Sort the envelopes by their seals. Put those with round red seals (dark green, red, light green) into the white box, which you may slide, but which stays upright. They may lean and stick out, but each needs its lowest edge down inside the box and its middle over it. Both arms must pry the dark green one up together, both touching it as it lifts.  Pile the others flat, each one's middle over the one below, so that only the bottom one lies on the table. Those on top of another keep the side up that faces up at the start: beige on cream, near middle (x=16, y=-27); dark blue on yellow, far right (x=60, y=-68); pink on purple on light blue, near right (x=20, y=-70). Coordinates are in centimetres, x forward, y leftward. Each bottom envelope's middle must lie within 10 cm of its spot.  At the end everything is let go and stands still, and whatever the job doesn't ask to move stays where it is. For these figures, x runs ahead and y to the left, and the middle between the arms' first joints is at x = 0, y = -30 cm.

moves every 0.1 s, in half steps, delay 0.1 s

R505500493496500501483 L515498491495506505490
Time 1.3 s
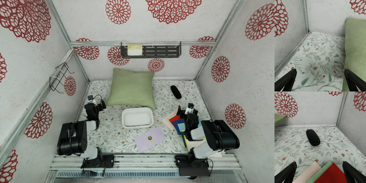C551 R594695369518522596598497482094 L414692379477530593597494525093

R510500486492500499483 L530496485489514510490
R521498470486502498464 L548494472483524517484
R529502457480502499472 L567494463479532522489
R537516439465500498460 L576504457474536525488
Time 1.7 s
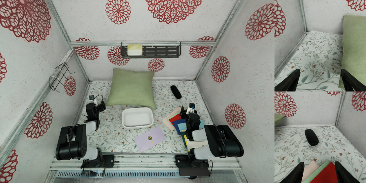C551 R596693367520524595598497481057 L417690377481532593598500520076

R541534426453498498474 L577516453468538526494
R528548439453496498487 L555524463471528521500
R524560435447494501484 L551524463473526521500
R525558433443494501485 L551520465473528521500
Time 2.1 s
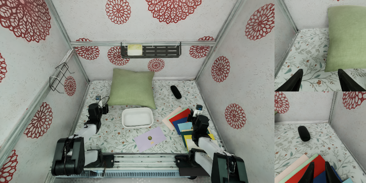C551 R604691358523534591597493478020 L428690372492541591599512503068

R526542437449494500493 L550508470479526518500
R527524433455494499500 L550498472481528519494
R527530429451492500500 L554494473481528521494
R525532431454492502500 L551492475483526519500
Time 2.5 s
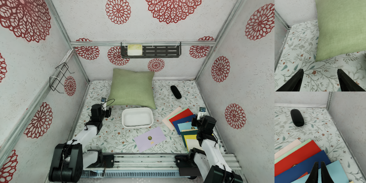C551 R611696348525553581597488477008 L436693367500551586597520488064

R523526429456490501491 L550492472483526519500
R523522427456488501491 L548494470481526521500
R520516434462490500500 L542494473483522519500
R522514434460488501500 L544492473483524521500
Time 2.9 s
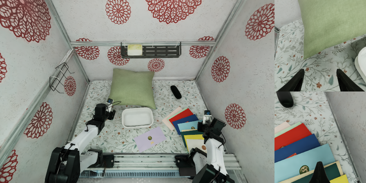C551 R619699337527569567596484478000 L445693363508560580592526471062

R523516431460488501500 L543494469483524521500
R522514436462490502500 L540492471485522519500
R524514433462490500500 L542492471485522521500
R525514431462488500500 L542492471483524521500
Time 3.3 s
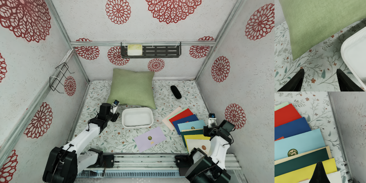C551 R625701328527580554596481480000 L452694359513567573585530457062

R528510437465490500500 L538492473485522519500
R534510434463492498500 L540498471481522521500
R535512429459492497500 L541504467480522524500
R534510434463492496500 L540504469481522521500
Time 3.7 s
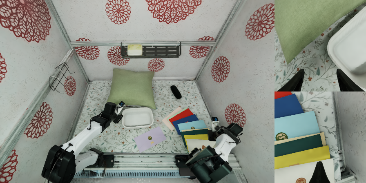C551 R630705318525589537597479486000 L461693355516574565575533443062

R537512429461494496500 L538502470481522521500
R541514426459494497500 L537502468479522522500
R540512433461494498500 L538500470481522521500
R541514430459494499500 L537502468481522521500
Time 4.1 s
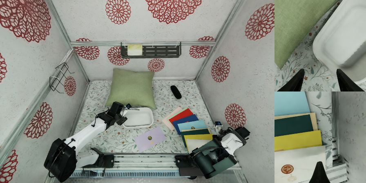C551 R637708307526595520597476490000 L469694351517582555563534430062

R543516426459494497500 L537504466482522523500
R541516428461496496500 L535504468481522521500
R531508452473496496500 L541504465480524524500
R520496476483496495500 L546506460478528526500
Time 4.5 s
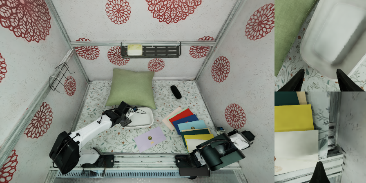C551 R642712297524597502597476495000 L477695346516588545551532420062

R515488491491496495500 L557508454474534529500
R511488494495496497500 L557510450473534531500
R508490497 L551512451472532529500
R506492497 L539510455474528527500
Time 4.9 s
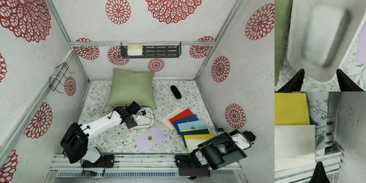C551 R644712296526597499597474497000 L489696341512594533532528409062

R504494497 L528510459478524524500
R502496498 L513506467483516517500
R497500496 L509504470484514515500
R495502497 L508504474486514514500
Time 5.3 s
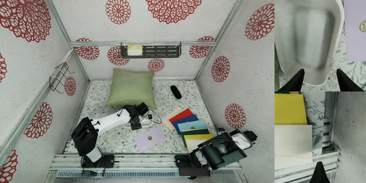C551 R645711296527596499596473499000 L495698337506597524519522404062

R493502497 L514504475486514512500
R496502499 L512504476488512512500
L509504478488510512500
L509502478489510510500
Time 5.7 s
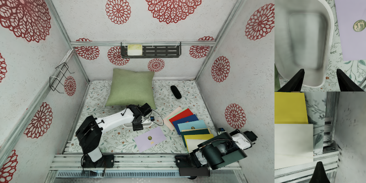C551 R644711296527596499596473499000 L498699335504598520512519403062

L509502480489510510500
L507502479489510510500
L503500483491508510500
L498498486491504508500
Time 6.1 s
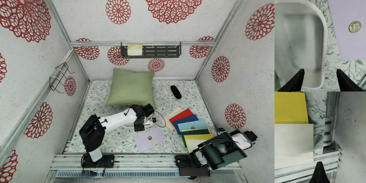C551 R644711296526596499596474499000 L501700334502598517508517402062

L494498487493502505500
L494498489493502505500
L494498489495502505500
L494498489495502505500
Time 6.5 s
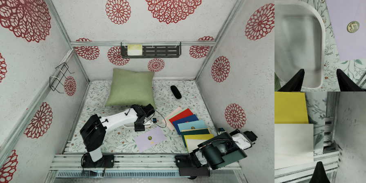C551 R644711295526596499596474499000 L501700334501599516507516402062

L494500491495502505500
L497500494
hold
hold
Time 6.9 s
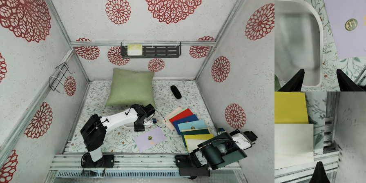C551 R644711296526596499596474499000 L500700333499599514506514401062

hold
hold
hold
L500520500502500500478
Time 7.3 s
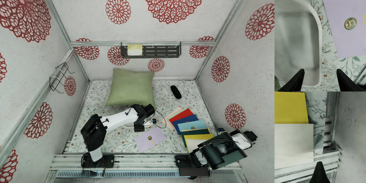C551 R644711296526596499596474499000 L500700332499599513506513401062

L498542498502500500478
L496562499500500500478
L494572503500498500489
L499552506502498498474
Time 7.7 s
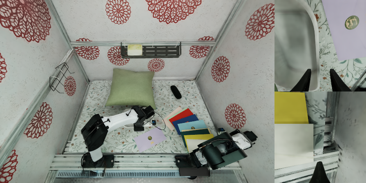C551 R644711296526596499596474499000 L499705331498599513505513401034

L504528510503498495479
L505512507503500495489
L501510504
L496510503
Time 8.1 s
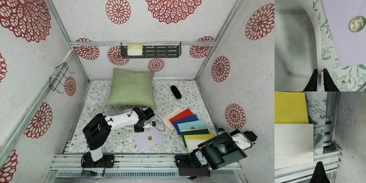C551 R644711295526596499596474499000 L500709332499599513505513401010

L494510501
L494508499500498500490
L496506499500498500490
hold
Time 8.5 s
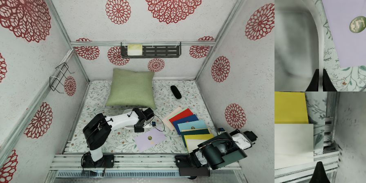C551 R644711295526596499596474499000 L500710332499599514505514401005

L496502499
L496502499
L496496499
L496492499
L476480500502500498496
L454470502503500495496
L430470503503500495496
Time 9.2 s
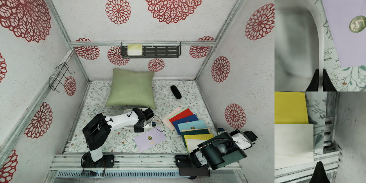C551 R644711295526596499596474499000 L499710332500599514505514401005

L420470509506500497496
L421474511508504497496
L423476511508506497496
L447476513507508495496
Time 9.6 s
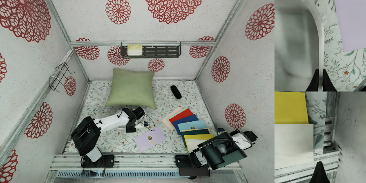C551 R644711295526596499596474499000 L484709331499599512507512401005

L450478514509508494496
L443480513509508494496
L445482513508506497496
L439480514508506497496
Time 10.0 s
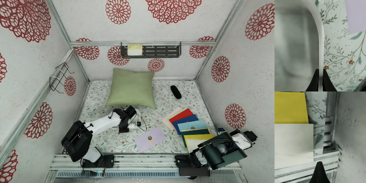C551 R644711295526596499596474499000 L473709331500599512506512401005

L436482515508508499496
L439484512508508499496
L437484510508510499496
L433484511506512499496
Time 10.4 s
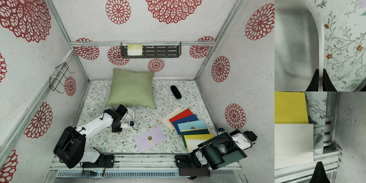C551 R644711295526596499596474499000 L462709331499599512506512401005

L441486510506510499496
L437486510506510499496
L432488507504512499496
L440488508504510499496
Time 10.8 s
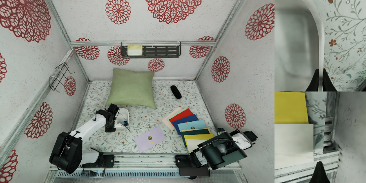C551 R644711295526596499596474499000 L450709332499599512506512401005

L436488506504512499496
L434488507504514499496
L448488504504512499496
L446488505504512499496
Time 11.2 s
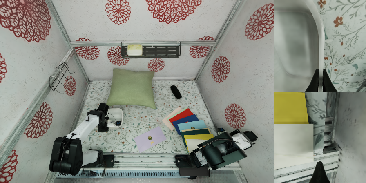C551 R644711295526596499596474499000 L438709332500599511506511401005

L442488505504514499496
L432488505504512499496
L432486505504512499496
L461488508506514499496
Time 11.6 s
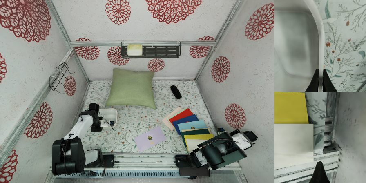C551 R644711295526596499596474499000 L428709332500599511505511401005

L484488511504512499496
L500494512504510499516
L504500512504508499516
L504498510504506499528
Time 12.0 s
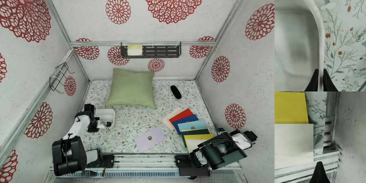C551 R644711295526596499596474499000 L423709332500599512502512401013

L505496507504504497516
L505486505502502498508
L505476503
L505448503
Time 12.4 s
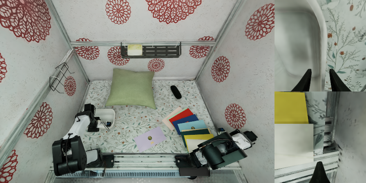C551 R644711295526596499596474499000 L423710333499599513501513401035

L505418505
L503426508
L506448499
L508478489
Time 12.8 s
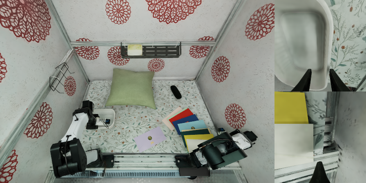C551 R644711296526596499596474499000 L423702335499599515501515401035

L508484489
L508484497
L506484499
L505484503
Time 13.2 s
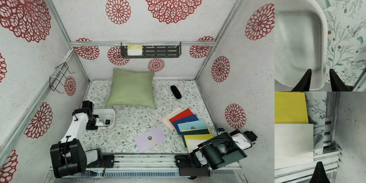C551 R644711296526596499596474499000 L423701333500599512501512401035

L503486506
L503492504
hold
hold
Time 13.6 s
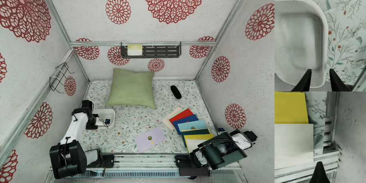C551 R644711296526596499596474499000 L424700333501599513500513401035

hold
hold
L526490496500492498512
L551480492497484496512
L575478486497472494516
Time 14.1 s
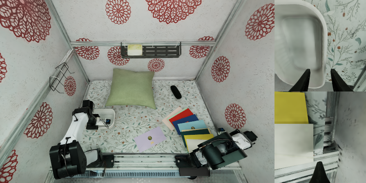C551 R644711296526596499596474499000 L426699333501599513500513401043

L578484481495462495509
L579494477493454495505
L552498481491458497500
L548500486494456499500
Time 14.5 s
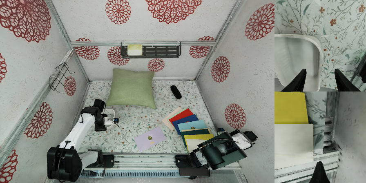C551 R644711296526596499596474499000 L440696331504599512506512401055

L553502489494452501500
L571508486494454501500
L551508492494460503500
L550512494496456503505
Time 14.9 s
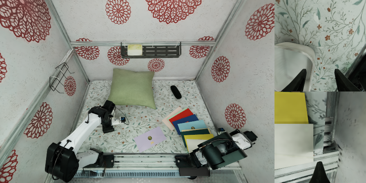C551 R644711296526596499596474499000 L453696328505599509522508403055

L556512495496454503505
L572514494496454503500
L553510501498460502500
L553512503500456502500
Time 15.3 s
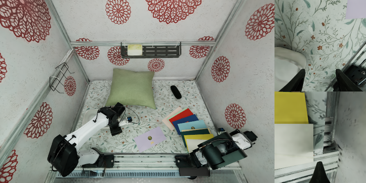C551 R644711296526596499596474499000 L464697324503600506536504407059

L561514502500456502500
L579518499500456502500
L560516504502462502500
L560516506502460500500
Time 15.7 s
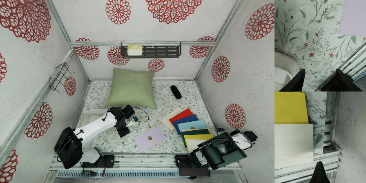C551 R644711296526596499596474499000 L474699322502600503549502413059

L566518505502458500500
L581522501500456500500
L565520501500464500500
L563522502502462500500
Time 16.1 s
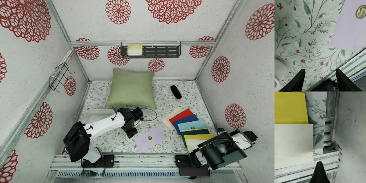C551 R644711296526596499596474499000 L485701320501600502561501421059

L567524501502462500500
L581530499500460500500
L565528501500468500500
L563530502502464500500
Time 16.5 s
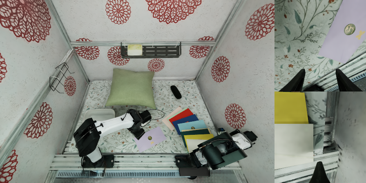C551 R644711296526596499596474499000 L496703318502600501572500431059

L565534501502462502500
L575538500502462502500
L563536500502468502500
L549536502503470504500
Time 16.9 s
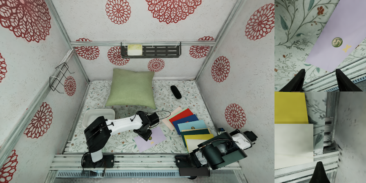C551 R644711296526596499596474499000 L507707317502600500581498441059

L539534506503474504500
L537534506503476504500
L531534505503480504500
L525530506503482504500
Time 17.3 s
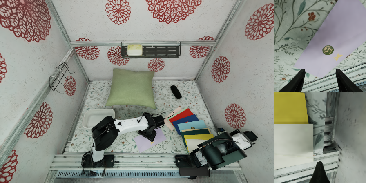C551 R644711296526596499596474499000 L514710315502600500587498450059

L521528507503486504500
L519526507503486504500
L517526505503488506500
L515526506503488506500
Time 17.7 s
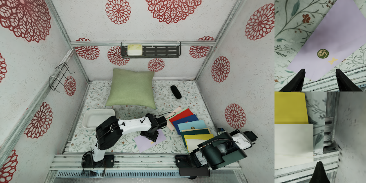C551 R644711296526596499596474499000 L517712315502600499589498454059

L513528506503490506500
L507526507503492506500
L503522508503494506500
L499520508503494504500
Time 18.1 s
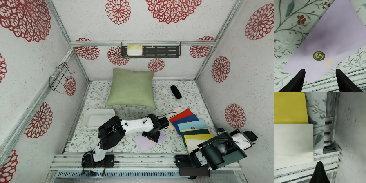C551 R644711296526596499596474499000 L520713315501600499590498457059

L499520508505496503500
L497520509505496505500
L495520509503496506500
L495518509503496506500
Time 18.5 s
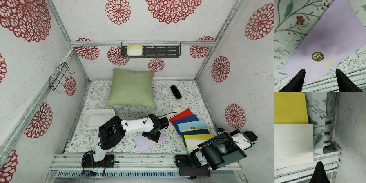C551 R644711296526596499596474499000 L521714315502600499591498458059

L495514509
L497506507
L497502505
L496500503
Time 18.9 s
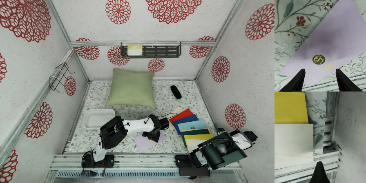C551 R644711296526596499596474499000 L521715315500600500591500460059

L496502501
hold
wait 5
L497506492510502496500
L495510485519502493500
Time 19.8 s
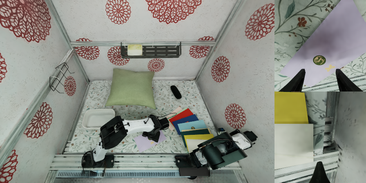C551 R644711296526596499596474499000 L520716315500600501592501460059

L497508480526500488500
L514488484531500479500
L527474502528498475500
L526482510519498481500
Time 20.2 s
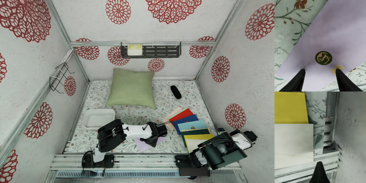C551 R644711296526596499596474499000 L516721310499600510591505458059

L523490515512496486500
L518490513508498489500
L514494510507498491500
L511500506505498493500
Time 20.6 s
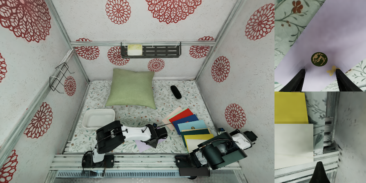C551 R644711296526596499596474499000 L518721311504599515591503458059

L509502507503498493500
L507504505503498495500
L507504505503498495500
L507504505
L505504507503498495500
L505504507
L507504505
L507504505
L507504505
L507504505
L504502513503502495500
L501498520503504495500
L494498537503508495500
L489498555503510495500
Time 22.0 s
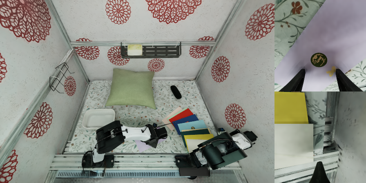C551 R644711296526596499596474499000 L519721311505599515591502458059

L479498570504514497500
L473498573504518499500
L475502571502522500500
L477506569502524502500
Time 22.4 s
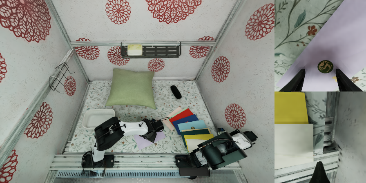C551 R644711295526596499596474499000 L516721321507599515589500455059

L476510567502526502500
L480514564500526502500
L480514566500526502500
L480512564500524502500
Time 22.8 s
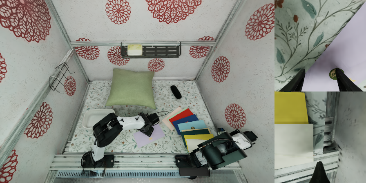C551 R644711295526596499596474499000 L512721331509599514585500447060

L482512552503520504500
L483512545503518504500
L486512539503516504500
L484510541503512506500
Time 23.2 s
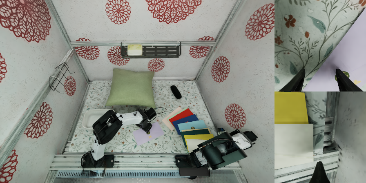C551 R644711295526596499596474499000 L511722337512599512580498440060

L484510539503510506500
L485508533503508506500
L484508529503506506500
L484508529503506506500
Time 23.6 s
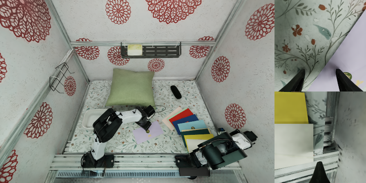C551 R644711295526596499596474499000 L510722341513598512577498436060

L484506529503506506500
L484506529503506504500
L488506524503504504500
L491506518
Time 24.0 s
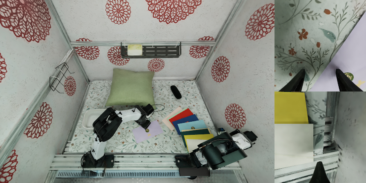C551 R644711295526596499596474499000 L509722344513598512576498435060

L494506515
L494506513
L500500500500500500500
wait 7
L500492500
L500482500
L510476474500494500500
L522472448500486500500
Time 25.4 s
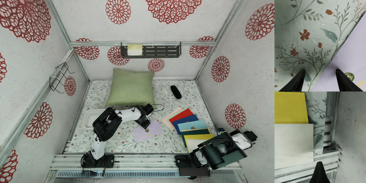C551 R644711295526596499596474499000 L508722344513598512576498435060

L525470441502484500500
L530472426499484496492
L525474433501480496492
L523474442501478494495
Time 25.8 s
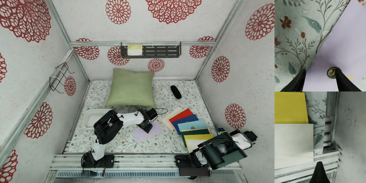C551 R644711295526596499596474499000 L512721335509599512579500439055

L522474452503480493500
L517474465503484493500
L514478473501486494500
L510482476501488494500
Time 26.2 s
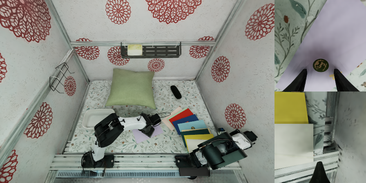C551 R644711295526596499596474499000 L515721328508599513583501445052

L511484478501490494500
L511486478501492494500
L511492480501494494500
L509498482501498494500
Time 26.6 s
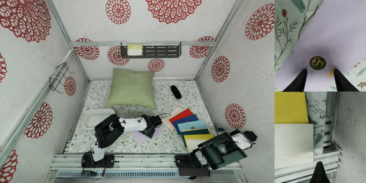C551 R644711295526596499596474499000 L515721326507599515586501449052

L507500483499500494500
L507504483497500494500
L507504483
L507504483
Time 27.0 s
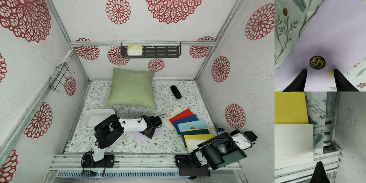C551 R644711295526596499596474499000 L515721326507598516587501450052

L507504483
L507504483
L507504483
L508504485
L507504483
L507502483
L506504487497504492500
L505506491494506491500
L500506500495510493500
L497506507495512493500
L493506517495516495500
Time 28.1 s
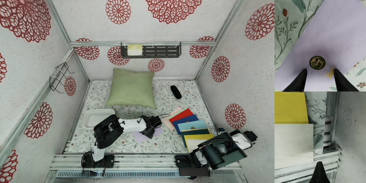C551 R644711295526596499596474499000 L515721326509598515586500449052

L488506526495518495500
L484508537497518496500
L482508539498518498500
L484510537500520500500
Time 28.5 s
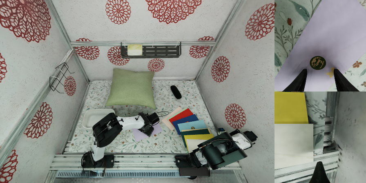C551 R644711295526596499596474499000 L514721330512598513582497444052

L483510533498520500500
L485510535498522500500
L486510537498520500500
L490510526498516500500
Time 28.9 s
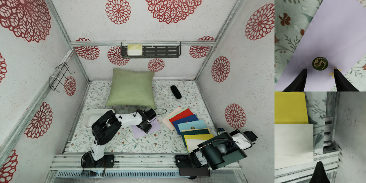C551 R644711295526596499596474499000 L511721336513598512578497437052

L491510522498514500500
L493510519498514498500
L493510521498512498500
L495510517498510498500
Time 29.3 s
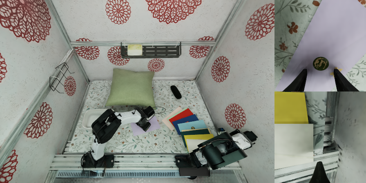C551 R644711295526596499596474499000 L510721340514598512574497433052

L494510515498508500500
L494508515498510500500
L496508515498508500500
L494508515498508498500
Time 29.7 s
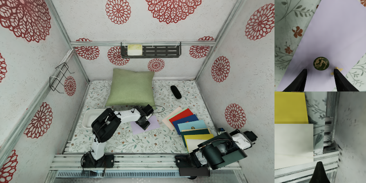C551 R644711295526596499596474499000 L509721342515598511572497430052

L496508513496506499500
L497508509
L499508506
L498508502
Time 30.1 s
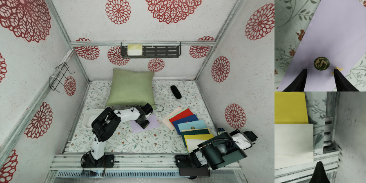C551 R644711295526596499596474499000 L508721344515598511570497429052

L500508502
L500508500
L500508500
L500508502
L500508502
L493508505498506500500
L486506510500512500500
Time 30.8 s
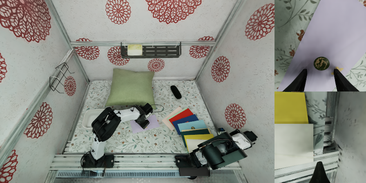C551 R644711295526596499596474499000 L508721344515598511570497428052

L476508514500518500500
L466508518500522500500
L462510518500522502500
L463510512498522502500
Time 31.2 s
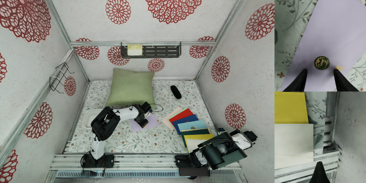C551 R644711295526596499596474499000 L506721347517598510564497423051

L472510503496518503500
L477510496496512503500
L483502493496506503500
L484492490496504503500
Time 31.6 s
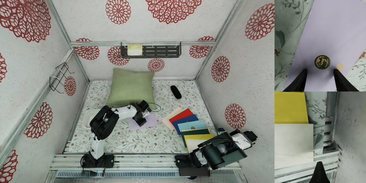C551 R644711295526596499596474499000 L504721349517598510558498419051

L491482481
L495470472
L521462458492492499473
L548456448489484496473
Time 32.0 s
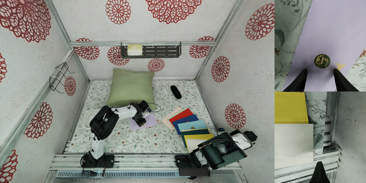C551 R644711295526596499596474499000 L503721348515598509558498419045

L558454458492484491485
R503508493 L573452464494478487483
R508516487 L577458463490472486484
R513524482 L586462456487468484492
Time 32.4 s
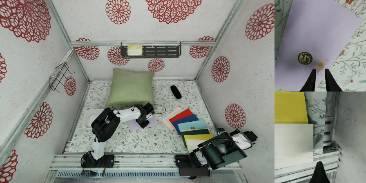C551 R645712295526596498596474498000 L510718341514599507563496423012

R510520486 L567472463488476488500
R508518497 L568478456486474488500
R505518503 L570478456484472488500
R503524504 L583476452484468486500
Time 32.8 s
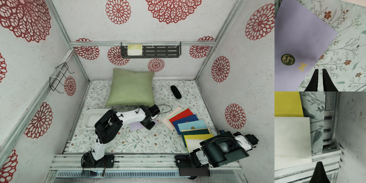C551 R646715292526597497596474497000 L519715336517598505572491431007

R503520504 L568478460486476488500
R503516504 L570478456486476488493
R505514503 L572478456484472488493
R503516504 L585476452484468488500
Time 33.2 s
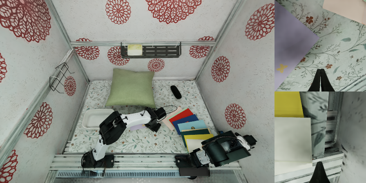C551 R646718292526596497596474498000 L529714330520598503579486441000

R501514504 L568478458486476488500
R501512504 L568478454486476488500
R501510504 L570480454484472488500
R500512502 L585480452484468488500
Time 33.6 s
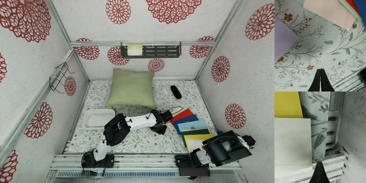C551 R646719293526596497596473498000 L539713324523597501585480451000

R500510502 L567482461486476490500
R500510502 L565482453484476490500
R498508502 L567484453484474490500
R498510502 L577484453484472488500
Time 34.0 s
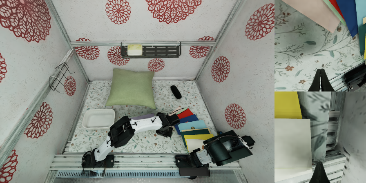C551 R646720293527596497596473498000 L549712319526596499589475463000

R498508502 L562486459486478490500
R498508502 L554488459487480492500
R498506502 L547488466487482494500
R498506502 L547488468489482492500
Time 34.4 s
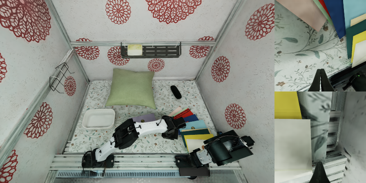C551 R646721293527596497596473498000 L558712314529596498592471474000

R498506502 L540490471489486494500
R496506503 L534490470491488493500
R496504503 L532488474491490493500
L530488475493492493500
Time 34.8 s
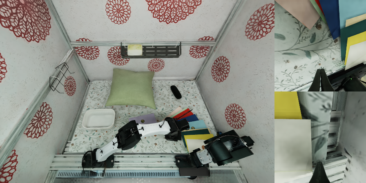C551 R646722293527596497596473498000 L562713312531595498593470481000

L531486477493494493500
L529488477493494493500
L529488477493494493500
L523488480493496495500
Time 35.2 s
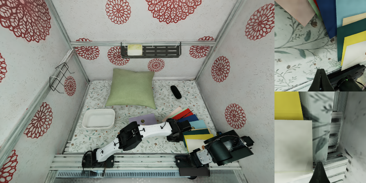C551 R646722293527596498596473499000 L565713310532595497594468486000

L519488483495498495500
L514486486495500495500
L512486484495502495500
L510486486497502494500
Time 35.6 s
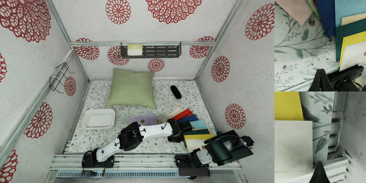C551 R646722293526596498596474499000 L566713309532595497594468488000

L512486486497502494500
L510488486
L509488490
L509488494
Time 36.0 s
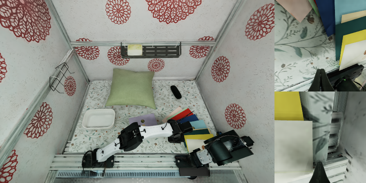C551 R646722293526596498596474499000 L567713308532595496594467488000

L506488501
L507488503
L505490503
L505490503
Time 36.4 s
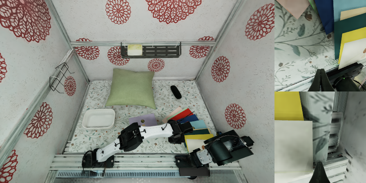C551 R646722293526596498596474499000 L567713307533594495594467488000

L503490504
L502490502
L502492502
L500492502
L500494502
L500494500
L500494500
L500494500
L500494500
L500494500
L500494500
L500496500
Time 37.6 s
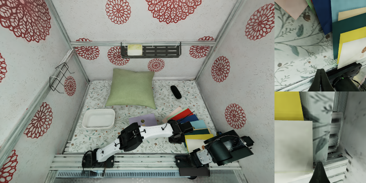C551 R646722293526596498596474499000 L568713307534594496593466488000

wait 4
R502502500
R502506500
R500504500500500498500
R498504500
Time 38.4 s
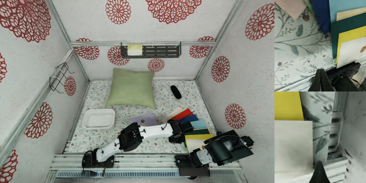C551 R646722293526596498596474499000 L568712307534594496593465488000

R490500502501500496500
R484500501
R472498501
R466498502
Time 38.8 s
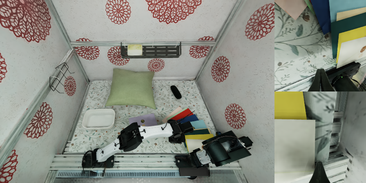C551 R645722293529596499596471498000 L568712307534594496593465488000

R458498503
R454498502
R452500502500504500500
R451500500
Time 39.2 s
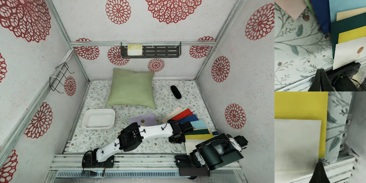C551 R638722294529596500596471500000 L568712307534594496593465488000

R451500498498506500500
R451500496498506500500
R450502494496506503500
R448502494496506503500
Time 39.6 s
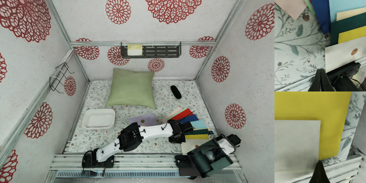C551 R631721295530595502595470500000 L568712307534594496593465488000

R450504494497506505500
R452504492497508505500
R464504490495508505500
R468504489495508505500
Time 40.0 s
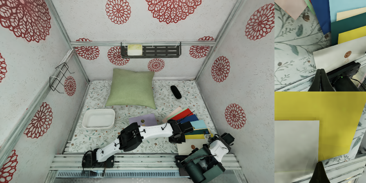C551 R624722295530595502595470500000 L568712307534594496593465488000

R474504490495508505500
R474504490494506503500
R476504490494506503500
R478504489494506503500
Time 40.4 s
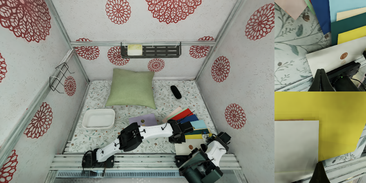C551 R621722295529596502596471500000 L568712307534594496593465488000

R480504489494506503500
R482504491494504503500
R486504490494504503500
R488504490496504503500
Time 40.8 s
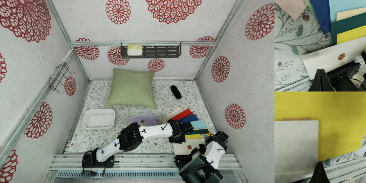C551 R619722295529596501596471499000 L568712307534594496593465488000

R490504489496504503500
R490504489496504503500
R492504491494504503500
R492504491494504503500
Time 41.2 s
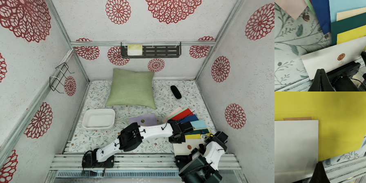C551 R618722295529596501596471499000 L568712307534594496593465488000

R492504491
R495502493
R495502493
R495502493
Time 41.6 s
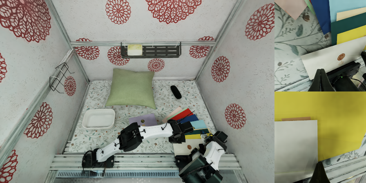C551 R618722295529596500596471497000 L568712307534594496593465488000

R495502493
R495502493
R504490497 L497508492500496502500
R512478500 L495514483501492504500
R540470510498498502500 L492522473501488504500
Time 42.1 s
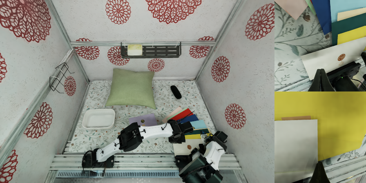C551 R618722294528596499596472497000 L568713307534594496593466489000

R573462525504496497500 L495522466500486502500
R587460536509492490500 L499514470502486500500
R605462550514488484500 L506504487501490496500
R608468555515486483500 L510496498503492493500
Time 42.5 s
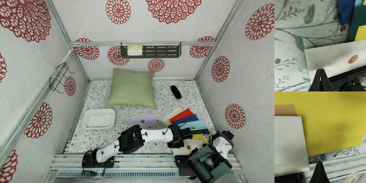C551 R622720292519598490598480497000 L565719301529596497595471493000

R610468555515488481500 L509494505503494493500
R604472554517488481500 L509496505503496495500
R591476548517490481500 L507494505
R582480543515490481500 L505496503
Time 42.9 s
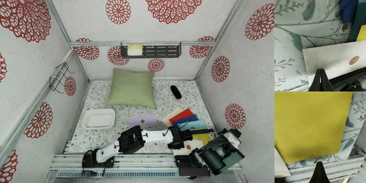C551 R632719296519598491598481500000 L566720301531595499595469495000

R574480541515492483500 L503498504
R569480537515492483500 L502498502
R565478536515494483500 L502498502
R560478535514494484500
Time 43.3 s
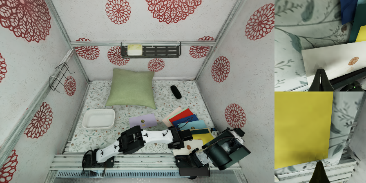C551 R637720298520598492598480501000 L566720301531595499595469495000

R552478532514494484500 L502502502
R547478529514494486500 L500508502
R543478525514494486500 L500512502
R541478526514496486500 L498512502
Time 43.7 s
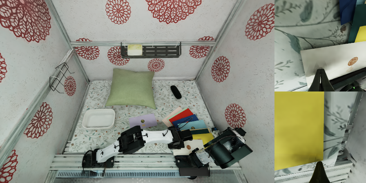C551 R639720299521598493598480502000 L566721301532595499595468495000

R541478526512496486500 L500508502
R541478526512496486500 L500508500
R536482522512496486500 L500508500
R523490515509498490500 L498508500
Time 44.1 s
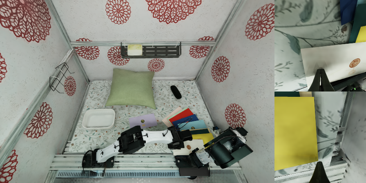C551 R642718301524597496597476502000 L566721301532595499595468495000

R510496509 L498508502
R503498504 L498508502
L498508500
L498508500
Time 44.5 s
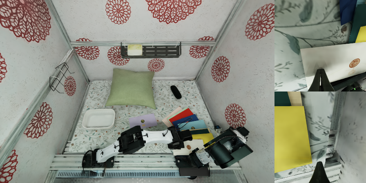C551 R645718302527596499596473502000 L567721301532595499594468495000

L498506500
L498506502
L498506500
L498506500
L498506500
L498506502
L490498504500500498500
L485488507
L467486507499500496500
L451482510
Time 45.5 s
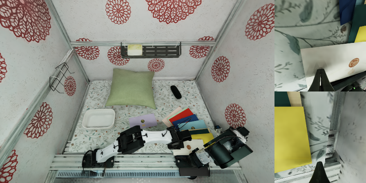C551 R645717302527596499596473502000 L566721301535594500594465496000

L427486514
L422486521
L422484521
L424480519501502496500
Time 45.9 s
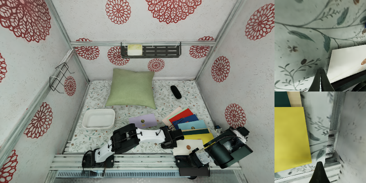C551 R645717302527596499596473502000 L554722303533595500595467497000

L426482516
L427482514499504494500
L427482514499504494500
L427482514499504494500
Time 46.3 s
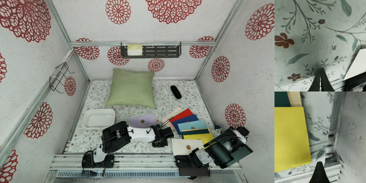C551 R645717302527596499596473502000 L539722305532595501595468499000

L429484510499504494500
L430484507499504494500
L428484506499506494500
L428484506499506494500
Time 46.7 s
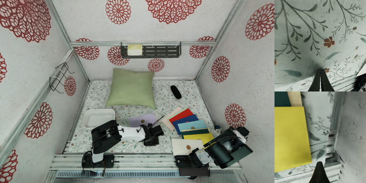C551 R645717302527596499596473502000 L525722307532595502595468500000

L428484506497506494500
L428484504497506494500
L429484501497506494500
L429484501499506492500
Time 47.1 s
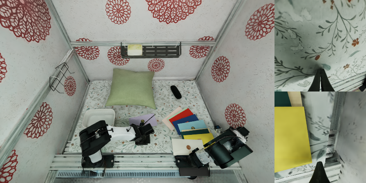C551 R645717302527596499596473502000 L511722309532595503595468501000

L433488499499508494500
L443488499499508494500
L459488499497508494500
L465490496497508494500
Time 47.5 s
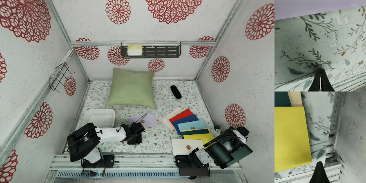C551 R645717302527596499596473502000 L499722309532595504595468502000

L470490493495508497500
L474490492495508497500
L478492491495506497500
L482492491495506497500
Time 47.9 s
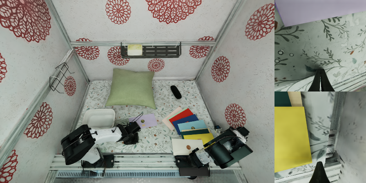C551 R645717302527596499596473502000 L493722310532595504595468501000

L484492490496506499500
L484494490494506499500
L482494491494506499500
L482496491494506501500
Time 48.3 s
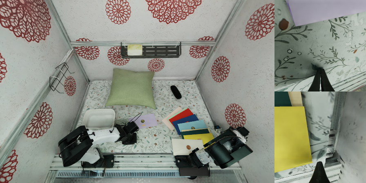C551 R644717302527596499596473502000 L491722310533594503594467501000

L486496490494506501500
L492496489494504501500
L492496489494504501500
L492496489494504501500
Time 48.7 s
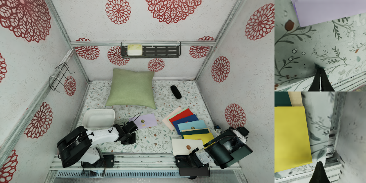C551 R644717302527596499596473502000 L490722310533594503594467500000

L492496489494504501500
L492496489494504501500
L496494490
L499496494
L504496497
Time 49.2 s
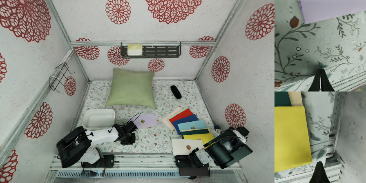C551 R644717302527596499596473502000 L488722309532595501595468500000

L504496501
L506496501
L507496503
L507496503
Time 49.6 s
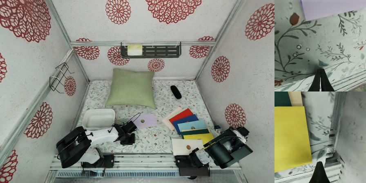C551 R644717302527596499596473502000 L488722308532595500595468499000

L507496503
L505496503
L505496505
L505496503
L505496503
L505496503
L505496503
L505496503
L503498504
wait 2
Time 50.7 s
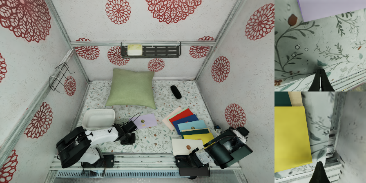C551 R644717302527596499596473502000 L488722309532595500595468499000

hold
R485498494490502504500 L502490502
R469498487483504505500 L502480500
R445494477469510509500 L496464501
R430492469459514511500 L486454498
R444494469467514509500 L483470493
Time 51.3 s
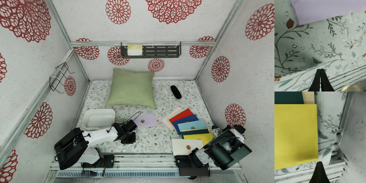C551 R640717302524597491597476504000 L490717310534594502594466499000

R447496464465516508500 L476480492495500505500
R454494465466518505500 L474490488493502507500
R452496469467516507500 L476488490495502507500
R465498473475514506500 L485488492
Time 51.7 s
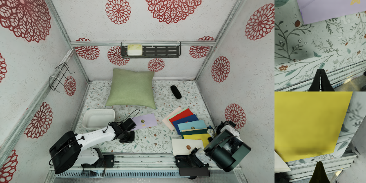C551 R631717299520595475598480503000 L488713310534594502594466500000

R471496474476512504500 L491494493
R476496480478510504500 L491502493
R475498482478508504500 L493504495
R477498483480508503500 L493502497
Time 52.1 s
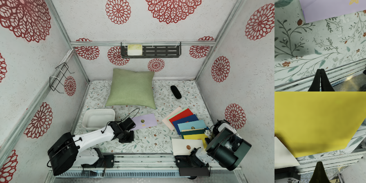C551 R627718296516592465599483501000 L487711309534594501594466500000

R481496485482506503500 L493502497
R481496485484506503500 L496502499
R481496485482506503500
R483496485484504503500
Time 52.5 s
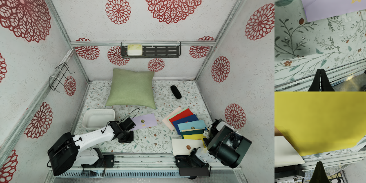C551 R624718295514590459599484499000 L486711309533595501595467499000

R488496488487504504500
R492496489490502502500
R494496491490502502500
R497496492492500501500
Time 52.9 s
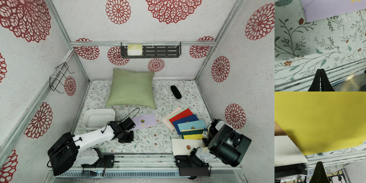C551 R622718294513589456599485498000 L486711309533594501594467499000

R497496492492500503500
R497496492492500503500
R499496494494500501500
R502494498
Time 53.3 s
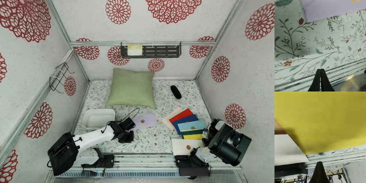C551 R622718293512588454599486498000 L486711309533595501594467499000

R502494502
R502496502
hold
hold
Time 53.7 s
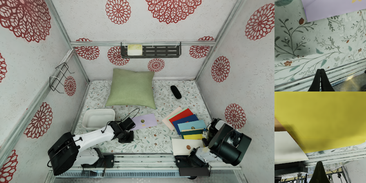C551 R622718293512588453599485498000 L486712309533595500595468499000

hold
R500500502501506496500
R500498502503514491500
R500496500503526483500
R502494500504534477500
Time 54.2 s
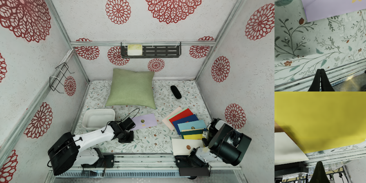C551 R622718293512587453598483494000 L486712309532595500595468499000

R502494500506540473500
R502494500505544471500
R500494500507546468500
R500494500507546468500
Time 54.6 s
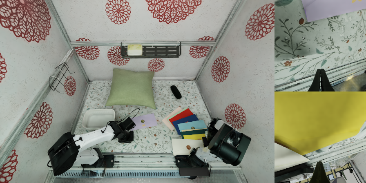C551 R622717293514587452593472477000 L486712309532595500595468499000

R502496500507546468500
R502498498507546468500
R502500498507546468500
R502502498505546469500
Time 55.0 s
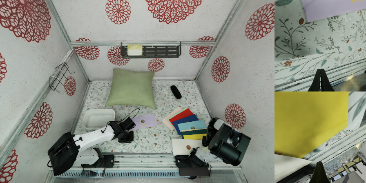C551 R622716293516586451581460457000 L486712309532595500595468499000

R499506496505548469500
R499508494505548469500
R499510494505548469500
R499510494505546469500
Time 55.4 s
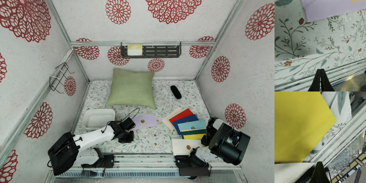C551 R622716293517585450563452440000 L486712309532595500595468499000

R499512494503546469500
R499514492503546469500
R501512492502534475500
R501510494503522483500
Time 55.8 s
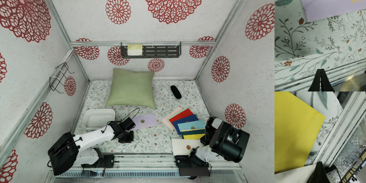C551 R622717292517583447542445428000 L486712309532595500595468499000

R501508496502512489500
R501508496501506494500
R501508494
R501508494
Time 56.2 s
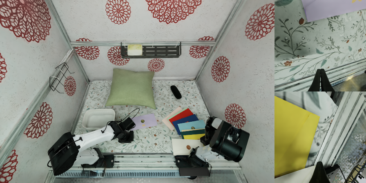C551 R622717292517583447535445424000 L486712309532595500595468499000

R501506496
R502504498
hold
hold
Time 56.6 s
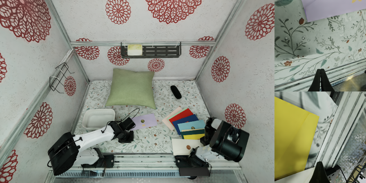C551 R622718291518583447533444424000 L486712309532595500595468499000

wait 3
R496508499
R490518500496500503500
R492522501
R495522505500500500500
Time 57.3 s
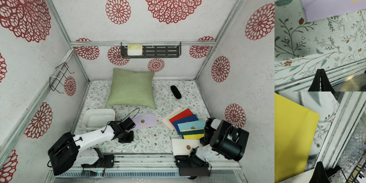C551 R621719291518582446534443425000 L486712309532595500595468499000

R495518509
R493514509506500497500
R484508511
R475504508
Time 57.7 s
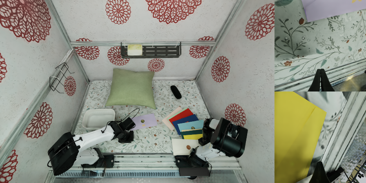C551 R621722291519581445534442426000 L486712309532595500595468499000

R461504506
R450506506507504503500
R438504502505506505500
R429504499505508507500
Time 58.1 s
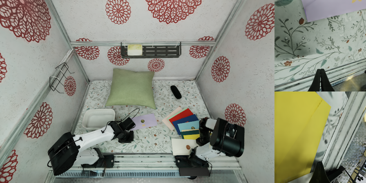C551 R618722292525580446534440427000 L486712309532595500595468499000

R420504497504510510500
R416504495504514512500
R414504494504516512500
R414504492504518512500
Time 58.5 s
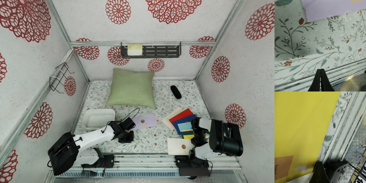C551 R609722293528580447536440429000 L486712309532595500595468499000

R412504492504518512500
R411504490502518512500
R412504492502518512500
R412504492502520512500
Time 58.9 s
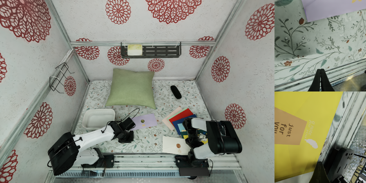C551 R600722293529580448537440429000 L486712309532595500595468499000

R412504492500518514500
R410504496501516516500
R412504504503510518500
R416504510505508517500
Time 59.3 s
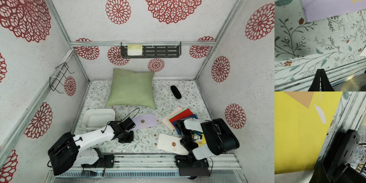C551 R590722292529580448538440429000 L486712309532595500595468499000

R433504511505508517500
R439504510505508517500
R443504511503506516500
R445504513503502516500
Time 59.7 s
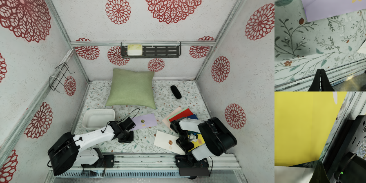C551 R584722292527582449540442429000 L486712309532595500595468499000

R450504514503504516500
R454504514505504515500
R454504514505502515500
R454502514505502515500
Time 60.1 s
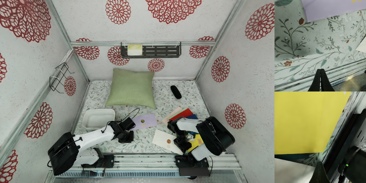C551 R580722293527582450543443430000 L486712309533595500595467499000

R454502514505502515500
R461502512504502513500
R467504511502504512500
R473504508502504512500
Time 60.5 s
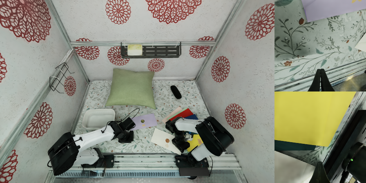C551 R577722293526583452545445430000 L486712309533595500595467499000

R473502508502504512500
R473502508502504512500
R473504508502504512500
R477504508502504512500
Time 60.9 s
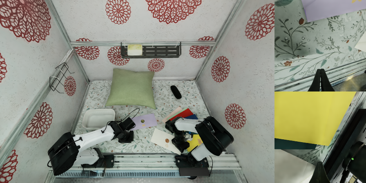C551 R576722293525584451545445430000 L486712309533595500595467499000

R485504507501502508500
R489504506503502506500
R491504506
R491504506
R496488511 L508498501500502502517
R501472516 L518498501500502502517
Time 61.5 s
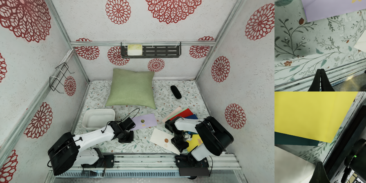C551 R575722294523584451546446429000 L486712309532595500595468499002

R527462530505488505500 L533496501501506504540
R560456533503474504500 L540494499501508506528
R573460514497468496500 L535496500503508506515
R591464509495456493500 L543496503504510510528
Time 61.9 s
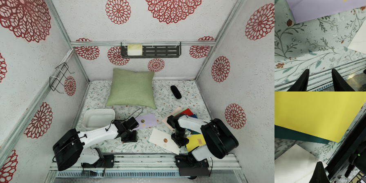C551 R575719301515589458550456425000 L492711309532595499595468496043

R598468514495448493500 L551498502504512513528
R589472512495454493500 L549500502504510513515
R585476510495452493500 L553502501505512515518
R583478509495452493500 L555504501503512518517
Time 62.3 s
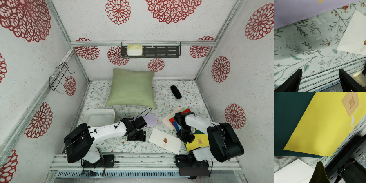C551 R585717306520591463561459432000 L502710311529596499595471489075

R585478510497452494500 L567506501504516522509
R570482507497460494500 L546506498503512518500
R569486503497458494500 L542506497503514520500
R575490498495456495500 L544508497504514522500
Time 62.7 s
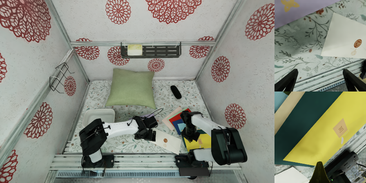C551 R594715309523592469572462442000 L515710312524597498595476482088

R585490496497456494500 L561512498504518524500
R567492491495462495500 L542512495503516520500
R569494487495458495500 L536514496504518522500
R574498482495456495500 L536516496502518526500
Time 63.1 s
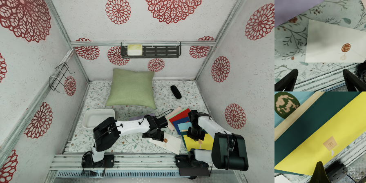C551 R603715311525594476580466451000 L527710313519598498595481475088

R586500478495456497500 L557520499505522528500
R568498481495462495500 L535520492504520524500
R566500483495458497500 L527526490502520526500
R568502481495456497500 L527528493503520528500
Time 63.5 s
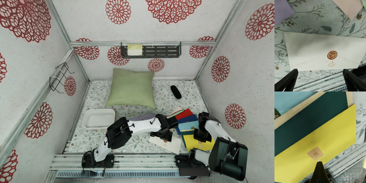C551 R613715310527595482586468460000 L539711314513599499593487467088

R579504475496456499500 L549532500505522528500
R558502480496460499500 L527532493502518526500
R561504486496456501500 L490532486500512524500
R566506485498452502500 L463530486500508522500
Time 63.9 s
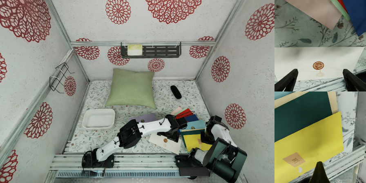C551 R623715307528595487591469472000 L551715315509600500591492460088

R572508482498456502500 L466528491501506518500
R564508485498454502500 L472530492501506516500
R554508495501456504500 L474530492500504514500
R548502498502460502500 L474532492500504514500
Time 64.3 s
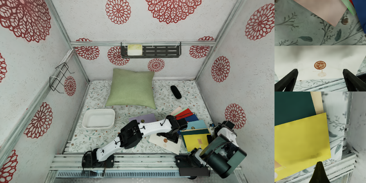C551 R633717304528596491594471483000 L550716315506600500591494459088

R545498501502468500500 L474534492500504514500
R539494504502472500500 L477532494500504514500
R531494503502476500500 L479530495502504512500
R526496500500480500500 L481530495502504512500
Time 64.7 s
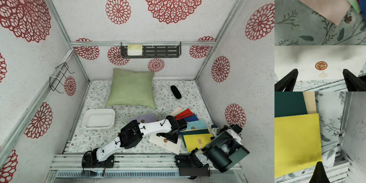C551 R639718303526596497596474497000 L549717315505600499591495459088

R518496499500484498500 L481528493502504512500
R512496498500490498500 L481530495502504512500
R508494499500492498500 L479536495500504512500
R506496497 L479538493500504512500
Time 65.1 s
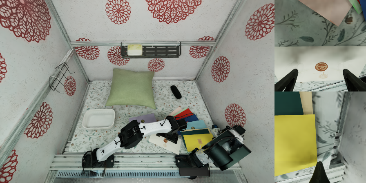C551 R641718304526596499596474502000 L549717315505600500591495459088

R506496497 L479540493500504512500
R505496495 L480536491500504512500
R505496495 L481532493500504512500
R504496497 L481528493500504512500
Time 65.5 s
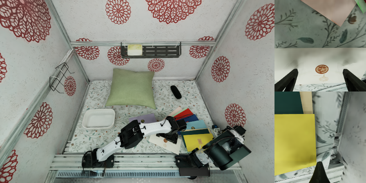C551 R642718304527596500596473504000 L549719315505600500591496458088

L481526493500504512500
L481524493502504510500
L481524493502504510500
L481522495502502510500
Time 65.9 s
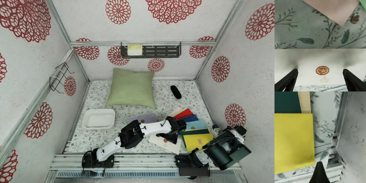C551 R642717304527596500596473504000 L548720315503600500591497458088

L489512496501502506500
L493508497
L493506497
L493506497
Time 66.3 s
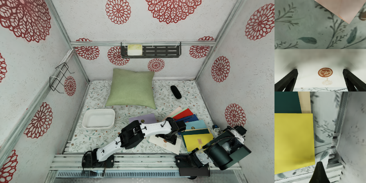C551 R642717304527596500596473504000 L547722314501600501590499457088

L493506497
L493506497
L493506497
L495506497
L489506496
L483506495498496502500
L470502493498490502500
L458498491498484502500
L445498489496478503500
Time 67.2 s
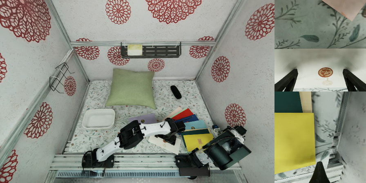C551 R642717303527596500596473504000 L545722314501600502590499457088

L441498487498474500500
L439498488498470500500
L439498488498468498500
L440500490498468498500
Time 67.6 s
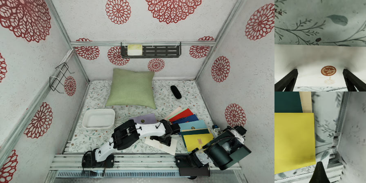C551 R642717303527596500596473504000 L536722311500600502594500466088

L438500492498468498500
L438498494496468499500
L438500494496466501500
L438500494496466501500
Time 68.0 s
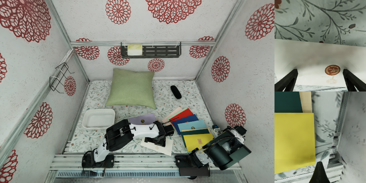C551 R642717303527596500596473504000 L526722309501600502597500477088

L438500492496466501500
L438500492496466501500
L442500493496468501500
L452500494496474501500
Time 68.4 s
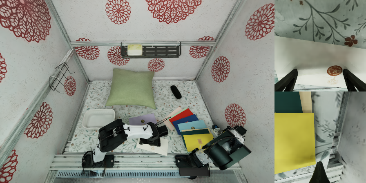C551 R642717303527596500596473504000 L517722307500600502599500490088

L459502495496476501500
L465502496496480501500
L467502495496482501500
L467502495496482503500
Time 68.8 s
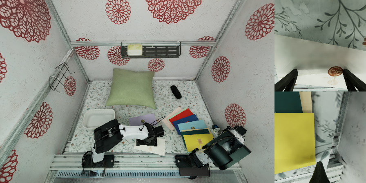C551 R642717303527596500596473504000 L512722307501600502600499498088

L471504495496484503500
L469504495496486503500
L469506495495486505500
L465506494495486505500
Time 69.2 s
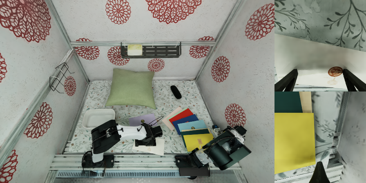C551 R642717303527596500596473504000 L510721306502600503600498501088

L471506495495486505500
L471506495495488505500
L475508494495490507500
L477506494495492507500
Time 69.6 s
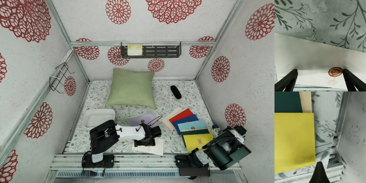C551 R642717303527596500596473504000 L509721306502600503600498504088

L477506494495492507500
L477506494495492507500
L477506494495492507500
L477506494495492507500
L471506497493490509500
L467508497494486511500
L457506499493480509500
L447504501493476509500
L449506500493480509500
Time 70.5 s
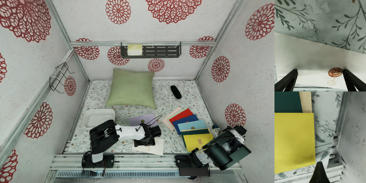C551 R642717303527596500596473504000 L508721307502600503600498507088

L453506500495480509500
L459506499495482509500
L455506499495480507500
L458506501495482507500
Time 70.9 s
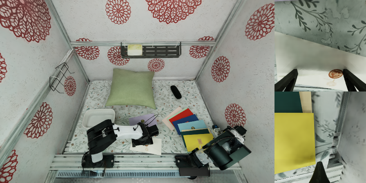C551 R642717303527596500596473504000 L505722307501600502599499514088

L458506501495482507500
L460506501497482507500
L462506500497484507500
L465506500497486509500
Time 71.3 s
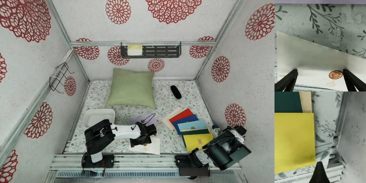C551 R642717303527596500596473504000 L502722307501600501598499520088

L472506501497490509500
L474506500497492507500
L474506500497492509500
L475506498497492509500
L475506498497492507500
L474506500497492509500
L476506500497492509500
L480498499497492507493
L486488498497492507492
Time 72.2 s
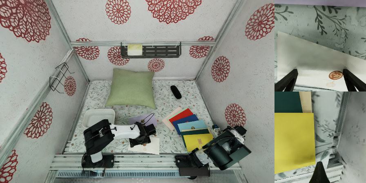C551 R642717303527596500596473504000 L501722307501600501598499522086

L496476499497492507475
L510462500499494504479
L543456503500498498475
L574452508502504488485
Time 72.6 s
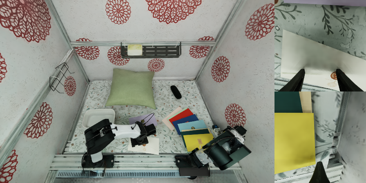C551 R642717303527596500596473504000 L500721307496600499597504523057

L597454508503508481492
L603458508503510479493
L605460507500512478493
L604460505500512478500
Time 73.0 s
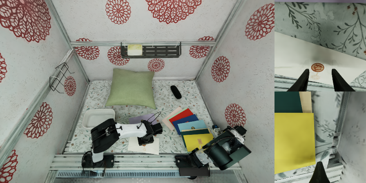C551 R642717303527596500596473504000 L512718308501600500598499519042

L606460505502514475500
L608460505502516475500
L608462505502516473500
L610462506502516473500
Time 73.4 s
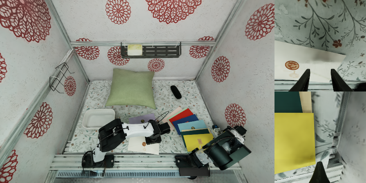C551 R642717303527596500596473504000 L526717309508600500599492512040

L612462506501516471500
L614460506501516471500
L616462505501516471500
L617462507501516471500
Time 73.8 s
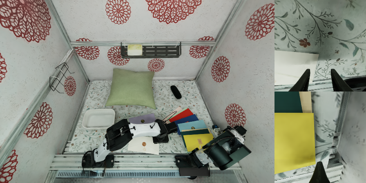C551 R642717303527596500596473504000 L540717309515599499599485505040

L610464504501516471500
L584464503502512475500
L571466502502512477500
L569466503503510479500
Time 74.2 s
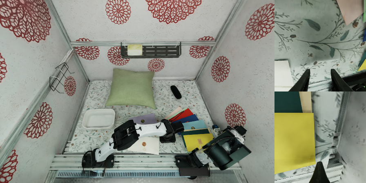C551 R642717303527596500596473504000 L551717310522598498598478498040

L572466504502510477500
L565466503501508480500
L555466503501508482500
L553462503501506482500
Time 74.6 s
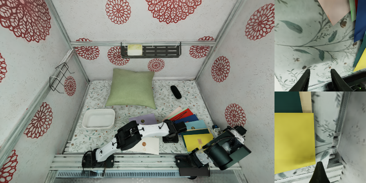C551 R642717303527596500596473504000 L558719310525597497597475495040

L549462502501506482500
L547462502501506482500
L547462502501506482500
L547462502501506482500
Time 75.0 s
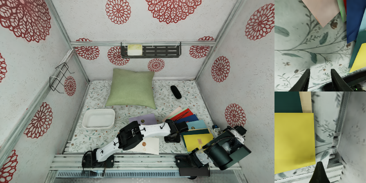C551 R642717303527596500596473504000 L561719310527596497596473493040

L541462501501504484500
L537460502501504484500
L533460501502502486500
L531458501502502486500
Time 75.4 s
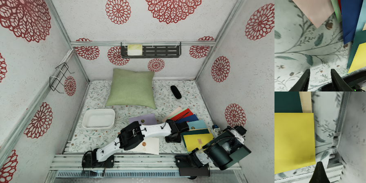C551 R642717303527596500596473504000 L563720310528596496596472492040

L531460501502502486500
L529460503502502486500
L525464504502502488500
L518474501502502489500
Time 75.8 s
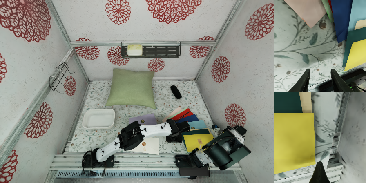C551 R642717303527596500596473504000 L565717310530595497595470491040

L511482502501500494500
L508486501
L506488501
L504488501
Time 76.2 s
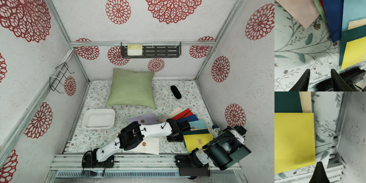C551 R642717303527596500596473504000 L566716311532595497594468491040

L504490501
L502490502
L502490500
L502492500
L502492500
L502492502
L502492500
L500492500
L500492500
L500492502
L500496500
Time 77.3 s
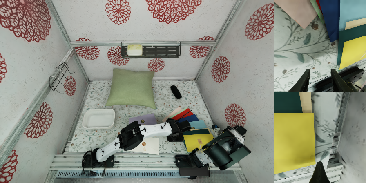C551 R642717303527596500596473504000 L566715311533594497594467491040

hold
hold
hold
R506514501
R512530500
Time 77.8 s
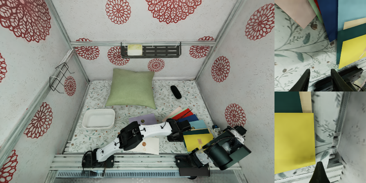C551 R642717303527596500596473504000 L566715311533594497594466491040

R510536500
R504538499
R496532499
R493530497
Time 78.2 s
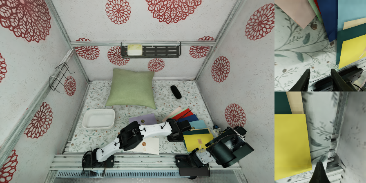C551 R645720304528596500596472503000 L567715311534594497594466491040

R489526496
R487526494
R481522493497498505500
R477520494497498507500
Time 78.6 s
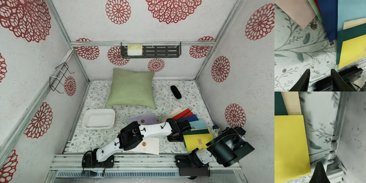C551 R645722304529596501596471503000 L567715311534594497594466491040

R470518493497498507500
R466516493497500505500
R454516491497500507500
R444514491497500507500
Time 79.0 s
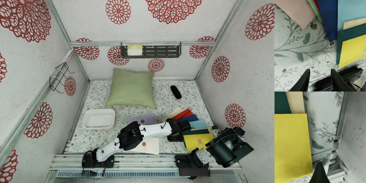C551 R644722304530596501595470503000 L567715311534594497594466491040

R440512490497500507500
R438512490495502509500
R440514490495502509500
R439516488495502509500
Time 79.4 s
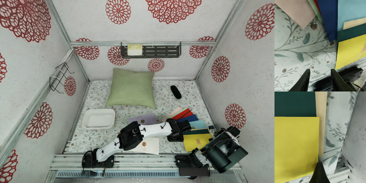C551 R638721304530595502595470505000 L567715311534594497594466491040

R437518484495504509500
R439516484495504509500
R441516483495504507500
R440516481493504507500
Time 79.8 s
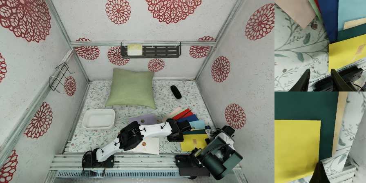C551 R631721304530595503595470505000 L566715311533594497594467491040

R442516481493504507500
R448516480493504509500
R454518479493506509500
R462518480493506509500
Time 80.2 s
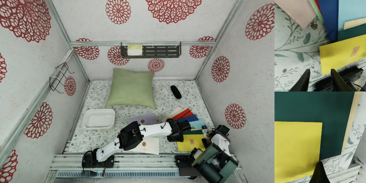C551 R626721304530595503595470505000 L566715311533594497594467491040

R465520481491504508500
R465518481491504508500
R463518482493502507500
R462516480493504507500
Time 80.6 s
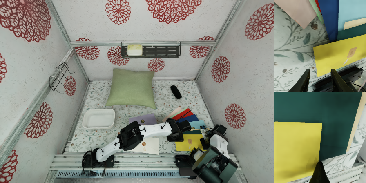C551 R623721304530595503595470504000 L566715311533594497594467491040

R468516481493504507500
R472518480493502507500
R479518481493502507500
R481518481493502507500
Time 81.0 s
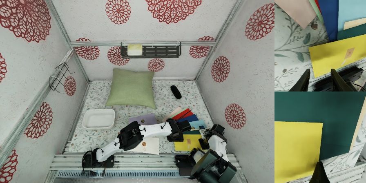C551 R620721304530596503595470504000 L566715311533594497594467491040

R483516485493502507500
R483516485493502505500
R486514486493500505500
R490510491
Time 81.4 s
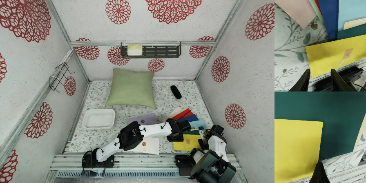C551 R619722303528596501596471504000 L566715311533594497594467491040

R493508493
R493506493
R493506493
R493506493
R495506495
R504496497
R512488500
R514468502
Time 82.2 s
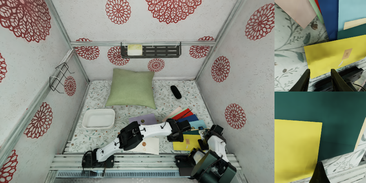C551 R619722303529596501596471504000 L566715311533594497594467491040

R515448504
R513450508
R516460514505496495500
R512476510506498497500
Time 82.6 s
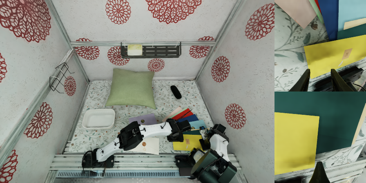C551 R619719301526597497597474504000 L566715311533594497594467491040

R512480510504498497500
R514480514505498495500
R517480515507498495500
R517482515507498495500
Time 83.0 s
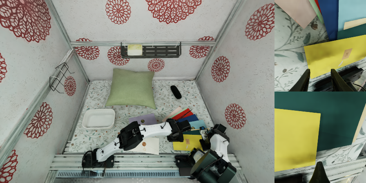C551 R619718301525597496597475504000 L566715311533594497594467491040

R512488510505498495500
R506494509
R503496506
R501498506
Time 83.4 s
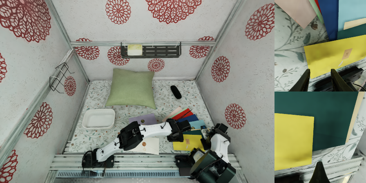C551 R621716302527596498596473504000 L566715311533594497594467491040

R501498504
R503498504
hold
hold
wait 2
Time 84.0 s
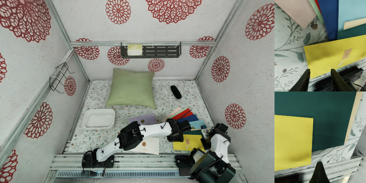C551 R621716302527596499596473504000 L566715311533594497594467491040

hold
R497502509499504508500 L498474500500500498495
R495504517499510516500 L496450499499500496495
R494504523500514522500 L485434494500494490491
R487508522498518527500 L476424490499490482493
R486508512499514520500 L476458492499490482500
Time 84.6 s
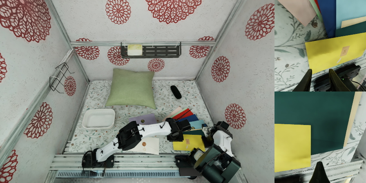C551 R622716305521598498598479501000 L564711310535594497593465492031

R487504504500510512500 L493492495501492484500
R485504494499506508500 L508524501502494486500
R487504492497506507500 L508536501500496490500
R489504492497504507500 L510526500500496490500
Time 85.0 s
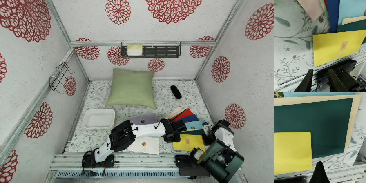C551 R622716307516599499599484498000 L560710308539592498592461496029

R489504492497504507500 L514508502502498488500
R490504491497504505500 L516502501502498488500
R493504493 L512500500502498489500
R495504495 L510500500502498489500
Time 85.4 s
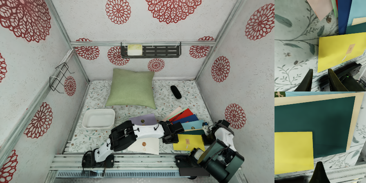C551 R621716307515599498599485496000 L559714308541591499591459497029

R497502496 L510500500501498492500
L510496500501500492500
L512490502501500494500
L508492501
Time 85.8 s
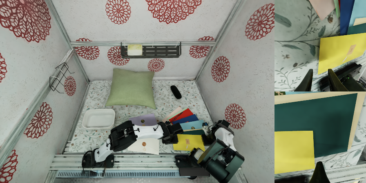C551 R620716307514599497599486495000 L560716308543590499590457498029

L508490501
L508492501
L508492501
L506492501
L506492501
L506492501
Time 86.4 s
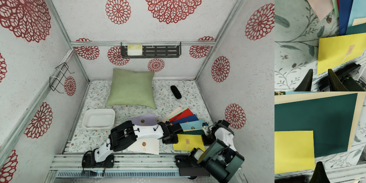C551 R620716307514599497599486495000 L560716308544590499590456498029

L504492499
L504492499
L504494501
L504494501
L502496502
L502496502
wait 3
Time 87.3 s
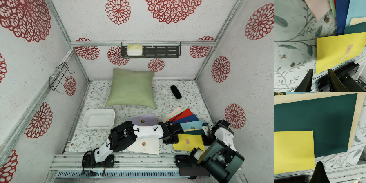C551 R620716307514599497599486495000 L561715308544590499590456498029

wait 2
R498512486501500516500 L500504502500502500500
R497522472501502532500 L503506504500504500500
R498528476501502530500 L503514504
R495524495505494519500 L502524502
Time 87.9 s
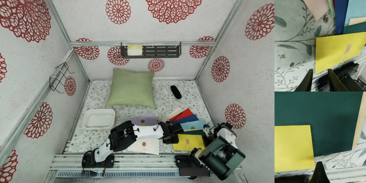C551 R621719302505600495599494491000 L561714308545589499589455498029

R496516515509490507500 L500538500
R500516514508492501500 L496550501
R500516510506494501500 L492558499501504504500
R502514510506496501500 L486564498499504508500
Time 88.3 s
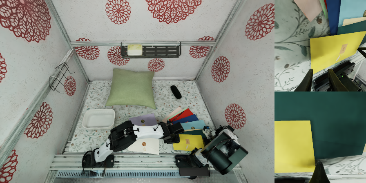C551 R620722302500600495600500493000 L563714308548588500587452497029

R502510510506498501500 L483564497500504510500
R499510508 L485562496498504511500
R495508509 L483562497498504511500
R491508510506498499500 L481564497498502512500
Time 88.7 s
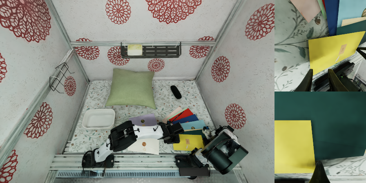C551 R620722302500600495600500493000 L564714309550587500587450496029

R483508509506498501500 L479564495498502514500
R473508510506498501500 L477564496498502514500
R465508510505500503500 L477564496498502514500
R459508509505502505500 L477564498496502515500
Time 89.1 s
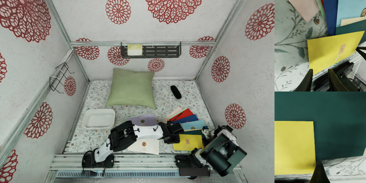C551 R620722302503600496600497495000 L564714309550586500586450496029

R456508505504504510500 L483560495498502512500
R454510502502504512500 L491542495499502508500
R457510499502504512500 L500516498
R500500500500500500500 L500500500500500500500
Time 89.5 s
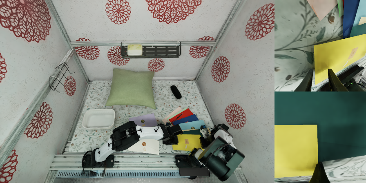C551 R617722304506600497600494496000 L562721308546589499589454496029

R500500500
hold
hold
R493504497501502506500 L496506499
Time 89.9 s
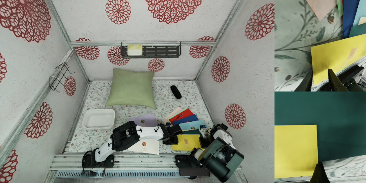C551 R616722304506600498600494496000 L562721308546589499589454496029

R487508494500504514500 L491512497501500504500
R477510496500502514500 L495514497
R471510495500502512500 L497516496
R469508495500500510500 L498518498
R468510493498500511500 L502516498
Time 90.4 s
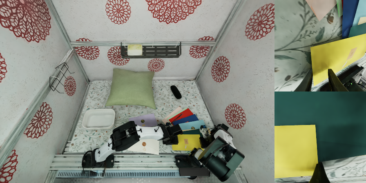C551 R616722304505600498600495494000 L562721308547589499588453496029

R470510493498500512500 L506516497
R470510493498502512500 L510516496
R472510492498502512500 L511514494
R472510492498502512500 L513510496
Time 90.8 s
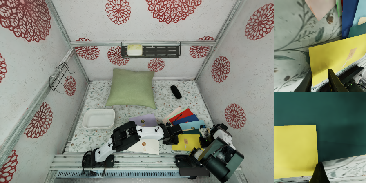C551 R616722304506600498600494495000 L563721308546589499589454496029

R472510492498500512500 L517506495
R472510492498500512500 L517506495
R472510492498500512500 L517506495
R472510492498500512500 L517506495
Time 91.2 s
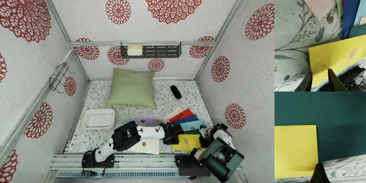C551 R616722304506600498600494494000 L563721308544590498590456496029

R472510492498500512500 L515506495
R472510492498500512500 L517506495
R472510492500500512500 L517506495
R472510492500500512500 L517506495
R472510492500500514500 L515506495
R472510492498500514500 L519506495
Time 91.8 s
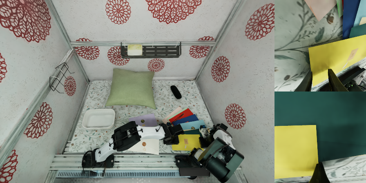C551 R616722304506600498600494494000 L563721308543590499590457496029

R472510492498500514500 L523506494
R472508492498500514500 L526490498501500492500
R472508492498500514500 L527472502502500486500
R472508492498500514500 L527468502501500480500
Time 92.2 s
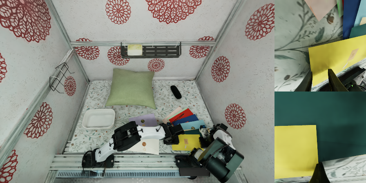C551 R616722304506600498600494494000 L563721308543590499590457496029

R472510492498500514500 L527466502500500474500
R472508492498500514500 L531462517505506467506
R472508492498500514500 L535456531508514464506
R472508492498500514500 L541444542512520462500
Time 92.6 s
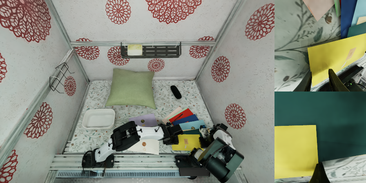C551 R616722304506600498600494494000 L563720308548588498588452495032

R472508492498500514500 L544434556518520459500
R472508492498500514500 L546422545516514449500
R472508492498500514500 L547414527511508442500
R472508492498500514500 L550398506503504435500
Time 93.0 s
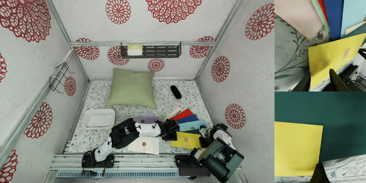C551 R616722304506600498600494494000 L564720315557582498581443488034

R472510492498500514500 L553384501501500431500
R472510492498500514500 L565366500500500437500
R472508492498500514500 L571352502501498445500
R472508492498500514500 L560368506503498457495
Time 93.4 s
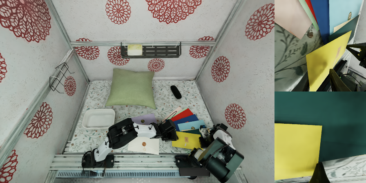C551 R616722304506600498600494494000 L567716314572570496569429489034

R472508492498500514500 L551378504503500469495
R472508492498500514500 L547386502502500475500
R470510491498500514500 L546386498503500479482
R470512491496500515500 L541392493501500484482
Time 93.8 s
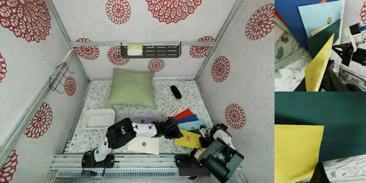C551 R616722304506600498600494494000 L573707315578562498561422489026

R485500492498500514500 L525420492500500488478
R501490494500500512500 L510444496501500492488
R505472493502500510500 L500460500501498494500
R509460492501498508500 L492482501
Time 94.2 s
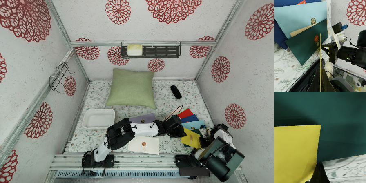C551 R616722304503600498600497493000 L578698314582557497556418487001

R512454498 L492482499
R522444496 L488460502
R524438486502496500500 L486438500
R518450487 L486440500
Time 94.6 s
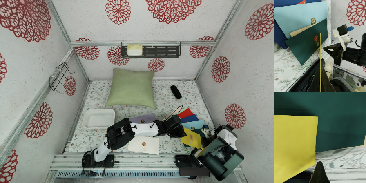C551 R616718302500600497600500493000 L578698314582557497556418487001

R511466494 L490444500
R504482499500494500500 L496448503
R507486503 L501450504
R511486504 L501450504501498494500
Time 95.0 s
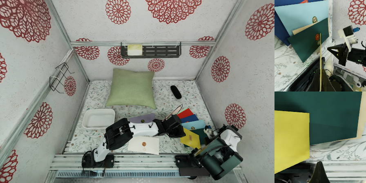C551 R617714300498600496600501493000 L576697313580559496558420488001

R513486506503498495500 L503454504501498494500
R511488506 L507460503501498492499
R509492505 L507472503503498493499
R504496501 L505486503
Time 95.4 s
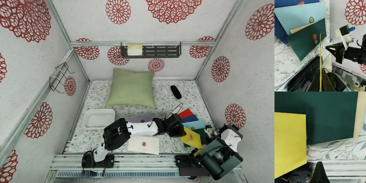C551 R618712301499600497600501494000 L576692313581559497558419488001

L504496501
hold
hold
hold
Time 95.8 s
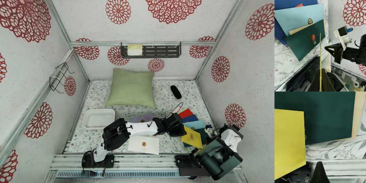C551 R619712301500600497600500494000 L576691314581558498557419488001

hold
R493490507507506503514 L484490515495500493499
R485482517515512506512 L464480530492500489499
R474472525520518509524 L444474544488500486499
R464468530523522515515 L430470554485498482499
R458468531521524519508 L431472550483500483499
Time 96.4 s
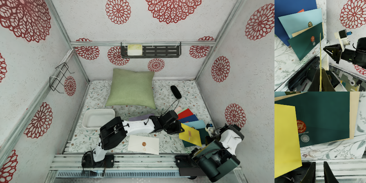C551 R617709303499600504600501490022 L571687319584554498554416492001

R455470534520524525510 L434478541483502481499
R453470536519522527510 L435480535481506481499
R451470536519522529505 L434482533481506481499
R451468536517520532506 L433482535481506481499
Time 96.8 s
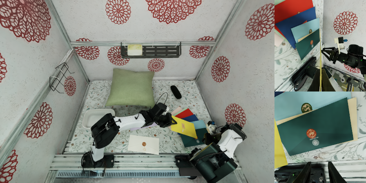C551 R613704307492599515597511481036 L560682329589546497546411500001

R449466537518520534506 L433478533481506481499
R452466538516518534500 L434480531483506481499
R450468539514518536500 L434480531483506481499
R449468537512518539500 L432482531480508479499
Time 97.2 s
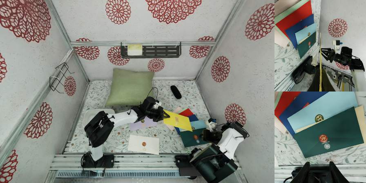C551 R607698312481595524593525474041 L550678338593537496538408508001

R451470536512518539500 L432484529481508481499
R451468536512516539505 L430486530480508479499
R451468536512514539505 L430486530480508479499
R453468536510514539500 L432486527480508479499
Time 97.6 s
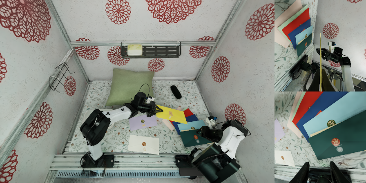C551 R602694316469589532586541470045 L539675347596528496528405517001

R453468536511514541500 L430486530480508479499
R454466538511514541500 L430488528481508481499
R454466538511514541500 L432494527481510481499
R454464538511512541500 L430504530481510481499
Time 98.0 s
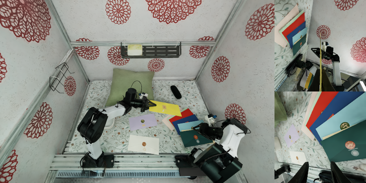C551 R596690321457582538576556468046 L528671356598517496517404524001

R454464538511512541500 L430514532479510481499
R456464538509512541500 L432528531475510484499
R452458542510512547500 L454534516478510489499
R447454547508512551500 L477532496483510495499
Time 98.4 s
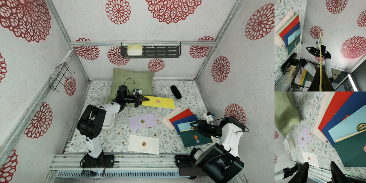C551 R590686326446571544564569467046 L517668364600506497507405529001

R444450554509512555500 L493528485490510500499
R442448556509512557500 L497530484490510502499
R445448558508510560500 L498536486490508504499
R445450558506508562500 L498536488490506504499
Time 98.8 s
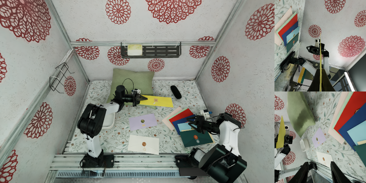C551 R582679332433556549545583468046 L515667365600503495505405531001

R444456556502504562500 L499534492490504504499
R448460553498502561500 L499530494492502503499
R464468540500500547500 L500516498
R469472535499496541500 L500504498
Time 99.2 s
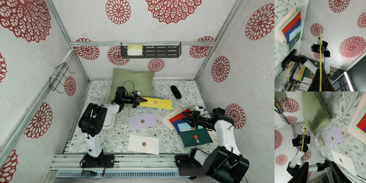C551 R573674339421536550522592467046 L515671363600504492507406535001

R471474533498494537500
R468480530496490537500
R475486522497492529500
R481486521498492525500
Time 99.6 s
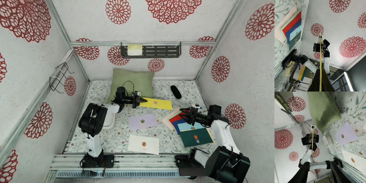C551 R569671343416524548508593465046 L515671363600504492507407535001

R483488517498490523500
R480490515497488521500
R482494513497488521500
R480494511499488518500
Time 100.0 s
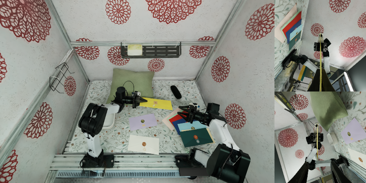C551 R567669346412518545500593463046 L515671363600504492507407535001

R480494511499488518500
R485494509500490514500
R491496506502492510500
R494498503503494506500
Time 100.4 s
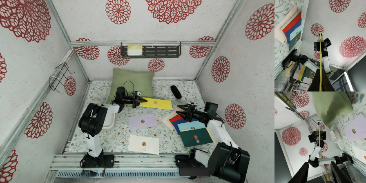C551 R565668348410512542494592461046 L515671363600504492507406535001

R494502499503496504500
R494502499503496504500
R493504497503496504500
R493502497504496501500
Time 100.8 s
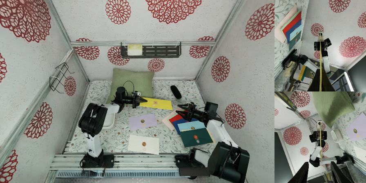C551 R565668348410511541493592461046 L515671363600504492507406535001

R496500499
hold
hold
hold
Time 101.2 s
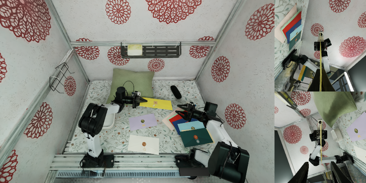C551 R564668348409509540493593463046 L515671363600504492507406535001

hold
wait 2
R480506513498500500493
R463508524498500500493
R460504531
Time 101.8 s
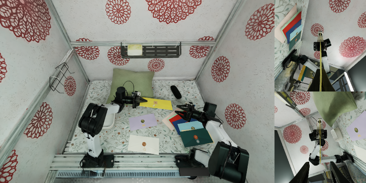C551 R562669348408509538493592461042 L515671363600504492507406535001

R472488541506508497500
R483484543508512497500
R484490537508512497500
R487494533506512497500
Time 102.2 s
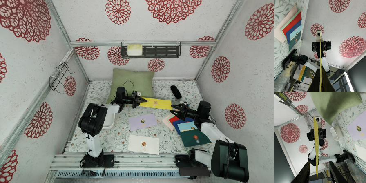C551 R556670350407509535494591460040 L515671363600504492507406535001

R491494530504512497500
R494494527504512497500
R496496525504512497485
R494498523504510497485
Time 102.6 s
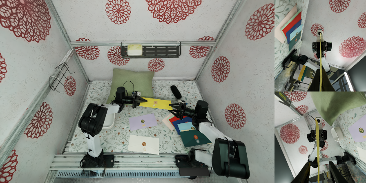C551 R552670352407509536494592460036 L515671363600505492507406535001

R492500524504510497492
R495500521504510499474
R503498520504510499475
R507496517504510499492
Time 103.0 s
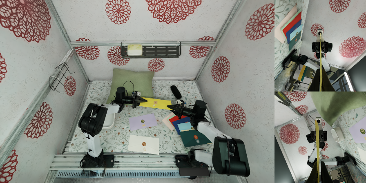C551 R550670353407509536494592461004 L515672363600505492507407535001

R507498515500510498500 L500496502
R507498515500510498500
R507498515500508498500 L500496500
R506498513500508498499
R506498513500508498499
R506498513500508498499
R506498513500508498499
R506498513500508498499
R506498511500508498499
R506498511502506498499
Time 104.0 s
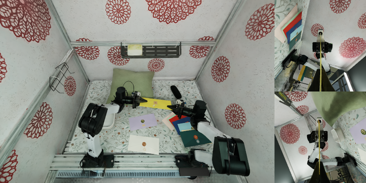C551 R550670353407509536494592461001 L515672363600505493507407536001

R506498511502506498499
R504500510502506500499
R503500508
R503500506
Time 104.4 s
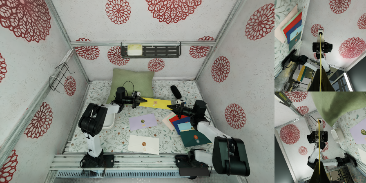C551 R550670354407509537494592461001 L514672364600505493507407536001

R503500506
R503502504
R503502504 L501498496
L501498496
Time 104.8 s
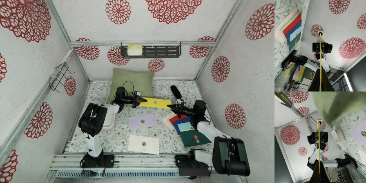C551 R550670354408510538494592462001 L514672364600505494507407535001

L501500496
L501500496
L501500496
L501502494
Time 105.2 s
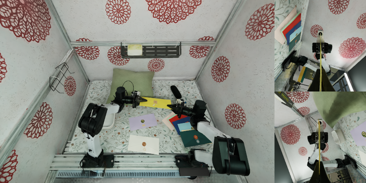C551 R550670355408509538494593463001 L514671364600505494506406534001

L501502494
L501502494
L501502494
L501502494
L501500496
L501500496
L501500496498504498530
L501500496498504498530
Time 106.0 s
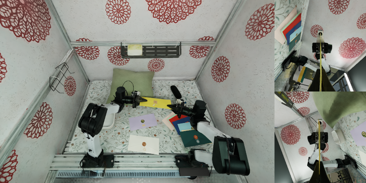C551 R550670355409509539493592462001 L514671364600505493507406534006

R497500494 L500502500498500500520
R484496476502484502499 L497504519498490500500
R481494473502480502499 L494506525496486503500
R483494472502480502499 L496506525496486503500
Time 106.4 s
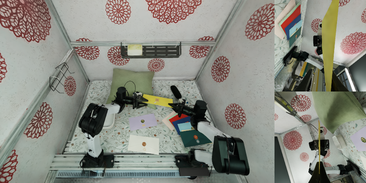C551 R553671358412511547491592462001 L515671360599503486508406533030

R484494476502482502499 L482506523496488503505
R487492480504486501499 L467504522496490501505
R511480504503498495499 L443502522496494501500
R537468526502512489499 L426498516
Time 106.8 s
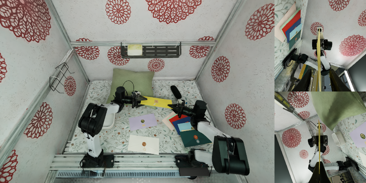C551 R552671356410511542492591460001 L513671364600504491506406534034

R556456546504522485499 L420496507
R570466555503530481499 L464504478502506512521
R574492559497534480499 L510514450504508522521
R572510557493534481499 L540518437505510528511
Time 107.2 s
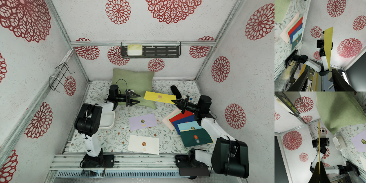C551 R559664362414514549495593464001 L503671367600506495507406535049

R575520561493534481499 L554528434505508534510
R577524564492536479499 L553542441506504537510
R577522562494536479499 L546548448504500538506
R579522564496536478499 L546548450506498537505
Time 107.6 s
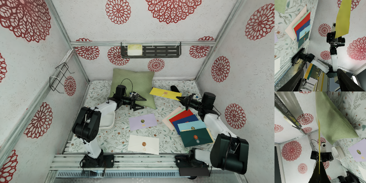C551 R569666370424523561497592462001 L512673358597521490523408531064

R582524566498536478499 L547542452508498537505
R582524566498536478499 L545536454510498537500
R584526565500536478499 L545532456510498537500
R586524565500538478499 L544532458512498537500
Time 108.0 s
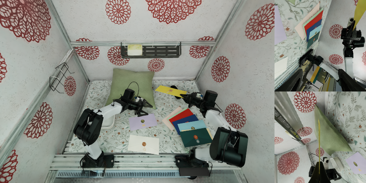C551 R579670378436531570500592460001 L521681349592538489539412528069

R586522567502538477499 L542532459512498537500
R588520569504538475499 L542536457510498537500
R591518570506538475499 L544540456510498539500
R590514568506536475499 L540540461508498537500
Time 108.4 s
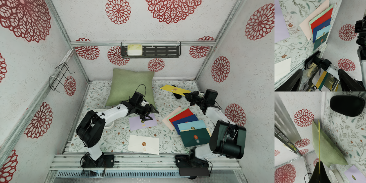C551 R589676386450538577502590457001 L530685341584553491554419522069

R590518566506536475499 L542550461506496539500
R590520566508538474499 L542564461505494544500
R585518561508534476499 L536568462503494544500
R585520559509534478499 L536570460503494546500
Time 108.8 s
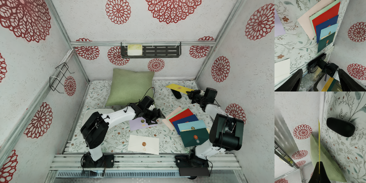C551 R599682394465544583504589455001 L539688334575566493566426516069

R585518561509534478499 L536568460503494546500
R580514558509532478499 L531564465503494544500
R580518554509532478499 L530568459503494544500
R577520552509532478499 L527572457504494548500
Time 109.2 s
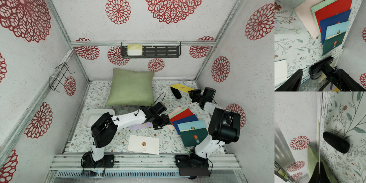C551 R607688401478547586506588453001 L549694326563577495577438513069

R573520549509530480499 L526570459503494546500
R573524547509528480499 L525572455504494548500
R568522546509526482499 L519574456504494548500
R566522544509526482499 L514574459506494548500
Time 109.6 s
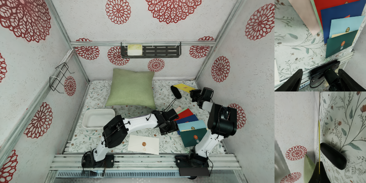C551 R614695406490548587507588453001 L558700319550586498586450510069

R556516531506522487499 L495562472504494540500
R544504519504518489499 L486560476502494538500
R533490513507512491499 L485554480502494534500
R529482514509510492499 L491550485503494532500
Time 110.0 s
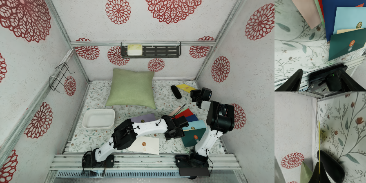C551 R619699409497549587508587452001 L564706313539592500592461509069

R526484512509510492499 L485552484503496530500
R524486512507510493499 L482550479501498530500
R522488511505508495499 L481546481501498528500
R515494506504506497499 L481542485500498526500
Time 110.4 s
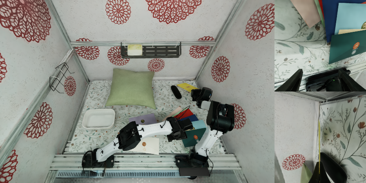C551 R620698410500546589509588454001 L567709312533594502594467509069

R508500501 L480542487500498526500
R504504499 L478542487500498526500
R500506498 L478542487502498524500
R498506498 L472540488502498522500
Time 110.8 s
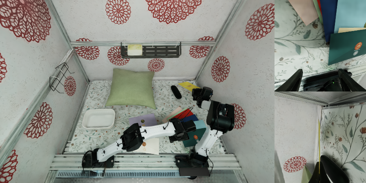C551 R622697411503545589509589455001 L569710311529596503595471509069

R498504498 L470536491501498520500
R498504498 L473532494501498518500
R498504498 L475532496499498518500
R498502498 L475532496499498516500
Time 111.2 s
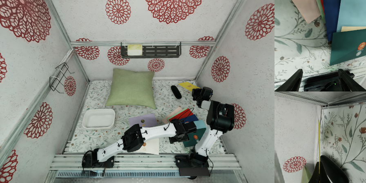C551 R622697411503545589509589455001 L569711310527596503596473509069

R498502498 L475532496499498516500
R498504498 L475530496500500514500
R498504498 L481524495500500512500
R498502498 L487518496499500508500
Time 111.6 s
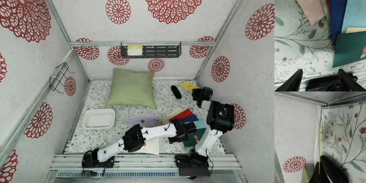C551 R622697411503545589509589455001 L567713310523597503597476510069

R498502498 L491510497
R498502498
R498504498
hold
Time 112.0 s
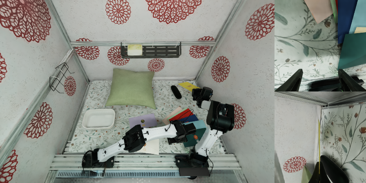C551 R622697411503545589509589455001 L566715309520598503597480510069

L502496502
L502496502
L502496502
L502496502
L502496502
L502496500
L502496500
L502496500
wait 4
R500514500
R500528500
R500534500
R500530502
R499504506504500499515
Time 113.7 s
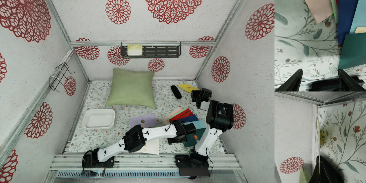C551 R622702411503546589508588454001 L566715309520598503597480510069

R497494509502498500515
R501508496496498499521
R506524485493500497511
R509546470485500494508
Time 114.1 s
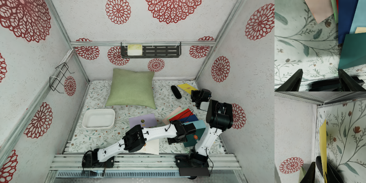C551 R622703411503546589508588454022 L566715309520598503597480510069

R513566457478500491500
R517570453474498490500
R517570453470498489500
R518554448472498488500
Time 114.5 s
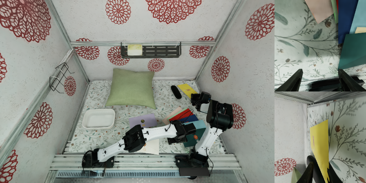C551 R623711405503554584510584446027 L566715309520598503597480510069

R518538446476498488500
R517524453480500491500
R517480457489500492500
R518434461497498492500
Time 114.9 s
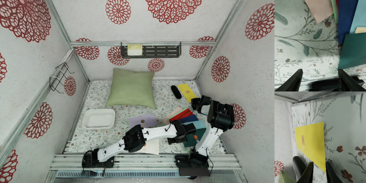C551 R625720397504564577511576436027 L566715309520598503597480510069

R515432469501498492500
R510446484503498493500
R499476494499496496500
R495494493
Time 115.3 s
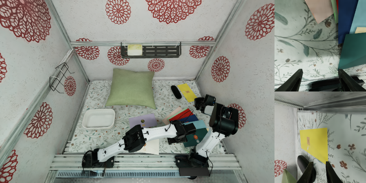C551 R628712393507563577513576436027 L566715309520598503597480510069

R495490495
R496488499
R498484500
R498482502
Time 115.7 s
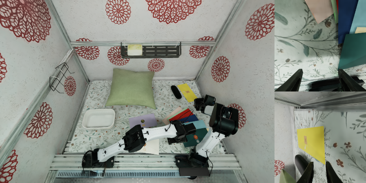C551 R627713392506566575513574434027 L566715309520598503597480510069

R501482504
R501486504
R503494504
hold
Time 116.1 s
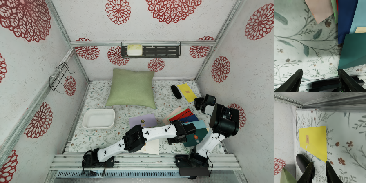C551 R627711392505565576514575435027 L566715309520598503597480510069

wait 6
R498496488497494494496 L498490498500500500492
R493494473492486491500 L497480494500500500492
R489492447483474485490 L494474489500498498478
R488492427479466481492 L490468486500496500482
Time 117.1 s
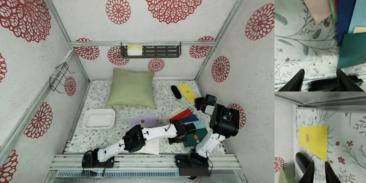C551 R627710391504566575519574435022 L566714309521598503597479510058

R485502409472460478490 L482500477500496500483
R480516400466456479494 L477538471500496502492
R477528396462452480494 L478548479
R476532392460452480500 L497536492
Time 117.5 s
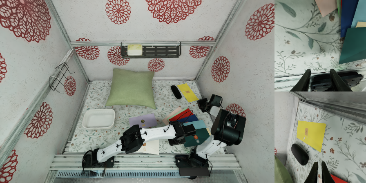C551 R627704382500571570539565434009 L563713305520598502597480512037

R478532392460452480500 L509514503503498495500
R480526392462450480500 L507508505
R483524393464450480500 L499510504
R487522395465450481500 L494510503
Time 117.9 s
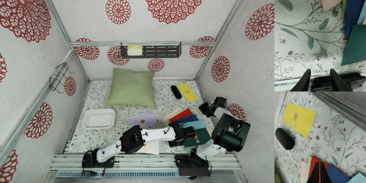C551 R627705368496582558560548436006 L564715305522598503597478512037

R491522396465450481494 L492510503
R495522395464450480494 L496504503
R501520394466452477500
R505516396466452477500
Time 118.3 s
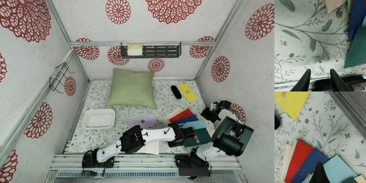C551 R627707355493589544577533446000 L563717305520598503597479512037

R507518395466452477500
R507524393464452478500
R507528393462450480500
R507532392462450480500
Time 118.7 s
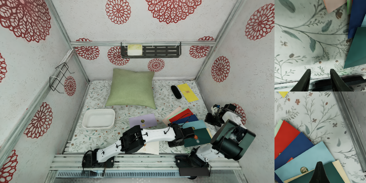C551 R631707343498595532591516461000 L563717305520598504597479512037

R507538392460452480500
R505540394461452482500
R499532421468464489500
R501532429470468491500
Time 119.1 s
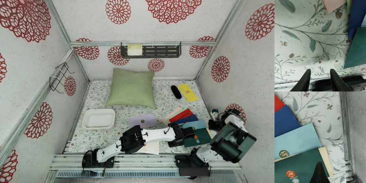C551 R634709331504598519598500481000 L563717305521598504597479512037

R501532433472470490500
R501532431472472492500
R499526447479480493500
R501522457483482495500
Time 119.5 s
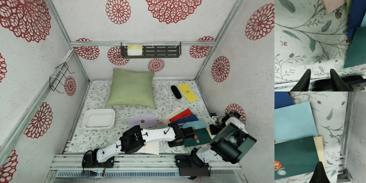C551 R636712324508599510600492495000 L563717305521598504597479512037

R500522462485484494500
R500524462485486496500
R498524464486488498500
R496522466486488498500
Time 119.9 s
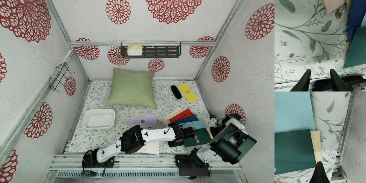C551 R638713321512599507599488503000 L563717305521598504597479512037

R496524464486488498500
R494524464484490499500
R493522467486492500500
R490518473488496502500
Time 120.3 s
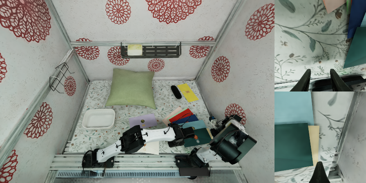C551 R639715319515599504598484510000 L563717305521598504597479512037

R488518476490498504500
R486516478491500506500
R484516478493502505500
R482516479493502507500
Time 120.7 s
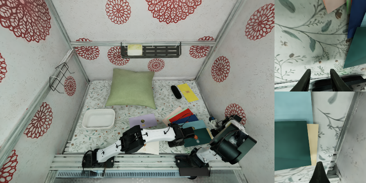C551 R640715318517599503598483513000 L563717305521598504597479512037

R482516479493502507500
R485514482493502505500
R490508487495500505500
R493506493
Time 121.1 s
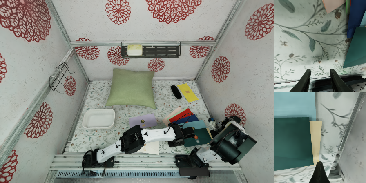C551 R639716316515599502598485512000 L563716305521598504597479512037

R493504495
R495502497
R496502499
R498502498
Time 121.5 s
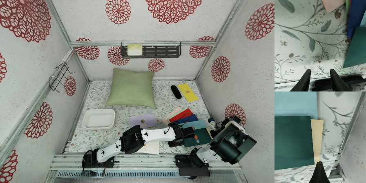C551 R638717316514599501598486513000 L563716305521598504597479512037

hold
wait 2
R500514510
R501528520
R501532518
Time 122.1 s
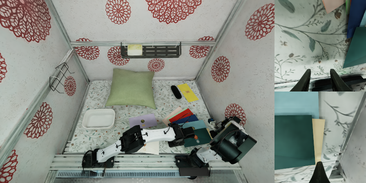C551 R638718316513599500598487513000 L563716305521598504597479512037

R503528516
R506518513503504495500
R509512515505504495500
R506510513505504495500
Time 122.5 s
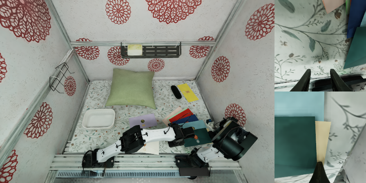C551 R637722316512599498598489513000 L563716305521598504597479512037

R504512513503502495500
R500512512503502495500
R496512511503502495500
R489512510505502495500
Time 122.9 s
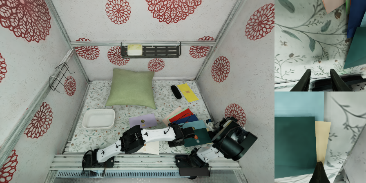C551 R637722316512599498598488513000 L563716305521598504597479512037

R483512509506502497500
R471510507
R458510505
R448508504505502505500
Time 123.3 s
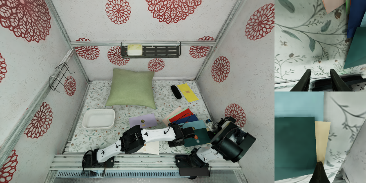C551 R637722316517598498598483513000 L563716305521598504597479512037

R441508501503502508500
R439508498502502510500
R438508494502504512500
R436510490500504512500
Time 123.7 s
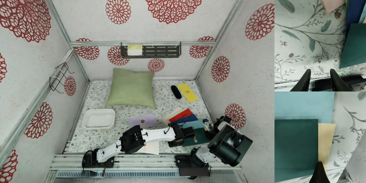C551 R632721317520598500597480513000 L563716305521598504597479512037

R435510488500504512500
R437510486498504512500
R441510485498504512500
R447510484496504511500
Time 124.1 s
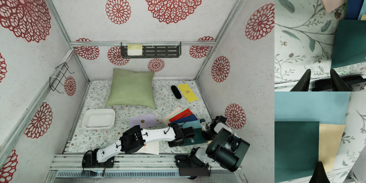C551 R626721317520598502597480513000 L563716305521598504597479512037

R455510485496504511500
R459510484496504511500
R459510484496504511500
R457510483496502511500
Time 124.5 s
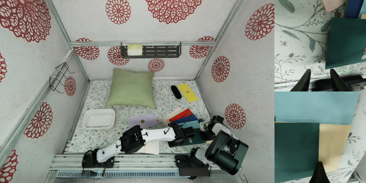C551 R623721317520598502597480512000 L563716305521598504597479512037

R455510483496502511500
R461510482496502511500
R465510483496502511500
R471510484496502511500
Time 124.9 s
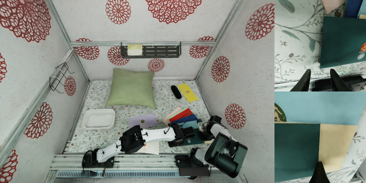C551 R620721317520598502597480513000 L563716305521598504597479512037

R473510486496502511500
R473510486496502511500
R473510486496502511500
R475510486496502511500
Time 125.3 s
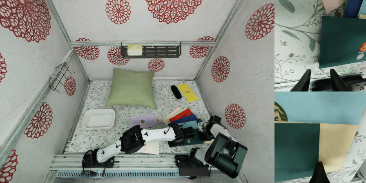C551 R620721316519598502597480512000 L563716305521598504597479512037

R478510487496500511500
R480508489495500509500
R480508489495500509500
R491510495495500509500 L503490518501502484507
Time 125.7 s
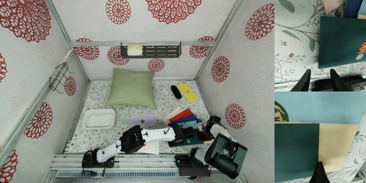C551 R619721316519598502597481511000 L563716305521598504597479512037

R503510504495500509500 L506480537505504469507
R503510504495498509500 L507488531503504471500
R501508506499498506500 L517496532504502477500
R501508504 L523514518504502485500
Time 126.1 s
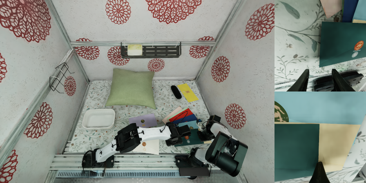C551 R619721316517599500598483511000 L562714307530595504595470512043

R501510504 L511536504501504496500
R501510504 L500548502
R501510504 L498556500
R501510504 L496560501
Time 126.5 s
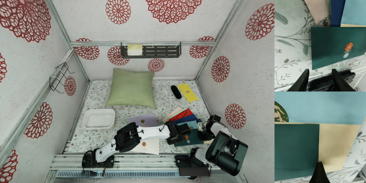C551 R619721316517599499598483511000 L565714309535593505593464511043

R501510504 L494558501
R501510504 L496554501
R501510504 L492556499
R497510505 L492554499499502506500
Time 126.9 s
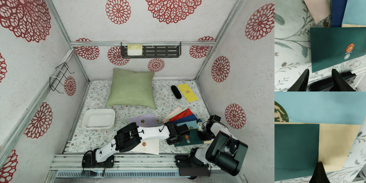C551 R619721316517599499598483511000 L565715309537593506592463511043

R490508504 L490552500499502506500
R484508503 L490550500499502508500
R478508500 L490550500499502508500
R471508499 L490548500499502508500
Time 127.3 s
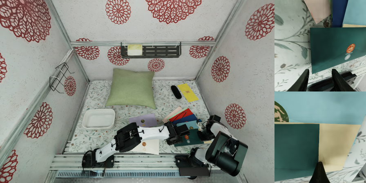C551 R619721316517598500598483511000 L565716309537593506592462511043

R467510497 L490546500499502508500
R467510495499500506500 L492542499499500508500
R466510493499502508500 L498526500
R500500500500500500500 L500500500500500500500
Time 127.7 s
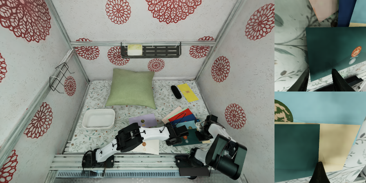C551 R616721317519598501597481512000 L564720309535594505593465510043

R500500500
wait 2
R497504496499500504500 L498508500
R494508491496500511500 L496516501499500504500
R486508490496498511500 L498518500
R478508489496498511500 L500520500
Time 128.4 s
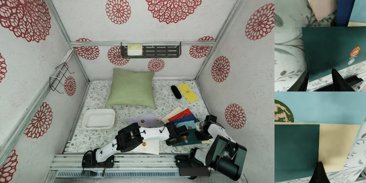C551 R616721317518598501598482512000 L564720309535593505593465510043

R478508489495498509500 L502520500
R480508489495498509500 L504520499
R482508489495498507500 L508520501
R482510489495498507500 L512518500
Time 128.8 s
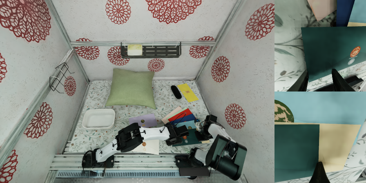C551 R615721317518598501598482511000 L564720309535594505593465510044

R482510489495498509500 L514516500
R482510489495498509500 L518512501
R482510489495498509500 L523508502
R482510489495498509500 L521508503
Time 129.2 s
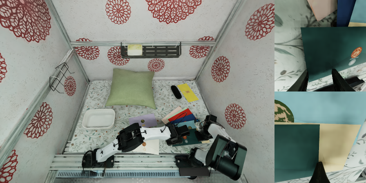C551 R615721317518598501598482511000 L565720309532595504594468510044

R482508489495498509500 L521508503
R482508489495498509500 L521508503501498494500
R482508489495498509500 L521508503501498494500
R482510489495498509500 L521508503501498494500
R482510489495498509500 L521508503501498494500
R482508489495498509500 L521508503501498494500
R482508489495498509500 L521508505501498494500
R482510489495498509500 L523508504501498494500
R482510489495498509500 L527506504501498494500
R482508489495498509500 L529484505502498488500
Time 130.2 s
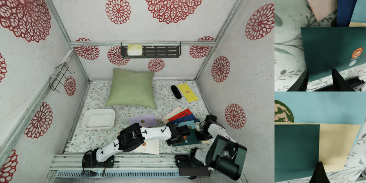C551 R615721317518598501598482511000 L565721309531595504595469510044

R482508489495498509500 L532464509503498483500
R482510489495498509500 L534446509506498473500
R482510489495498509500 L536430508506498463500
R482508489495498509500 L539412506508498450500
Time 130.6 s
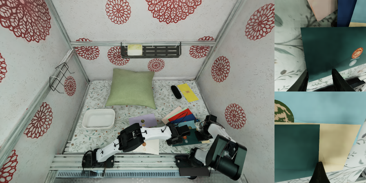C551 R615721317518598501598482511000 L565720309532595504594468510044

R482510489495498509500 L544396507507498444500
R482510489495498509500 L550380508508498438500
R482508489497498509500 L557368511509498432500
R482508489495498509500 L565366516508498428500
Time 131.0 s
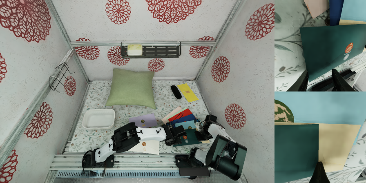C551 R615721317518598501598482511000 L565716308546589506588454509044

R482510489495498509500 L574362518508498426500
R482510489495498509500 L570374519508496436494
R482508489495498509500 L566380520508496436494
R482510489495498509500 L551394514506496440500
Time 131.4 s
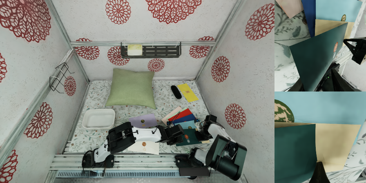C551 R615721317518598501598482512000 L570709309565576508575435507040

R482510489495498509500 L543400513504498451477
R482512487493498509500 L545394513504498461477
R490508491497498509500 L536404512503498469472
R499504494499498506500 L524420510502498475484
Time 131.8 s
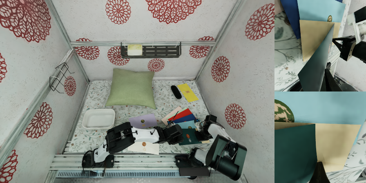C551 R615721317518598501598482512000 L574705309575565509565424506013

R499494496499498506500 L511438508501498482492
R497482496501498506500 L491492506
R493464495497498505500 L491466506
R491448495497498505500 L489442506
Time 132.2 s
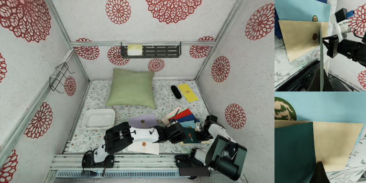C551 R614721316515599500598485512000 L577698310581558509558419505001

R509446503 L489442506
R526452510505498495500 L491444506
R534464513507498493500 L495448507499496496500
R537468514509498490500 L499448508499496494500
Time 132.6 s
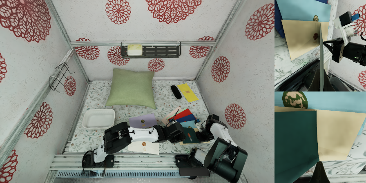C551 R612716312510599495599491512000 L576697309580560509560420505001

R540468520511496490500 L499448508499496494500
R540468524512496488500 L499450508499496494500
R543466525512496488500 L501452508499496492500
R541468526512496488500 L505458507500498490500
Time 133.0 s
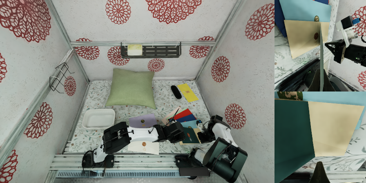C551 R614715311509599494599492512000 L575695310579561509561421506001

R537472526512496488500 L509468505501498492500
R533476527512496488500 L508482501501500494500
R531478527512496488500 L506492499
R531478527512498488500
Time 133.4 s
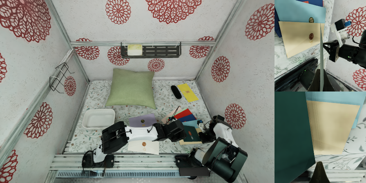C551 R615714310509599494599492512000 L575691310580559510558419507001

R531478527512498488500
R529480526512498488500
R521486519509498490500
R514494510505500493500
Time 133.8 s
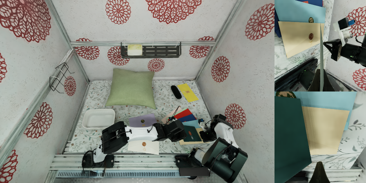C551 R617712312511599497599490513000 L576691310580559510558419507001

R509498505
R504500501
L500506498
L498506498
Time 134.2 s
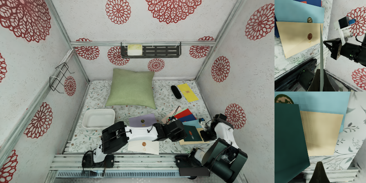C551 R618711314513599499598487513000 L576690311581557510557418507001

L498506498
L498506498
L498506498
L498506498
L498506498
L498506498
L500504498
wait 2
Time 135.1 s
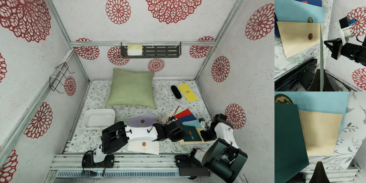C551 R619711314513599499598487513000 L576690311581558510557418507001

hold
R496490525500498502500 L491476510500498500500
R494480550502494502500 L485452521
R490474577505492503500 L474426529500494502500
R489474583503492504500 L468404540500492500500
R485478582501494506500 L466392542500492498500
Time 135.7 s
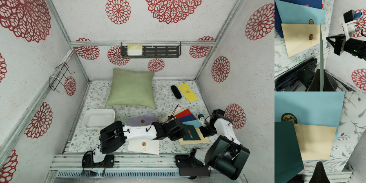C551 R619708322514599502598485517000 L573686312580559511558419508001

R487488555501498506500 L474422529
R487488555501496506500 L465438524499494504500
R484488561501496508500 L457448521497492509500
R481484580501492508500 L446438527495490509500
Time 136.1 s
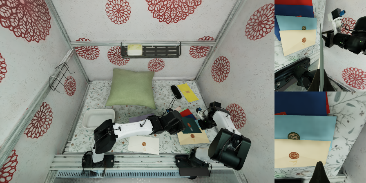C551 R618705333514599504597485519000 L569674317581557515556418510001

R484490561501494508500 L458440525496492503500
R481492558501494508500 L452434526498490500500
R482492562501494508500 L443442524496488503500
R479488582501490508500 L433442525495486505500
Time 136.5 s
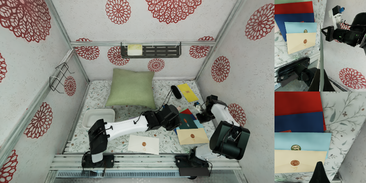C551 R617702343514599506596485522000 L564666321579558518557419512001

R482494562501492508500 L447452521495488505500
R481496560499494508500 L442452520494486503500
R480496562500492510500 L436456519495484505500
R479492582500490510500 L420456521493480505500
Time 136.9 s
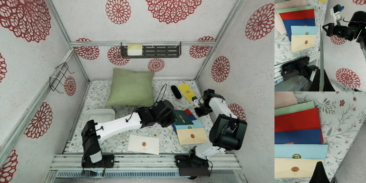C551 R616699355512599509595486526000 L554658324577560521557420517001

R479498560499492508500 L435466521495484505500
R479500556499492508500 L430472520495482507500
R477504558497492509500 L426482518493482509500
R477500581500490510500 L412484520493478509500
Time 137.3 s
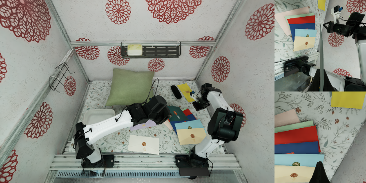C551 R614697367511599511594486530000 L545650326576560525556420522001

R480506562499492508500 L428488518495482509500
R477510556497492509500 L426492516493480509500
R477514560497490509500 L424498517492480511500
R477514581499488508500 L410498519490478512500
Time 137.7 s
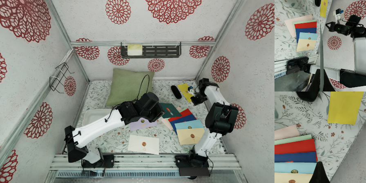C551 R613696378509599514593487533000 L534645328573561531554420527001

R477518558497490509500 L426500516493482509500
R480518526495492509500 L423500511493480509500
R484516501493496507500 L420506509492480511500
R487512496495496507500 L407508513490476512500
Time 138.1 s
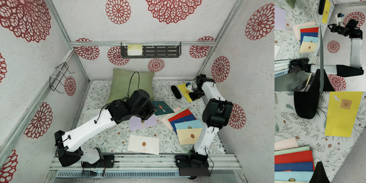C551 R612696387507599515593487536000 L523641330570562536552421533001

R488512500495496507500 L425510512492480511500
R488512502497496505500 L422510509492480511500
R490512502497496505500 L420512507490480512500
R490512502497496505500 L405512512490478512500
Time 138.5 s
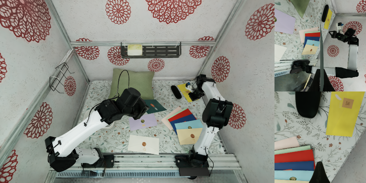C551 R611696387506599515593489536000 L512639331566564541550423539001

R492510501 L424512506491482510500
R494506501 L425512502491484510500
L423516500490484512500
L408518505488480512500
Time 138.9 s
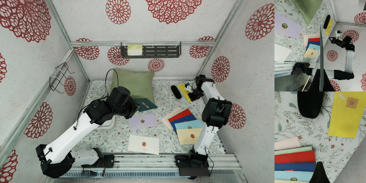C551 R610698387504599513593491537000 L500637333561565546547424545001

L431516499489486510500
L430518495489488510500
L426522494487488510500
L411524498488484512500
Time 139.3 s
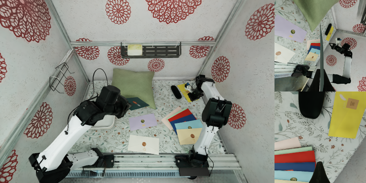C551 R610698387504599513592491538000 L488636334555567551543426551001

L432522495489490510500
L436524490489492510500
L431528489487490510500
L416530492486486510500
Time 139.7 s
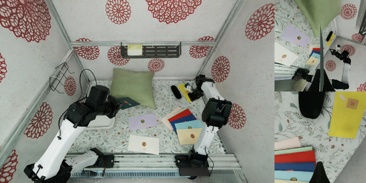C551 R610698387504599513592491538000 L475637335548569555539427556001

L438524490487492508500
L439528486489494508500
L437532484487494506500
L419534487487488506500
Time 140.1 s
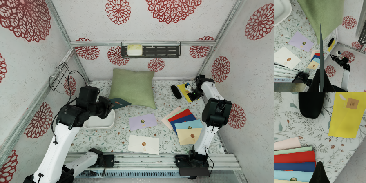C551 R610698387504599513592491538000 L463638335541571557536430561001

L443528487489494506500
L448532482489498506500
L446538480488498504500
L426542482487490504500
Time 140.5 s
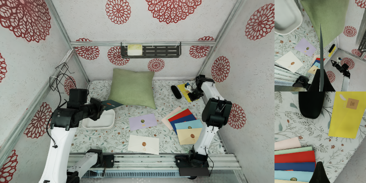C551 R610698387504599513592491538000 L451641334534573560531432566001

L451534484488498502500
L458538480490500502500
L454544479490500502500
L437552476490494502500
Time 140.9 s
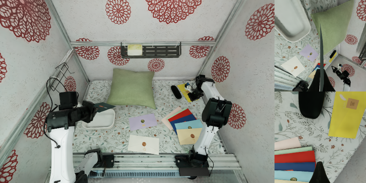C551 R610698387504599513592491538000 L440646333527575560527434570001

L458538480492500499500
L464544480492502499500
L464550480494502499500
L453558475491496497500
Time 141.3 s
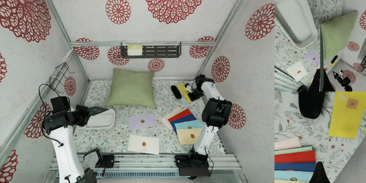C551 R610698387504599513592491538000 L430652330521577560523436574001

L468544481493500497500
L479536483496504499500
L484534486497504496500
L481536485
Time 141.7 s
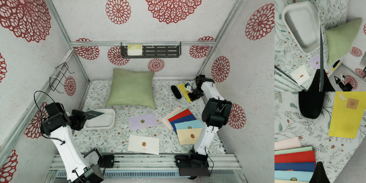C551 R610698387504599513592491538000 L422659327518579559520438576001

L484530488497502496500
L491522493
L493518495499504496500
L493516497
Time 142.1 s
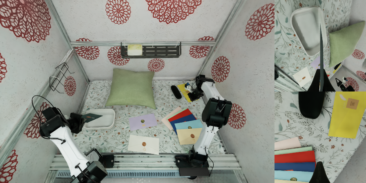C551 R610698387504599513592491538000 L419664325516580558519439577001

L493516497499500496500
L493516497
L493518497
L495512497
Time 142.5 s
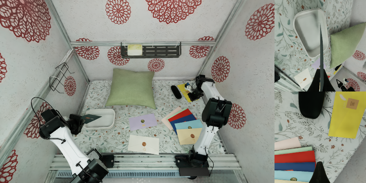C551 R610698387504599513592491538000 L417666325515580559519440577001

L502508500499502494500
L504504501499502494500
L506504501499502492500
L506504501499502492500
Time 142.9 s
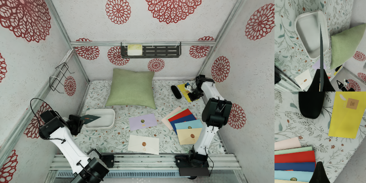C551 R610698387504599513592491538000 L416666324514580559519439577001

L506504501499502492500
L506504499499502492500
L506504497
L506504497
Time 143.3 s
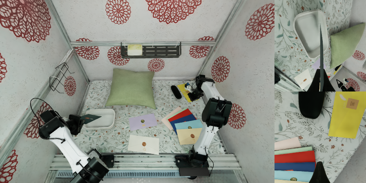C551 R610698387504599513592491538000 L416666325516579559519439577001

L506504497
L504502497
hold
hold
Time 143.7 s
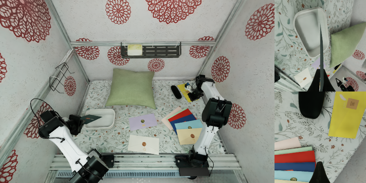C551 R610698387504599513592491538000 L417667325518579558518439577001

hold
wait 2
L498516500
L498532500
L498554500
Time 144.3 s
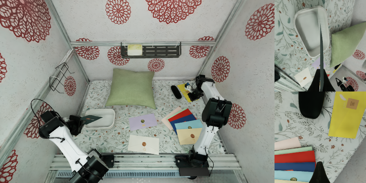C551 R610698387504599513592491538000 L417669324519580557517440578001

L495564505503498506500
L489564508506498509500
L486562510508498511500
L482548513508498511500
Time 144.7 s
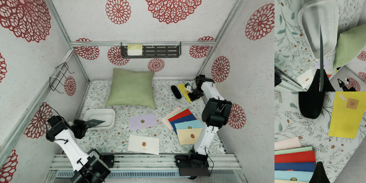C551 R610698387504599513592491538000 L419681323521580556516441579001

L482538513508498511500
L483512519508498511516
L486494525506498509516
L486490514506498509526
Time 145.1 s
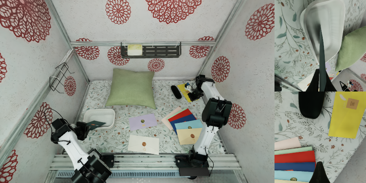C551 R610698387504599513592491538000 L419687323520580557516440578010

L484496501503498508514
L478510479499496508510
L480524465493498507500
L488534453487502506500
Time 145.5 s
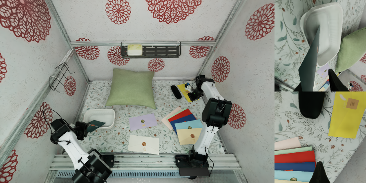C551 R610698387504599513592491538000 L416688323518580558516440578031

L492536449483506507500
L490516437481506507500
L489500431483506507500
L491488431485506507500
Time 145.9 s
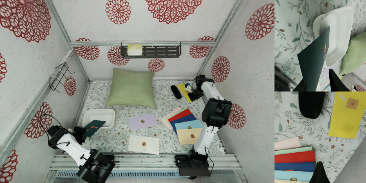C551 R610698387504599513592491538000 L414691315515583554516444582032

L493480444487510506500
L498460450491512506500
L498440450492512503500
L502448463494510503500
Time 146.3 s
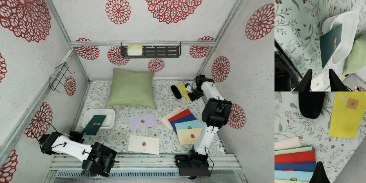C551 R610698387504599513592491538000 L411688307512586550516448584032

L511470478494510501500
L518492487493510497500
L513496490493506497500
L507496493496504499500
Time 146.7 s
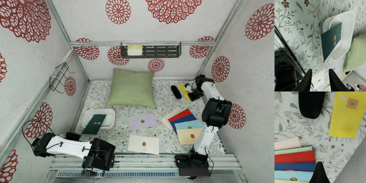C551 R610698387504599513592491538000 L411683304513586549519449584032

L505496493
L501496496
L500496498
hold
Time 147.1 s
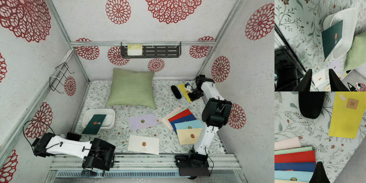C551 R610698387504599513592491538000 L412683303514587548520450584032

hold
hold
hold
L518492521500504500500
L535486541500508500500
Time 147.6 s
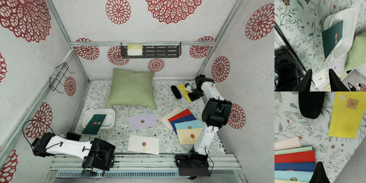C551 R610698387504599513592491538000 L412683303515587547520451584032

L554482556500508500500
L554480558502502502500
L552480560502496500500
L528486546502488498500
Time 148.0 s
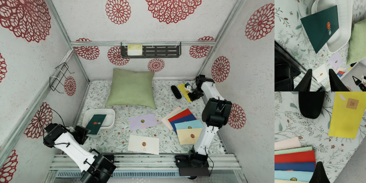C551 R610698387504599513592491538000 L423680311521587544534451580032

L530490546502486500500
L536492547502488502500
L557490551505498503500
L535494543504490501500
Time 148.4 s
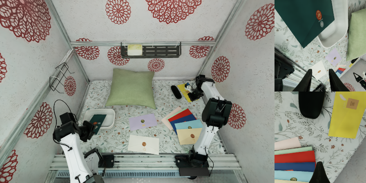C551 R610698387504599513592491538000 L433679317525588541539452579032

L535498539506486501500
L543502540504488499500
L567504540506498501500
L546506535506492499500
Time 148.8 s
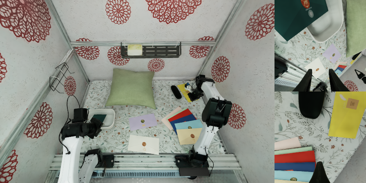C551 R610698387504599513592491538000 L443678320527587541544451576032

L546512533504490499500
L552516532504490499500
L574518528504500499500
L553514528506496499500
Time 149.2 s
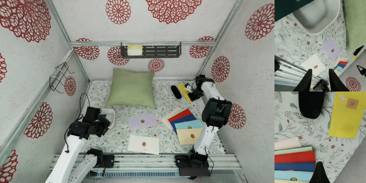C551 R610698387504599513592491538000 L454678321530587538548451573032

L553512528508492499500
L561514524508494499500
L580518519508502499500
L558516523506498497500
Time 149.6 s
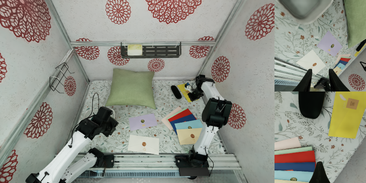C551 R610698387504599513592491538000 L465680322532588537553452570032

R505502483500504500500 L558516523508496497500
R511504468498506498500 L566516520508498497500
R514506451498508498500 L585518514510506496500
R514494461502506498500 L566514518507502495500
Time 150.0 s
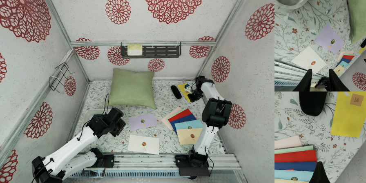C551 R610700384504599511592493538000 L476684322532589533558454567032

R523490454504508497500 L566510520509502494500
R527492443505510495500 L576506516511504492500
R530502424501512496500 L591510513511510492500
R525500441503510495500 L576500516511506490500
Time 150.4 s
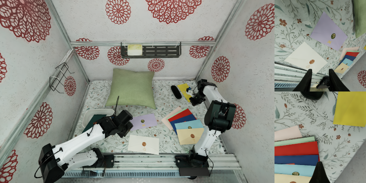C551 R612701375504600508594493534000 L486688321533590530563456563032

R526500447503510495500 L576496520511506490500
R527506443503510495500 L584496517511508490500
R528512424501512496500 L599504512511512490500
R525506441501510496500 L579504511509508490500
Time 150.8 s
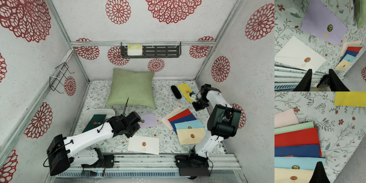C551 R616703365506600507596492528000 L498691320535589528568455558032

R525506443503508495500 L577502512509508490500
R525510443503506495500 L583502511511512490500
R528518422499508496500 L598506506509516490500
R523512442501506496500 L578506505509512490500
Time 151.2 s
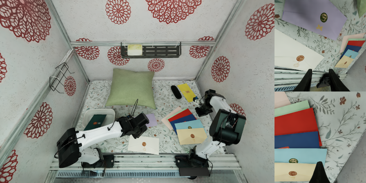C551 R619705356508600505597491523000 L507693320537589526572455553032

R522512446501506494500 L578506505509514490500
R523516442501506494500 L585508502509518490500
R526522425499508496500 L601512500507522491500
R524514439499506496500 L581510499507518491500
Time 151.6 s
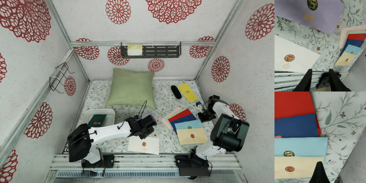C551 R622708344509600503598491518000 L520697319540589523576454546032

R523516442499504494500 L579510497505518491500
R521520440499504494500 L582512495505520491500
R522528423497506496500 L600518494505524491500
R521522440499504496500 L580516493505520491500
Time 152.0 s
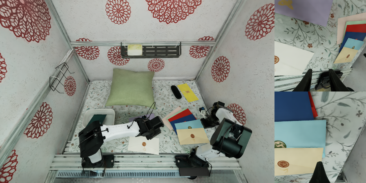C551 R626711333510599501599490513000 L531700318542588520580453538032

R521524444499502494500 L578516491505520493500
R521528442499502494500 L582516493505520493500
R523536429499504494500 L598522492505524493500
R519528444499504496500 L576522492503520493500
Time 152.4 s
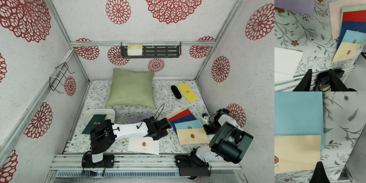C551 R629715323511599499599489508000 L543703316545588516583453529032

R512514472 L571526490501518494500
R507504495501496496500 L576524492503520493500
R502502500501496496500 L590526491503522493500
R497502496 L573526490503518495500
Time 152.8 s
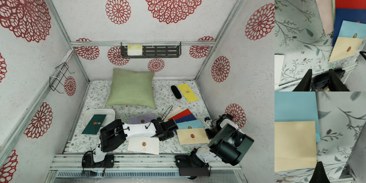C551 R631718318512599498599488506000 L554707315547588512585452521032

R497502496 L559528488502516498500
R495502497 L547526492502514498500
R495502497 L546524495502512498500
R497502496 L539526494502510500500
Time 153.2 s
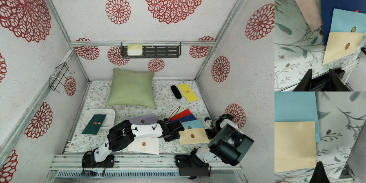C551 R631718318513599498599487506000 L564710314549587509586450514032

L533524493500508500500
L527522493500508500500
L521520494500508500500
L520520497500506500500
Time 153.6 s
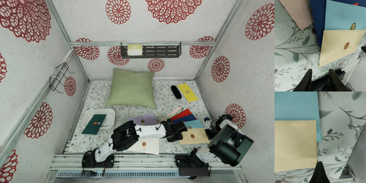C551 R631718317513599498599487507000 L568712313549587507586450511032

L522520496500506500500
L523522494500506500500
L517520495
L511518494
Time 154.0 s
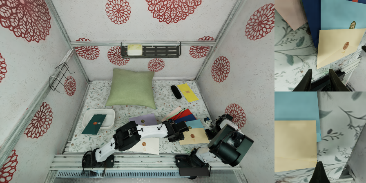C551 R631718317513599498599487507000 L571713313549587506586450510032

L506516497
L508514499
L508512499
L508512499
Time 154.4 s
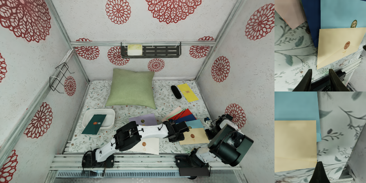C551 R631718317513599498599487507000 L571714313549587505587451509032

L506512499
L506508499
L506500501
L506498501
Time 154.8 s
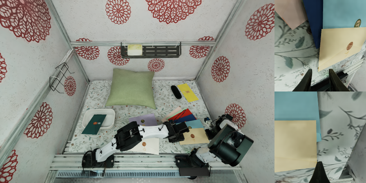C551 R631718317513599498599487507000 L571716312548588505587452508032

L504496501
hold
hold
hold
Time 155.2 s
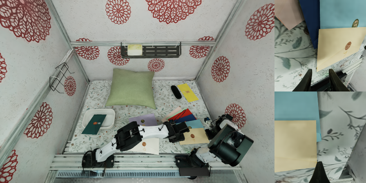C551 R631718317513599498599487507000 L572715312549587505587451508032

hold
R504514501 L501512496
R509526503502500502500 L505522493502502500500
R509532503 L505532491
R507532503 L501542494
R505526503 L494540499
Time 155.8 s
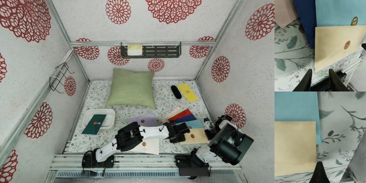C551 R631721317514599498599487507000 L574716311551586505586449507032

R505520503 L490536502
R504514501 L490526504
R502512502 L490520504
R498510500 L490518504
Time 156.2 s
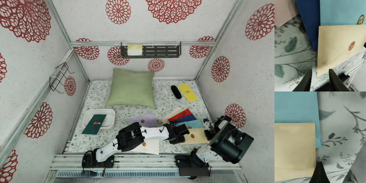C551 R632722318514599499599486507000 L574719311551586505586449507032

R494508501 L488520502
R484508501 L488520502
R477508498 L486520502
R469508497 L488518502
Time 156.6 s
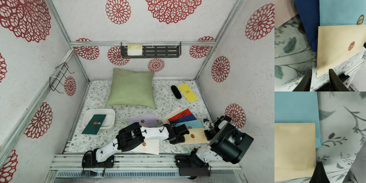C551 R631722318515599499599485508000 L574720311551586505586449507032

R463508496 L492512503
R463510494499504506500 L494510501
R464510492499504506500 L496510501
R466510491497504507500 L498512500
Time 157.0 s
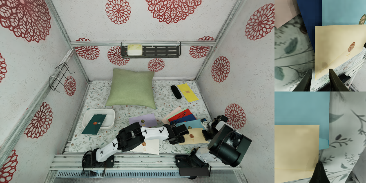C551 R628722318517599501598483509000 L574720311551586505586449506032

R472510490497504509500 L502510500
R478510491495506509500 L506510501
R482510491495506509500 L510510500
R482510491495504509500 L512508500
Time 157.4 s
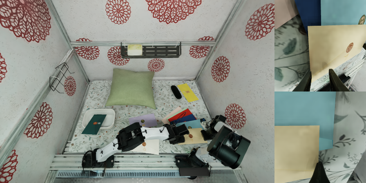C551 R627722318518598501598482508000 L574720311551586505586449506032

R482510491495502509500 L510508500
R482510491495502509500 L510508500
R482510489495502509500 L510508498
R482510491495500509500 L510508498
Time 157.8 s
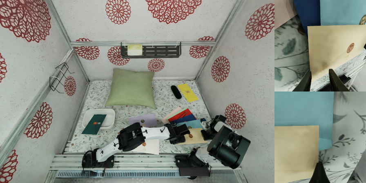C551 R627722318518598501598482507000 L574720311550587505586450507032

R482510491495500509500 L510508498
R482510491495500509500 L510508498
R482510491495500509500 L510508500
R482510491495498509500 L510508498
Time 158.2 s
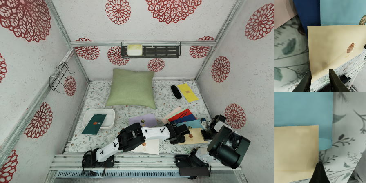C551 R627722318518598501598482506000 L574720311549587505587450507032

R482508491495498509500 L514506500
R482508491496498511500 L516506499
R482508491498498511500 L519486503501498494500
R482508491496498511500 L521468505502498488500
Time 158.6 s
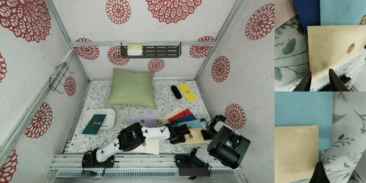C551 R627722318518598501598482506000 L574720311549587505587451507032

R482508491496498511500 L523454504503498479500
R482508491496498511500 L523440504503498469500
R482508491496498511500 L529420503505498457500
R482508491496498511500 L537402504504500449500
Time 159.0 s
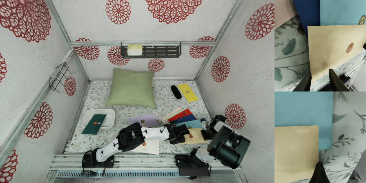C551 R627722318518598501598482506000 L574720311552585506585448506032

R482508491496498511500 L545388503503500443500
R482508491496498511500 L551374504504500437500
R482508491496498511500 L561362504504500437500
R482508491498498511500 L560368508503500445500
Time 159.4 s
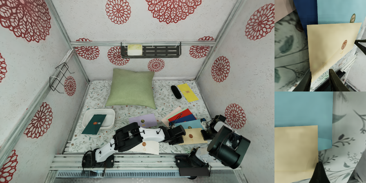C551 R627722318518598501598482506000 L575719310564577506577436505032

R482508491496498511500 L562364510503500447500
R482508491496498511500 L554370507501500459500
R482508491496498511500 L552372506501500467500
R482510489496498511500 L550370506500500474480
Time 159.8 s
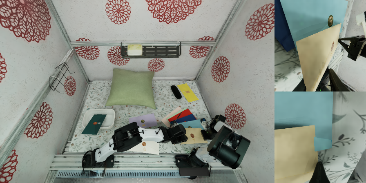C551 R627722318518598501598482506000 L581711311574566508566425504032

R482512489496498511500 L549366504500500476480
R497498492497498509500 L529402501499500482477
R512486496499498508500 L510440496498500488487
R515470493499498506500 L501456496497500492500
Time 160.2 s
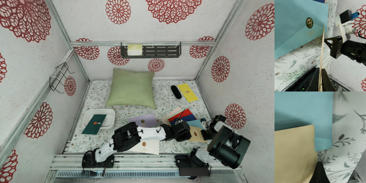C551 R627722318517598500598483506000 L587700313580559509559419503002

R520458497 L493474495
R523450504 L493474495
R533442501505498495500 L491452493
R541434493505498495500 L487430492
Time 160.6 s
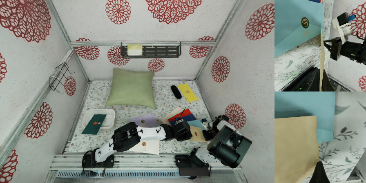C551 R626719316511599497599489506000 L588699313581558509558418503001

R537446494505498493500 L487430494
R529462501505496493500 L489434494
R519476507505494493500 L495442495
R520480511507496493500 L497444494497500494500
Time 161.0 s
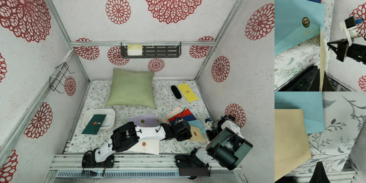C551 R629714313510599496599491505000 L586697312580559509559420503001

R525480514507496491500 L497444496497500494500
R527478516508496489500 L499446496497500492500
R525480514508498489500 L506452499498500490500
R520486511507498491500 L510462500500500490500
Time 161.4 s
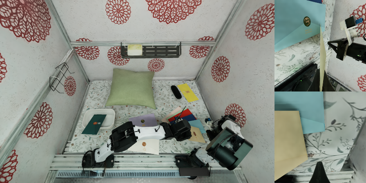C551 R629713314510599497599490507000 L585694312579561508561421505001

R513494506503500495500 L511476502503502491500
R509498505 L506488501
R507500503 L504494501
L505496503
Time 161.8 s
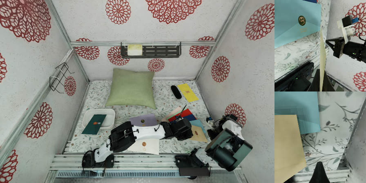C551 R631711315513599499599487507000 L586691312580559508559419505001

L505496503
L502498502
hold
hold
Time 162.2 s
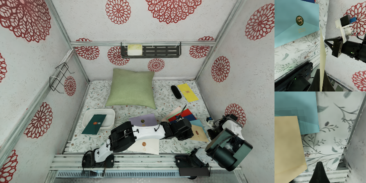C551 R631712315513599499599487507000 L586690312581557508557418505001

L498504502
L498506500
L498506500
L496506501
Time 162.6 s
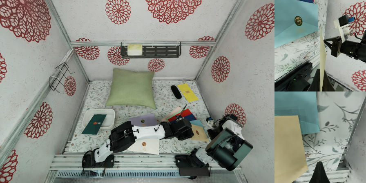C551 R631712315513599499599488507000 L587690312582557508557418504001

L498506500
L498506500
L498506500
L498506500
L498506500
L477488498
L457472497
L434458495500502498500
L424446494501502494500
L422452493501502492500
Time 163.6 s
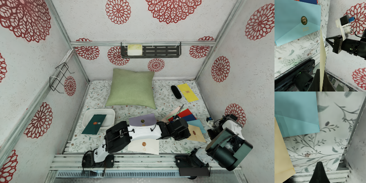C551 R631712315513599499599488507000 L579687311581558508558419504001

L424466492501504492500
L425478490501506492500
L426486492499506494500
L423490490501506492500
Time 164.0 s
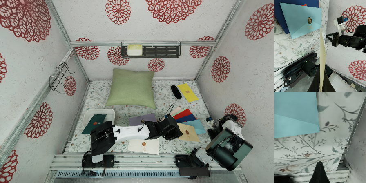C551 R631712315513599499599488507000 L564682310582556507556417504001

L423490490501506492500
L423492488501506492500
L425494490500506490500
L425496490500506490500
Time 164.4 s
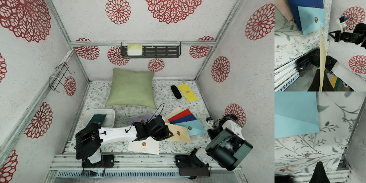C551 R631712315513599499599488507000 L549682308584555506555416503001

L429500489501506492500
L429504489501506492500
L429506487501508492500
L433510489501508494500
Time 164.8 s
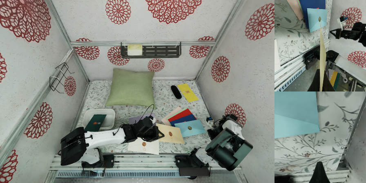C551 R631712315513599499599488507000 L535682307585552505552414503001

L433512487501508494500
L431514487501508494500
L437516486499508494500
L437522488499508496500
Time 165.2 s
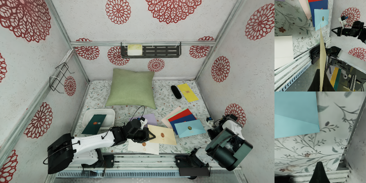C551 R631712315513599499599488507000 L522684306587549505549413502001

L437528486499508496500
L447528486500508498500
L445532485499508496500
L443536483499510496500
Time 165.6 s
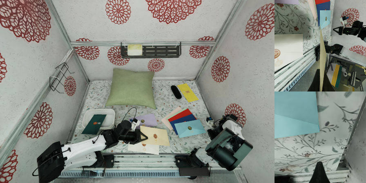C551 R631712315513599499599488507000 L512688305588547504547412501001

L453534485498508498500
L453538483498510498500
L450542482498512498500
L457540483496510501500
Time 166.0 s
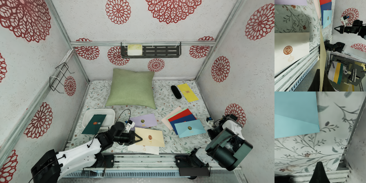C551 R631712315513599499599488507000 L503693305589545504545411500001

L479540481496510501500
L497540482496512501500
L502544488496508501500
L505538493498506500500
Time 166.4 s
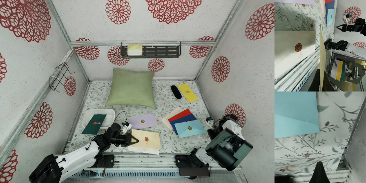C551 R631712315513599499599488507000 L498699303590544502545410499001

L510510498500504498516
L514486500503504495516
L500500498500504502522
L488518500499502506510
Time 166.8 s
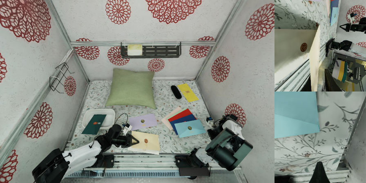C551 R631712315513599499599488507000 L498703303589545501545411500018

L473542498498502514507
L459564495496502523500
L451580488493504532500
L449584484492506536500
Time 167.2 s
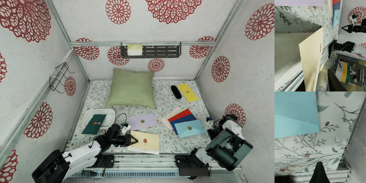C551 R631712315513599499599488507000 L495706305587549504549413498027

L441566483493506534500
L435548484492506528500
L437534484494506523500
L444498479490508516500
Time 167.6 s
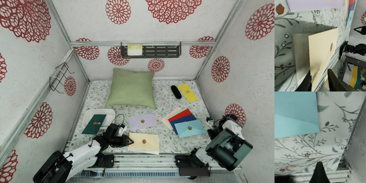C551 R631712315513599499599487507000 L486714306580560506561420498027

L449464474489510510500
L468458477491510506500
L483478468487512504500
L492504461481512505500
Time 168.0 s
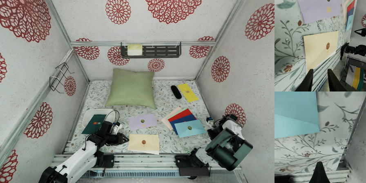C551 R631712315513599499599487507000 L479709308577562510563423495027

L495510466481508505500
L498504478486506502500
L501500484488506500500
L502496489490504500500
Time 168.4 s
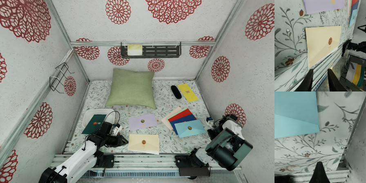C551 R631712315513599499599487507000 L478710304576565504565424497027

L503494495
L504494499
hold
hold
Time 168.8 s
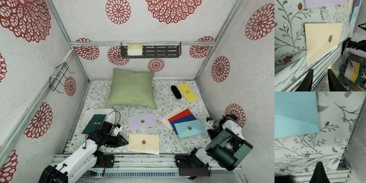C551 R631712315513599499599487507000 L478710303576565500565424498027

hold
L526496508500498502488
L551492516500496502488
L576490528501494504486
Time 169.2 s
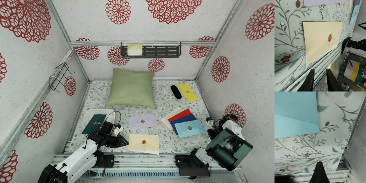C551 R631712315513599499599487507000 L480710302576565497565424498019

L585490549503486504492
L591488560505482503500
L568486556508480501500
L568486554510480498500
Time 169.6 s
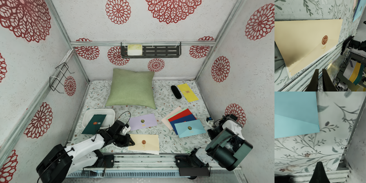C551 R631712315513599499599487507000 L492710303572568492569427500006

L573486551510482498500
L587492549506486501500
L566492542506486501500
L568492544506486499494
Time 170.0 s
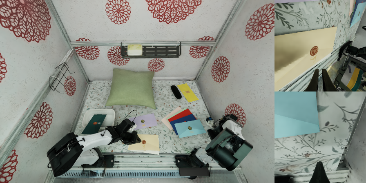C551 R631712315513599499599487507000 L503710307571570494570429502006

L572494541506486501494
L586500541505488503500
L562496534504488501500
R490498514500498502500 L563496536504486501500
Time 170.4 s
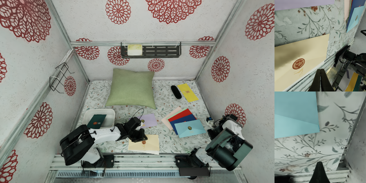C551 R631712315513599499599487507000 L515709311570571495571430503000

R480496528499496506500 L567500536505486503500
R474494541499496508500 L583504535503488506500
R477494532499498508500 L559506529503490504500
R466496540500498512500 L555506529503488504500
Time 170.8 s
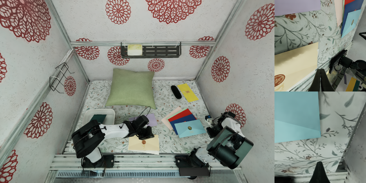C551 R630711319512599499599488510000 L527708315570571497571430504000

R455498550501498516500 L560512531501488506500
R444498568501494518500 L578512532499490508500
R455500550503498516500 L555512525501490508500
R455502548501500516500 L551514524499490508500
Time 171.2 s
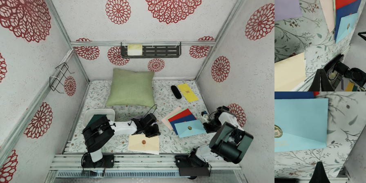C551 R625710328507600499599493514000 L538708319570571498571430505000

R452502552499500518500 L553520524498490511500
R442504568499496520500 L572524529498490512500
R452502551501496518500 L550522520500490510500
R453506546501498518500 L548524519500490512500
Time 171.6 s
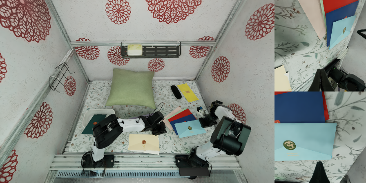C551 R620711337501600499598499518000 L550708322569572498572431507000

R449508549499498520500 L552526522498490512500
R442512564500496522500 L572528529498490512500
R451508549499496518500 L548528521498490512500
R451512545499498518500 L543530517498490512500
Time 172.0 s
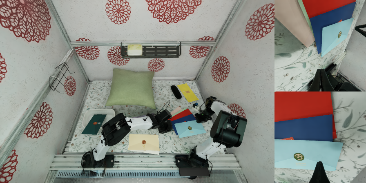C551 R614712346494600499598506521000 L561708326568573498573432508000

R451518547499498518500 L548534521498490514500
R443526560497494521500 L569534527498490514500
R453522544499496518500 L546536521498490512500
R468518526500498514500 L539540516498490514500
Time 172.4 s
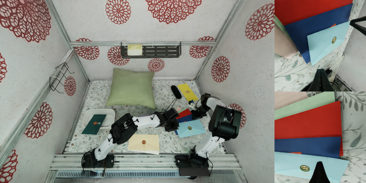C551 R609715354488599497596512523000 L572709329567574498574433510000

R479512508502502510500 L535544517497490517500
R485512505501502506500 L548542521498490514500
R487516504 L541544516498492514500
R486516500 L520544509498492514500
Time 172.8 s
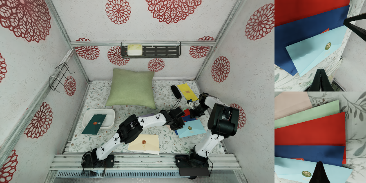C551 R607716356486599498596514524000 L581710331566575499575434511000

R486522498499500506500 L503552506498492514500
R485524496499500506500 L490556504498492514500
R483524495499500506500 L491554506500492512500
R483524493497500507500 L493550505501492508500
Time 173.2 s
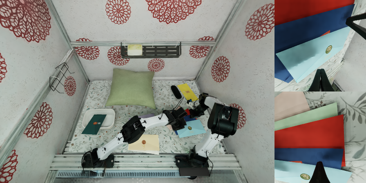C551 R607718357486599499596514523000 L584713332564577498577437513000

R483522493497500507500 L495546507503494506500
R483520495497500507500 L495546507503494506500
R483520493497500507500 L495548507503494506500
R482520491497500507500 L495552507503494506500
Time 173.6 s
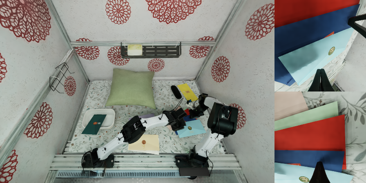C551 R607719357486599499596514523000 L584715332563578498577438513000

R482518491497500507500 L495554505503494508500
R482516491497500507500 L495556505503494508500
R483514493497500507500 L495552505503494508500
R482514491497500507500 L495546505503494506500
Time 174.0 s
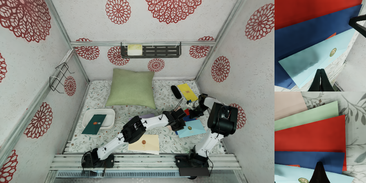C551 R608720357486599499596514523000 L584716332563578498577438513000

R482512491497500507500 L495542505503494506500
R485510492497500507500 L493540505501494506500
R487508494 L495538505501494506500
R489506494 L495538505503494506500
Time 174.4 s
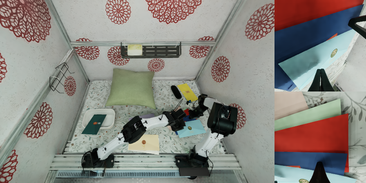C551 R607721357485599499596515523000 L584717332563578498577438513000

R489506494 L494536503501496506500
R489506494 L494528501501496506500
R489506494 L498512500
R489506494 L496512501
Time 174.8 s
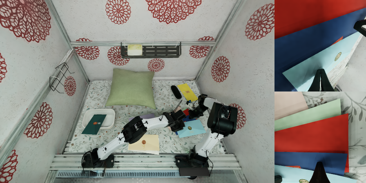C551 R607721357485599499596515523000 L584720333562578500578438514000

R489506494 L494512501
R489506494 L494512501
R489506494 L494510499
R489506494 L494510499
R489506494 L494510501
R489506494 L494510501
R489506494 L494510501
R489506494 L494510499
R489506494 L496510499
R489506494 L496510501
R489506494 L496508499
R489508494 L497508494
R489512494 L499510492
R489510494 L503512481
R489510494 L508512472
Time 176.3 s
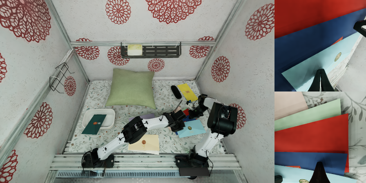C551 R607721357485599499596515522000 L584720333562578501578438514000

R489510494 L512514460
R489510494 L516516447
R489510494 L518518436494504503500
R489512494 L517520428494506503500
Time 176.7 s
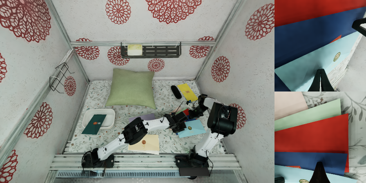C551 R607721357485599499596515522000 L586721331562578505577438514000

R489510494 L516520426492506503500
R491510493 L514522427491506506500
R491510493 L512522427491506506500
R491510493 L510522427491506506500
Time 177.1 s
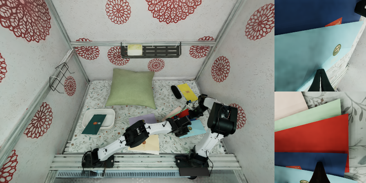C551 R607721357485599499596515522000 L589721324563577506576437514000

R491512493 L510522425491506508500
R491512493 L508522428489506508500
R491512493 L506518436491506508500
R493510493 L502514449491504508500
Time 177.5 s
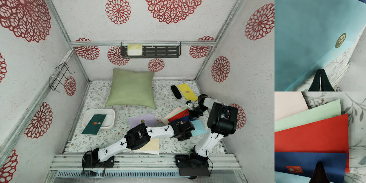C551 R606721357484599499596516522000 L592722317563577505576437513000

R493510493 L499512460491504508500
R493512493 L500510462491504506500
R493510493 L499512460491506506500
R493512493 L501510455493506505500
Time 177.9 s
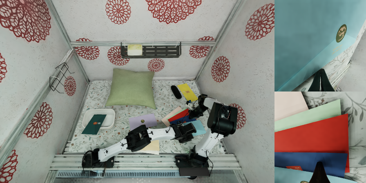C551 R606721357484599499596516522000 L593722315563578505577437514000

R493512493 L502510451493506505500
R493510493 L500510453493508505500
R491512493 L499510458491508506500
R493512493 L496510464491508506500
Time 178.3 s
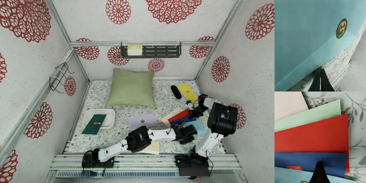C551 R606721357484599499596516522000 L594722313563578506577437514000

R493512493 L495510466491508506500
R493512493 L495510466491508506500
R493512493 L495510466491508506500
R493510493 L495508468490508504500
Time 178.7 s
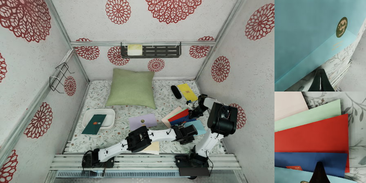C551 R606721357484599499596516522000 L594722312562578506577437514000

R493512493 L495508472492506503500
R493512493 L494508479494504503500
R493512493 L494508487497502505500
R491512493 L492508491
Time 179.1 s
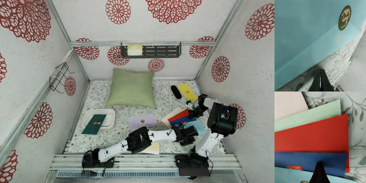C551 R606721357484599499596516522000 L595722310563578503577438514000

R491512493 L493508493
R493510493 L493508495
R493510493 L493508497
R492498489496498503516 L490492500
R493486483496498501516 L485474507
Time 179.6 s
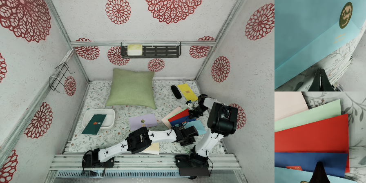C551 R606721357484599499596516522002 L595722309563578502577438514000

R498482466497500496539 L466468530501496506500
R512480449498502488528 L450460551501492508500
R522478438497504484515 L437454571504488510500
R527480431498504478525 L432452592508484509500
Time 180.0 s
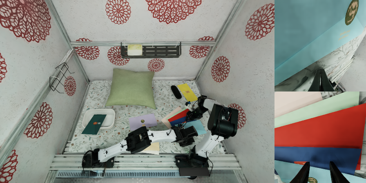C551 R603720352481598498596519523042 L591722308560580499579441515000

R531480430500506476525 L432448615513478506500
R530480426502508473513 L432446627517476503500
R531480454504506477500 L452446613518478499500
R526484451504508477512 L457444623522476498500
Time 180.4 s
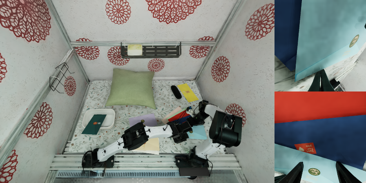C551 R603719339487599495597513521067 L582722314554584498583447520000

R522486446504508475512 L458442628524476498500
R515488433504508475507 L453442635524474500500
R520490458505506479500 L451444648526472500500
R524490488505504483500 L464444626526476498500
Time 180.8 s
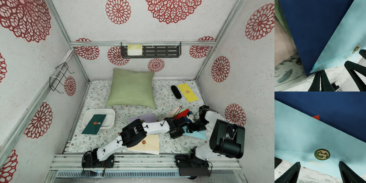C551 R602719329493600495598507518079 L577722323551586502583450524000

R525496506506504485500 L467444621526478498500
R523500506504504487500 L472444614526478498500
R521502505504504489500 L472444616526478498500
R521498505502502489500 L477444609524480496500
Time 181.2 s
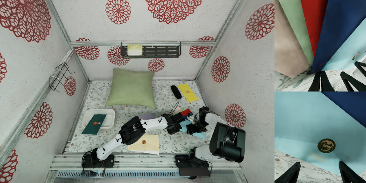C551 R603720328496600497598505517079 L573722330548587505584452527000

R521502505502502489500 L485454596525482494500
R521504505502502489500 L495464580523486492500
R521504503502502489500 L501466571523488490500
R521504503503502491500 L501472569523490490500
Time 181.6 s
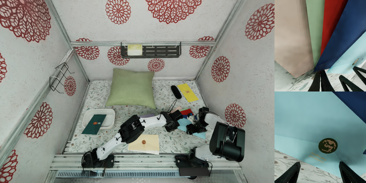C551 R603721328496600497598504517079 L570722334546589508584454530000

R518506499501502492500 L501478569523488490500
R518506499501502492500 L501480569523488490500
R518508501501502492500 L501484569523488492500
R518508499501502492500 L499490569523488492500
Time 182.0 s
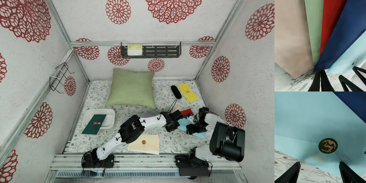C551 R603721328496600497598504517079 L570722334546588508584454529000

R516508499501500492500 L499492567521488492500
R516508499501500492500 L499496567521488492500
R516508499501500492500 L497496567521488494500
R518508499501502492500 L497496565521488494500
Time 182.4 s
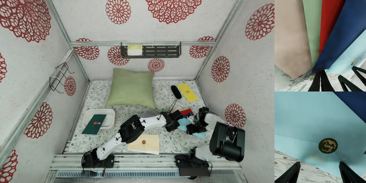C551 R603721328497600497599504517079 L571722335547588508583453529000

R518508499501502492500 L495496566521488494500
R516508499501500492500 L495496566519488495500
R516508499501500492500 L492496564520488497500
R516508499499500492500 L492496564520488497500
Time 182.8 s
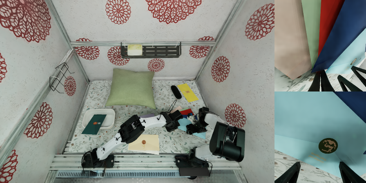C551 R603721328497600497599504516079 L571722335548587509583452529000

R518508499499500492500 L492496564520488497500
R518508499501500492500 L492496564520488497500
R518508499501502492500 L492492538520488497500
R516508499501500492500 L491488510520488497500
R516508499501500492500 L489486494520488497500
R516508499501500492500 L489484484516488499500
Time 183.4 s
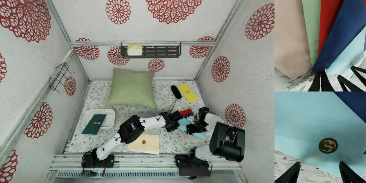C551 R603721328497600497599504516079 L571722335549586513581449528000

R512498498501502492500 L490468486510492500500
R508488499499502492500 L490452491506494501500
R506480499501500492500 L491434506506494499500
R504472499501500492500 L490416516506494497500
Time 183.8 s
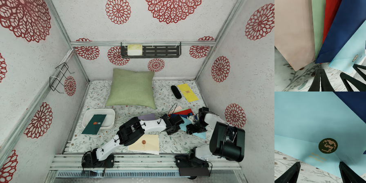C551 R603721328497600497599503516079 L570722331548586516582450528000

R501472504501514494500 L494412527505494495500
R502472510501530494500 L500406538509494490500
R505474517503542493500 L515410568512496484500
R506474523505548491500 L530414598516496475500
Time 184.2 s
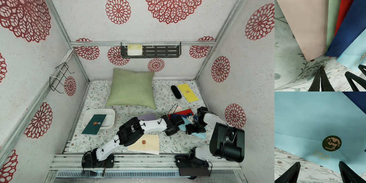C551 R601720327497600495599503510080 L567722328541590512586457530000

R504478524505550491500 L545420624519498468500
R504480524505552493500 L545434641521496468500
R506480523503552493500 L541442639521498470500
R508480523503548493500 L541438625523500470500
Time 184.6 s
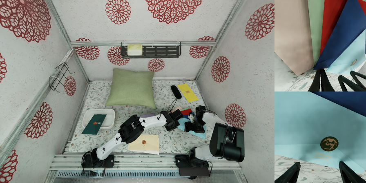C551 R600719329497600496599502487080 L570721338545589511584454530000

R508482523503538493500 L536436606524500474500
R506482521503540493500 L526450585523498478500
R506482521503542493500 L520464572521496480500
R508482521505534493500 L517466564519496483500
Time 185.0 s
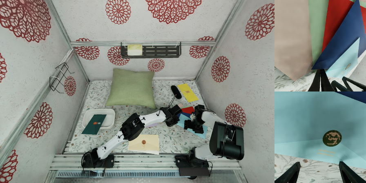C551 R599719330497600495595501468080 L573721345550586511582449527000

R511488518505524493500 L515472564519494483500
R513496516505514493500 L512480563519494483500
R513498516505506493500 L510480563520492485500
R513500516507504493500 L506484564518492487500
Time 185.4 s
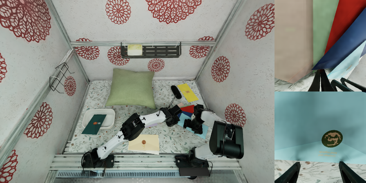C551 R599720330496600494591501458080 L574722345552585510581447526000

R512502514507502493500 L502490562518490489500
R514502512505502493500 L500492561519490491500
R514504510505500493500 L500496561517490491500
R512502510505500493500 L496500560517490493500
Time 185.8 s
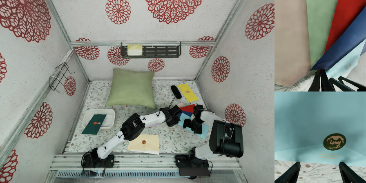C551 R599721331497600495590501457080 L576722345555583511579445525000

R514500510505500493500 L494500560515490495500
R514502510505500493500 L494500560515490495500
R512502510505500493500 L491500558515490495500
R512500510505500493500 L491500558515490495500
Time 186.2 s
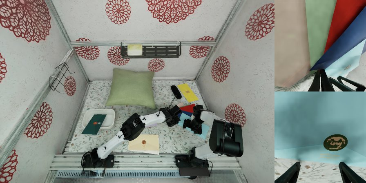C551 R599721331497600495590501457080 L576722345555583511579444525000

R512500510505500493500 L491500558515490495500
R511500508505500493500 L491500558515490495500
R511500508505500493500 L491500558515490495500
R511500508505500493500 L491500558515490495500
R511500508505500493500 L491500558515490495500
R511500508505500495500 L491500558516490497500
R511500508503500495500 L491492558516490497500
R511500508505500495500 L491484558516490497500
R511500508505500495500 L491474558516490497500
R511500508505500495500 L491464558516490497500
R511500508503500495500 L491454558515490495500
R511500508505500495500 L491444558515490495500
R511500508505500495500 L494444560517490495500
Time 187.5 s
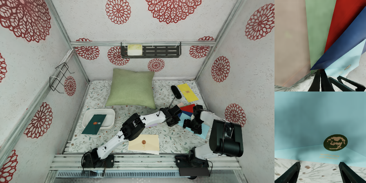C551 R599721331497600495590500456080 L576722345555583511579445525000

R511500508505500495500 L496446560517490493500
R511500508505500495500 L498446563519490491500
R511500508505500495500 L502446564520490489500
R511500508505500495500 L502446564520490489500
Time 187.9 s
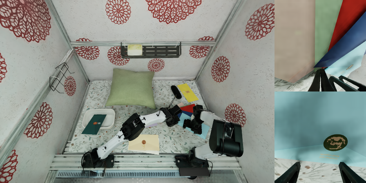C551 R599721331497600495590500456080 L575722345552585510581447526000

R511500508503500495500 L502446564520490489500
R511500508503500495500 L502446562518490489500
R511500508505500495500 L503450556518490489500
R511500508505500495500 L508454539514494490500
R511500506503500495500 L513458520511498490500
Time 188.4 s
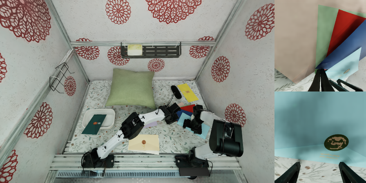C551 R599722331497600495590500456080 L573721351552584515580446527000

R511500506 L517460503507500491500
R509500507 L519464493502504489500
R509500507 L518468487500504490500
R509500507 L516472485499504492500
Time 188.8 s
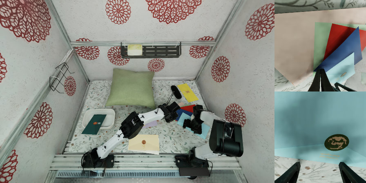C551 R599722332497600496590500456080 L573720354552583520579444526000

R509500507 L512482486497504494500
R509500507 L504498489
R509500507 L502506489
R509500507 L501508492
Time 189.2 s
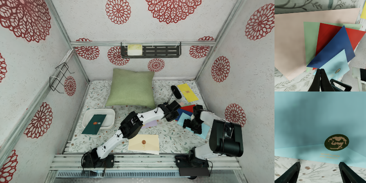C551 R599722332497600496590500456080 L574715355555581521577441525000

R509500507 L501508494
R509500507 L499508494
R509500507 L499508496
R509500507 L498508498
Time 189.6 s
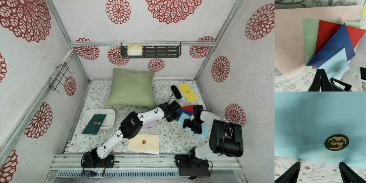C551 R599722332497600496590500456080 L575715354556581520577441525000

R509498507 L498508500
R509500507 L496508501
R509500507 L496508501
R511500502503498495500 L484484511499500504514
R512500498503496495500 L471462521499500506508
R513500492503492495500 L456440527499502508514
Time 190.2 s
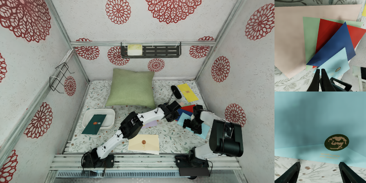C551 R599722332497600496590500457080 L574715353555581519577442525006

R514500486503488495500 L441428534499502508507
R515500481503486495500 L429420538500502510506
R515500481501490496500 L444432529501504508500
R516502473499488494500 L438442518501506508508
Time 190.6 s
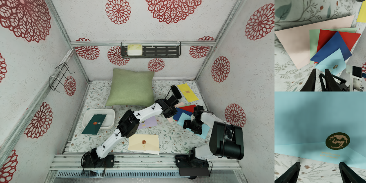C551 R599721331497600499592503461080 L568706358552583518579445527016

R519502465497486494500 L426454506498508512507
R521502456497484492500 L410460505496508515500
R520502462495488493500 L426472506496506513500
R517502457493486493500 L417484503496504515500
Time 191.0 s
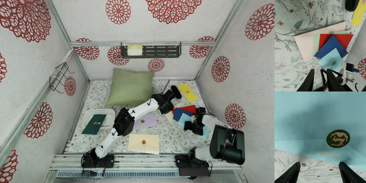C551 R600721329497600502594504466080 L559697361550585517581447525023

R519502452491484493500 L412496496495506517500
R520502446491482493500 L399500490493508519500
R516502451491484493500 L420494497496506513500
R516500451491482493500 L418494497498506512505
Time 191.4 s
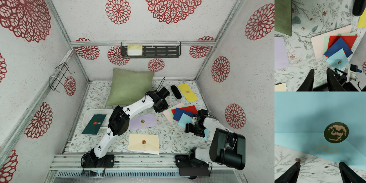C551 R601722326497600503596503473080 L547695361545588515584453526023

R516500447489482494500 L414500492498506512505
R517500441489480494500 L402508484497508517500
R514498449489484496500 L421506489496506513500
R514498451491482495500 L423506490498506512500
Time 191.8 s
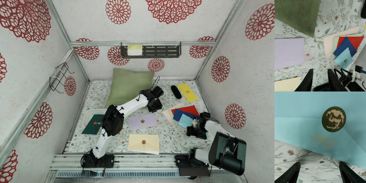C551 R602722321498600503598503480080 L535694360540591513587458525028

R514498449491482495500 L418512485496506513500
R513498445491480495500 L403520477495508517500
R510498452491482495500 L423514486496506513500
R509498454489482496500 L422516484498506512500
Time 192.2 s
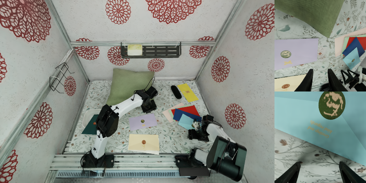C551 R604722317498600503599502487080 L524695358535593511590463525028

R509498454489482496500 L418522479498506512500
R510498450489482498500 L404530473496506515500
R507498456489486498500 L429520485498506512500
R506498461489486498500 L433522487500506510500
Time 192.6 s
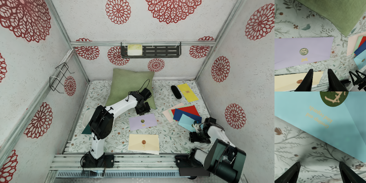C551 R605722313499600503600501493079 L512698354530595508592469524028

R502500463489488498500 L430532479500506512500
R504500461489488498500 L412544468498506514500
R502500465489492498500 L428532479500504512500
R501500467490494500500 L436534482502504510500
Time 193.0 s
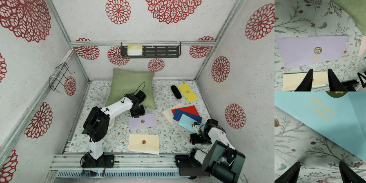C551 R606722311499600503600501499079 L502702350526596505594474523028

R499500472490496500500 L438542480502506510500
R500498474490498500500 L430552469500506512500
R498500474489500498500 L440542477500504512500
R498500474489500498500 L452536481502504510500
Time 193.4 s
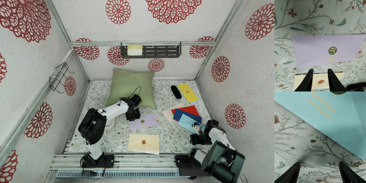C551 R606722310499600503600501501079 L493708346522598503595478522028

R498500474489500498500 L461532486503504508500
R498498478492500499500 L459534482503502508500
R499498484494500501500 L461532484501502508500
R498498488 L466526487501502506500
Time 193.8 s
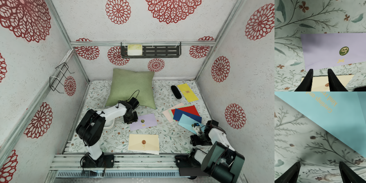C551 R606722308500600500600500501080 L489712343520598503596480521028

R499498494 L470522491501502506500
L472520490501502506500
L472520488501502506500
L472520488501502506500
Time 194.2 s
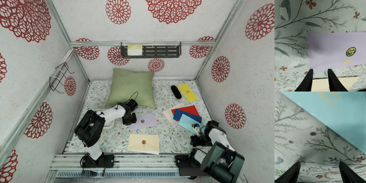C551 R606722307499600498600501501080 L487715341519598504596480521028

L470522489499500506500
L474518492499500506500
L477514494499500506500
L479510493499502506500
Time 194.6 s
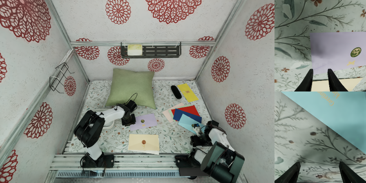C551 R606722307499600498600501501080 L485716341519598504596481521028

L479510493499502506500
L478510491499500506500
L478510491499500506500
L483508493
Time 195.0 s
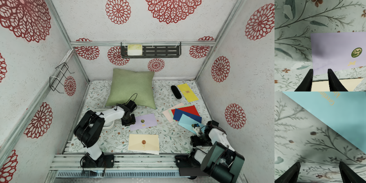C551 R606722307499600498600501501080 L485717340518598504596481520028

L489504498
L496502499
L497502496
L497502496
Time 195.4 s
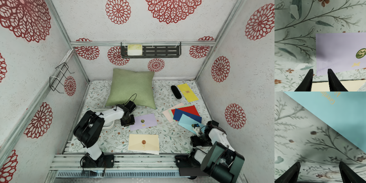C551 R606722307499600498600501501080 L483717340517599504596483520028

R503498504
R503500504
R503500504
R503500504
R503500504
R503500504
R503500504
R503500504
R503500504
R503500504
R503500504
R503500504
hold
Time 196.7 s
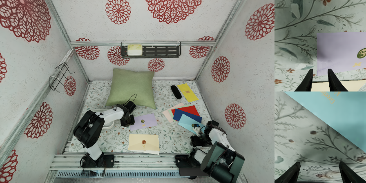C551 R606722307499600498600501501080 L483718340516599504597483520028

hold
hold
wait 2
R501484506500502500493
R502468510500504500493
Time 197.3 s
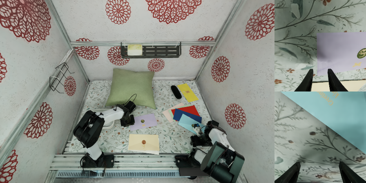C551 R606722307500600498600500501078 L483718340516599504597483520028

R508462525500518500488
R510466535498532500492
R508482537494542503492
R506496536495548505500
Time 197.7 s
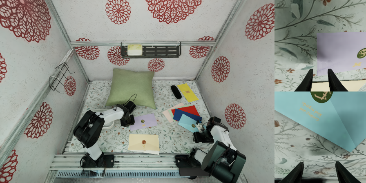C551 R609717312501600500600499493065 L483718340516599504597483520028

R508502535496552503494
R511502541498554500500
R509500533500540500500
R512500535502536500495
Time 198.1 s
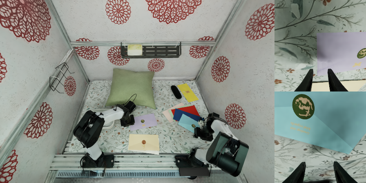C551 R610717317499600496596500471058 L483718340516599504597483520028

R509500531502534500495
R509500531500532500500
R504500524500524500500
R504500522502520500500
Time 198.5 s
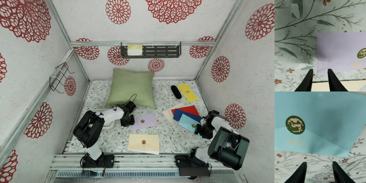C551 R612717321498600497590500456054 L483718340516599504597483520028

R503502520502520500500
R504502522500520500500
R504502524500520500500
R504500526500520500500
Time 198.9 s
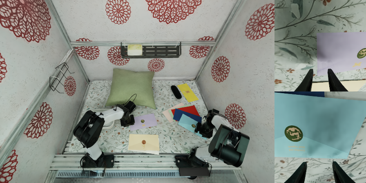C551 R613717323498600497585500448054 L483718340516599504597483520028

R501500520502516500500
R500500514502512500500
R497500509500506500500
R497500507
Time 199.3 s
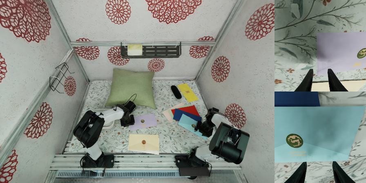C551 R614717325499600497582499442054 L483718340516599504597483520028

R497500507
R497502505
R497502505
hold
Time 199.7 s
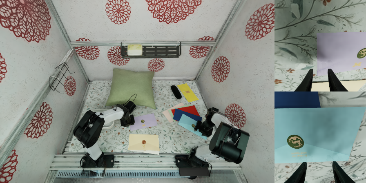C551 R614717326498600497581499441054 L483718340516599504597483520028

hold
hold
hold
hold
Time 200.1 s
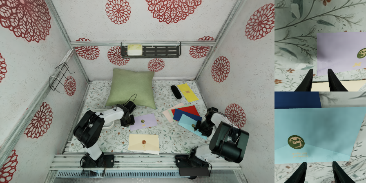C551 R614717326498600497581499441054 L483718340516599504597483520028

R502506500
R504512501
R504516501
R504520499
R501522496
R499522492
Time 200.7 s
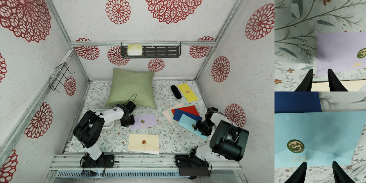C551 R615719327499600498581499441054 L483718340516599504597483520028

R498522488
R496518487
R496514487
R496510487
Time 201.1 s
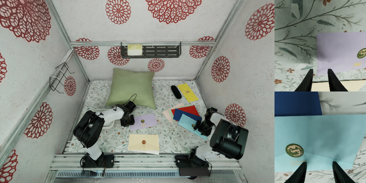C551 R615721328499600498581500441054 L483718340516599504597483520028

R495510485
R495510485
R496508487
R496506490
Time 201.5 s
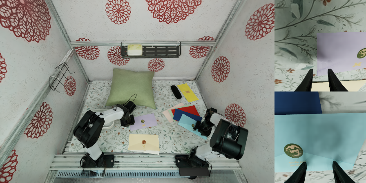C551 R615721327499600498581500441054 L483718340516599504597483520028

R496506490
R496506488
R498508488498496502500
R501508480498492502500
R506508473496490501500
R512508462496484501500
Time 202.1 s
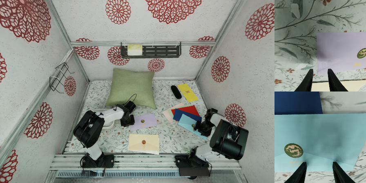C551 R615721327498600500582502442053 L483718340516599504597483520028

R518510450494478499500
R521510442491474497500
R520512438489470498500
R518512436489468498500
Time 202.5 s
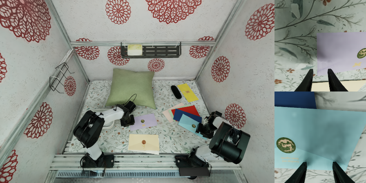C551 R618722324498600503586503449053 L483718340516599504597483520028

R520512434490466500500
R516510435490468500500
R512510439488470500500
R505510446488472500500
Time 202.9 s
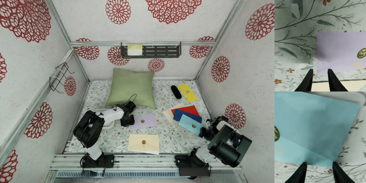C551 R621722317499600503592502461053 L483718340516599504597483520028

R505508455490476500500
R500500500500500500500
R500500500500500500500
R497500505
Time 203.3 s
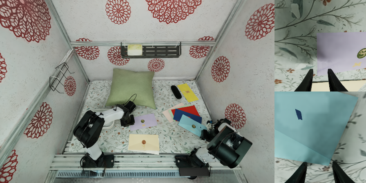C551 R623722315500600503594501465053 L483718340516599504597483520028

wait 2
R498490502
R498482502
R494464503500502502507
R493448505500502500507
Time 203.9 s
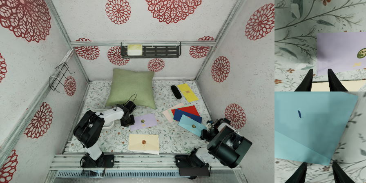C551 R622722314499600502593501464054 L483718340516599504597483520028

R472448525502512498508
R450458541502524498500
R449474535500528500500
R447480533498538500500
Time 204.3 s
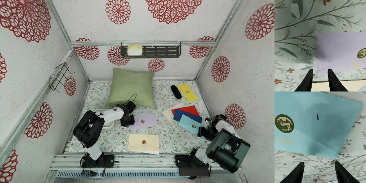C551 R616717318499600501593501463063 L483718340516599504597483520028

R444480540500546500500
R454480538502540498500
R452482542502544498508
R447482549502548498508
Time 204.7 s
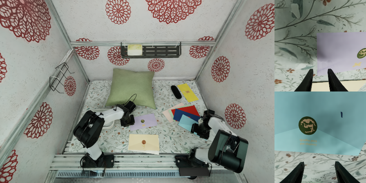C551 R607717322498600498588501453063 L483718340516599504597483520028

R455484544502542498500
R453488544502544500505
R456490542502544500505
R455492546502540498500
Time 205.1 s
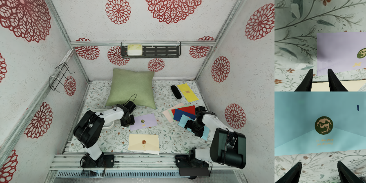C551 R598717327498600497578499437074 L483718340516599504597483520028

R470490539504532497500
R478488536506530499500
R480488536506526499500
R476490536506522499500
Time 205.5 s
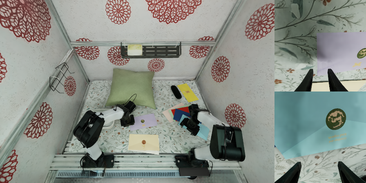C551 R592718330498600494568497427075 L483718340516599504597483520028

R478490536506518499500
R481490533508516499500
R483488533508514499500
R485488531508514499500
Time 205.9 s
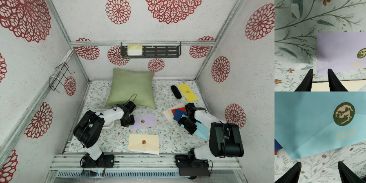C551 R589718332498600494563496422075 L483718340516599504597483520028

R485490531506512499500
R486490529506512501500
R490488528506508501500
R494486525508506501500
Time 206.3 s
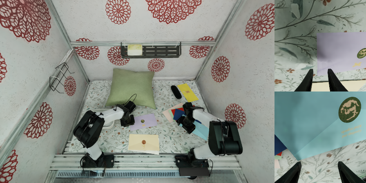C551 R587718333498600494559496419075 L483718340516599504597483520028

R496486523508502501500
R495488521506502501500
R495488521506502501500
R495488519506502499500
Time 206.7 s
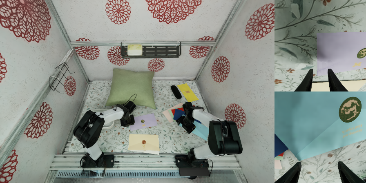C551 R586718334498600494558496418075 L483718340516599504597483520028

R497490517
R499494508
R503496504
hold
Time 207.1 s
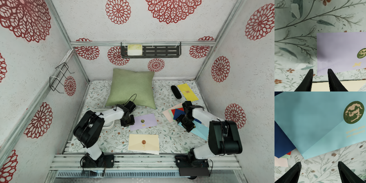C551 R586717336498600497557498418075 L483718340516599504597483520028

hold
R503508504
R503516508502500498500
R503526508
R503530506
R504530499
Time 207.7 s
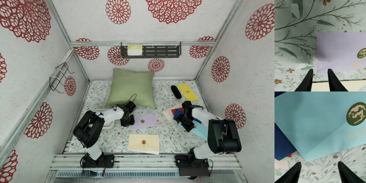C551 R586718337498600497557499418075 L483718340516599504597483520028

R505528493
R506524487
R509518482
R516516471
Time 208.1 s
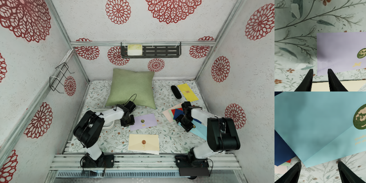C551 R586721338498600498557500418075 L483718340516599504597483520028

R520512464
R527506457
R533504452
R534504448
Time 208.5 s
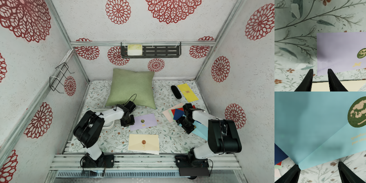C551 R588722334498600498556500417075 L483718340516599504597483520028

R532504446498494498500
R531504444498492498500
R531504442495492497500
R530506438495492497500
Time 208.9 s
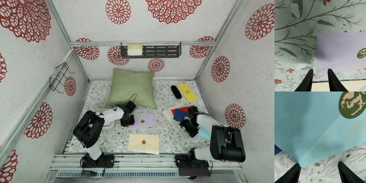C551 R593722328498600500555501416075 L483718340516599504597483520028

R529506441496492499500
R528506439496492499500
R528506439494492499500
R523506444494490499500
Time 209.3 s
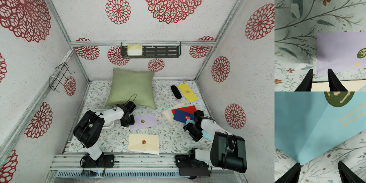C551 R598722321498600500554501416075 L483718340516599504597483520028

R520506446494490499500
R510506460494490499500
R503506469494490499500
R497498482494492499500
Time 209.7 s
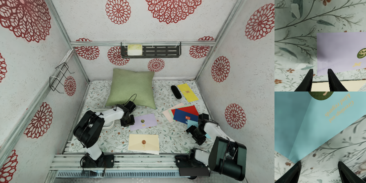C551 R601722317498600500555501417075 L483718340516599504597483520028

R494488489496494499500
R491472495496496499500
R490454504
R518460523501486496488
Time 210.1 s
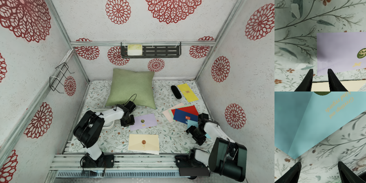C551 R600721316498600498557500418075 L483718340516599504597483520028

R542474532501476496488
R549492528499470496493
R558498535499462496483
R562496547505454493484
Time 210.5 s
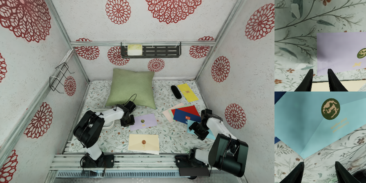C551 R605715322499600499563500422060 L483718340516599504597483520028

R559494549507458493492
R562496555509454492484
R566498556509452492484
R561500551509458492491
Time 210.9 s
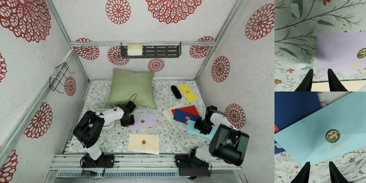C551 R614715329500600501576501435036 L483718340516599504597483520028

R561502553509456492483
R557502551509456492484
R557502551509458494492
R540502536508468497500
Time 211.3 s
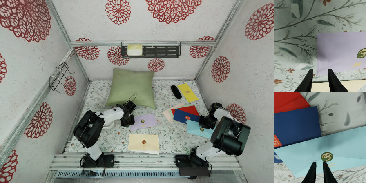C551 R623715337502600504586500449016 L483718340516599504597483520028

R531502529508472497483
R525502526506474499483
R525504528506476499500
R525504526506480499500
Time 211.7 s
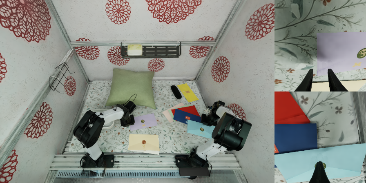C551 R629715342504600506592499460000 L483718340516599504597483520028

R520504521506482499500
R517502519506484501500
R515502520506486501500
R515502520506486501500
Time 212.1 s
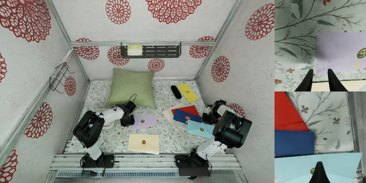C551 R632716345504600508594498466000 L483718340516599504597483520028

R513504518504486501500
R510504514504490501500
R506504509504492501500
R503502506505494503500
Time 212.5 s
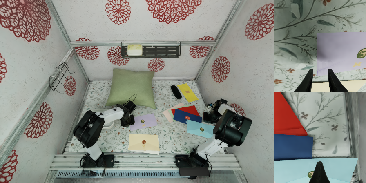C551 R634716347505600508595498470000 L483718340516599504597483520028

R501502506505496503500
R501502506505496503500
R501502506505496503500
R501502504
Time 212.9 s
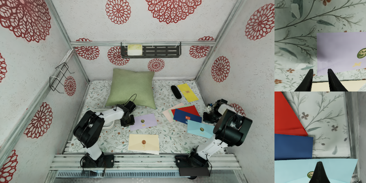C551 R634716347504600509596499471000 L483718340516599504597483520028

R501502504
hold
hold
hold
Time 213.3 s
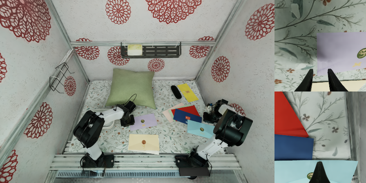C551 R634716347503599511596500472000 L483718340516599504597483520028

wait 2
R498512500
R496524503
R496532503
R493536497
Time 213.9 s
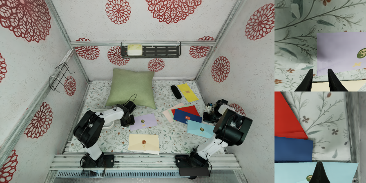C551 R634717348503599512596500472000 L483718340516599504597483520028

R493532493
R495526493
R492520489
R490516486
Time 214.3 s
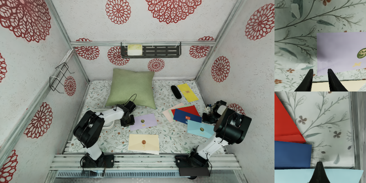C551 R635721349503599512596500472000 L483718340516599504597483520028

R486514474
R483508468
R479504459
R475504445
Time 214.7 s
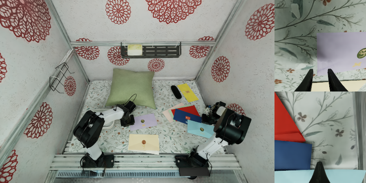C551 R634722347504599513596500472000 L483718340516599504597483520028

R471504436494500503500
R471504434492500503500
R469504434492500503500
R469504436494500503500
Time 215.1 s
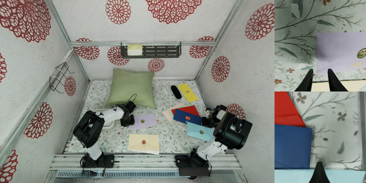C551 R632722341504599514596500472000 L483718340516599504597483520028

R469504434494500501500
R469504434494498501500
R470504440494498503500
R475504445492498503500
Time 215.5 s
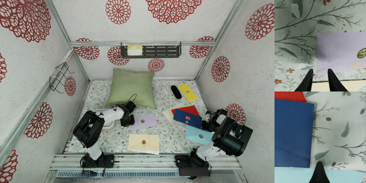C551 R628722333505599514596499472000 L483718340516599504597483520028

R479504461494498503500
R481504471494498503500
R485494482494500503500
R488484488494500503500
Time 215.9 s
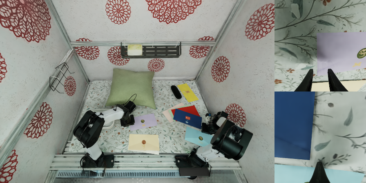C551 R627722330504599513596500472000 L483718340516599504597483520028

R490464491
R495446497
R498452500
R495470495
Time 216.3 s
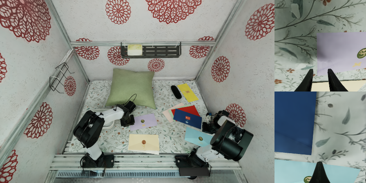C551 R627718330503599512596500473000 L483718340516599504597483520028

R488490488
R488494488
R492494491
R493494493
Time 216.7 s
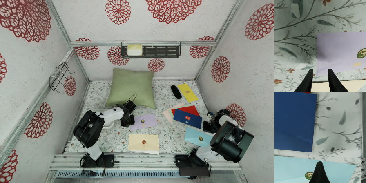C551 R627716330503599511596501473000 L483718340516599504597483520028

R495494495
R497494496
R497498496
hold
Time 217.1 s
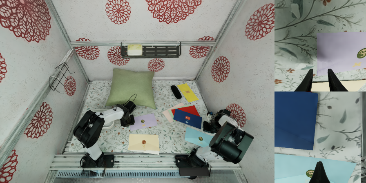C551 R626715329503599511596501473000 L483718340516599504597483520028

hold
hold
hold
R473498507502496498500
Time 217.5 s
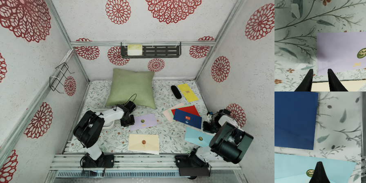C551 R626715329503599511596500472000 L483718340516599504597483520028

R446492515504492497500
R422492521506488497500
R419494523508490497500
R418498520506492497500
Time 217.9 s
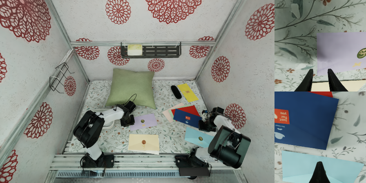C551 R617713332504599514598499480000 L483718340516599504597483520028

R444502515
R446500517506498497500
R442502520506498497500
R425502524507494495500
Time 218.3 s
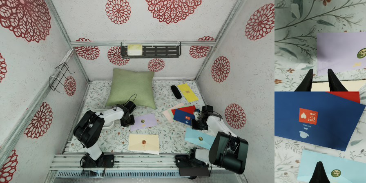C551 R605713335504599516599498486000 L483718340516599504597483520028

R445500523508498497500
R449500525510500496500
R446502527510500496500
R428502532511494494500
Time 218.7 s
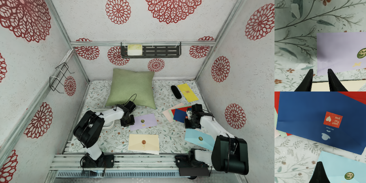C551 R594713338504598518600497493000 L483718340516599504597483520028

R446502527510498496500
R448504529509500494500
R445504533509500494500
R427504538511494494500
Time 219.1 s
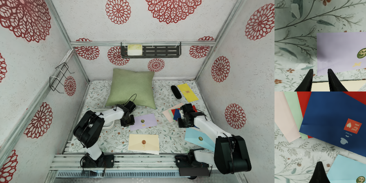C551 R582713340505598521600495500000 L483718340516599504597483520028

R446498539512498496500
R445492548516500497500
R439494548515498495500
R421496551515494495500
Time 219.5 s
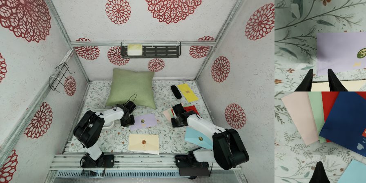C551 R572714342506597523600492505000 L483718340516599504597483520028

R438496545514496498500
R441498546514498498500
R437500547516496497500
R423504549515494495500
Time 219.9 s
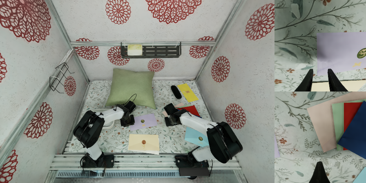C551 R562714345506596526599491510000 L483718340516599504597483520028

R434502543514494498500
R446502543514498498500
R456502540512498498500
R457504535512498498500
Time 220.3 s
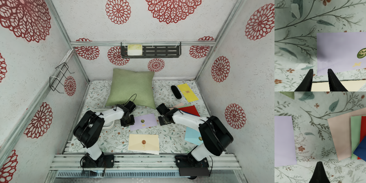C551 R551715349507595530598488516000 L483718340516599504597483520028

R461504533510498498500
R466502530510498498500
R473502531510498498500
R474502529510500498500
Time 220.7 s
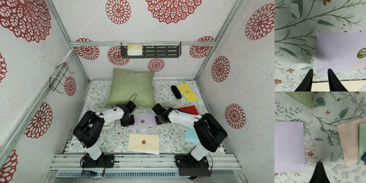C551 R545716351507594532597487519000 L483718340516599504597483520028

R478504526508500499500
R476504526508500499500
R476502526508498501500
R482502525508500501500
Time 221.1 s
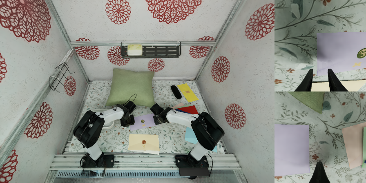C551 R542717352507594533597486520000 L483718340516599504597483520028

R487500522508500501500
R489500522508502499500
R491502520506502499500
R491502520506502499500
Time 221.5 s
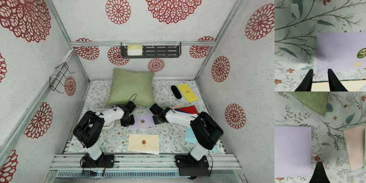C551 R541717353507594534597486520000 L483718340516599504597483520028

R493502519
R494500515
R496498511
R499498506
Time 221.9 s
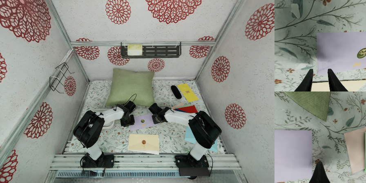C551 R540717355507593536597485519000 L483718340516599504597483520028

hold
hold
hold
hold
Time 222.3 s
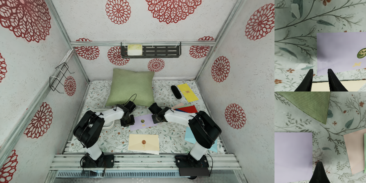C551 R540717355507593537597485519000 L483718340516599504597483520028

R497506505 L498500511
R491510510 L495502521
R491518510 L497508521
R495520507 L501518516
R498522502 L503530506
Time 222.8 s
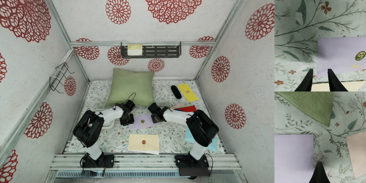C551 R539719357508593536597485519000 L482717342517598505596483521028

R500522500 L503534504
R504522497 L500534502
R507524493 L498534498
R509522490 L497530496
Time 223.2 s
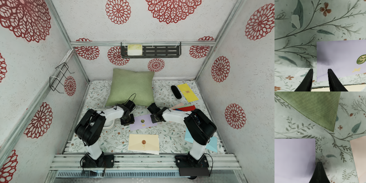C551 R538721358506592538597486519000 L482720343517598506596482521028

R510518488 L497526496
R506516487 L497522496
R501516484 L497522494
R493516483 L495520493496504503500
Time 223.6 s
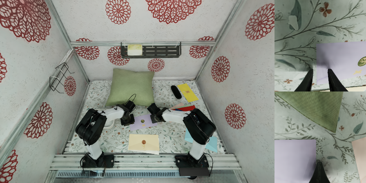C551 R538721358506592538597486519000 L483721343517598506596482521028

R485516480 L495520493494504503500
R478516479494500499500 L495520493494504503500
R472516478492500499500 L495520493497502505500
R474514478492500499500 L499516494
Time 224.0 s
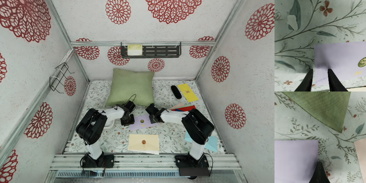C551 R535721358507591540597484518000 L483721343517598505596482520028

R476514476490500500500 L503518493
R480512477490500502500 L505518493
R480512477490498504500 L507518495
R480512477491496508500 L513516494
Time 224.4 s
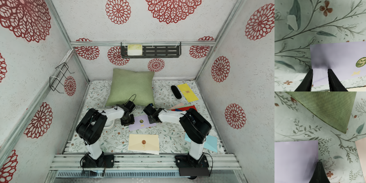C551 R534721358512591541597480516000 L483721343517598505596482520028

R480512477491496508500 L519516495
R480512477489494508500 L523516494
R480512477489494508500 L526512496
R480512479489494508500 L530510497
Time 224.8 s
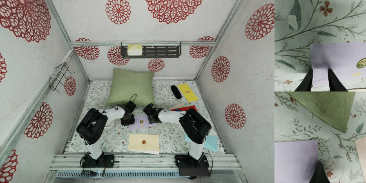C551 R534721358512590541597480515000 L483722343514599506597485520028

R482512479491494508500 L530510497
R482512479491494508500 L530510497497502494500
R482512479491494508500 L530510497497502492500
R482512479491494508500 L530510497497502492500
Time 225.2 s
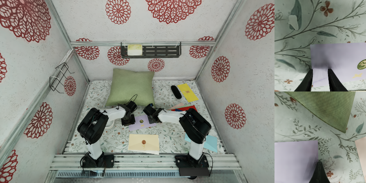C551 R534721358512590541597480515000 L483722343512599506597487521028

R482512479491494508500 L530510497497502492500
R482512479491494508500 L530510497497502492500
R482512479491494508500 L530510497499502492500
R482512479489494508500 L530510497499502492500
R482512479491494508500 L534510498499502492500
R482512479491494508500 L540510499499502492500
R482512479489494508500 L535500502498502490500
R482512479491494508500 L532490507498502490500
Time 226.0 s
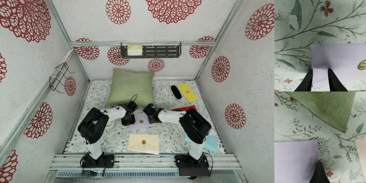C551 R534721358512590541597480515000 L483722343511599505597488521028

R482512479491494508500 L534478507500504488500
R482512479491494508500 L535464506502504488500
R483512481491496508500 L538448510503502481500
R485512482489496508500 L541434514508502476500
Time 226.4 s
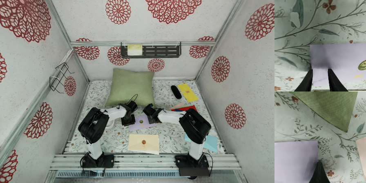C551 R534721358512590541597480516000 L482721342510599503597490521028

R487512482491496508500 L547420517513502466506
R485512482491496508500 L554408520515502457506
R487512482491496506500 L556404521516504449500
R487512482491496506500 L558408519517504443500
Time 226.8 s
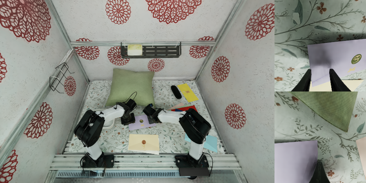C551 R534721358512590541597480516000 L484714342517598505596482522034

R487512482491496506500 L561410516516506437500
R487512482491496506500 L565414514518508434500
R487512484491496506500 L569414515519510432500
R487512484491496506500 L574412518521510430500
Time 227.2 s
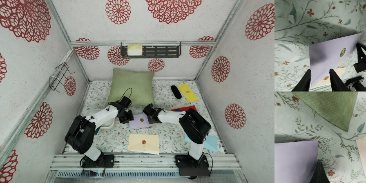C551 R533721357512590541597481515000 L485705343536593509590463524034

R487512484491496506500 L576412520523510427500
R491514483491496506500 L570416519523508429500
R500514486490498504500 L543442513518506434495
R502514486490498502500 L526460510516504437495
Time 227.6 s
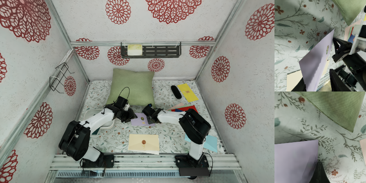C551 R531721357509591541597483517000 L493698344562577514575436518034

R500506488492498503500 L516474510514504449479
R498496490495498505500 L513476508516504461482
R515486495495498505500 L514468512518506471479
R532474499495498505500 L510470513517506479488
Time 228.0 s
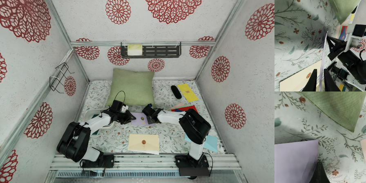C551 R531721357508591541597484517000 L492700344576564515561423518008

R542454499499498504500 L508472511514504486500
R549438500502500502500 L501490504505500495500
R549432504506500499500 L503490504505500495500
R552452498505500493500 L502482502505500495500
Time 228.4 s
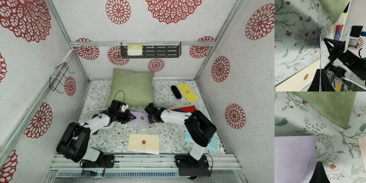C551 R532716356501592539598491519000 L493698345579558517557419513001

R560474492500502488500 L500474502
R565492487498502486500 L500468502
R563494490498502486500 L500464502
R558490495500502488500 L501462504505500495499
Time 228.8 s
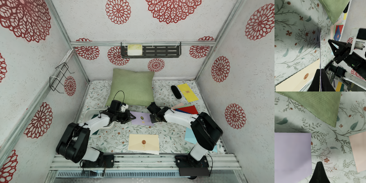C551 R535713354501593538598491519000 L493697344579559517557419514001

R550486498500502490500 L503460506505502495499
R548486498500502490500 L504456510507502495499
R550488496500502488500 L506454509509502494499
R548488496502502488500 L505456507509502494499
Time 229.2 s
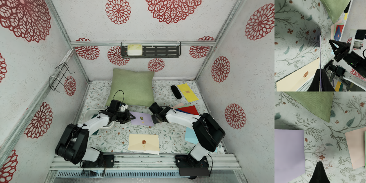C551 R538713353502593536598490520000 L492696344579559516557420516001

R542488499502502489500 L505460507509502494499
R539486502503502491500 L506464509509502494499
R535486504505502491500 L508466509509502494499
R535486504505502491500 L508466511511502494499
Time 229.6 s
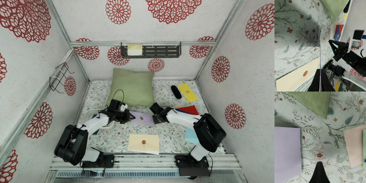C551 R540713352503594535597489520000 L492695343579560516558420516001

R533486503505502491500 L508466511511502494499
R533486503505504491500 L508468509509502494499
R529488503505504491500 L505480505507502495499
R523492504505502493500 L504490501
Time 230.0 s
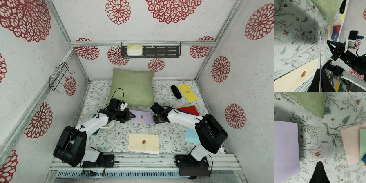C551 R542712352504593535597488520000 L493692345580558518556418513001

R515500504503502493500
R509500503
hold
hold
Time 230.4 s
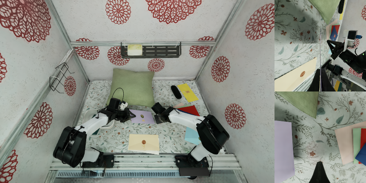C551 R544711353507593537597485519000 L493691345580557518555418512001

hold
R496500503
R496500501 L498504498
R496500501 L498504498
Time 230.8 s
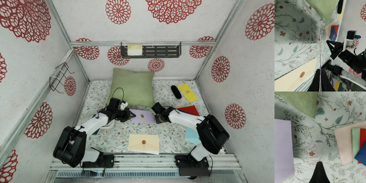C551 R544711353508593537597484519000 L493691345581556518555417511001

R496500503 L498504498
L498504498
L498504498
R496500501 L498504498
L498504498
L500504498
L500504498
L500504498
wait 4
R524498498497504507514 L525496492498504500499
R550494494494510511514 L552490483498506498499
R575492488491514518523 L576488479498508498499
R586490478489514520513 L588486483500508498499
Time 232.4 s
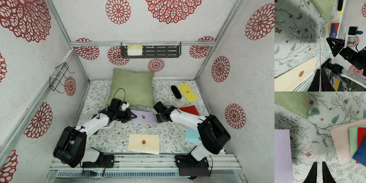C551 R549711354507593535598487514016 L497691342581556515555417510001

R583492472487510522506 L590486493501504496499
R550498474488502516500 L564484508
R549504468486500516505 L564484510503498495499
R555508467487502518505 L574484508503498495499
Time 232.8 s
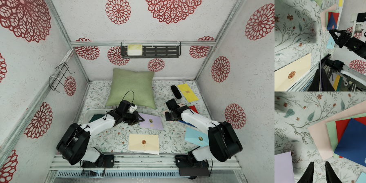C551 R562708354502594533600496503025 L508691337583556508555417507001

R575506463485506521500 L591484501503502495499
R554504469488502516500 L571486502
R545504468489500518500 L570484505503498495499
R549506464487500520500 L576486504503498495499
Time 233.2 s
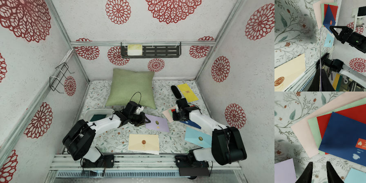C551 R574708352497596529600505495030 L519691334584555504554416505001

R569508462485504523500 L591488499505502495499
R547506466489500518500 L573490500503502495499
R539506465489498520500 L572490504503500495499
R541504467489498522500 L579488501503500495499
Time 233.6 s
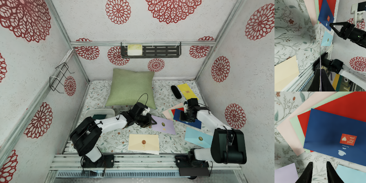C551 R586709350492596525598512486030 L530691331584554500554416503001

R562504468488504524500 L593490499503502493499
R568504471488506526500 L601492487503504493499
R563504476488504528500 L598494490503504493499
R561502476490502528500 L596494492503502493499
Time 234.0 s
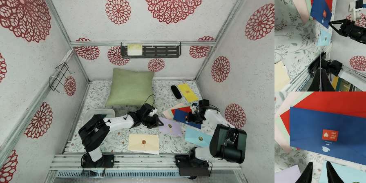C551 R597710347486597521596519478030 L541691329585553496553415501001

R559504476491502530500 L596492492503502493499
R557504476491502530500 L594494491503502493499
R555504477491504530500 L594496491501502494499
R555506477493504530500 L590500491501502494499
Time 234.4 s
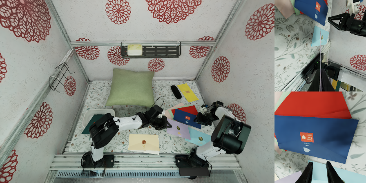C551 R614711345477596518590528467030 L556691325586551492551414497001

R553510475493506532500 L589502489501502494499
R553512475493506532500 L587502488501504496499
R523506480494502527500 L593504485501504496499
R494498487497496521500 L596506482501504496499
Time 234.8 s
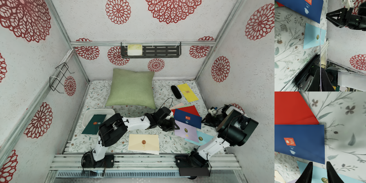C551 R629714342469594516584535458030 L569692322587548488548412495001

R472492488501494516500 L579512485500502498499
R468492493500494514500 L576522483498504500499
R471494495502496514500 L578524483498504502499
R473494494502496512500 L567522487
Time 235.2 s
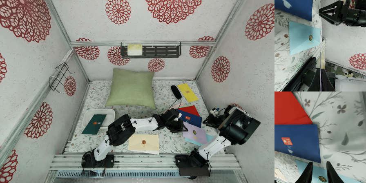C551 R630714341466593515583537458030 L582692319588545484545411492001

R477494496502496510500 L570526480496504503499
R483496495499498508500 L573530476496504503499
R487498496 L564526483
R491500497 L536542486
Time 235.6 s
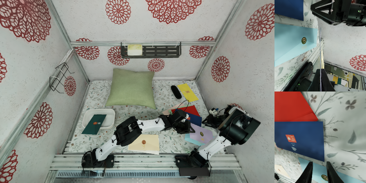C551 R628714341462591516582541459030 L593693317588544481542410490001

R496502499 L513554492497498507499
L508554501
L508556501
L512540500498498502515
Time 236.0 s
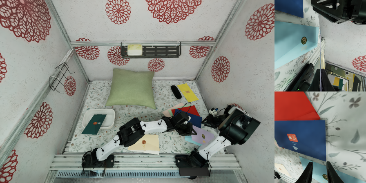C551 R627713341461591515581542460030 L595697315587545479543411490001

L514524498498498502515
L504530499501498504522
L492538503501498508511
L477560508503498516508
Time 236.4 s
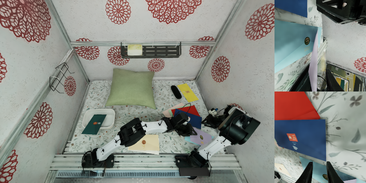C551 R626714341460591515581542459030 L595700315586546479545411490023

L463582508504498524500
L455588511507496529500
L452584518509496533500
L447564523509496531500
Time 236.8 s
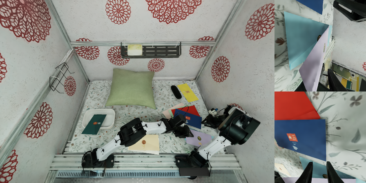C551 R626714341460591515581542459030 L590709314581554478553416489028

L443546524508496525500
L447534521508496521500
L458500517506496513500
L478462514509498503500
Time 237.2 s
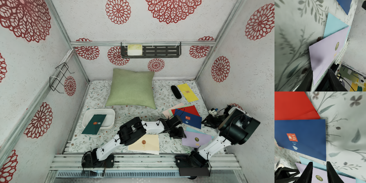C551 R626714341460591515581542459030 L582719316573565479564424488028

L484452513508498499500
L488456512506496499500
L488466512504496501500
L486472510
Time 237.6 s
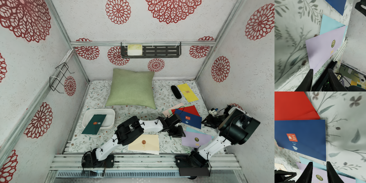C551 R627714341461591515581542459030 L580715317574565480563424487028

L486474510
L486470510
L489472510
L493476507
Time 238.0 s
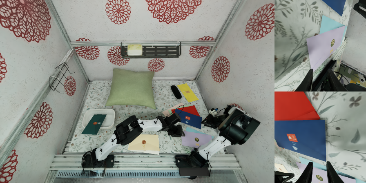C551 R627714341461591515581542459030 L578713317573565480564424487028

L495482507
L495486505
L495486505
L495484507
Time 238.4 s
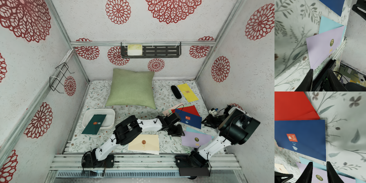C551 R627714341461591515581542459030 L578712317573565480564424487028

L499484506
L499486506
L501494506
L501500504
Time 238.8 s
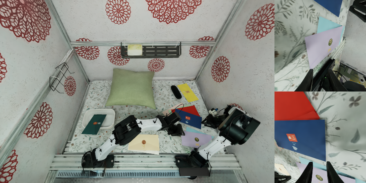C551 R627714341461591515581542459030 L577710318573565482564424487028

hold
hold
hold
hold
R501512506500494500500 L495500517509500505490
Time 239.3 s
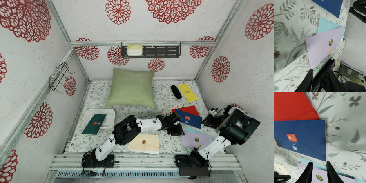C551 R627714341461591515581542459030 L577710318573566482565425487028

R502526514500490500500 L489498532516498510490
R502534512500490500500 L479496556527498518485
R504536512502492500500 L473494573536496522490
R507528507504494497500 L467500582541496528493
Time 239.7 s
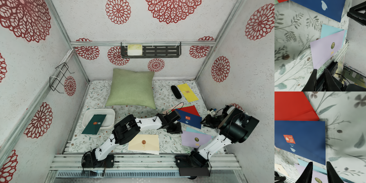C551 R626717342460591513582542461030 L575709323570570488568429481011

R505524505504494497500 L459512584542496534500
R502520502 L455524582543496538495
R502518502 L453534583543496540500
R496514503 L451550583542496544500
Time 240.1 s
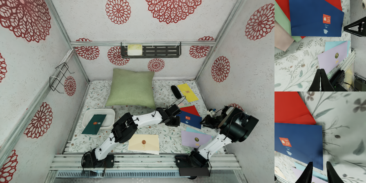C551 R627719342461591514583541462030 L572704336563578506575442469000

R492512503 L449562583540494546500
R483512505 L449570583540494546500
R477508508 L447570586540494546500
R472506513 L449566587542494544500
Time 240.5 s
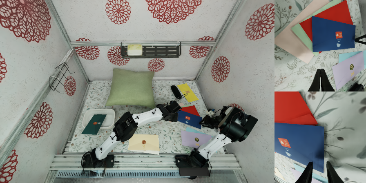C551 R625721343461591513583541463030 L566705349549583525584462461000

R468502515 L452562589544492544500
R462502516 L453564587541492542500
R464502514 L458564578539494538500
R470502513 L464560565532494533500
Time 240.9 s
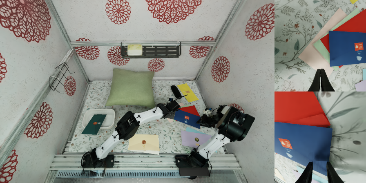C551 R621721345462591513584540464030 L560709361534583544590485458000

R468502513 L475550545522496523500
R464502514 L488538528512498514500
R467502511 L499530516507498507500
R500500500500500500500 L500500500500500500500
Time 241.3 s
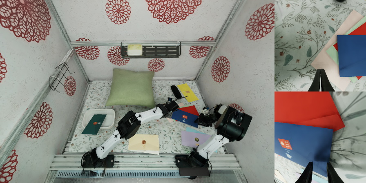C551 R618721346462592512585540464030 L556712367526581552591499458000

R500500500 L500500500
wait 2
R504502497501500504500 L501520504501498504500
R506504497501502506500 L503536508503498506500
R506504497 L503536508503498506500
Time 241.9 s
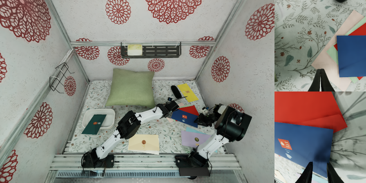C551 R617721346462592512584539464030 L556712367526581552591499458000

R490504504 L501538508503498506500
R479504508 L501540506501498506500
R477504508 L501538506501498506500
R473504510 L501538506501498506500
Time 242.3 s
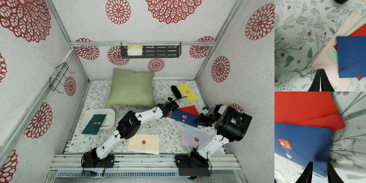C551 R617721346462592513584540463030 L556712368525581553591499458000

R471504511 L501538506501498506500
R500500500500500500500 L500500500500500500500
R500500500 L500500500500500500500
R513500494 L502486502
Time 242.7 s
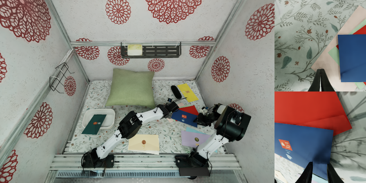C551 R616721347462592513584540463030 L556716368523582553591501458000

R511500494 L502486502
R509500494 L513494496502498498500
R508500497 L525500490502496498500
R504500497 L523512490
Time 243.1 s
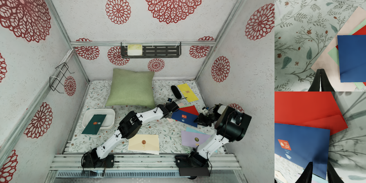C551 R617721347462592513584540462030 L557715369524581554591501458000

R504498497 L510530488
R500498500 L499538484
R496498501 L500534486
R489498506 L500532488
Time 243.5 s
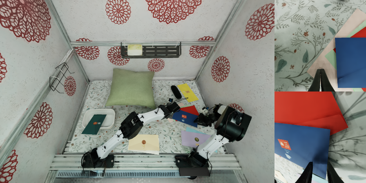C551 R617721347462592513584540463030 L559717369524580554591501459000

R483498509 L500534488
R477498510500502502500 L498532488
R472498513 L498528488
R472498513 L498522488
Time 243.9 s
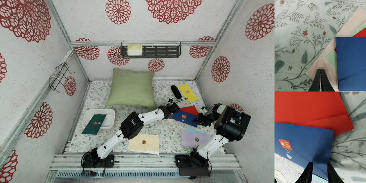C551 R615721347462592512584540463030 L559719369524580555591501459000

R472498513 L498518488
R476498512503504504500 L498518488
R478498512503504504500 L498520486
R478498512503504506500 L498516488
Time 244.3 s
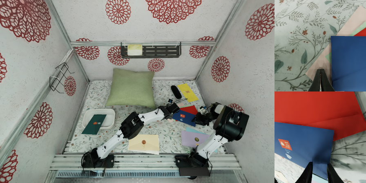C551 R613721348462592512584539462030 L559720369524580555591501459000

R474498512503502506500 L500512490
R474498512503502506500 L501506496
R477498510503502506500 L500504498
R481498509505502503500 L498504498
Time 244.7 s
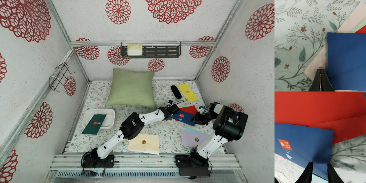C551 R611721349462592512584539462030 L559721368523581554592501460000

R485498507505502503500 L498504498
R485500507505502503500 L498504498
R485498507 L498504498
R487498506 L498504498
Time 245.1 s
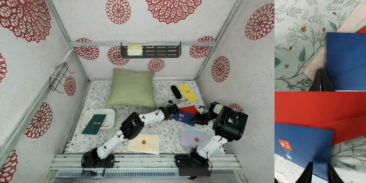C551 R611721349463592513583539462030 L559721368523581554592500460000

R487498506 L498504498
R491498506 L498504498
R492500503 L498504498
R496500503 L498504498
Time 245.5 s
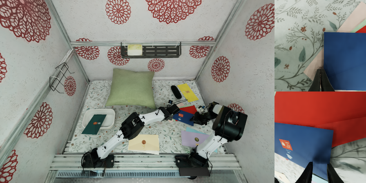C551 R610721350461591514583541462030 L559721368523580555592500460000

L498504498
L498504498
L498504498
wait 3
R494498503
R488496504
R488494504501500504500
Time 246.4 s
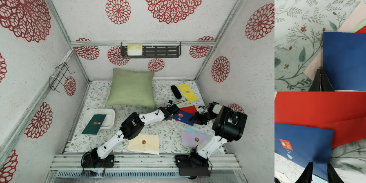C551 R609721350461591514583541461030 L559721368523580555592501460000

R488494504
R488480504504500513500 L500504498
R488468502508498521500
R483448505512498535500
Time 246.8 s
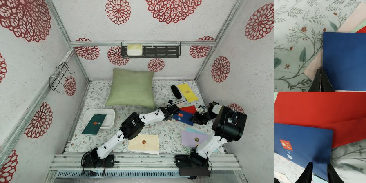C551 R609721350461591515582542461030 L559721368523580555592501460000

R479428508517498544500 L499502496
R474416512521498551500 L499502496
R469414511521498555500
R463414510522496557500
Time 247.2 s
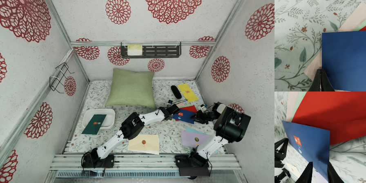C551 R608712352446581522573558465030 L559721368523580555592501460000

R463414508521496555500
R467418507518498546500
R471424509516498536500
R475440508508500525481 L500494498500500498500
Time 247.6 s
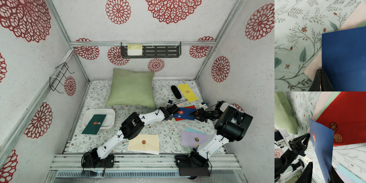C551 R602702354429564529558577473030 L559721368523580555592501460000

R479452508503500516481 L502486500
R490470504502500510478 L498466502501500496500
R500482502503500504488 L495444505503500495500
R506484501 L488416504505500491500
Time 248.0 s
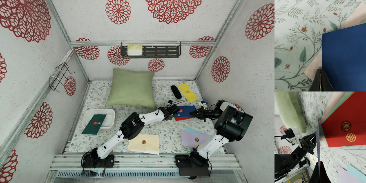C551 R599697354423557530551582474002 L559721368523580555592501460000

R508488501 L484392503506500489500
R508490501 L485374509508500489500
R508490501 L497370521514498484500
R510480500 L492388526516498485500
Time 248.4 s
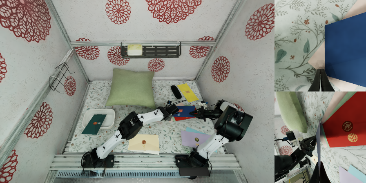C551 R599697355423556530550583474001 L555719364522583550591501459000

R508474499 L484412525514496488500
R508472499 L479430522513496490500
R505474495 L488432526514496490500
R505474495 L499424529518498485500
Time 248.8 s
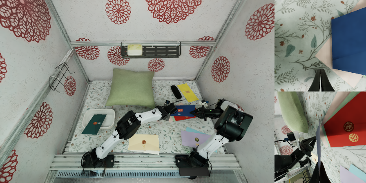C551 R599695355423556530550583475001 L551718363520585549591502459000

R507476495 L505414532519498483500
R508476497 L507408531519498483500
R508478497 L512406535519498481500
R506478497 L510410535519496483500
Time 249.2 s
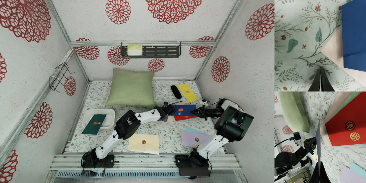C551 R599693355423556530550583474001 L547721362517587547591504458000

R506480497 L510414535519496483500
R506482497 L514414534519496483500
R506486497 L518410534519496481500
R506488497 L520408535521496480500
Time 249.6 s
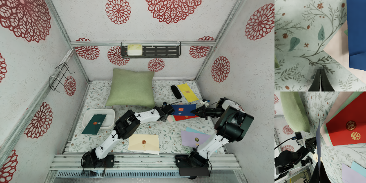C551 R599692355423556530550583474001 L545722362517587546591505458000

R508488497 L520408535521496480500
R506490497 L520408535521496480500
R504494497 L518414534519496483500
L512436526514498488500
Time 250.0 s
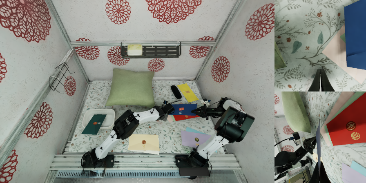C551 R600690355423556531550583475001 L547716363521584549591502459000

L507468517509498494500
L503494508
hold
L502504500
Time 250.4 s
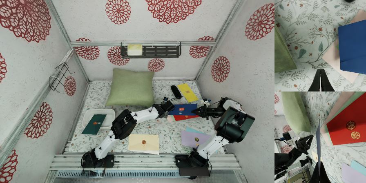C551 R600690354423556531551583475001 L547710366523581554592500460000

L504504499
L502506498
L502508498
L499510496
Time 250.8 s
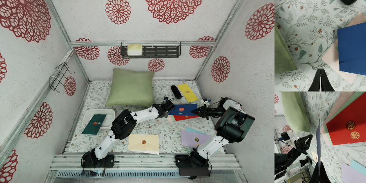C551 R600690354423557530551582475001 L548709367524580555592500460000

L499512496
L499510496
L499510496
L499510496
L499510496
L500510498
L498510498
L498510498
L498508498
L498506498
L498504498
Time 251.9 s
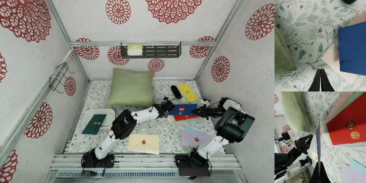C551 R600690354423557530551582475001 L548709367524580555592500460000

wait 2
R507486517500508502499
R512470535500518502499
R520456560503530504499
R521450576505538505499
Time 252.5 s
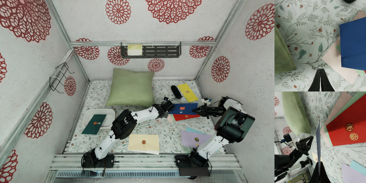C551 R602689357425557533551582472001 L548710367523580555592500460000

R517454566507534507499
R517458576508538509499
R520462586508542509499
R514470571509532507499
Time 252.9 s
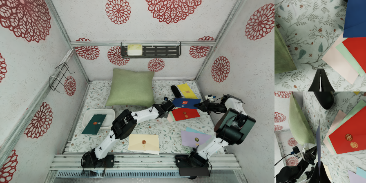C551 R606684365432557546544582464001 L548710367523580555592500460000

R515476577510536509499
R520486582510540509499
R524492595510546509499 L503500495493498495514
R531492604513550506499 L507500493486494490508
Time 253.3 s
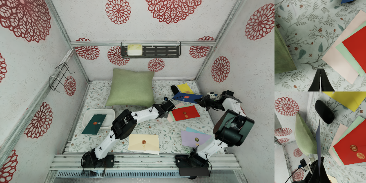C551 R608682375440555558535583457001 L548710366524581554592500460001

R538494609514552502499 L513498490477488482512
R542496611514554502499 L517494491469482475505
R545502612516554499499 L519492493465478471511
R546516610514556502499 L517496493463478470507
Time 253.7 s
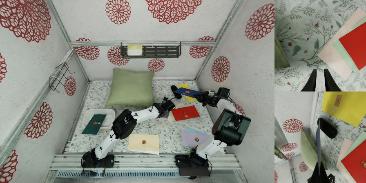C551 R612683388454552572523585453001 L550710364527584546593490463016

R538524583511544502499 L513498494470482477500
R537532579511542502499 L513504490470482477505
R537534579512542500499 L516504489468482475505
R529528568512534498499 L515500493474484478500
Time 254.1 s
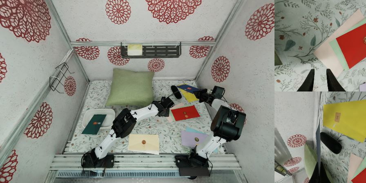C551 R617688399469551580512586450001 L551711363533587536593475474024

R527540566512534498499 L517502495472482476500
R529542568514536498499 L520506497467480473500
R525530555514530498499 L518502499474484478500
R516530538512520498499 L522504500473482474500
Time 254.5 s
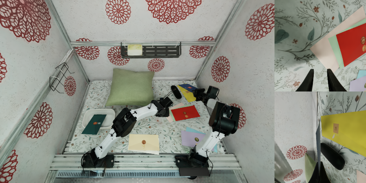C551 R619696407481551584504586449001 L552714360539589525592464485025

R514522524513514496499 L526504500471482470500
R511522518513508496499 L524498500477484473500
R504534512510506496499 L515500504485490482500
R500520512508504497515 L509504503492494489500
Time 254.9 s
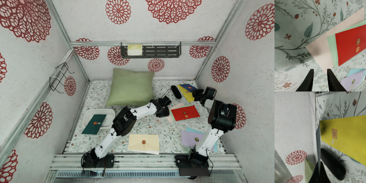C551 R621700410485549586502587451001 L555715360546587518589454497025

R500502514506504497515 L507502503497496492500
R500516502502504498521 L503502506497496494500
R501530492497504496511 L503502506497496496500
R502552475489504496508 L501500506
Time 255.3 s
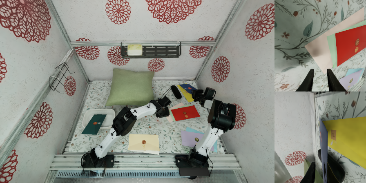C551 R621701410486548586502587451022 L555715359548586517588452499025

R504574461483502495500 L501500506
R504582453475502494500 L501500504
R506582452472502492500
R511568445472502492500
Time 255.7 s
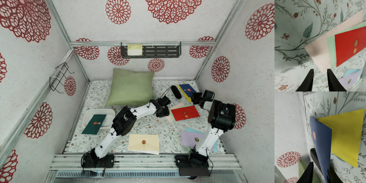C551 R620709405486556582502583444027 L556715360549586517587451500025

R511556442476502492500
R510540450483502493500
R508508464493502493500
R507478479501500492500
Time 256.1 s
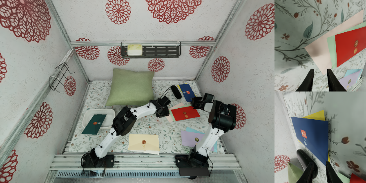C551 R621718397486567573502574433027 L556715360548586517587451500025

R508464487505500491500
R509462490507500491500
R506472489505502493500
R506480487503502493500
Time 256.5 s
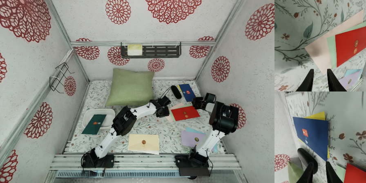C551 R622714395487567573503574433027 L556715360548586517587451500025

R504480487503502495500
R506478489503502495500
R507480493505502493500
R503486495505500493500
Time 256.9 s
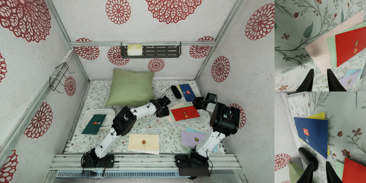C551 R622712393487568572503573432027 L556715360548586517587451500025

R504490497505500495500
R504492497503500495500
R504492497505500495500
R502490500505500495500
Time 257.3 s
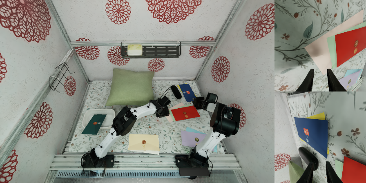C551 R622712393487568572503573432027 L556715360548586517587451500025

R502490502505500495500
R505488505507500495500
R505490507505502495500
R505494505
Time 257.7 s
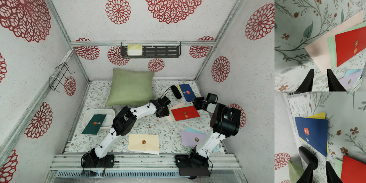C551 R622711392488567573504574433027 L556715360548586517587451500025

R503496504
hold
hold
hold
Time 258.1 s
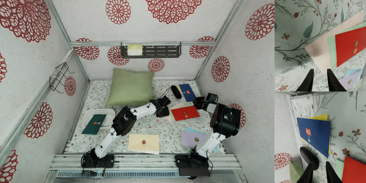C551 R623710393489566574505575434027 L556715360548586517587451500025

hold
hold
R501500494495494495494
R504500487492490487494
R507500479486480476488
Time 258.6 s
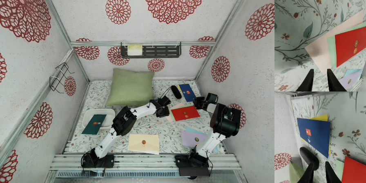C551 R623710392489567574506574433024 L556715360548586517587451500025

R508498474483474468491
R511498470478468465491
R515500467478464463495
R514504463474462464500
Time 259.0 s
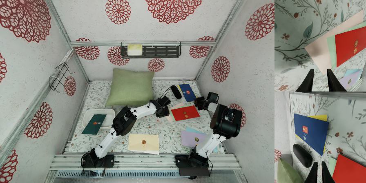C551 R624709389490573568524568430010 L556715360548586517587451500025

R512508462472460464500
R510508460472458466500
R509508458472456468500
R511510458471456470492
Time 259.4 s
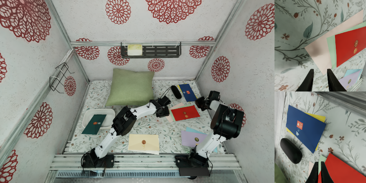C551 R626709385492581558548554431008 L556715360548586517587451500025

R511510458471456470492
R509510458471456470500
R507516456469456473500
R507518454467456473500
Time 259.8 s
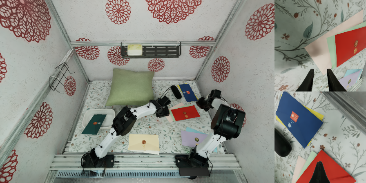C551 R628709381495588548568538438000 L556715360548586517587451500025

R509518456468454475500
R509520456466454475500
R507524454466454477500
R507530454464454480500
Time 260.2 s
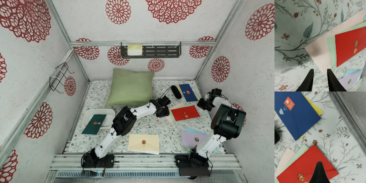C551 R629708377500593538585520451000 L556715360548586517587451500025

R504534453462454480500
R505536455463452482500
R505536455461452482500
R505536455461452484500
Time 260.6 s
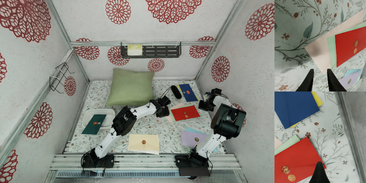C551 R631709372505596527595504468000 L556715360548586517587451500025

R503536455461452484500
R501536457462454488500
R498534462464458490500
R496534466466462493500
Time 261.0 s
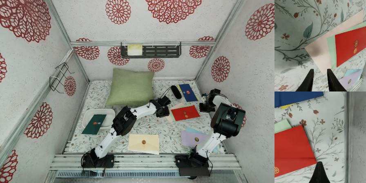C551 R633712368511598516599491489000 L556715360548586517587451500025

R495532468469466497500
R495530470471468499500
R495530472471470499500
R493530473474474500500
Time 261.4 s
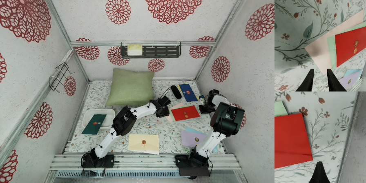C551 R634714365514599508599485505000 L556715360548586517587451500025

R492526479478480502500
R489522482483488505500
R488520486485492507500
R486522486485494507500
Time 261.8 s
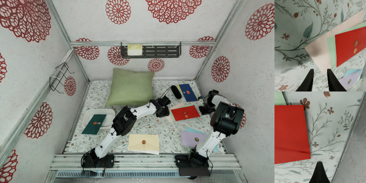C551 R635715364516599506598483513000 L556715360548586517587451500025

R486520486485496507500
R486520486485496507500
R488518488487498506500
R492510491493498505500
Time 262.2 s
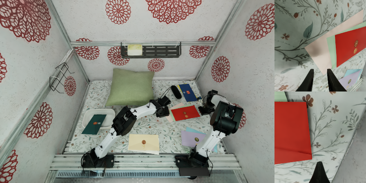C551 R634717363515599502598485516000 L556715360548586517587451500025

R497504494
hold
hold
hold
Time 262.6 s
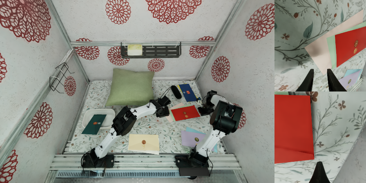C551 R633718362514599499598487517000 L556715360548586517587451500025

R501512506
R504528510500504500500
R504534510
R503534508
R504522510
R501516508506502497500
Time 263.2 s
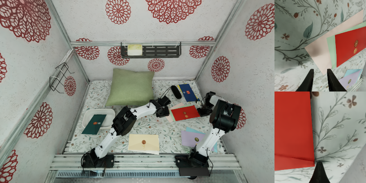C551 R633722362512599497598488517000 L556715360548586517587451500025

R499516504
R494518499
R489516496
R483516495
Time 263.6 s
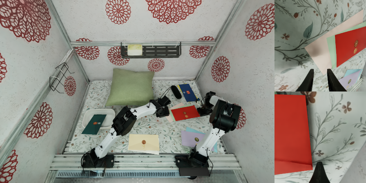C551 R634722364514599499598487517000 L556715360548586517587451500025

R478516491
R472516490
R458514489
R447512484499504506500
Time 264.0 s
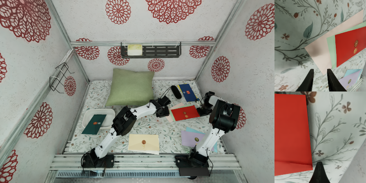C551 R634722364517599500597484517000 L556715360548586517587451500025

R437512484499502508500
R434510480499504508500
R436510478500504510500
R435510476498504511500
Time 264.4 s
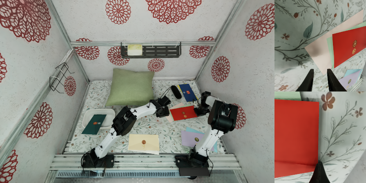C551 R628722364518598501597482518000 L556715360548586517587451500025

R438510478497504509500
R437510476497506509500
R441510475497506509500
R447510474498506511500
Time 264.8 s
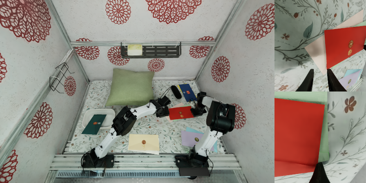C551 R621722363518598501597482518000 L556715360548586517587451500025

R454508477497506509500
R464508478497504509500
R464508478497504509500
R464508478497504509500
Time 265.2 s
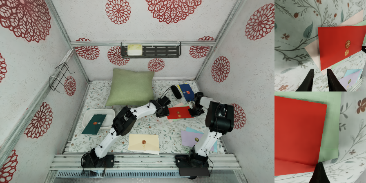C551 R617722362518598501597482517000 L556715360548586517587451500025

R462508478497504509500
R462508478497504509500
R464508478497504509500
R470508479497504509500
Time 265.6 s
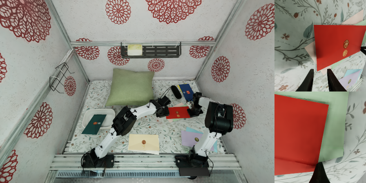C551 R614722362518598501597482517000 L556715360548586517587451500025

R476508480497504509500
R478508479497504509500
R480508479497502507500
R481508481497502507500
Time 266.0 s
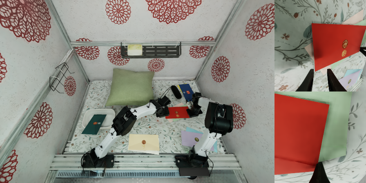C551 R613722361517599501597483516000 L556715360548586517587451500025

R488508486497502505500
R492508487
R492508487
R492508487
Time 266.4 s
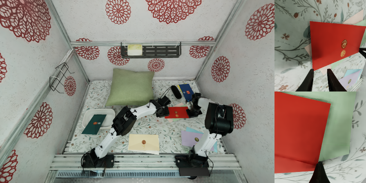C551 R612722361516599502597484515000 L556715360548586517587451500025

R492508487494500503500
R494508489494500503500
R497508494494500503500 L492506499
R500510500494498503500 L484512499500502500500
R502508502 L484520499
R500508500 L486522500
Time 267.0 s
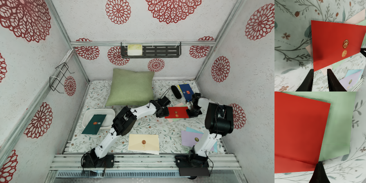C551 R612722361516599502598484515000 L555716360548586517587451500025

R500508502 L495514507
R502508502 L497514509505502495500
R502508500 L497516509504502497500
R502508500 L495516507
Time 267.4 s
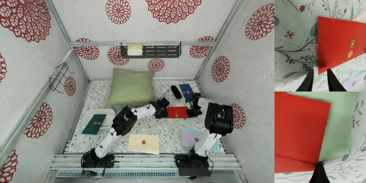C551 R612722361516599501598484515000 L554720359548586516588452501025

R500508500 L495512507
R502508502 L495514507
R496508501 L493516505
R492508501 L490516504
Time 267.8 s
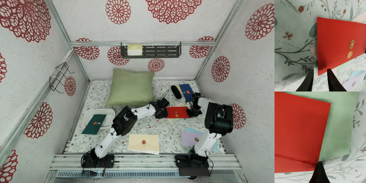C551 R612722361516599500598485515000 L554720359549586517587451501025

R484508501 L490516504
R476508502 L490516504
R470508501 L490514504
R468508501 L492514503
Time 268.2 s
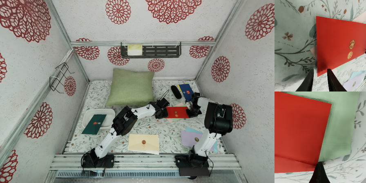C551 R611722361516599500597484516000 L554721359549586517587450500025

R467508499 L498512498
R469508499 L499512496
R471508499 L501512496
R473508498 L507512493
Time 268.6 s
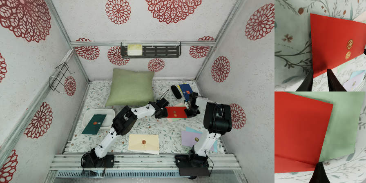C551 R609722361518598499597483515000 L554721360550585516586450499025

R473508498501498508500 L513512490
R473508498501498508500 L513510492
R473508498501498508500 L513510496
R473508498501498508500 L517510495
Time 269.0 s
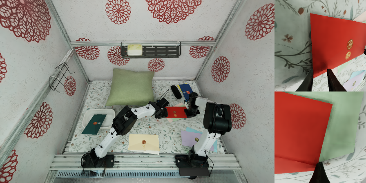C551 R609722361518598499597482514000 L554721360549585516587450500025

R473508498501496508500 L517510495
R473508498501496508500 L517510495
R473508498501496508500 L517510495
R473508498501496508500 L517510495
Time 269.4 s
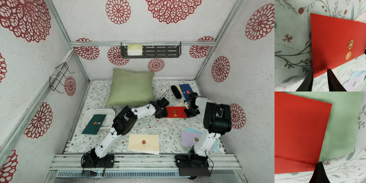C551 R609722361518598499597482514000 L554721360548586515587451500025

R473508498499496508500 L517508495
R473508498499496508500 L517508495
R473508498499496508500 L517510495
R473508498501496508500 L517510495
R473508498501496508500 L519492495
R473508498499496508500 L524474496
R473508498499496508500 L526458496
R473508498499496508500 L529442493
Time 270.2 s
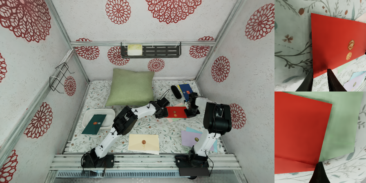C551 R609722361518598499597482514000 L554721360547587516588452500025

R473508498499496508500 L527444492503500495500
R473508498501496508500 L527454490503500493500
R473508498499496508500 L526466488503502491500
R473508498499496508500 L526466488503500491500
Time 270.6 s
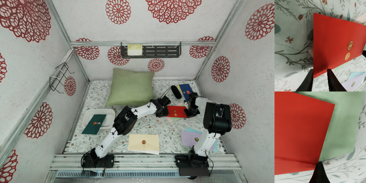C551 R609722361518598499597482514000 L555718361545588516589454501026

R473508498499496508500 L527466490503500491500
R473508498501496508500 L527466490503500491500
R473508498501496508500 L527466492503502491500
R473508498499496508500 L526466496505502491500
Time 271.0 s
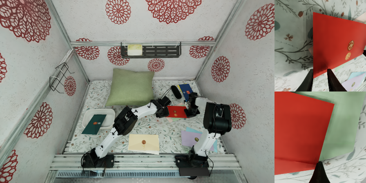C551 R609722361518598499597482514000 L555718360544588516589455501026

R473508498499496508500 L524468500504502489500
R473508498501496508500 L523472502504502489500
R473508498501496508500 L523474502504502489500
R473508498499496508500 L525468504502506477505
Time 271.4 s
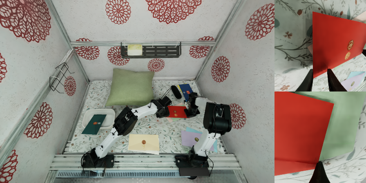C551 R609722361518598499597482514000 L555717359544588516589455502026

R473508498499496508500 L527460506500510464505
R473508498499496508500 L528452508496514452506
R473508498499496508500 L530442511495516444500
R473508498501496508500 L535424515496516438500
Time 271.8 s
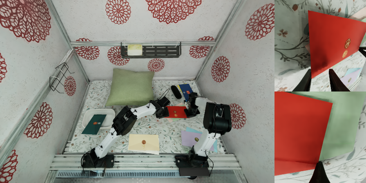C551 R609722361518598499597482514000 L556717359552584512585447502033

R473508498501496508500 L540412512496514436500
R475508498499496508500 L541410505495512442500
R480508499501498508500 L525424506491508455500
R481508497501498508500 L515442508490504475495
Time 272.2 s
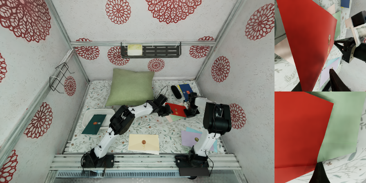C551 R608722361518598499597482515000 L565706359576565506565424497034

R481508497501498508500 L506456511488502490495
R482506499501498508500 L501456516489500498480
R482504499501498506500 L499462516490500502482
R494492501503498506500 L479510509487500510478
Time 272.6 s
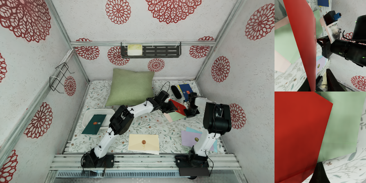C551 R608722361518598499597482515000 L571692359585553503553415495017

R509478503505498507500 L466552505485498517487
R512462500505498507500 L464566504486498516494
R510448500505496505500 L485540507495500505500
R513438504508496501500 L489530506
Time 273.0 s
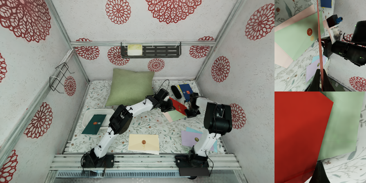C551 R609722360515599498598485514000 L568693360582557501557418500001

R512440512512496498500 L489530508
R516446512512496498500 L487522508
R520454509510496498500 L487516508
R522456509510496496500 L485510507
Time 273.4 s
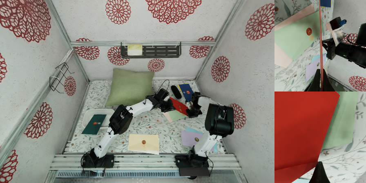C551 R609718357513599496598488515000 L569693360582557501557418500001

R524456508512498496500 L485506509
R526456510511498494500 L483500509
R531456513513498492500 L483496509
R533456513513498490500 L481492509
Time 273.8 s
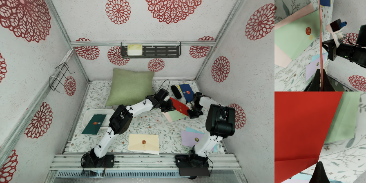C551 R610717355510599494598491516000 L569692360583556500556417500001

R529458518514498490500 L481494509497498507500
R528460520514498490500 L479500508497498507500
R526462524514498490500 L477504508497498507500
R524464524514500490500 L477508508495498509500
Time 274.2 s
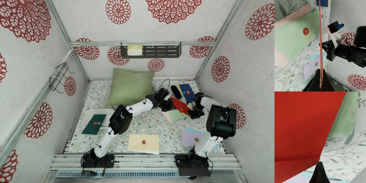C551 R610716354510599493598492517000 L569690360583555500555417499001

R525464526516500489500 L477508508495498509500
R525464526516500489500 L477508508497498509500
R522468525514500490500 L481508505497498507500
R517478519511500492500 L485504507
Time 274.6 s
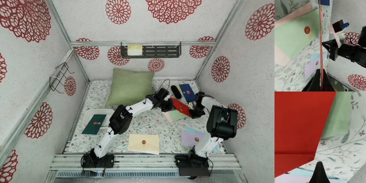C551 R611714355511599496598490516000 L569691359582557499557418500001

R512492510505500493500 L487500508
R507500503 L491498506
R504502501 L496496503
L500494500
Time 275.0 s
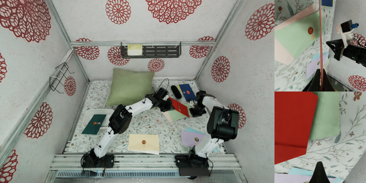C551 R613712356513599499598487516000 L567692360581558499558419501001

L500494498
L500494498
R498504498 L500496498
R498504498
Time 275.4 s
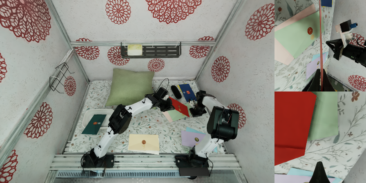C551 R613712357514599499598486516000 L567691361582558499558418501001

R498504498 L502506498
R498502498 L502508500
R498502498 L502506500
R498502498 L502506500
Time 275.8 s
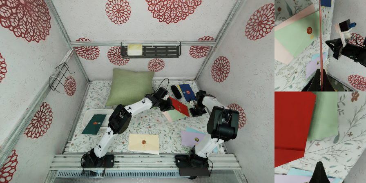C551 R613712357514599500598486516000 L567691360582558499558418501001

R500502498 L502506500
R500502498 L502504502
R499502496
R498502498
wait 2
L489480498500496502500
L477456496500492502500
L458434491499486504500
L443416485497482505500
L435408486495478505500
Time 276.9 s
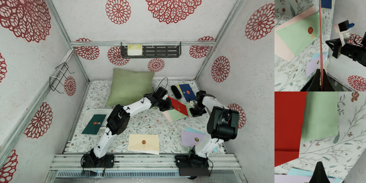C551 R613712357514599500598486516000 L564687360581559502559419502001

L427422486493474505500
L417444489491472508500
L411462488488470512500
R505502517502496502500 L409468491488468512500
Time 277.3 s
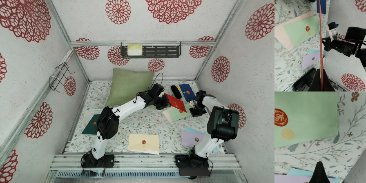C551 R613712357514599500598486516000 L554672356580559511558419508001

R510500535504494501500 L407468489490468512500
R513498555507490503500 L404470485490466512500
R518498574511488502500 L404472485490466512500
R522502588513484504500 L405478487489466510500
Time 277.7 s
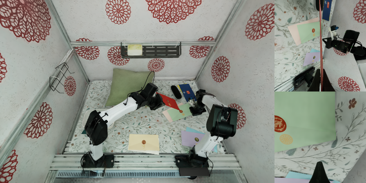C551 R614712361514599500597486518000 L541665354576562520559422518001

R523506593513482504500 L405484487488466512500
R516506572511484504500 L426496492487474510500
R516510572511484504500 L427498490489474510500
R517516576513484504500 L421500487488472512500
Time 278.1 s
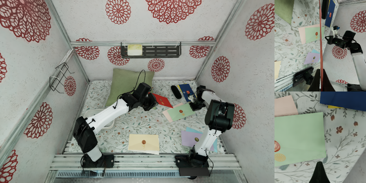C551 R618714373513599505596487523000 L530660351571564529558423527001

R521524592515482504500 L406500481488468512500
R516520570511486504500 L423496488489474510500
R507510545509488503500 L419496487489472510500
R504498524507492503500 L417500485488470512500
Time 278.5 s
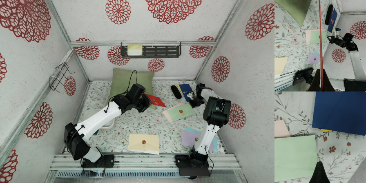C551 R620718383511599509595487528000 L519656349566566536556425535001

R503494518506494501500 L403506479486466514500
R503494516506496501500 L395502479486464514500
R503494516506496501500 L391502477488464514500
R503494516506496501500 L391506479486464514500
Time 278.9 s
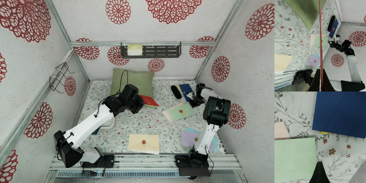C551 R620718384510599510595487529000 L507653346559569543552427544001

R502494514506498501500 L391512477484464515500
R504496510 L391516475484462515500
R501500504 L392518473484462515500
L392520471484464515500
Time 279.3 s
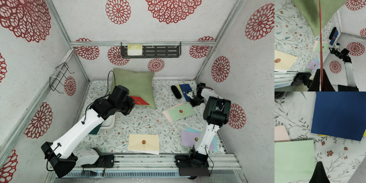C551 R620717385510599512595487530000 L492650343549571550546430554001

L392518473484464515500
L390520473483464517500
L392524471483464517500
L394526469482464515500
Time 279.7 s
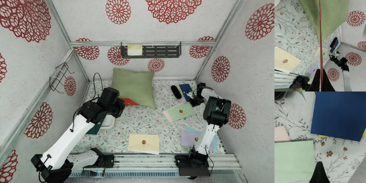C551 R620717386510599513595487530000 L478649340538574555539433563001

L393526467484464515500
L393530465484466515500
L395536465482466515500
L397538466482466515500
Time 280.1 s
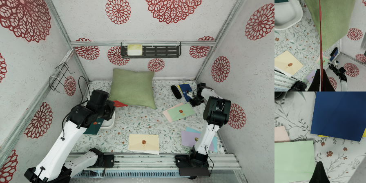C551 R620717386510599513595487530000 L464648338527576559531435570001

L401542466482470515500
L403546465482472515500
L411546466484476513500
L439538472484484511500
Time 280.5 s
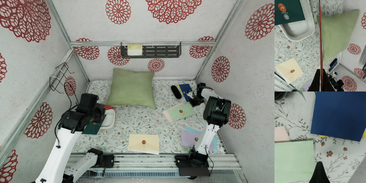C551 R620717386510599513595487530000 L447652334511579560517439577001

L453536473485490509500
L464536476487492506500
L462538476487490504500
L468536481487494504500
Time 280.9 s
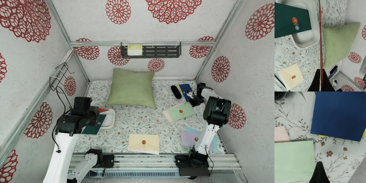C551 R620717386510599513595487530000 L438655331503581559512441580001

L475528484488496504500
L481526485488498502500
L485524484490498502500
L485522484490496502500
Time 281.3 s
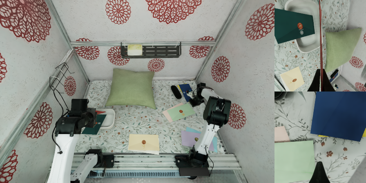C551 R620717386510599513595487530000 L434658330499582558510443581001

L486522486490496502500
L484522488490496502500
L488520488492498501500
L494518491492500499500
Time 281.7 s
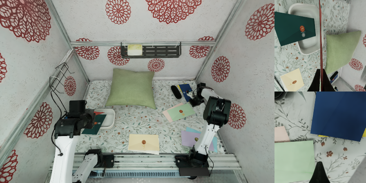C551 R620717386510599513595487530000 L432659329497582558508443582001

L501514492494502499500
L501512494494502499500
L501512494494500499500
L501510494494500499500
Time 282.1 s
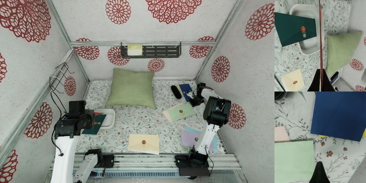C551 R620717386510599513595487530000 L431659328497582557508443582001

L499510494494500499500
L499508494494500499500
L499508494
L501508496
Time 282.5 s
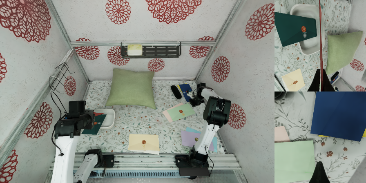C551 R620717386510599513595487530000 L431660328497582557508443582001

L501506496
hold
hold
hold
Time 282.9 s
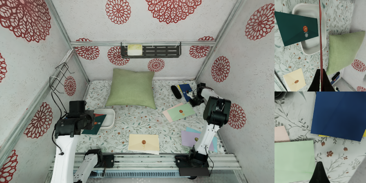C551 R620717385510599513595487530000 L431661328497583555508445583001

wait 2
L499514504
L499532508
L499552516
L500558524506500501500
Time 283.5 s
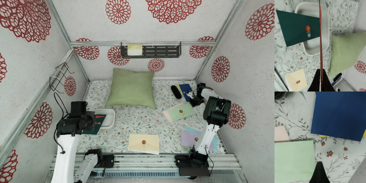C551 R620717385510599513595487530000 L431666327497586552508449586001

L499556531511500502500
L498552535514500502500
L497538533516498501500
L496532525512498502500
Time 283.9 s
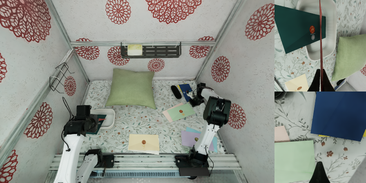C551 R620717385510599513595487530000 L431678329498586551508449586001

L498512523508498501516
L497498521504498501516
L497498507500498502526
L497500496498498502515
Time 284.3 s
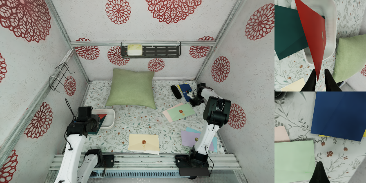C551 R620717385510599513595487530000 L431681331498585552508448585019

L494512475494498503513
L493528455487498504506
L490542441478498504507
L492540437476500504505
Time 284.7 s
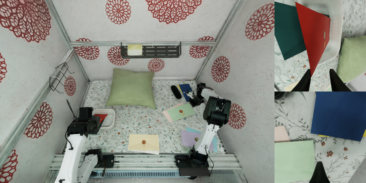C551 R620717385510599513595487530000 L431685328498588548508453588036

L489518431479500506500
L488500429481500505500
L489490433485500505500
L491486447488500504500
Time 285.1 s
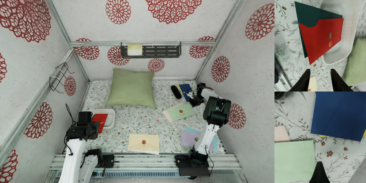C551 R620717385510599513595487530000 L430688318497592539509461592039

L495458454494500503500
L495434454
L495440466
L498464474
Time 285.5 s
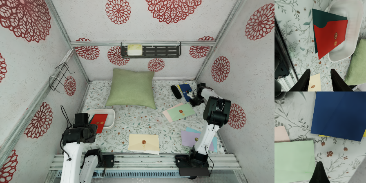C551 R620717385510599513595487530000 L429682312495593537508464593039

L503492481
L502494488
L501492494
L501492496
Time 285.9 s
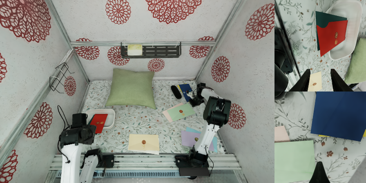C551 R620717385510599513595487530000 L429681310495594535509466594039

L500490500
L500490500
L500494502
hold
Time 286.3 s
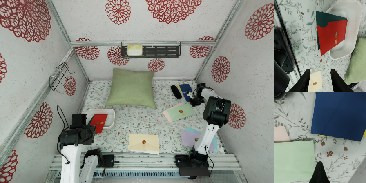C551 R620717385510599513595487530000 L429680309495593536509465593039

hold
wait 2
R501504508500498500500 L507492527502506500496
R501510516500496500500 L515486552502512500500
R503514516 L536484569504516499492
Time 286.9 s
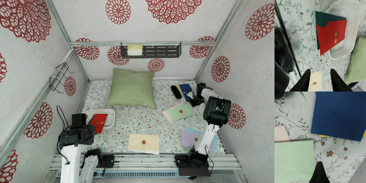C551 R620718385510599512595487530000 L430679310496593536511465593037

R503516516 L553488576506518501494
R504514513 L564490571510516500500
R503506516 L539490552510504500500
R503510516 L543494542510498500500
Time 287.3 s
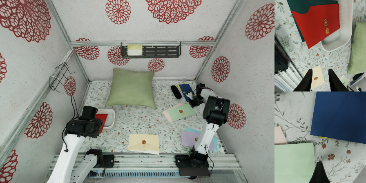C551 R620720386509599511595488530000 L439678319503594535526465590031

R502514512 L554500532511500502500
R502518510 L578504530508506501500
R501516508 L553504528508498501500
R501516506 L553506526508496501500
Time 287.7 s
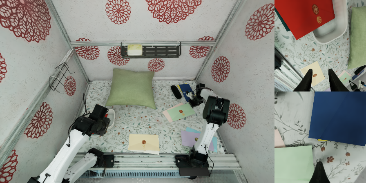C551 R621721387509599512594487530000 L448678322506593537532463587031

R501518504 L560506521510496500500
R500520502 L580510517510502500500
R500518502 L557506517508498499500
R498516502 L558508519508496499500
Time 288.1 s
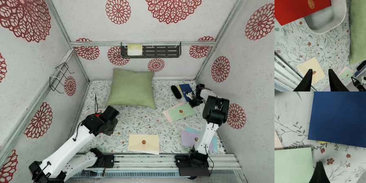C551 R621722387510599513594487530000 L461680323508593537538463585031

R499514504 L566508520510498498500
R498514502 L583508515510506498500
R498514502 L563506516510502498500
R496514503 L562508522510500496500
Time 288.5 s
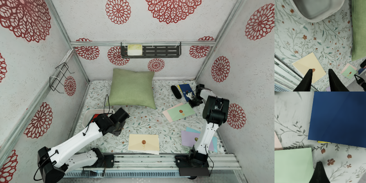C551 R621722387510599513594487530000 L472683323509593537542463583031

R492514501 L569510523510504496500
R490514500 L587514522510510498500
R490514500 L568510521510506498500
R486514498 L567512525510508496500
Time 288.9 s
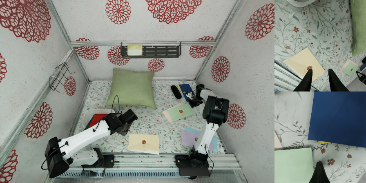C551 R621722387510599513594487530000 L482686324511592537547462580031

R481514497 L570514531512510496500
R479514495 L585520535512514498500
R479514495 L570516529510514498500
R470514493 L569516535510516498500
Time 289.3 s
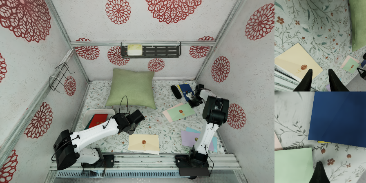C551 R621722387512598514594485530000 L493689327514591538551460576031

R462512490 L570518541512520496500
R455512487497498507500 L581526548512524498500
R457512487495498507500 L563524538508520499500
R455510485495498509500 L564524542508522497500
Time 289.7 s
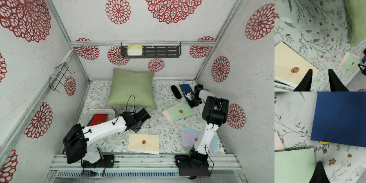C551 R619722387514598515594482530000 L502693333517590540557458571031

R453510483495498509500 L565524548510526496500
R448510480496498511500 L573534559510530496500
R452508481496498511500 L557528549508524497500
R454508481494500511500 L560528547508524497500
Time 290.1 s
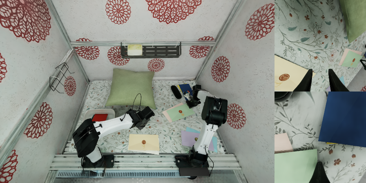C551 R617722386515598516593481531000 L510697338521589540564456564031

R454508479494500511500 L568528544508526497500
R452508478493500509500 L579536550508528497500
R454508479493498509500 L559534539506522497500
R456508479495498509500 L560536533506522497500
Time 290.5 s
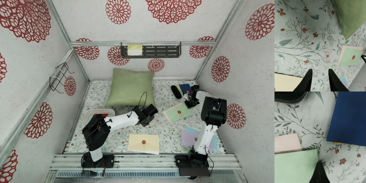C551 R613722386514598515593482531000 L520703345527588539571455554031

R456508479496500511500 L569534527508522497500
R453508475494500511500 L586540530508526497500
R458508479493500509500 L566536522506520497500
R458508479493500509500 L568538509506520497500
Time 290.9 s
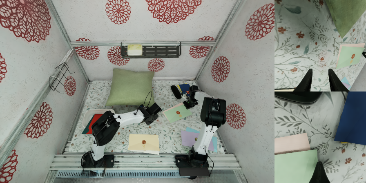C551 R610722385514598516593482531000 L529708350531587538575453546031

R456508477493500509500 L575538498506518497500
R451508476493500509500 L590542495506520497500
R456508477493498509500 L572538494506516497500
R453508475493500509500 L542528497504510499500
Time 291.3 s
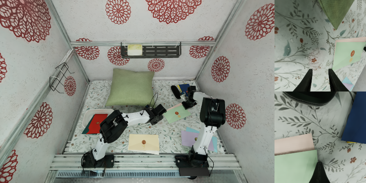C551 R607722384514598516593481530000 L539713350535586536579452539031

R449508474493500509500 L518516501502506500500
R443508471493500509500 L513510504
R438508470494498511500 L511512504
R441508471494500511500 L509516503
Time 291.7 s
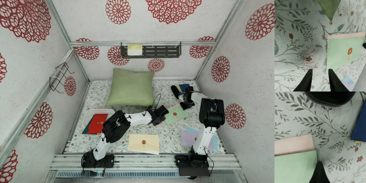C551 R602722382514598516593481531000 L542714349537586536579451536031

R447506472495500509500 L508516501
R453506475495500509500 L506514501
R462506478495500509500 L504508501
R467506481493502509500 L502502502
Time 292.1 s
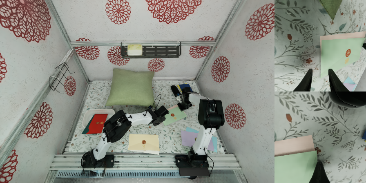C551 R597722380514598516593482531000 L543715350536586535580452536031

R466506479493502509500
R462506478493500509500
R460506476493498509500
R462506478493498509500
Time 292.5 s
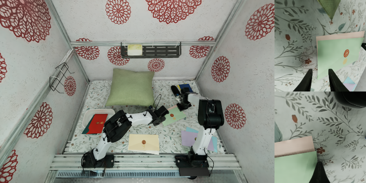C551 R595722380514598516594482530000 L543715350537586536580451535031

R468506479493500509500
R475506482495500509500
R477506482495500507500
R477506482493498507500
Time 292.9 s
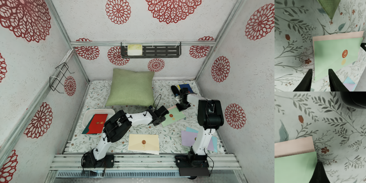C551 R594722379514598516594482530000 L543715350537586536580451535031

R479506481493498507500
R481506483493498507500
R485506484493500507500
R485506484493500507500
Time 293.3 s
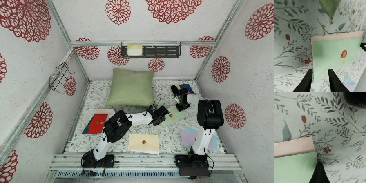C551 R593722379513598516594483530000 L543715350537586536580451535031

R485506484495500505500
R488506486495498505500
R490506487494498503500
R496506490
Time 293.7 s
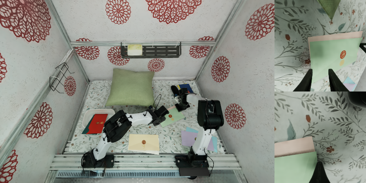C551 R592722378511598515594484531000 L543715350537586536580451535031

R499506492
R499506492
R501496494
R503490493
R521484470490498500500
R540480449487496496500
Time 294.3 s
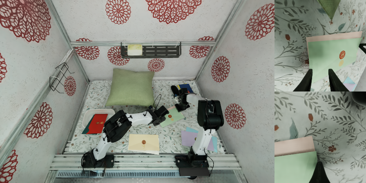C551 R591722377510599514594486531000 L543715350537586536580451535031

R545480450489496494500
R556480446490494489500
R561478450491492485500
R555478463496492487500
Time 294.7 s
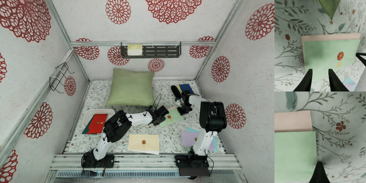C551 R594722366508600503594492534000 L543715350537586536580451535031

R542482487502494486500 L493500493499502504500
R532488509508496487500 L486500486497504509500
R528494522512496486500 L476502476494508515500
R530500523512498486500 L467500469493512521500
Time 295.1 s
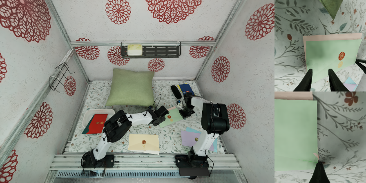C551 R596722360508600498593494536000 L542716349535587535581453535031

R530504523510498486500 L463500461492516524500
R530508521510498486500 L463496459492518524500
R530510519508498487500 L475488470494514515500
R527510518508498487500 L485480480497508509500
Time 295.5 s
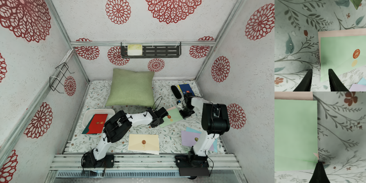C551 R596722360508600499593493536000 L537719345527592529588465532031

R523510517508498487500 L494476491
R521510515508498487500 L499472494
R514510512508498487500 L503472495
R508510511506498489500 L504470497
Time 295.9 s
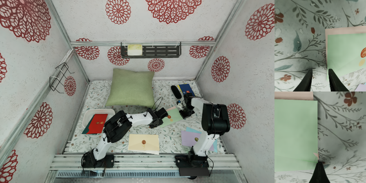C551 R596722360509600500593492536000 L535720343524594526590469531031

R499508504504500489500 L506470499
R488506502505500491500 L506472501
R488506504505500493500 L505482503
R484506501 L502496502
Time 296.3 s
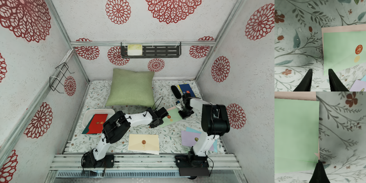C551 R595722360513599501592487537000 L536716343525593527589467530031

R484506499 L498506500
R481506497 L498506500
R486506498 L498506500
R486506500 L498506500
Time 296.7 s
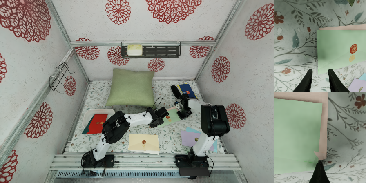C551 R592722359515599502592486537000 L536716343526593527589466530031

R486506500 L500506500
R483506497 L498506500
R481506497 L498506500
R486506498 L500506500
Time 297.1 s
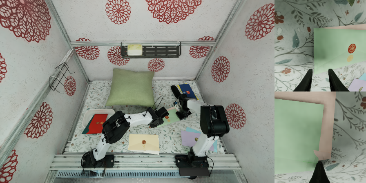C551 R590722358515599502592485537000 L536716343526593527589466530031

R492504501 L500506500
R496504503 L498504500
R496504503 L500504500
R496504503 L498504500
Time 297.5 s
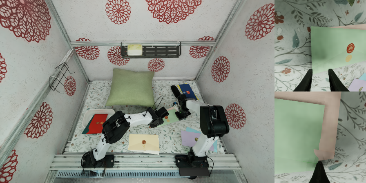C551 R589722358515599502592485536000 L536716343526593527589466530031

R496504503 L500504500
R496504503 L500504500
R498504502 L500504500
R498504502 L500504500
R498504502 L500504500
R498504502 L500504500
R498504502 L500504500
R498504502
R498504502
R498504502 L500504500
R498504502
R498504502
R498504502
R498504502
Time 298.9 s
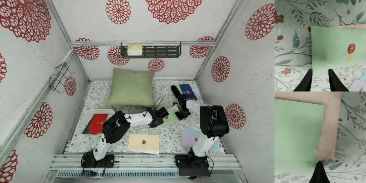C551 R589722358515599502592485536000 L536716343525593527589467530031

R498504502
R498506502 L491502495500504500500
R500506500 L482506489500506500500
R500506500 L482514489500506500500
R500506502 L484516490
R500506500 L498506498501504496500
R500506500 L502506502503504493500
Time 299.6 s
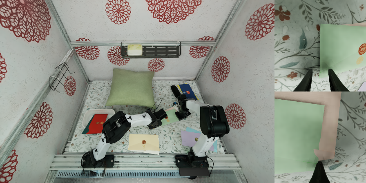C551 R589722358515599503592485536000 L533721341523594526591469529031

R500506500 L500508500501504494500
R500506500 L498514498
R500506500 L495514495
R500506500 L493516493
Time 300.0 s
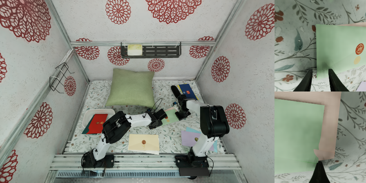C551 R589722358515599503592485536000 L535721342526592527590466527031

R496506499 L491516493
R491506497 L489516492
R485506496 L489516492
R481506495 L488516490
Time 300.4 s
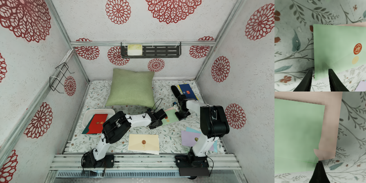C551 R588722357515599503592485536000 L535721342527592528590465527031

R479506495 L489516492
R477506494 L488516490
R472506492 L492518489
R468506491 L494520489
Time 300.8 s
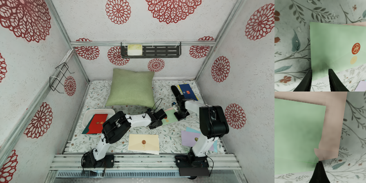C551 R587722357517598503592483535000 L535721342528592528590465527031

R468506491499498506500 L494520491
R468506491498496511500 L499518492
R468506491496496513500 L503518491
R468506491496494513500 L507514493
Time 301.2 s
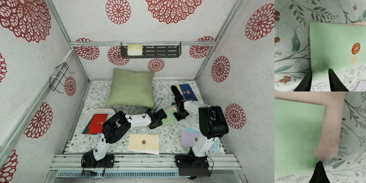C551 R587722357520598504592479534000 L535721342528592528590465527031

R468506493496494513500 L511510494
R468506493496494513500 L511512494
R468506491496494513500 L511512494
R468506491496494513500 L511510494
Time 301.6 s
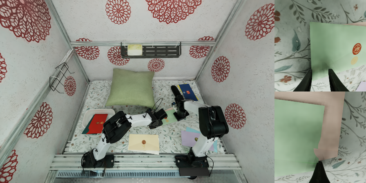C551 R587722357520598504592479534000 L535721342526593527590466527031

R468506493496494513500 L511510494
R470506493496494513500 L511510494
R470506493496494513500 L511510494
R470506493496494513500 L511510494
R470506493496494513500 L511510494
R470506493496494513500 L520510497
R472506492496494513500 L526510500
R472506492496494513500 L527492504501502494500
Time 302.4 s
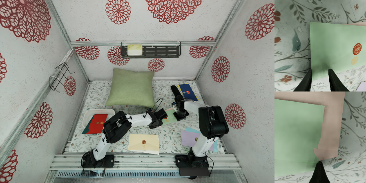C551 R587722357520598504592479534000 L535721342525593527591468527031

R472506492496494513500 L528476508504502489500
R472506492496494513500 L530460507504504477500
R472506492496494513500 L530446509505504467500
R472506492496494513500 L536426510505506455500
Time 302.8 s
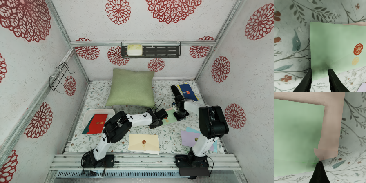C551 R587722357520598504592479534000 L535721342525593526591468527031

R473506494496494513500 L544404511507508442500
R475506494496494513500 L554388518510508436500
R475506496496496511500 L560374523513510429500
R477506496496496511500 L567372525514510427500
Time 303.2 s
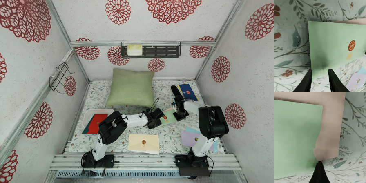C551 R586722357520598504592480534000 L535717341539589524586456527030

R477506496496496511500 L576370528518510422500
R477506496496496511500 L580370529519510420500
R477506496496496511500 L578378528521508432500
R479506497498496511500 L563386524518508436500
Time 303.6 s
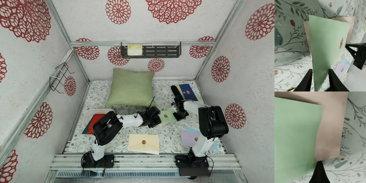C551 R585722356519598504592481535000 L540710343560576524573436523030

R484506499499496508500 L542404520511508454482
R486504500499496508500 L529416518504508465482
R499490506501498508500 L518432513504506475478
R514478512503498506500 L511444508505504481487
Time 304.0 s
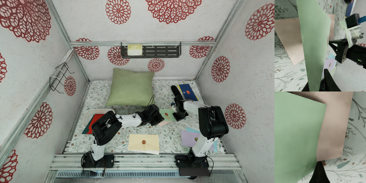C551 R584722356517599503592483535000 L546703344573564524561423519010

R522458513505498505500 L507454505504502485495
R527444514506496501500 L494490499
R530434519512498498500 L492490501
R528440534517498495500 L492490499
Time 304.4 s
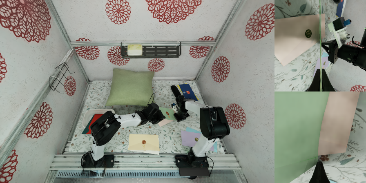C551 R584721353511599498593490536000 L548698345577559524557419516001

R534448533517498493500 L492480499
R537458528515498491500 L490474500
R541460526513498490500 L490468500
R539460528514498490500 L490464500
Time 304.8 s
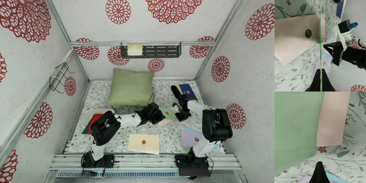C551 R586717351510600497593492537000 L548698345577559524557419516001

R539460528514498490500 L492460499
R539460530516498489500 L494456501
R539460530516500489500 L496452501
R535462531516500489500 L496452503
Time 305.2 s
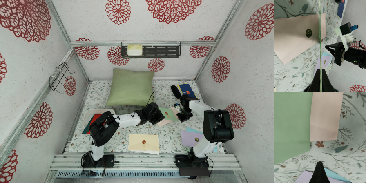C551 R588716350509599496593493537000 L546697345576560523558420517001

R532466533516500489500 L499454504501498494500
R530468536516498489500 L501456506503498493500
R529470538516498489500 L503458508503498493500
R529470538518500489500 L503458508503498493500
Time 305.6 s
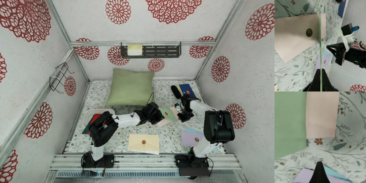C551 R589715349509599495593493537000 L546697344576561523559421518001

R527470540518500489500 L503458508503498493500
R524472537516500489500 L503460508505500491500
R519480529513500492500 L506466509505500491500
R513492516507500495500 L505478505505500493500
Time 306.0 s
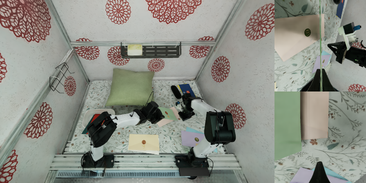C551 R591712352511599500592489537000 L545694345576560523558420518001

R507500505 L507490503
L506494501
L506496499
L504496499
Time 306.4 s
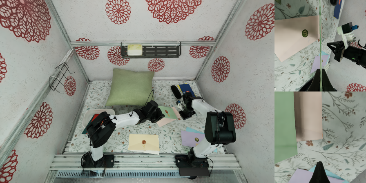C551 R592711354513599502592487537000 L546692345577559524556419518001

hold
hold
R497502496
R497502496 L499504496
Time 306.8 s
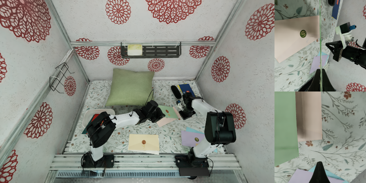C551 R592711354513599503592486537000 L546691346578558525555418517001

R499502496 L500504498
R497502496 L500504498
R497502496 L498506498
R497502496 L498504498
R499502496 L498506498
L498504498
L498504498
L498504498
L500504498
L485480496498496502500
L471456495496492503500
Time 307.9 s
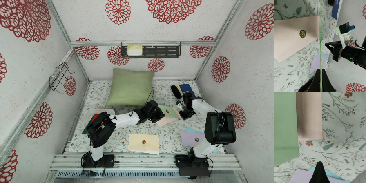C551 R592712353513599502592487537000 L546691346578558525555418517001

L452436494497488505500
L442428491495482505500
L432438495493478509500
L445472501492482511500
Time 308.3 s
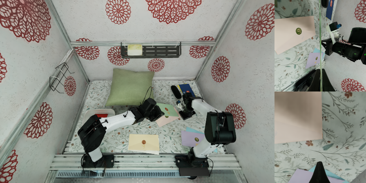C551 R592712353513599502592487537000 L542678343579555527553417518001

L438484502490478514500
L427486502488476514500
L415474500490472512500
L429478501491476510500
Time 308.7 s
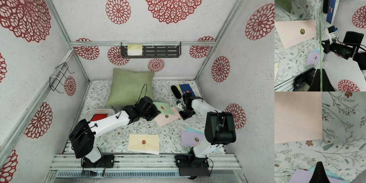C551 R592712353513599502592487537000 L533671342575558532553419524001

R500500512 L427488500490474512500
R498498525 L420502497488472514500
R498498535 L406500495486470516500
R498500535 L423500498490474514500
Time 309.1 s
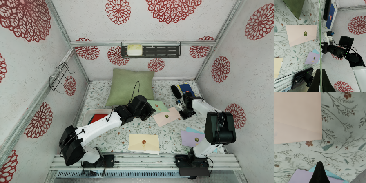C551 R592711354513599503592487537000 L525665341572559538551419529001

R497508541 L423500498490474514500
R496516547 L416506495488472514500
R494518560 L404504493486468514500
R495516545 L420506497490474512500
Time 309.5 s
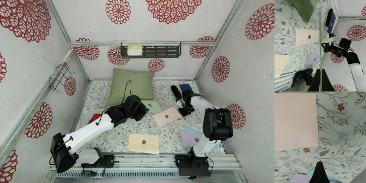C551 R592712360513599503592486537000 L513660339565561544549421537001

R495522545 L418508497488472514500
R496528547 L415514498486470516500
R493536558 L400512496485466517500
R493530546 L394504495488466514500
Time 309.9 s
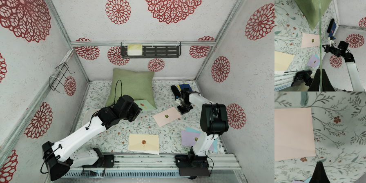C551 R592714366513599502592487537000 L502657338558564550546423545001

R495518531 L392500493488464514500
R495508519 L393502491488466514500
R495506517 L395506491486466516500
R495506517 L393502491486466514500
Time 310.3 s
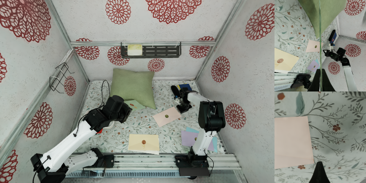C551 R592717369513599501592487537000 L487654337549567556540426554001

R495506517 L395500491486466514500
R494506515 L395500489488466514500
R495506507 L394504487488466514500
R496504503 L396506485488466512500
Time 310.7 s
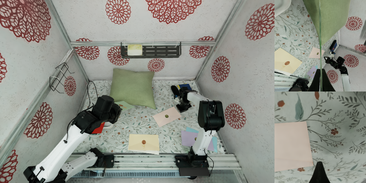C551 R592717371513599502592487536000 L472653336537571561533429562001

L396510485488468512500
L398512484488470512500
L402516484486474512500
L408524481486476512500
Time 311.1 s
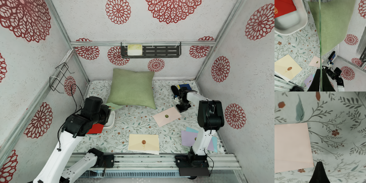C551 R592717371513599502592487536000 L455653335522573565522432570001

L414532480486480510500
L424536480486482510500
L446538482485490509500
L461538484485494507500
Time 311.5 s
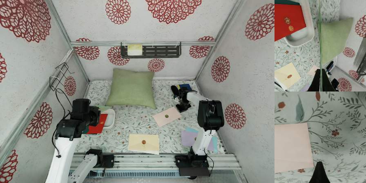C551 R592717371513599502592487536000 L440654333509574567512433573001

L466540487485496505500
L466540489487494504500
L472536488488496504500
L478530491490498504500
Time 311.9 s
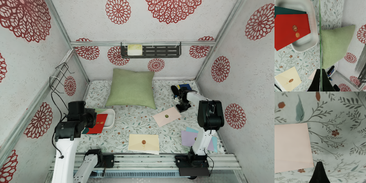C551 R592717371513599502592487536000 L434658331504576565510435576001

L481524493490498504500
L483522495492498503500
L483520497492498503500
L481522497492496503500
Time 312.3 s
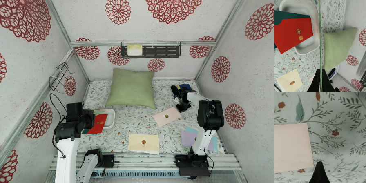C551 R592717371513599502592487536000 L432660330502577563509437577001

L482520499492496501500
L488516498494498501500
L492512499
L496510501
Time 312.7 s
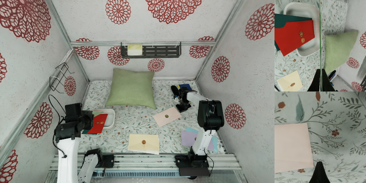C551 R592717371513599502592487536000 L429662330501578563507438578001

L496510501
L496510501
L496510501
L496510501
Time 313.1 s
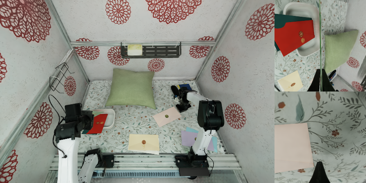C551 R592717371513599502592487536000 L429662330501578563508437578001

L498508500
L498506500
hold
hold
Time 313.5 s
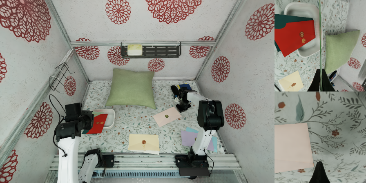C551 R592717371513599502592487536000 L429663330501579562508439579001

hold
hold
L500516498
L500532498
L500556498
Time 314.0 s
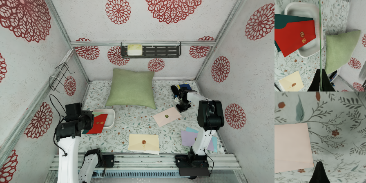C551 R592717371513599502592487536000 L429665330501580561508440579001

L500564502
L499564506506500501500
L498558511509500503500
L496544515511500502500
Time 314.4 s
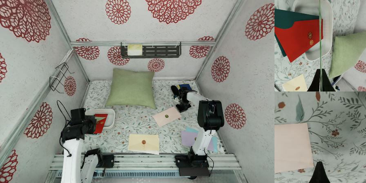C551 R592717371513599502592487536000 L429677328502582557507443582001

L496532515511500502500
L497506521511500502516
L499494520507500503516
L500494510504500501525
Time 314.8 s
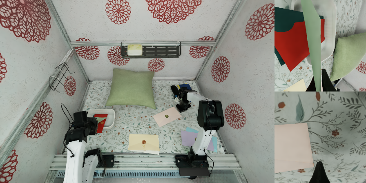C551 R592717371513599502592487536000 L429683330501580560508441580010

L496498499504498501514
L495510481500498502510
L496524464496500503500
L497528454488500502500
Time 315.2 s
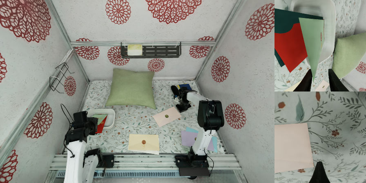C551 R592717371513599502592487536000 L429684329500580560508440580031

L500526451482502501500
L500508439480502501500
L501492429482502501500
L500478427486502500500
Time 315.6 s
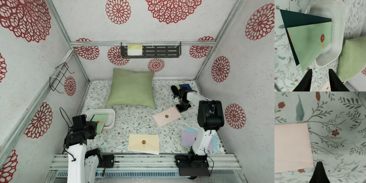C551 R592717371513599502592487536000 L427687322499584554507446584032

L502472437490504500500
L507458442492506499500
L511442443494508499500
L513450457498510498500
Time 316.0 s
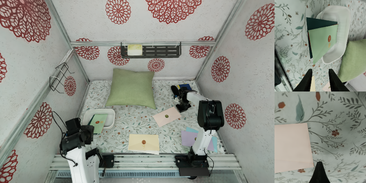C551 R592717371513599502592487536000 L425682314496586550505450586032

L516472471498510498500
L521498482495512495500
L518500489495508497500
L513496494497506496500
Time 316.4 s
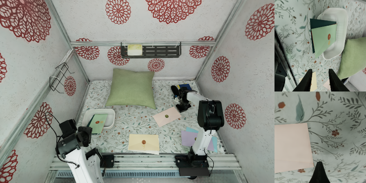C551 R592717371513599502592487536000 L426678310497587550507450586032

L509496494
L503494495
L502494500
L500496500
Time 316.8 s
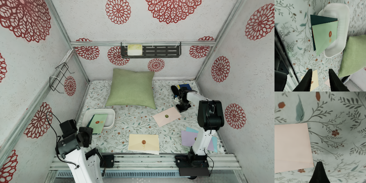C551 R592717371513599502592487536000 L427678309499587549509451587032

hold
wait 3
R486502525500494498500 L508496527498504502500
R474506551500486500500 L519492554498510502500
R477512544500488500500 L538492569497514505500
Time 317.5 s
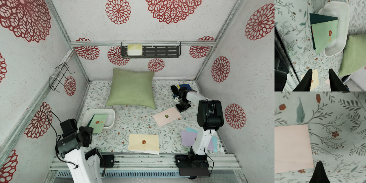C551 R590717373513599503592487537000 L429677310503588548513452587032

R487518520498492500500 L540494570499504506500
R499520496 L546494568501498508500
R503514495 L525492551505488507500
R503516493 L531494542507488505500
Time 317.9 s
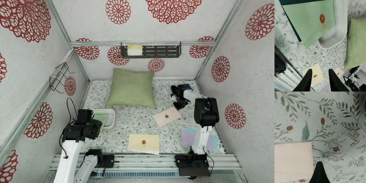C551 R588719378513599503590486541000 L440678319510591541528458586032

R503518493 L544498533507490505500
R503522493 L568502529505500505500
R503522491 L547502527505494503500
R502522489 L546502523505490503500
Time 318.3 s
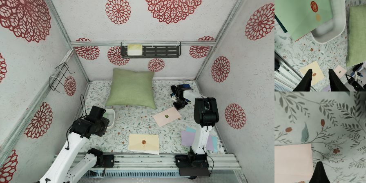C551 R588720379513599504590486541000 L449679322510591539534460585032

R502520489 L554502520507492503500
R502520489 L576504516507500503500
R502520489 L553502516506496501500
R502518489 L553504516506494501500
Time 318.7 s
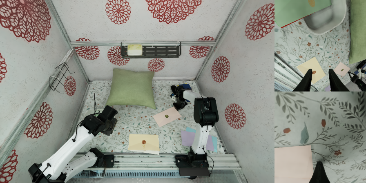C551 R588722379513599504590486541000 L460681323510593536539463584032

R502516489 L559504515506496501500
R500516490 L579504509506504501500
R500514490 L558504511
R498512488 L557508513504500501500
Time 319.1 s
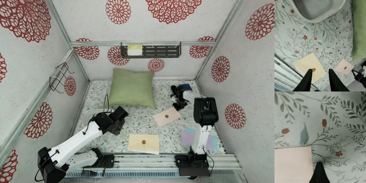C551 R588722378513599504590486541000 L471683324510594534543465583032

R494512489 L561510516504504501500
R492512487 L578516516502510502500
R494512487 L561512512504506501500
R490512486 L557516517502510500500
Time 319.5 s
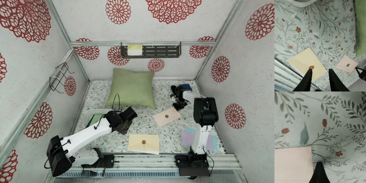C551 R588722378514599504590486541000 L482686325510594531549468581032

R485512482 L562522522500514500500
R481512481 L575532526496522503500
R481512481 L559524517498520502500
R472510476 L550530522496528501500
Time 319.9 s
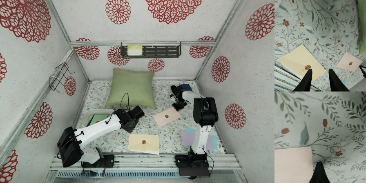C551 R588722378516599505589483541000 L491691328510595528555471579032

R461510470495500505500 L542536532494534501500
R458508468495500507500 L536538533494532503500
R454508467495500507500 L533550541493536505500
R456506465495502509500 L533552541492540503500
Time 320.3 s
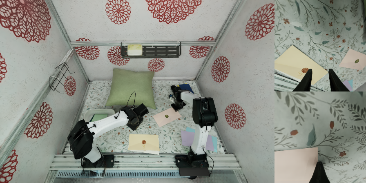C551 R585722378518598506589481542000 L497696332512597523564475572032

R462506466493502509500 L530544538494536503500
R462506466493502509500 L541546528494534503500
R464506465493504509500 L556546519494534503500
R462506464493504509500 L568552519492534503500
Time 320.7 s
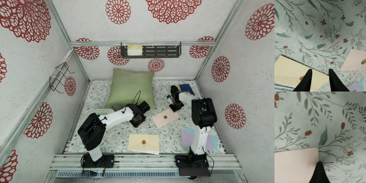C551 R581722376518598507589481542000 L502705339513598515577481561032

R460506464493502507500 L572552506494530503500
R462506466493502507500 L570546495494526503500
R466506465493502507500 L564536485496522503500
R470506466493502509500 L555528487496516503500
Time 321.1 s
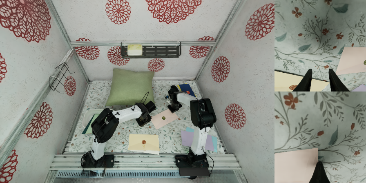C551 R577722375518598507589481542000 L513713341513599509585484550032

R476506467491502510500 L537524490498510502500
R472506466491502508500 L517516491498506502500
R468506465493502507500 L505512491
R463506461493502507500 L501508494
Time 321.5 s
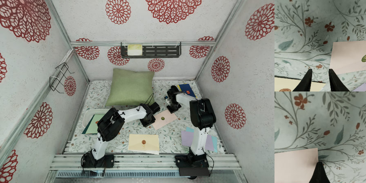C551 R575722374517598507589481542000 L519716341515599508587483545032

R470506464491502508500 L499508494
R474506468491504508500 L499508494
R477506469493504507500 L499508494
R472506466493504507500 L499508494
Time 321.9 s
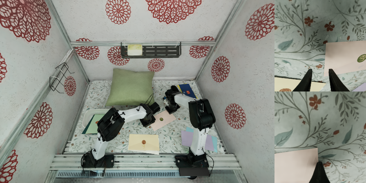C551 R572722372517598507589481542000 L519716341515599508588483545032

R470506464491502508500 L499506496
R472506466491502508500 L500504498
R479506469491502508500
R485506472491504508500
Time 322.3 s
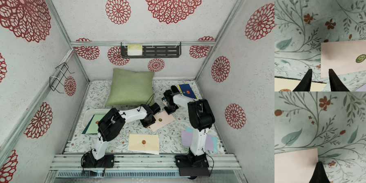C551 R569722371517598507589481542000 L520717340514599507588484545032

R487506472493504507500
R488506474493502507500
R488506474491502508500
R490506473491502506500
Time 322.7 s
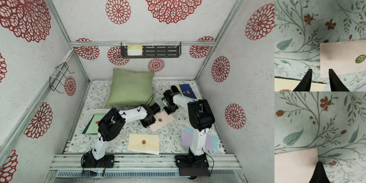C551 R569722371517598507589482541000 L519717340514599507588484545032

R490506473491502506500
R492504477493500505500
R494504479492500503500
R497504482492500501500
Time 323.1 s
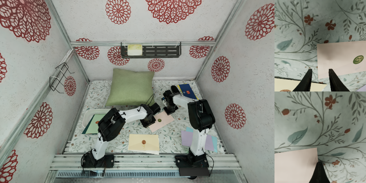C551 R568722370515599506590484541000 L519717340514599508588484545032

R502504488
R502504489
R505504491
R505504491
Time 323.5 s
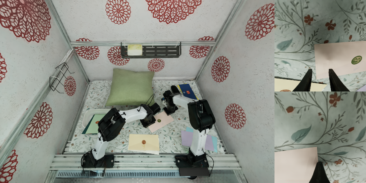C551 R567722369514599506590485541000 L519717340514599508588484545032

R503506495 L500504490500496500500
R500506502 L501508480500494500500
R500506500 L499516480
R502506502 L493524483
R505506505 L489526494
R505506507 L489528498
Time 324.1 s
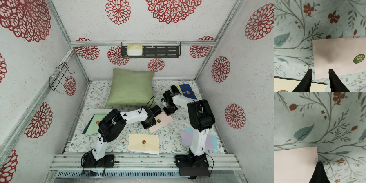C551 R566722368513599504590487541000 L520719337514599508588484545032

R505506507 L491530497
R505506507 L489532498
R505506507 L489528496
R505506507 L487524496
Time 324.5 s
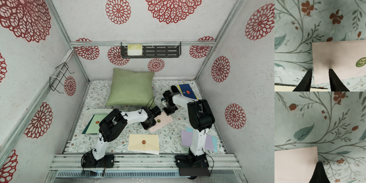C551 R566722368513599503590487541000 L521721338514599508587483546032

R501506506 L487520496
R496504503 L487520496
R490504500 L487520494
R483506495 L487520494
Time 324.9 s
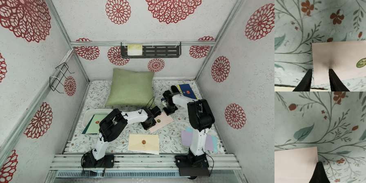C551 R566722368513599503590487541000 L521721338514599508587483546032

R479506493 L487520494
R479506493 L487520496
R474506488 L491522495
R467506485 L493524497
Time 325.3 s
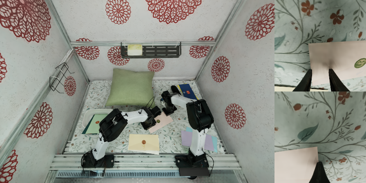C551 R565722368516599503590484541000 L521721338514599508587483546032

R467506485 L493524497
R469506487499498508500 L498524498
R469506487498498511500 L500524500
R469506487498496512500 L505522503
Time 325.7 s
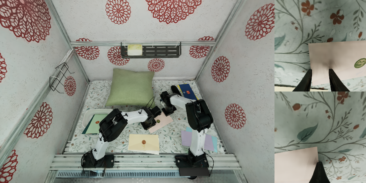C551 R565722367520598505589480540000 L521721338514599508587483546032

R469506487498496512500 L509522505
R469506487498496512500 L513518506
R469506487498496512500 L515516508
R467506487498496511500 L515514508
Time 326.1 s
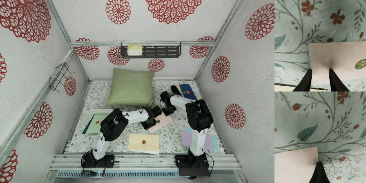C551 R565722367520598505590480540000 L521722338512599507588486546032

R467506487498496511500 L515514508
R469506487496496513500 L515514508
R469506487496496513500 L515514508
R467506487496496513500 L515514508
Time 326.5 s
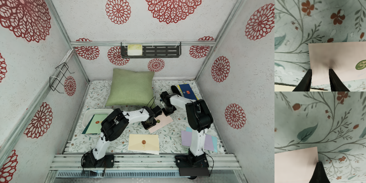C551 R565722367520598505589479540000 L521722338511599507588488546032

R467506487496496513500 L515514508
R469506487496496513500 L515514508
R469506487496496513500 L515514508
R463506484496496513500 L515514508
R458506480496496513500 L515514508
R456506481496496513500 L515514508
R454506479496496513500 L515514508
R456506479496496515500 L518514509503498493500
R456506479496496515500 L518514509503498493500
R458506480494496515500 L520514509503498493500
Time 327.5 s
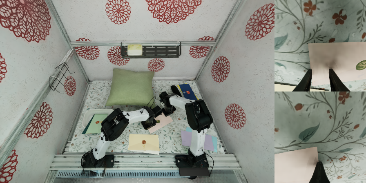C551 R565722367522597506589478540000 L520722338510599506588488546032

R458506480495496517500 L520514509503498493500
R458506480495496517500 L520514509503498493500
R458506480495496517500 L520514511503498493500
R458506480495496517500 L520514509503498493500
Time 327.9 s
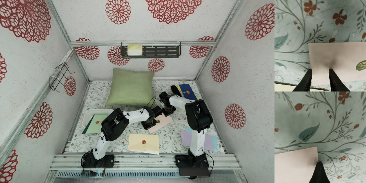C551 R565722367522597506589477539000 L520722338509599506588489547032

R458506480495496517500 L520514509503498491500
R458506480495496517500 L520514509503498491500
R458506480495496517500 L520514509503498491500
R458506480495496517500 L524516512503500491500
R458506480495496517500 L529516516503498491500
R458506480495496517500 L529504516505500491500
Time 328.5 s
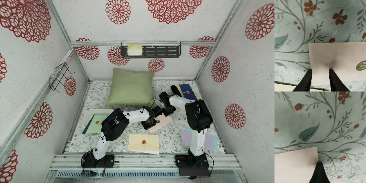C551 R565722367522597506589477539000 L520722338509599506588490547032

R458506480495496517500 L527492518504500489500
R458506480495496517500 L529478518506498487500
R458506480495496517500 L532464519508498487500
R458506480495496517500 L534446521511500480500
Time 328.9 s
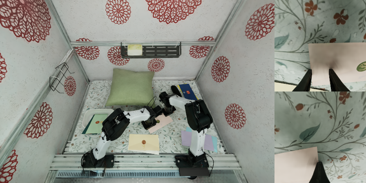C551 R564722367522597506589477540000 L520722337507600505588492547032

R461506482495496517500 L538432524514500475500
R463506482495496517500 L545416527519500465500
R463506482495496517500 L552396530525500455500
R463506482495496517500 L556384533529500445500
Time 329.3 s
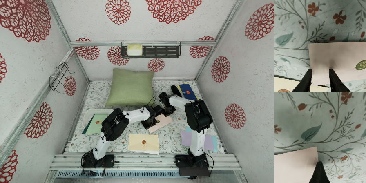C551 R564722367522597506589477540000 L520718337508600505588491547032

R463506482495496517500 L558386535532500438500
R463506482495496517500 L563398536534500434500
R463506484495496517500 L567404538535500431500
R463506484495496517500 L572406541535500429500
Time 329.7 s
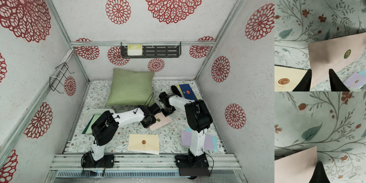C551 R564722367522597506589477540000 L521708338524596515585472545032

R463506484495496517500 L576398544537500427500
R463506484495496517500 L579394548540500424500
R463506484495498517500 L583388551542502420500
R467506485496498515500 L556414535539502427500
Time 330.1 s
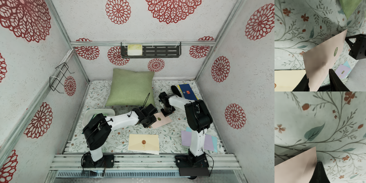C551 R563722366520598505589479540000 L527702340546585527575447540032

R476506490496498513500 L528448520532502436500
R478504491498498511500 L510470513524500449480
R481504493498498511500 L508470511520500458480
R494490501500498510500 L512456512517500465477
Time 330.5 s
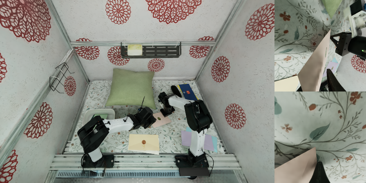C551 R562722366519598505589481540000 L529702341562570535562429533018

R508474513502498512500 L510454511516500471487
R514456512502498512500 L503462508509502480494
R516440514506496509500 L490496500501502494500
R521430517511496504500 L492492499501502494500
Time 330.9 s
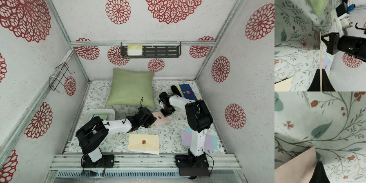C551 R562722364515599501590486541000 L531698343569560539553420528001

R515430530517496503500 L492492499
R519436531518498501500 L492484499
R525448528516498499500 L492474499
R530454523516498497500 L493470497
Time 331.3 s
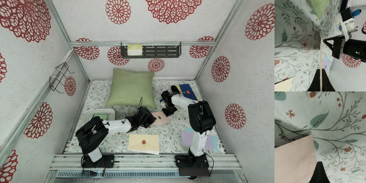C551 R563718362513599498590489542000 L530698343570560539552420528001

R530456523516498497500 L495466497
R528458524516498497500 L498464498
R528460520514498498500 L498464500
R529462518514498498500 L500460500
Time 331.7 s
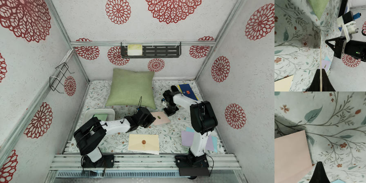C551 R566716362513599498590489541000 L529697342570560539553420529001

R527464518514498498500 L502460502503500495499
R521466519516498497500 L505460505505500493499
R518468521516496497500 L507462507505500493499
R516470522516496497500 L509464507505500493499
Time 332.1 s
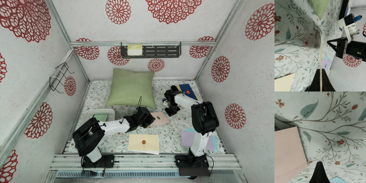C551 R568715361513599496590490541000 L528696342569561539554421530001

R514470524516498497500 L509462507505502493499
R514470526516498497500 L509462507505502493499
R512474524516500497500 L509466505505502493499
R509482521512498498500 L505478503503500495499
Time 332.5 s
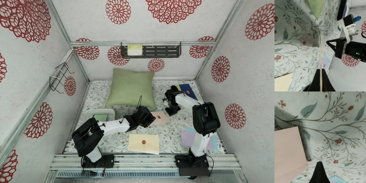C551 R568713362513599499590489542000 L529693342570560539552420529001

R507492515508500497500 L500494502
R504498510
R501500508
R499500506
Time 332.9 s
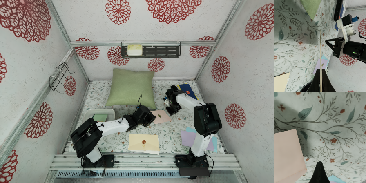C551 R569712363514599502590487542000 L530691343571558540551419528001

R499500504
hold
hold
R508494501500504502515
R518488501500510502515
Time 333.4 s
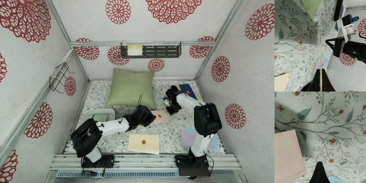C551 R570712363514599503590486542002 L530691343571558540551419528001

R542474497503518504536 L525498490500508500499
R558462495503526506525 L550492482502514498499
R565452491505532507529 L574492472501522496499
R564454485504532510516 L589502461499528496499
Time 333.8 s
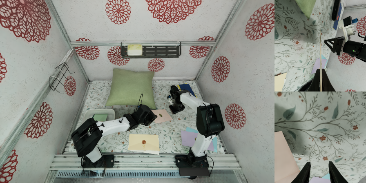C551 R577709365514599504593486533043 L533689343573557539550417526001

R558460484502532510508 L590510457498530498499
R556464483500530510505 L590512457500530498499
R556464485500530512505 L590512457499530496499
R554464485500530512500 L588514457500530498499
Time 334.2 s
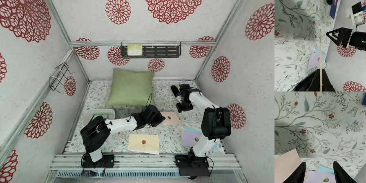C551 R589703364513599504598487516058 L547688338579555528551416519001

R554464485502532512500 L588518457499530496499
R554464485502532512500 L590518457499530496499
R550466484502530512500 L588520455499530496499
R554468485502532512500 L588522453500530498499
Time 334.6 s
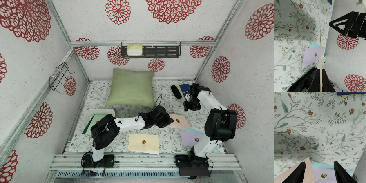C551 R601698363510599504599490499059 L560688333584552517551415512001

R554470485502532514500 L587524451500530498499
R550474486502530514500 L580526455500528498499
R553480487502532514500 L579532453500528500499
R555486487502532514500 L579538453498530500499
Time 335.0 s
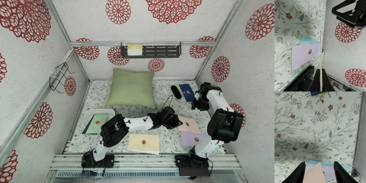C551 R612694361508600505598493484059 L573688329587549508549413505001

R547494490502528512500 L570536456498526500499
R523502492498518512500 L570542454498528502499
R499510496496508511500 L571544452498528502499
R486512498496504511500 L560542458498524502499
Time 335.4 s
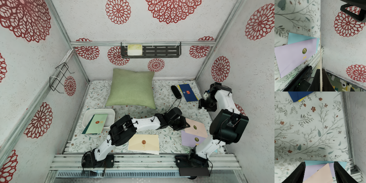C551 R622691359506600506595496468059 L586690325589546496546411498001

R486512498495502509500 L559550454498526502499
R486510500497502509500 L563556451497528505499
R488510500497502509500 L552550459498522502499
R490510500497502507500 L527564465497516507499
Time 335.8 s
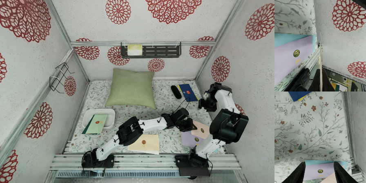C551 R622691359505600506594497467059 L597692321589544487543410492001

R492506501 L501576471495510509499
R494502501 L501574480497506507500
L501574484497504507500
L503560483499504504515
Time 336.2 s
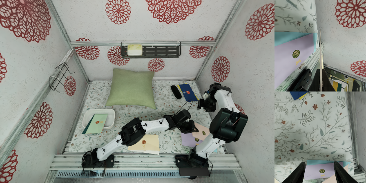C551 R621692359502600505594499466059 L599696319588545483544411491001

L507544483499504504515
L497550484499504508522
L486562488500504510511
L470584491501504518508
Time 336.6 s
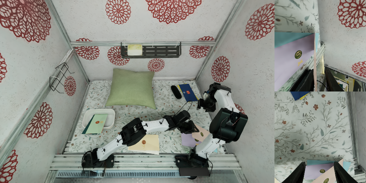C551 R620692359502600505594500466059 L599698319588545483544411491023

L456606493502504526500
L450604494505504532500
L449594500507502533500
L438576508507500531500
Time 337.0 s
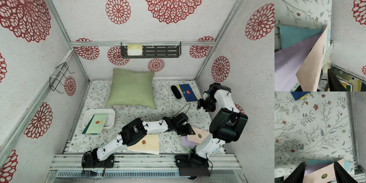C551 R620692360502600505594500466059 L594708318582554482553416489027

L431562511505500528500
L429546514504500524500
L449500512504500513500
L469468507507500503500
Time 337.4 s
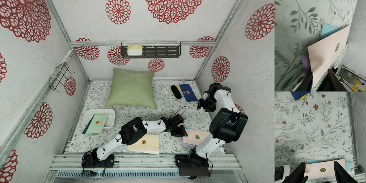C551 R620692360502600505594500466059 L585719319574565482564424488027

L478460502
L479470497
L480482499
L478490500
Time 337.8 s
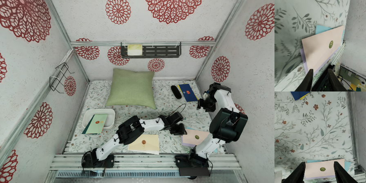C551 R620692360502600505594500466059 L583713320574565483563424486027

L478490500
L480486499
L484486499
L485490496
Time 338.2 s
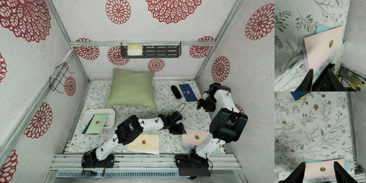C551 R620692360502600505594500466059 L581712321574565483564424486027

L487496496
L487500494
L489498496
L489498496
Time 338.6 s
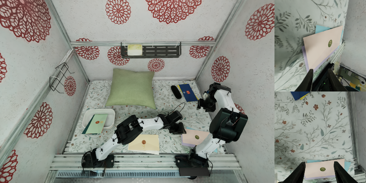C551 R620692360502600505594500466059 L581711321574565484564424486027

L491496497
L496496499
hold
hold
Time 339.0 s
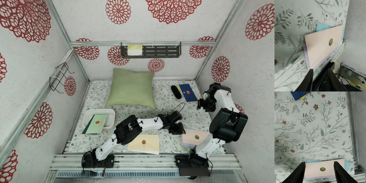C551 R620692360502600505594500466059 L580710321573566483564425486027

hold
hold
L483482495500500502513
L466462489500500502513
L438434482500500500522
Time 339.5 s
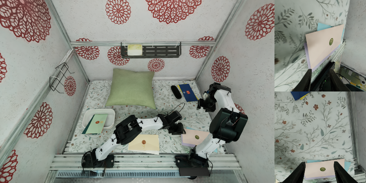C551 R620692360502600505594500466059 L578710320573567483565426486037

L422410480500500498516
L430422483501500496513
L449446488499500496505
L466480487
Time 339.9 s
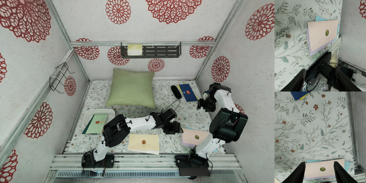C551 R620692360502600505594500466059 L566696318574566485564425486058

L471504486496502503500
L476506488497502505500
L482496491
L487486492
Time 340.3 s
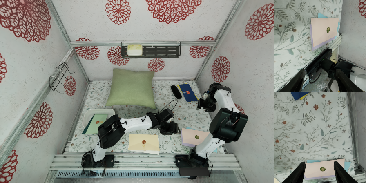C551 R620692360502600505594500466059 L561695316573567485565426486059

L487488492
L485492492
L487496494
L491500495
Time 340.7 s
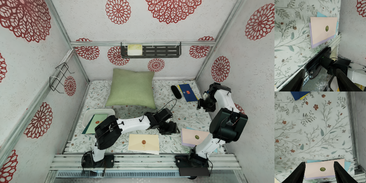C551 R620692360502600505594500466059 L559692315573566485565425486059

L497502496
L499502496
L499504496
L499504496
L499502496
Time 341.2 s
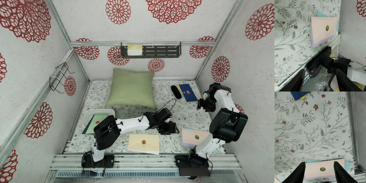C551 R620692360502600505594500466059 L558692315573567485565425486059

L500502498
hold
hold
hold
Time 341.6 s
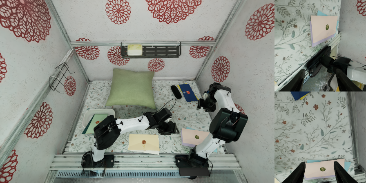C551 R620692360502600505594500466059 L558692315573566484565425486059

hold
hold
hold
hold
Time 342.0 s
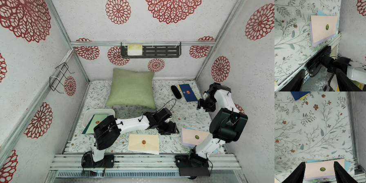C551 R620692360502600505594500466059 L558692315573566484565425486059

hold
hold
hold
hold
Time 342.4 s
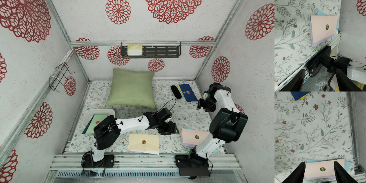C551 R620692360502600505594500466059 L558692315573566484565425486059

hold
hold
hold
hold
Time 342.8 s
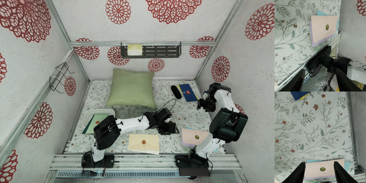C551 R620692360502600505594500466059 L558692315573566484565425486059

done
